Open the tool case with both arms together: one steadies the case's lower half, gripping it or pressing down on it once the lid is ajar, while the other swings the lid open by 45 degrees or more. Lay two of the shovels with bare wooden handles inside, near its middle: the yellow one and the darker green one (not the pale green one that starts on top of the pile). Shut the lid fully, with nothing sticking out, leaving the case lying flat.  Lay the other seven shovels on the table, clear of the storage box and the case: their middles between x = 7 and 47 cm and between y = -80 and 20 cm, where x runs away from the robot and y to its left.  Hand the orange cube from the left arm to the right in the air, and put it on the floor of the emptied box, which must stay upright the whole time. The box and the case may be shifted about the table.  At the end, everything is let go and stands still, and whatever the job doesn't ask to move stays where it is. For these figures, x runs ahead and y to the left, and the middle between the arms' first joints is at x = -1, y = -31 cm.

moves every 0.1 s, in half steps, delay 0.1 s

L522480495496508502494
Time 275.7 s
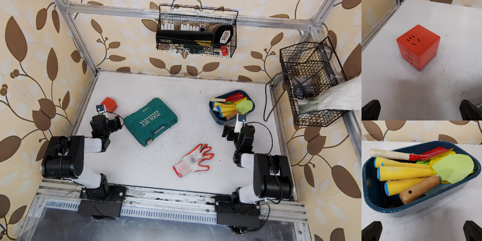C560 R575726380504542591600499496093 L410730387482553583598499521093

L543460489492518503494
L559440488490524505492
R501488508494508504494 L569438490488526507488
R501476514489516509494 L577458485482526507489
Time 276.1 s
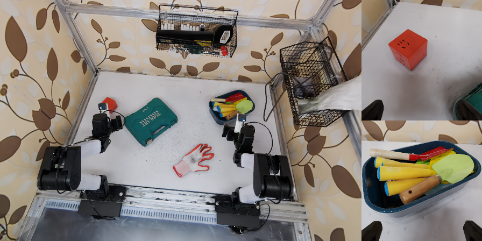C560 R575726380504542591600499496092 L416723386488554583599501514084

R505460522487524511490 L579478475478524507494
R504450534485530515488 L578490471476526508491
R508462534479534517488 L574490473479526509494
R509484521479530515490 L553490481485518509500
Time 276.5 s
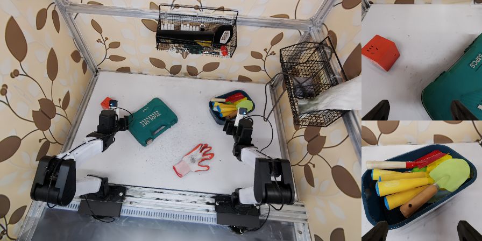C560 R575720385510547588599503487077 L431719383500560580600503497071

R511500509475534516488 L549490483483522509493
R508516503469538518491 L549490485483528511494
R506514508467542520489 L563488486481536511490
R509508511467544520492 L575492483481544511493
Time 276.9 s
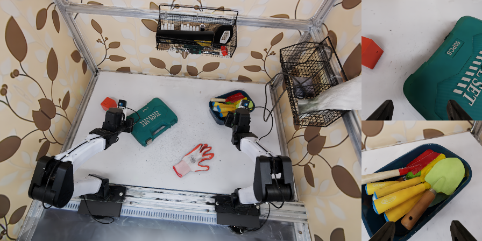C560 R575717389518557580595509472062 L440718380507567574598507484062

R510510507467546520489 L581504479477546511490
R510514505465546520493 L581510475475546512493
R508518501465546520489 L585512475475546510490
R508518501465546520492 L587510474475546510493
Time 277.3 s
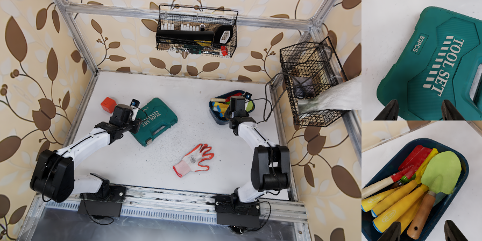C560 R576716395527571565585514450046 L454718378520576561591509459049

R508518497467544518489 L585512475477544510490
R508516496469540514493 L577512475480538507493
R505516490473534512500 L563510476482532507500
R505514486478524507500 L539506483488522505500
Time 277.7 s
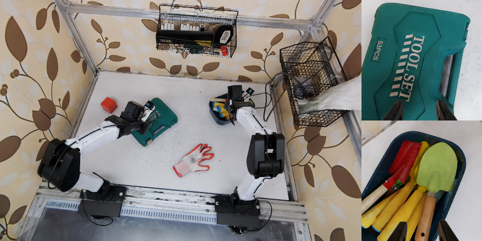C560 R576717398530581551573515433036 L466720374528583548580507440040

R503512484482520505494 L533502490490518503494
R503508488484518503494 L532500492492516503494
R504504496486516503495 L536500492492516503500
R504504498488514503500 L534500492492514503500
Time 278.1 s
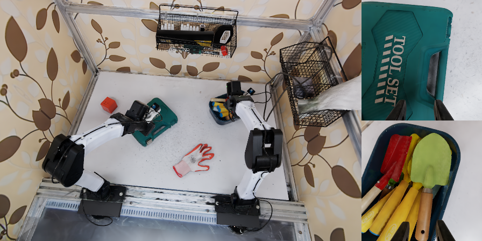C560 R576718398531585543567513427030 L471721373530586542575506434034

R504504496488512501500 L528500494494512502500
R504506496490512501500 L524500496494512500500
R504506498490512501500 L524500496494512500500
R504504498490512503500 L524500496494512500500
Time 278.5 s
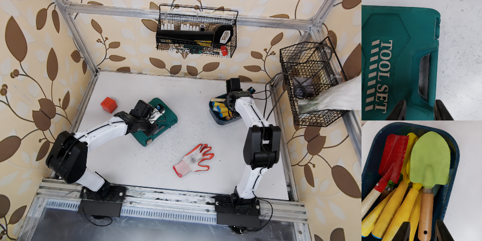C560 R576718398531587538563511423029 L474722372531587538571505430034

R504504498492510501500 L524498496496510500500
R504502496494508500500 L518496497496508500500
R503504492494506500500 L512496497
R504504494494504498500 L508496499
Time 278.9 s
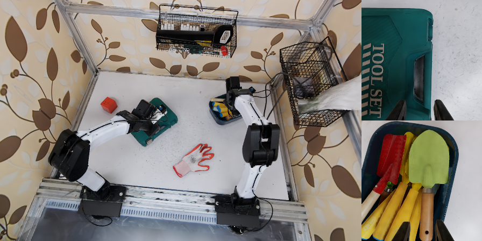C560 R576718399531588536561511422029 L476722371532588536569504428034

R504502498 L508496499
R504502498 L508496501
R504502498 L508496501
R504502496 L508496501
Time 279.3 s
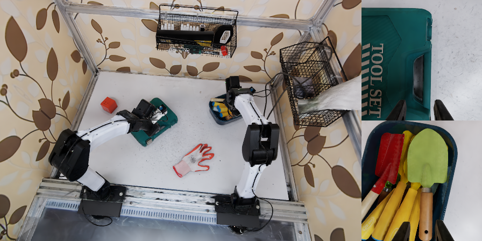C560 R576718399531588534560509421029 L476722371532588535569504427034

R504500498 L504498500
hold
hold
hold
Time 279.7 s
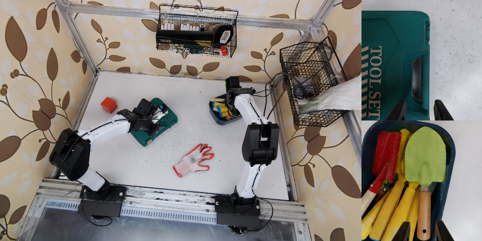C560 R577718398532589533560508420029 L477722371533588534568503427034

hold
hold
hold
hold
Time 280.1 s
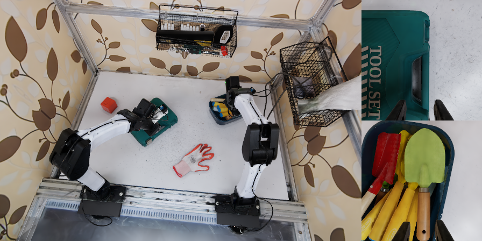C560 R577718398532589533560508420029 L477722371533588534568503427034

R500516504494500504500
R500530506489500509500
R500550506483500509500
R500560500481500511500
R500550494483500509500
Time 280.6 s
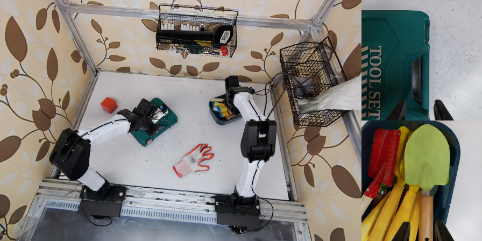C560 R577723400532590529559505420029 L477722371533588534568503427034

R498534494489500509500
R496528498491500509500
R498532502491500509500
R500538500490500507500
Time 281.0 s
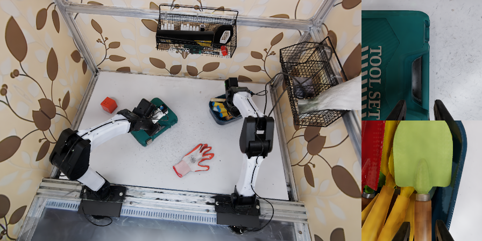C560 R578729400531592523559501419029 L477722371533588534568503427034

R500540496488500507500
R498530494490500507500
R496520496492498506500
R496516496494498506500
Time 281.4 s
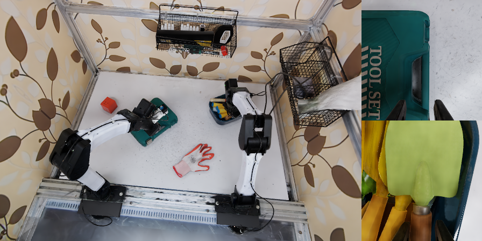C560 R579733400531593519558498418029 L477722371533588534568503427034

R494516494496498506500
R494518494496498506500
R494520494496498506500
R494520494496498506472 L510516503498500502500
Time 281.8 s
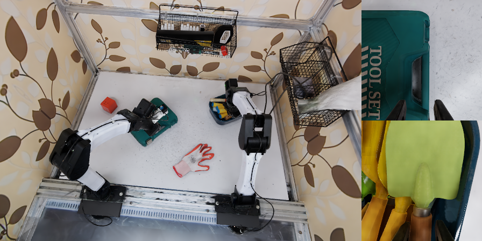C560 R579734401531593519558498418029 L477722371533588534568503427034

R494520494496498506472 L520532505494500504500
R496520492496498506479 L524550506490502507500
R496522494496498506479 L524556506491500509500
R494520494496498506479 L514550505492498506500
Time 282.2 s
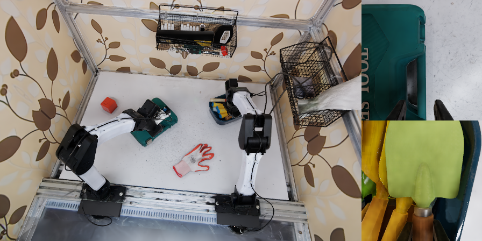C560 R579734401530593519558498418022 L480729371530591528566502425034

R494516492496498504490 L508544505492498506500
R494514492494498504490 L502538506494496506500
R494512492494498504490 L500538506494496506500
R492502497498498504490 L498532504496496504500
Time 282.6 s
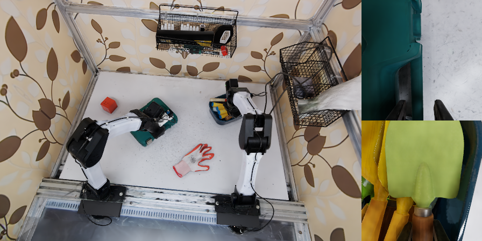C560 R579734401529594519558499418022 L481737371526594524566500425034

R488492501500496502490 L498526502496496504500
R486468505504496502490 L498514504
R487448509508496501490 L498508502
R489446509510496501490 L496506502
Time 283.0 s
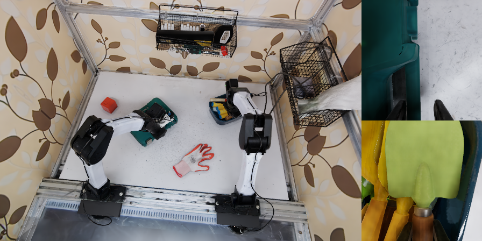C560 R579734401529594519558499418022 L481739371526594522566499424034

R491432511514496501490 L496504500
R493422510516498499490 L496504502
R493412510518498499490 L496504502
R493406510520498499490 L494504502
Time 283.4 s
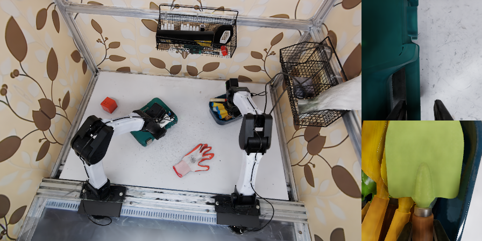C560 R579733401528594519558499418022 L481739371526594522566499425034

R493408510522498499490 L494504500
R493412510520498499490 L496504500
R493420508518498499490 L496504500
R493424508518498499490 L496504500
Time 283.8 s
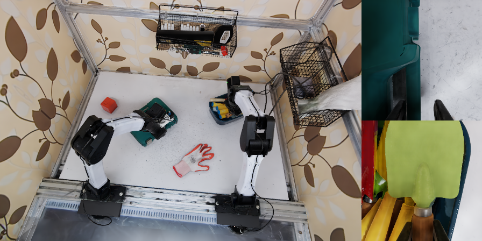C560 R579728401528593523558503418022 L481739371525594522567500425034

R493424508518498499490 L496504498
R493424508518498499490 L496504498
R492430506516498499490 L496504500500500502466
R492436506514498497490 L496504498500500502466
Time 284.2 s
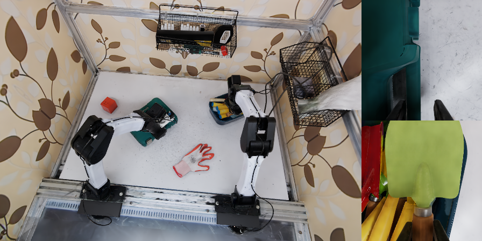C560 R579726402528593525558504418022 L481739372524594523567501426024

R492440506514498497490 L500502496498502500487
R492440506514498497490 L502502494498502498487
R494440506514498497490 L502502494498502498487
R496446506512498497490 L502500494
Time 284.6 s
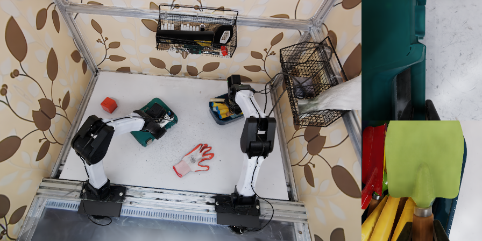C560 R578723402528592527558506419022 L481739372524594523567501426014

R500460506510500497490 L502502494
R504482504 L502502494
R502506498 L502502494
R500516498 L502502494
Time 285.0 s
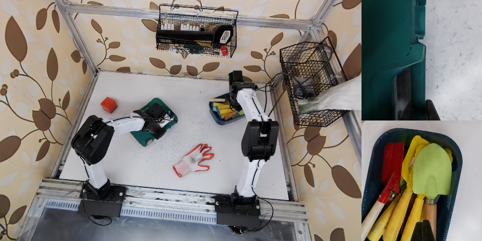C560 R578716403529590533558511420000 L481739372524594523567501426014

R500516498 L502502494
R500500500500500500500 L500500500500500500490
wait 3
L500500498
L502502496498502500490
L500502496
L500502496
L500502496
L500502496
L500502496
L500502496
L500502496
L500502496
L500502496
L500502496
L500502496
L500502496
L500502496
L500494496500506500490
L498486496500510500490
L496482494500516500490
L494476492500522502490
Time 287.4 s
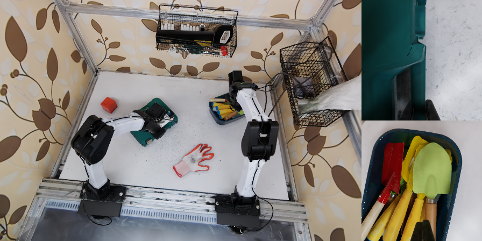C560 R578716403529590533558510420000 L481739372525594522566500425014

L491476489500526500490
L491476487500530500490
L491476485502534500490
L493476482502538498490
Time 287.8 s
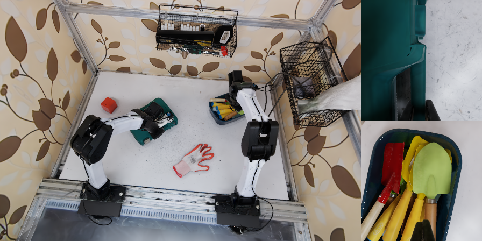C560 R578716403529590533558510420000 L478739371526595518557500418014

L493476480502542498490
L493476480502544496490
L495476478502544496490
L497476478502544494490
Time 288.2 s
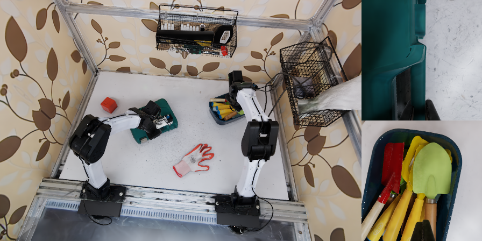C560 R578716403529590533558510420000 L476739369527595513542500409014

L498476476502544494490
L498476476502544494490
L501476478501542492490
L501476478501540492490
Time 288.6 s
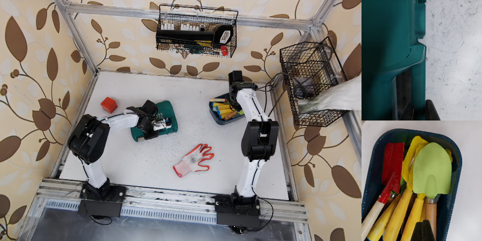C560 R578716403529590533558510420000 L474739367528596507524500403014

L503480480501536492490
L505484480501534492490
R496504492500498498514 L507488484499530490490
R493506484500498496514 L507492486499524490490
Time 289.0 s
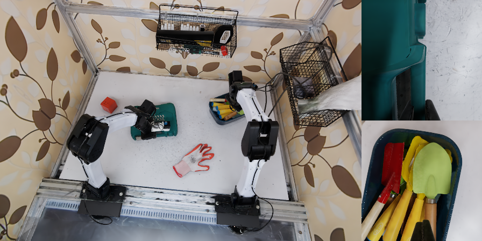C560 R578716403529590533558510420003 L472739366529596503511500401014

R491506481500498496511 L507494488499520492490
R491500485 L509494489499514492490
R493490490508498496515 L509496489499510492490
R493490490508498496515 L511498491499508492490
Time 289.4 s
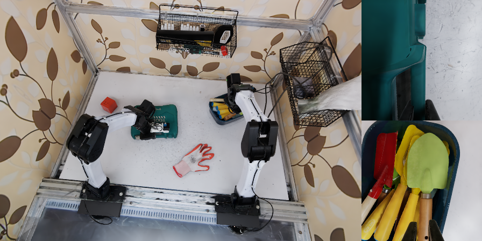C560 R577719400529591530560508420017 L472739365530595502505500400014

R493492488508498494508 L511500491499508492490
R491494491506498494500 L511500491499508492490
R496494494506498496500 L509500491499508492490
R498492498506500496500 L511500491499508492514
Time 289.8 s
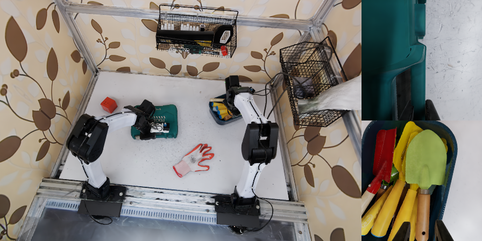C560 R575719398531590532561507421028 L472739365530595502505500400014

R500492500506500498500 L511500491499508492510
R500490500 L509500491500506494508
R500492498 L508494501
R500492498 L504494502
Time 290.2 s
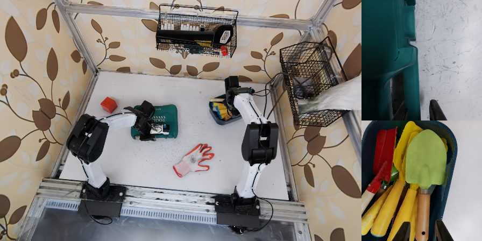C560 R576719398531589532561508421028 L473740364533595500501500400024

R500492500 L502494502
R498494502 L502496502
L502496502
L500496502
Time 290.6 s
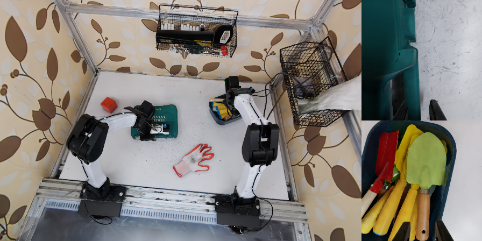C560 R576717398531589534561509421028 L473740364533594500501500400024

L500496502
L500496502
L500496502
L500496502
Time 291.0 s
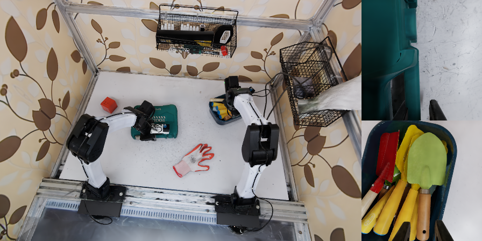C560 R575717398532588534561509421028 L473740364533594500502500400024

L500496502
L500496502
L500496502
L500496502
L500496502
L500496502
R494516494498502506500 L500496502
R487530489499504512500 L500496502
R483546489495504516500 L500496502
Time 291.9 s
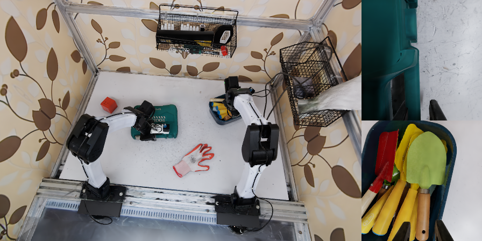C560 R575719397532589533561508421028 L473740364533594500502499400024

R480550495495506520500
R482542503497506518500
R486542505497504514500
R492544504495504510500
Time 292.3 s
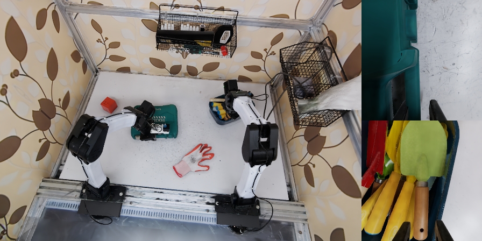C560 R573723396527591532559511420028 L473740364533594500502500400024

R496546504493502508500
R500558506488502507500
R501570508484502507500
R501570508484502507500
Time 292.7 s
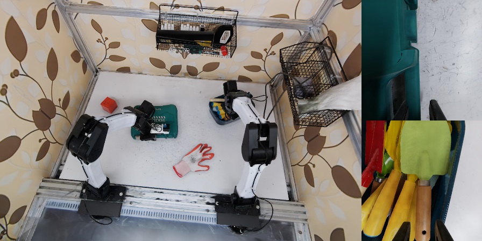C560 R573727396526592530558510419028 L473740364533594500502500400024

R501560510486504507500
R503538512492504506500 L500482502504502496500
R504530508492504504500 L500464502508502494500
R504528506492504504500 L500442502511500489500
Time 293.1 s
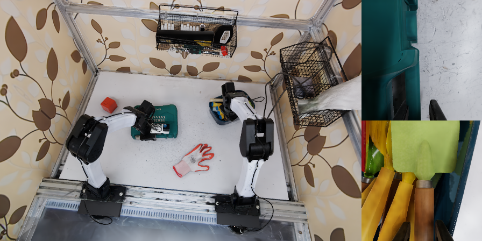C560 R572732397525593527558508419028 L473738364534594501502500400024

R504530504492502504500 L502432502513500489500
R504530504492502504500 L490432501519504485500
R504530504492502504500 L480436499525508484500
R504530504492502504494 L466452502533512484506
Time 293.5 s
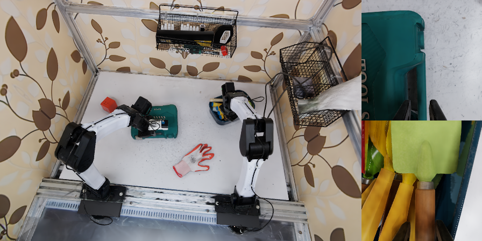C560 R572732397525593527558507419028 L473726365540591511502512401024

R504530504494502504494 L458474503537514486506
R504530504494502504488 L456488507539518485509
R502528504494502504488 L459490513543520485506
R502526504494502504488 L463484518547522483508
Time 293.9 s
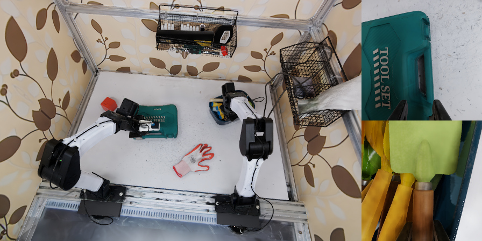C560 R573733397526593526557507418022 L464719365547584527498532405034

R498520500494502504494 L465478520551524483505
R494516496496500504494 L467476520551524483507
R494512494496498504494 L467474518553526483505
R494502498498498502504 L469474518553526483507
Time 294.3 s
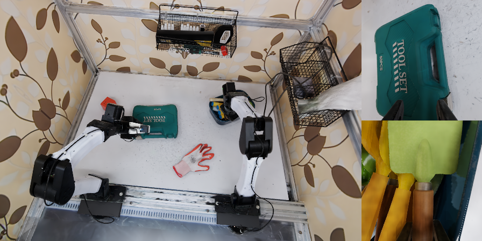C560 R574734398526593525557507418022 L456716367556572542495553415042

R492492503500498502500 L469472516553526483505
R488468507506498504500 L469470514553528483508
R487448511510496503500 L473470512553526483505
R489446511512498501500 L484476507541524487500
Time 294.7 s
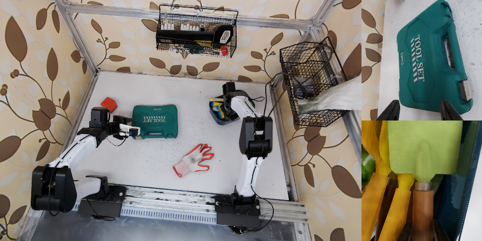C560 R574734398525594525556507418022 L449713369563559551493570428050

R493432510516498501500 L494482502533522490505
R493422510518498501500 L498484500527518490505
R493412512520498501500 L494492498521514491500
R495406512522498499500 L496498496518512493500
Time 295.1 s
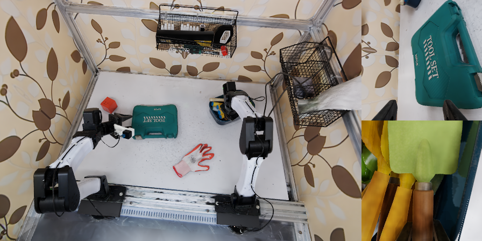C560 R573733398523594525556508418022 L447709370569547555492580441055

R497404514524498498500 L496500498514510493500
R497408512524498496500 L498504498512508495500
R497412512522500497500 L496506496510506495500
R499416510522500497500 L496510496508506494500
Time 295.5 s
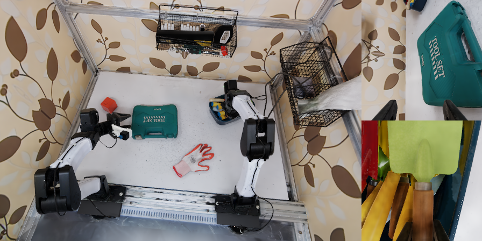C560 R573729398522593528556511418022 L446707371572542556491585447055

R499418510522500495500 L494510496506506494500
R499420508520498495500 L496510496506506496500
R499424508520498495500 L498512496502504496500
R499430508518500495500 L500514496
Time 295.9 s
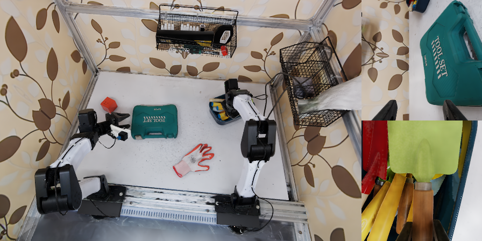C560 R573726399522593530557513419022 L445706371573539556492587451055

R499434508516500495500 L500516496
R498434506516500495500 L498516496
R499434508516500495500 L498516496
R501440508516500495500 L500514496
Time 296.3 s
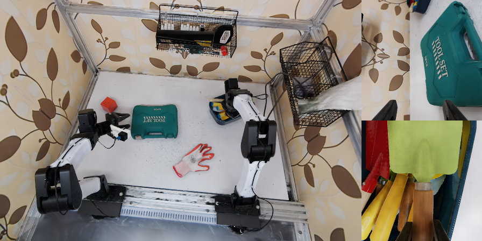C560 R572724399522592532557515419022 L445707371574538556492587451055

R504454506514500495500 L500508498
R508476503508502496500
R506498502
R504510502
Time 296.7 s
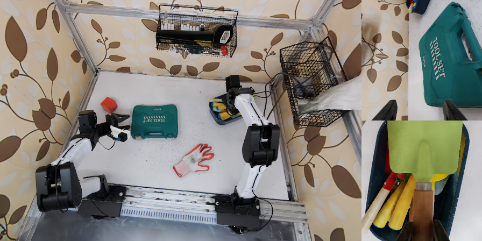C560 R572717400523590538557519420022 L445708370574538555492587451055

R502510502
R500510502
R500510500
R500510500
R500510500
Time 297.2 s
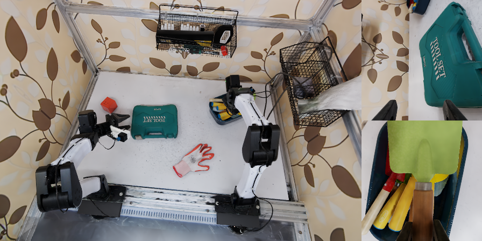C560 R573716400524589538557519420022 L445708370574538555492587451055

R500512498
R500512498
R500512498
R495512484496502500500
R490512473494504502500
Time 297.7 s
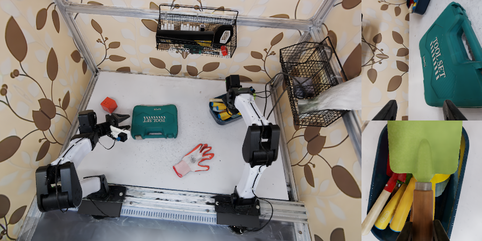C560 R573716400524589539557519420022 L445708370574538555492587451055

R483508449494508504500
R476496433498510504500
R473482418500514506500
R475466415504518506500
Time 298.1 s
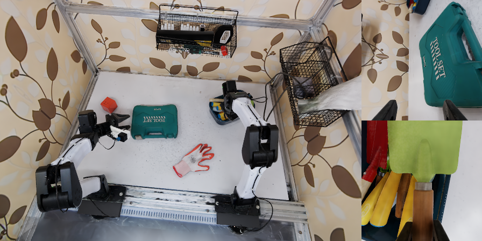C560 R569723390524592532554514417022 L445708370574538555492587451055

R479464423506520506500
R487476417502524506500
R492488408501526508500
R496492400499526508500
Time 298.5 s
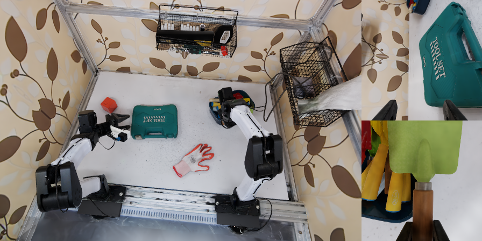C560 R565720379524592531546518413022 L445708370574538555492587451055

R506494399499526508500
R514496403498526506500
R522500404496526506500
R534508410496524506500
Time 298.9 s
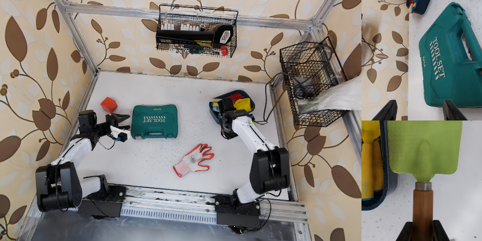C560 R566721364524593527535518408022 L445708370574538555493587451055

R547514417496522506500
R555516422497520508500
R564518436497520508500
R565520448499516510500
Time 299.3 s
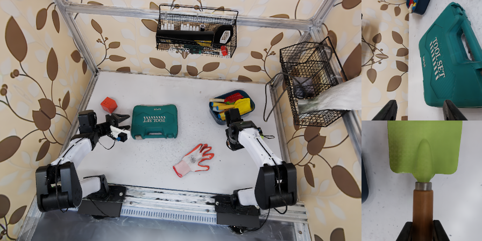C560 R574724353525594523525516405022 L445708370574538555493587451055

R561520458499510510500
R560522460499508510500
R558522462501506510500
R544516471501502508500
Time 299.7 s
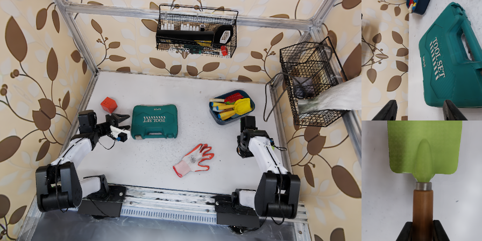C560 R586729345525595518513515402022 L445708370574538555493587451055

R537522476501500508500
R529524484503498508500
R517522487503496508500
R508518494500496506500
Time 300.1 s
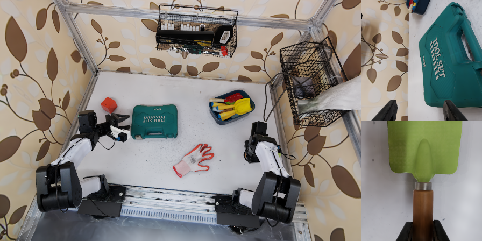C560 R594734340523596515507514401022 L445708370574538555493587451055

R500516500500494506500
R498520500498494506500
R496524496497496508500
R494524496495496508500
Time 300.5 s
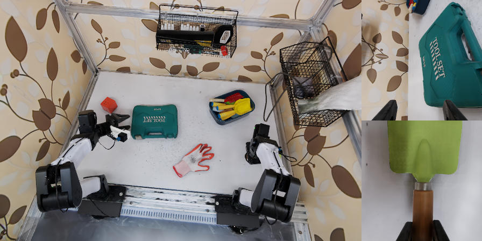C560 R595737340522596515509514401022 L445708370574538555493587451055

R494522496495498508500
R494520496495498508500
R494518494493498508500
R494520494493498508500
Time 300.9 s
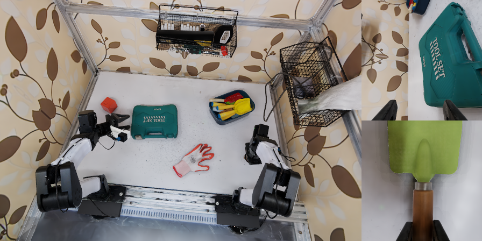C560 R595740341521597513508511401022 L445708370574538555493587451055

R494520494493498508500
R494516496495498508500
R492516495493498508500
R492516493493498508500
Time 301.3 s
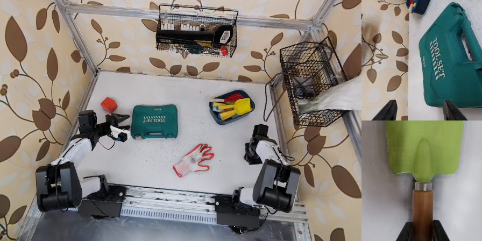C560 R595741341521597511509510401022 L445708370574538555493587451055

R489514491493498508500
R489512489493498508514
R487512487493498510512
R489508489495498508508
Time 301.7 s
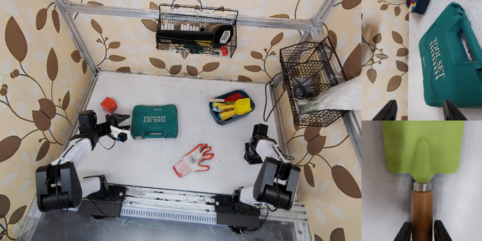C560 R595743341520597509509508401034 L445708370574538555493587451055

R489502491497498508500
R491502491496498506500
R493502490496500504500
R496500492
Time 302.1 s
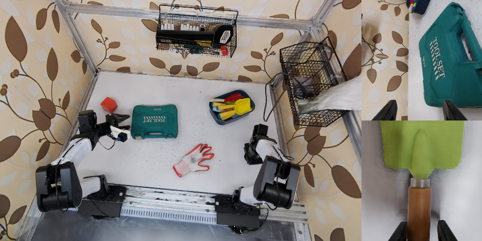C560 R595743341518598509509507401034 L445708370574538555493587451055

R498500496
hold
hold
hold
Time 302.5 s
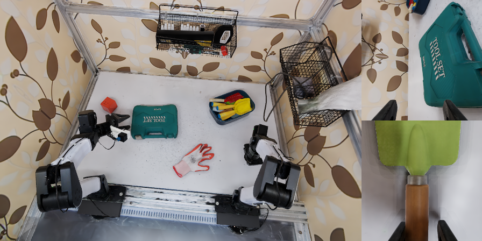C560 R594743340517598508509506401034 L445708370574538555492587451055

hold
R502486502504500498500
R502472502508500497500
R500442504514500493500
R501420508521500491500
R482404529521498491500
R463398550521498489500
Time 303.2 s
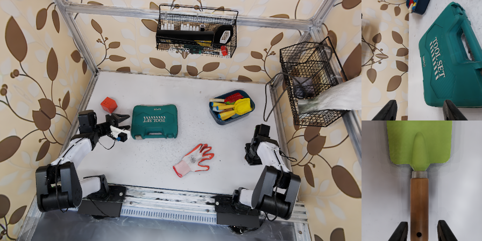C560 R593734340519597516509514401034 L445708370574538555492587451055

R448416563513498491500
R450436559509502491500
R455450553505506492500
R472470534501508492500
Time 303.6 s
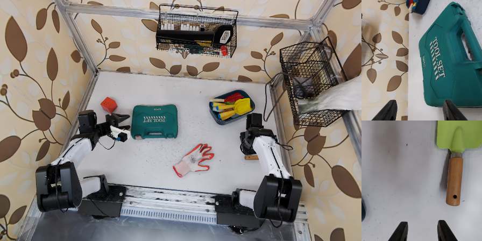C560 R585723350520595524515521403034 L445708370574538555492587451055

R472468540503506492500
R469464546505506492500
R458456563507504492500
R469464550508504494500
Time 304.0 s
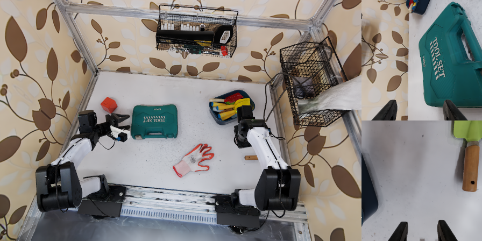C560 R577718358522594525517522404034 L445708370574538555492587451055

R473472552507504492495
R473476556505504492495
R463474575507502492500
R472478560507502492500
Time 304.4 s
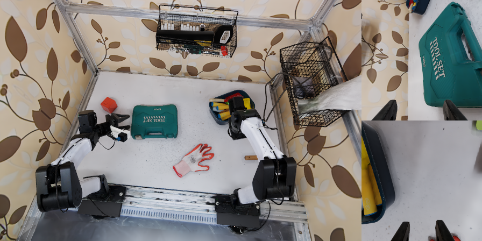C560 R571714367523594527517523404030 L445708370574538555492587451055

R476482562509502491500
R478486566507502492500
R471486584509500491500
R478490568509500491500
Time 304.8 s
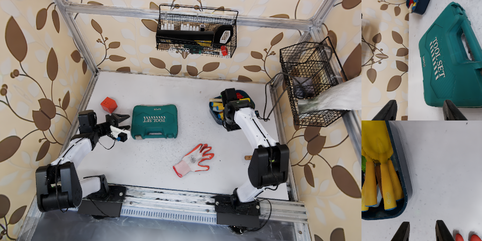C560 R566713378524592529518525405030 L445708370574538555492587451055

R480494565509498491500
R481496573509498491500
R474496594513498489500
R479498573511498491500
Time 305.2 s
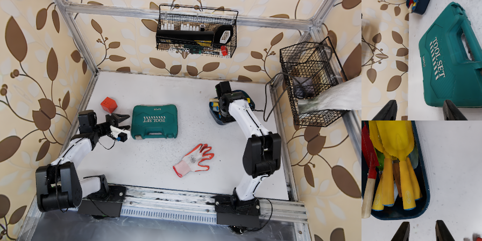C560 R563713388526591532520527406030 L445708370574538555492587451055

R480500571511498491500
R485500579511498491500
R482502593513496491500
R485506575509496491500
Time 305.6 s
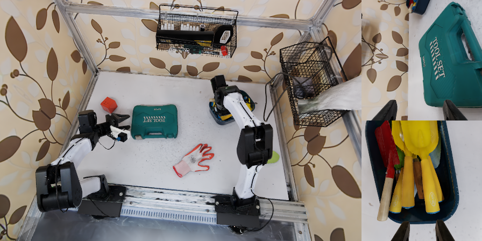C560 R560715400527590535521530407030 L445708370574538555492587451055

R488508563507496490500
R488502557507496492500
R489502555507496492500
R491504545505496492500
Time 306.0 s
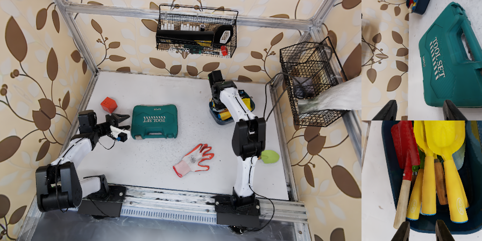C560 R558716407527588538523532408030 L445708370574538555492587451055

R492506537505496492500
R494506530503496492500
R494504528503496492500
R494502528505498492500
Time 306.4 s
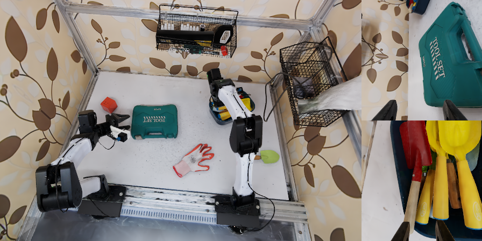C560 R557717412528588539524533409030 L445708370574538555492587451055

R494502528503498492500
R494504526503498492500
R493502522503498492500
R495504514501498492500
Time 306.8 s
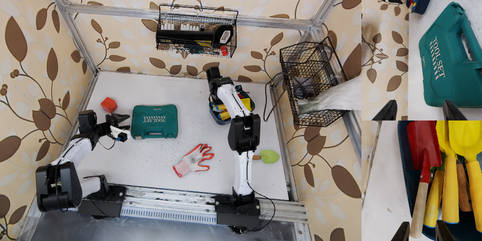C560 R557718415528587540524534409030 L445708370574538555492587451055

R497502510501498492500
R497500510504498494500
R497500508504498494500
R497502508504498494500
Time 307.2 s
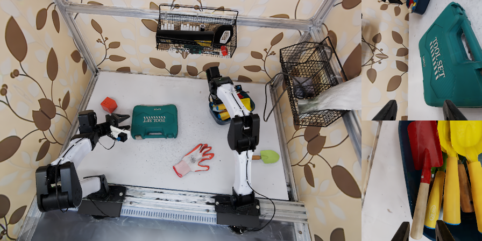C560 R557718415529587540525534409030 L445708370574538555492587451055

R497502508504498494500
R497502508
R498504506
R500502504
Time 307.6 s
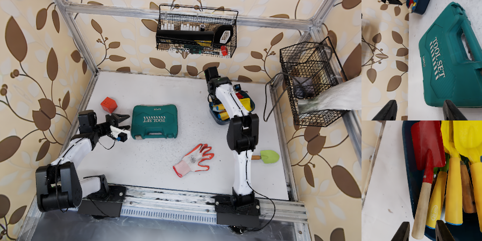C560 R556718416531586541527534410030 L445708370574538555492587451055

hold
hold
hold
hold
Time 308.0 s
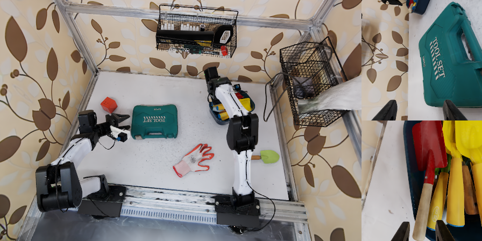C560 R556718417531586542527534410030 L445708370574538555492587451055

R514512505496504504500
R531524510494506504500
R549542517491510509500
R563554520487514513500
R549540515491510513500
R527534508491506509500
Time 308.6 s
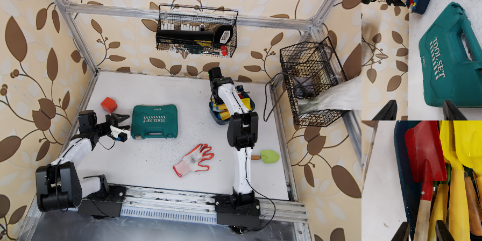C560 R563725420532587537521532407030 L445708370574538555492587451055

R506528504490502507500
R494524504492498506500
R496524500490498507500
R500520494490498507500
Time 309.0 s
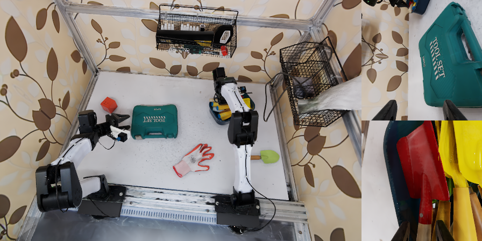C560 R567730422532589533519529406030 L445708370574538555492587451055

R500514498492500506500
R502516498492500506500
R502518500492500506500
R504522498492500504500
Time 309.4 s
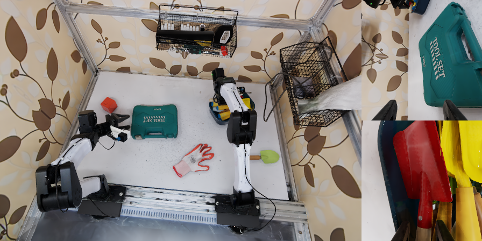C560 R566732423531589532519527406030 L445708370574538555492587451055

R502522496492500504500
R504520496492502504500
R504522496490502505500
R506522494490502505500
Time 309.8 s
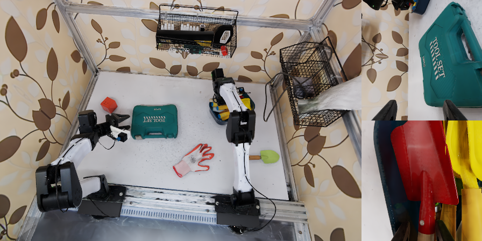C560 R566733423531590531519526405030 L445708370574538555492587451055

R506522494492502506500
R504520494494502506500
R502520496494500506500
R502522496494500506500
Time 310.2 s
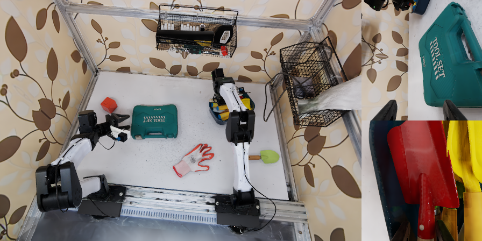C560 R567734423532590530519525405029 L445708370574538555492587451055

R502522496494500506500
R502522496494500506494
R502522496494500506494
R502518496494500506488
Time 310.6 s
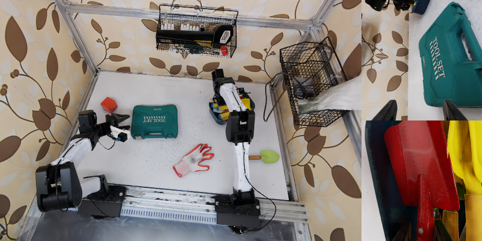C560 R567736423532590529519524405024 L445708370574538555492587451055

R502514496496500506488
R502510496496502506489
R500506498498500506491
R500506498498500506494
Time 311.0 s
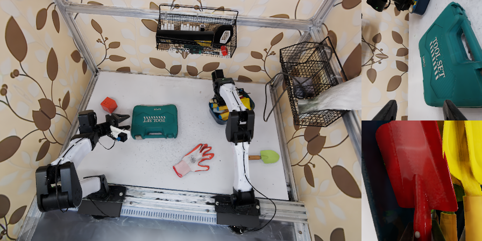C560 R567737423531591528519523405016 L445708370574538555492587451055

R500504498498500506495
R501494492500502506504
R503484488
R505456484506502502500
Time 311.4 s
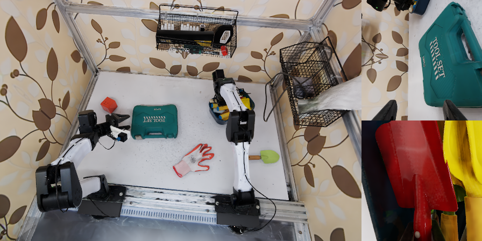C560 R567737423530591529518524405016 L445708370574538555492587451055

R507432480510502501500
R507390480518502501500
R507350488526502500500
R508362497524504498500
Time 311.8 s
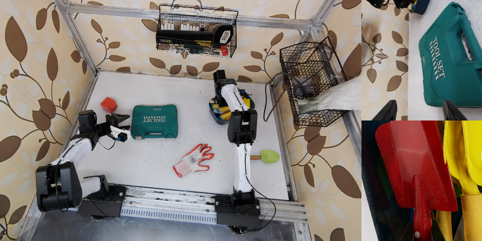C560 R567731421528591531518527405016 L445708370574538555492587451055

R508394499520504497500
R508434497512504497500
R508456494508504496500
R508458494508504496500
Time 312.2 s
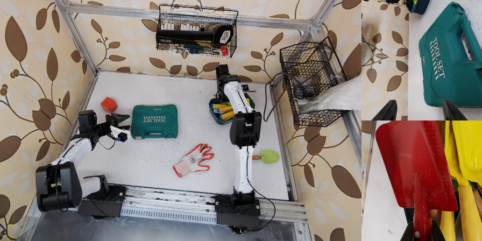C560 R567723422527589536518532407016 L445708370574538555492587451055

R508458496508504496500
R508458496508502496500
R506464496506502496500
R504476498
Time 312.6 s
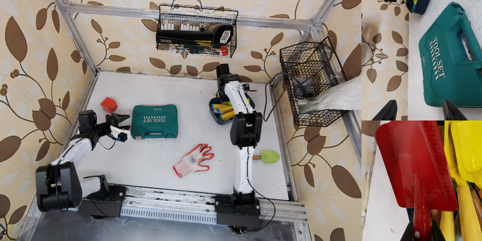C560 R568718421528588539517535408016 L445708370574538555492587451055

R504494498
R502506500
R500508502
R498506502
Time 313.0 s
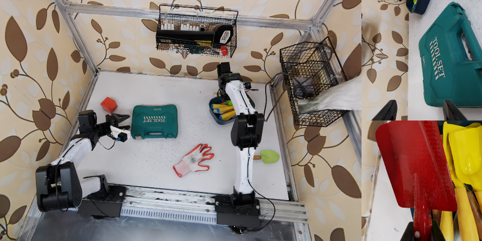C560 R568717421530587539517535408016 L445708370574538555492587451055

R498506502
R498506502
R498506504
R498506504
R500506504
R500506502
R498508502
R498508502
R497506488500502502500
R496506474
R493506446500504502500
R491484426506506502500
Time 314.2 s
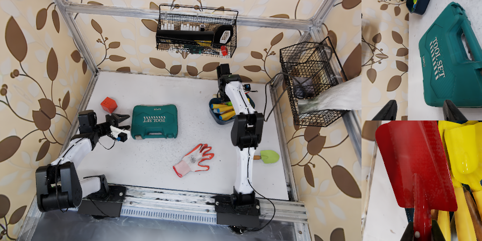C560 R569721418530589535516532407016 L445708370574538555492587451055

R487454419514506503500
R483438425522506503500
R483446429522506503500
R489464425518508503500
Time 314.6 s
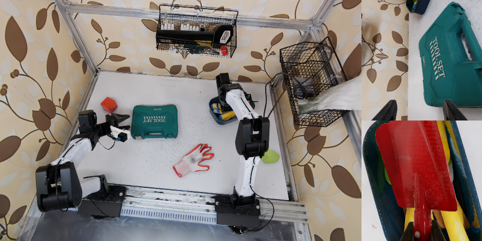C560 R567719402530589535513532406016 L445708370574538555492587451055

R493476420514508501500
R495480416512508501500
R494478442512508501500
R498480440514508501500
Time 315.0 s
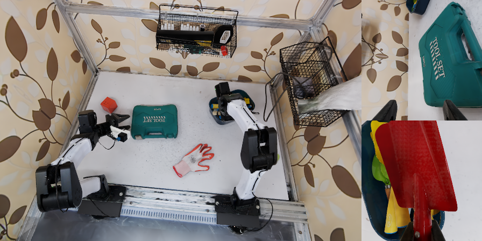C560 R567718390531588536510534407016 L445708370574538555492587451055

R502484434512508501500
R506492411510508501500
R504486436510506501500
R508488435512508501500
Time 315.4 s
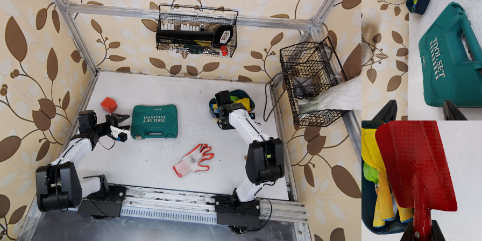C560 R567717377532587537506537407016 L445708370574538555492587451055

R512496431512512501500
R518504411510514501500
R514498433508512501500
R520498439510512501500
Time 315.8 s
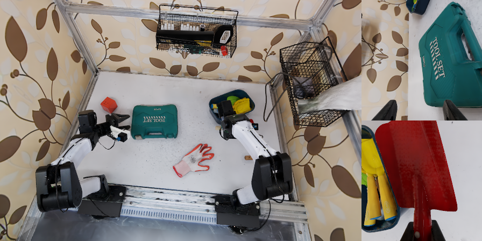C560 R569718368533586538501540409016 L445708370574538555492587451055

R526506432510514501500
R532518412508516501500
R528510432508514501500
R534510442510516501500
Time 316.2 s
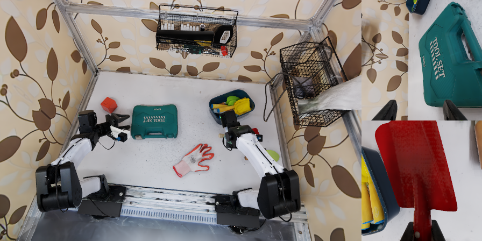C560 R573718356534585540494545411016 L445708370574538555492587451055

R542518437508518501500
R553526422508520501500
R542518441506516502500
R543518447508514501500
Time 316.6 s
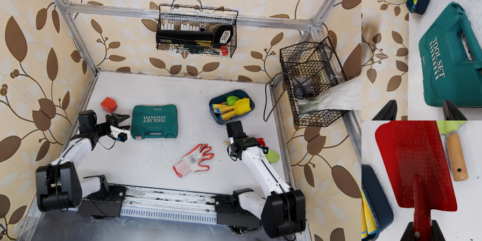C560 R578720348536584540486548413016 L445708370574538555492587451055

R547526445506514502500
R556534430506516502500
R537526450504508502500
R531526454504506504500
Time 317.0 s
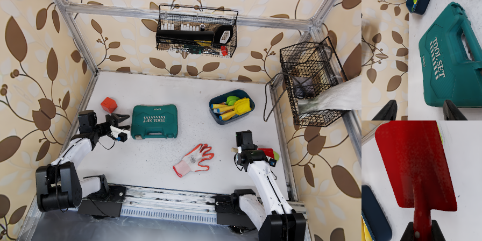C560 R587723339541582540475552418016 L445708370574538555492587451055

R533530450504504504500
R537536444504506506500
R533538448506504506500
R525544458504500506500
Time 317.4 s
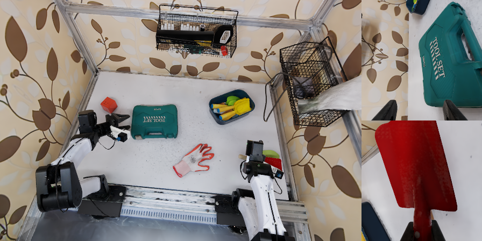C560 R595725330544581539467556424016 L445708370574538555492587451055

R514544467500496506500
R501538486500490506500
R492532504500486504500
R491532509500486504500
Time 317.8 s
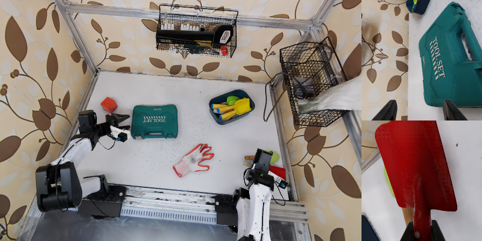C560 R599731324544582537462554425016 L445708370574538555492587451055

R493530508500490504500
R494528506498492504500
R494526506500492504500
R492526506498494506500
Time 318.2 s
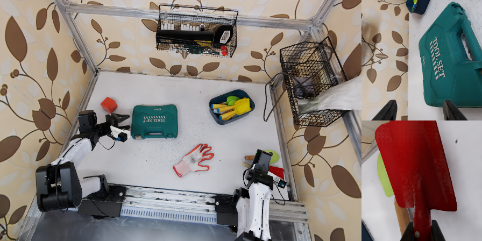C560 R599734324542583536463552423016 L445708370574538555492587451055

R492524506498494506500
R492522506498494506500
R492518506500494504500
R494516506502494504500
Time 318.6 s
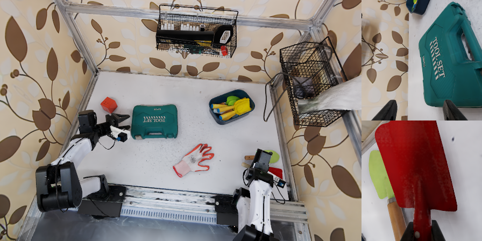C560 R599736324540585533462549421016 L445708370574538555492587451055

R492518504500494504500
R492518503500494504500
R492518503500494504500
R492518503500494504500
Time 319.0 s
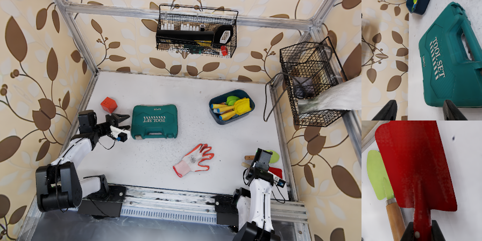C560 R599737324540586533462548421016 L445708370574538555492587451055

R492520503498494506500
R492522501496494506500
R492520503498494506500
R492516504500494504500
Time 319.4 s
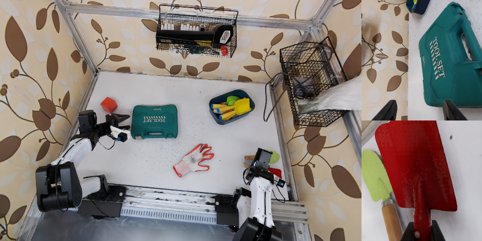C560 R599739324538587530461545420016 L445708370574538555492587451055

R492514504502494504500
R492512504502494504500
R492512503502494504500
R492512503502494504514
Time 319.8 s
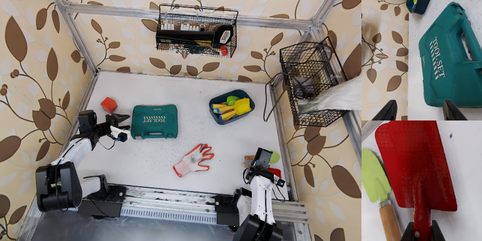C560 R599739324537588530461544419016 L445708370574538555492587451055

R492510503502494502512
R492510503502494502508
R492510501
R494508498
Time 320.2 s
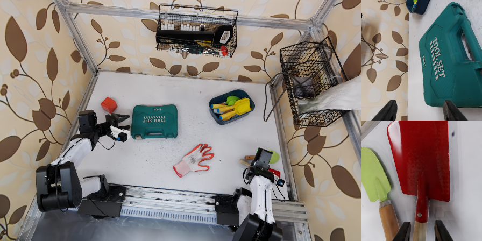C560 R599740325537588531461544419028 L445708370574538555492587451055

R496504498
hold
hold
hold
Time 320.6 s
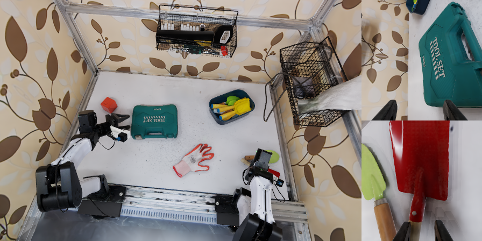C560 R598741325535588531462544418028 L445708370574538555492587451055

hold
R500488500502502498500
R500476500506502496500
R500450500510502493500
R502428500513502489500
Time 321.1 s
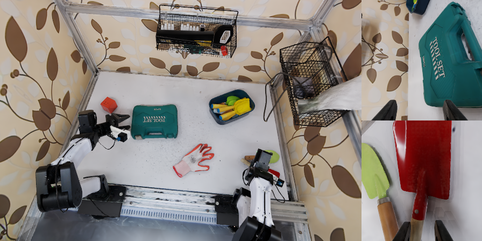C560 R598739325536587534463546420028 L445708370574538555492587451055

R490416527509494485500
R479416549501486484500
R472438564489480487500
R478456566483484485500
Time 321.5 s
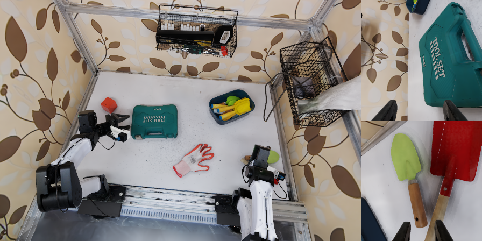C560 R595727331537582543474554420028 L445708370574538555492587451055

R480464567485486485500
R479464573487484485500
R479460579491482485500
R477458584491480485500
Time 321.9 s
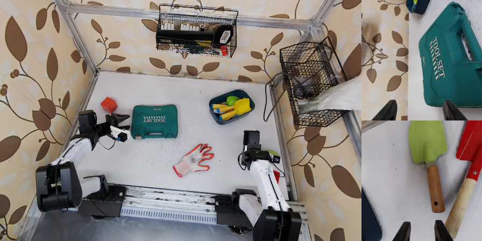C560 R589725342536586537487544411028 L445708370574538555492587451055

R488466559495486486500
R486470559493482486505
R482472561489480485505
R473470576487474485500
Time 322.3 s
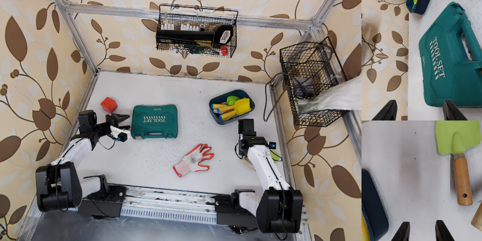C560 R585721354535586537499540408032 L445708370574538555492587451055

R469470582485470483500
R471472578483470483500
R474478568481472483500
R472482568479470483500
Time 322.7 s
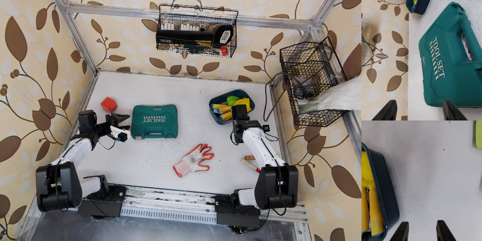C560 R579717368534587537516534407032 L445708370574538555492587451055

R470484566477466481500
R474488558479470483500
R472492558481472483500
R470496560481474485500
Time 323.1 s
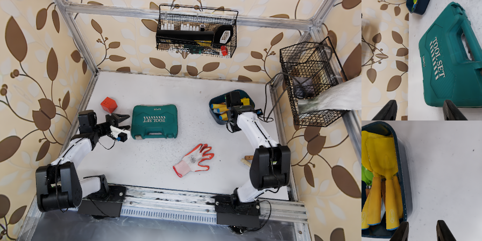C560 R575716379533588535531525408032 L445708370574538555492587451055

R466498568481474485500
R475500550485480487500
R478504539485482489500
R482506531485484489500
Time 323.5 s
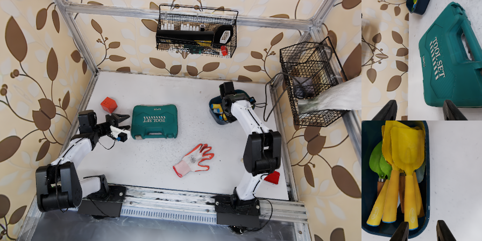C560 R570716389532589533542518411032 L445708370574538555492587451055

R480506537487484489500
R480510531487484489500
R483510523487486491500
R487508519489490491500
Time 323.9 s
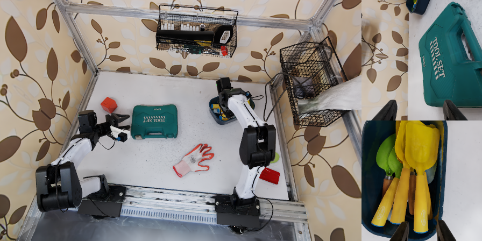C560 R568717395532589532549513414032 L445708370574538555492587451055

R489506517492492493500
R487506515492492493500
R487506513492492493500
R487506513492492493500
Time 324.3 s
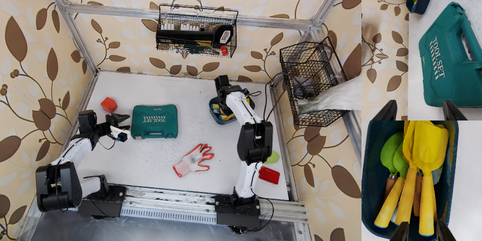C560 R567717398532589531552511415032 L445708370574538555492587451055

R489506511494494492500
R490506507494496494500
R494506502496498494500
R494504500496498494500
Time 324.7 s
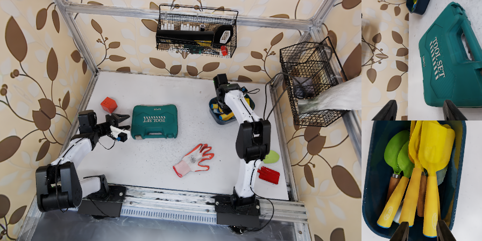C560 R566717399532590531554509416032 L445708370574538555492587451055

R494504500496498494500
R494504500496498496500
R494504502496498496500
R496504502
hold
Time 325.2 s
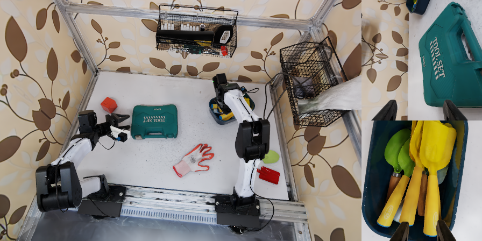C560 R565718399532590530555508417032 L445708370574538555492587451055

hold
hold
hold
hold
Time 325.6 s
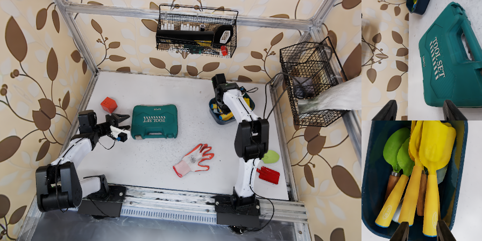C560 R565718399533590529555507417032 L445708370574538555492587451055

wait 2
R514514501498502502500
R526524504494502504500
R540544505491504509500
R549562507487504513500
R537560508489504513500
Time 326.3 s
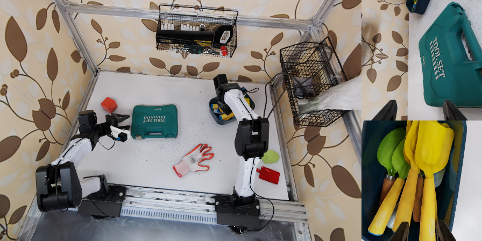C560 R570723400534591525554503416032 L445708370574538555492587451055

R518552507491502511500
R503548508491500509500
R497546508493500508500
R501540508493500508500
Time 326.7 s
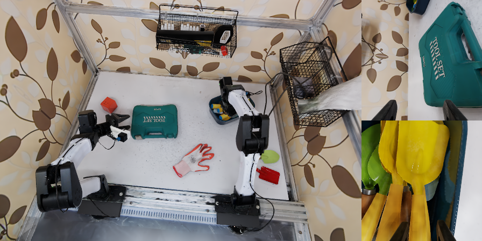C560 R574730400533593518552499415032 L445708370574538555492587451055

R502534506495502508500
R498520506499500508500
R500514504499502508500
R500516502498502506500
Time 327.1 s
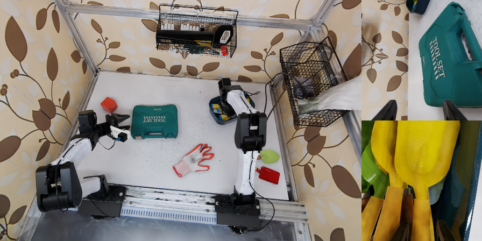C560 R574734401532593516552497415032 L445708370574538555492587451055

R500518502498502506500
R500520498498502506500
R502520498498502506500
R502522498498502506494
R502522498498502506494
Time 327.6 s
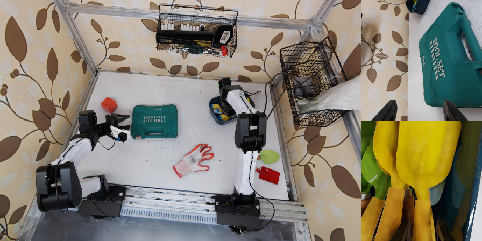C560 R574734401532593516552497415031 L445708370574538555492587451055

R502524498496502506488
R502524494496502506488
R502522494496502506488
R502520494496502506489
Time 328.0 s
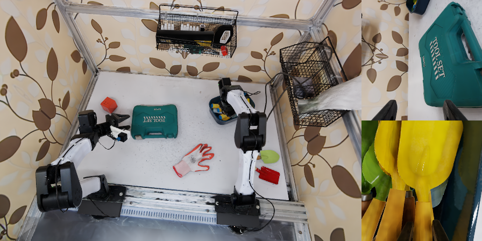C560 R574734402532593517552497415021 L445708370574538555492587451055

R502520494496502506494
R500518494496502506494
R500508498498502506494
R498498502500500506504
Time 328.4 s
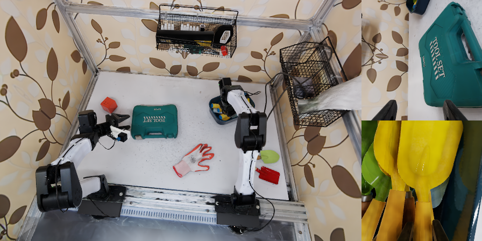C560 R574734402531593517552498415021 L445708370574538555492587451055

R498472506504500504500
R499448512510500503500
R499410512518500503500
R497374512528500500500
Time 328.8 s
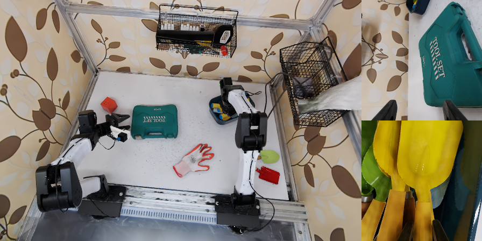C560 R574734402529594517552499415021 L445708370574538555492587451055

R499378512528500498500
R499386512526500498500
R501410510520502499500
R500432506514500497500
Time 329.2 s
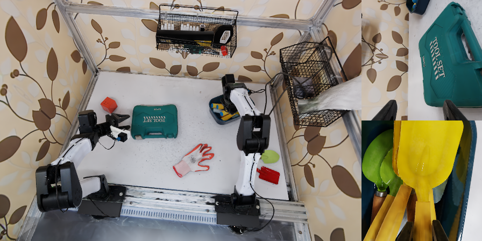C560 R574726403529593523552505415021 L445708370574538555492587451055

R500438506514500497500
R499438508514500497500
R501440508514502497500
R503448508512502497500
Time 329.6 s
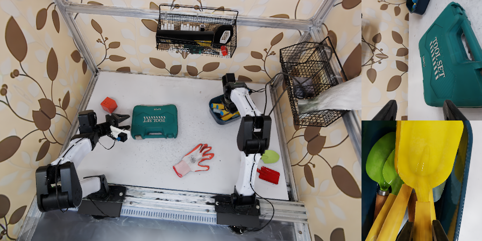C560 R574723403528593525552507415021 L445708370574538555492587451055

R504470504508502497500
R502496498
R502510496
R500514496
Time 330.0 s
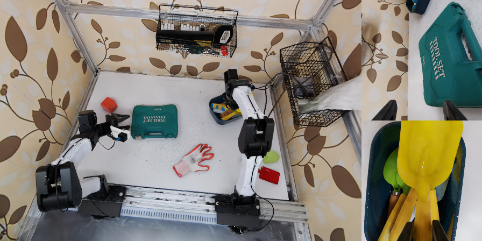C560 R574717404529591529551511415021 L445708370574538555492587451055

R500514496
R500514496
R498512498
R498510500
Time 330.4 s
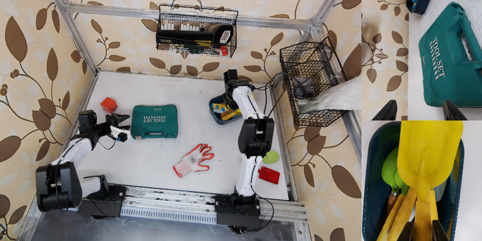C560 R575718404530591528551510415021 L445708370574538555492587451055

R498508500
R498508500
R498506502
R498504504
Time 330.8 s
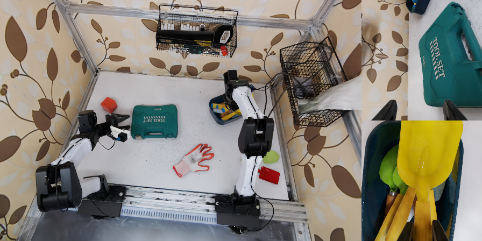C560 R575718403530591528551509415021 L445708370574538555492587451055

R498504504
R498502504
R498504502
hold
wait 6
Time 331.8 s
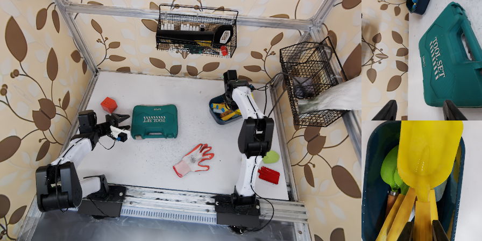C560 R574718404530591528551510415021 L445708370574538555492587451055

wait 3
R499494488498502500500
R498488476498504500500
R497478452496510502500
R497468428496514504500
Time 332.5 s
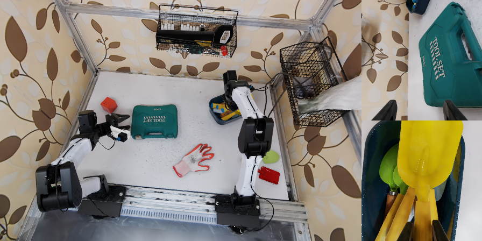C560 R574720403530592527550509414021 L445708370574538555492587451055

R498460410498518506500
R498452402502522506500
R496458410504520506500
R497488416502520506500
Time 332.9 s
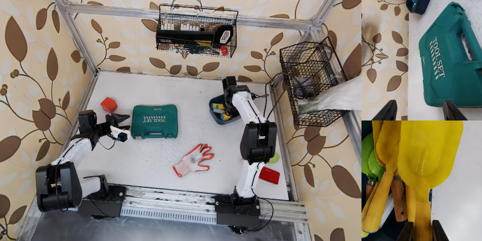C560 R573719390530593521543506410021 L445708370574538555492587451055

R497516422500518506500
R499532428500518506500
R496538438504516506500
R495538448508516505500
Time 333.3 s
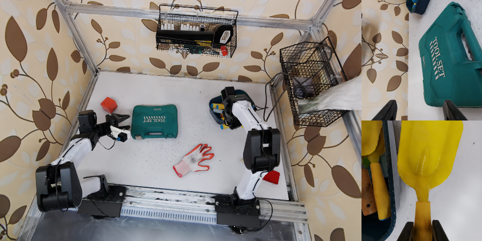C560 R573725377530594514535502407021 L445708370574538555492587451055

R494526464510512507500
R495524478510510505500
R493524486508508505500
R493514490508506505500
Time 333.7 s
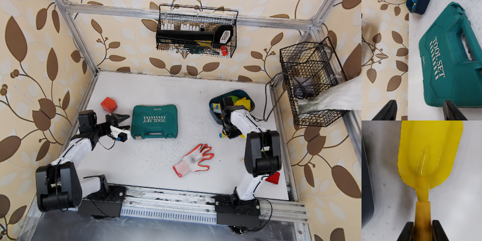C560 R573733369531594512530502405021 L445708370574538555492587451055

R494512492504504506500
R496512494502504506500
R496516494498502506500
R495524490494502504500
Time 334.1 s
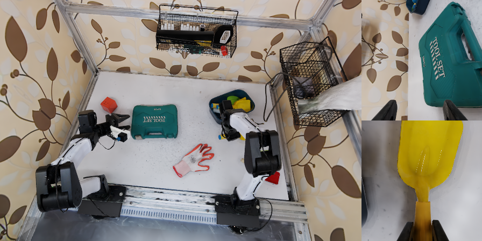C560 R572737369530594513528504404021 L445708370574538555492587451055

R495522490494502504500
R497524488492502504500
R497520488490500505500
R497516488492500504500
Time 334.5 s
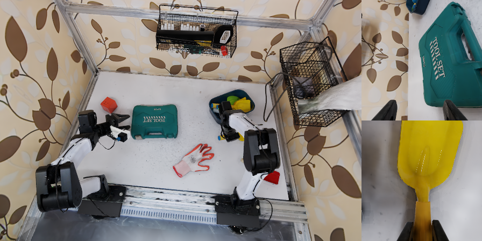C560 R572740369530595512528503404021 L445708370574538555492587451055

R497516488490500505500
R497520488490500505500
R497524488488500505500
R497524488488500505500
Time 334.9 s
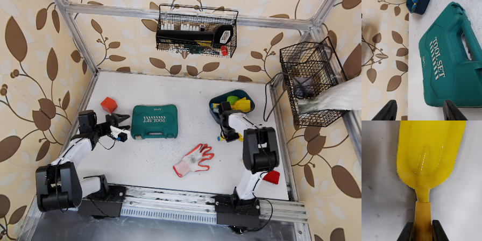C560 R572742369530595510528502404021 L445708370574538555492587451055

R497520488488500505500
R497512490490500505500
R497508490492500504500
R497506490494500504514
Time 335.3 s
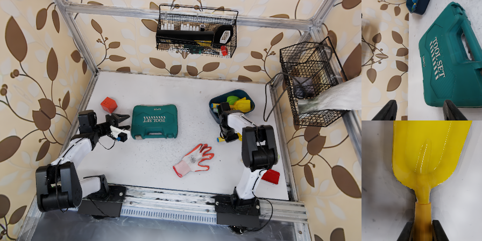C560 R572743369531595509528500404021 L445708370574538555492587451055

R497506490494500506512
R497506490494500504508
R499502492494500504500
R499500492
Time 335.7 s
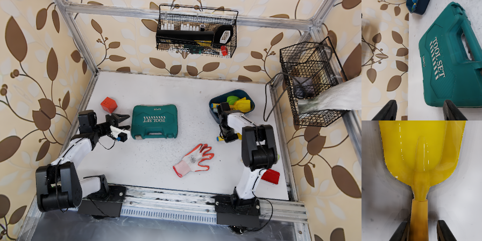C560 R571744369529595508528500404033 L445708370574538555492587451055

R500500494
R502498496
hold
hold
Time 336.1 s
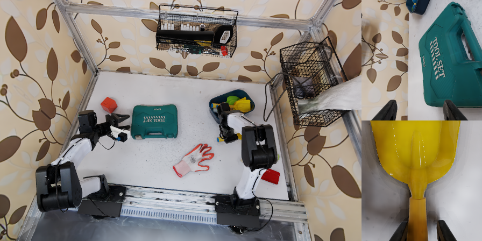C560 R571744368528596506528498404033 L445708370574538555492587451055

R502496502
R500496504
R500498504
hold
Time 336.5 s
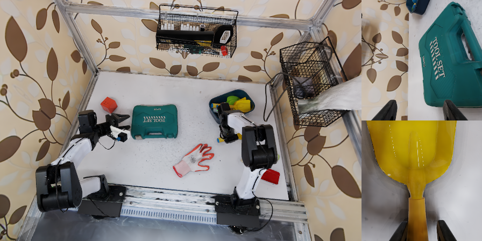C560 R571744368528596506528498404033 L445708370574538555492587451055

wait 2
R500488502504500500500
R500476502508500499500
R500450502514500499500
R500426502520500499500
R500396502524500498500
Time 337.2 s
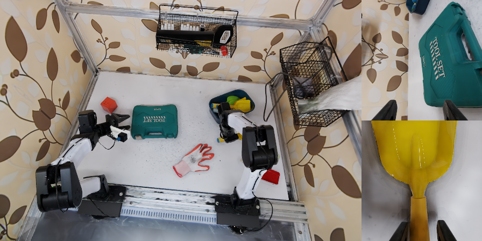C560 R571740368528596509528501404033 L445708370574538555492587451055

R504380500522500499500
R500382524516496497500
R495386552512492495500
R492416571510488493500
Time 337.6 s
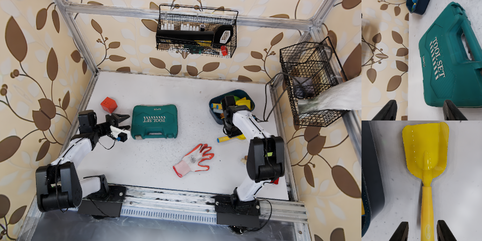C560 R571722373526594520528513405033 L445708370574538555492587451055

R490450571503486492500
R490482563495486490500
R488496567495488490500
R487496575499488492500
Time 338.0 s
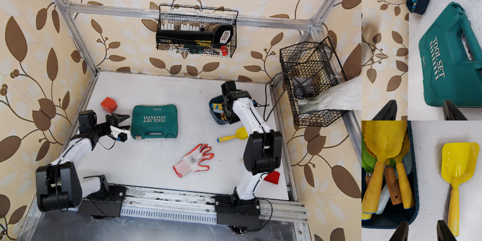C560 R569715385526593524533515407033 L445708370574538555492587451055

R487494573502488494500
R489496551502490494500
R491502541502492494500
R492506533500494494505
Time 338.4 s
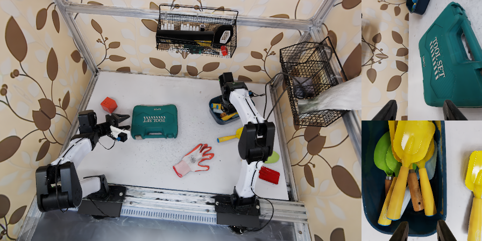C560 R568715396526593526538515409033 L445708370574538555492587451055

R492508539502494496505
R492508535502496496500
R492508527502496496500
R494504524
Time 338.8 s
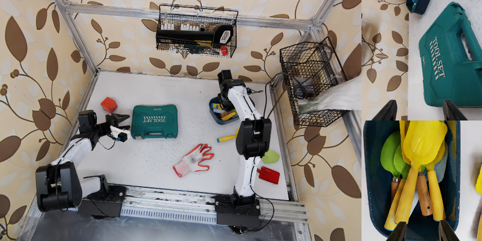C560 R567717402526593526540514409037 L445708370574538555492587451055

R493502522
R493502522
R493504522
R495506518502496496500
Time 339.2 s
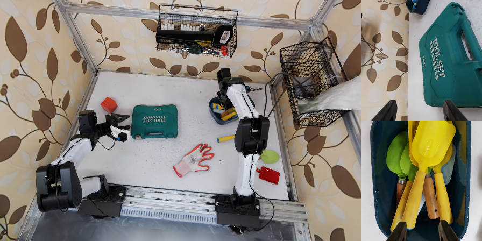C560 R567717405526593527540515410037 L445708370574538555492587451055

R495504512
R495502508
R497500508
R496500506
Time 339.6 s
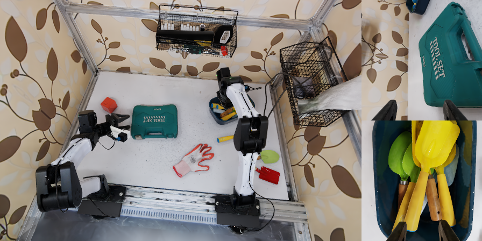C560 R566718406526593527541515410037 L445708370574538555492587451055

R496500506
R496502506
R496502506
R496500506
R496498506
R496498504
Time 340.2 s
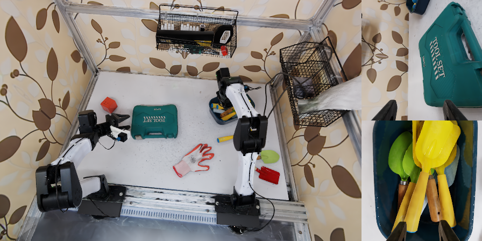C560 R566718406527592527542514410037 L445708370574538555492587451055

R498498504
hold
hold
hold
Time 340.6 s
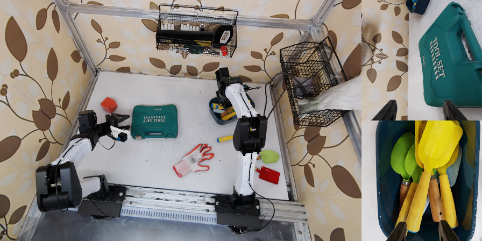C560 R566718407527592528542515410037 L445708370574538555492587451055

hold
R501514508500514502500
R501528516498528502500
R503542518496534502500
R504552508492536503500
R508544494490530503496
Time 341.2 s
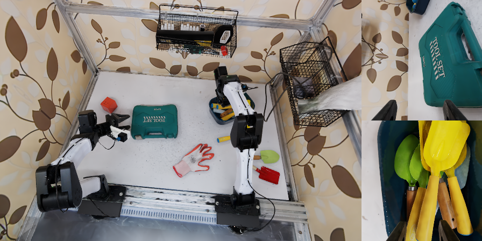C560 R566723412530592525531516406037 L445708370574538555492587451055

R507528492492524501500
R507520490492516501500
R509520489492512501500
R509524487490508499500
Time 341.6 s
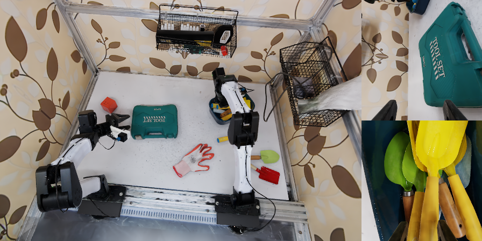C560 R566727412531593522524514404034 L445708370574538555492587451055

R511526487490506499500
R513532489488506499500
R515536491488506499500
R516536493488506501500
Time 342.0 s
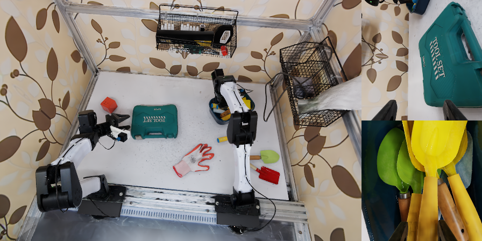C560 R566730412531593518523511403034 L445708370574538555492587451055

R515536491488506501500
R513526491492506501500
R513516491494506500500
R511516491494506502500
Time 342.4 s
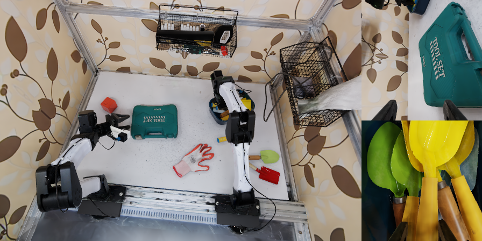C560 R566734413532593515523508403034 L445708370574538555492587451055

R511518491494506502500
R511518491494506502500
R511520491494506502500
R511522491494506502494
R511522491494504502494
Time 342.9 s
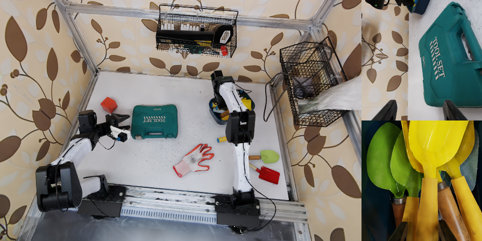C560 R566734413532593515523508403033 L445708370574538555492587451055

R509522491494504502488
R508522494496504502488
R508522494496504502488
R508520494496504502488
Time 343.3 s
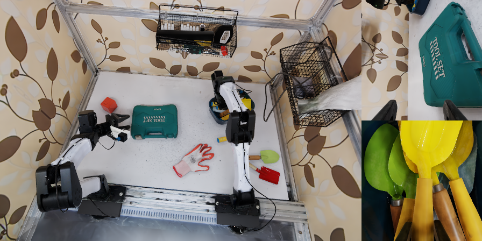C560 R567734412533593515522507403024 L445708370574538555492587451055

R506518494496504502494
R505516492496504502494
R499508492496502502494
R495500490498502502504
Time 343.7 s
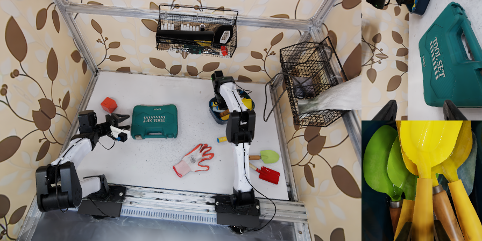C560 R567734412533593515522507403023 L445708370574538555492587451055

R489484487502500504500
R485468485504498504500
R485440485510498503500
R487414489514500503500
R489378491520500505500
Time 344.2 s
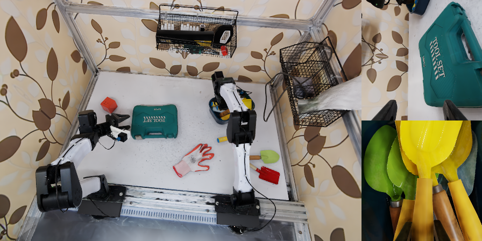C560 R567734412533593516522509403024 L445708370574538555492587451055

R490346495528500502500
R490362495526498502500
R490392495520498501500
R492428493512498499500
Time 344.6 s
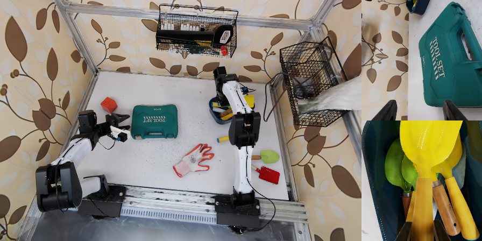C560 R567722412531592523521517404024 L445708370574538555492587451055

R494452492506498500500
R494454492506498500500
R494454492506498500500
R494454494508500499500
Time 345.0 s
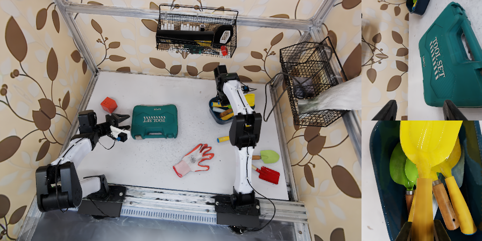C560 R567720411531592524522518404024 L445708370574538555492587451055

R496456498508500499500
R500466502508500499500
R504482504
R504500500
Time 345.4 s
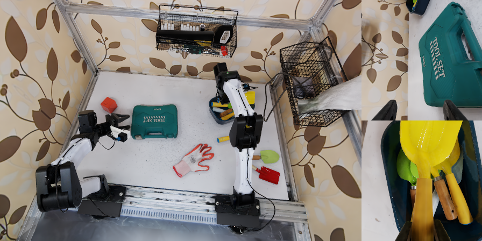C560 R565714411530591528522521405024 L445708370574538555492587451055

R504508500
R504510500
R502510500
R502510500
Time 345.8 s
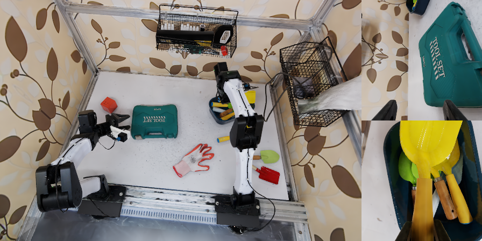C560 R566713411531591528522522405024 L445708370574538555492587451055

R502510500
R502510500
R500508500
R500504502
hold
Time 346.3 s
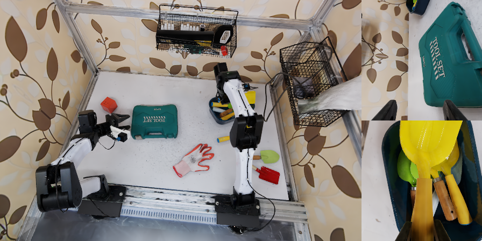C560 R566714411531591528522522405024 L445708370574538555492587451055

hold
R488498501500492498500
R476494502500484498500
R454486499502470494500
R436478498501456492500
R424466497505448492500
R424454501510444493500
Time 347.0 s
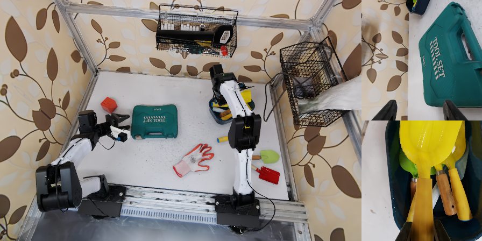C560 R560716410530591530535519408024 L445708370574538555492587451055

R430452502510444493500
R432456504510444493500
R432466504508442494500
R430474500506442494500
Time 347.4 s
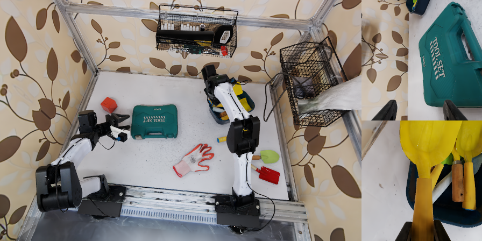C560 R550711409525588539558519421024 L445708370574538555492587451055

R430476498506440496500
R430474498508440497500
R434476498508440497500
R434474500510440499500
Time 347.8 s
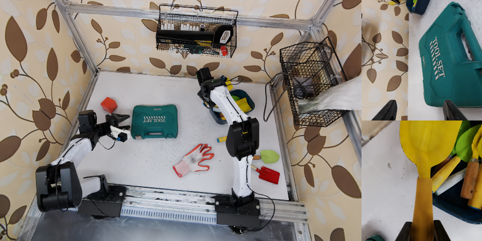C560 R541711407518587545580514442024 L445708370574538555492587451055

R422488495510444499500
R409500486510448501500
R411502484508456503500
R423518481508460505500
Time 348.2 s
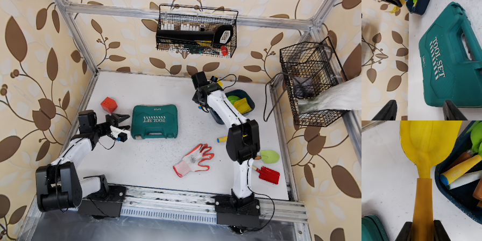C560 R531714404510587548592510462024 L445708370574538555492587451055

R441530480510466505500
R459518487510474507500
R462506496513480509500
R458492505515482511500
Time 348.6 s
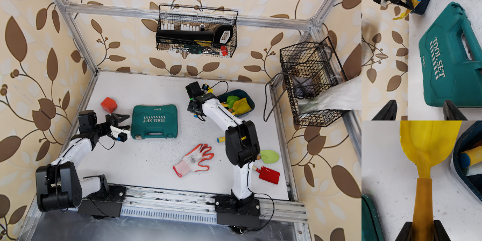C560 R528723398506588548596508473024 L445708370574538555492587451055

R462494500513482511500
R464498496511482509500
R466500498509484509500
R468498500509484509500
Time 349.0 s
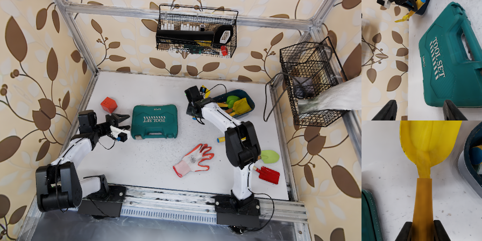C560 R526725397504587550597508477024 L445708370574538555492587451055

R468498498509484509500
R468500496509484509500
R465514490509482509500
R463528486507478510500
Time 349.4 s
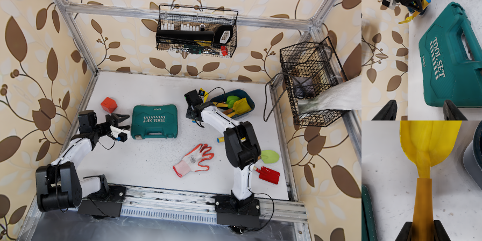C560 R525730395503587550598507482023 L445708370574538555492587451055

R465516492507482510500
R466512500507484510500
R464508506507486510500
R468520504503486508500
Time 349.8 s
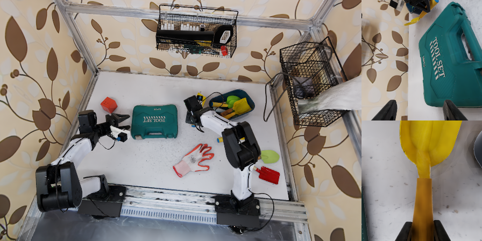C560 R524735392500586550599507487023 L445708370574538555492587451055

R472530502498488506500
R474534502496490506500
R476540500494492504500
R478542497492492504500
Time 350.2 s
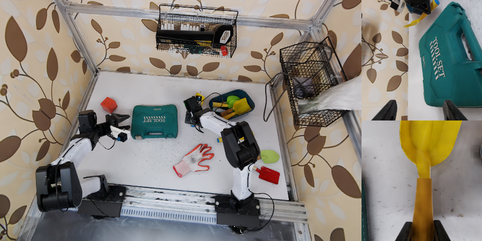C560 R523737393499586551599508489024 L445708370574538555492587451055

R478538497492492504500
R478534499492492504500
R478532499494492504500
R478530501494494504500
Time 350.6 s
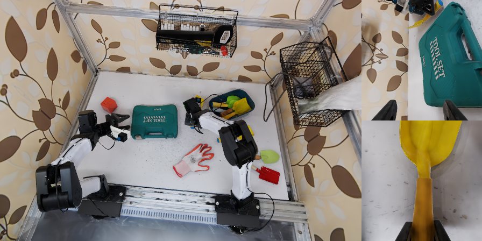C560 R523741392500588548599506489023 L445708370574538555492587451055

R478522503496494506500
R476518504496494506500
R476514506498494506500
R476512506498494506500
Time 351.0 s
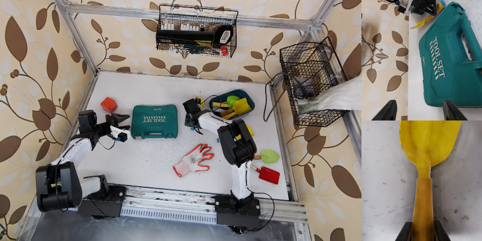C560 R524743391501588547599505489023 L445708370574538555492587451055

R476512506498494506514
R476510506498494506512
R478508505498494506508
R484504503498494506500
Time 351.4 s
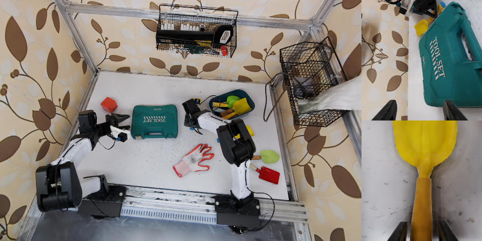C560 R522744392499589546599506489035 L445708370574538555492587451055

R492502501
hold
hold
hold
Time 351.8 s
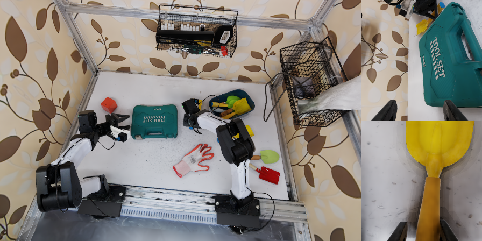C560 R520744392496589546599509492035 L445708370574538555492587451055

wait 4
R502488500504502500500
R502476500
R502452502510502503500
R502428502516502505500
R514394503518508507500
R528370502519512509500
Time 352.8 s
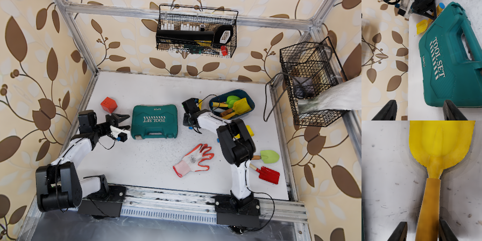C560 R520739393494587549599511492035 L445708370574538555492587451055

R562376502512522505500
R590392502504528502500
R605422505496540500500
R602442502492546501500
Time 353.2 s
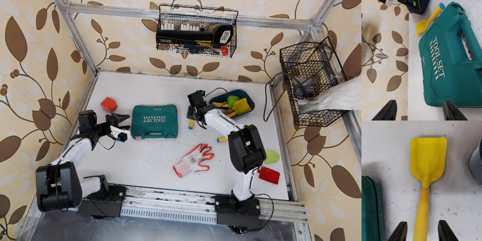C560 R526725395495584554598515486035 L445708370574538555492587451055

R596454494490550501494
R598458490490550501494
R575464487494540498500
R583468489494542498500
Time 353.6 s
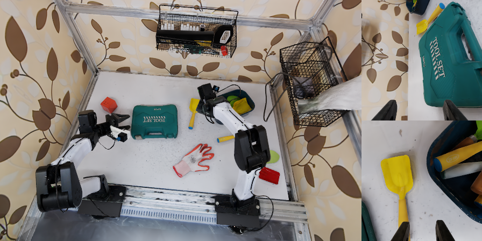C560 R541719398507587549591515462030 L445708370574538555492587451055

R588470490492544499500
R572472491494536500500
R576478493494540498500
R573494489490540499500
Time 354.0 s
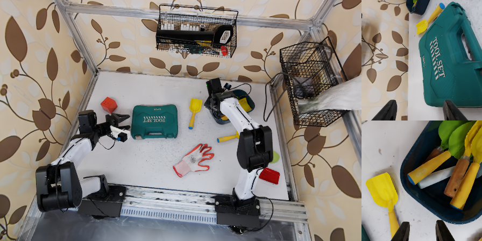C560 R551715399514588546583515447030 L445708370574538555492587451055

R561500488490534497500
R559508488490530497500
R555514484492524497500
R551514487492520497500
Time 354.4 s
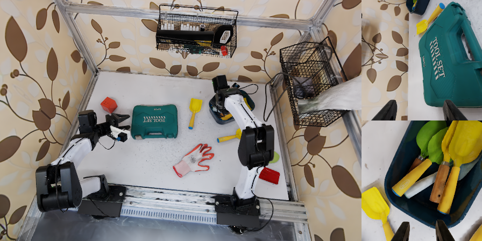C560 R559715399518589541575514436030 L445708370574538555492587451055

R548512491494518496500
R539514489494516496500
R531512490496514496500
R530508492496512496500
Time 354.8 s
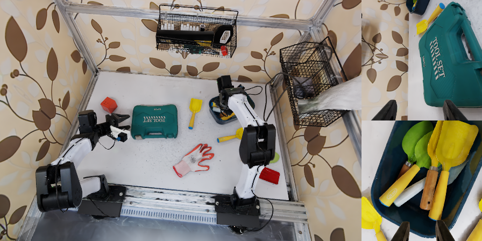C560 R563717399520590539571513431030 L445708370574538555492587451055

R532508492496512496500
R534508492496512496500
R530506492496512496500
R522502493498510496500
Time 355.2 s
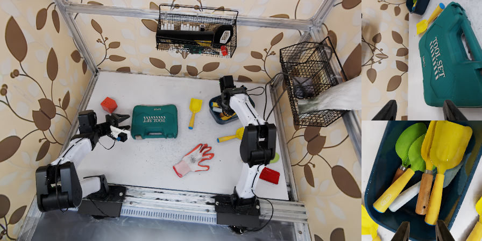C560 R566718399521590537570513429030 L445708370574538555492587451055

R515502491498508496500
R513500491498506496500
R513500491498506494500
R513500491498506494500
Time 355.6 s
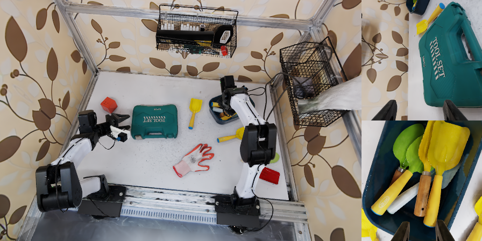C560 R567718399522590537569513428030 L445708370574538555492587451055

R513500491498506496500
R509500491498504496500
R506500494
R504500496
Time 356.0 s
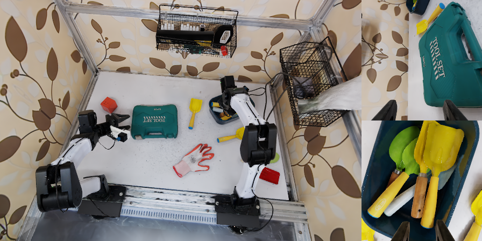C560 R568718399525590536567511427030 L445708370574538555492587451055

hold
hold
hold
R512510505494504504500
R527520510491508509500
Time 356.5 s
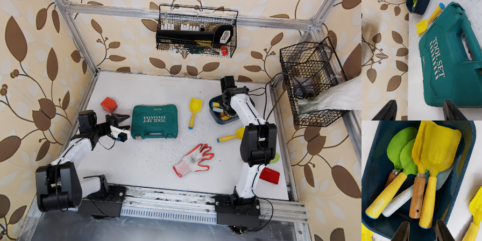C560 R569718398525590535567510426030 L445708370574538555492587451055

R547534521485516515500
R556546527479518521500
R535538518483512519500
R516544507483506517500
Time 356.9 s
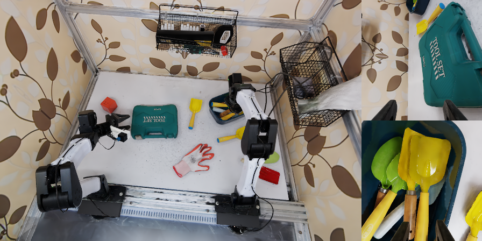C560 R580723403524594526558508419030 L445708370574538555492587451055

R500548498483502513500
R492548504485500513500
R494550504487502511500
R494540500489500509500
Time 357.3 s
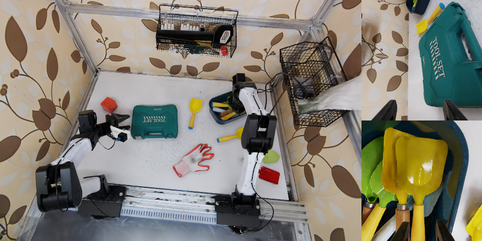C560 R581730403521596518556503417030 L445708370574538555492587451055

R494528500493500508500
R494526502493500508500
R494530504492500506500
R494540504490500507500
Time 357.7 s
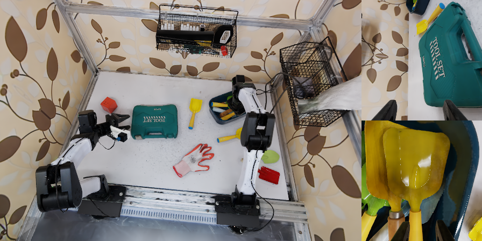C560 R582733403521597515555501417030 L445708370574538555492587451055

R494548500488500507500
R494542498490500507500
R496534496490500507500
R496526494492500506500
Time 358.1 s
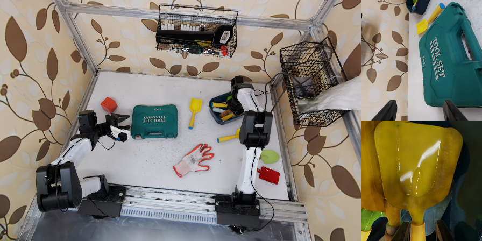C560 R582738404520597512555499417030 L445708370574538555492587451055

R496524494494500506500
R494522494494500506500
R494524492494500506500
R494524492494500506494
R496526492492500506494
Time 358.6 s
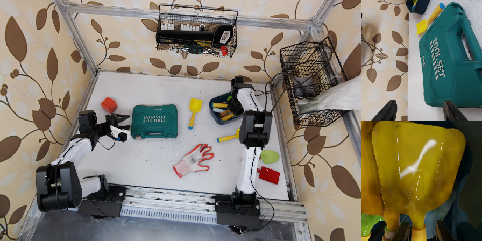C560 R582739404520597511555499416028 L445708370574538555492587451055

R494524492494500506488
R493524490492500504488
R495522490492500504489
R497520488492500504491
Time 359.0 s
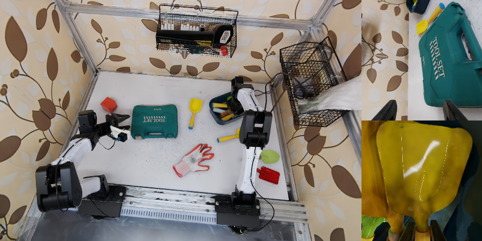C560 R582740405519597513555500416017 L445708370574538555492587451055

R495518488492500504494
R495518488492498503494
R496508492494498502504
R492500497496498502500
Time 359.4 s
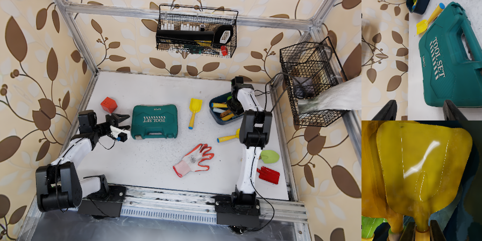C560 R582740405519597512555500416016 L445708370574538555492587451055

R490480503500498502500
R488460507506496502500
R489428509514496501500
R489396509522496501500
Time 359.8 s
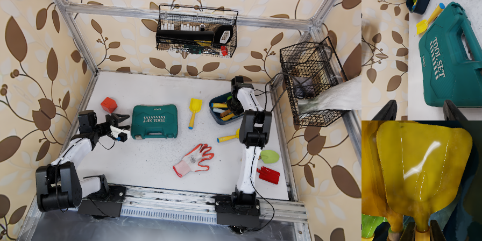C560 R582740405519598511555499416016 L445708370574538555492587451055

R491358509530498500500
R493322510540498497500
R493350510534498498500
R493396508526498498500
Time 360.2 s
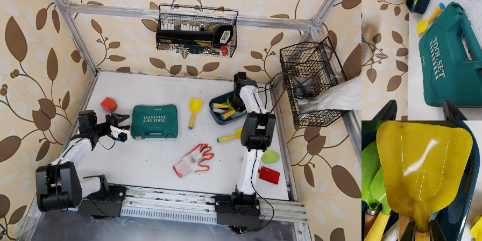C560 R582727405519596519555506416016 L445708370574538555492587451055

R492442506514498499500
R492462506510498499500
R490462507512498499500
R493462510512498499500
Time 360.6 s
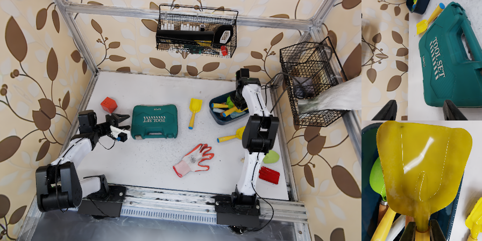C560 R582721405519596522555509417016 L445708370574538555492587451055

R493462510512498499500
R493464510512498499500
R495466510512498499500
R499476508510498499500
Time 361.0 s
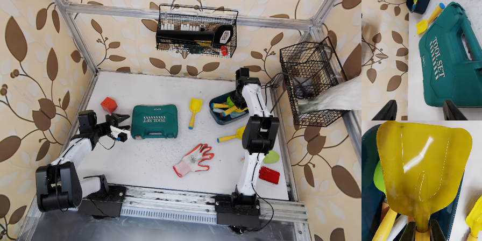C560 R581718406519595526555511417016 L445708370574538555492587451055

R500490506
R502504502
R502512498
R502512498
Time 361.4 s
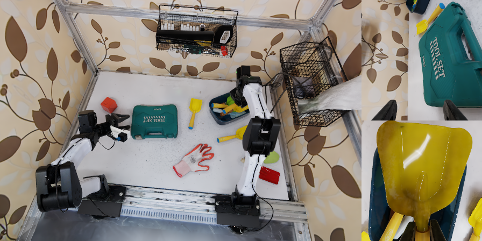C560 R581715407519594529555515418016 L445708370574538555492587451055

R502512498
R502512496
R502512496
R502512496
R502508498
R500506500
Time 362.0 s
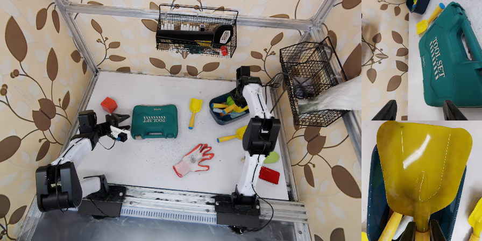C560 R581716406519594529555514418016 L445708370574538555492587451055

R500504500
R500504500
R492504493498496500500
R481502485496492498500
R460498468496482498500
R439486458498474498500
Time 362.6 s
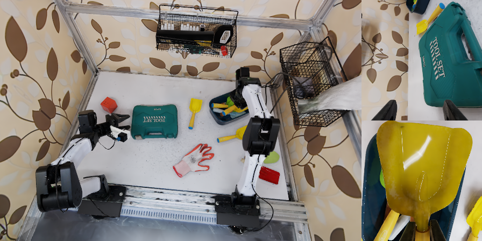C560 R580719404518595526558511419016 L445708370574538555492587451055

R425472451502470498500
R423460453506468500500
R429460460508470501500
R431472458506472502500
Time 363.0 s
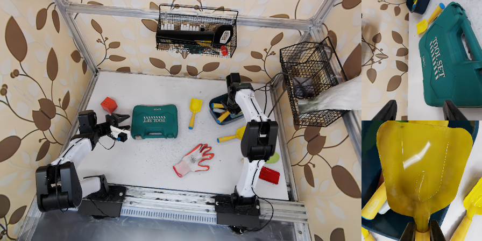C560 R569719396516595525569507428016 L445708370574538555492587451055

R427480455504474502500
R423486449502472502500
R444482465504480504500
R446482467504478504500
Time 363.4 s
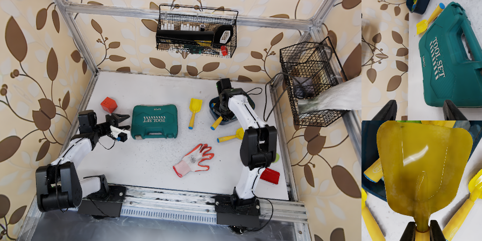C560 R557718387513596526580506440016 L445708370574538555492587451055

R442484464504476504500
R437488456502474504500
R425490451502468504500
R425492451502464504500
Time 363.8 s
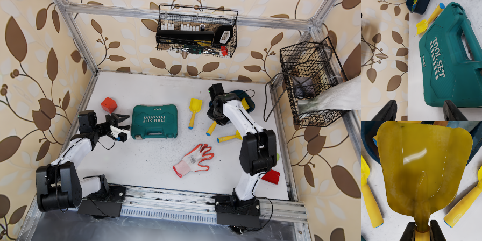C560 R549719380510596527587505451016 L445708370574538555492587451055

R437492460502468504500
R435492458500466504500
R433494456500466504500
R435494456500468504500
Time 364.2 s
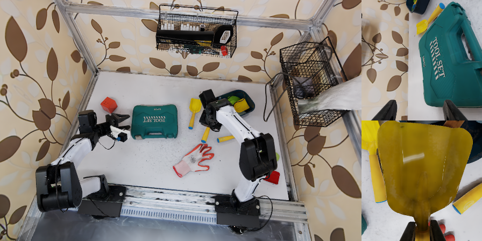C560 R539720373506596527594504467016 L445708370574538555492587451055

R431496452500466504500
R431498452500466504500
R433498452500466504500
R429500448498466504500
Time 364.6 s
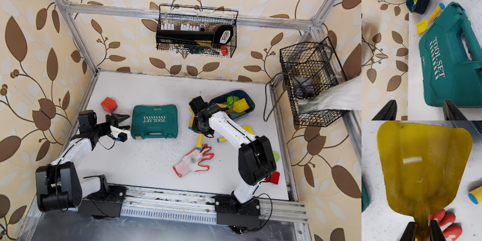C560 R529722365502597525599502485016 L445708370574538555492587451055

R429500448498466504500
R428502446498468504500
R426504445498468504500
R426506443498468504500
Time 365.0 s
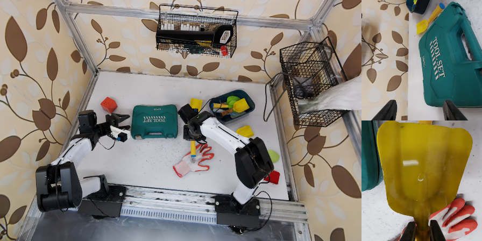C560 R518724357498597524600501503016 L445708370574538555492587451055

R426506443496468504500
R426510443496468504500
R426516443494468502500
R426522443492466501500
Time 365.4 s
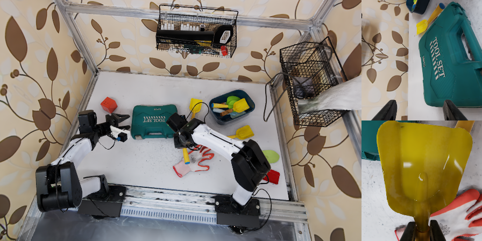C560 R508725349493597524598502518016 L445708370574538555492587451055

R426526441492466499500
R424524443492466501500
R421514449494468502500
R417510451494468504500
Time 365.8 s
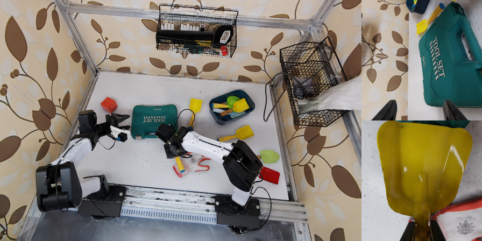C560 R498730339492598519593501536016 L445708370574538555492587451055

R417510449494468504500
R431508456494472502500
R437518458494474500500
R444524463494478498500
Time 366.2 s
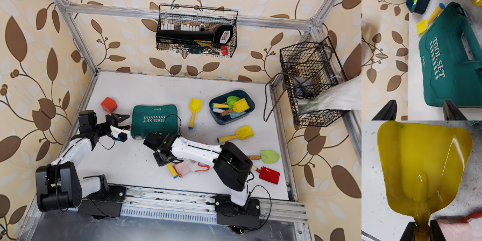C560 R486732331489598515586501552016 L445708370574538555492587451055

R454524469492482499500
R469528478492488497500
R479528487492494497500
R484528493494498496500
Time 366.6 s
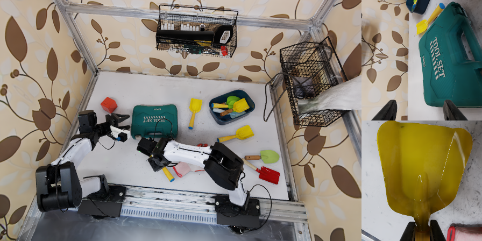C560 R482737328491599513582500558016 L445708370574538555492587451055

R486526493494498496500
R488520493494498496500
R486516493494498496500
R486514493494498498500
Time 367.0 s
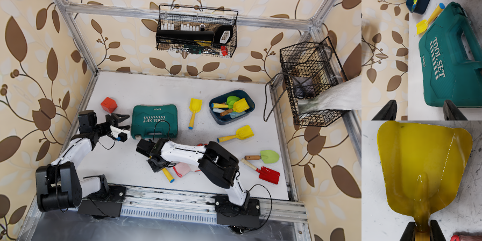C560 R482741328494599511582498558016 L445708370574538555492587451055

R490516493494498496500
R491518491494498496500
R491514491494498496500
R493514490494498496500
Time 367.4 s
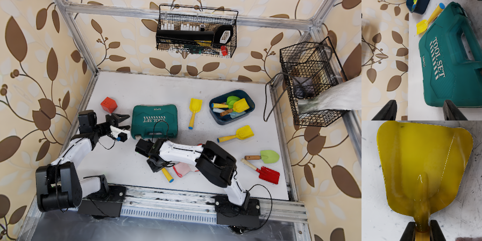C560 R481743329495599511582498558016 L445708370574538555492587451055

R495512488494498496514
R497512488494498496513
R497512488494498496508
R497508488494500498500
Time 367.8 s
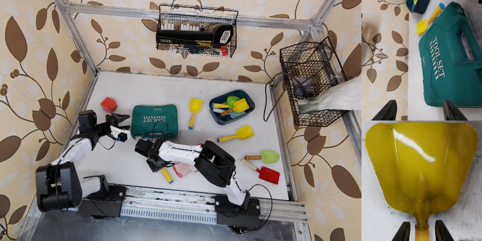C560 R481743329495599510581498558029 L445708370574538555492587451055

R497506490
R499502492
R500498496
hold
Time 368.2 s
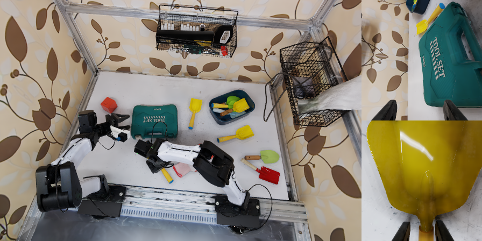C560 R481744327495600508581499559029 L445708370574538555492587451055

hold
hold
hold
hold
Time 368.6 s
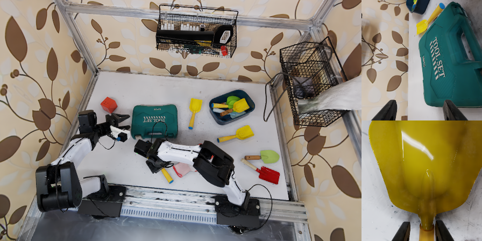C560 R481744327496600508581499559029 L445708370574538555492587451055

hold
R500488500502500502500
R500476500502500506500
R500450502507500512500
R500424504509500517500
R505404518513490521500
R512398531515482523500
R525420549515468517500
R536442562515458511500
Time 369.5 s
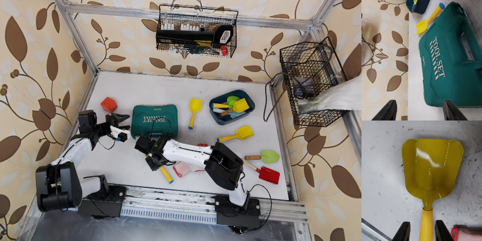C560 R480730330484598513577504564029 L445708370574538555492587451055

R538458570514450507500
R532462568516444507500
R516464569517440509500
R503462572519438511500
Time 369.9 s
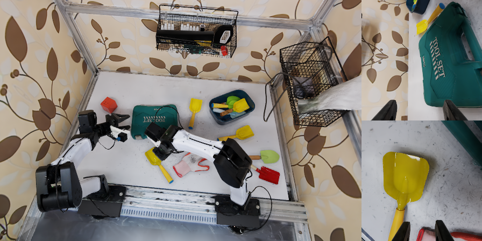C560 R486728340482597513565501576029 L445708370574538555492587451055

R484464571519438515500
R470470570521438515500
R464490562519438513500
R464502558517438509500
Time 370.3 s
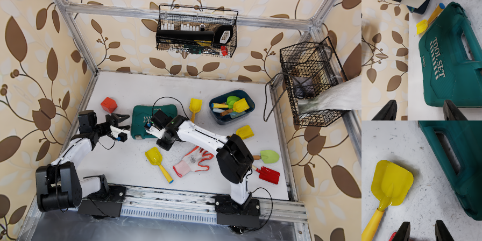C560 R486724351474596514542498591029 L445708370574538555492587451055

R460504557517442509500
R459500553517448511500
R463496544515456511500
R468496536511462511500
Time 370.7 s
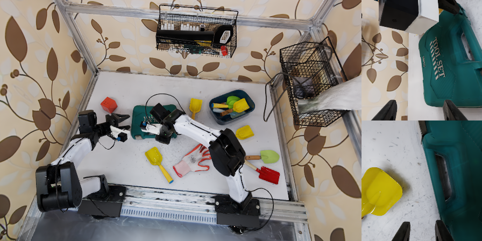C560 R480727359469594512516493599029 L445708370574538555492587451055

R472496532509470509500
R478496527509476509500
R483496523506480508500
R485496523506482508500
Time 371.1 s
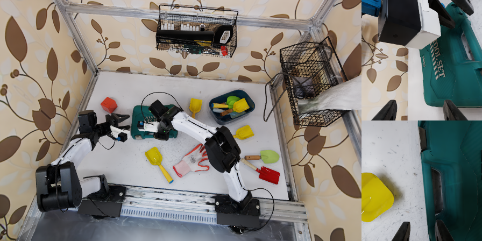C560 R477728362466593510504490599029 L445708370574538555492587451055

R484496525506482508500
R485498523504484508500
R487498519502486506500
R493496514502490506500
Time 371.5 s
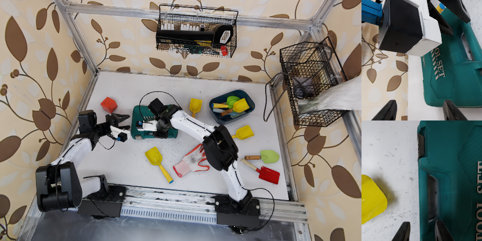C560 R475728365464593510498488599029 L445708370574538555492587451055

R497494510500494506500
R500494506500496504500
R500494506
R501494508
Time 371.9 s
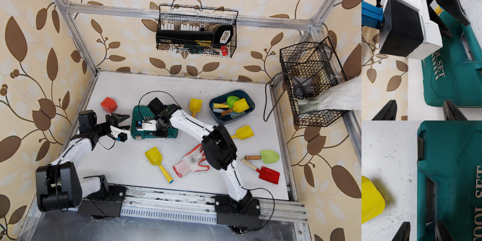C560 R475728365463593509495488599029 L445708370574538555492587451055

R501494508
R501494508
R498496506
R496496502
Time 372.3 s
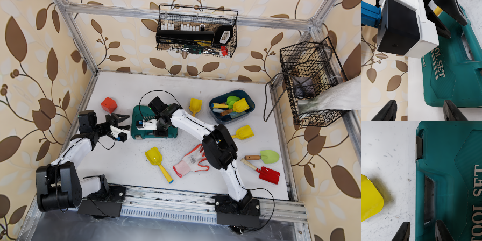C560 R475728366462592509495488599029 L445708370574538555492587451055

R496498500
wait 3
R498514500498502498500
R498526502496504494500
R498536502494504492500
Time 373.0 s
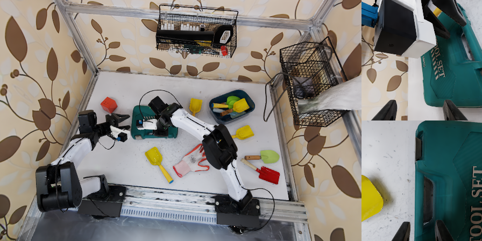C560 R475728366462592509495489599029 L445708370574538555492587451055

R500542500491504491500
R506538498491504491500
R506534496493504490500
R506524496496504492500 L486524503506500494500
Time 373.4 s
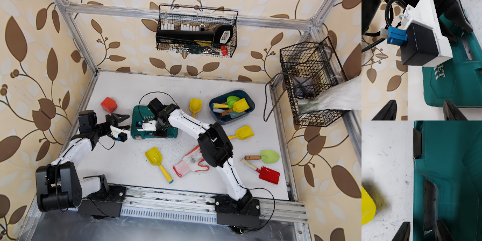C560 R474735367465594506494492600029 L445708370574538555492587451055

R506518496496504494500 L476542504509498489500
R506512498498504494500 L470556502511498485500
R506508498498504496500 L484530501513502489500
R506508498498504496500 L488508507519504491500
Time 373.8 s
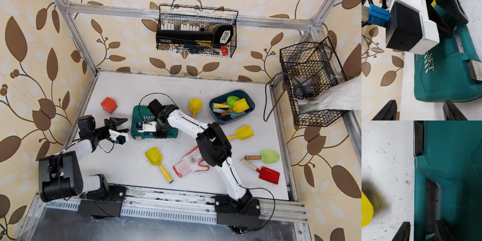C560 R474736367466594505494493600029 L441717370574536557498586449055

R506506500498504496500 L491500509521506491500
R506506498 L490512503515504491500
R506506498 L492514499511504491500
R506506498 L494506498514504493500
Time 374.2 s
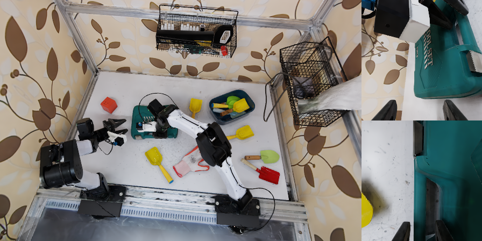C560 R474736367466594505495493600029 L438720371575529559502589454055

R504504498 L494504498512502493500
R504504498 L494508498510502493500
L496508496508502494500
L494508498506502494500
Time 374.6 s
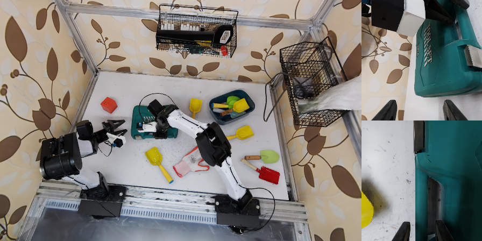C560 R475737366467594504496494600029 L437722372576525560504591458055

L498504496506502494500
L500500496504502496500
L504498494
L504498494
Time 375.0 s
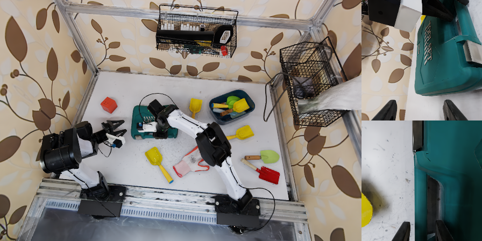C560 R475737366468595504496494600029 L436723372576522561505592461055

L504500494
L503500492
L504502494
L502502496
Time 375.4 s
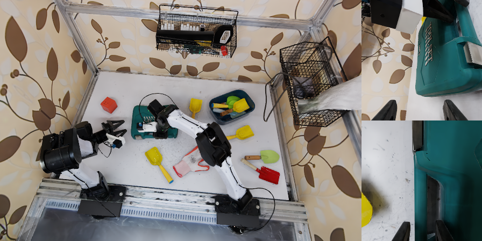C560 R475737366468595504496494600029 L436723372577521561505592461055

hold
R500500500500500500495
R500500500500500500495
R500500500500500500492
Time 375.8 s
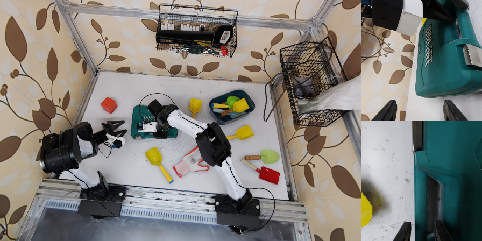C560 R475737366468595504496494600024 L436722372577521560506592461055

R500500500500500500492
R500500500500500500492
R498500504502500500492
R498498504502500500493
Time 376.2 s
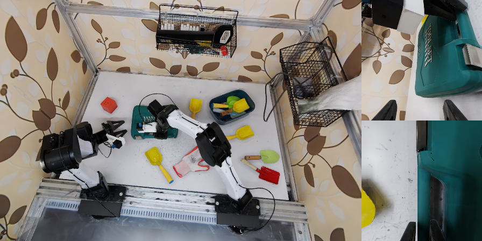C560 R475737366468595503496495600015 L436722372577521560506592461055

R498498506502500500494
R498498506502500502495
R498498506502500502495
R498494506500500500506
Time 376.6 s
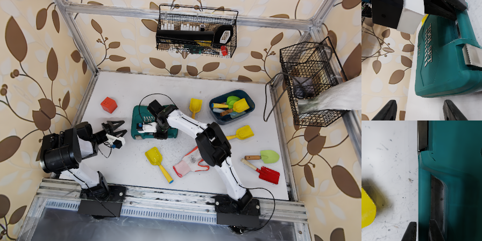C560 R475737365468595503496495600014 L436723371577521560506592461055

R498488506
R498480506494500500500
R498470506492500501500
R499458508486500503500
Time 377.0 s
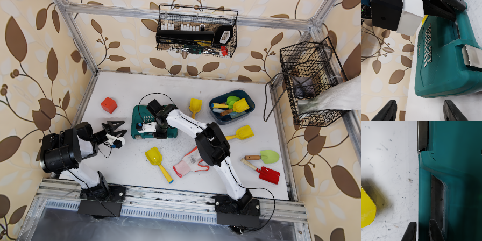C560 R475737366470595502496497600014 L436723371577521560506592461055

R501446508484500503500
R501438510480500505500
R503432510480500505500
R504446504484498505500
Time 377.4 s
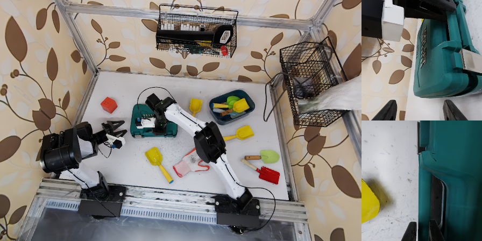C560 R474732368470595493497506600014 L436723371577521560506592461055

R506458496490498505500
R505470490494496504500
R503474490496496504500
R503474490496496504500
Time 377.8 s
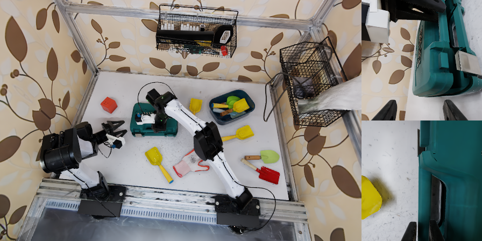C560 R474729369470595491498509600014 L436723371577521560506592461055

R501474490496496504500
R499476490498498504500
R498480494
R496484496
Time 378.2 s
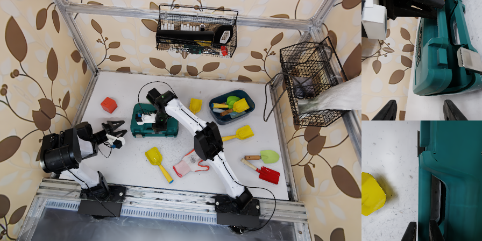C560 R475728369471595489497510599014 L436723371577521560506592461055

R496484496
R496484496
R496486496
R496486496
R496486496
R498486498
R498488498
R498492502
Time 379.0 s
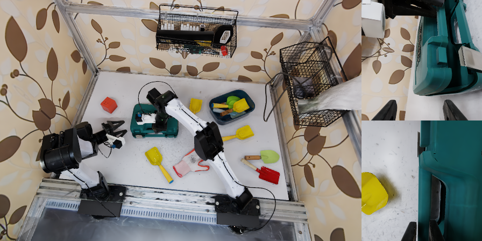C560 R475727368470595488497511599014 L436723371577521560506592461055

R496494504
R496496506
R496498506
R497498508
R497498508
R497498508
R496498506
R496498506
R496498506
R496498506502500502504 L515504511
R496498506 L530508524
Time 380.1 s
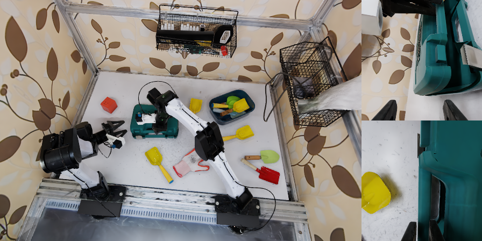C560 R475727367470595488497512599014 L436723372577521560506592461055

R496498506 L542510535
R496498506 L545504543
R496498506 L535494548508494501500
R496498504 L525488551510492501500
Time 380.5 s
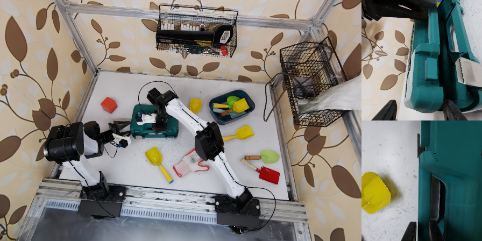C560 R475727367470595488497511599014 L444727374579523557505590456055

R496498504 L515482547512492501500
R496500504 L511482539510494501500
R496500504502500502514 L504478530508494499495
R498502502500500500513 L502476524504496498495
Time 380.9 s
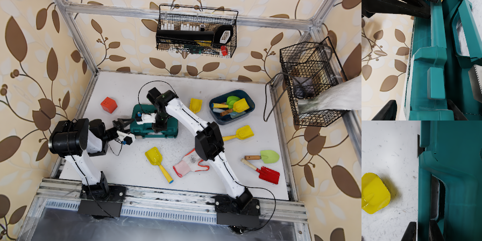C560 R474726368468594490496509599018 L447727378578523559506590458054

R504500496498500498509 L501478520
R517510479489500491500 L501476520
R523522456499500486500 L501474520506500498500
R524526442513502485500 L501470520506500498500
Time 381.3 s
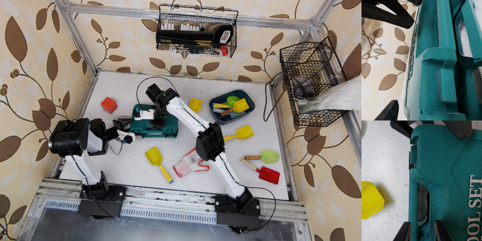C560 R472721371462592496496502600027 L447728378577524559507589455052

R528530438527504486500 L501460522504500494500
R513528447538504492500 L502450526499502492500
R508542473544506493500 L502438532497502488500
R516560495544510491500 L504428536493504484500
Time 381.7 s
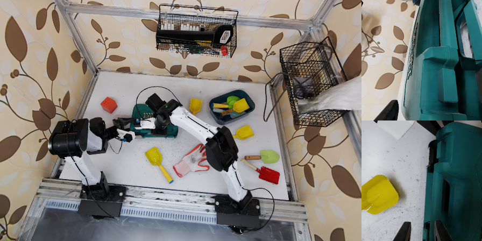C560 R474718361462592509492487599027 L447727380577525558509587451052

R523574515543512489500 L506432532491506485500
R527576522539512489500 L508438528489506485500
R525568522531510490500 L505448520491506487500
R523558519525508490500 L505456516495504488500
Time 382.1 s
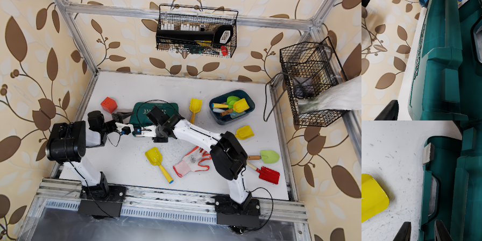C560 R476724362462587532495463593027 L447721384579524556514582444051

R521552515521508491500 L505458514499504490500
R522552507517506489500 L505456514503504492500
R526556502513506487500 L505454516508506494500
R528560500511504487500 L505452516508506496500
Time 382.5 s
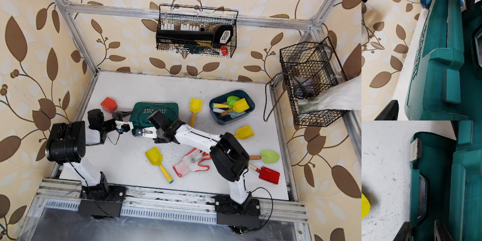C560 R475725366461582542497453588027 L447721384580525555517578440051

R530562498511504487500 L505450518510504495500
R530558494505504486500 L503452516510504495500
R525550490501504486500 L503454514512504497500
R523546489497504486500 L505456514514504497500
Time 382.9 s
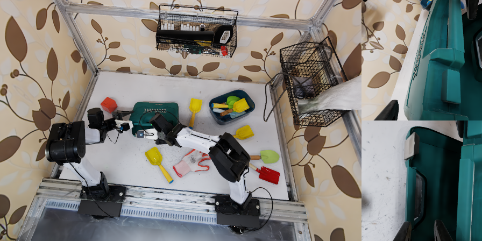C560 R476727367460578548497447585027 L447720385580525554517576438051

R525550484495504484500 L503454514514504497500
R527552482493504484500 L503454514514504497500
R527552480493504484500 L503458512514504497500
R525550482493504486500 L503472508510502499500
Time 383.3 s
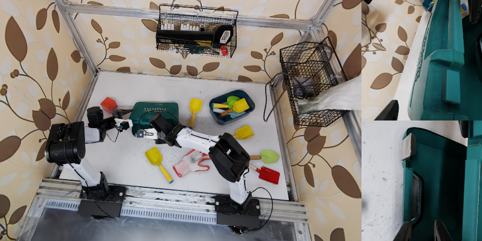C560 R476728368461578549497445584027 L447717386581523554518578440051

R519538487493504488500 L502488502506502500500
R514526493496504492500 L502496500
R508520496496502494500
R506520496496502496500
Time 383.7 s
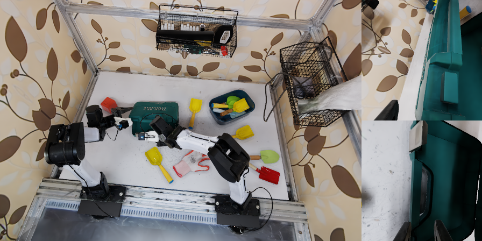C560 R478730366464579549496446584027 L447715386582521554518579442051

R506518496496500496500
R504518496
R502514496
R502510498
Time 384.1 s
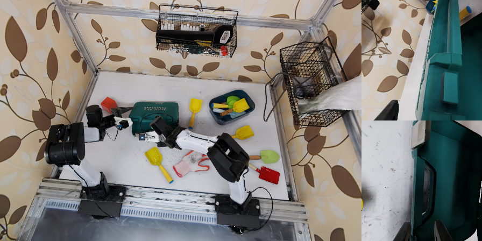C560 R479732366466580548496447585027 L447715386582521554517580442051

hold
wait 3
R496504504500502502500
R492508506502506504500
R493510508502506504500
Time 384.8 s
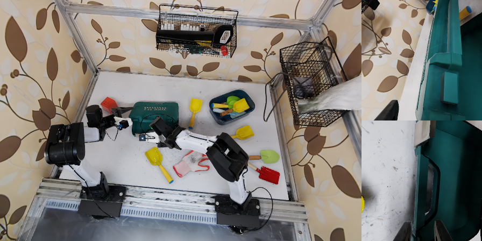C560 R479733366466581548496448585027 L447715386582521554517580442051

R491506509504506506500
R493498508504504506500
R493494508506504506500
R491494509506504506500
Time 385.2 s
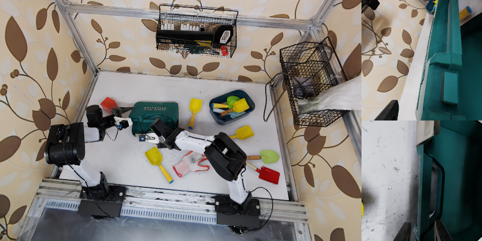C560 R479735366467581548498448586027 L447715386582521554517580442051

R491496509506504506500
R487504515504504504500
R487512519
R485512519
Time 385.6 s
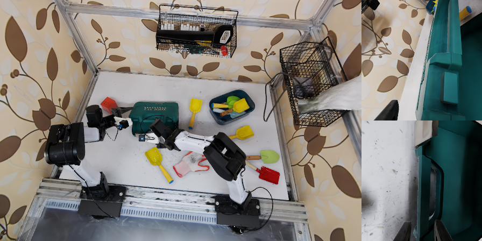C560 R479737366467581549499448585027 L447715386582521554517580442051

R483502523504504504500
R478490527504504506500
R478488529504504506500
R482490525504504504500
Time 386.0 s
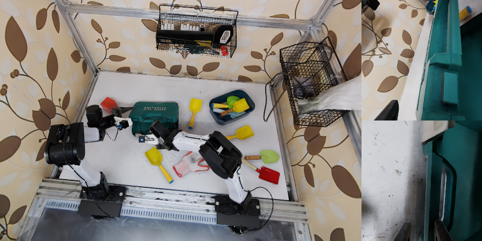C560 R478741366469582548498449586027 L447715386582521554517580443051

R487494523
R487494523
R489492521
R489488519
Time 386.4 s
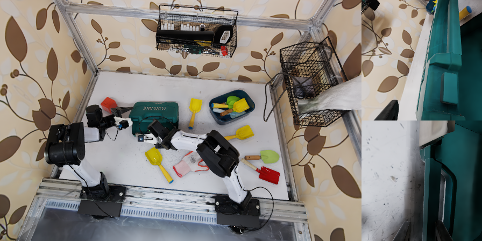C560 R476742368469582548499449586027 L447715386582521554517580443051

R491486519
R491486519
R491486517
R491484517
R491486513502502504494
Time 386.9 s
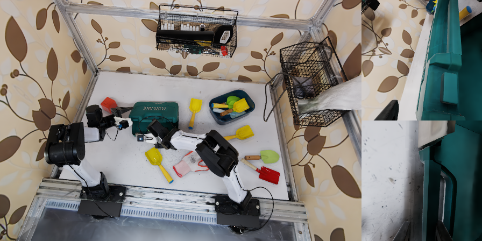C560 R476742368469582548499449586027 L447715386582521554517580443051

R495488510502502502494
R498494506500500502488
R500498504500500500488
R500496504502500500490
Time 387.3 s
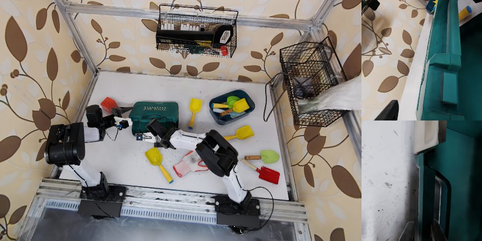C560 R475741369469582548499449586017 L447714386582521554517580443051

R500496504502500500491
R500496506502500500494
R500496504502500500504
R500496504
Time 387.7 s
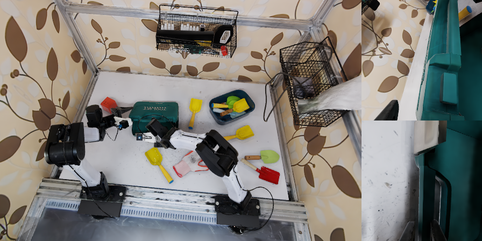C560 R475741369469582548499449586017 L447714386582521554517580443051

R500496504
R500496504
R500496504
R500496504
R500496504
R500496504
R500496504
R500496504
R500496502
R498496502
R498496502
R498496502
R498496502
hold
L501494508490500495494
L501486518481502489494
L502472534473504482493
L503460546467506478500
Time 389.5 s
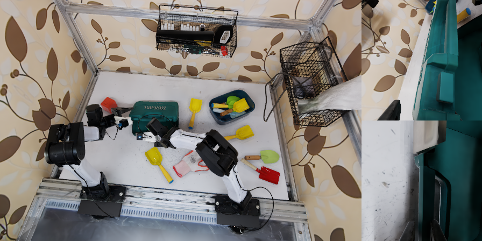C560 R475741370469582549500449586017 L447714387582522552519576438046

R498498496 L505460552462506476494
R498498496 L505464550456506475500
R498498496 L505474548450504475500
L505478546448504475500
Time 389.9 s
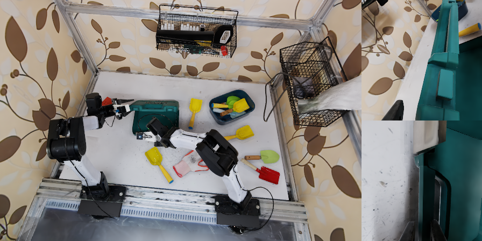C560 R475741370469582549500449586017 L448708396586520546524564427040

L505482542446502475500
L504486538444500477500
L504490536444500477500
L502492538444500477500
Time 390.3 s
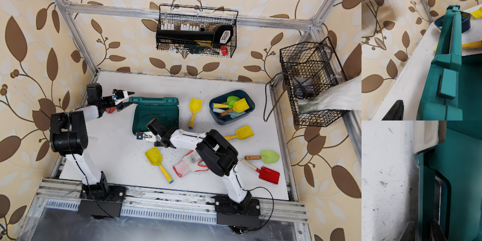C560 R475741370469582549500449586017 L448704404589521540529542414040

L503494540444500477500
L503496542442500478500
L503498544443500480500
L501502546443500480500
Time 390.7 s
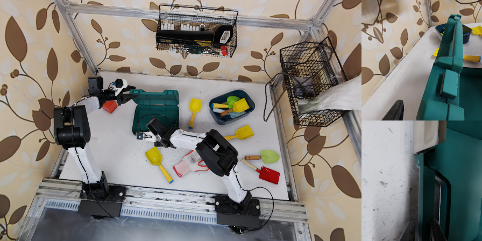C560 R475741370469582549500449586017 L449702413591521535532515406040

L501506544441500480500
L501510542441500482500
L503514542441500482500
L503516540441500482500
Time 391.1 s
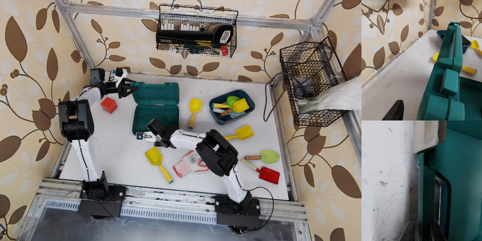C560 R475741370469581549500448586017 L449702421593521531533492406040

L502520538441500482500
L502522532443498484500
L503520520453498487500
L503518514465500490500
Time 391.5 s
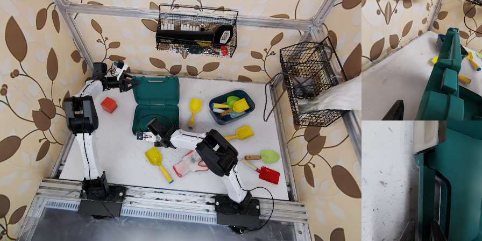C560 R475741370469581549500448586017 L449704429594522527533465412040

L503516512477500491500
L503516514486502493500
L503516512490502495500
L503510512494502494500
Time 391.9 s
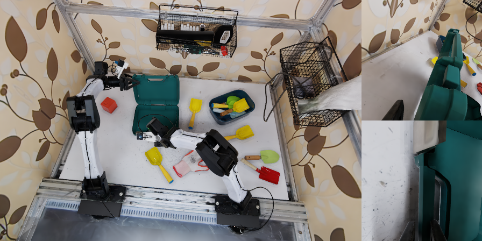C560 R475741370469581549500448586017 L449706431594523526533458416040

L503510510496502496500
L503510512
L503512514502504498500
R500500500500500500514 L503510510
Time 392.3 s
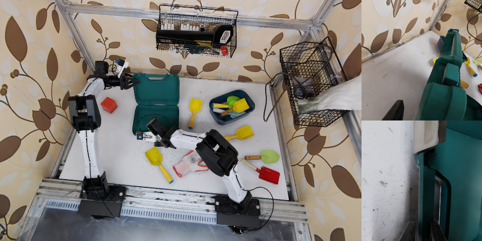C560 R475741370469581549500448586017 L449707434594522526534457416040

R500500500500500502508 L502508502
L504506498
R501508492 L504504498
R500508494 L504504498
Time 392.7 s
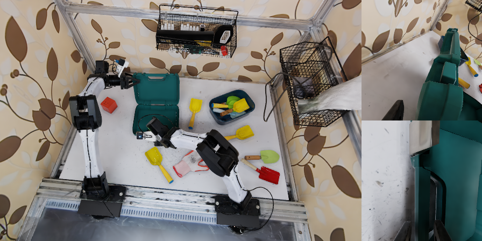C560 R475740371469580551500446584025 L448708435594523526533456416040

R500508494 L504504498
R500508494 L504504498
R500506494 L504502498
R500506496
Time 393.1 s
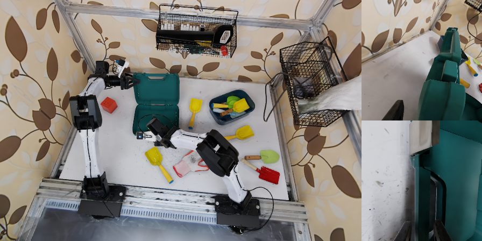C560 R475740371469580551500446584025 L449709435594522525532456416040

R502506496
R502506496
R502506496
R502506496
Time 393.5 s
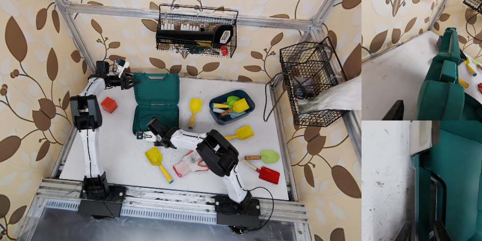C560 R475740371468580551500447585025 L449708434595521524532456416040

R502504498
R502504498
R502504498
R502504498
R502504498
R502504498
R502504498
R502504498
R502504500
R508494494
R511482487
R515464477
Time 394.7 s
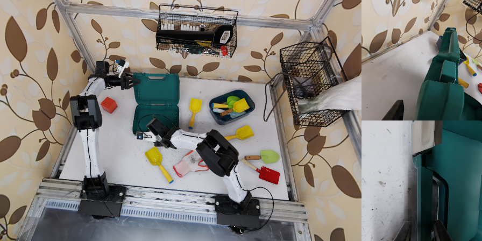C560 R476741370469581550500448585025 L449708434595521524531456416040

R516442475
R525426478502508504500
R535424482500514506500
R550446497499528508500
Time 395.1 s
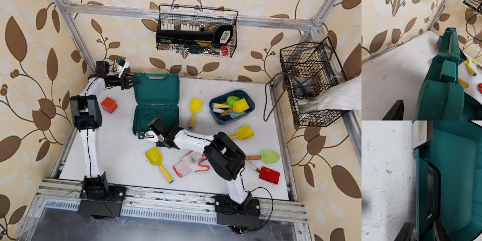C560 R479731366468580550503448585025 L449708434595521524531456416040

R561466510499538510500
R570484522499548512500
R576490533499552512500
R575482539499556516500
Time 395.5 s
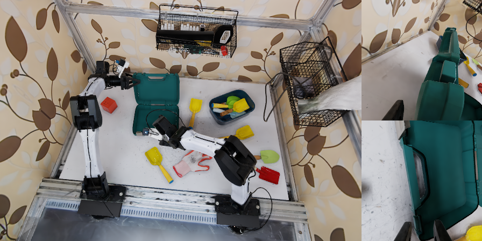C560 R488728367473580554522451584025 L449708434595521524531456416040

R571474542501556518500
R571472540503556520500
R571474538503556518500
R573478537503556518504
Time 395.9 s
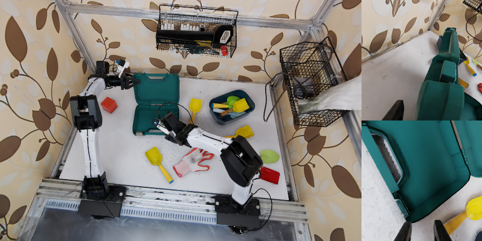C560 R497725371480579559545454577025 L449708434595521524531456416040

R573478537503556518500
R574478535503556518500
R576478535501556518500
R574478535501556518500
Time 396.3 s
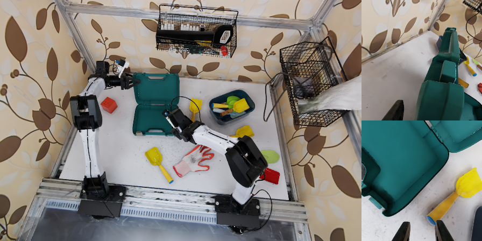C560 R507723376489577562567460562029 L449708434595521524531456416040

R574478533501556516500
R570474534503554516500
R569468538505554518500
R565460542507556520500
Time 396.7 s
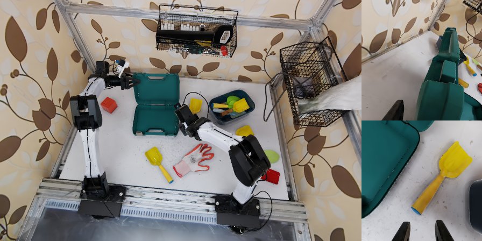C560 R518723380500579561584467543029 L449708434595521524531456416040

R565460542509556519500
R563462540507556518505
R562470536505556516505
R562474536505556516500
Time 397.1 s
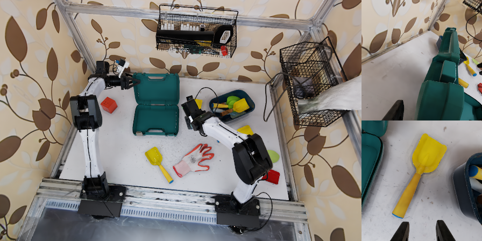C560 R528719386509579561596477516033 L449708434595521524531456416040

R562482534503556514500
R564494530499556514500
R562502530497556512500
R568506530497556512500
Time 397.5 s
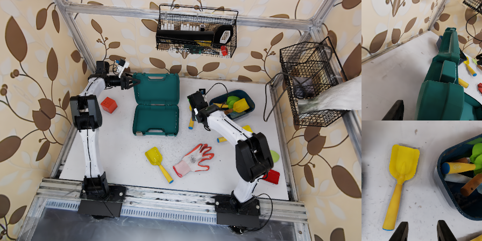C560 R536715390517580558599487489033 L449708434595521524531456416040

R570506530497556512500
R580506533497556512500
R587506539497554512500
R564508528498538506500
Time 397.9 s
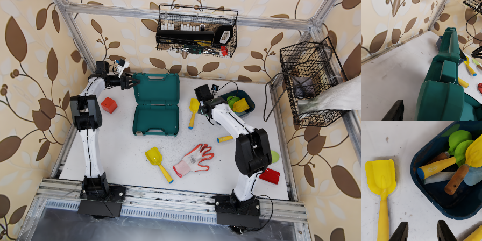C560 R547714396524582551593496463033 L449708434595521524531456416040

R560512526496538506500
R558514524495538508500
R544512525496530506500
R549516521496532506500
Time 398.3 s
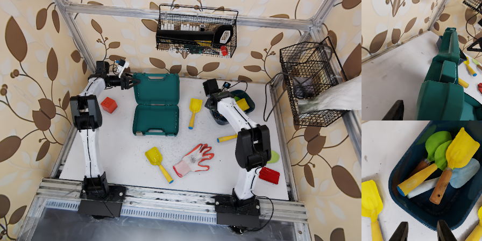C560 R556714400529584546584501446033 L449708434595521524531456416040

R545518517494530506500
R541518521495530508500
R533516516496522506500
R529518510496520504500
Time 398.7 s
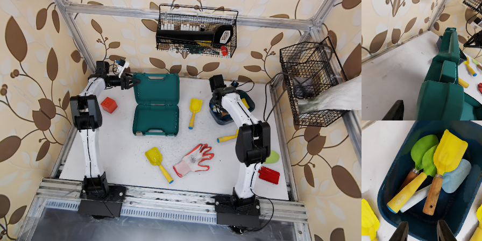C560 R562715403531585542575505434033 L449708434595521524531456416040

R525518508494518502500
R521518513494516502500
R523518515496516502500
R525518510496516502500
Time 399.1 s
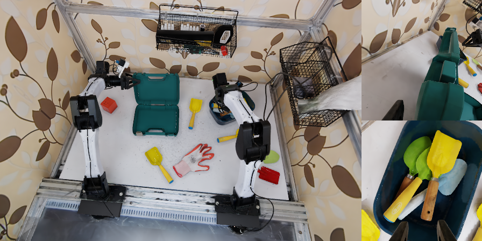C560 R565716404531587539570507429033 L449708434595521524531456416040

R525516510496514500500
R523516513496514500500
R517516511496510500500
R512516507494506498500
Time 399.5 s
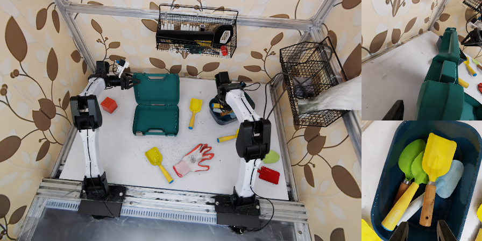C560 R567716405532587537565508425033 L449708434595521524531456416040

R508514503494504498500
R506514506496502496500
R506514506
R506514506496502496500
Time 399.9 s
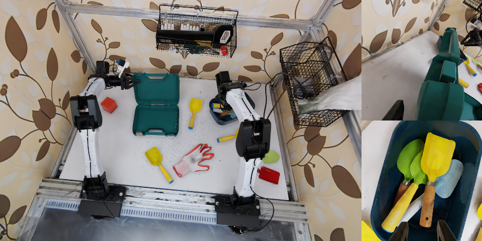C560 R567716405532588536564508424033 L449708434595521524532456416040

R508512503
R508506501
R508500499
R506496502
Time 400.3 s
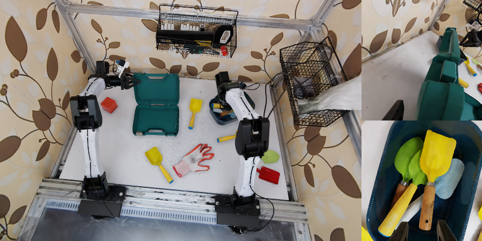C560 R568719405532588534564506423033 L449708434595521524532456416040

R504496502
hold
hold
hold
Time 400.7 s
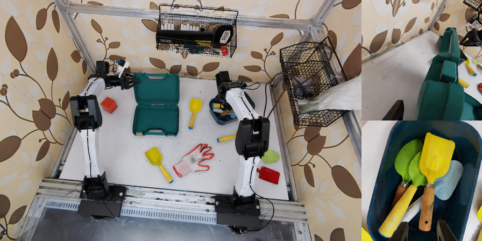C560 R568718405533588534563506423033 L449708434595521524532456416040

hold
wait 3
R504516504494504502500
R510530507488510503500
R517546509482516505500
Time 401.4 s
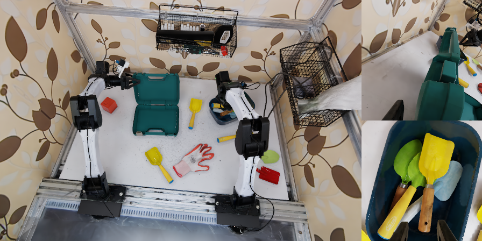C560 R569719407534588532562505422033 L449708434595521524532456416040

R518556503476518508500
R514554495478516507500
R507548490480512507500
R501540486484508507500
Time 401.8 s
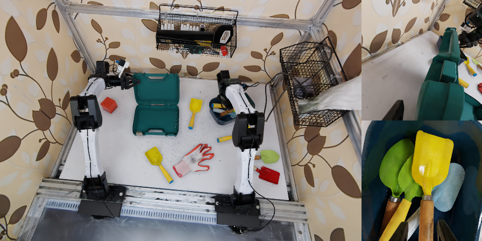C560 R573728408536591520555497417033 L449708434595521524532456416040

R497536488486504507500
R497532492490502507500
R498528494492502506500
R498534494490502507500
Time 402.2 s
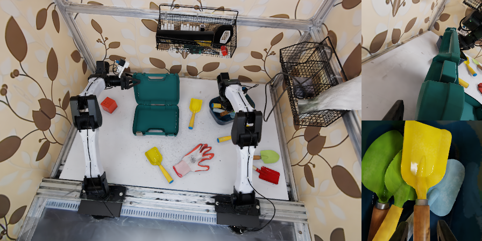C560 R574733408536592515553493416033 L449708434595521524532456416040

R500540496490502507500
R500542496490502507500
R498540494490502507500
R496526496492502506500
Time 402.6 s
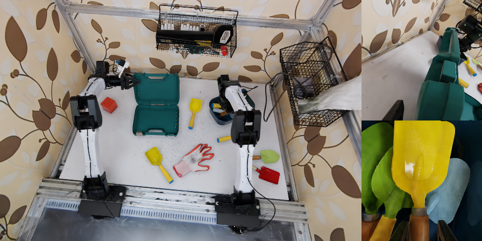C560 R576739407536593510552489415033 L449708434595521524532456416040

R494516498494502506500
R492510499496500506500
R494510494496500506500
R494512492496500506500
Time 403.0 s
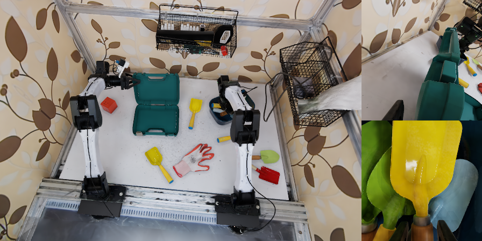C560 R576740408536593510552489415033 L449708434595521524532456416040

R494514492496500506500
R494516492496500506494
R491516491494500506494
R491516489494500506488
R491516491494500504488
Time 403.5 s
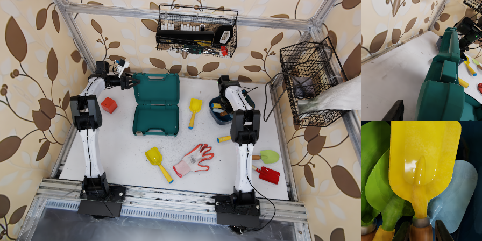C560 R576740408536593510552489415024 L449708434595521524532456416040

R491514491496500504488
R491514491496500504488
R491512491496500504494
R491510491496500504494
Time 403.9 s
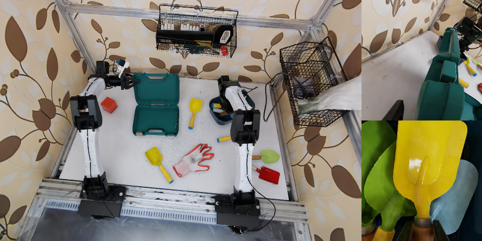C560 R576741408536593510552489415021 L449708434595521524532456416040

R487502491496498504494
R485494491498498504504
R479476491502498504500
R478458493506496504500
R478426495514496505500
R478396499520496505500
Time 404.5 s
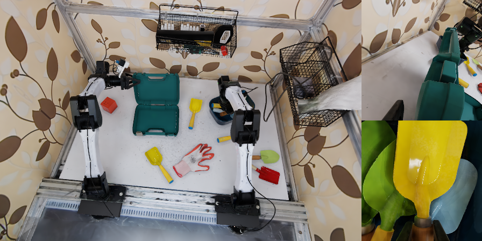C560 R576740408535593510552489415022 L449708434595521524532456416040

R480358507530496502500
R487330513538498500500
R493358510534498498500
R496400506524500496500
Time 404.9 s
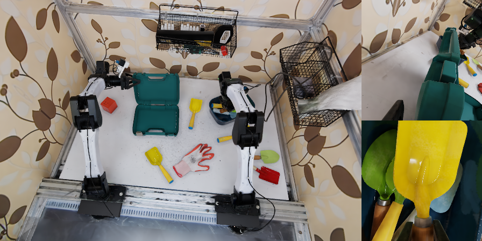C560 R574728407533593518553498415022 L449708434595521524532456416040

R498442502514500497500
R498464502508500496500
R498464502508498496500
R498464502508498496500
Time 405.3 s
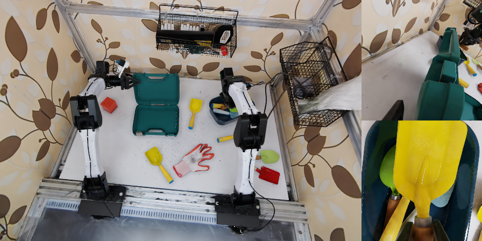C560 R573722408532592521553501415022 L449708434595521524532456416040

R498464504510498495500
R500466504510500495500
R504468504508500497500
R506480504
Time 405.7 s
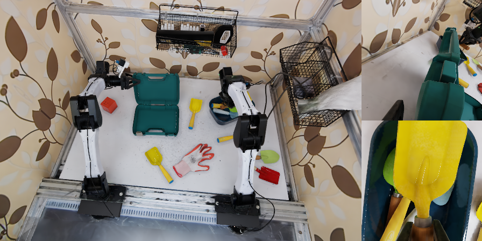C560 R573719408533591524553503415022 L449708434595521524532456416040

R504494502
R502502502
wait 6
R490500497502488498500
R479498491502474496500
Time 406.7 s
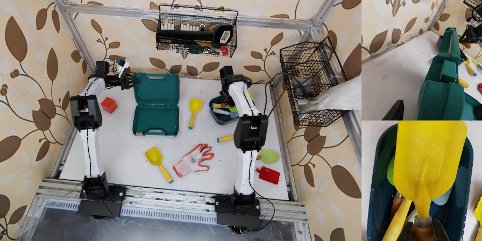C560 R573718408534591525553504416022 L449708434595521524532456416040

R467496484503460492500
R455486487507450492500
R447482491509444491500
R446482495511442491500
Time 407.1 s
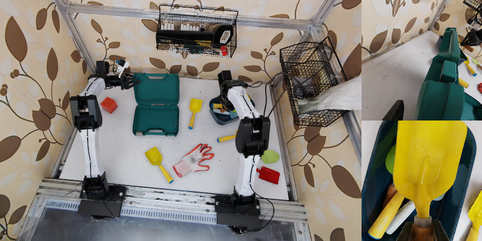C560 R569718403532590531569500428022 L449708434595521524532456416040

R448486497510442493500
R446490495508442494500
R444492498508440494500
R440492496508440496500
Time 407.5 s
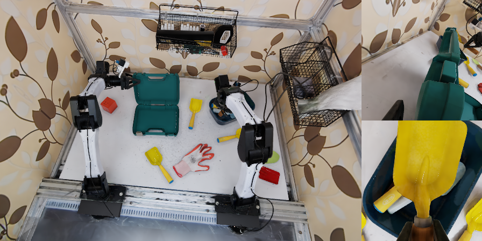C560 R563716400527587541586497448022 L449708434595521524532456416040

R440492496508438496500
R440490498508438496500
R440490498508438496500
R438492496508438496500
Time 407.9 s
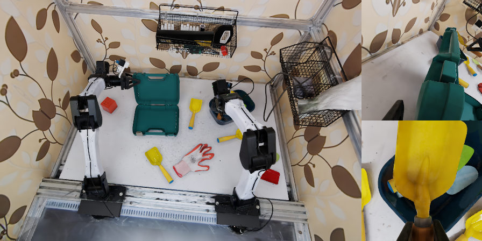C560 R557716397519586548596494473022 L449708434595521524532456416040

R436494496508438496500
R435494494508438496500
R436492496508436497500
R437492494508436497500
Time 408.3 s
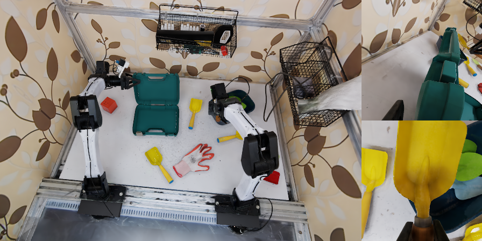C560 R551716395509585552599489500022 L449708434595521524532456416040

R437492494510436497500
R435494494510436497500
R433494494508436497500
R434492496508436497500
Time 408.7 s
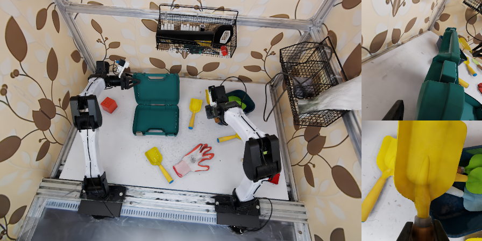C560 R546715393498584554595485527022 L449708434595521524532456416040

R433494494508436497500
R433494490508434497500
R433494488508434497500
R435494488508434497500
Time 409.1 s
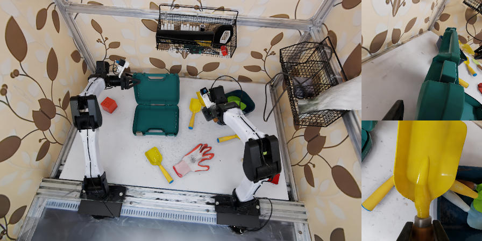C560 R540715392487584553584480551022 L449708434595521524532456416040

R435494490508434499500
R435496490506434500500
R415498489506436500500
R395500489504438500500
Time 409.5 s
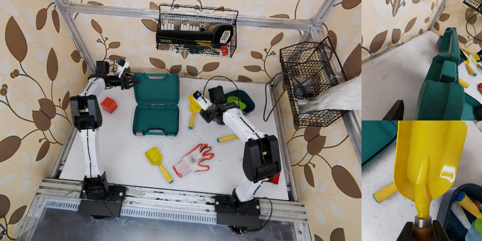C560 R535715390477583550566475571022 L449708434595521524532456416040

R401502490502450502500
R401516494498456502500
R404526496496460500500
R394528499496460500500
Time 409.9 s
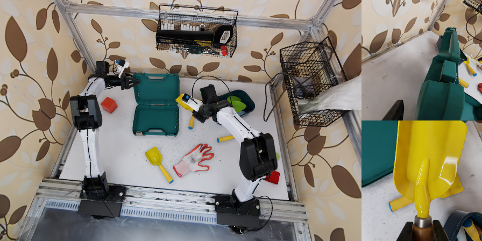C560 R523714390470583548551471581022 L449708434595521524532456416040

R412524496496468502500
R414526499496468502500
R412528510496466502500
R397532519496462502500
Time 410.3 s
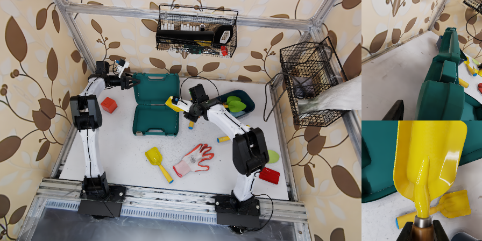C560 R512716391466583544538469587022 L449708434595521524532456416040

R416532507494468502500
R418536503492466501500
R416538507492464501500
R401540518494460500500
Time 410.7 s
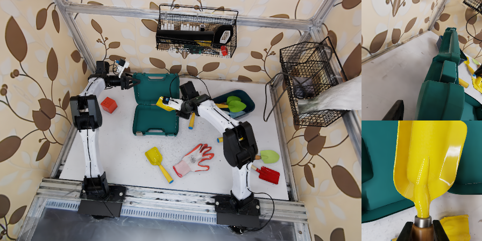C560 R500718396462584540524467591022 L449708434595521524532456416040

R422540503492466503500
R424546495490466501500
R420546497490464499500
R414542507492464501500
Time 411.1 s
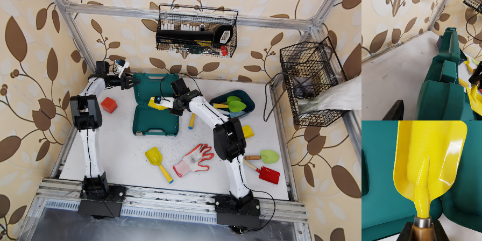C560 R491721400459584536512466593022 L449708434595521524532456416040

R426556497488468499500
R445568481482472497500
R457570481482476497500
R461570480482480497500
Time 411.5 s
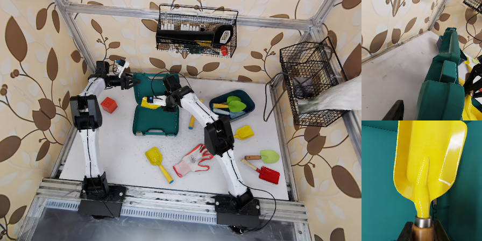C560 R482725404458585531500465594022 L449708434595521524532456416040

R469570478482484497500
R472570474482486499500
R478562473482488501500
R478558475482490501500
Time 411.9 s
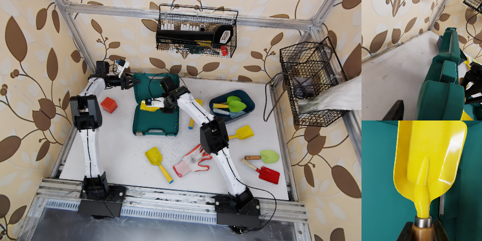C560 R480731404460587527496468595022 L449708434595521524532456416040

R479554477484490503500
R479550479484492503500
R479548477486492503500
R479548477486492505500
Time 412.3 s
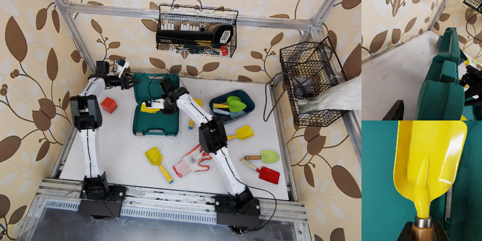C560 R480734404461588526495470595022 L449708434595521524532456416040

R479550477486492503500
R479554477484492503500
R479556477484492503500
R481550477486492503500
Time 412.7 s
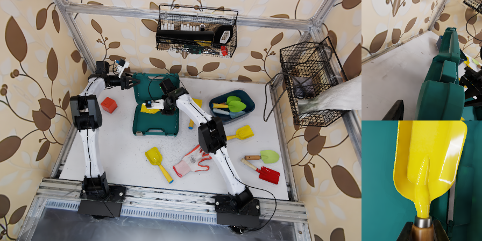C560 R480735404461589525495471596022 L449708434595521524532456416040

R480542475486492505500
R481534477488492505500
R481534477488492505500
R481534477488492505514
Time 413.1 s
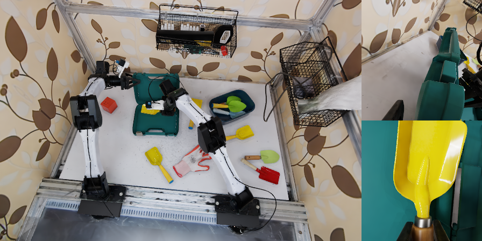C560 R480737404462589524495472596022 L449708434595521524532456416040

R481534477488492505512
R483534479488492505508
R487530485490494503500
R493518490494496502500
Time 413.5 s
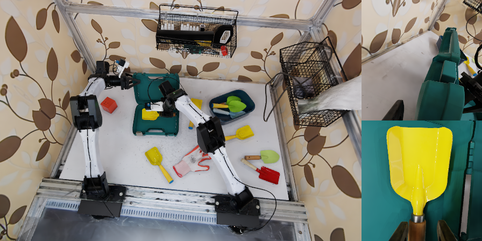C560 R478740402460589520493475597033 L449708434595521524532456416040

hold
R498490502
R500488504
R500490504
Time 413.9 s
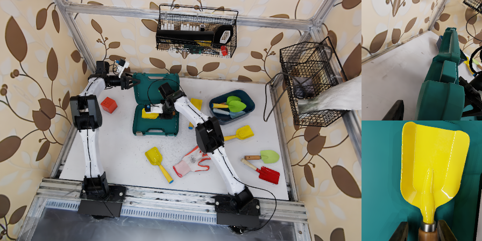C560 R478742401459590517491478597033 L449708434595521524532456416040

R502490504
R502490504
R502490504
R502492504
R502492504
R502492502
R502492502
R502492502
R502494502
R500494502
R500494502
R500494502
R500494502
R500494502
R500494500
R502496500
R502496500
R502496500
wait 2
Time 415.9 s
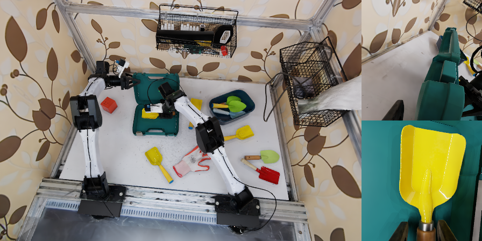C560 R477741401458589517491477597033 L449708434595521524532456416040

hold
R502504500
R502506498
R502506498
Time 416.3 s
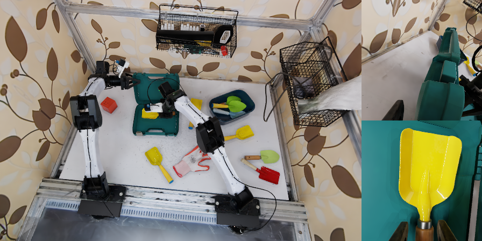C560 R477740401458589518492477597033 L449708434595521524532456416040

R502494498500502500500
R502480500502502502500
R502452500506500506500
R498424504513500509500
R508412507515508513500
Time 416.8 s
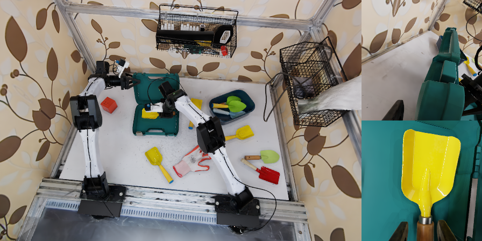C560 R478738400458589518492476597033 L449708434595521524532456416040

R517412511515516515500
R525438514509530515500
R527460522505542518500
R534482528501552518500
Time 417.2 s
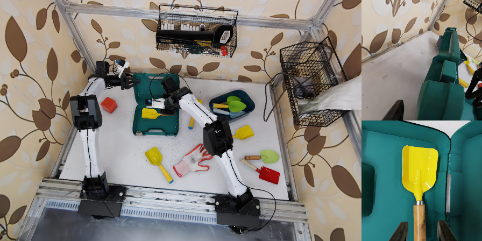C560 R481724399455585526499470595033 L449708434595521524532456416040

R538492530499556518500
R538488532501558518500
R538480534503558520500
R540476536503560522500
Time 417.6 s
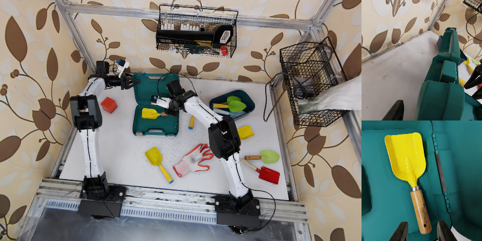C560 R488724399459584536527473592033 L449708434595521524532456416040

R542474535503560522500
R544478535503560522500
R544480533503560520500
R544482531503560520500
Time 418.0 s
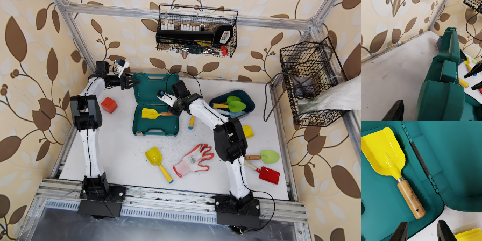C560 R495722401464582545550476583033 L449708434595521524532456416040

R546482531503560520500
R548482529503560520500
R550482529503560520500
R550482529503560520500
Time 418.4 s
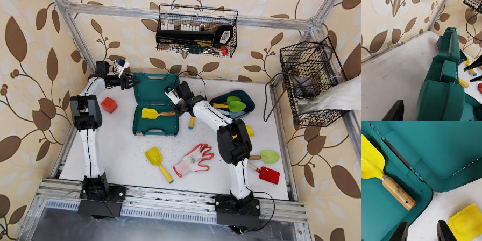C560 R502720403473580553574482565033 L449708434595521524532456416040

R550482529503560520500
R552484527503560520500
R552486527501562518500
R554488525501562518500
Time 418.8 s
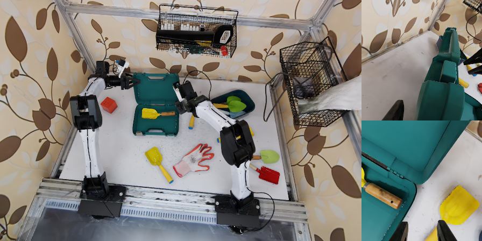C560 R509718405483579559590488543033 L449708434595521524532456416040

R553490521501562518500
R553486521501562516500
R555484519501562516500
R555482519501562516500
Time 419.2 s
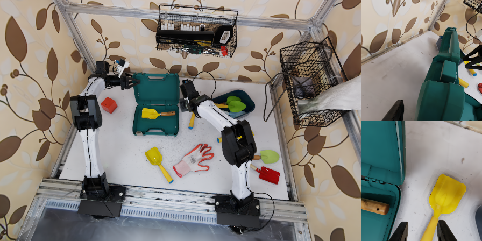C560 R516718406494580560598494517033 L449708434595521524532456416040

R554480523503562516500
R554482523503562516500
R551488521501562516500
R551498517499562514500
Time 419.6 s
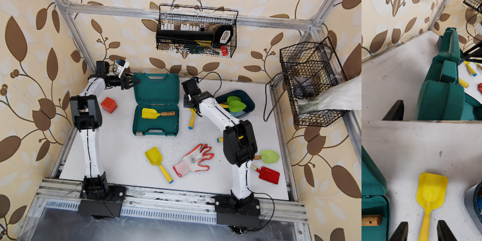C560 R523714408504579561599503490033 L449708434595521524532456416040

R551508515497562512500
R551522515495560510500
R553534513493560510500
R557540510491562509500
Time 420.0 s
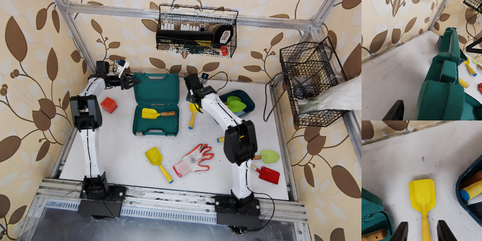C560 R529710409513580559593511464033 L449708434595521524532456416040

R561538510491562509500
R567534512491562509500
R573536509491560509500
R577538509491560509500
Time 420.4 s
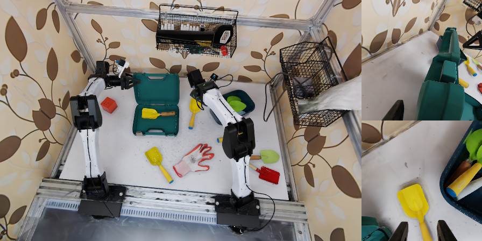C560 R537710411522583552578517440033 L449708434595521524532456416040

R575542507488560507500
R569544508488560507500
R564546504488558507500
R548546497488544503500
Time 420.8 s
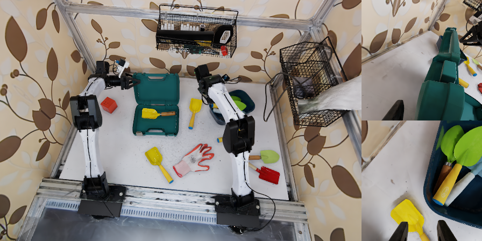C560 R545710413528585544560520423033 L449708434595521524532456416040

R546546495488540501500
R540546497490538501500
R538546502490536501500
R532546500490528499500
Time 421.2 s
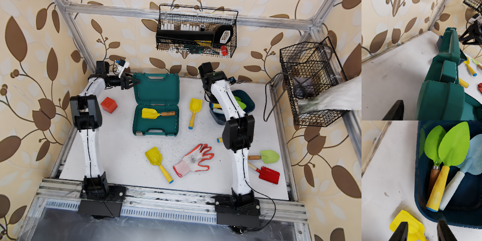C560 R551712414531588536542522412033 L449708434595521524532456416040

R530546498490526499500
R526544496490524499500
R526544500490524499500
R522544501490518499500
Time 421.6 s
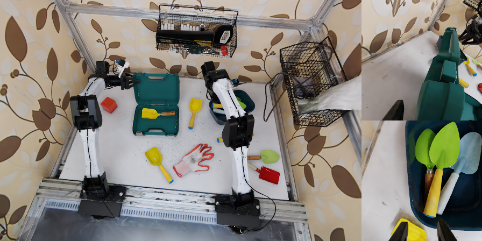C560 R554712414533589533533522408033 L449708434595521524532456416040

R520544499490516499500
R518544497490514499500
R514544499490512499500
R512544501490512499500
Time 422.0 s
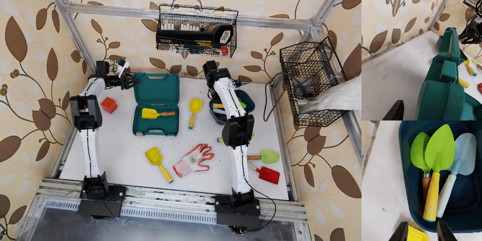C560 R557712414534589530526522406033 L449708434595521524532456416040

R512546501490510497500
R512544499490510497500
R510544497490508497500
R510542499490506497500
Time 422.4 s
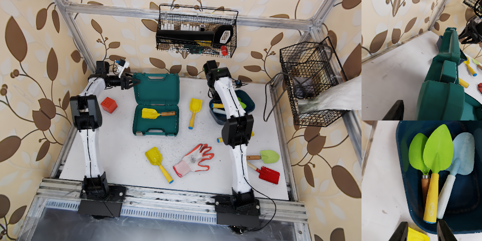C560 R557713414534590529523521405033 L449708434595521524532456416040

R508542499490506497500
R508542501492504497500
R506540500492504497500
R506526498494502496500
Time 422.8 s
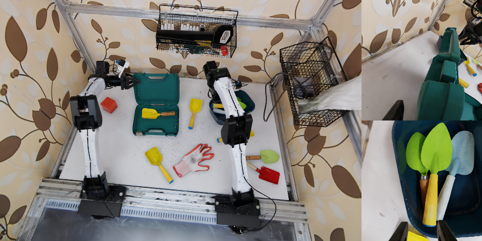C560 R558716414535590526522520404033 L449708434595521524532456416040

R504512498
R504504500
R504498500
R504496500
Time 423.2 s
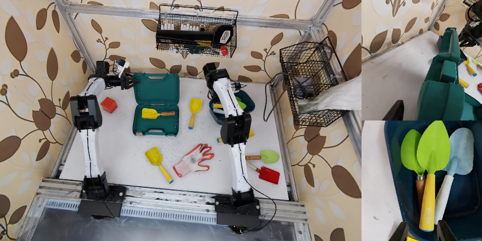C560 R558718414535590524521517404033 L449708434595521524532456416040

R504498500
R502496500
hold
hold
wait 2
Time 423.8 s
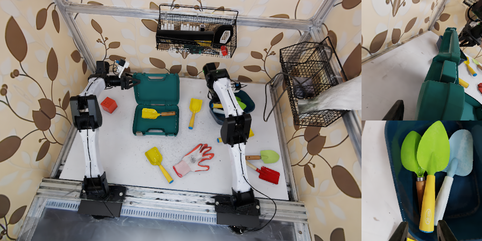C560 R558718414536590524521517404033 L449708434595521524532456416040

R506508500506500504500
R512520497510502507500
R514516499515502509500
R507482520527502512500
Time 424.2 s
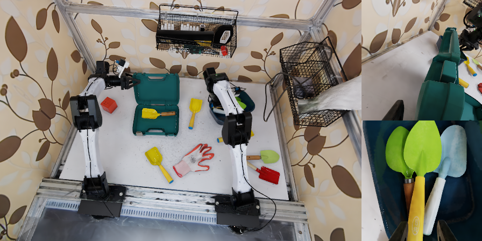C560 R561728409538591517520510403033 L449708434595521524532456416040

R498460532533500514500
R492460529529498514500
R491470523523498513500
R493478518521498513500
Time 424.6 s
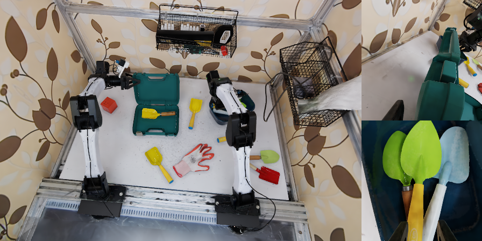C560 R563727411536590525518519404033 L449708434595521524532456416040

R495482514519498513500
R495478512519498513500
R495472516521498513500
R495472518521498513500
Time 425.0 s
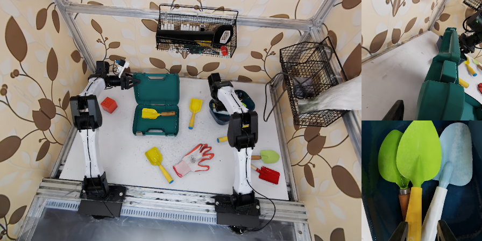C560 R564730411535590527517523404033 L449708434595521524532456416040

R495482520517498513500
R497494522513498511500
R497506522509498509500
R499522522503496508500
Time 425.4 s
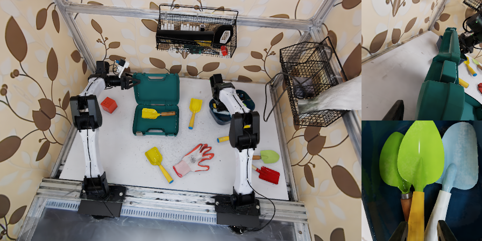C560 R566731413533589531515527405033 L449708434595521524532456416040

R497536520497496508500
R497550520492496506500
R495546520492496506500
R493534516494496506500
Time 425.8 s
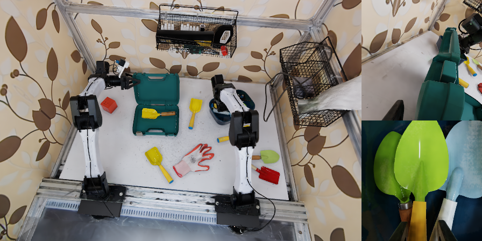C560 R567737414533590528514525404033 L449708434595521524532456416040

R491518513496496506500
R491512511498496506500
R491514509498496506500
R491516509498496506500
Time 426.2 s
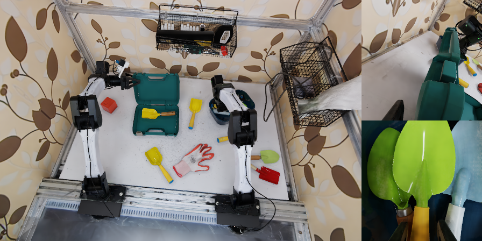C560 R567739415533590527513523404033 L449708434595521524532456416040

R491518509498496506500
R493520510498496506500
R493522508498496506494
R493522508498496506494
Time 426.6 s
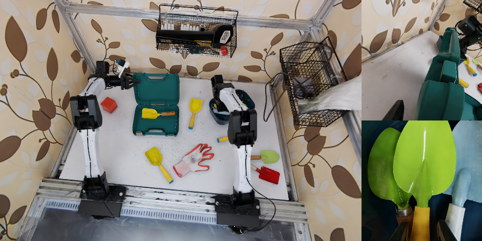C560 R567739416533590527513523404032 L449708434595521524532456416040

R492524506498496506488
R492524504496496506488
R492524503496496506488
R492522503496496506489
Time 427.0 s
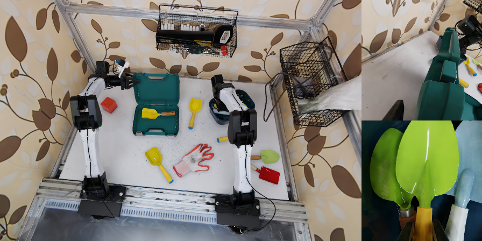C560 R567739416533590527513524404021 L449708434595521524532456416040

R490522503496496506494
R490520501496496506494
R492510499498496506494
R496500494500498506504
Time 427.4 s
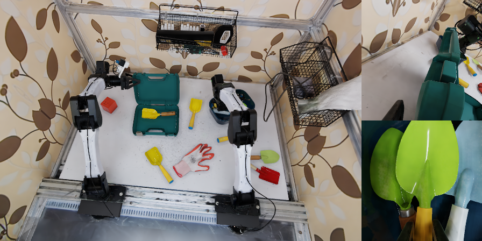C560 R568739417533590528514524404021 L449708434595521524532456416040

R498480494504498504500
R499460492508498503500
R499428492514498505500
R498396494518498505500
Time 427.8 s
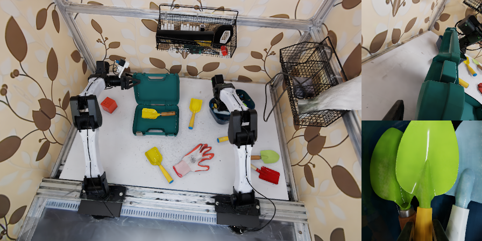C560 R568739416532590528514525404021 L449708434595521524532456416040

R496356500528500504500
R498322506536500504500
R498344504532500502500
R500384500524500500500
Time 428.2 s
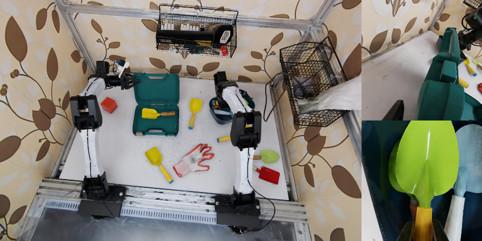C560 R567727416530589535514532406021 L449708434595521524532456416040

R500428498516500499500
R500450496510500497500
R500450496510500497500
R500450496510500497500
R502452498510502497500
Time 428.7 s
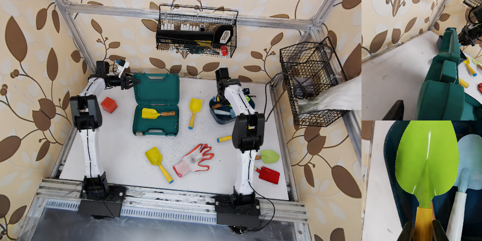C560 R567721417529588538513536408021 L449708434595521524532456416040

R504456500510502497500
R504470500508502497500
R502488500
hold
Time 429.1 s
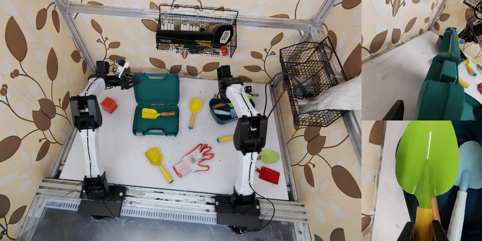C560 R568715416530585542513540409021 L449708434595521524532456416040

R498508502
R498508502
R498506502
R496508502
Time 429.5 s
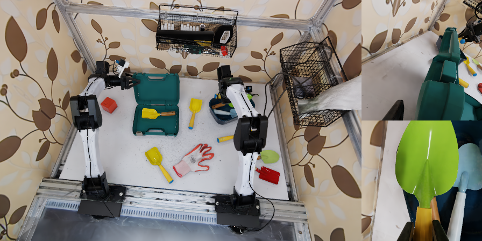C560 R568715416531585542513540409021 L449708434595521524532456416040

R496506502
R496506502
R498504502
R498504502
R498504502
R498504502
R497502490498498500500
R496500476500496500500
R495496452500490498500
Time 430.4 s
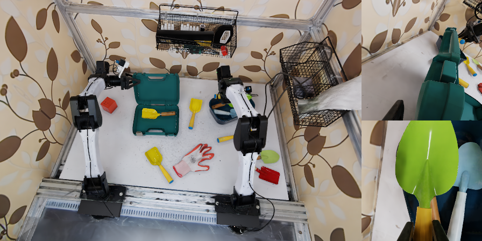C560 R568716416531585542513540409021 L449708434595521524532456416040

R492478434504486498500
R488456431510484497500
R486450431514482497500
R486460441514484497500
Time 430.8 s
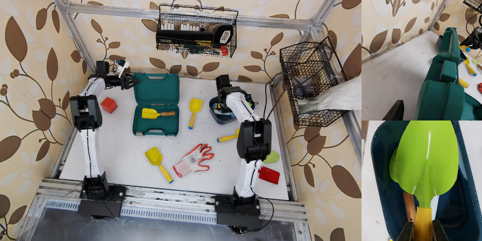C560 R567718403530587540519536409021 L449708434595521524532456416040

R490478437510482497500
R490488435510482495500
R489492427508480496500
R487492427510478495500
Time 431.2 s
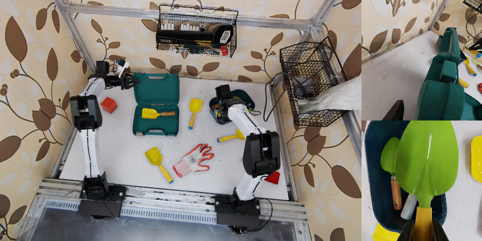C560 R565718390528585544526537411021 L449708434595521524532456416040

R488492431512476495500
R490496431510476495500
R488500431510476493500
R486502431510478493500
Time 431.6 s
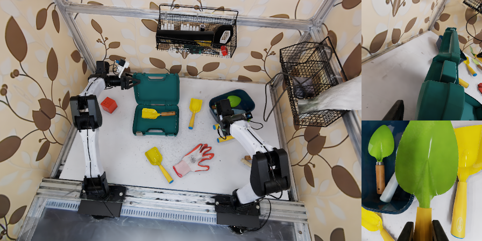C560 R563720374524584549538538416021 L449708434595521524532456416040

R486506431508478494500
R490508431508480496500
R492510430508480496500
R491512426506480494500
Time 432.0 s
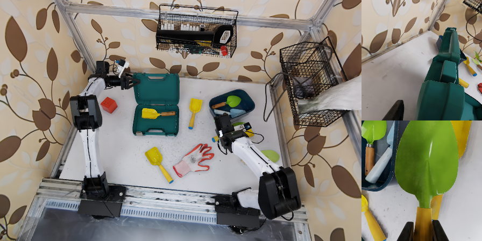C560 R561723360521582553548539421021 L449708434595521524532456416040

R489514427506480494500
R489516427506482494500
R493518426504484494500
R497520424502486494500
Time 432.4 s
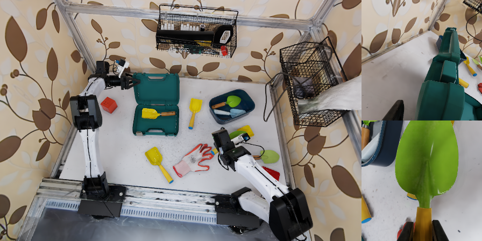C560 R558725349516580558556540428021 L449708434595521524532456416040

R499522420499486492500
R504522434497492492500
R506530439497494492500
R511538449496498492500
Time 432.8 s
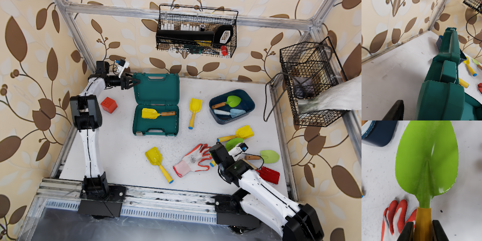C560 R556729337512578561564541435021 L449708434595521524532456416040

R511536455496498494500
R512534473494502494500
R513532487492504495500
R510530493492504495500
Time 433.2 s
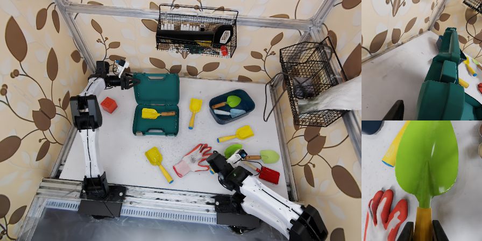C560 R556734332512580559567538436021 L449708434595521524532456416040

R506528498490504495500
R502524500490502497500
R500514500494502500500
R500510500494502502500
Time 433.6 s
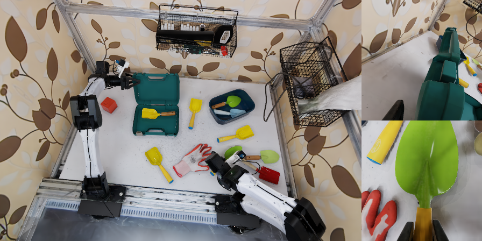C560 R557738331516582556568532434021 L449708434595521524532456416040

R500510498494500502500
R500512498492500503500
R500512496492500501500
R500514496492498501500
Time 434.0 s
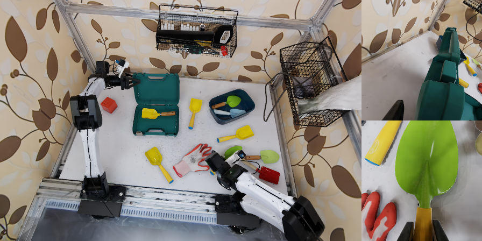C560 R557738332516582555567532433021 L449708434595521524532456416040

R500514494492498501500
R498512496492498501500
R500514494490498501500
R500514494490498501500
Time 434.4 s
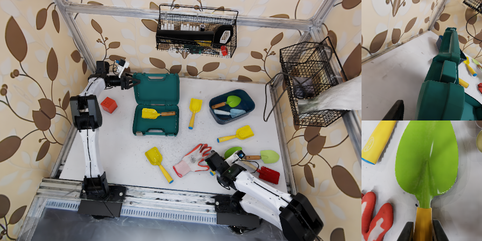C560 R557740332517583553567530432021 L449708434595521524532456416040

R500512496490498501500
R498510496492498501500
R498508496494498502500
R498504496496498502514
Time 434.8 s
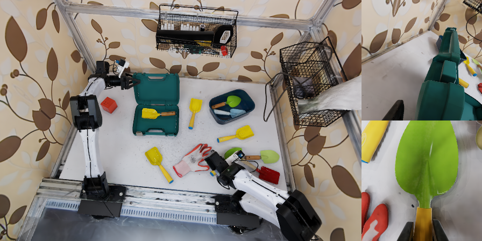C560 R557741331518584551567528431021 L449708434595521524532456416040

R498504496496498502512
R500504496494498500508
R500504496
R500504494
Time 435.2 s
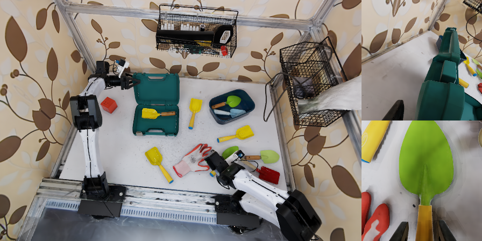C560 R557741332517584551567528431033 L449708434595521524532456416040

R500504496
R500502496
hold
hold
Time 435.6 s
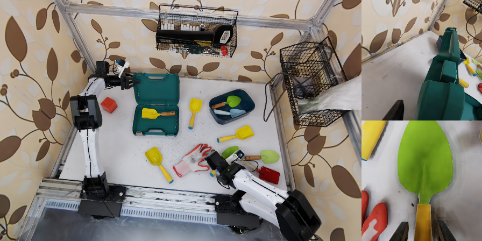C560 R557742331516585549567527431033 L449708434595521524532456416040

hold
hold
hold
R498496502
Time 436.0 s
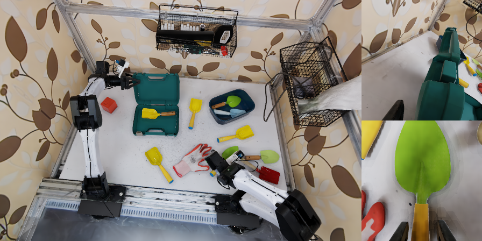C560 R557742331517586548568526431033 L449708434595521524532456416039

R498496504
R498498502
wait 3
R500486502504500502500
R500474502508500503500
R500446504516500505500
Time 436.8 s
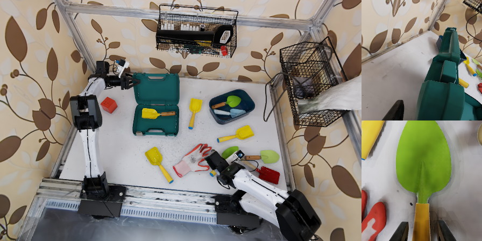C560 R557741331516586549567527431033 L449708434595521524532456416039

R502428504520502505500
R506412524518504503500
R513406541514508499500
R516424563508510496500
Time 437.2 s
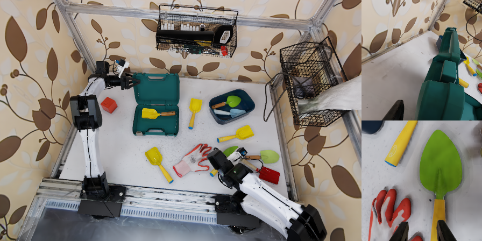C560 R555729334510581558565539435033 L449708434595521524532456416039

R517448571502506494500
R511470575496502492500
R499482554
R492478563502498502500
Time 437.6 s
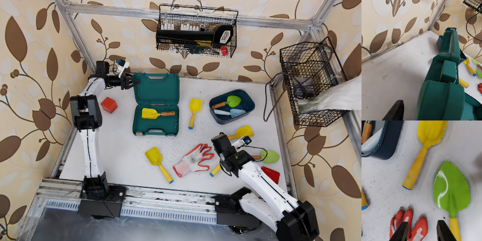C560 R559721346519581555562534429033 L449708434595521524532456416039

R493476573504502504500
R496474592502508504500
R492480571504504506500
R494480570504504506500
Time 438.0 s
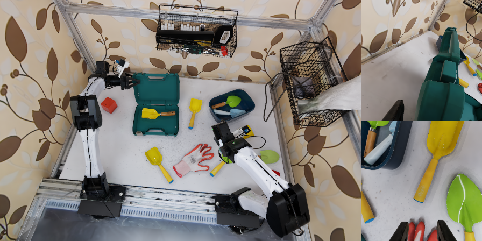C560 R559718355521582553559533426033 L449708434595521524532456416039

R497484572502504504500
R498484590500508504500
R496488566
R496488566502504504500
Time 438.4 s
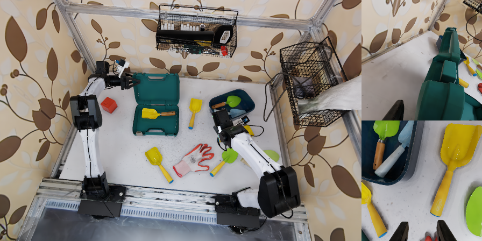C560 R559716368522583552555533423033 L449708434595521524532456416039

R498488570500506504500
R502488588500508502500
R502494562
R504498556496506502500
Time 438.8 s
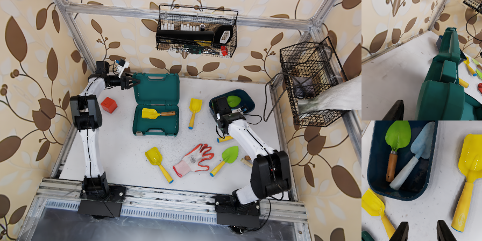C560 R559714379523583551552534422033 L449708434595521524532456416039

R504500562494508502500
R503498582494510502500
R504504556496508502500
R503510550494508502500
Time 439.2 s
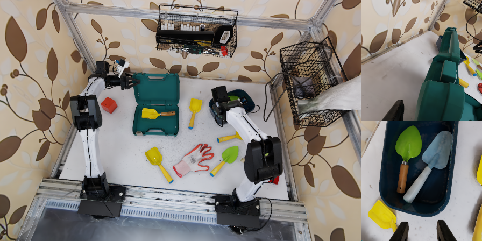C560 R559713393525583550549534419033 L449708434595521524532456416039

R506512556494510502500
R505510574494510502500
R506514556494508502500
R507520540494508502500
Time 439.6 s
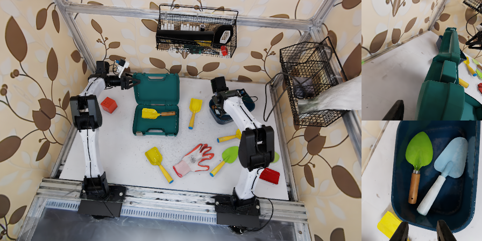C560 R560713404527584548545533417033 L449708434595521524532456416039

R506522530494506502500
R504522532496506502500
R502522530496506502500
R502520524496506502500
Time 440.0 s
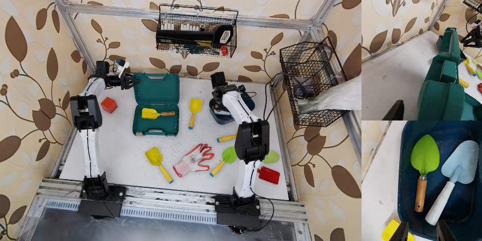C560 R560715408528584546544532416033 L449708434595521524532456416039

R503518520496506502500
R505518516496504502500
R505518516496504502500
R503518516
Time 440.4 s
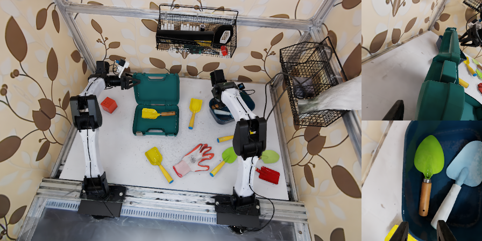C560 R561716412528585545543531415033 L449708434595521524532456416039

R501520516
R503518510
R502516506
R502514502
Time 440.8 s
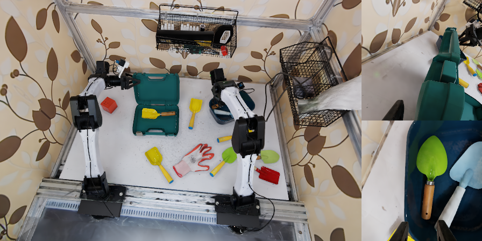C560 R561716414528585545542531415033 L449708434595521524532456416039

R502512502
R500514502
R500514502
R500512502
R500508502
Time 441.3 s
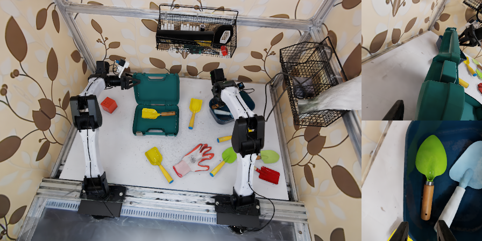C560 R561718414528586544542530414033 L449708434595521524532456416039

hold
hold
hold
hold
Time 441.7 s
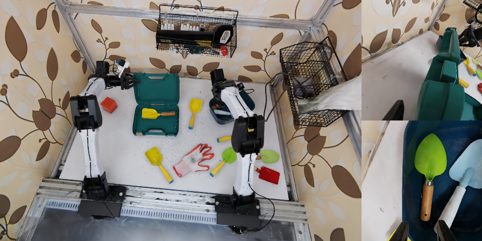C560 R561718414528586543541530414033 L449708434595521524532456416039

hold
R508514505496506502500
R515530511492508504500
R523554519486512507500
R529574516481514509500
R523582511478512507500
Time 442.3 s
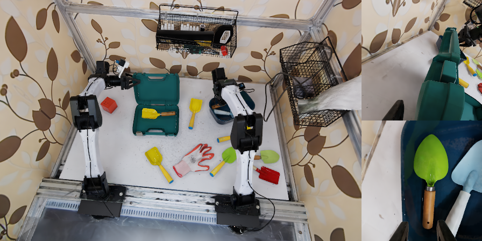C560 R563723418528587540536529411033 L449708434595521524532456416039

R516584505478508503500
R506560498484502501500
R500538496488500501500
R498518494492500501500
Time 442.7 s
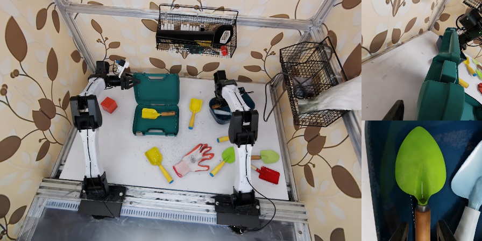C560 R567736420528591529531520407033 L449708434595521524532456416039

R498510498
R500514498
R502522496494500500500
R502526496492500501500
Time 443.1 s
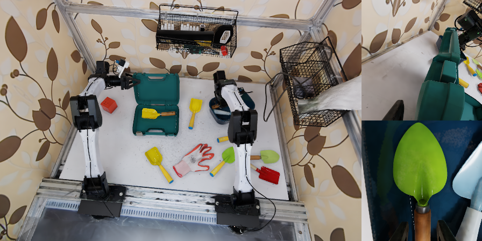C560 R567737421527592529531520407033 L449708434595521524532456416039

R502528498492500501500
R504526498492500499500
R504524496492500499500
R504524496492500499500
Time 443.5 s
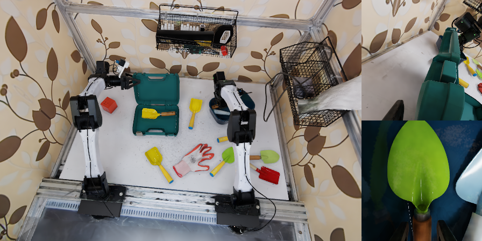C560 R567740421527592527531518407033 L449708434595521524532456416039

R504524496492500499500
R504520496492500499500
R504520496494500500500
R502516494
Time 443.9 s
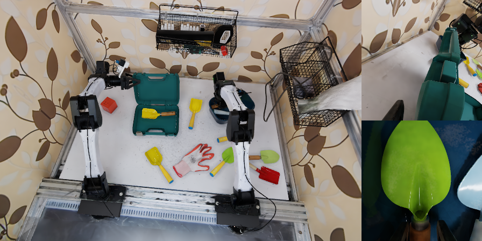C560 R567742422528593525531516406033 L449708434595521524532456416039

R502516494
R502516494
R502518494
R502518494496500498494
R502518494496500498494
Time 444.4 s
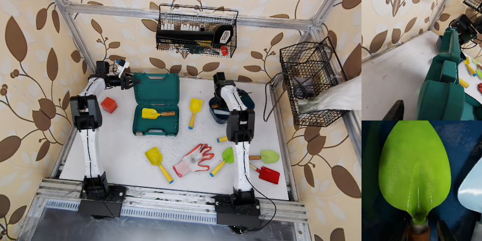C560 R568743422527593525530516406030 L449708434595521524532456416039

R502518494496500498488
R502516496496500498488
R502514494496500498488
R502512494496500498489
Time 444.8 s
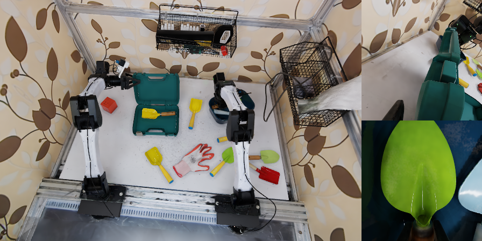C560 R568744422527593525530516406022 L449708434595521524532456416039

R500510494496500498494
R500510494496500498494
R499500490498500498494
R499490484500498498504
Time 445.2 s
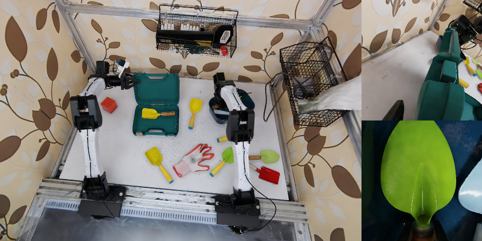C560 R568744422527593525530516406021 L449708434595521524532456416039

R499466480504498500500
R500444474508500499500
R501404480514500499500
R499368490520500499500
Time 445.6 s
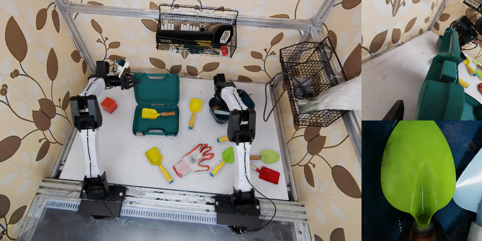C560 R568743418527593524530515406021 L449708434595521524532456416039

R500324504530500500500
R501344508528500500500
R500334506530500498500
R500376506524500498500
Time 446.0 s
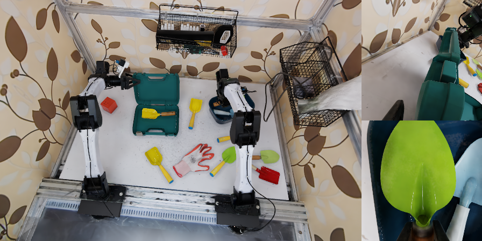C560 R568727419526591532530524408021 L449708434595521524532456416039

R500406500518500497500
R500426500514500497500
R500434500512500497500
R498434502514500497500
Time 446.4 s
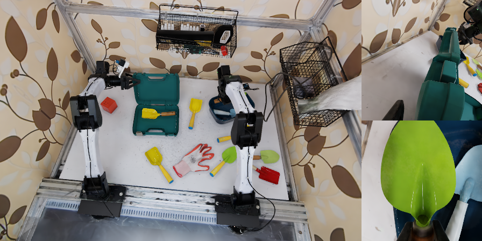C560 R568724419526591533530525408021 L449708434595521524532456416039

R498434504514500497500
R498438504514500497500
R498448504512498497500
R498470502508500499500
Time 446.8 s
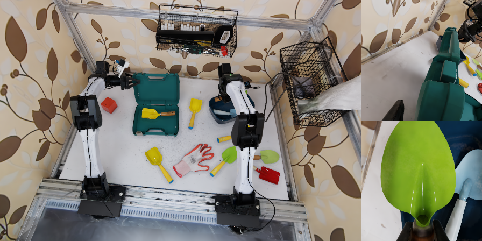C560 R568716419527588538530530409021 L449708434595521524532456416039

R498494502
R498510502
R498514502
R498514502
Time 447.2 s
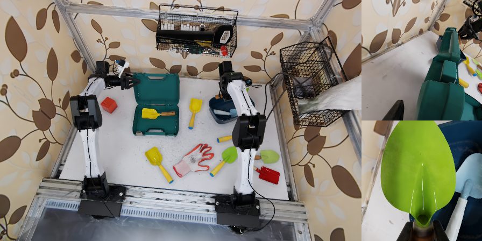C560 R568714419528588540530532410021 L449708434595521524532456416039

R498514502
R498514502
R498514502
R498512502
R498512502
R498512500
R488512495498488496500
R477510485499478492500
R464508474499466486500
R456484467505456484500
R452448475515450483500
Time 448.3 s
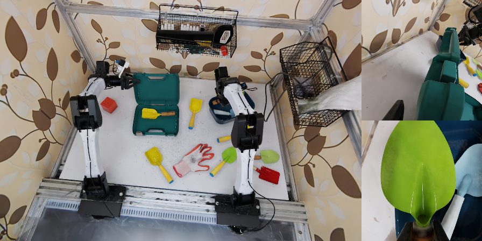C560 R563724414527589536542523412021 L449708434595521524532456416039

R453432483519448483500
R455436487519448483500
R457452483517446481500
R459464479513446479500
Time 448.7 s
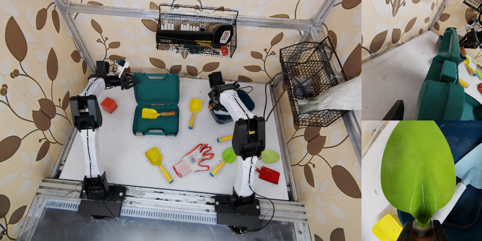C560 R555719410522585547565524428021 L449708434595521524532456416039

R457464479513446479500
R453460483515446481500
R451458483515446483500
R451460483515446483500
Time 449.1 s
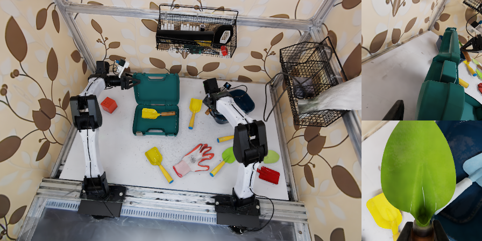C560 R549719406518583552581517445021 L449708434595521524532456416039

R451462483513444485500
R449464483513444485500
R449466481511442485500
R447466483511442485500
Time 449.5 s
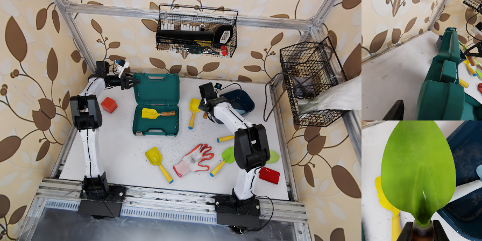C560 R541719402511581558595509470021 L449708434595521524532456416039

R445466481511442485500
R445468483513442487500
R445470481511442487500
R441470480511442487500
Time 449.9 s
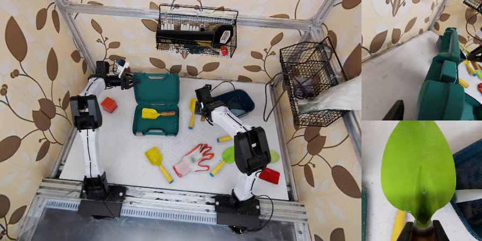C560 R534719398502580560600500497021 L449708434595521524532456416039

R435470480513442487500
R428472476513442487500
R424474475511442487500
R425474479511442489500
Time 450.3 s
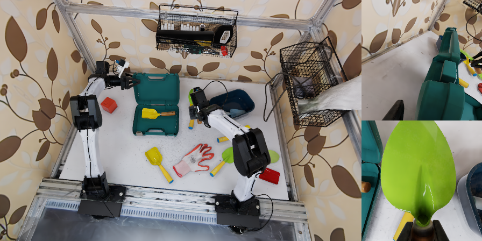C560 R525720395494579560598492520021 L449708434595521524532456416039

R427478481511442489500
R427482483509444489500
R427486485509442487500
R425492487509442487500
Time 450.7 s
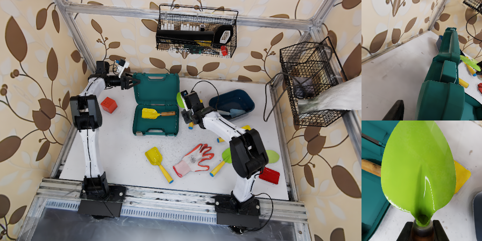C560 R514720391484579559587483547021 L449708434595521524532456416039

R423496493507442488500
R424500497507442488500
R424500499507442488500
R426502495505442486500
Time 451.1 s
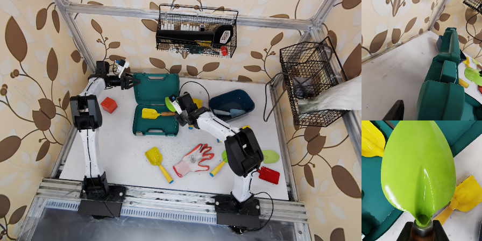C560 R505721390476580555570474567021 L449708434595521524532456416039

R425504493505442486500
R427506489503440486500
R429510486501440484500
R431510484501440484500
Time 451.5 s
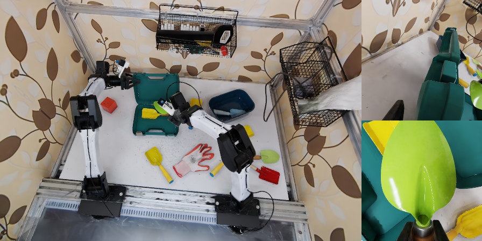C560 R494723390470581550548467581021 L449708434595521524532456416039

R431512484501440484500
R437516480499440484500
R443518480499442484500
R451532479493450484500
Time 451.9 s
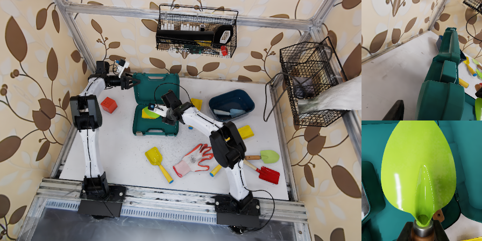C560 R486725391466583544525462589021 L449708434595521524532456416039

R459542479491460487500
R471536480489472491500
R485538479488480495500
R491530483488486497500
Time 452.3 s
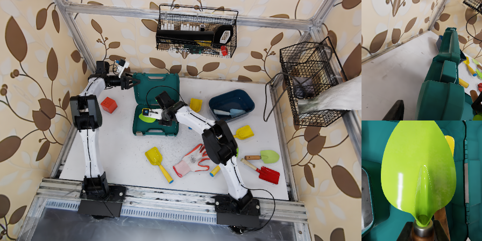C560 R480731390467587537507463593021 L449708434595521524532456416039

R491526489490490501500
R489524491490492501500
R491522489490492503500
R489518491490494503500
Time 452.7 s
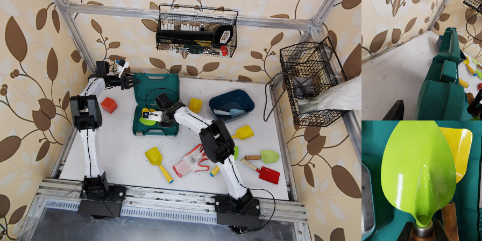C560 R481736389469589534504465594021 L449708434595521524532456416039

R491510489492494504500
R491510491492494504500
R491512489492494503500
R491514489492494503500
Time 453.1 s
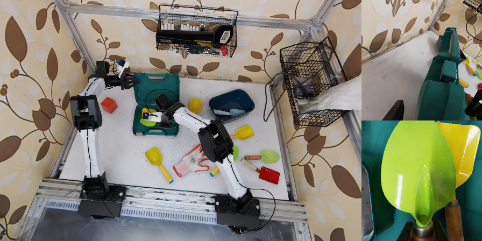C560 R480738389469589533504466594021 L449708434595521524532456416039

R491514491492494503500
R491510491492494504500
R491504491492494504500
R491500491494494504500
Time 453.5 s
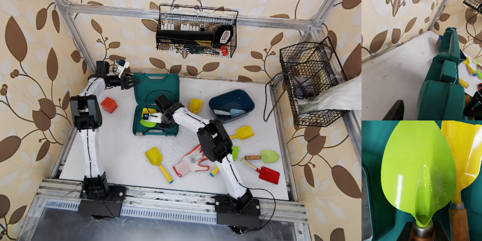C560 R481740389470590532504467594021 L449708434595521524532456416039

R491500491494494504514
R491500491494494504512
R491500491494494504508
R493502490494494504500
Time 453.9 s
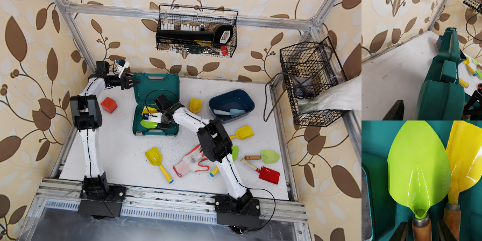C560 R480740389469590532503468595033 L449708434595521524532456416039

R497504490494496502500
R499506492
R504506496
R504504500
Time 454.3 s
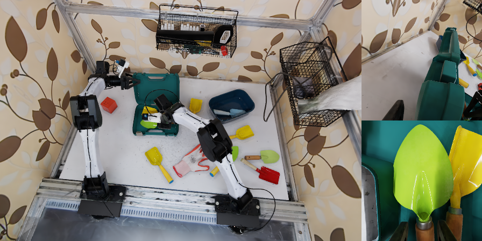C560 R479740388467590529502470595033 L449708434595521524532456416039

R504502500
R502502502
hold
hold
hold
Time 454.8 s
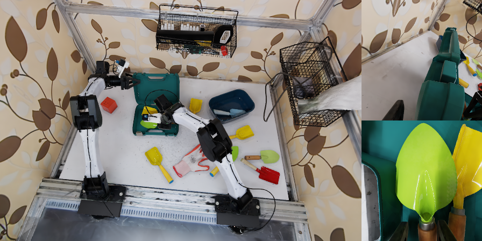C560 R479740387467590528502470596033 L449708434595521524532456416039

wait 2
R500484502504500502500
R500472502
R502442502508500507500
R502414504513500511500
R512392507517508517500
R523380509519516521500
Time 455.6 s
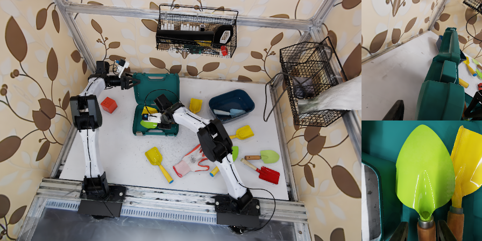C560 R479737387466589530502469595033 L449708434595521524532456416039

R531396510513532521500
R535420518509544521500
R543446521505554520500
R551462521501558520500
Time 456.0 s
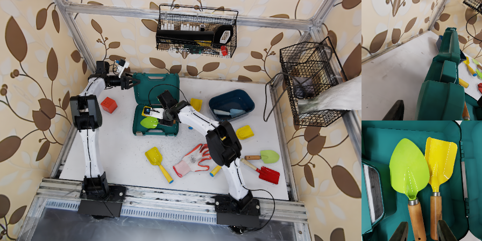C560 R482727387464585537515466593033 L449708434595521524532456416039

R556460523501560522500
R556452527506562524500
R554444529508562524500
R552442529508562524500
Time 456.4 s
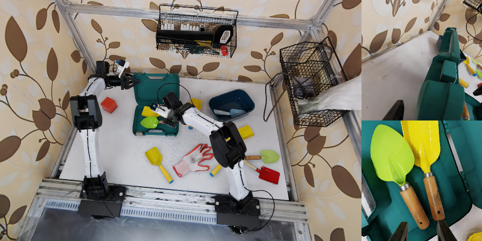C560 R490727389470585543541471587033 L449708434595521524532456416039

R554446527508562524500
R558450524506564524500
R560454522505564522500 L500496494514502503500
R560452522505564522500 L499494488528504506500
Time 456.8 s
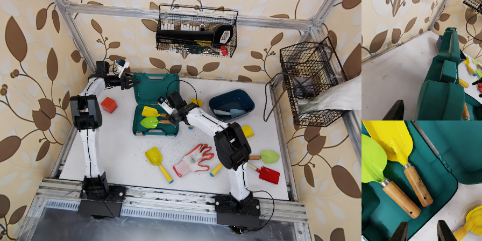C560 R497724391477584550567477570033 L449709434595521524532457416039

R561454520505562522500 L497490484541508509500
R563456518505562520500 L497472484553510513500
R565458516503562520500 L497456482563510514500
R567458514503564518500 L498454474563510516500
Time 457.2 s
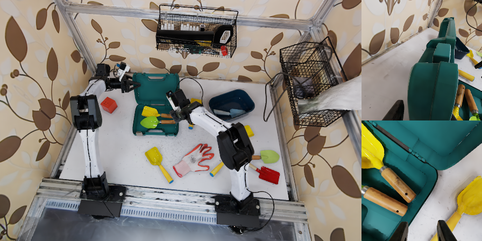C560 R503723394483583554583483552033 L449711432595522524530469410039

R567458512503564518500 L498456466563508516500
R567456512503564518500 L496454462565508516500
R565450514505564520500 L497450454567506516500
R563444518507564520500 L497448454569504516500
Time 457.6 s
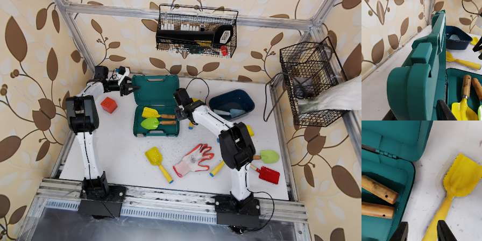C560 R512723395495585553596491525033 L448709425594523527528496404039

R561442520509564519500 L499452452571502518500
R559444518509562517500 L497454456571502518500
R559452514507562518500 L497462456569502520500
R561458512505562516500 L499466456570502522500
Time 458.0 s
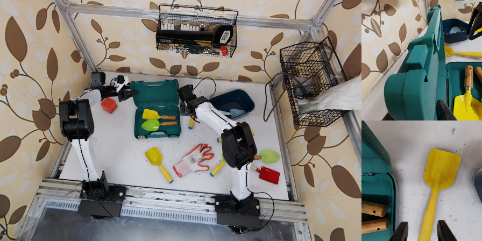C560 R518720398502585553600498501033 L448707417592523531527520406039

R561464512503564516500 L499474452568502522500
R563472510501564514500 L499478452568502522500
R561484508499564512500 L497486452564500522500
R560498504497562510500 L497492452560498522500
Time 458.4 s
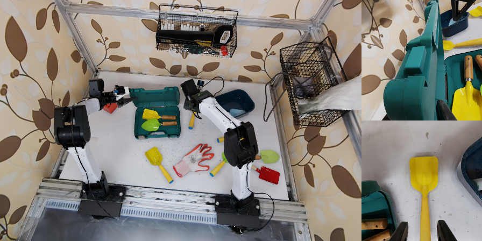C560 R525714400509585551595508470033 L449706407590522537523549416039

R560504502495562510500 L497500452553496521500
R560500502497562510500 L495504454547494519500
R564496504497562510500 L495512458541494517500
R567494506497562510500 L493516460539492518500
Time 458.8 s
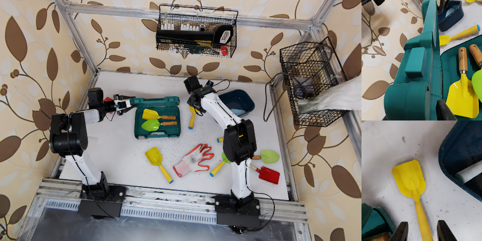C560 R531715402515588545582514445033 L449709397588522542519566427039

R574496505497562508500 L492522464537490518507
R578500505495562508500 L492526464535490518507
R578504501495560508500 L490528471535488518508
R576506501493560510500 L490530475535488518500
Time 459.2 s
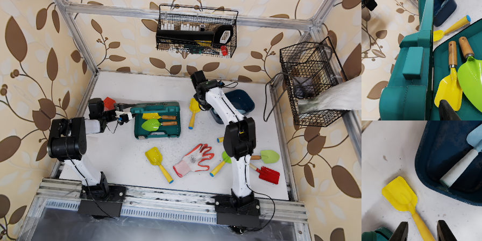C560 R541715405521590538562517424033 L449716389586522547515575436047

R572508499493558510500 L491532479539488522500
R566508500493558512500 L491534483544490523500
R562512496493558512500 L491540489542490523500
R560514492491558513500 L491544491540492524500
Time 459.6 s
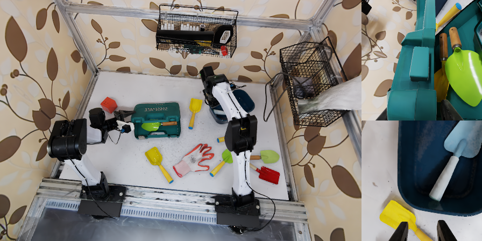C560 R551716408523593529538519409033 L449722384582522553510585449049

R556516490491556513500 L492536497533494520500
R556518490489556513500 L492524501531496518500
R539514487490542507500 L488508501525498512500
R525508484492526503500 L482500497519496509500
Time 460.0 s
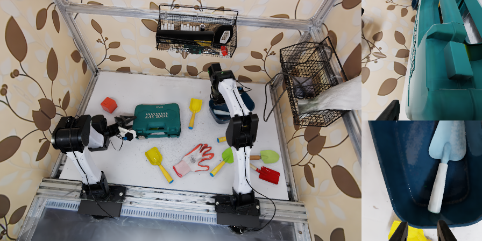C560 R557717410523595522514519403033 L448728382580522556505590457049

R513504479492514499500 L477500489512498505500
R507500482494508498500 L471502486508496503500
R507498486496506496500 L471502482
R507500490498504496500 L475504478
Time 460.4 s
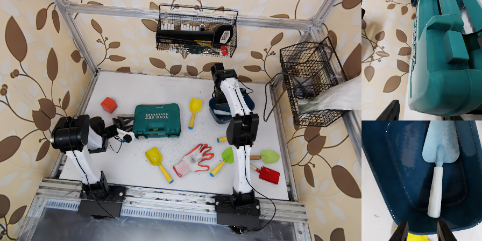C560 R559718409522596519507518402033 L445729381578522558503592462049

R507500492 L476500475
R506500494 L476500473
R506500494 L474496470
R506496496 L472494468
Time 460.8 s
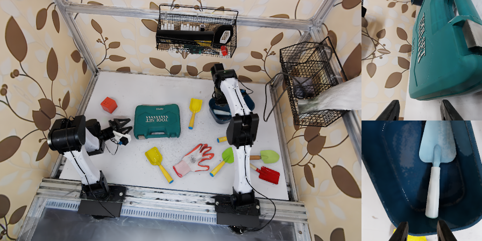C560 R560719408523596517505517402033 L440729379578521560503593463049

R504492498 L480494471
R502490500 L488494473
R500490502 L492494472498502498500
R500490502 L492492474500500498500
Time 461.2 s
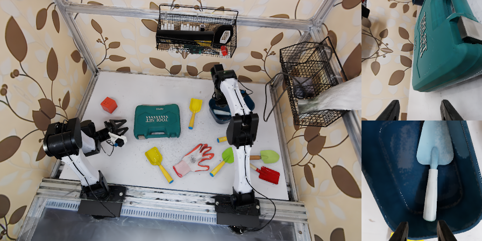C560 R560720408524596516505516401033 L436727376577520560502594465049

R498488502 L490492477
R498490502 L491492481502500496500
R498490502 L491490483502498496500
R498490502 L493492482
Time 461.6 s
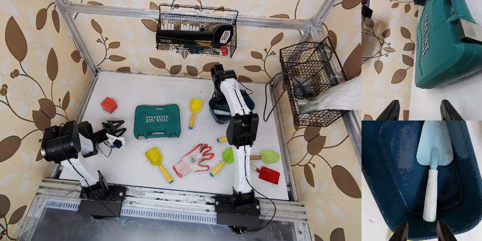C560 R561720408524596516505516401033 L434726374577519561503594466049

R498490500 L495490486
R498492500 L497490490
R498496500 L499498490
L501502492
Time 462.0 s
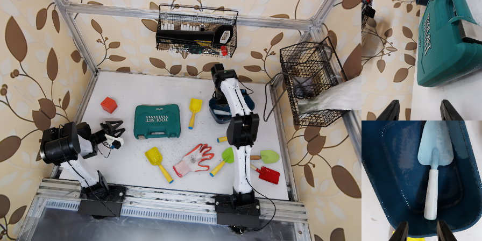C560 R561718408524595518505517402033 L434725374576518562504595468049

L501502492
L501502492
L499502492
L500500494
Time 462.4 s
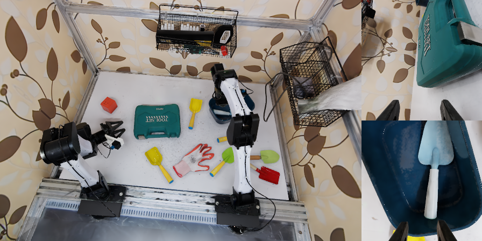C560 R560718408524595518505517402033 L434725373577518562504594467049

hold
hold
hold
hold
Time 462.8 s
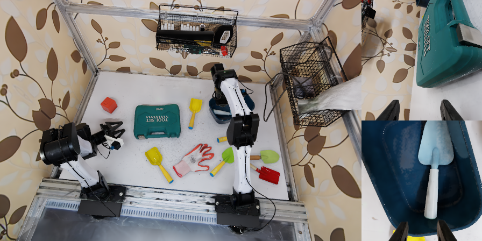C560 R560718408524595518505517402033 L434725372577518561505594467049

hold
R508518497496502502500
R516534495492502504500
R526556492486504507500
R528570494485504511500
R528582500485504509500
R522598501480504507500
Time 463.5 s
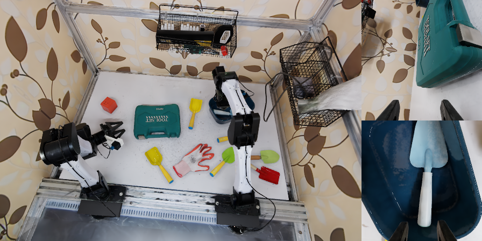C560 R564724406523597512503512401033 L434725372577518561505594467049

R512604501478502505500
R506606500478500505500
R504586502482500505500 L479498523490490497509
R504564504488500505500 L459496545480480493509
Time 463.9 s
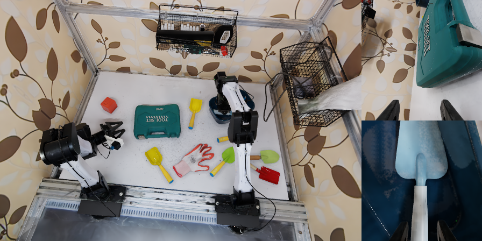C560 R565735405522597504501503400033 L434725372577518561505594466051

R504544506492500504500 L455496549480478493506
R504538504492500504500 L446494560475472492510
R506538504492502504500 L440500562467470488509
R506536502492502503500 L447500553471474490505
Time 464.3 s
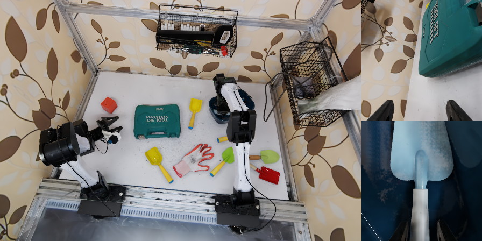C560 R565739406522598502502502400033 L427723379571521567512590458066

R508538496490502503500 L442500560469470490509
R508536494490502503500 L440506560465468486509
R508534494492502503500 L449506551469472488505
R508534494492502503500 L455508543467468488500
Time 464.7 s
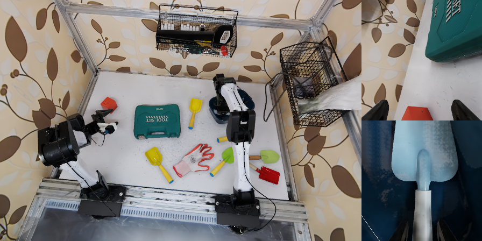C560 R565740407522598502502502400033 L419721388564526572521584451074

R508536494492502503500 L466518530461466484500
R508536494492502503494 L466516530457462483500
R508538494490502503494 L464502536457460485500
R508538494490502503488 L462494540459458487500
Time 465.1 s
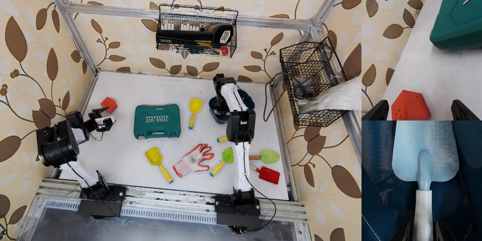C560 R565740407522598502502502400028 L415724391555536575536571440074

R508538494490502503488 L464496538459458487500
R508536494492502503488 L464502534457456487505
R508534494492502503488 L464504532457456485505
R508532494492502503494 L464502532457456487500
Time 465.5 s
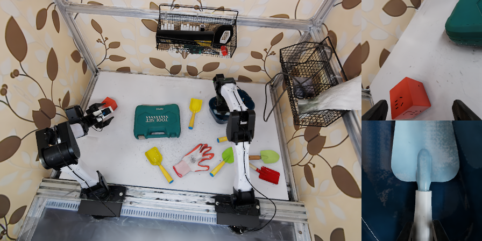C560 R565741407522598502502502400022 L411723395546546576550558435077

R508530494492502503494 L464498532459456487500
R504520498494500502494 L464498530459456487500
R500508500496500502504 L466500528459456487500
R496484504502498502500 L466504526457456487500
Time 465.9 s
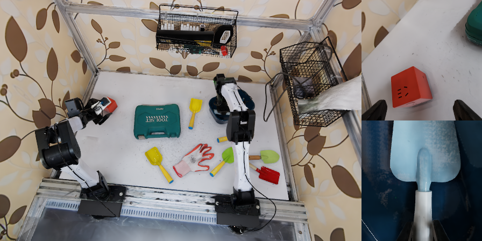C560 R566741407521598501501501400022 L407722400534559573567540437078

R493460508506498502500 L468510526457458485500
R493430508512498503500 L469516522457460485500
R495404508518498503500 L471522518459462487500
R494392504520498501500 L477520513463468490500
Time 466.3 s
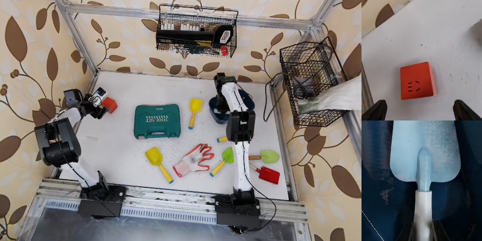C560 R565740408520598502501501400022 L403720403527568568578526443078

R496378504522498501500 L481518511469472492505
R496370506524498500500 L483514511476476494505
R496374506524498500500 L487512509480480495500
R496386504524498498500 L489510511484484499500
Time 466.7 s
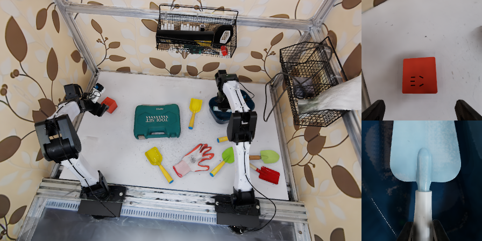C560 R565733408520598505501505400022 L401721404523575561586514450083

R496396502522498499500 L489508513488488499500
R496404502520498499500 L489506515490490501500
R498410500518498499500 L489506517492490501500
R496412500518498499500 L489506517494490502500
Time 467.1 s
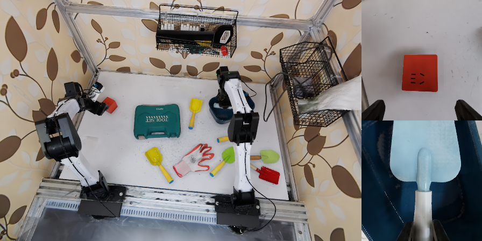C560 R565727409519598508501508400022 L400722404522579557588509454083

R496408502520498499500 L491504517494492502500
R496404504522498499500 L491504517494492502500
R496406506522498499500 L491502517496494502500
R496410506520498499500 L493504516498494502500
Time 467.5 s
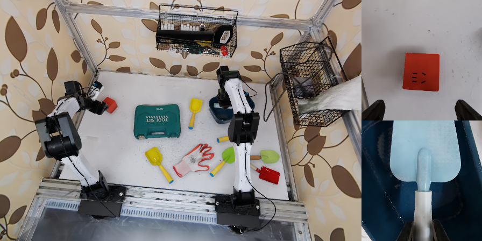C560 R565726408519598509501509400022 L400722405521580556590507456083

R496418504518498499500 L493504514
R496424502518498499500 L495504514
R496430500516498497500 L495498510
R496432500516498497500 L497496508
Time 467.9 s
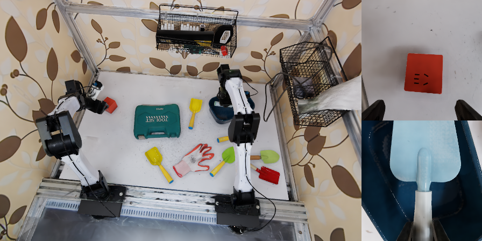C560 R565723409519598511501511401022 L399723406520581555590507458083

R500436500514498497500 L496496504
R502450500512500497500
R500472500506500498500
R498492502
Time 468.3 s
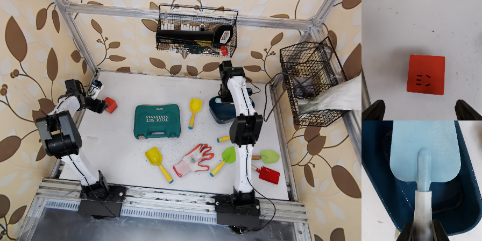C560 R566715409519597517500517401022 L399723406519581556591507458083

R496506502
R496508502
R496512502
R498512502
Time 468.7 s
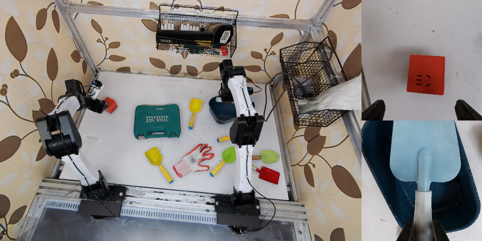C560 R566713409520596518501518402022 L399723406519581556591508458083

R498512502
R500512502
R500512502
R500512500
R500512500
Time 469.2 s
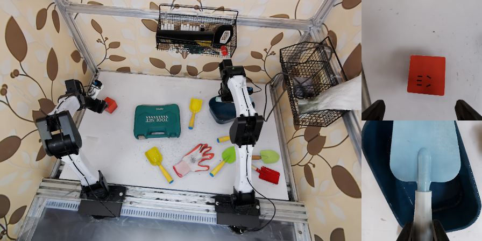C560 R566714409520596517501518402022 L399722407519581556591508458083

R500508500
R500506498
hold
hold
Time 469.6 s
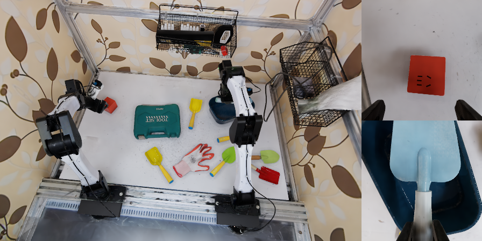C560 R566715409520597517501517401022 L399722407519581556591508458083

hold
R490494493500494500500
R479486485500490500500
R456472473502480500500
R440446468508474501500
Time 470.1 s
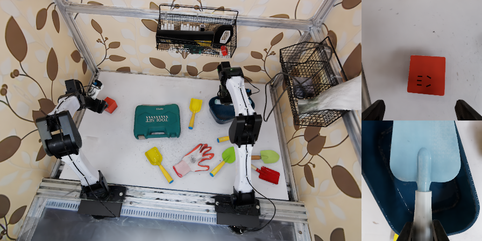C560 R563719406520597512504511401022 L399722407519581556591508458083

R427426463514470503500
R424418465518470505500
R423428463516472505500
R425446463514474505500
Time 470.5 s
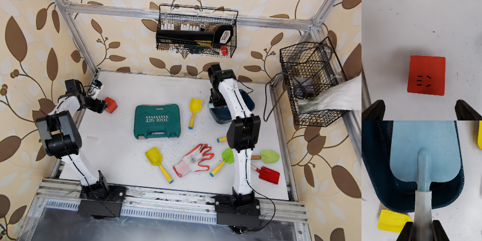C560 R551712399518597517519514403022 L399722407519581556591508458083

R425460459512474503500
R425466459510474503500
R425462461514466505500
R425462463516458507500
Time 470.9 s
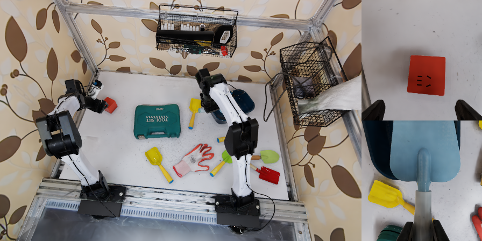C560 R538711391516597520533514407022 L399722407519581556591508458083

R448462475514468507500
R445462479514464507500
R436468478515460509500
R442474474510464507500
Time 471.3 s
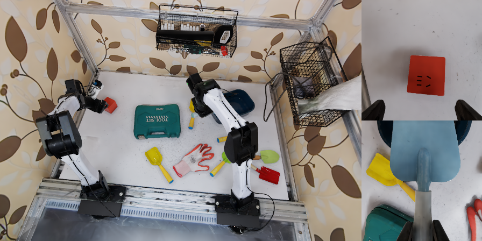C560 R530710386512596525550516415022 L399722407519581556590508458083

R432472468511462509500
R426470469513460511500
R434472468513464511500
R428474465511462511500
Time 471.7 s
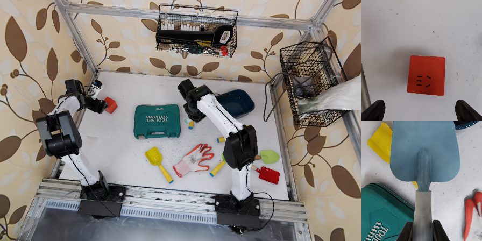C560 R521710380508596527563516424022 L399722407519581556590508458083

R424474465513462511500
R426476467511462511500
R421476463511462511500
R419476461511462511500
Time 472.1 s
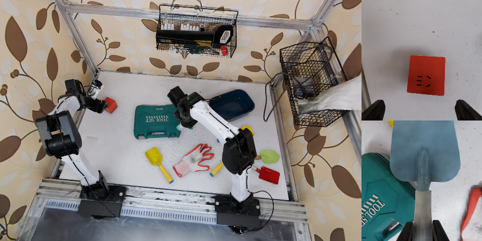C560 R509712373502596529578517439022 L399722407519581556590508458083

R421476461511462513500
R417478459509460513500
R417478459509460513500
R421476463509462513500
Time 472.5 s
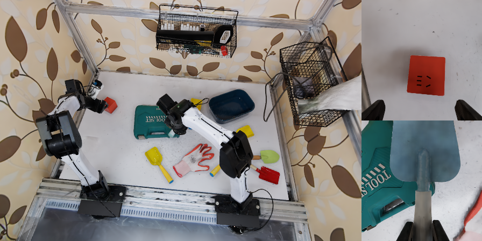C560 R499713366496595530587518453022 L399722407519581556590508458083

R419482461509460511500
R417488459509458511500
R428490467507462512500
R426496465505458510500
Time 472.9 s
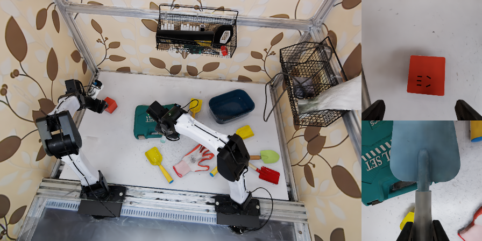C560 R486712358488594531594521474022 L399722407519581556590508458083

R421504463504454508500
R432506472503462508500
R424508469503458508500
R418504467505452510500
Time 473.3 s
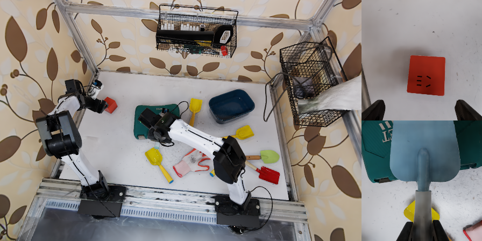C560 R479714353483594529597520490022 L399722407519581556590508458083

R405502462505454512500
R397500458505458514500
R404498464505466514500
R408504466505472514500
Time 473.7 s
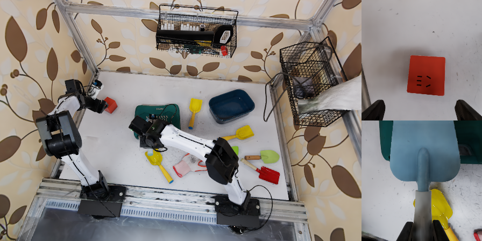C560 R469718346479594526598519511022 L399722407519581556590508458083

R410508466503476514500
R405514462503476514500
R424506473501482514500
R426514473501480514500 L504512504496502500500
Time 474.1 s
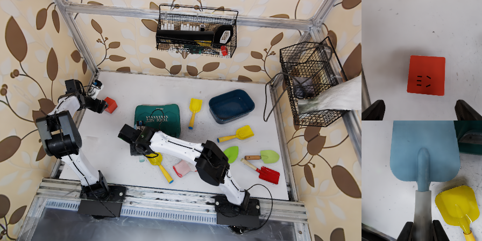C560 R457723338475594523595519523022 L399722407519581556590508458083

R426520475503476514500 L509524509494504500500
R422522475503474514500 L511528513494504500500
R420534469503470512500 L513534523492506501500
R424534471501472512500 L514532529494508500500
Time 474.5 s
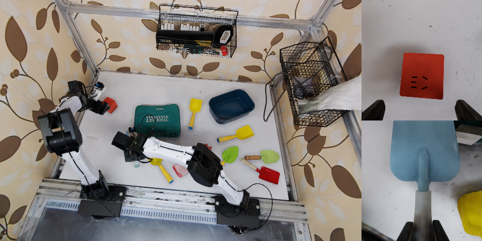C560 R451729335474594522593519531022 L400728407521583552590504457083

R434524478501476512500 L510526529494506502500
R449520489499484510500 L510528523492506503500
R460516495499488510500 L509522521494504502500
R466514498497492508500 L505520520494504502500
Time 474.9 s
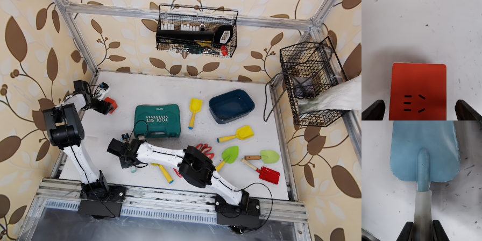C560 R445738331474595519590517540022 L403735411524585548588502453083

R470506498497494508500 L503512512
R470506498497494508500 L501510510
R476502498497496508500 L501508510496500502500
R478504497497496508500 L501508512
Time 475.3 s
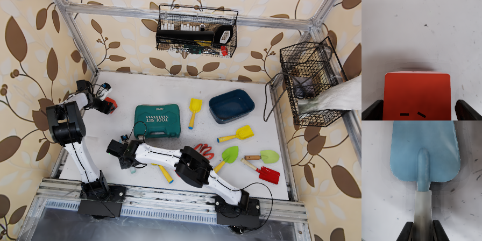C560 R444741331474595518590516541022 L404738412525586546588500452083

R478506497496496506500 L501510512496500502500
R478504497497496508500 L501504508
R478504497497496508500 L501504508496500502500
R480506497496496506500 L501504508
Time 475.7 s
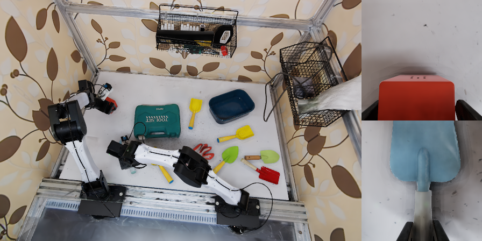C560 R444743331475595518590516541022 L404740413525586544587499451083

R480506495496496506500 L498504506
R480506495496496506500 L498502504
R484506495496496506500 L496498504
R484506495496496506514 L496496504498500504494
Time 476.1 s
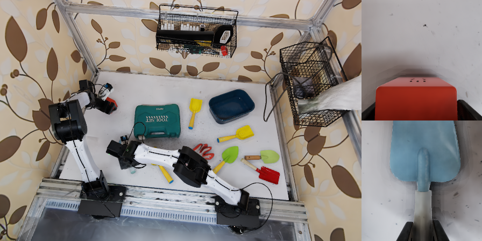C560 R443743331475595518590516541022 L405741414525586544587499451083

R484506495496496506512 L498496504498500504494
R484506495496496506508 L498498502496500504488
R486502495496496506500 L498500500496500502488
R488496497498496504500 L496500498498500502488
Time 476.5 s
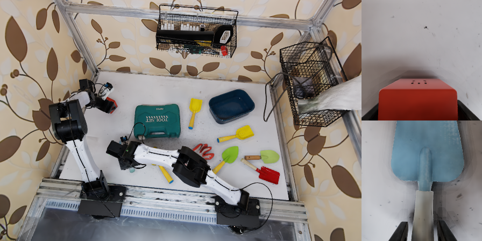C560 R443744331474595516589517541033 L405740415525587543587500451068

R490492499 L496502496498498502488
R494494500 L498502498498500500488
L498500498500500500488
L500500498500500500488
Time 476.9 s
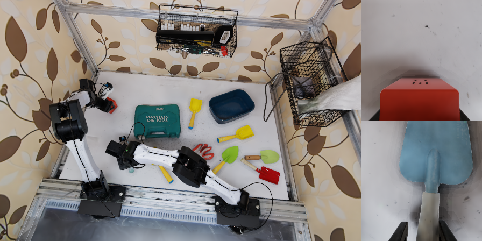C560 R441743331472595516589519542033 L404740414524587543587500451058

L500500498500500500494
L500500498500500500494
L500500498500500500494
L500500498500500500504
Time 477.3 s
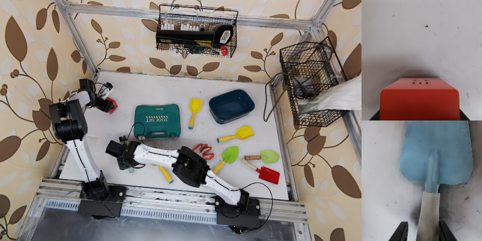C560 R441743331472595516589519542033 L404740414524587543587500451058

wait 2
L502488500502500500500
L500474500506500500500
L504446498512500501500
L508418497520500503500
L525396490518500495500
L538382492515500487500
L538402496513500483500
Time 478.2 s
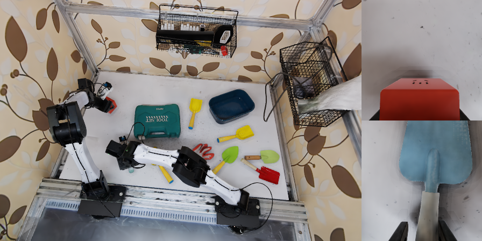C560 R441743331473595516589519542033 L406732412524586546587502451058

L557422484502500474500
L573434475494498466500
L573438475492498466500
L580430473494500462500
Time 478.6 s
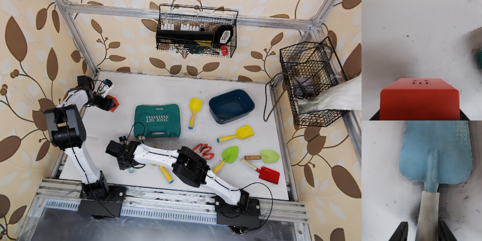C560 R441743331473595516589519542033 L414727407533585541587489452058

L582426471493498460500
L576426473496498462500
R500490500500500502500 L582428469493498460500
R500482500500500504500 L588432462489498457500
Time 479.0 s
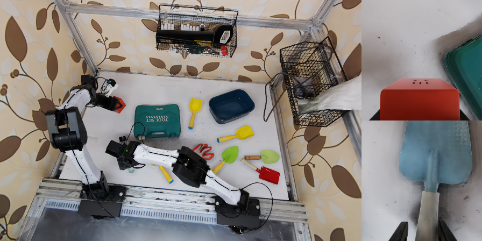C560 R441743331473595516589519542033 L423722404543582537585476454058

R500476500502500506500 L582440463487498459500
R500458500503500508500 L586444459487498459500
R500442502505500512500 L589444456487498459500
R500426502505500516500 L589444454487498459500
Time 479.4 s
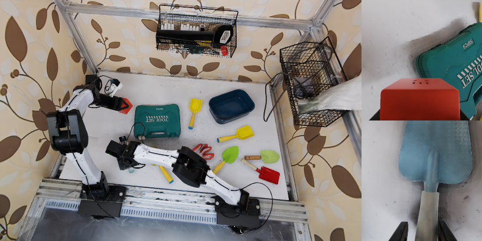C560 R442743331473595516589518542033 L435717397557577530580457458058

R506404502507498518500 L591440456487498459500
R510384505509496519500 L591440456489498457500
R514378507511494521500 L593442456489498457500
R512404507509496517500 L568448472496498466500
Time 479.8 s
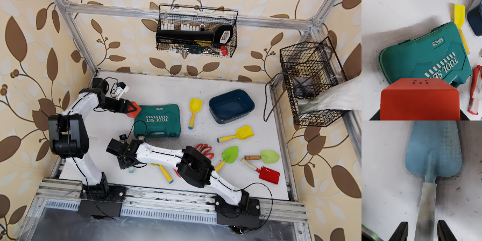C560 R443735330469594517587521544033 L446714391566571524574443464058

R527412508509494513511 L563448480496498466500
R541416509511490509511 L561448484496498462500
R555410509512488507506 L567450476493498460500
R559394512513488509508 L572448471493500456500
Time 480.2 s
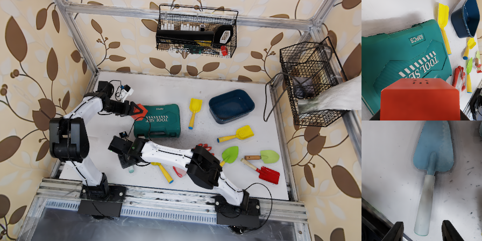C560 R447726329465592518584522549044 L455713386574564520567432470058

R563388518515488509508 L574444473493500456500
R565396516512486507500 L571442477493500454500
R571406514512486505508 L571440477493500454500
R573412511512484503508 L571440475495500454500
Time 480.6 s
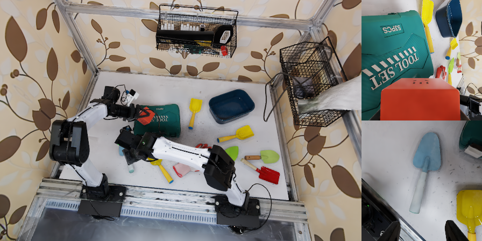C560 R454712331461589521580522555053 L465712381583554516556420479058

R575416509510484503500 L571440475495502454500
R577418511510484503509 L569438478497502456500
R581422513510482503509 L565436482499502458500
R581428515512482503505 L561434484501502460500
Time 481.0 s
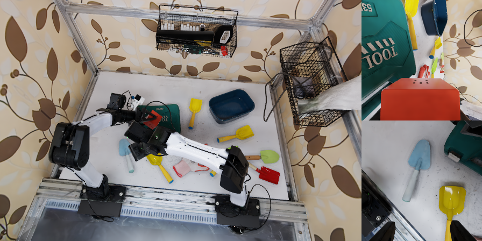C560 R465699333458588524575519563067 L476711375591540513541410490058

R583436521512480503508 L561434482501502458500
R586442525512478505508 L563432480501502458500
R586448527512476505505 L565434478501502458500
R586458529514472505506 L557434482504502462500
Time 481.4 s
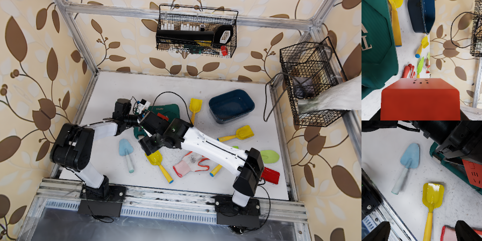C560 R476692338457586526571515569075 L483710371595529512530405496058

R582464531518468507505 L547442489504502466500
R578470531518466507500 L538448494504500470500
R572476535521466509505 L536452494506498474500
R567478540521466511505 L535456490506498474500
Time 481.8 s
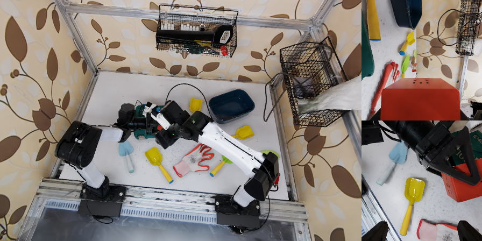C560 R491689346454585526562510578082 L491707367598516510516401502058

R558484536521466511500 L531458490506498476500
R538480524517472511500 L522462495507498480500
R527480518517474513500 L514462497509496481500
R523480515515476513500 L510462499511498483500
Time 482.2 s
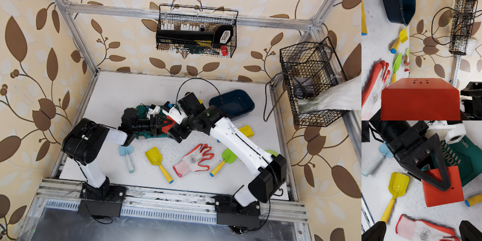C560 R500690353452584526555506583084 L495706366599510510510401505058

R523484515515478513500 L510466497511498485500
R523482515513484513500 L510470497509498487500
R517482509513486511500 L508472497509498489500
R512480505511486511500 L506474498509498489500
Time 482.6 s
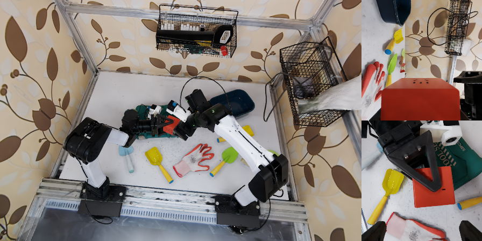C560 R505692356449583525548503588084 L497704365599507511506400505058

R510478503511488511500 L504476498509498491500
R512480505509490511500 L504476498509500491500
R512482505509492511500 L504476496509500491500
R512484503509492511500 L504476496509500491500
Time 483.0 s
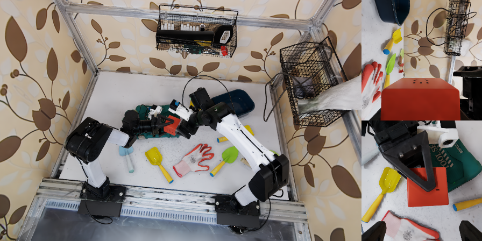C560 R507691358448582525544501590084 L498704365599506511505400506058

R508484499507492512500 L504478498509500491500
R502482496507494512500 L504478498511500491500
R500480494505496512500 L502480498511498491500
R500480494505496510500 L502476498512500493500
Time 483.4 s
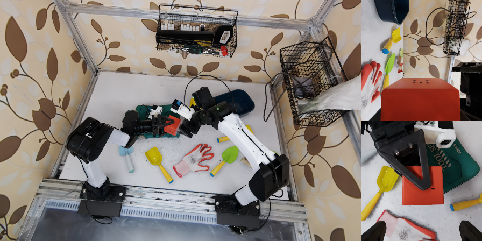C560 R507692359447581524542500591084 L498704365599505511504400506058

R499480492505498510500 L500478498510500493500
R500480494505498510500 L500482500508500496500
R502482494505498510500 L500484500506500496500
R500486498503500508500 L500490500
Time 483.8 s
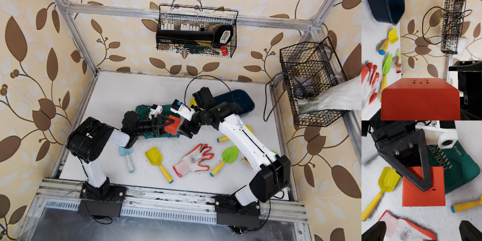C560 R507691358445580525542501591084 L498702365599503511502400503058

R500494500 L500494500
hold
hold
hold
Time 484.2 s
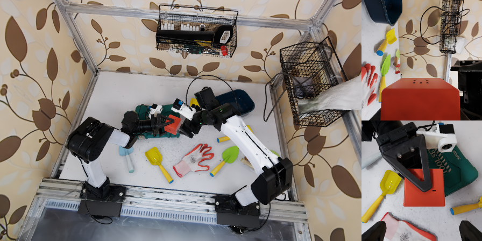C560 R507689358442578525541501591084 L498701365599501511501400502058

hold
R491514509
R481526515
R469542522
R463554524
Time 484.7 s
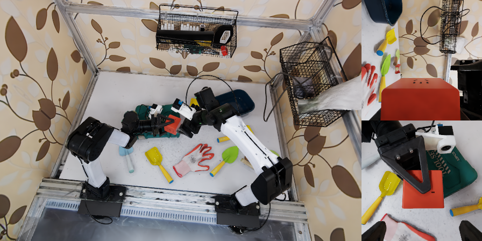C560 R506690360442577527541500591084 L498701365599501511501400502058

R467550520
R469544516
R473534516
R475534516
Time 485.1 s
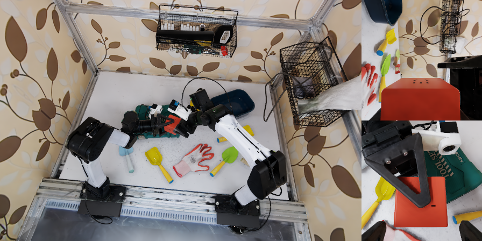C560 R502696362441577525541501591084 L498701365599501511501400502058

R479534513
R483534511500502494500
R485532511500502494500
R485532509500502494500
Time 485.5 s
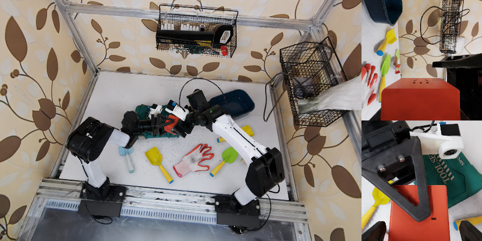C560 R500698363441576526541501591084 L498701365599502511501400502058

R485532509498502494500
R486532507498502494500
R486532507498504494500
R490528505498504494500
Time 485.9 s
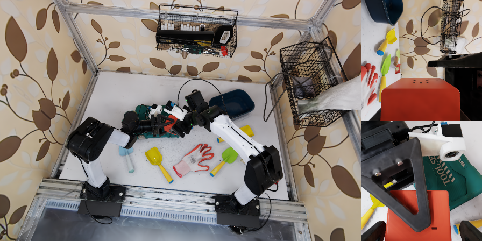C560 R499700364441576526541500591084 L498702365599502511502400502058

R492524504498502494500
R494522504498502494494
R494522504498502494494
R494522504498502494488
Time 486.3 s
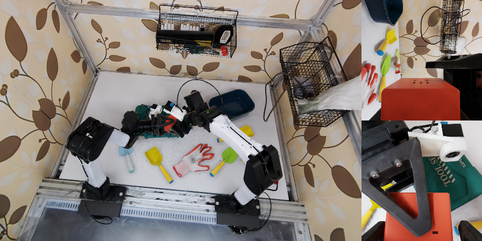C560 R498700364441576526541500591080 L498702365599502511501400502058

R494522504498502494488
R496518502498502494488
R498510502500502496488
R502502504500502498488
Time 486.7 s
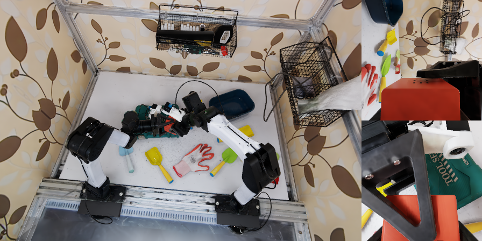C560 R497703364442578525541501591064 L498702365599502512502400502058

R504500506500502500488
R502500504500502500494
R502500504500502500494
R502500504500502500494
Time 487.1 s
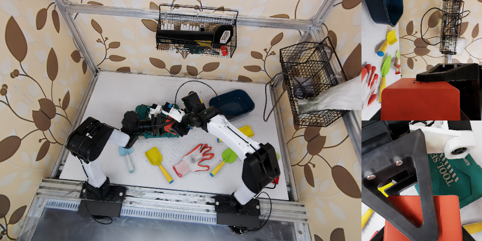C560 R497703364443578525541501591061 L498702365599502512502400503058

R502500504500502500504
R500498502
hold
L500498498502500500520
L500498498502500500520
L500500500502500500513
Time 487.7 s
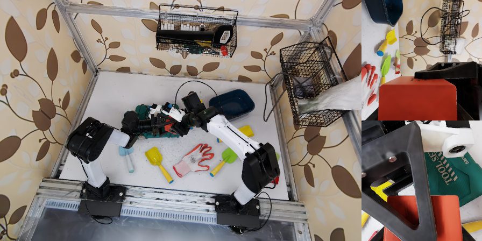C560 R498704364444579526543500591061 L498701365599501511501400501077

R496490496 L500506502
R496490496 L500506502
R498490498 L500506502
R498490498 L500506502500500500509
R498492498 L500506502500500500509
R496490496 L500508500498498502505
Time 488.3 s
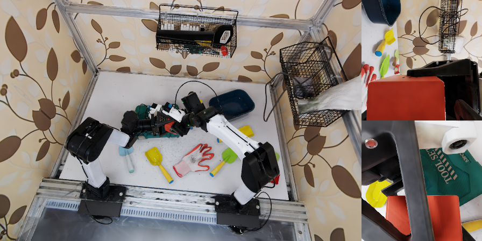C560 R498704364444579526543501590061 L498700365599500511500400500086

R498490498 L500512500
R498492498 L500512502
R498492498 L500512500494498502500
R498492498 L492512501494500502500
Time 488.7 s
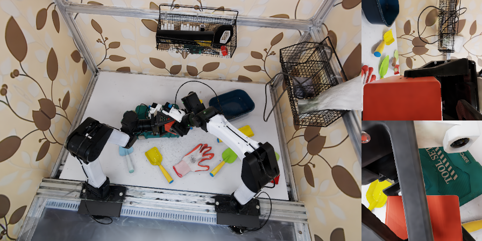C560 R498704364444579525542501591061 L498700365599500511500400499086

R498492498 L484512497494500502500
R498492500 L464510494
R500492500 L443512492
R513492509502510502500 L421506489
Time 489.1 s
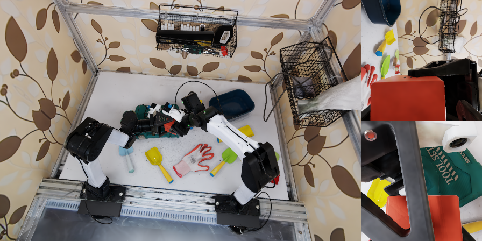C560 R497704364444579525542501591061 L494702365599502512502400502086

R523492517502520502500 L413494483
R523494517502520502500 L437488480504506498500
R538502528502534502500 L438490476504508498500
R552512535502546500500 L434492472504508500500
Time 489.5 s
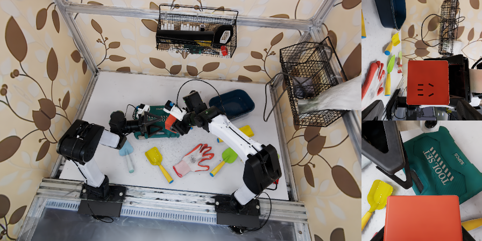C560 R499701365443577530547501588061 L483702365599502514501400503086

R563518542500554500500 L438492474504506500500
R567512548502560502500 L450490477504506500500
R567508552504562504500 L477496477500508500500
R567508552504564504500 L489500479498508500500
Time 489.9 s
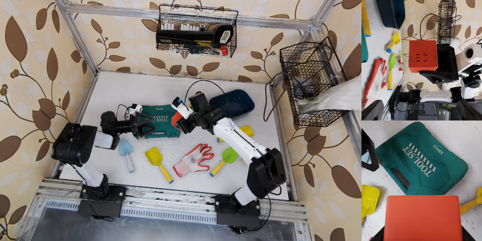C560 R507702370451577542566501575061 L474701364599501513501400501086

R568508554504564504500 L493502484
R568510554504564502500 L495500488
R572512554504564502500 L495500490
R573512551504564502500 L495500490
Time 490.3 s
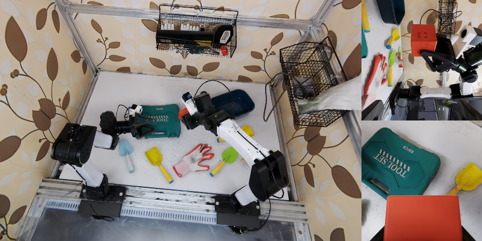C560 R514702376461576553582502557061 L474701363599501511501400501086

R575514549506564504500 L496500492
R575514549506566504500 L496500496
R575516547506566502500
R575516549506566502500
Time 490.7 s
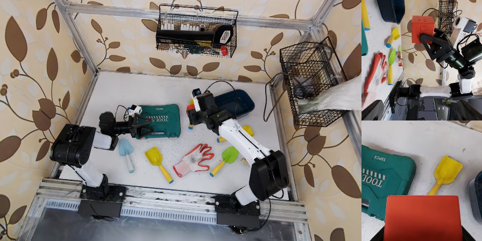C560 R524702382477574563595504531061 L474701362599501511501400501086

R577520551506566502500
R578524553504568502500
R578528553504568500500
R576524555504568500500
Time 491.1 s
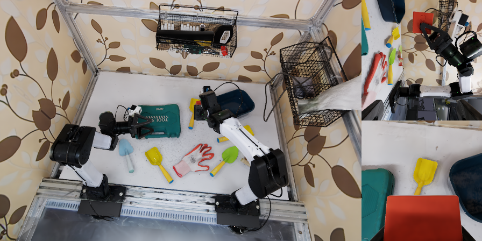C560 R532704387491573567600505507061 L474701362599501511501400502086

R578518553506566500500
R579518551506568500500
R583522545504568498500
R583528541504568498500
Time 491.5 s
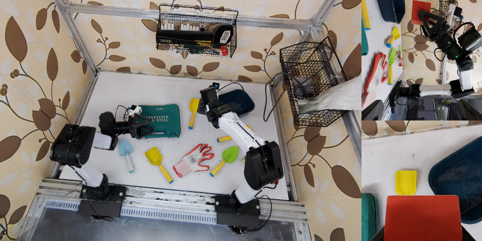C560 R540705394508572569598508480061 L474701362599501511501400502086

R584532537502568496500
R584532535502568496500
R586532535502568496500
R586532531502568494500
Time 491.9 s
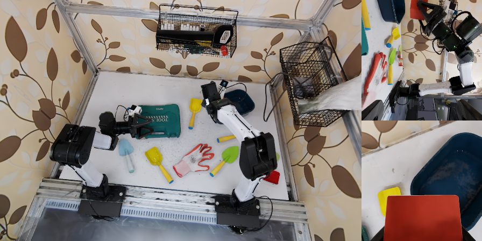C560 R550707402526572564587512451061 L474701362599501511501400502086

R588536526500566494500
R586538525497566492500
R583540519497564492500
R577538513495558490500
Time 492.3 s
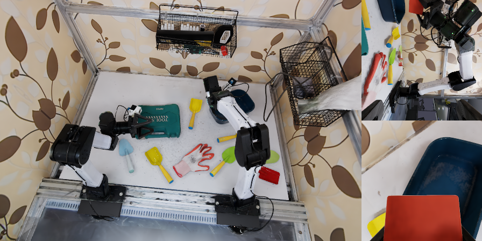C560 R558709408538573557572516432061 L474701362599501511501400502086

R570538504495550488500
R556532494495538486500
R550530493493534486500
R546528493493530484500
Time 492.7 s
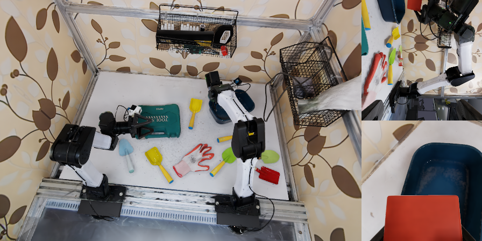C560 R564711412546574549558517420061 L474701362599501511501400502086

R546528497495530484500
R548532495493528484500
R548532493491528485500
R548530495493526484500
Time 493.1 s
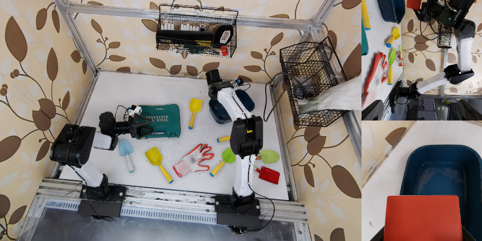C560 R567712414550574545549519415061 L474701362599501511501400502086

R546528493493524482500
R539528489491520483500
R533526488491516483500
R531524486491512483500
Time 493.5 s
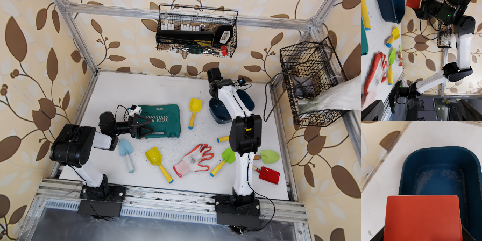C560 R568712414552575542544519412061 L474701362599501511501400502086

R529524486491512481500
R529524488493510480500
R527522488493510482500
R521512491495506486500
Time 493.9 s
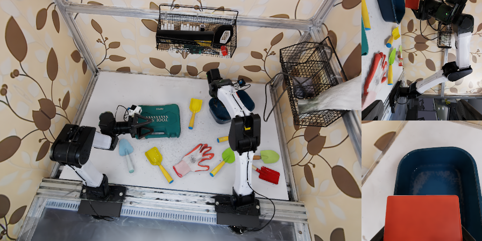C560 R570715414556574539542515411061 L474701362599501511501400502086

R516504493497504490500
R510500495498502494500
R506502496
R502504496
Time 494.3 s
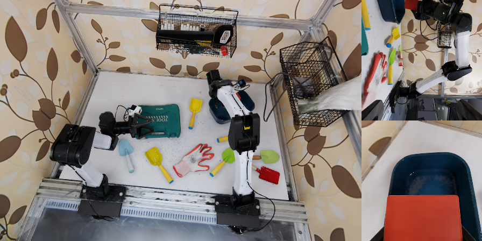C560 R572715413559571537541513410061 L474701362599501511501400502086

R500506498
R498506498
R498504500
hold
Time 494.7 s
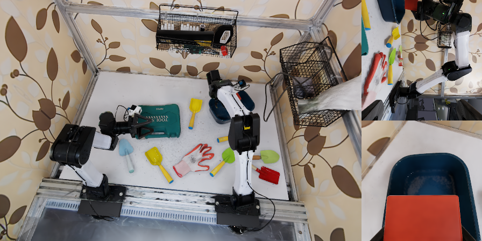C560 R573715413560571536541512409061 L474701362599501511501400502086

R498504500
hold
R508514503498500500500
R518526507494500500500
R533546512490502503500
R541560517488502503500
R529566518488500505500
R509558517490496507500
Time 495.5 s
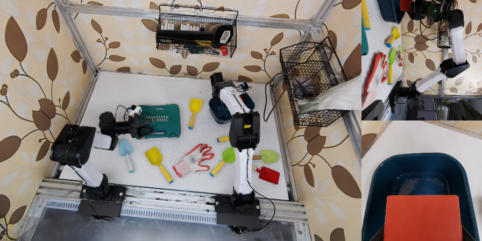C560 R580724412562573529538504407061 L474701362599501511501400502086

R493534518496494506500
R485524519498494506500
R483518519500494506500
R483518519500496506500
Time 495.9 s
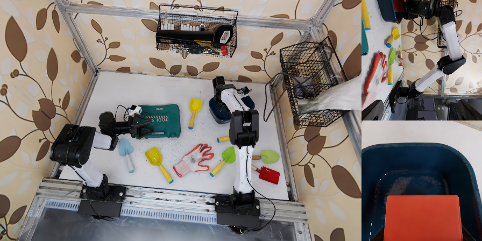C560 R582733412562575523537498407061 L474701362599501511501400502086

R485512517501496508500
R485508517503496508500
R485504515503496508500
R485506515502496506500
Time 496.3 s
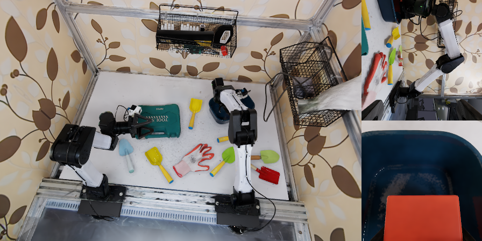C560 R582736412562576522537496407061 L474701362599501511501400502086

R487510515500496506500
R487510515500496506500
R487506517502496506500
R487504513502496506500
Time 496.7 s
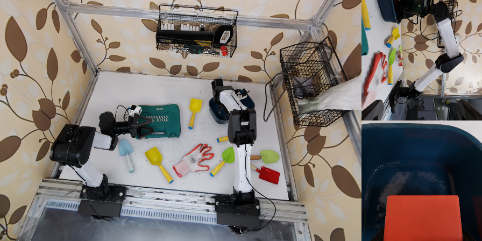C560 R582738413562576521538495407061 L474701362599501511501400502086

R487504513502496506500
R487504513502496506500
R487504511500496506500
R487504511500498506500
R487504511500498506500
R488504507500498506500
R492502501
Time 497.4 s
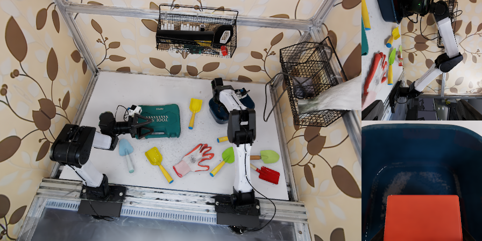C560 R581738414561576522538497408061 L474701362599501511501400502086

R494502498
R494502498
R494502498
R494502498
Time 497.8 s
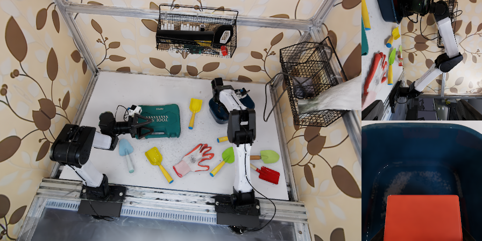C560 R581738414560576522538497408061 L474701362599501511501400502086

R496502498
R496502498
hold
hold
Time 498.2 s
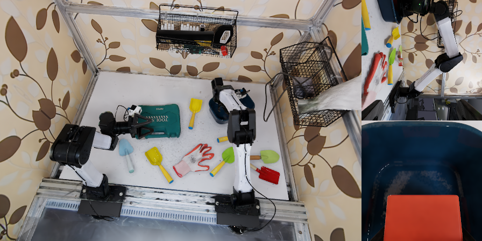C560 R581739415560577523538497408061 L474701362599501511501400502086

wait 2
R498502498498498500515
R498502498500500500515
R502500498500500498510
R504496500
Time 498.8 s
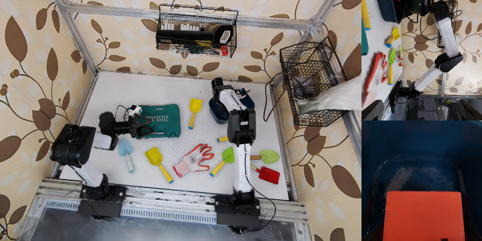C560 R580739414558579522539497408075 L474701362599501511501400502086

R506496500
R506496500
R506484500504502496500
R506472500506502496500
R506450502512502495500
R504426504518502495500
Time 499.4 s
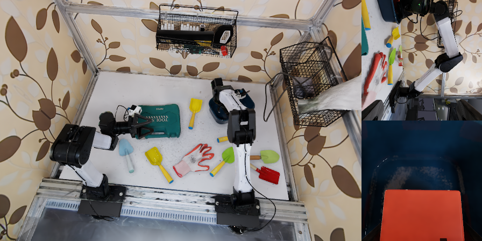C560 R580740413558579521539496408075 L474701362599501511501400502086

R498390504526500494500
R495358510532498496500
R482336507536496496500
R476332504536496498500
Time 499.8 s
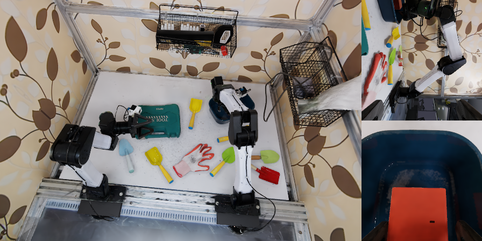C560 R578730413558577527540501409075 L474701362599501511501400502086

R484380497526498496500
R496428496516500497500
R508464497508502496500
R512478497504504498500
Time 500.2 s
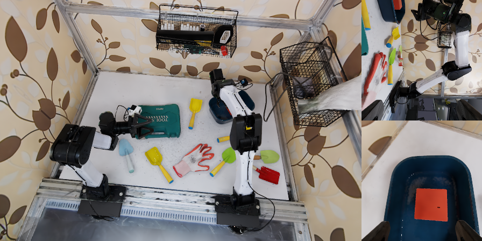C560 R574715414558573537543512411075 L474701362599501511501400502086

R512476497506504498500
R512476499506504498500
R510476501506504498500
R508478501506502500500
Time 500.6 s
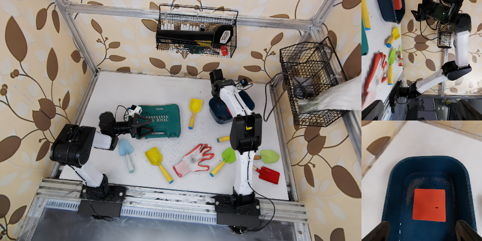C560 R575715413559572537543511410075 L474701362599501511501400502086

R506478502506502500500
R502480502506500502500
R500486502
R500496502
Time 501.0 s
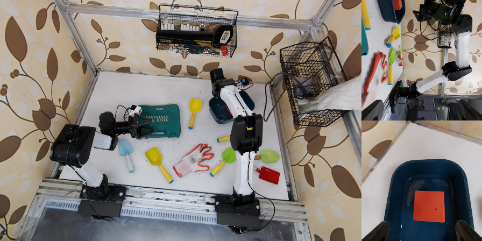C560 R575712413559571538543512410075 L474701362599501511501400502086

R498504502
R498508502
R498508502
R500508500
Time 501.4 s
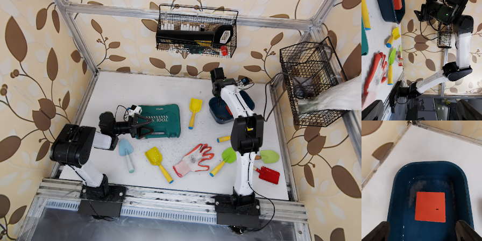C560 R575711413559571539543514411075 L474701362599501511501400502086

R498508500
R498508500
R498506500
R498504500
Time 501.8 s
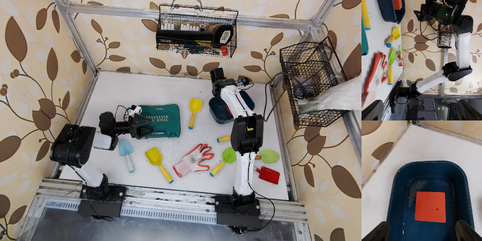C560 R575711413559571539543514411075 L474701362599501511501400502086

R500504500
R471502488494486502494
R444500475490472503494
R450496477492474504500
R429482480494466506493
R419478481497460508494
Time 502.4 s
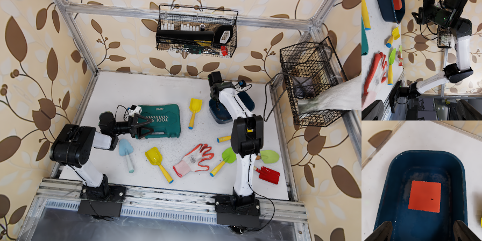C560 R571714409556573539550508414068 L474701362599501511501400502086

R410486472493454510489
R402492466491450511492
R400496468491448511489
R400500468489448511493
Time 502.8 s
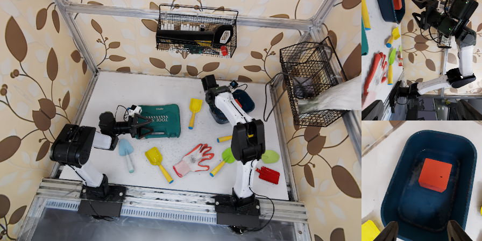C560 R559713404544577546566507426055 L474701362599501511501400502086

R427500481493462508500
R427502481493462508500
R422506477493460510500
R435504480493466508500
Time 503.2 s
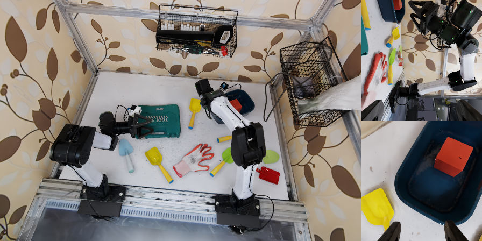C560 R547715399531581549581504441050 L474701362599501511501400502086

R424504477493462510495
R418506475493460510495
R432504476495466508500
R428506476495464510500
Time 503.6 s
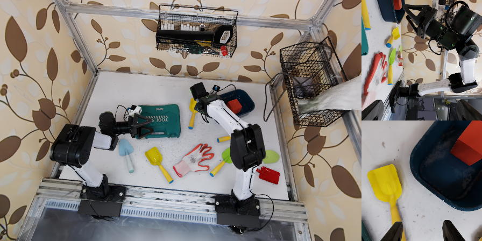C560 R539717395522584549588504453046 L474701362599501511501400502086

R432506478495466510500
R432508478495466510500
R445502485499474508500
R451500487499476508495
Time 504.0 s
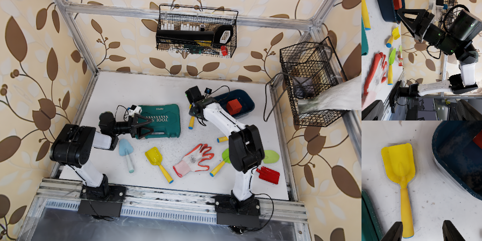C560 R531720392513587548594504466046 L474701362599501511501400502086

R457500489499480508495
R457500489499480508500
R459500489499482508500
R461498488499482508500
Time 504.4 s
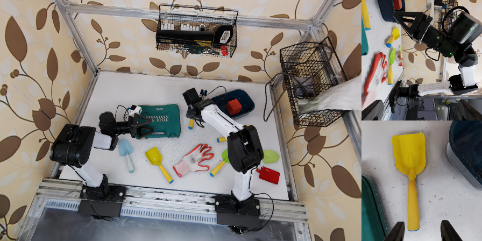C560 R526722390508588547597505474041 L474701362599501511501400502086

R465498490499484508500
R465498490498484506500
R465500490498486506500
R467498490500486506500
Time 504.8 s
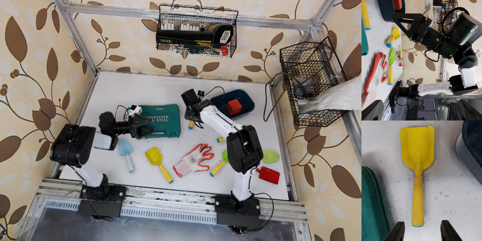C560 R523722389505589546598506479041 L474701362599501511501400502086

R474498494500490506500
R480498495500492506500
R482494497500494506500
R482494497500494506500
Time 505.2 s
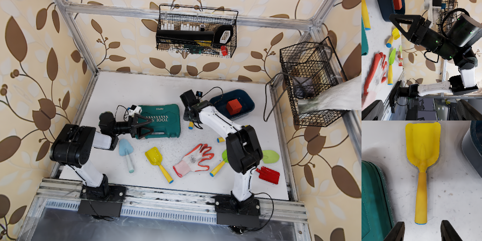C560 R522723388503589546598506481041 L474701362599501511501400502086

R484494497500494504500
R486494497500494504500
R490494499
R494494500
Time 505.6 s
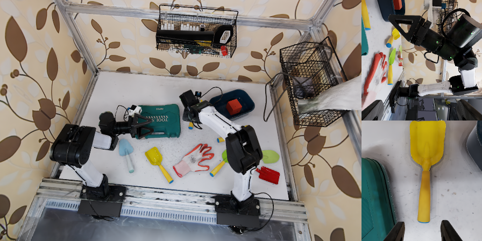C560 R521723388501589546598507483041 L474701362599501511501400502086

R498494500
R500494502
R500496502
hold
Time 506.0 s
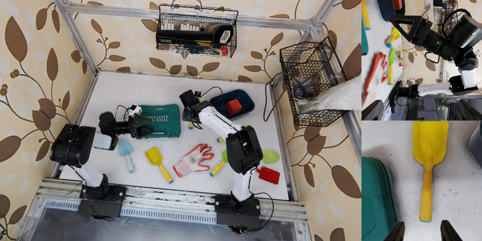C560 R520722387500589546598508484041 L474701362599501511501400502086

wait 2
R503514508498502498500
R505528516496504498500
R508550530490506495500
R513574541486508493500
R513592541481508491500
R522596529479508489500
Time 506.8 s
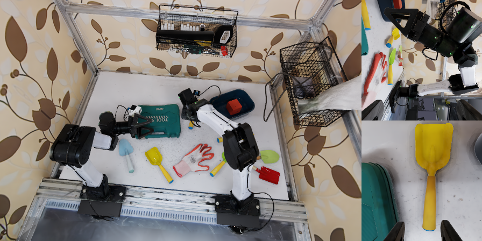C560 R519726392501590545598507483041 L474701362599501511501400502086

R519574517484506493500
R513560511486504493500
R512554507486504495500
R510554507486504495500
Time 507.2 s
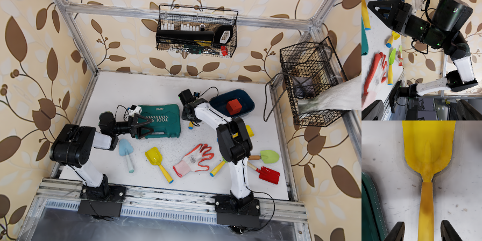C560 R520735395504592540598504480041 L474701362599501511501400502086

R514554501486504493500
R516552499486504493500
R516550499488504493500
R516548501488504493500
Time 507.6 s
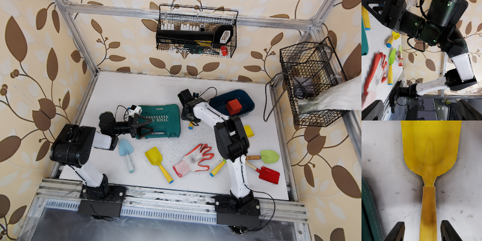C560 R520738396505593537598502480041 L474701362599501511501400502086

R516548501488504493500
R516548501488504495500
R518548499488504495500
R518542497488504495500
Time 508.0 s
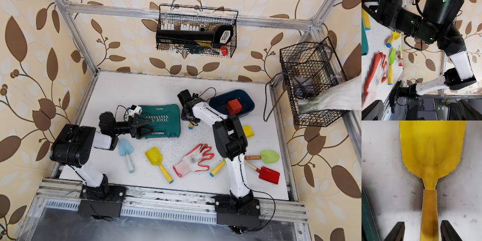C560 R520741396506593536598501480041 L474701362599501511501400502086

R516538497490502495500
R514534497490502495500
R514534497490502495500
R514534497490502495500
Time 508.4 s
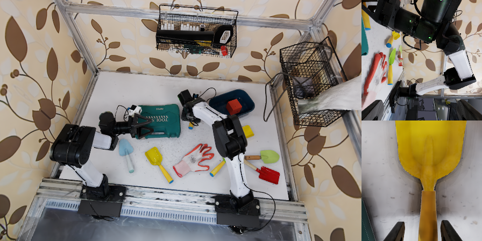C560 R520741396506593535598501480041 L474701362599501511501400502086

R514534495490502495500
R514532493490502495494
R510520493494502496494
R504506498498502498488
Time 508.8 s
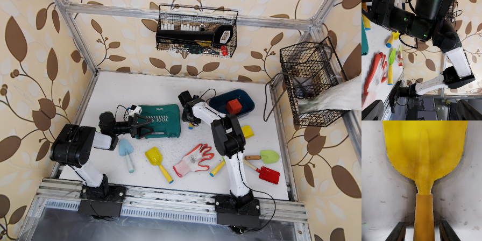C560 R522746396509595531598498479036 L474701362599501511501400502086

R500498500500500500488
R500498500500500500488
R500498502500500500488
R500498502500500500488
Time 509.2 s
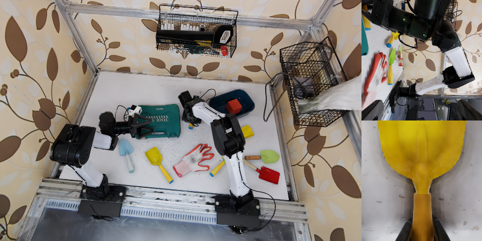C560 R522746396509595531598498479023 L474701362599501511501400502086

R500498502502500500494
R500500502502500500494
R500500502502500500494
R500500502502500500504
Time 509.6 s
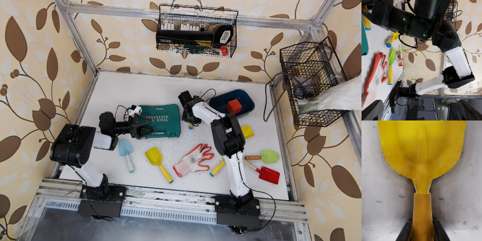C560 R522746396509595530598497479023 L474701362599501511501400502086

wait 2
R500490500
R500482498
R501476486
R502468474
R504470462
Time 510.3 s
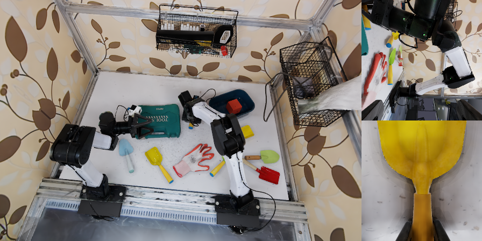C560 R522746395509595530598498479023 L474701362599501511501400502086

R507470457
R502472464
R494472476
R491478485506502504500
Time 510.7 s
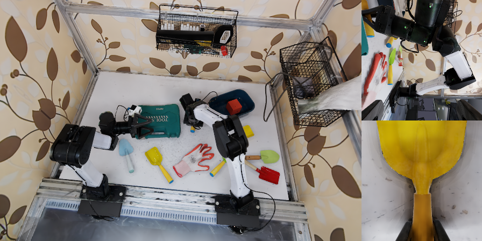C560 R524746390510595528598496479023 L474701362599501511501400502086

R493484488506502504500
R493488488504502504500
R493488488
R495492486
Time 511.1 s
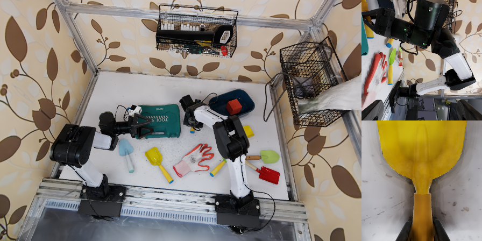C560 R524746389509595530598497479023 L474701362599501511501400502086

R495498486
R495496486
R495496486
R495496486500500500514
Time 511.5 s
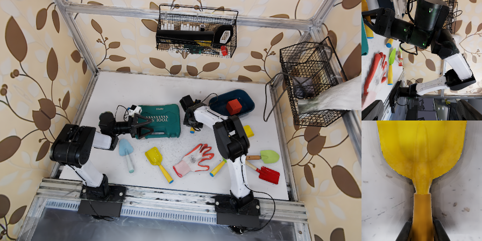C560 R524746389509595531598498478023 L474701362599501511501400502086

R495496486500500500513
R495496486500500500509
R493496486
R495496488
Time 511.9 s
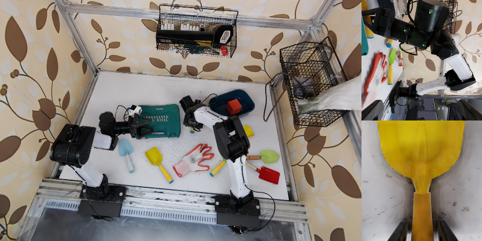C560 R524746389509594532598498478035 L474701362599501511501400502086

R497496492
R502498494
R502498496
R502498496
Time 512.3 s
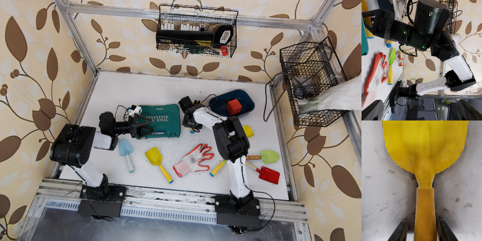C560 R523746388509595531598498478035 L474701362599501511501400502086

hold
hold
hold
hold
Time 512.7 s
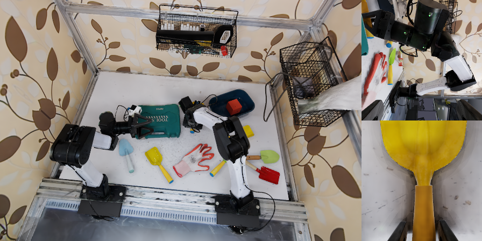C560 R524746388509595531598498478035 L474701362599501511501400502086

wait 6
R500486502504500502500
R500472504506500504500
R500450504512500505500
R499432508516500507500
R504416502521502509506
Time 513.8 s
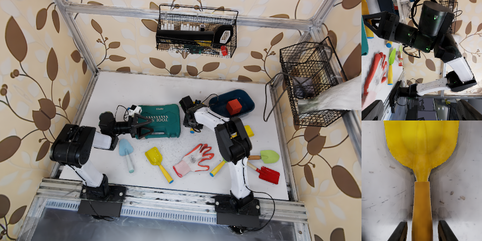C560 R524740387507594534598500478035 L474701362599501511501400502086

R512404497523502509506
R521396489525504508512
R529390486527506508510
R524424492518506505505
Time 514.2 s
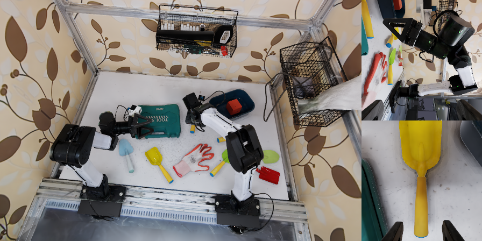C560 R525724384501590544597509479049 L474701362599501511501400502086

R518464503510506499500
R511500509504506496500
R511514509500504494500
R511512511502504496500
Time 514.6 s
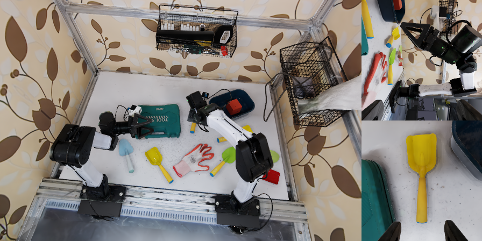C560 R526717383500588548597512479050 L474701362599501511501400502086

R509512511502504496500
R507512510
R503512508
R501510508
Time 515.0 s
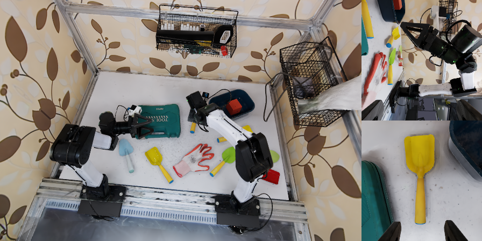C560 R527718384502587548597510478050 L474701362599501511501400502086

R500506506
R500502504
hold
hold
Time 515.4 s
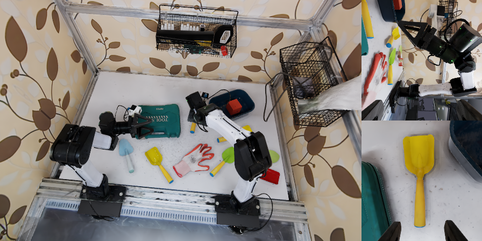C560 R527719384502587549597510478050 L474701362599501511501400502086

hold
hold
hold
hold
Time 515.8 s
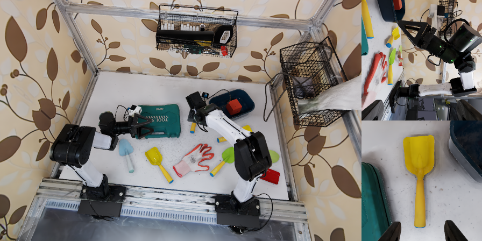C560 R527719384502587549597510478050 L474701362599501511501400502086

hold
hold
hold
hold
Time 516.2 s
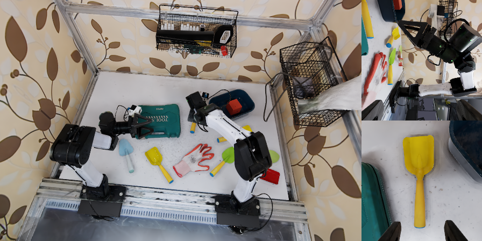C560 R527719384502587549597510478050 L474701362599501511501400502086

hold
hold
hold
hold
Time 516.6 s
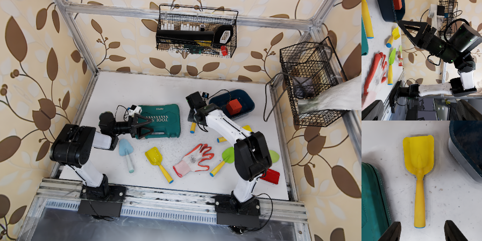C560 R527719384502587549597510478050 L474701362599501511501400502086

done
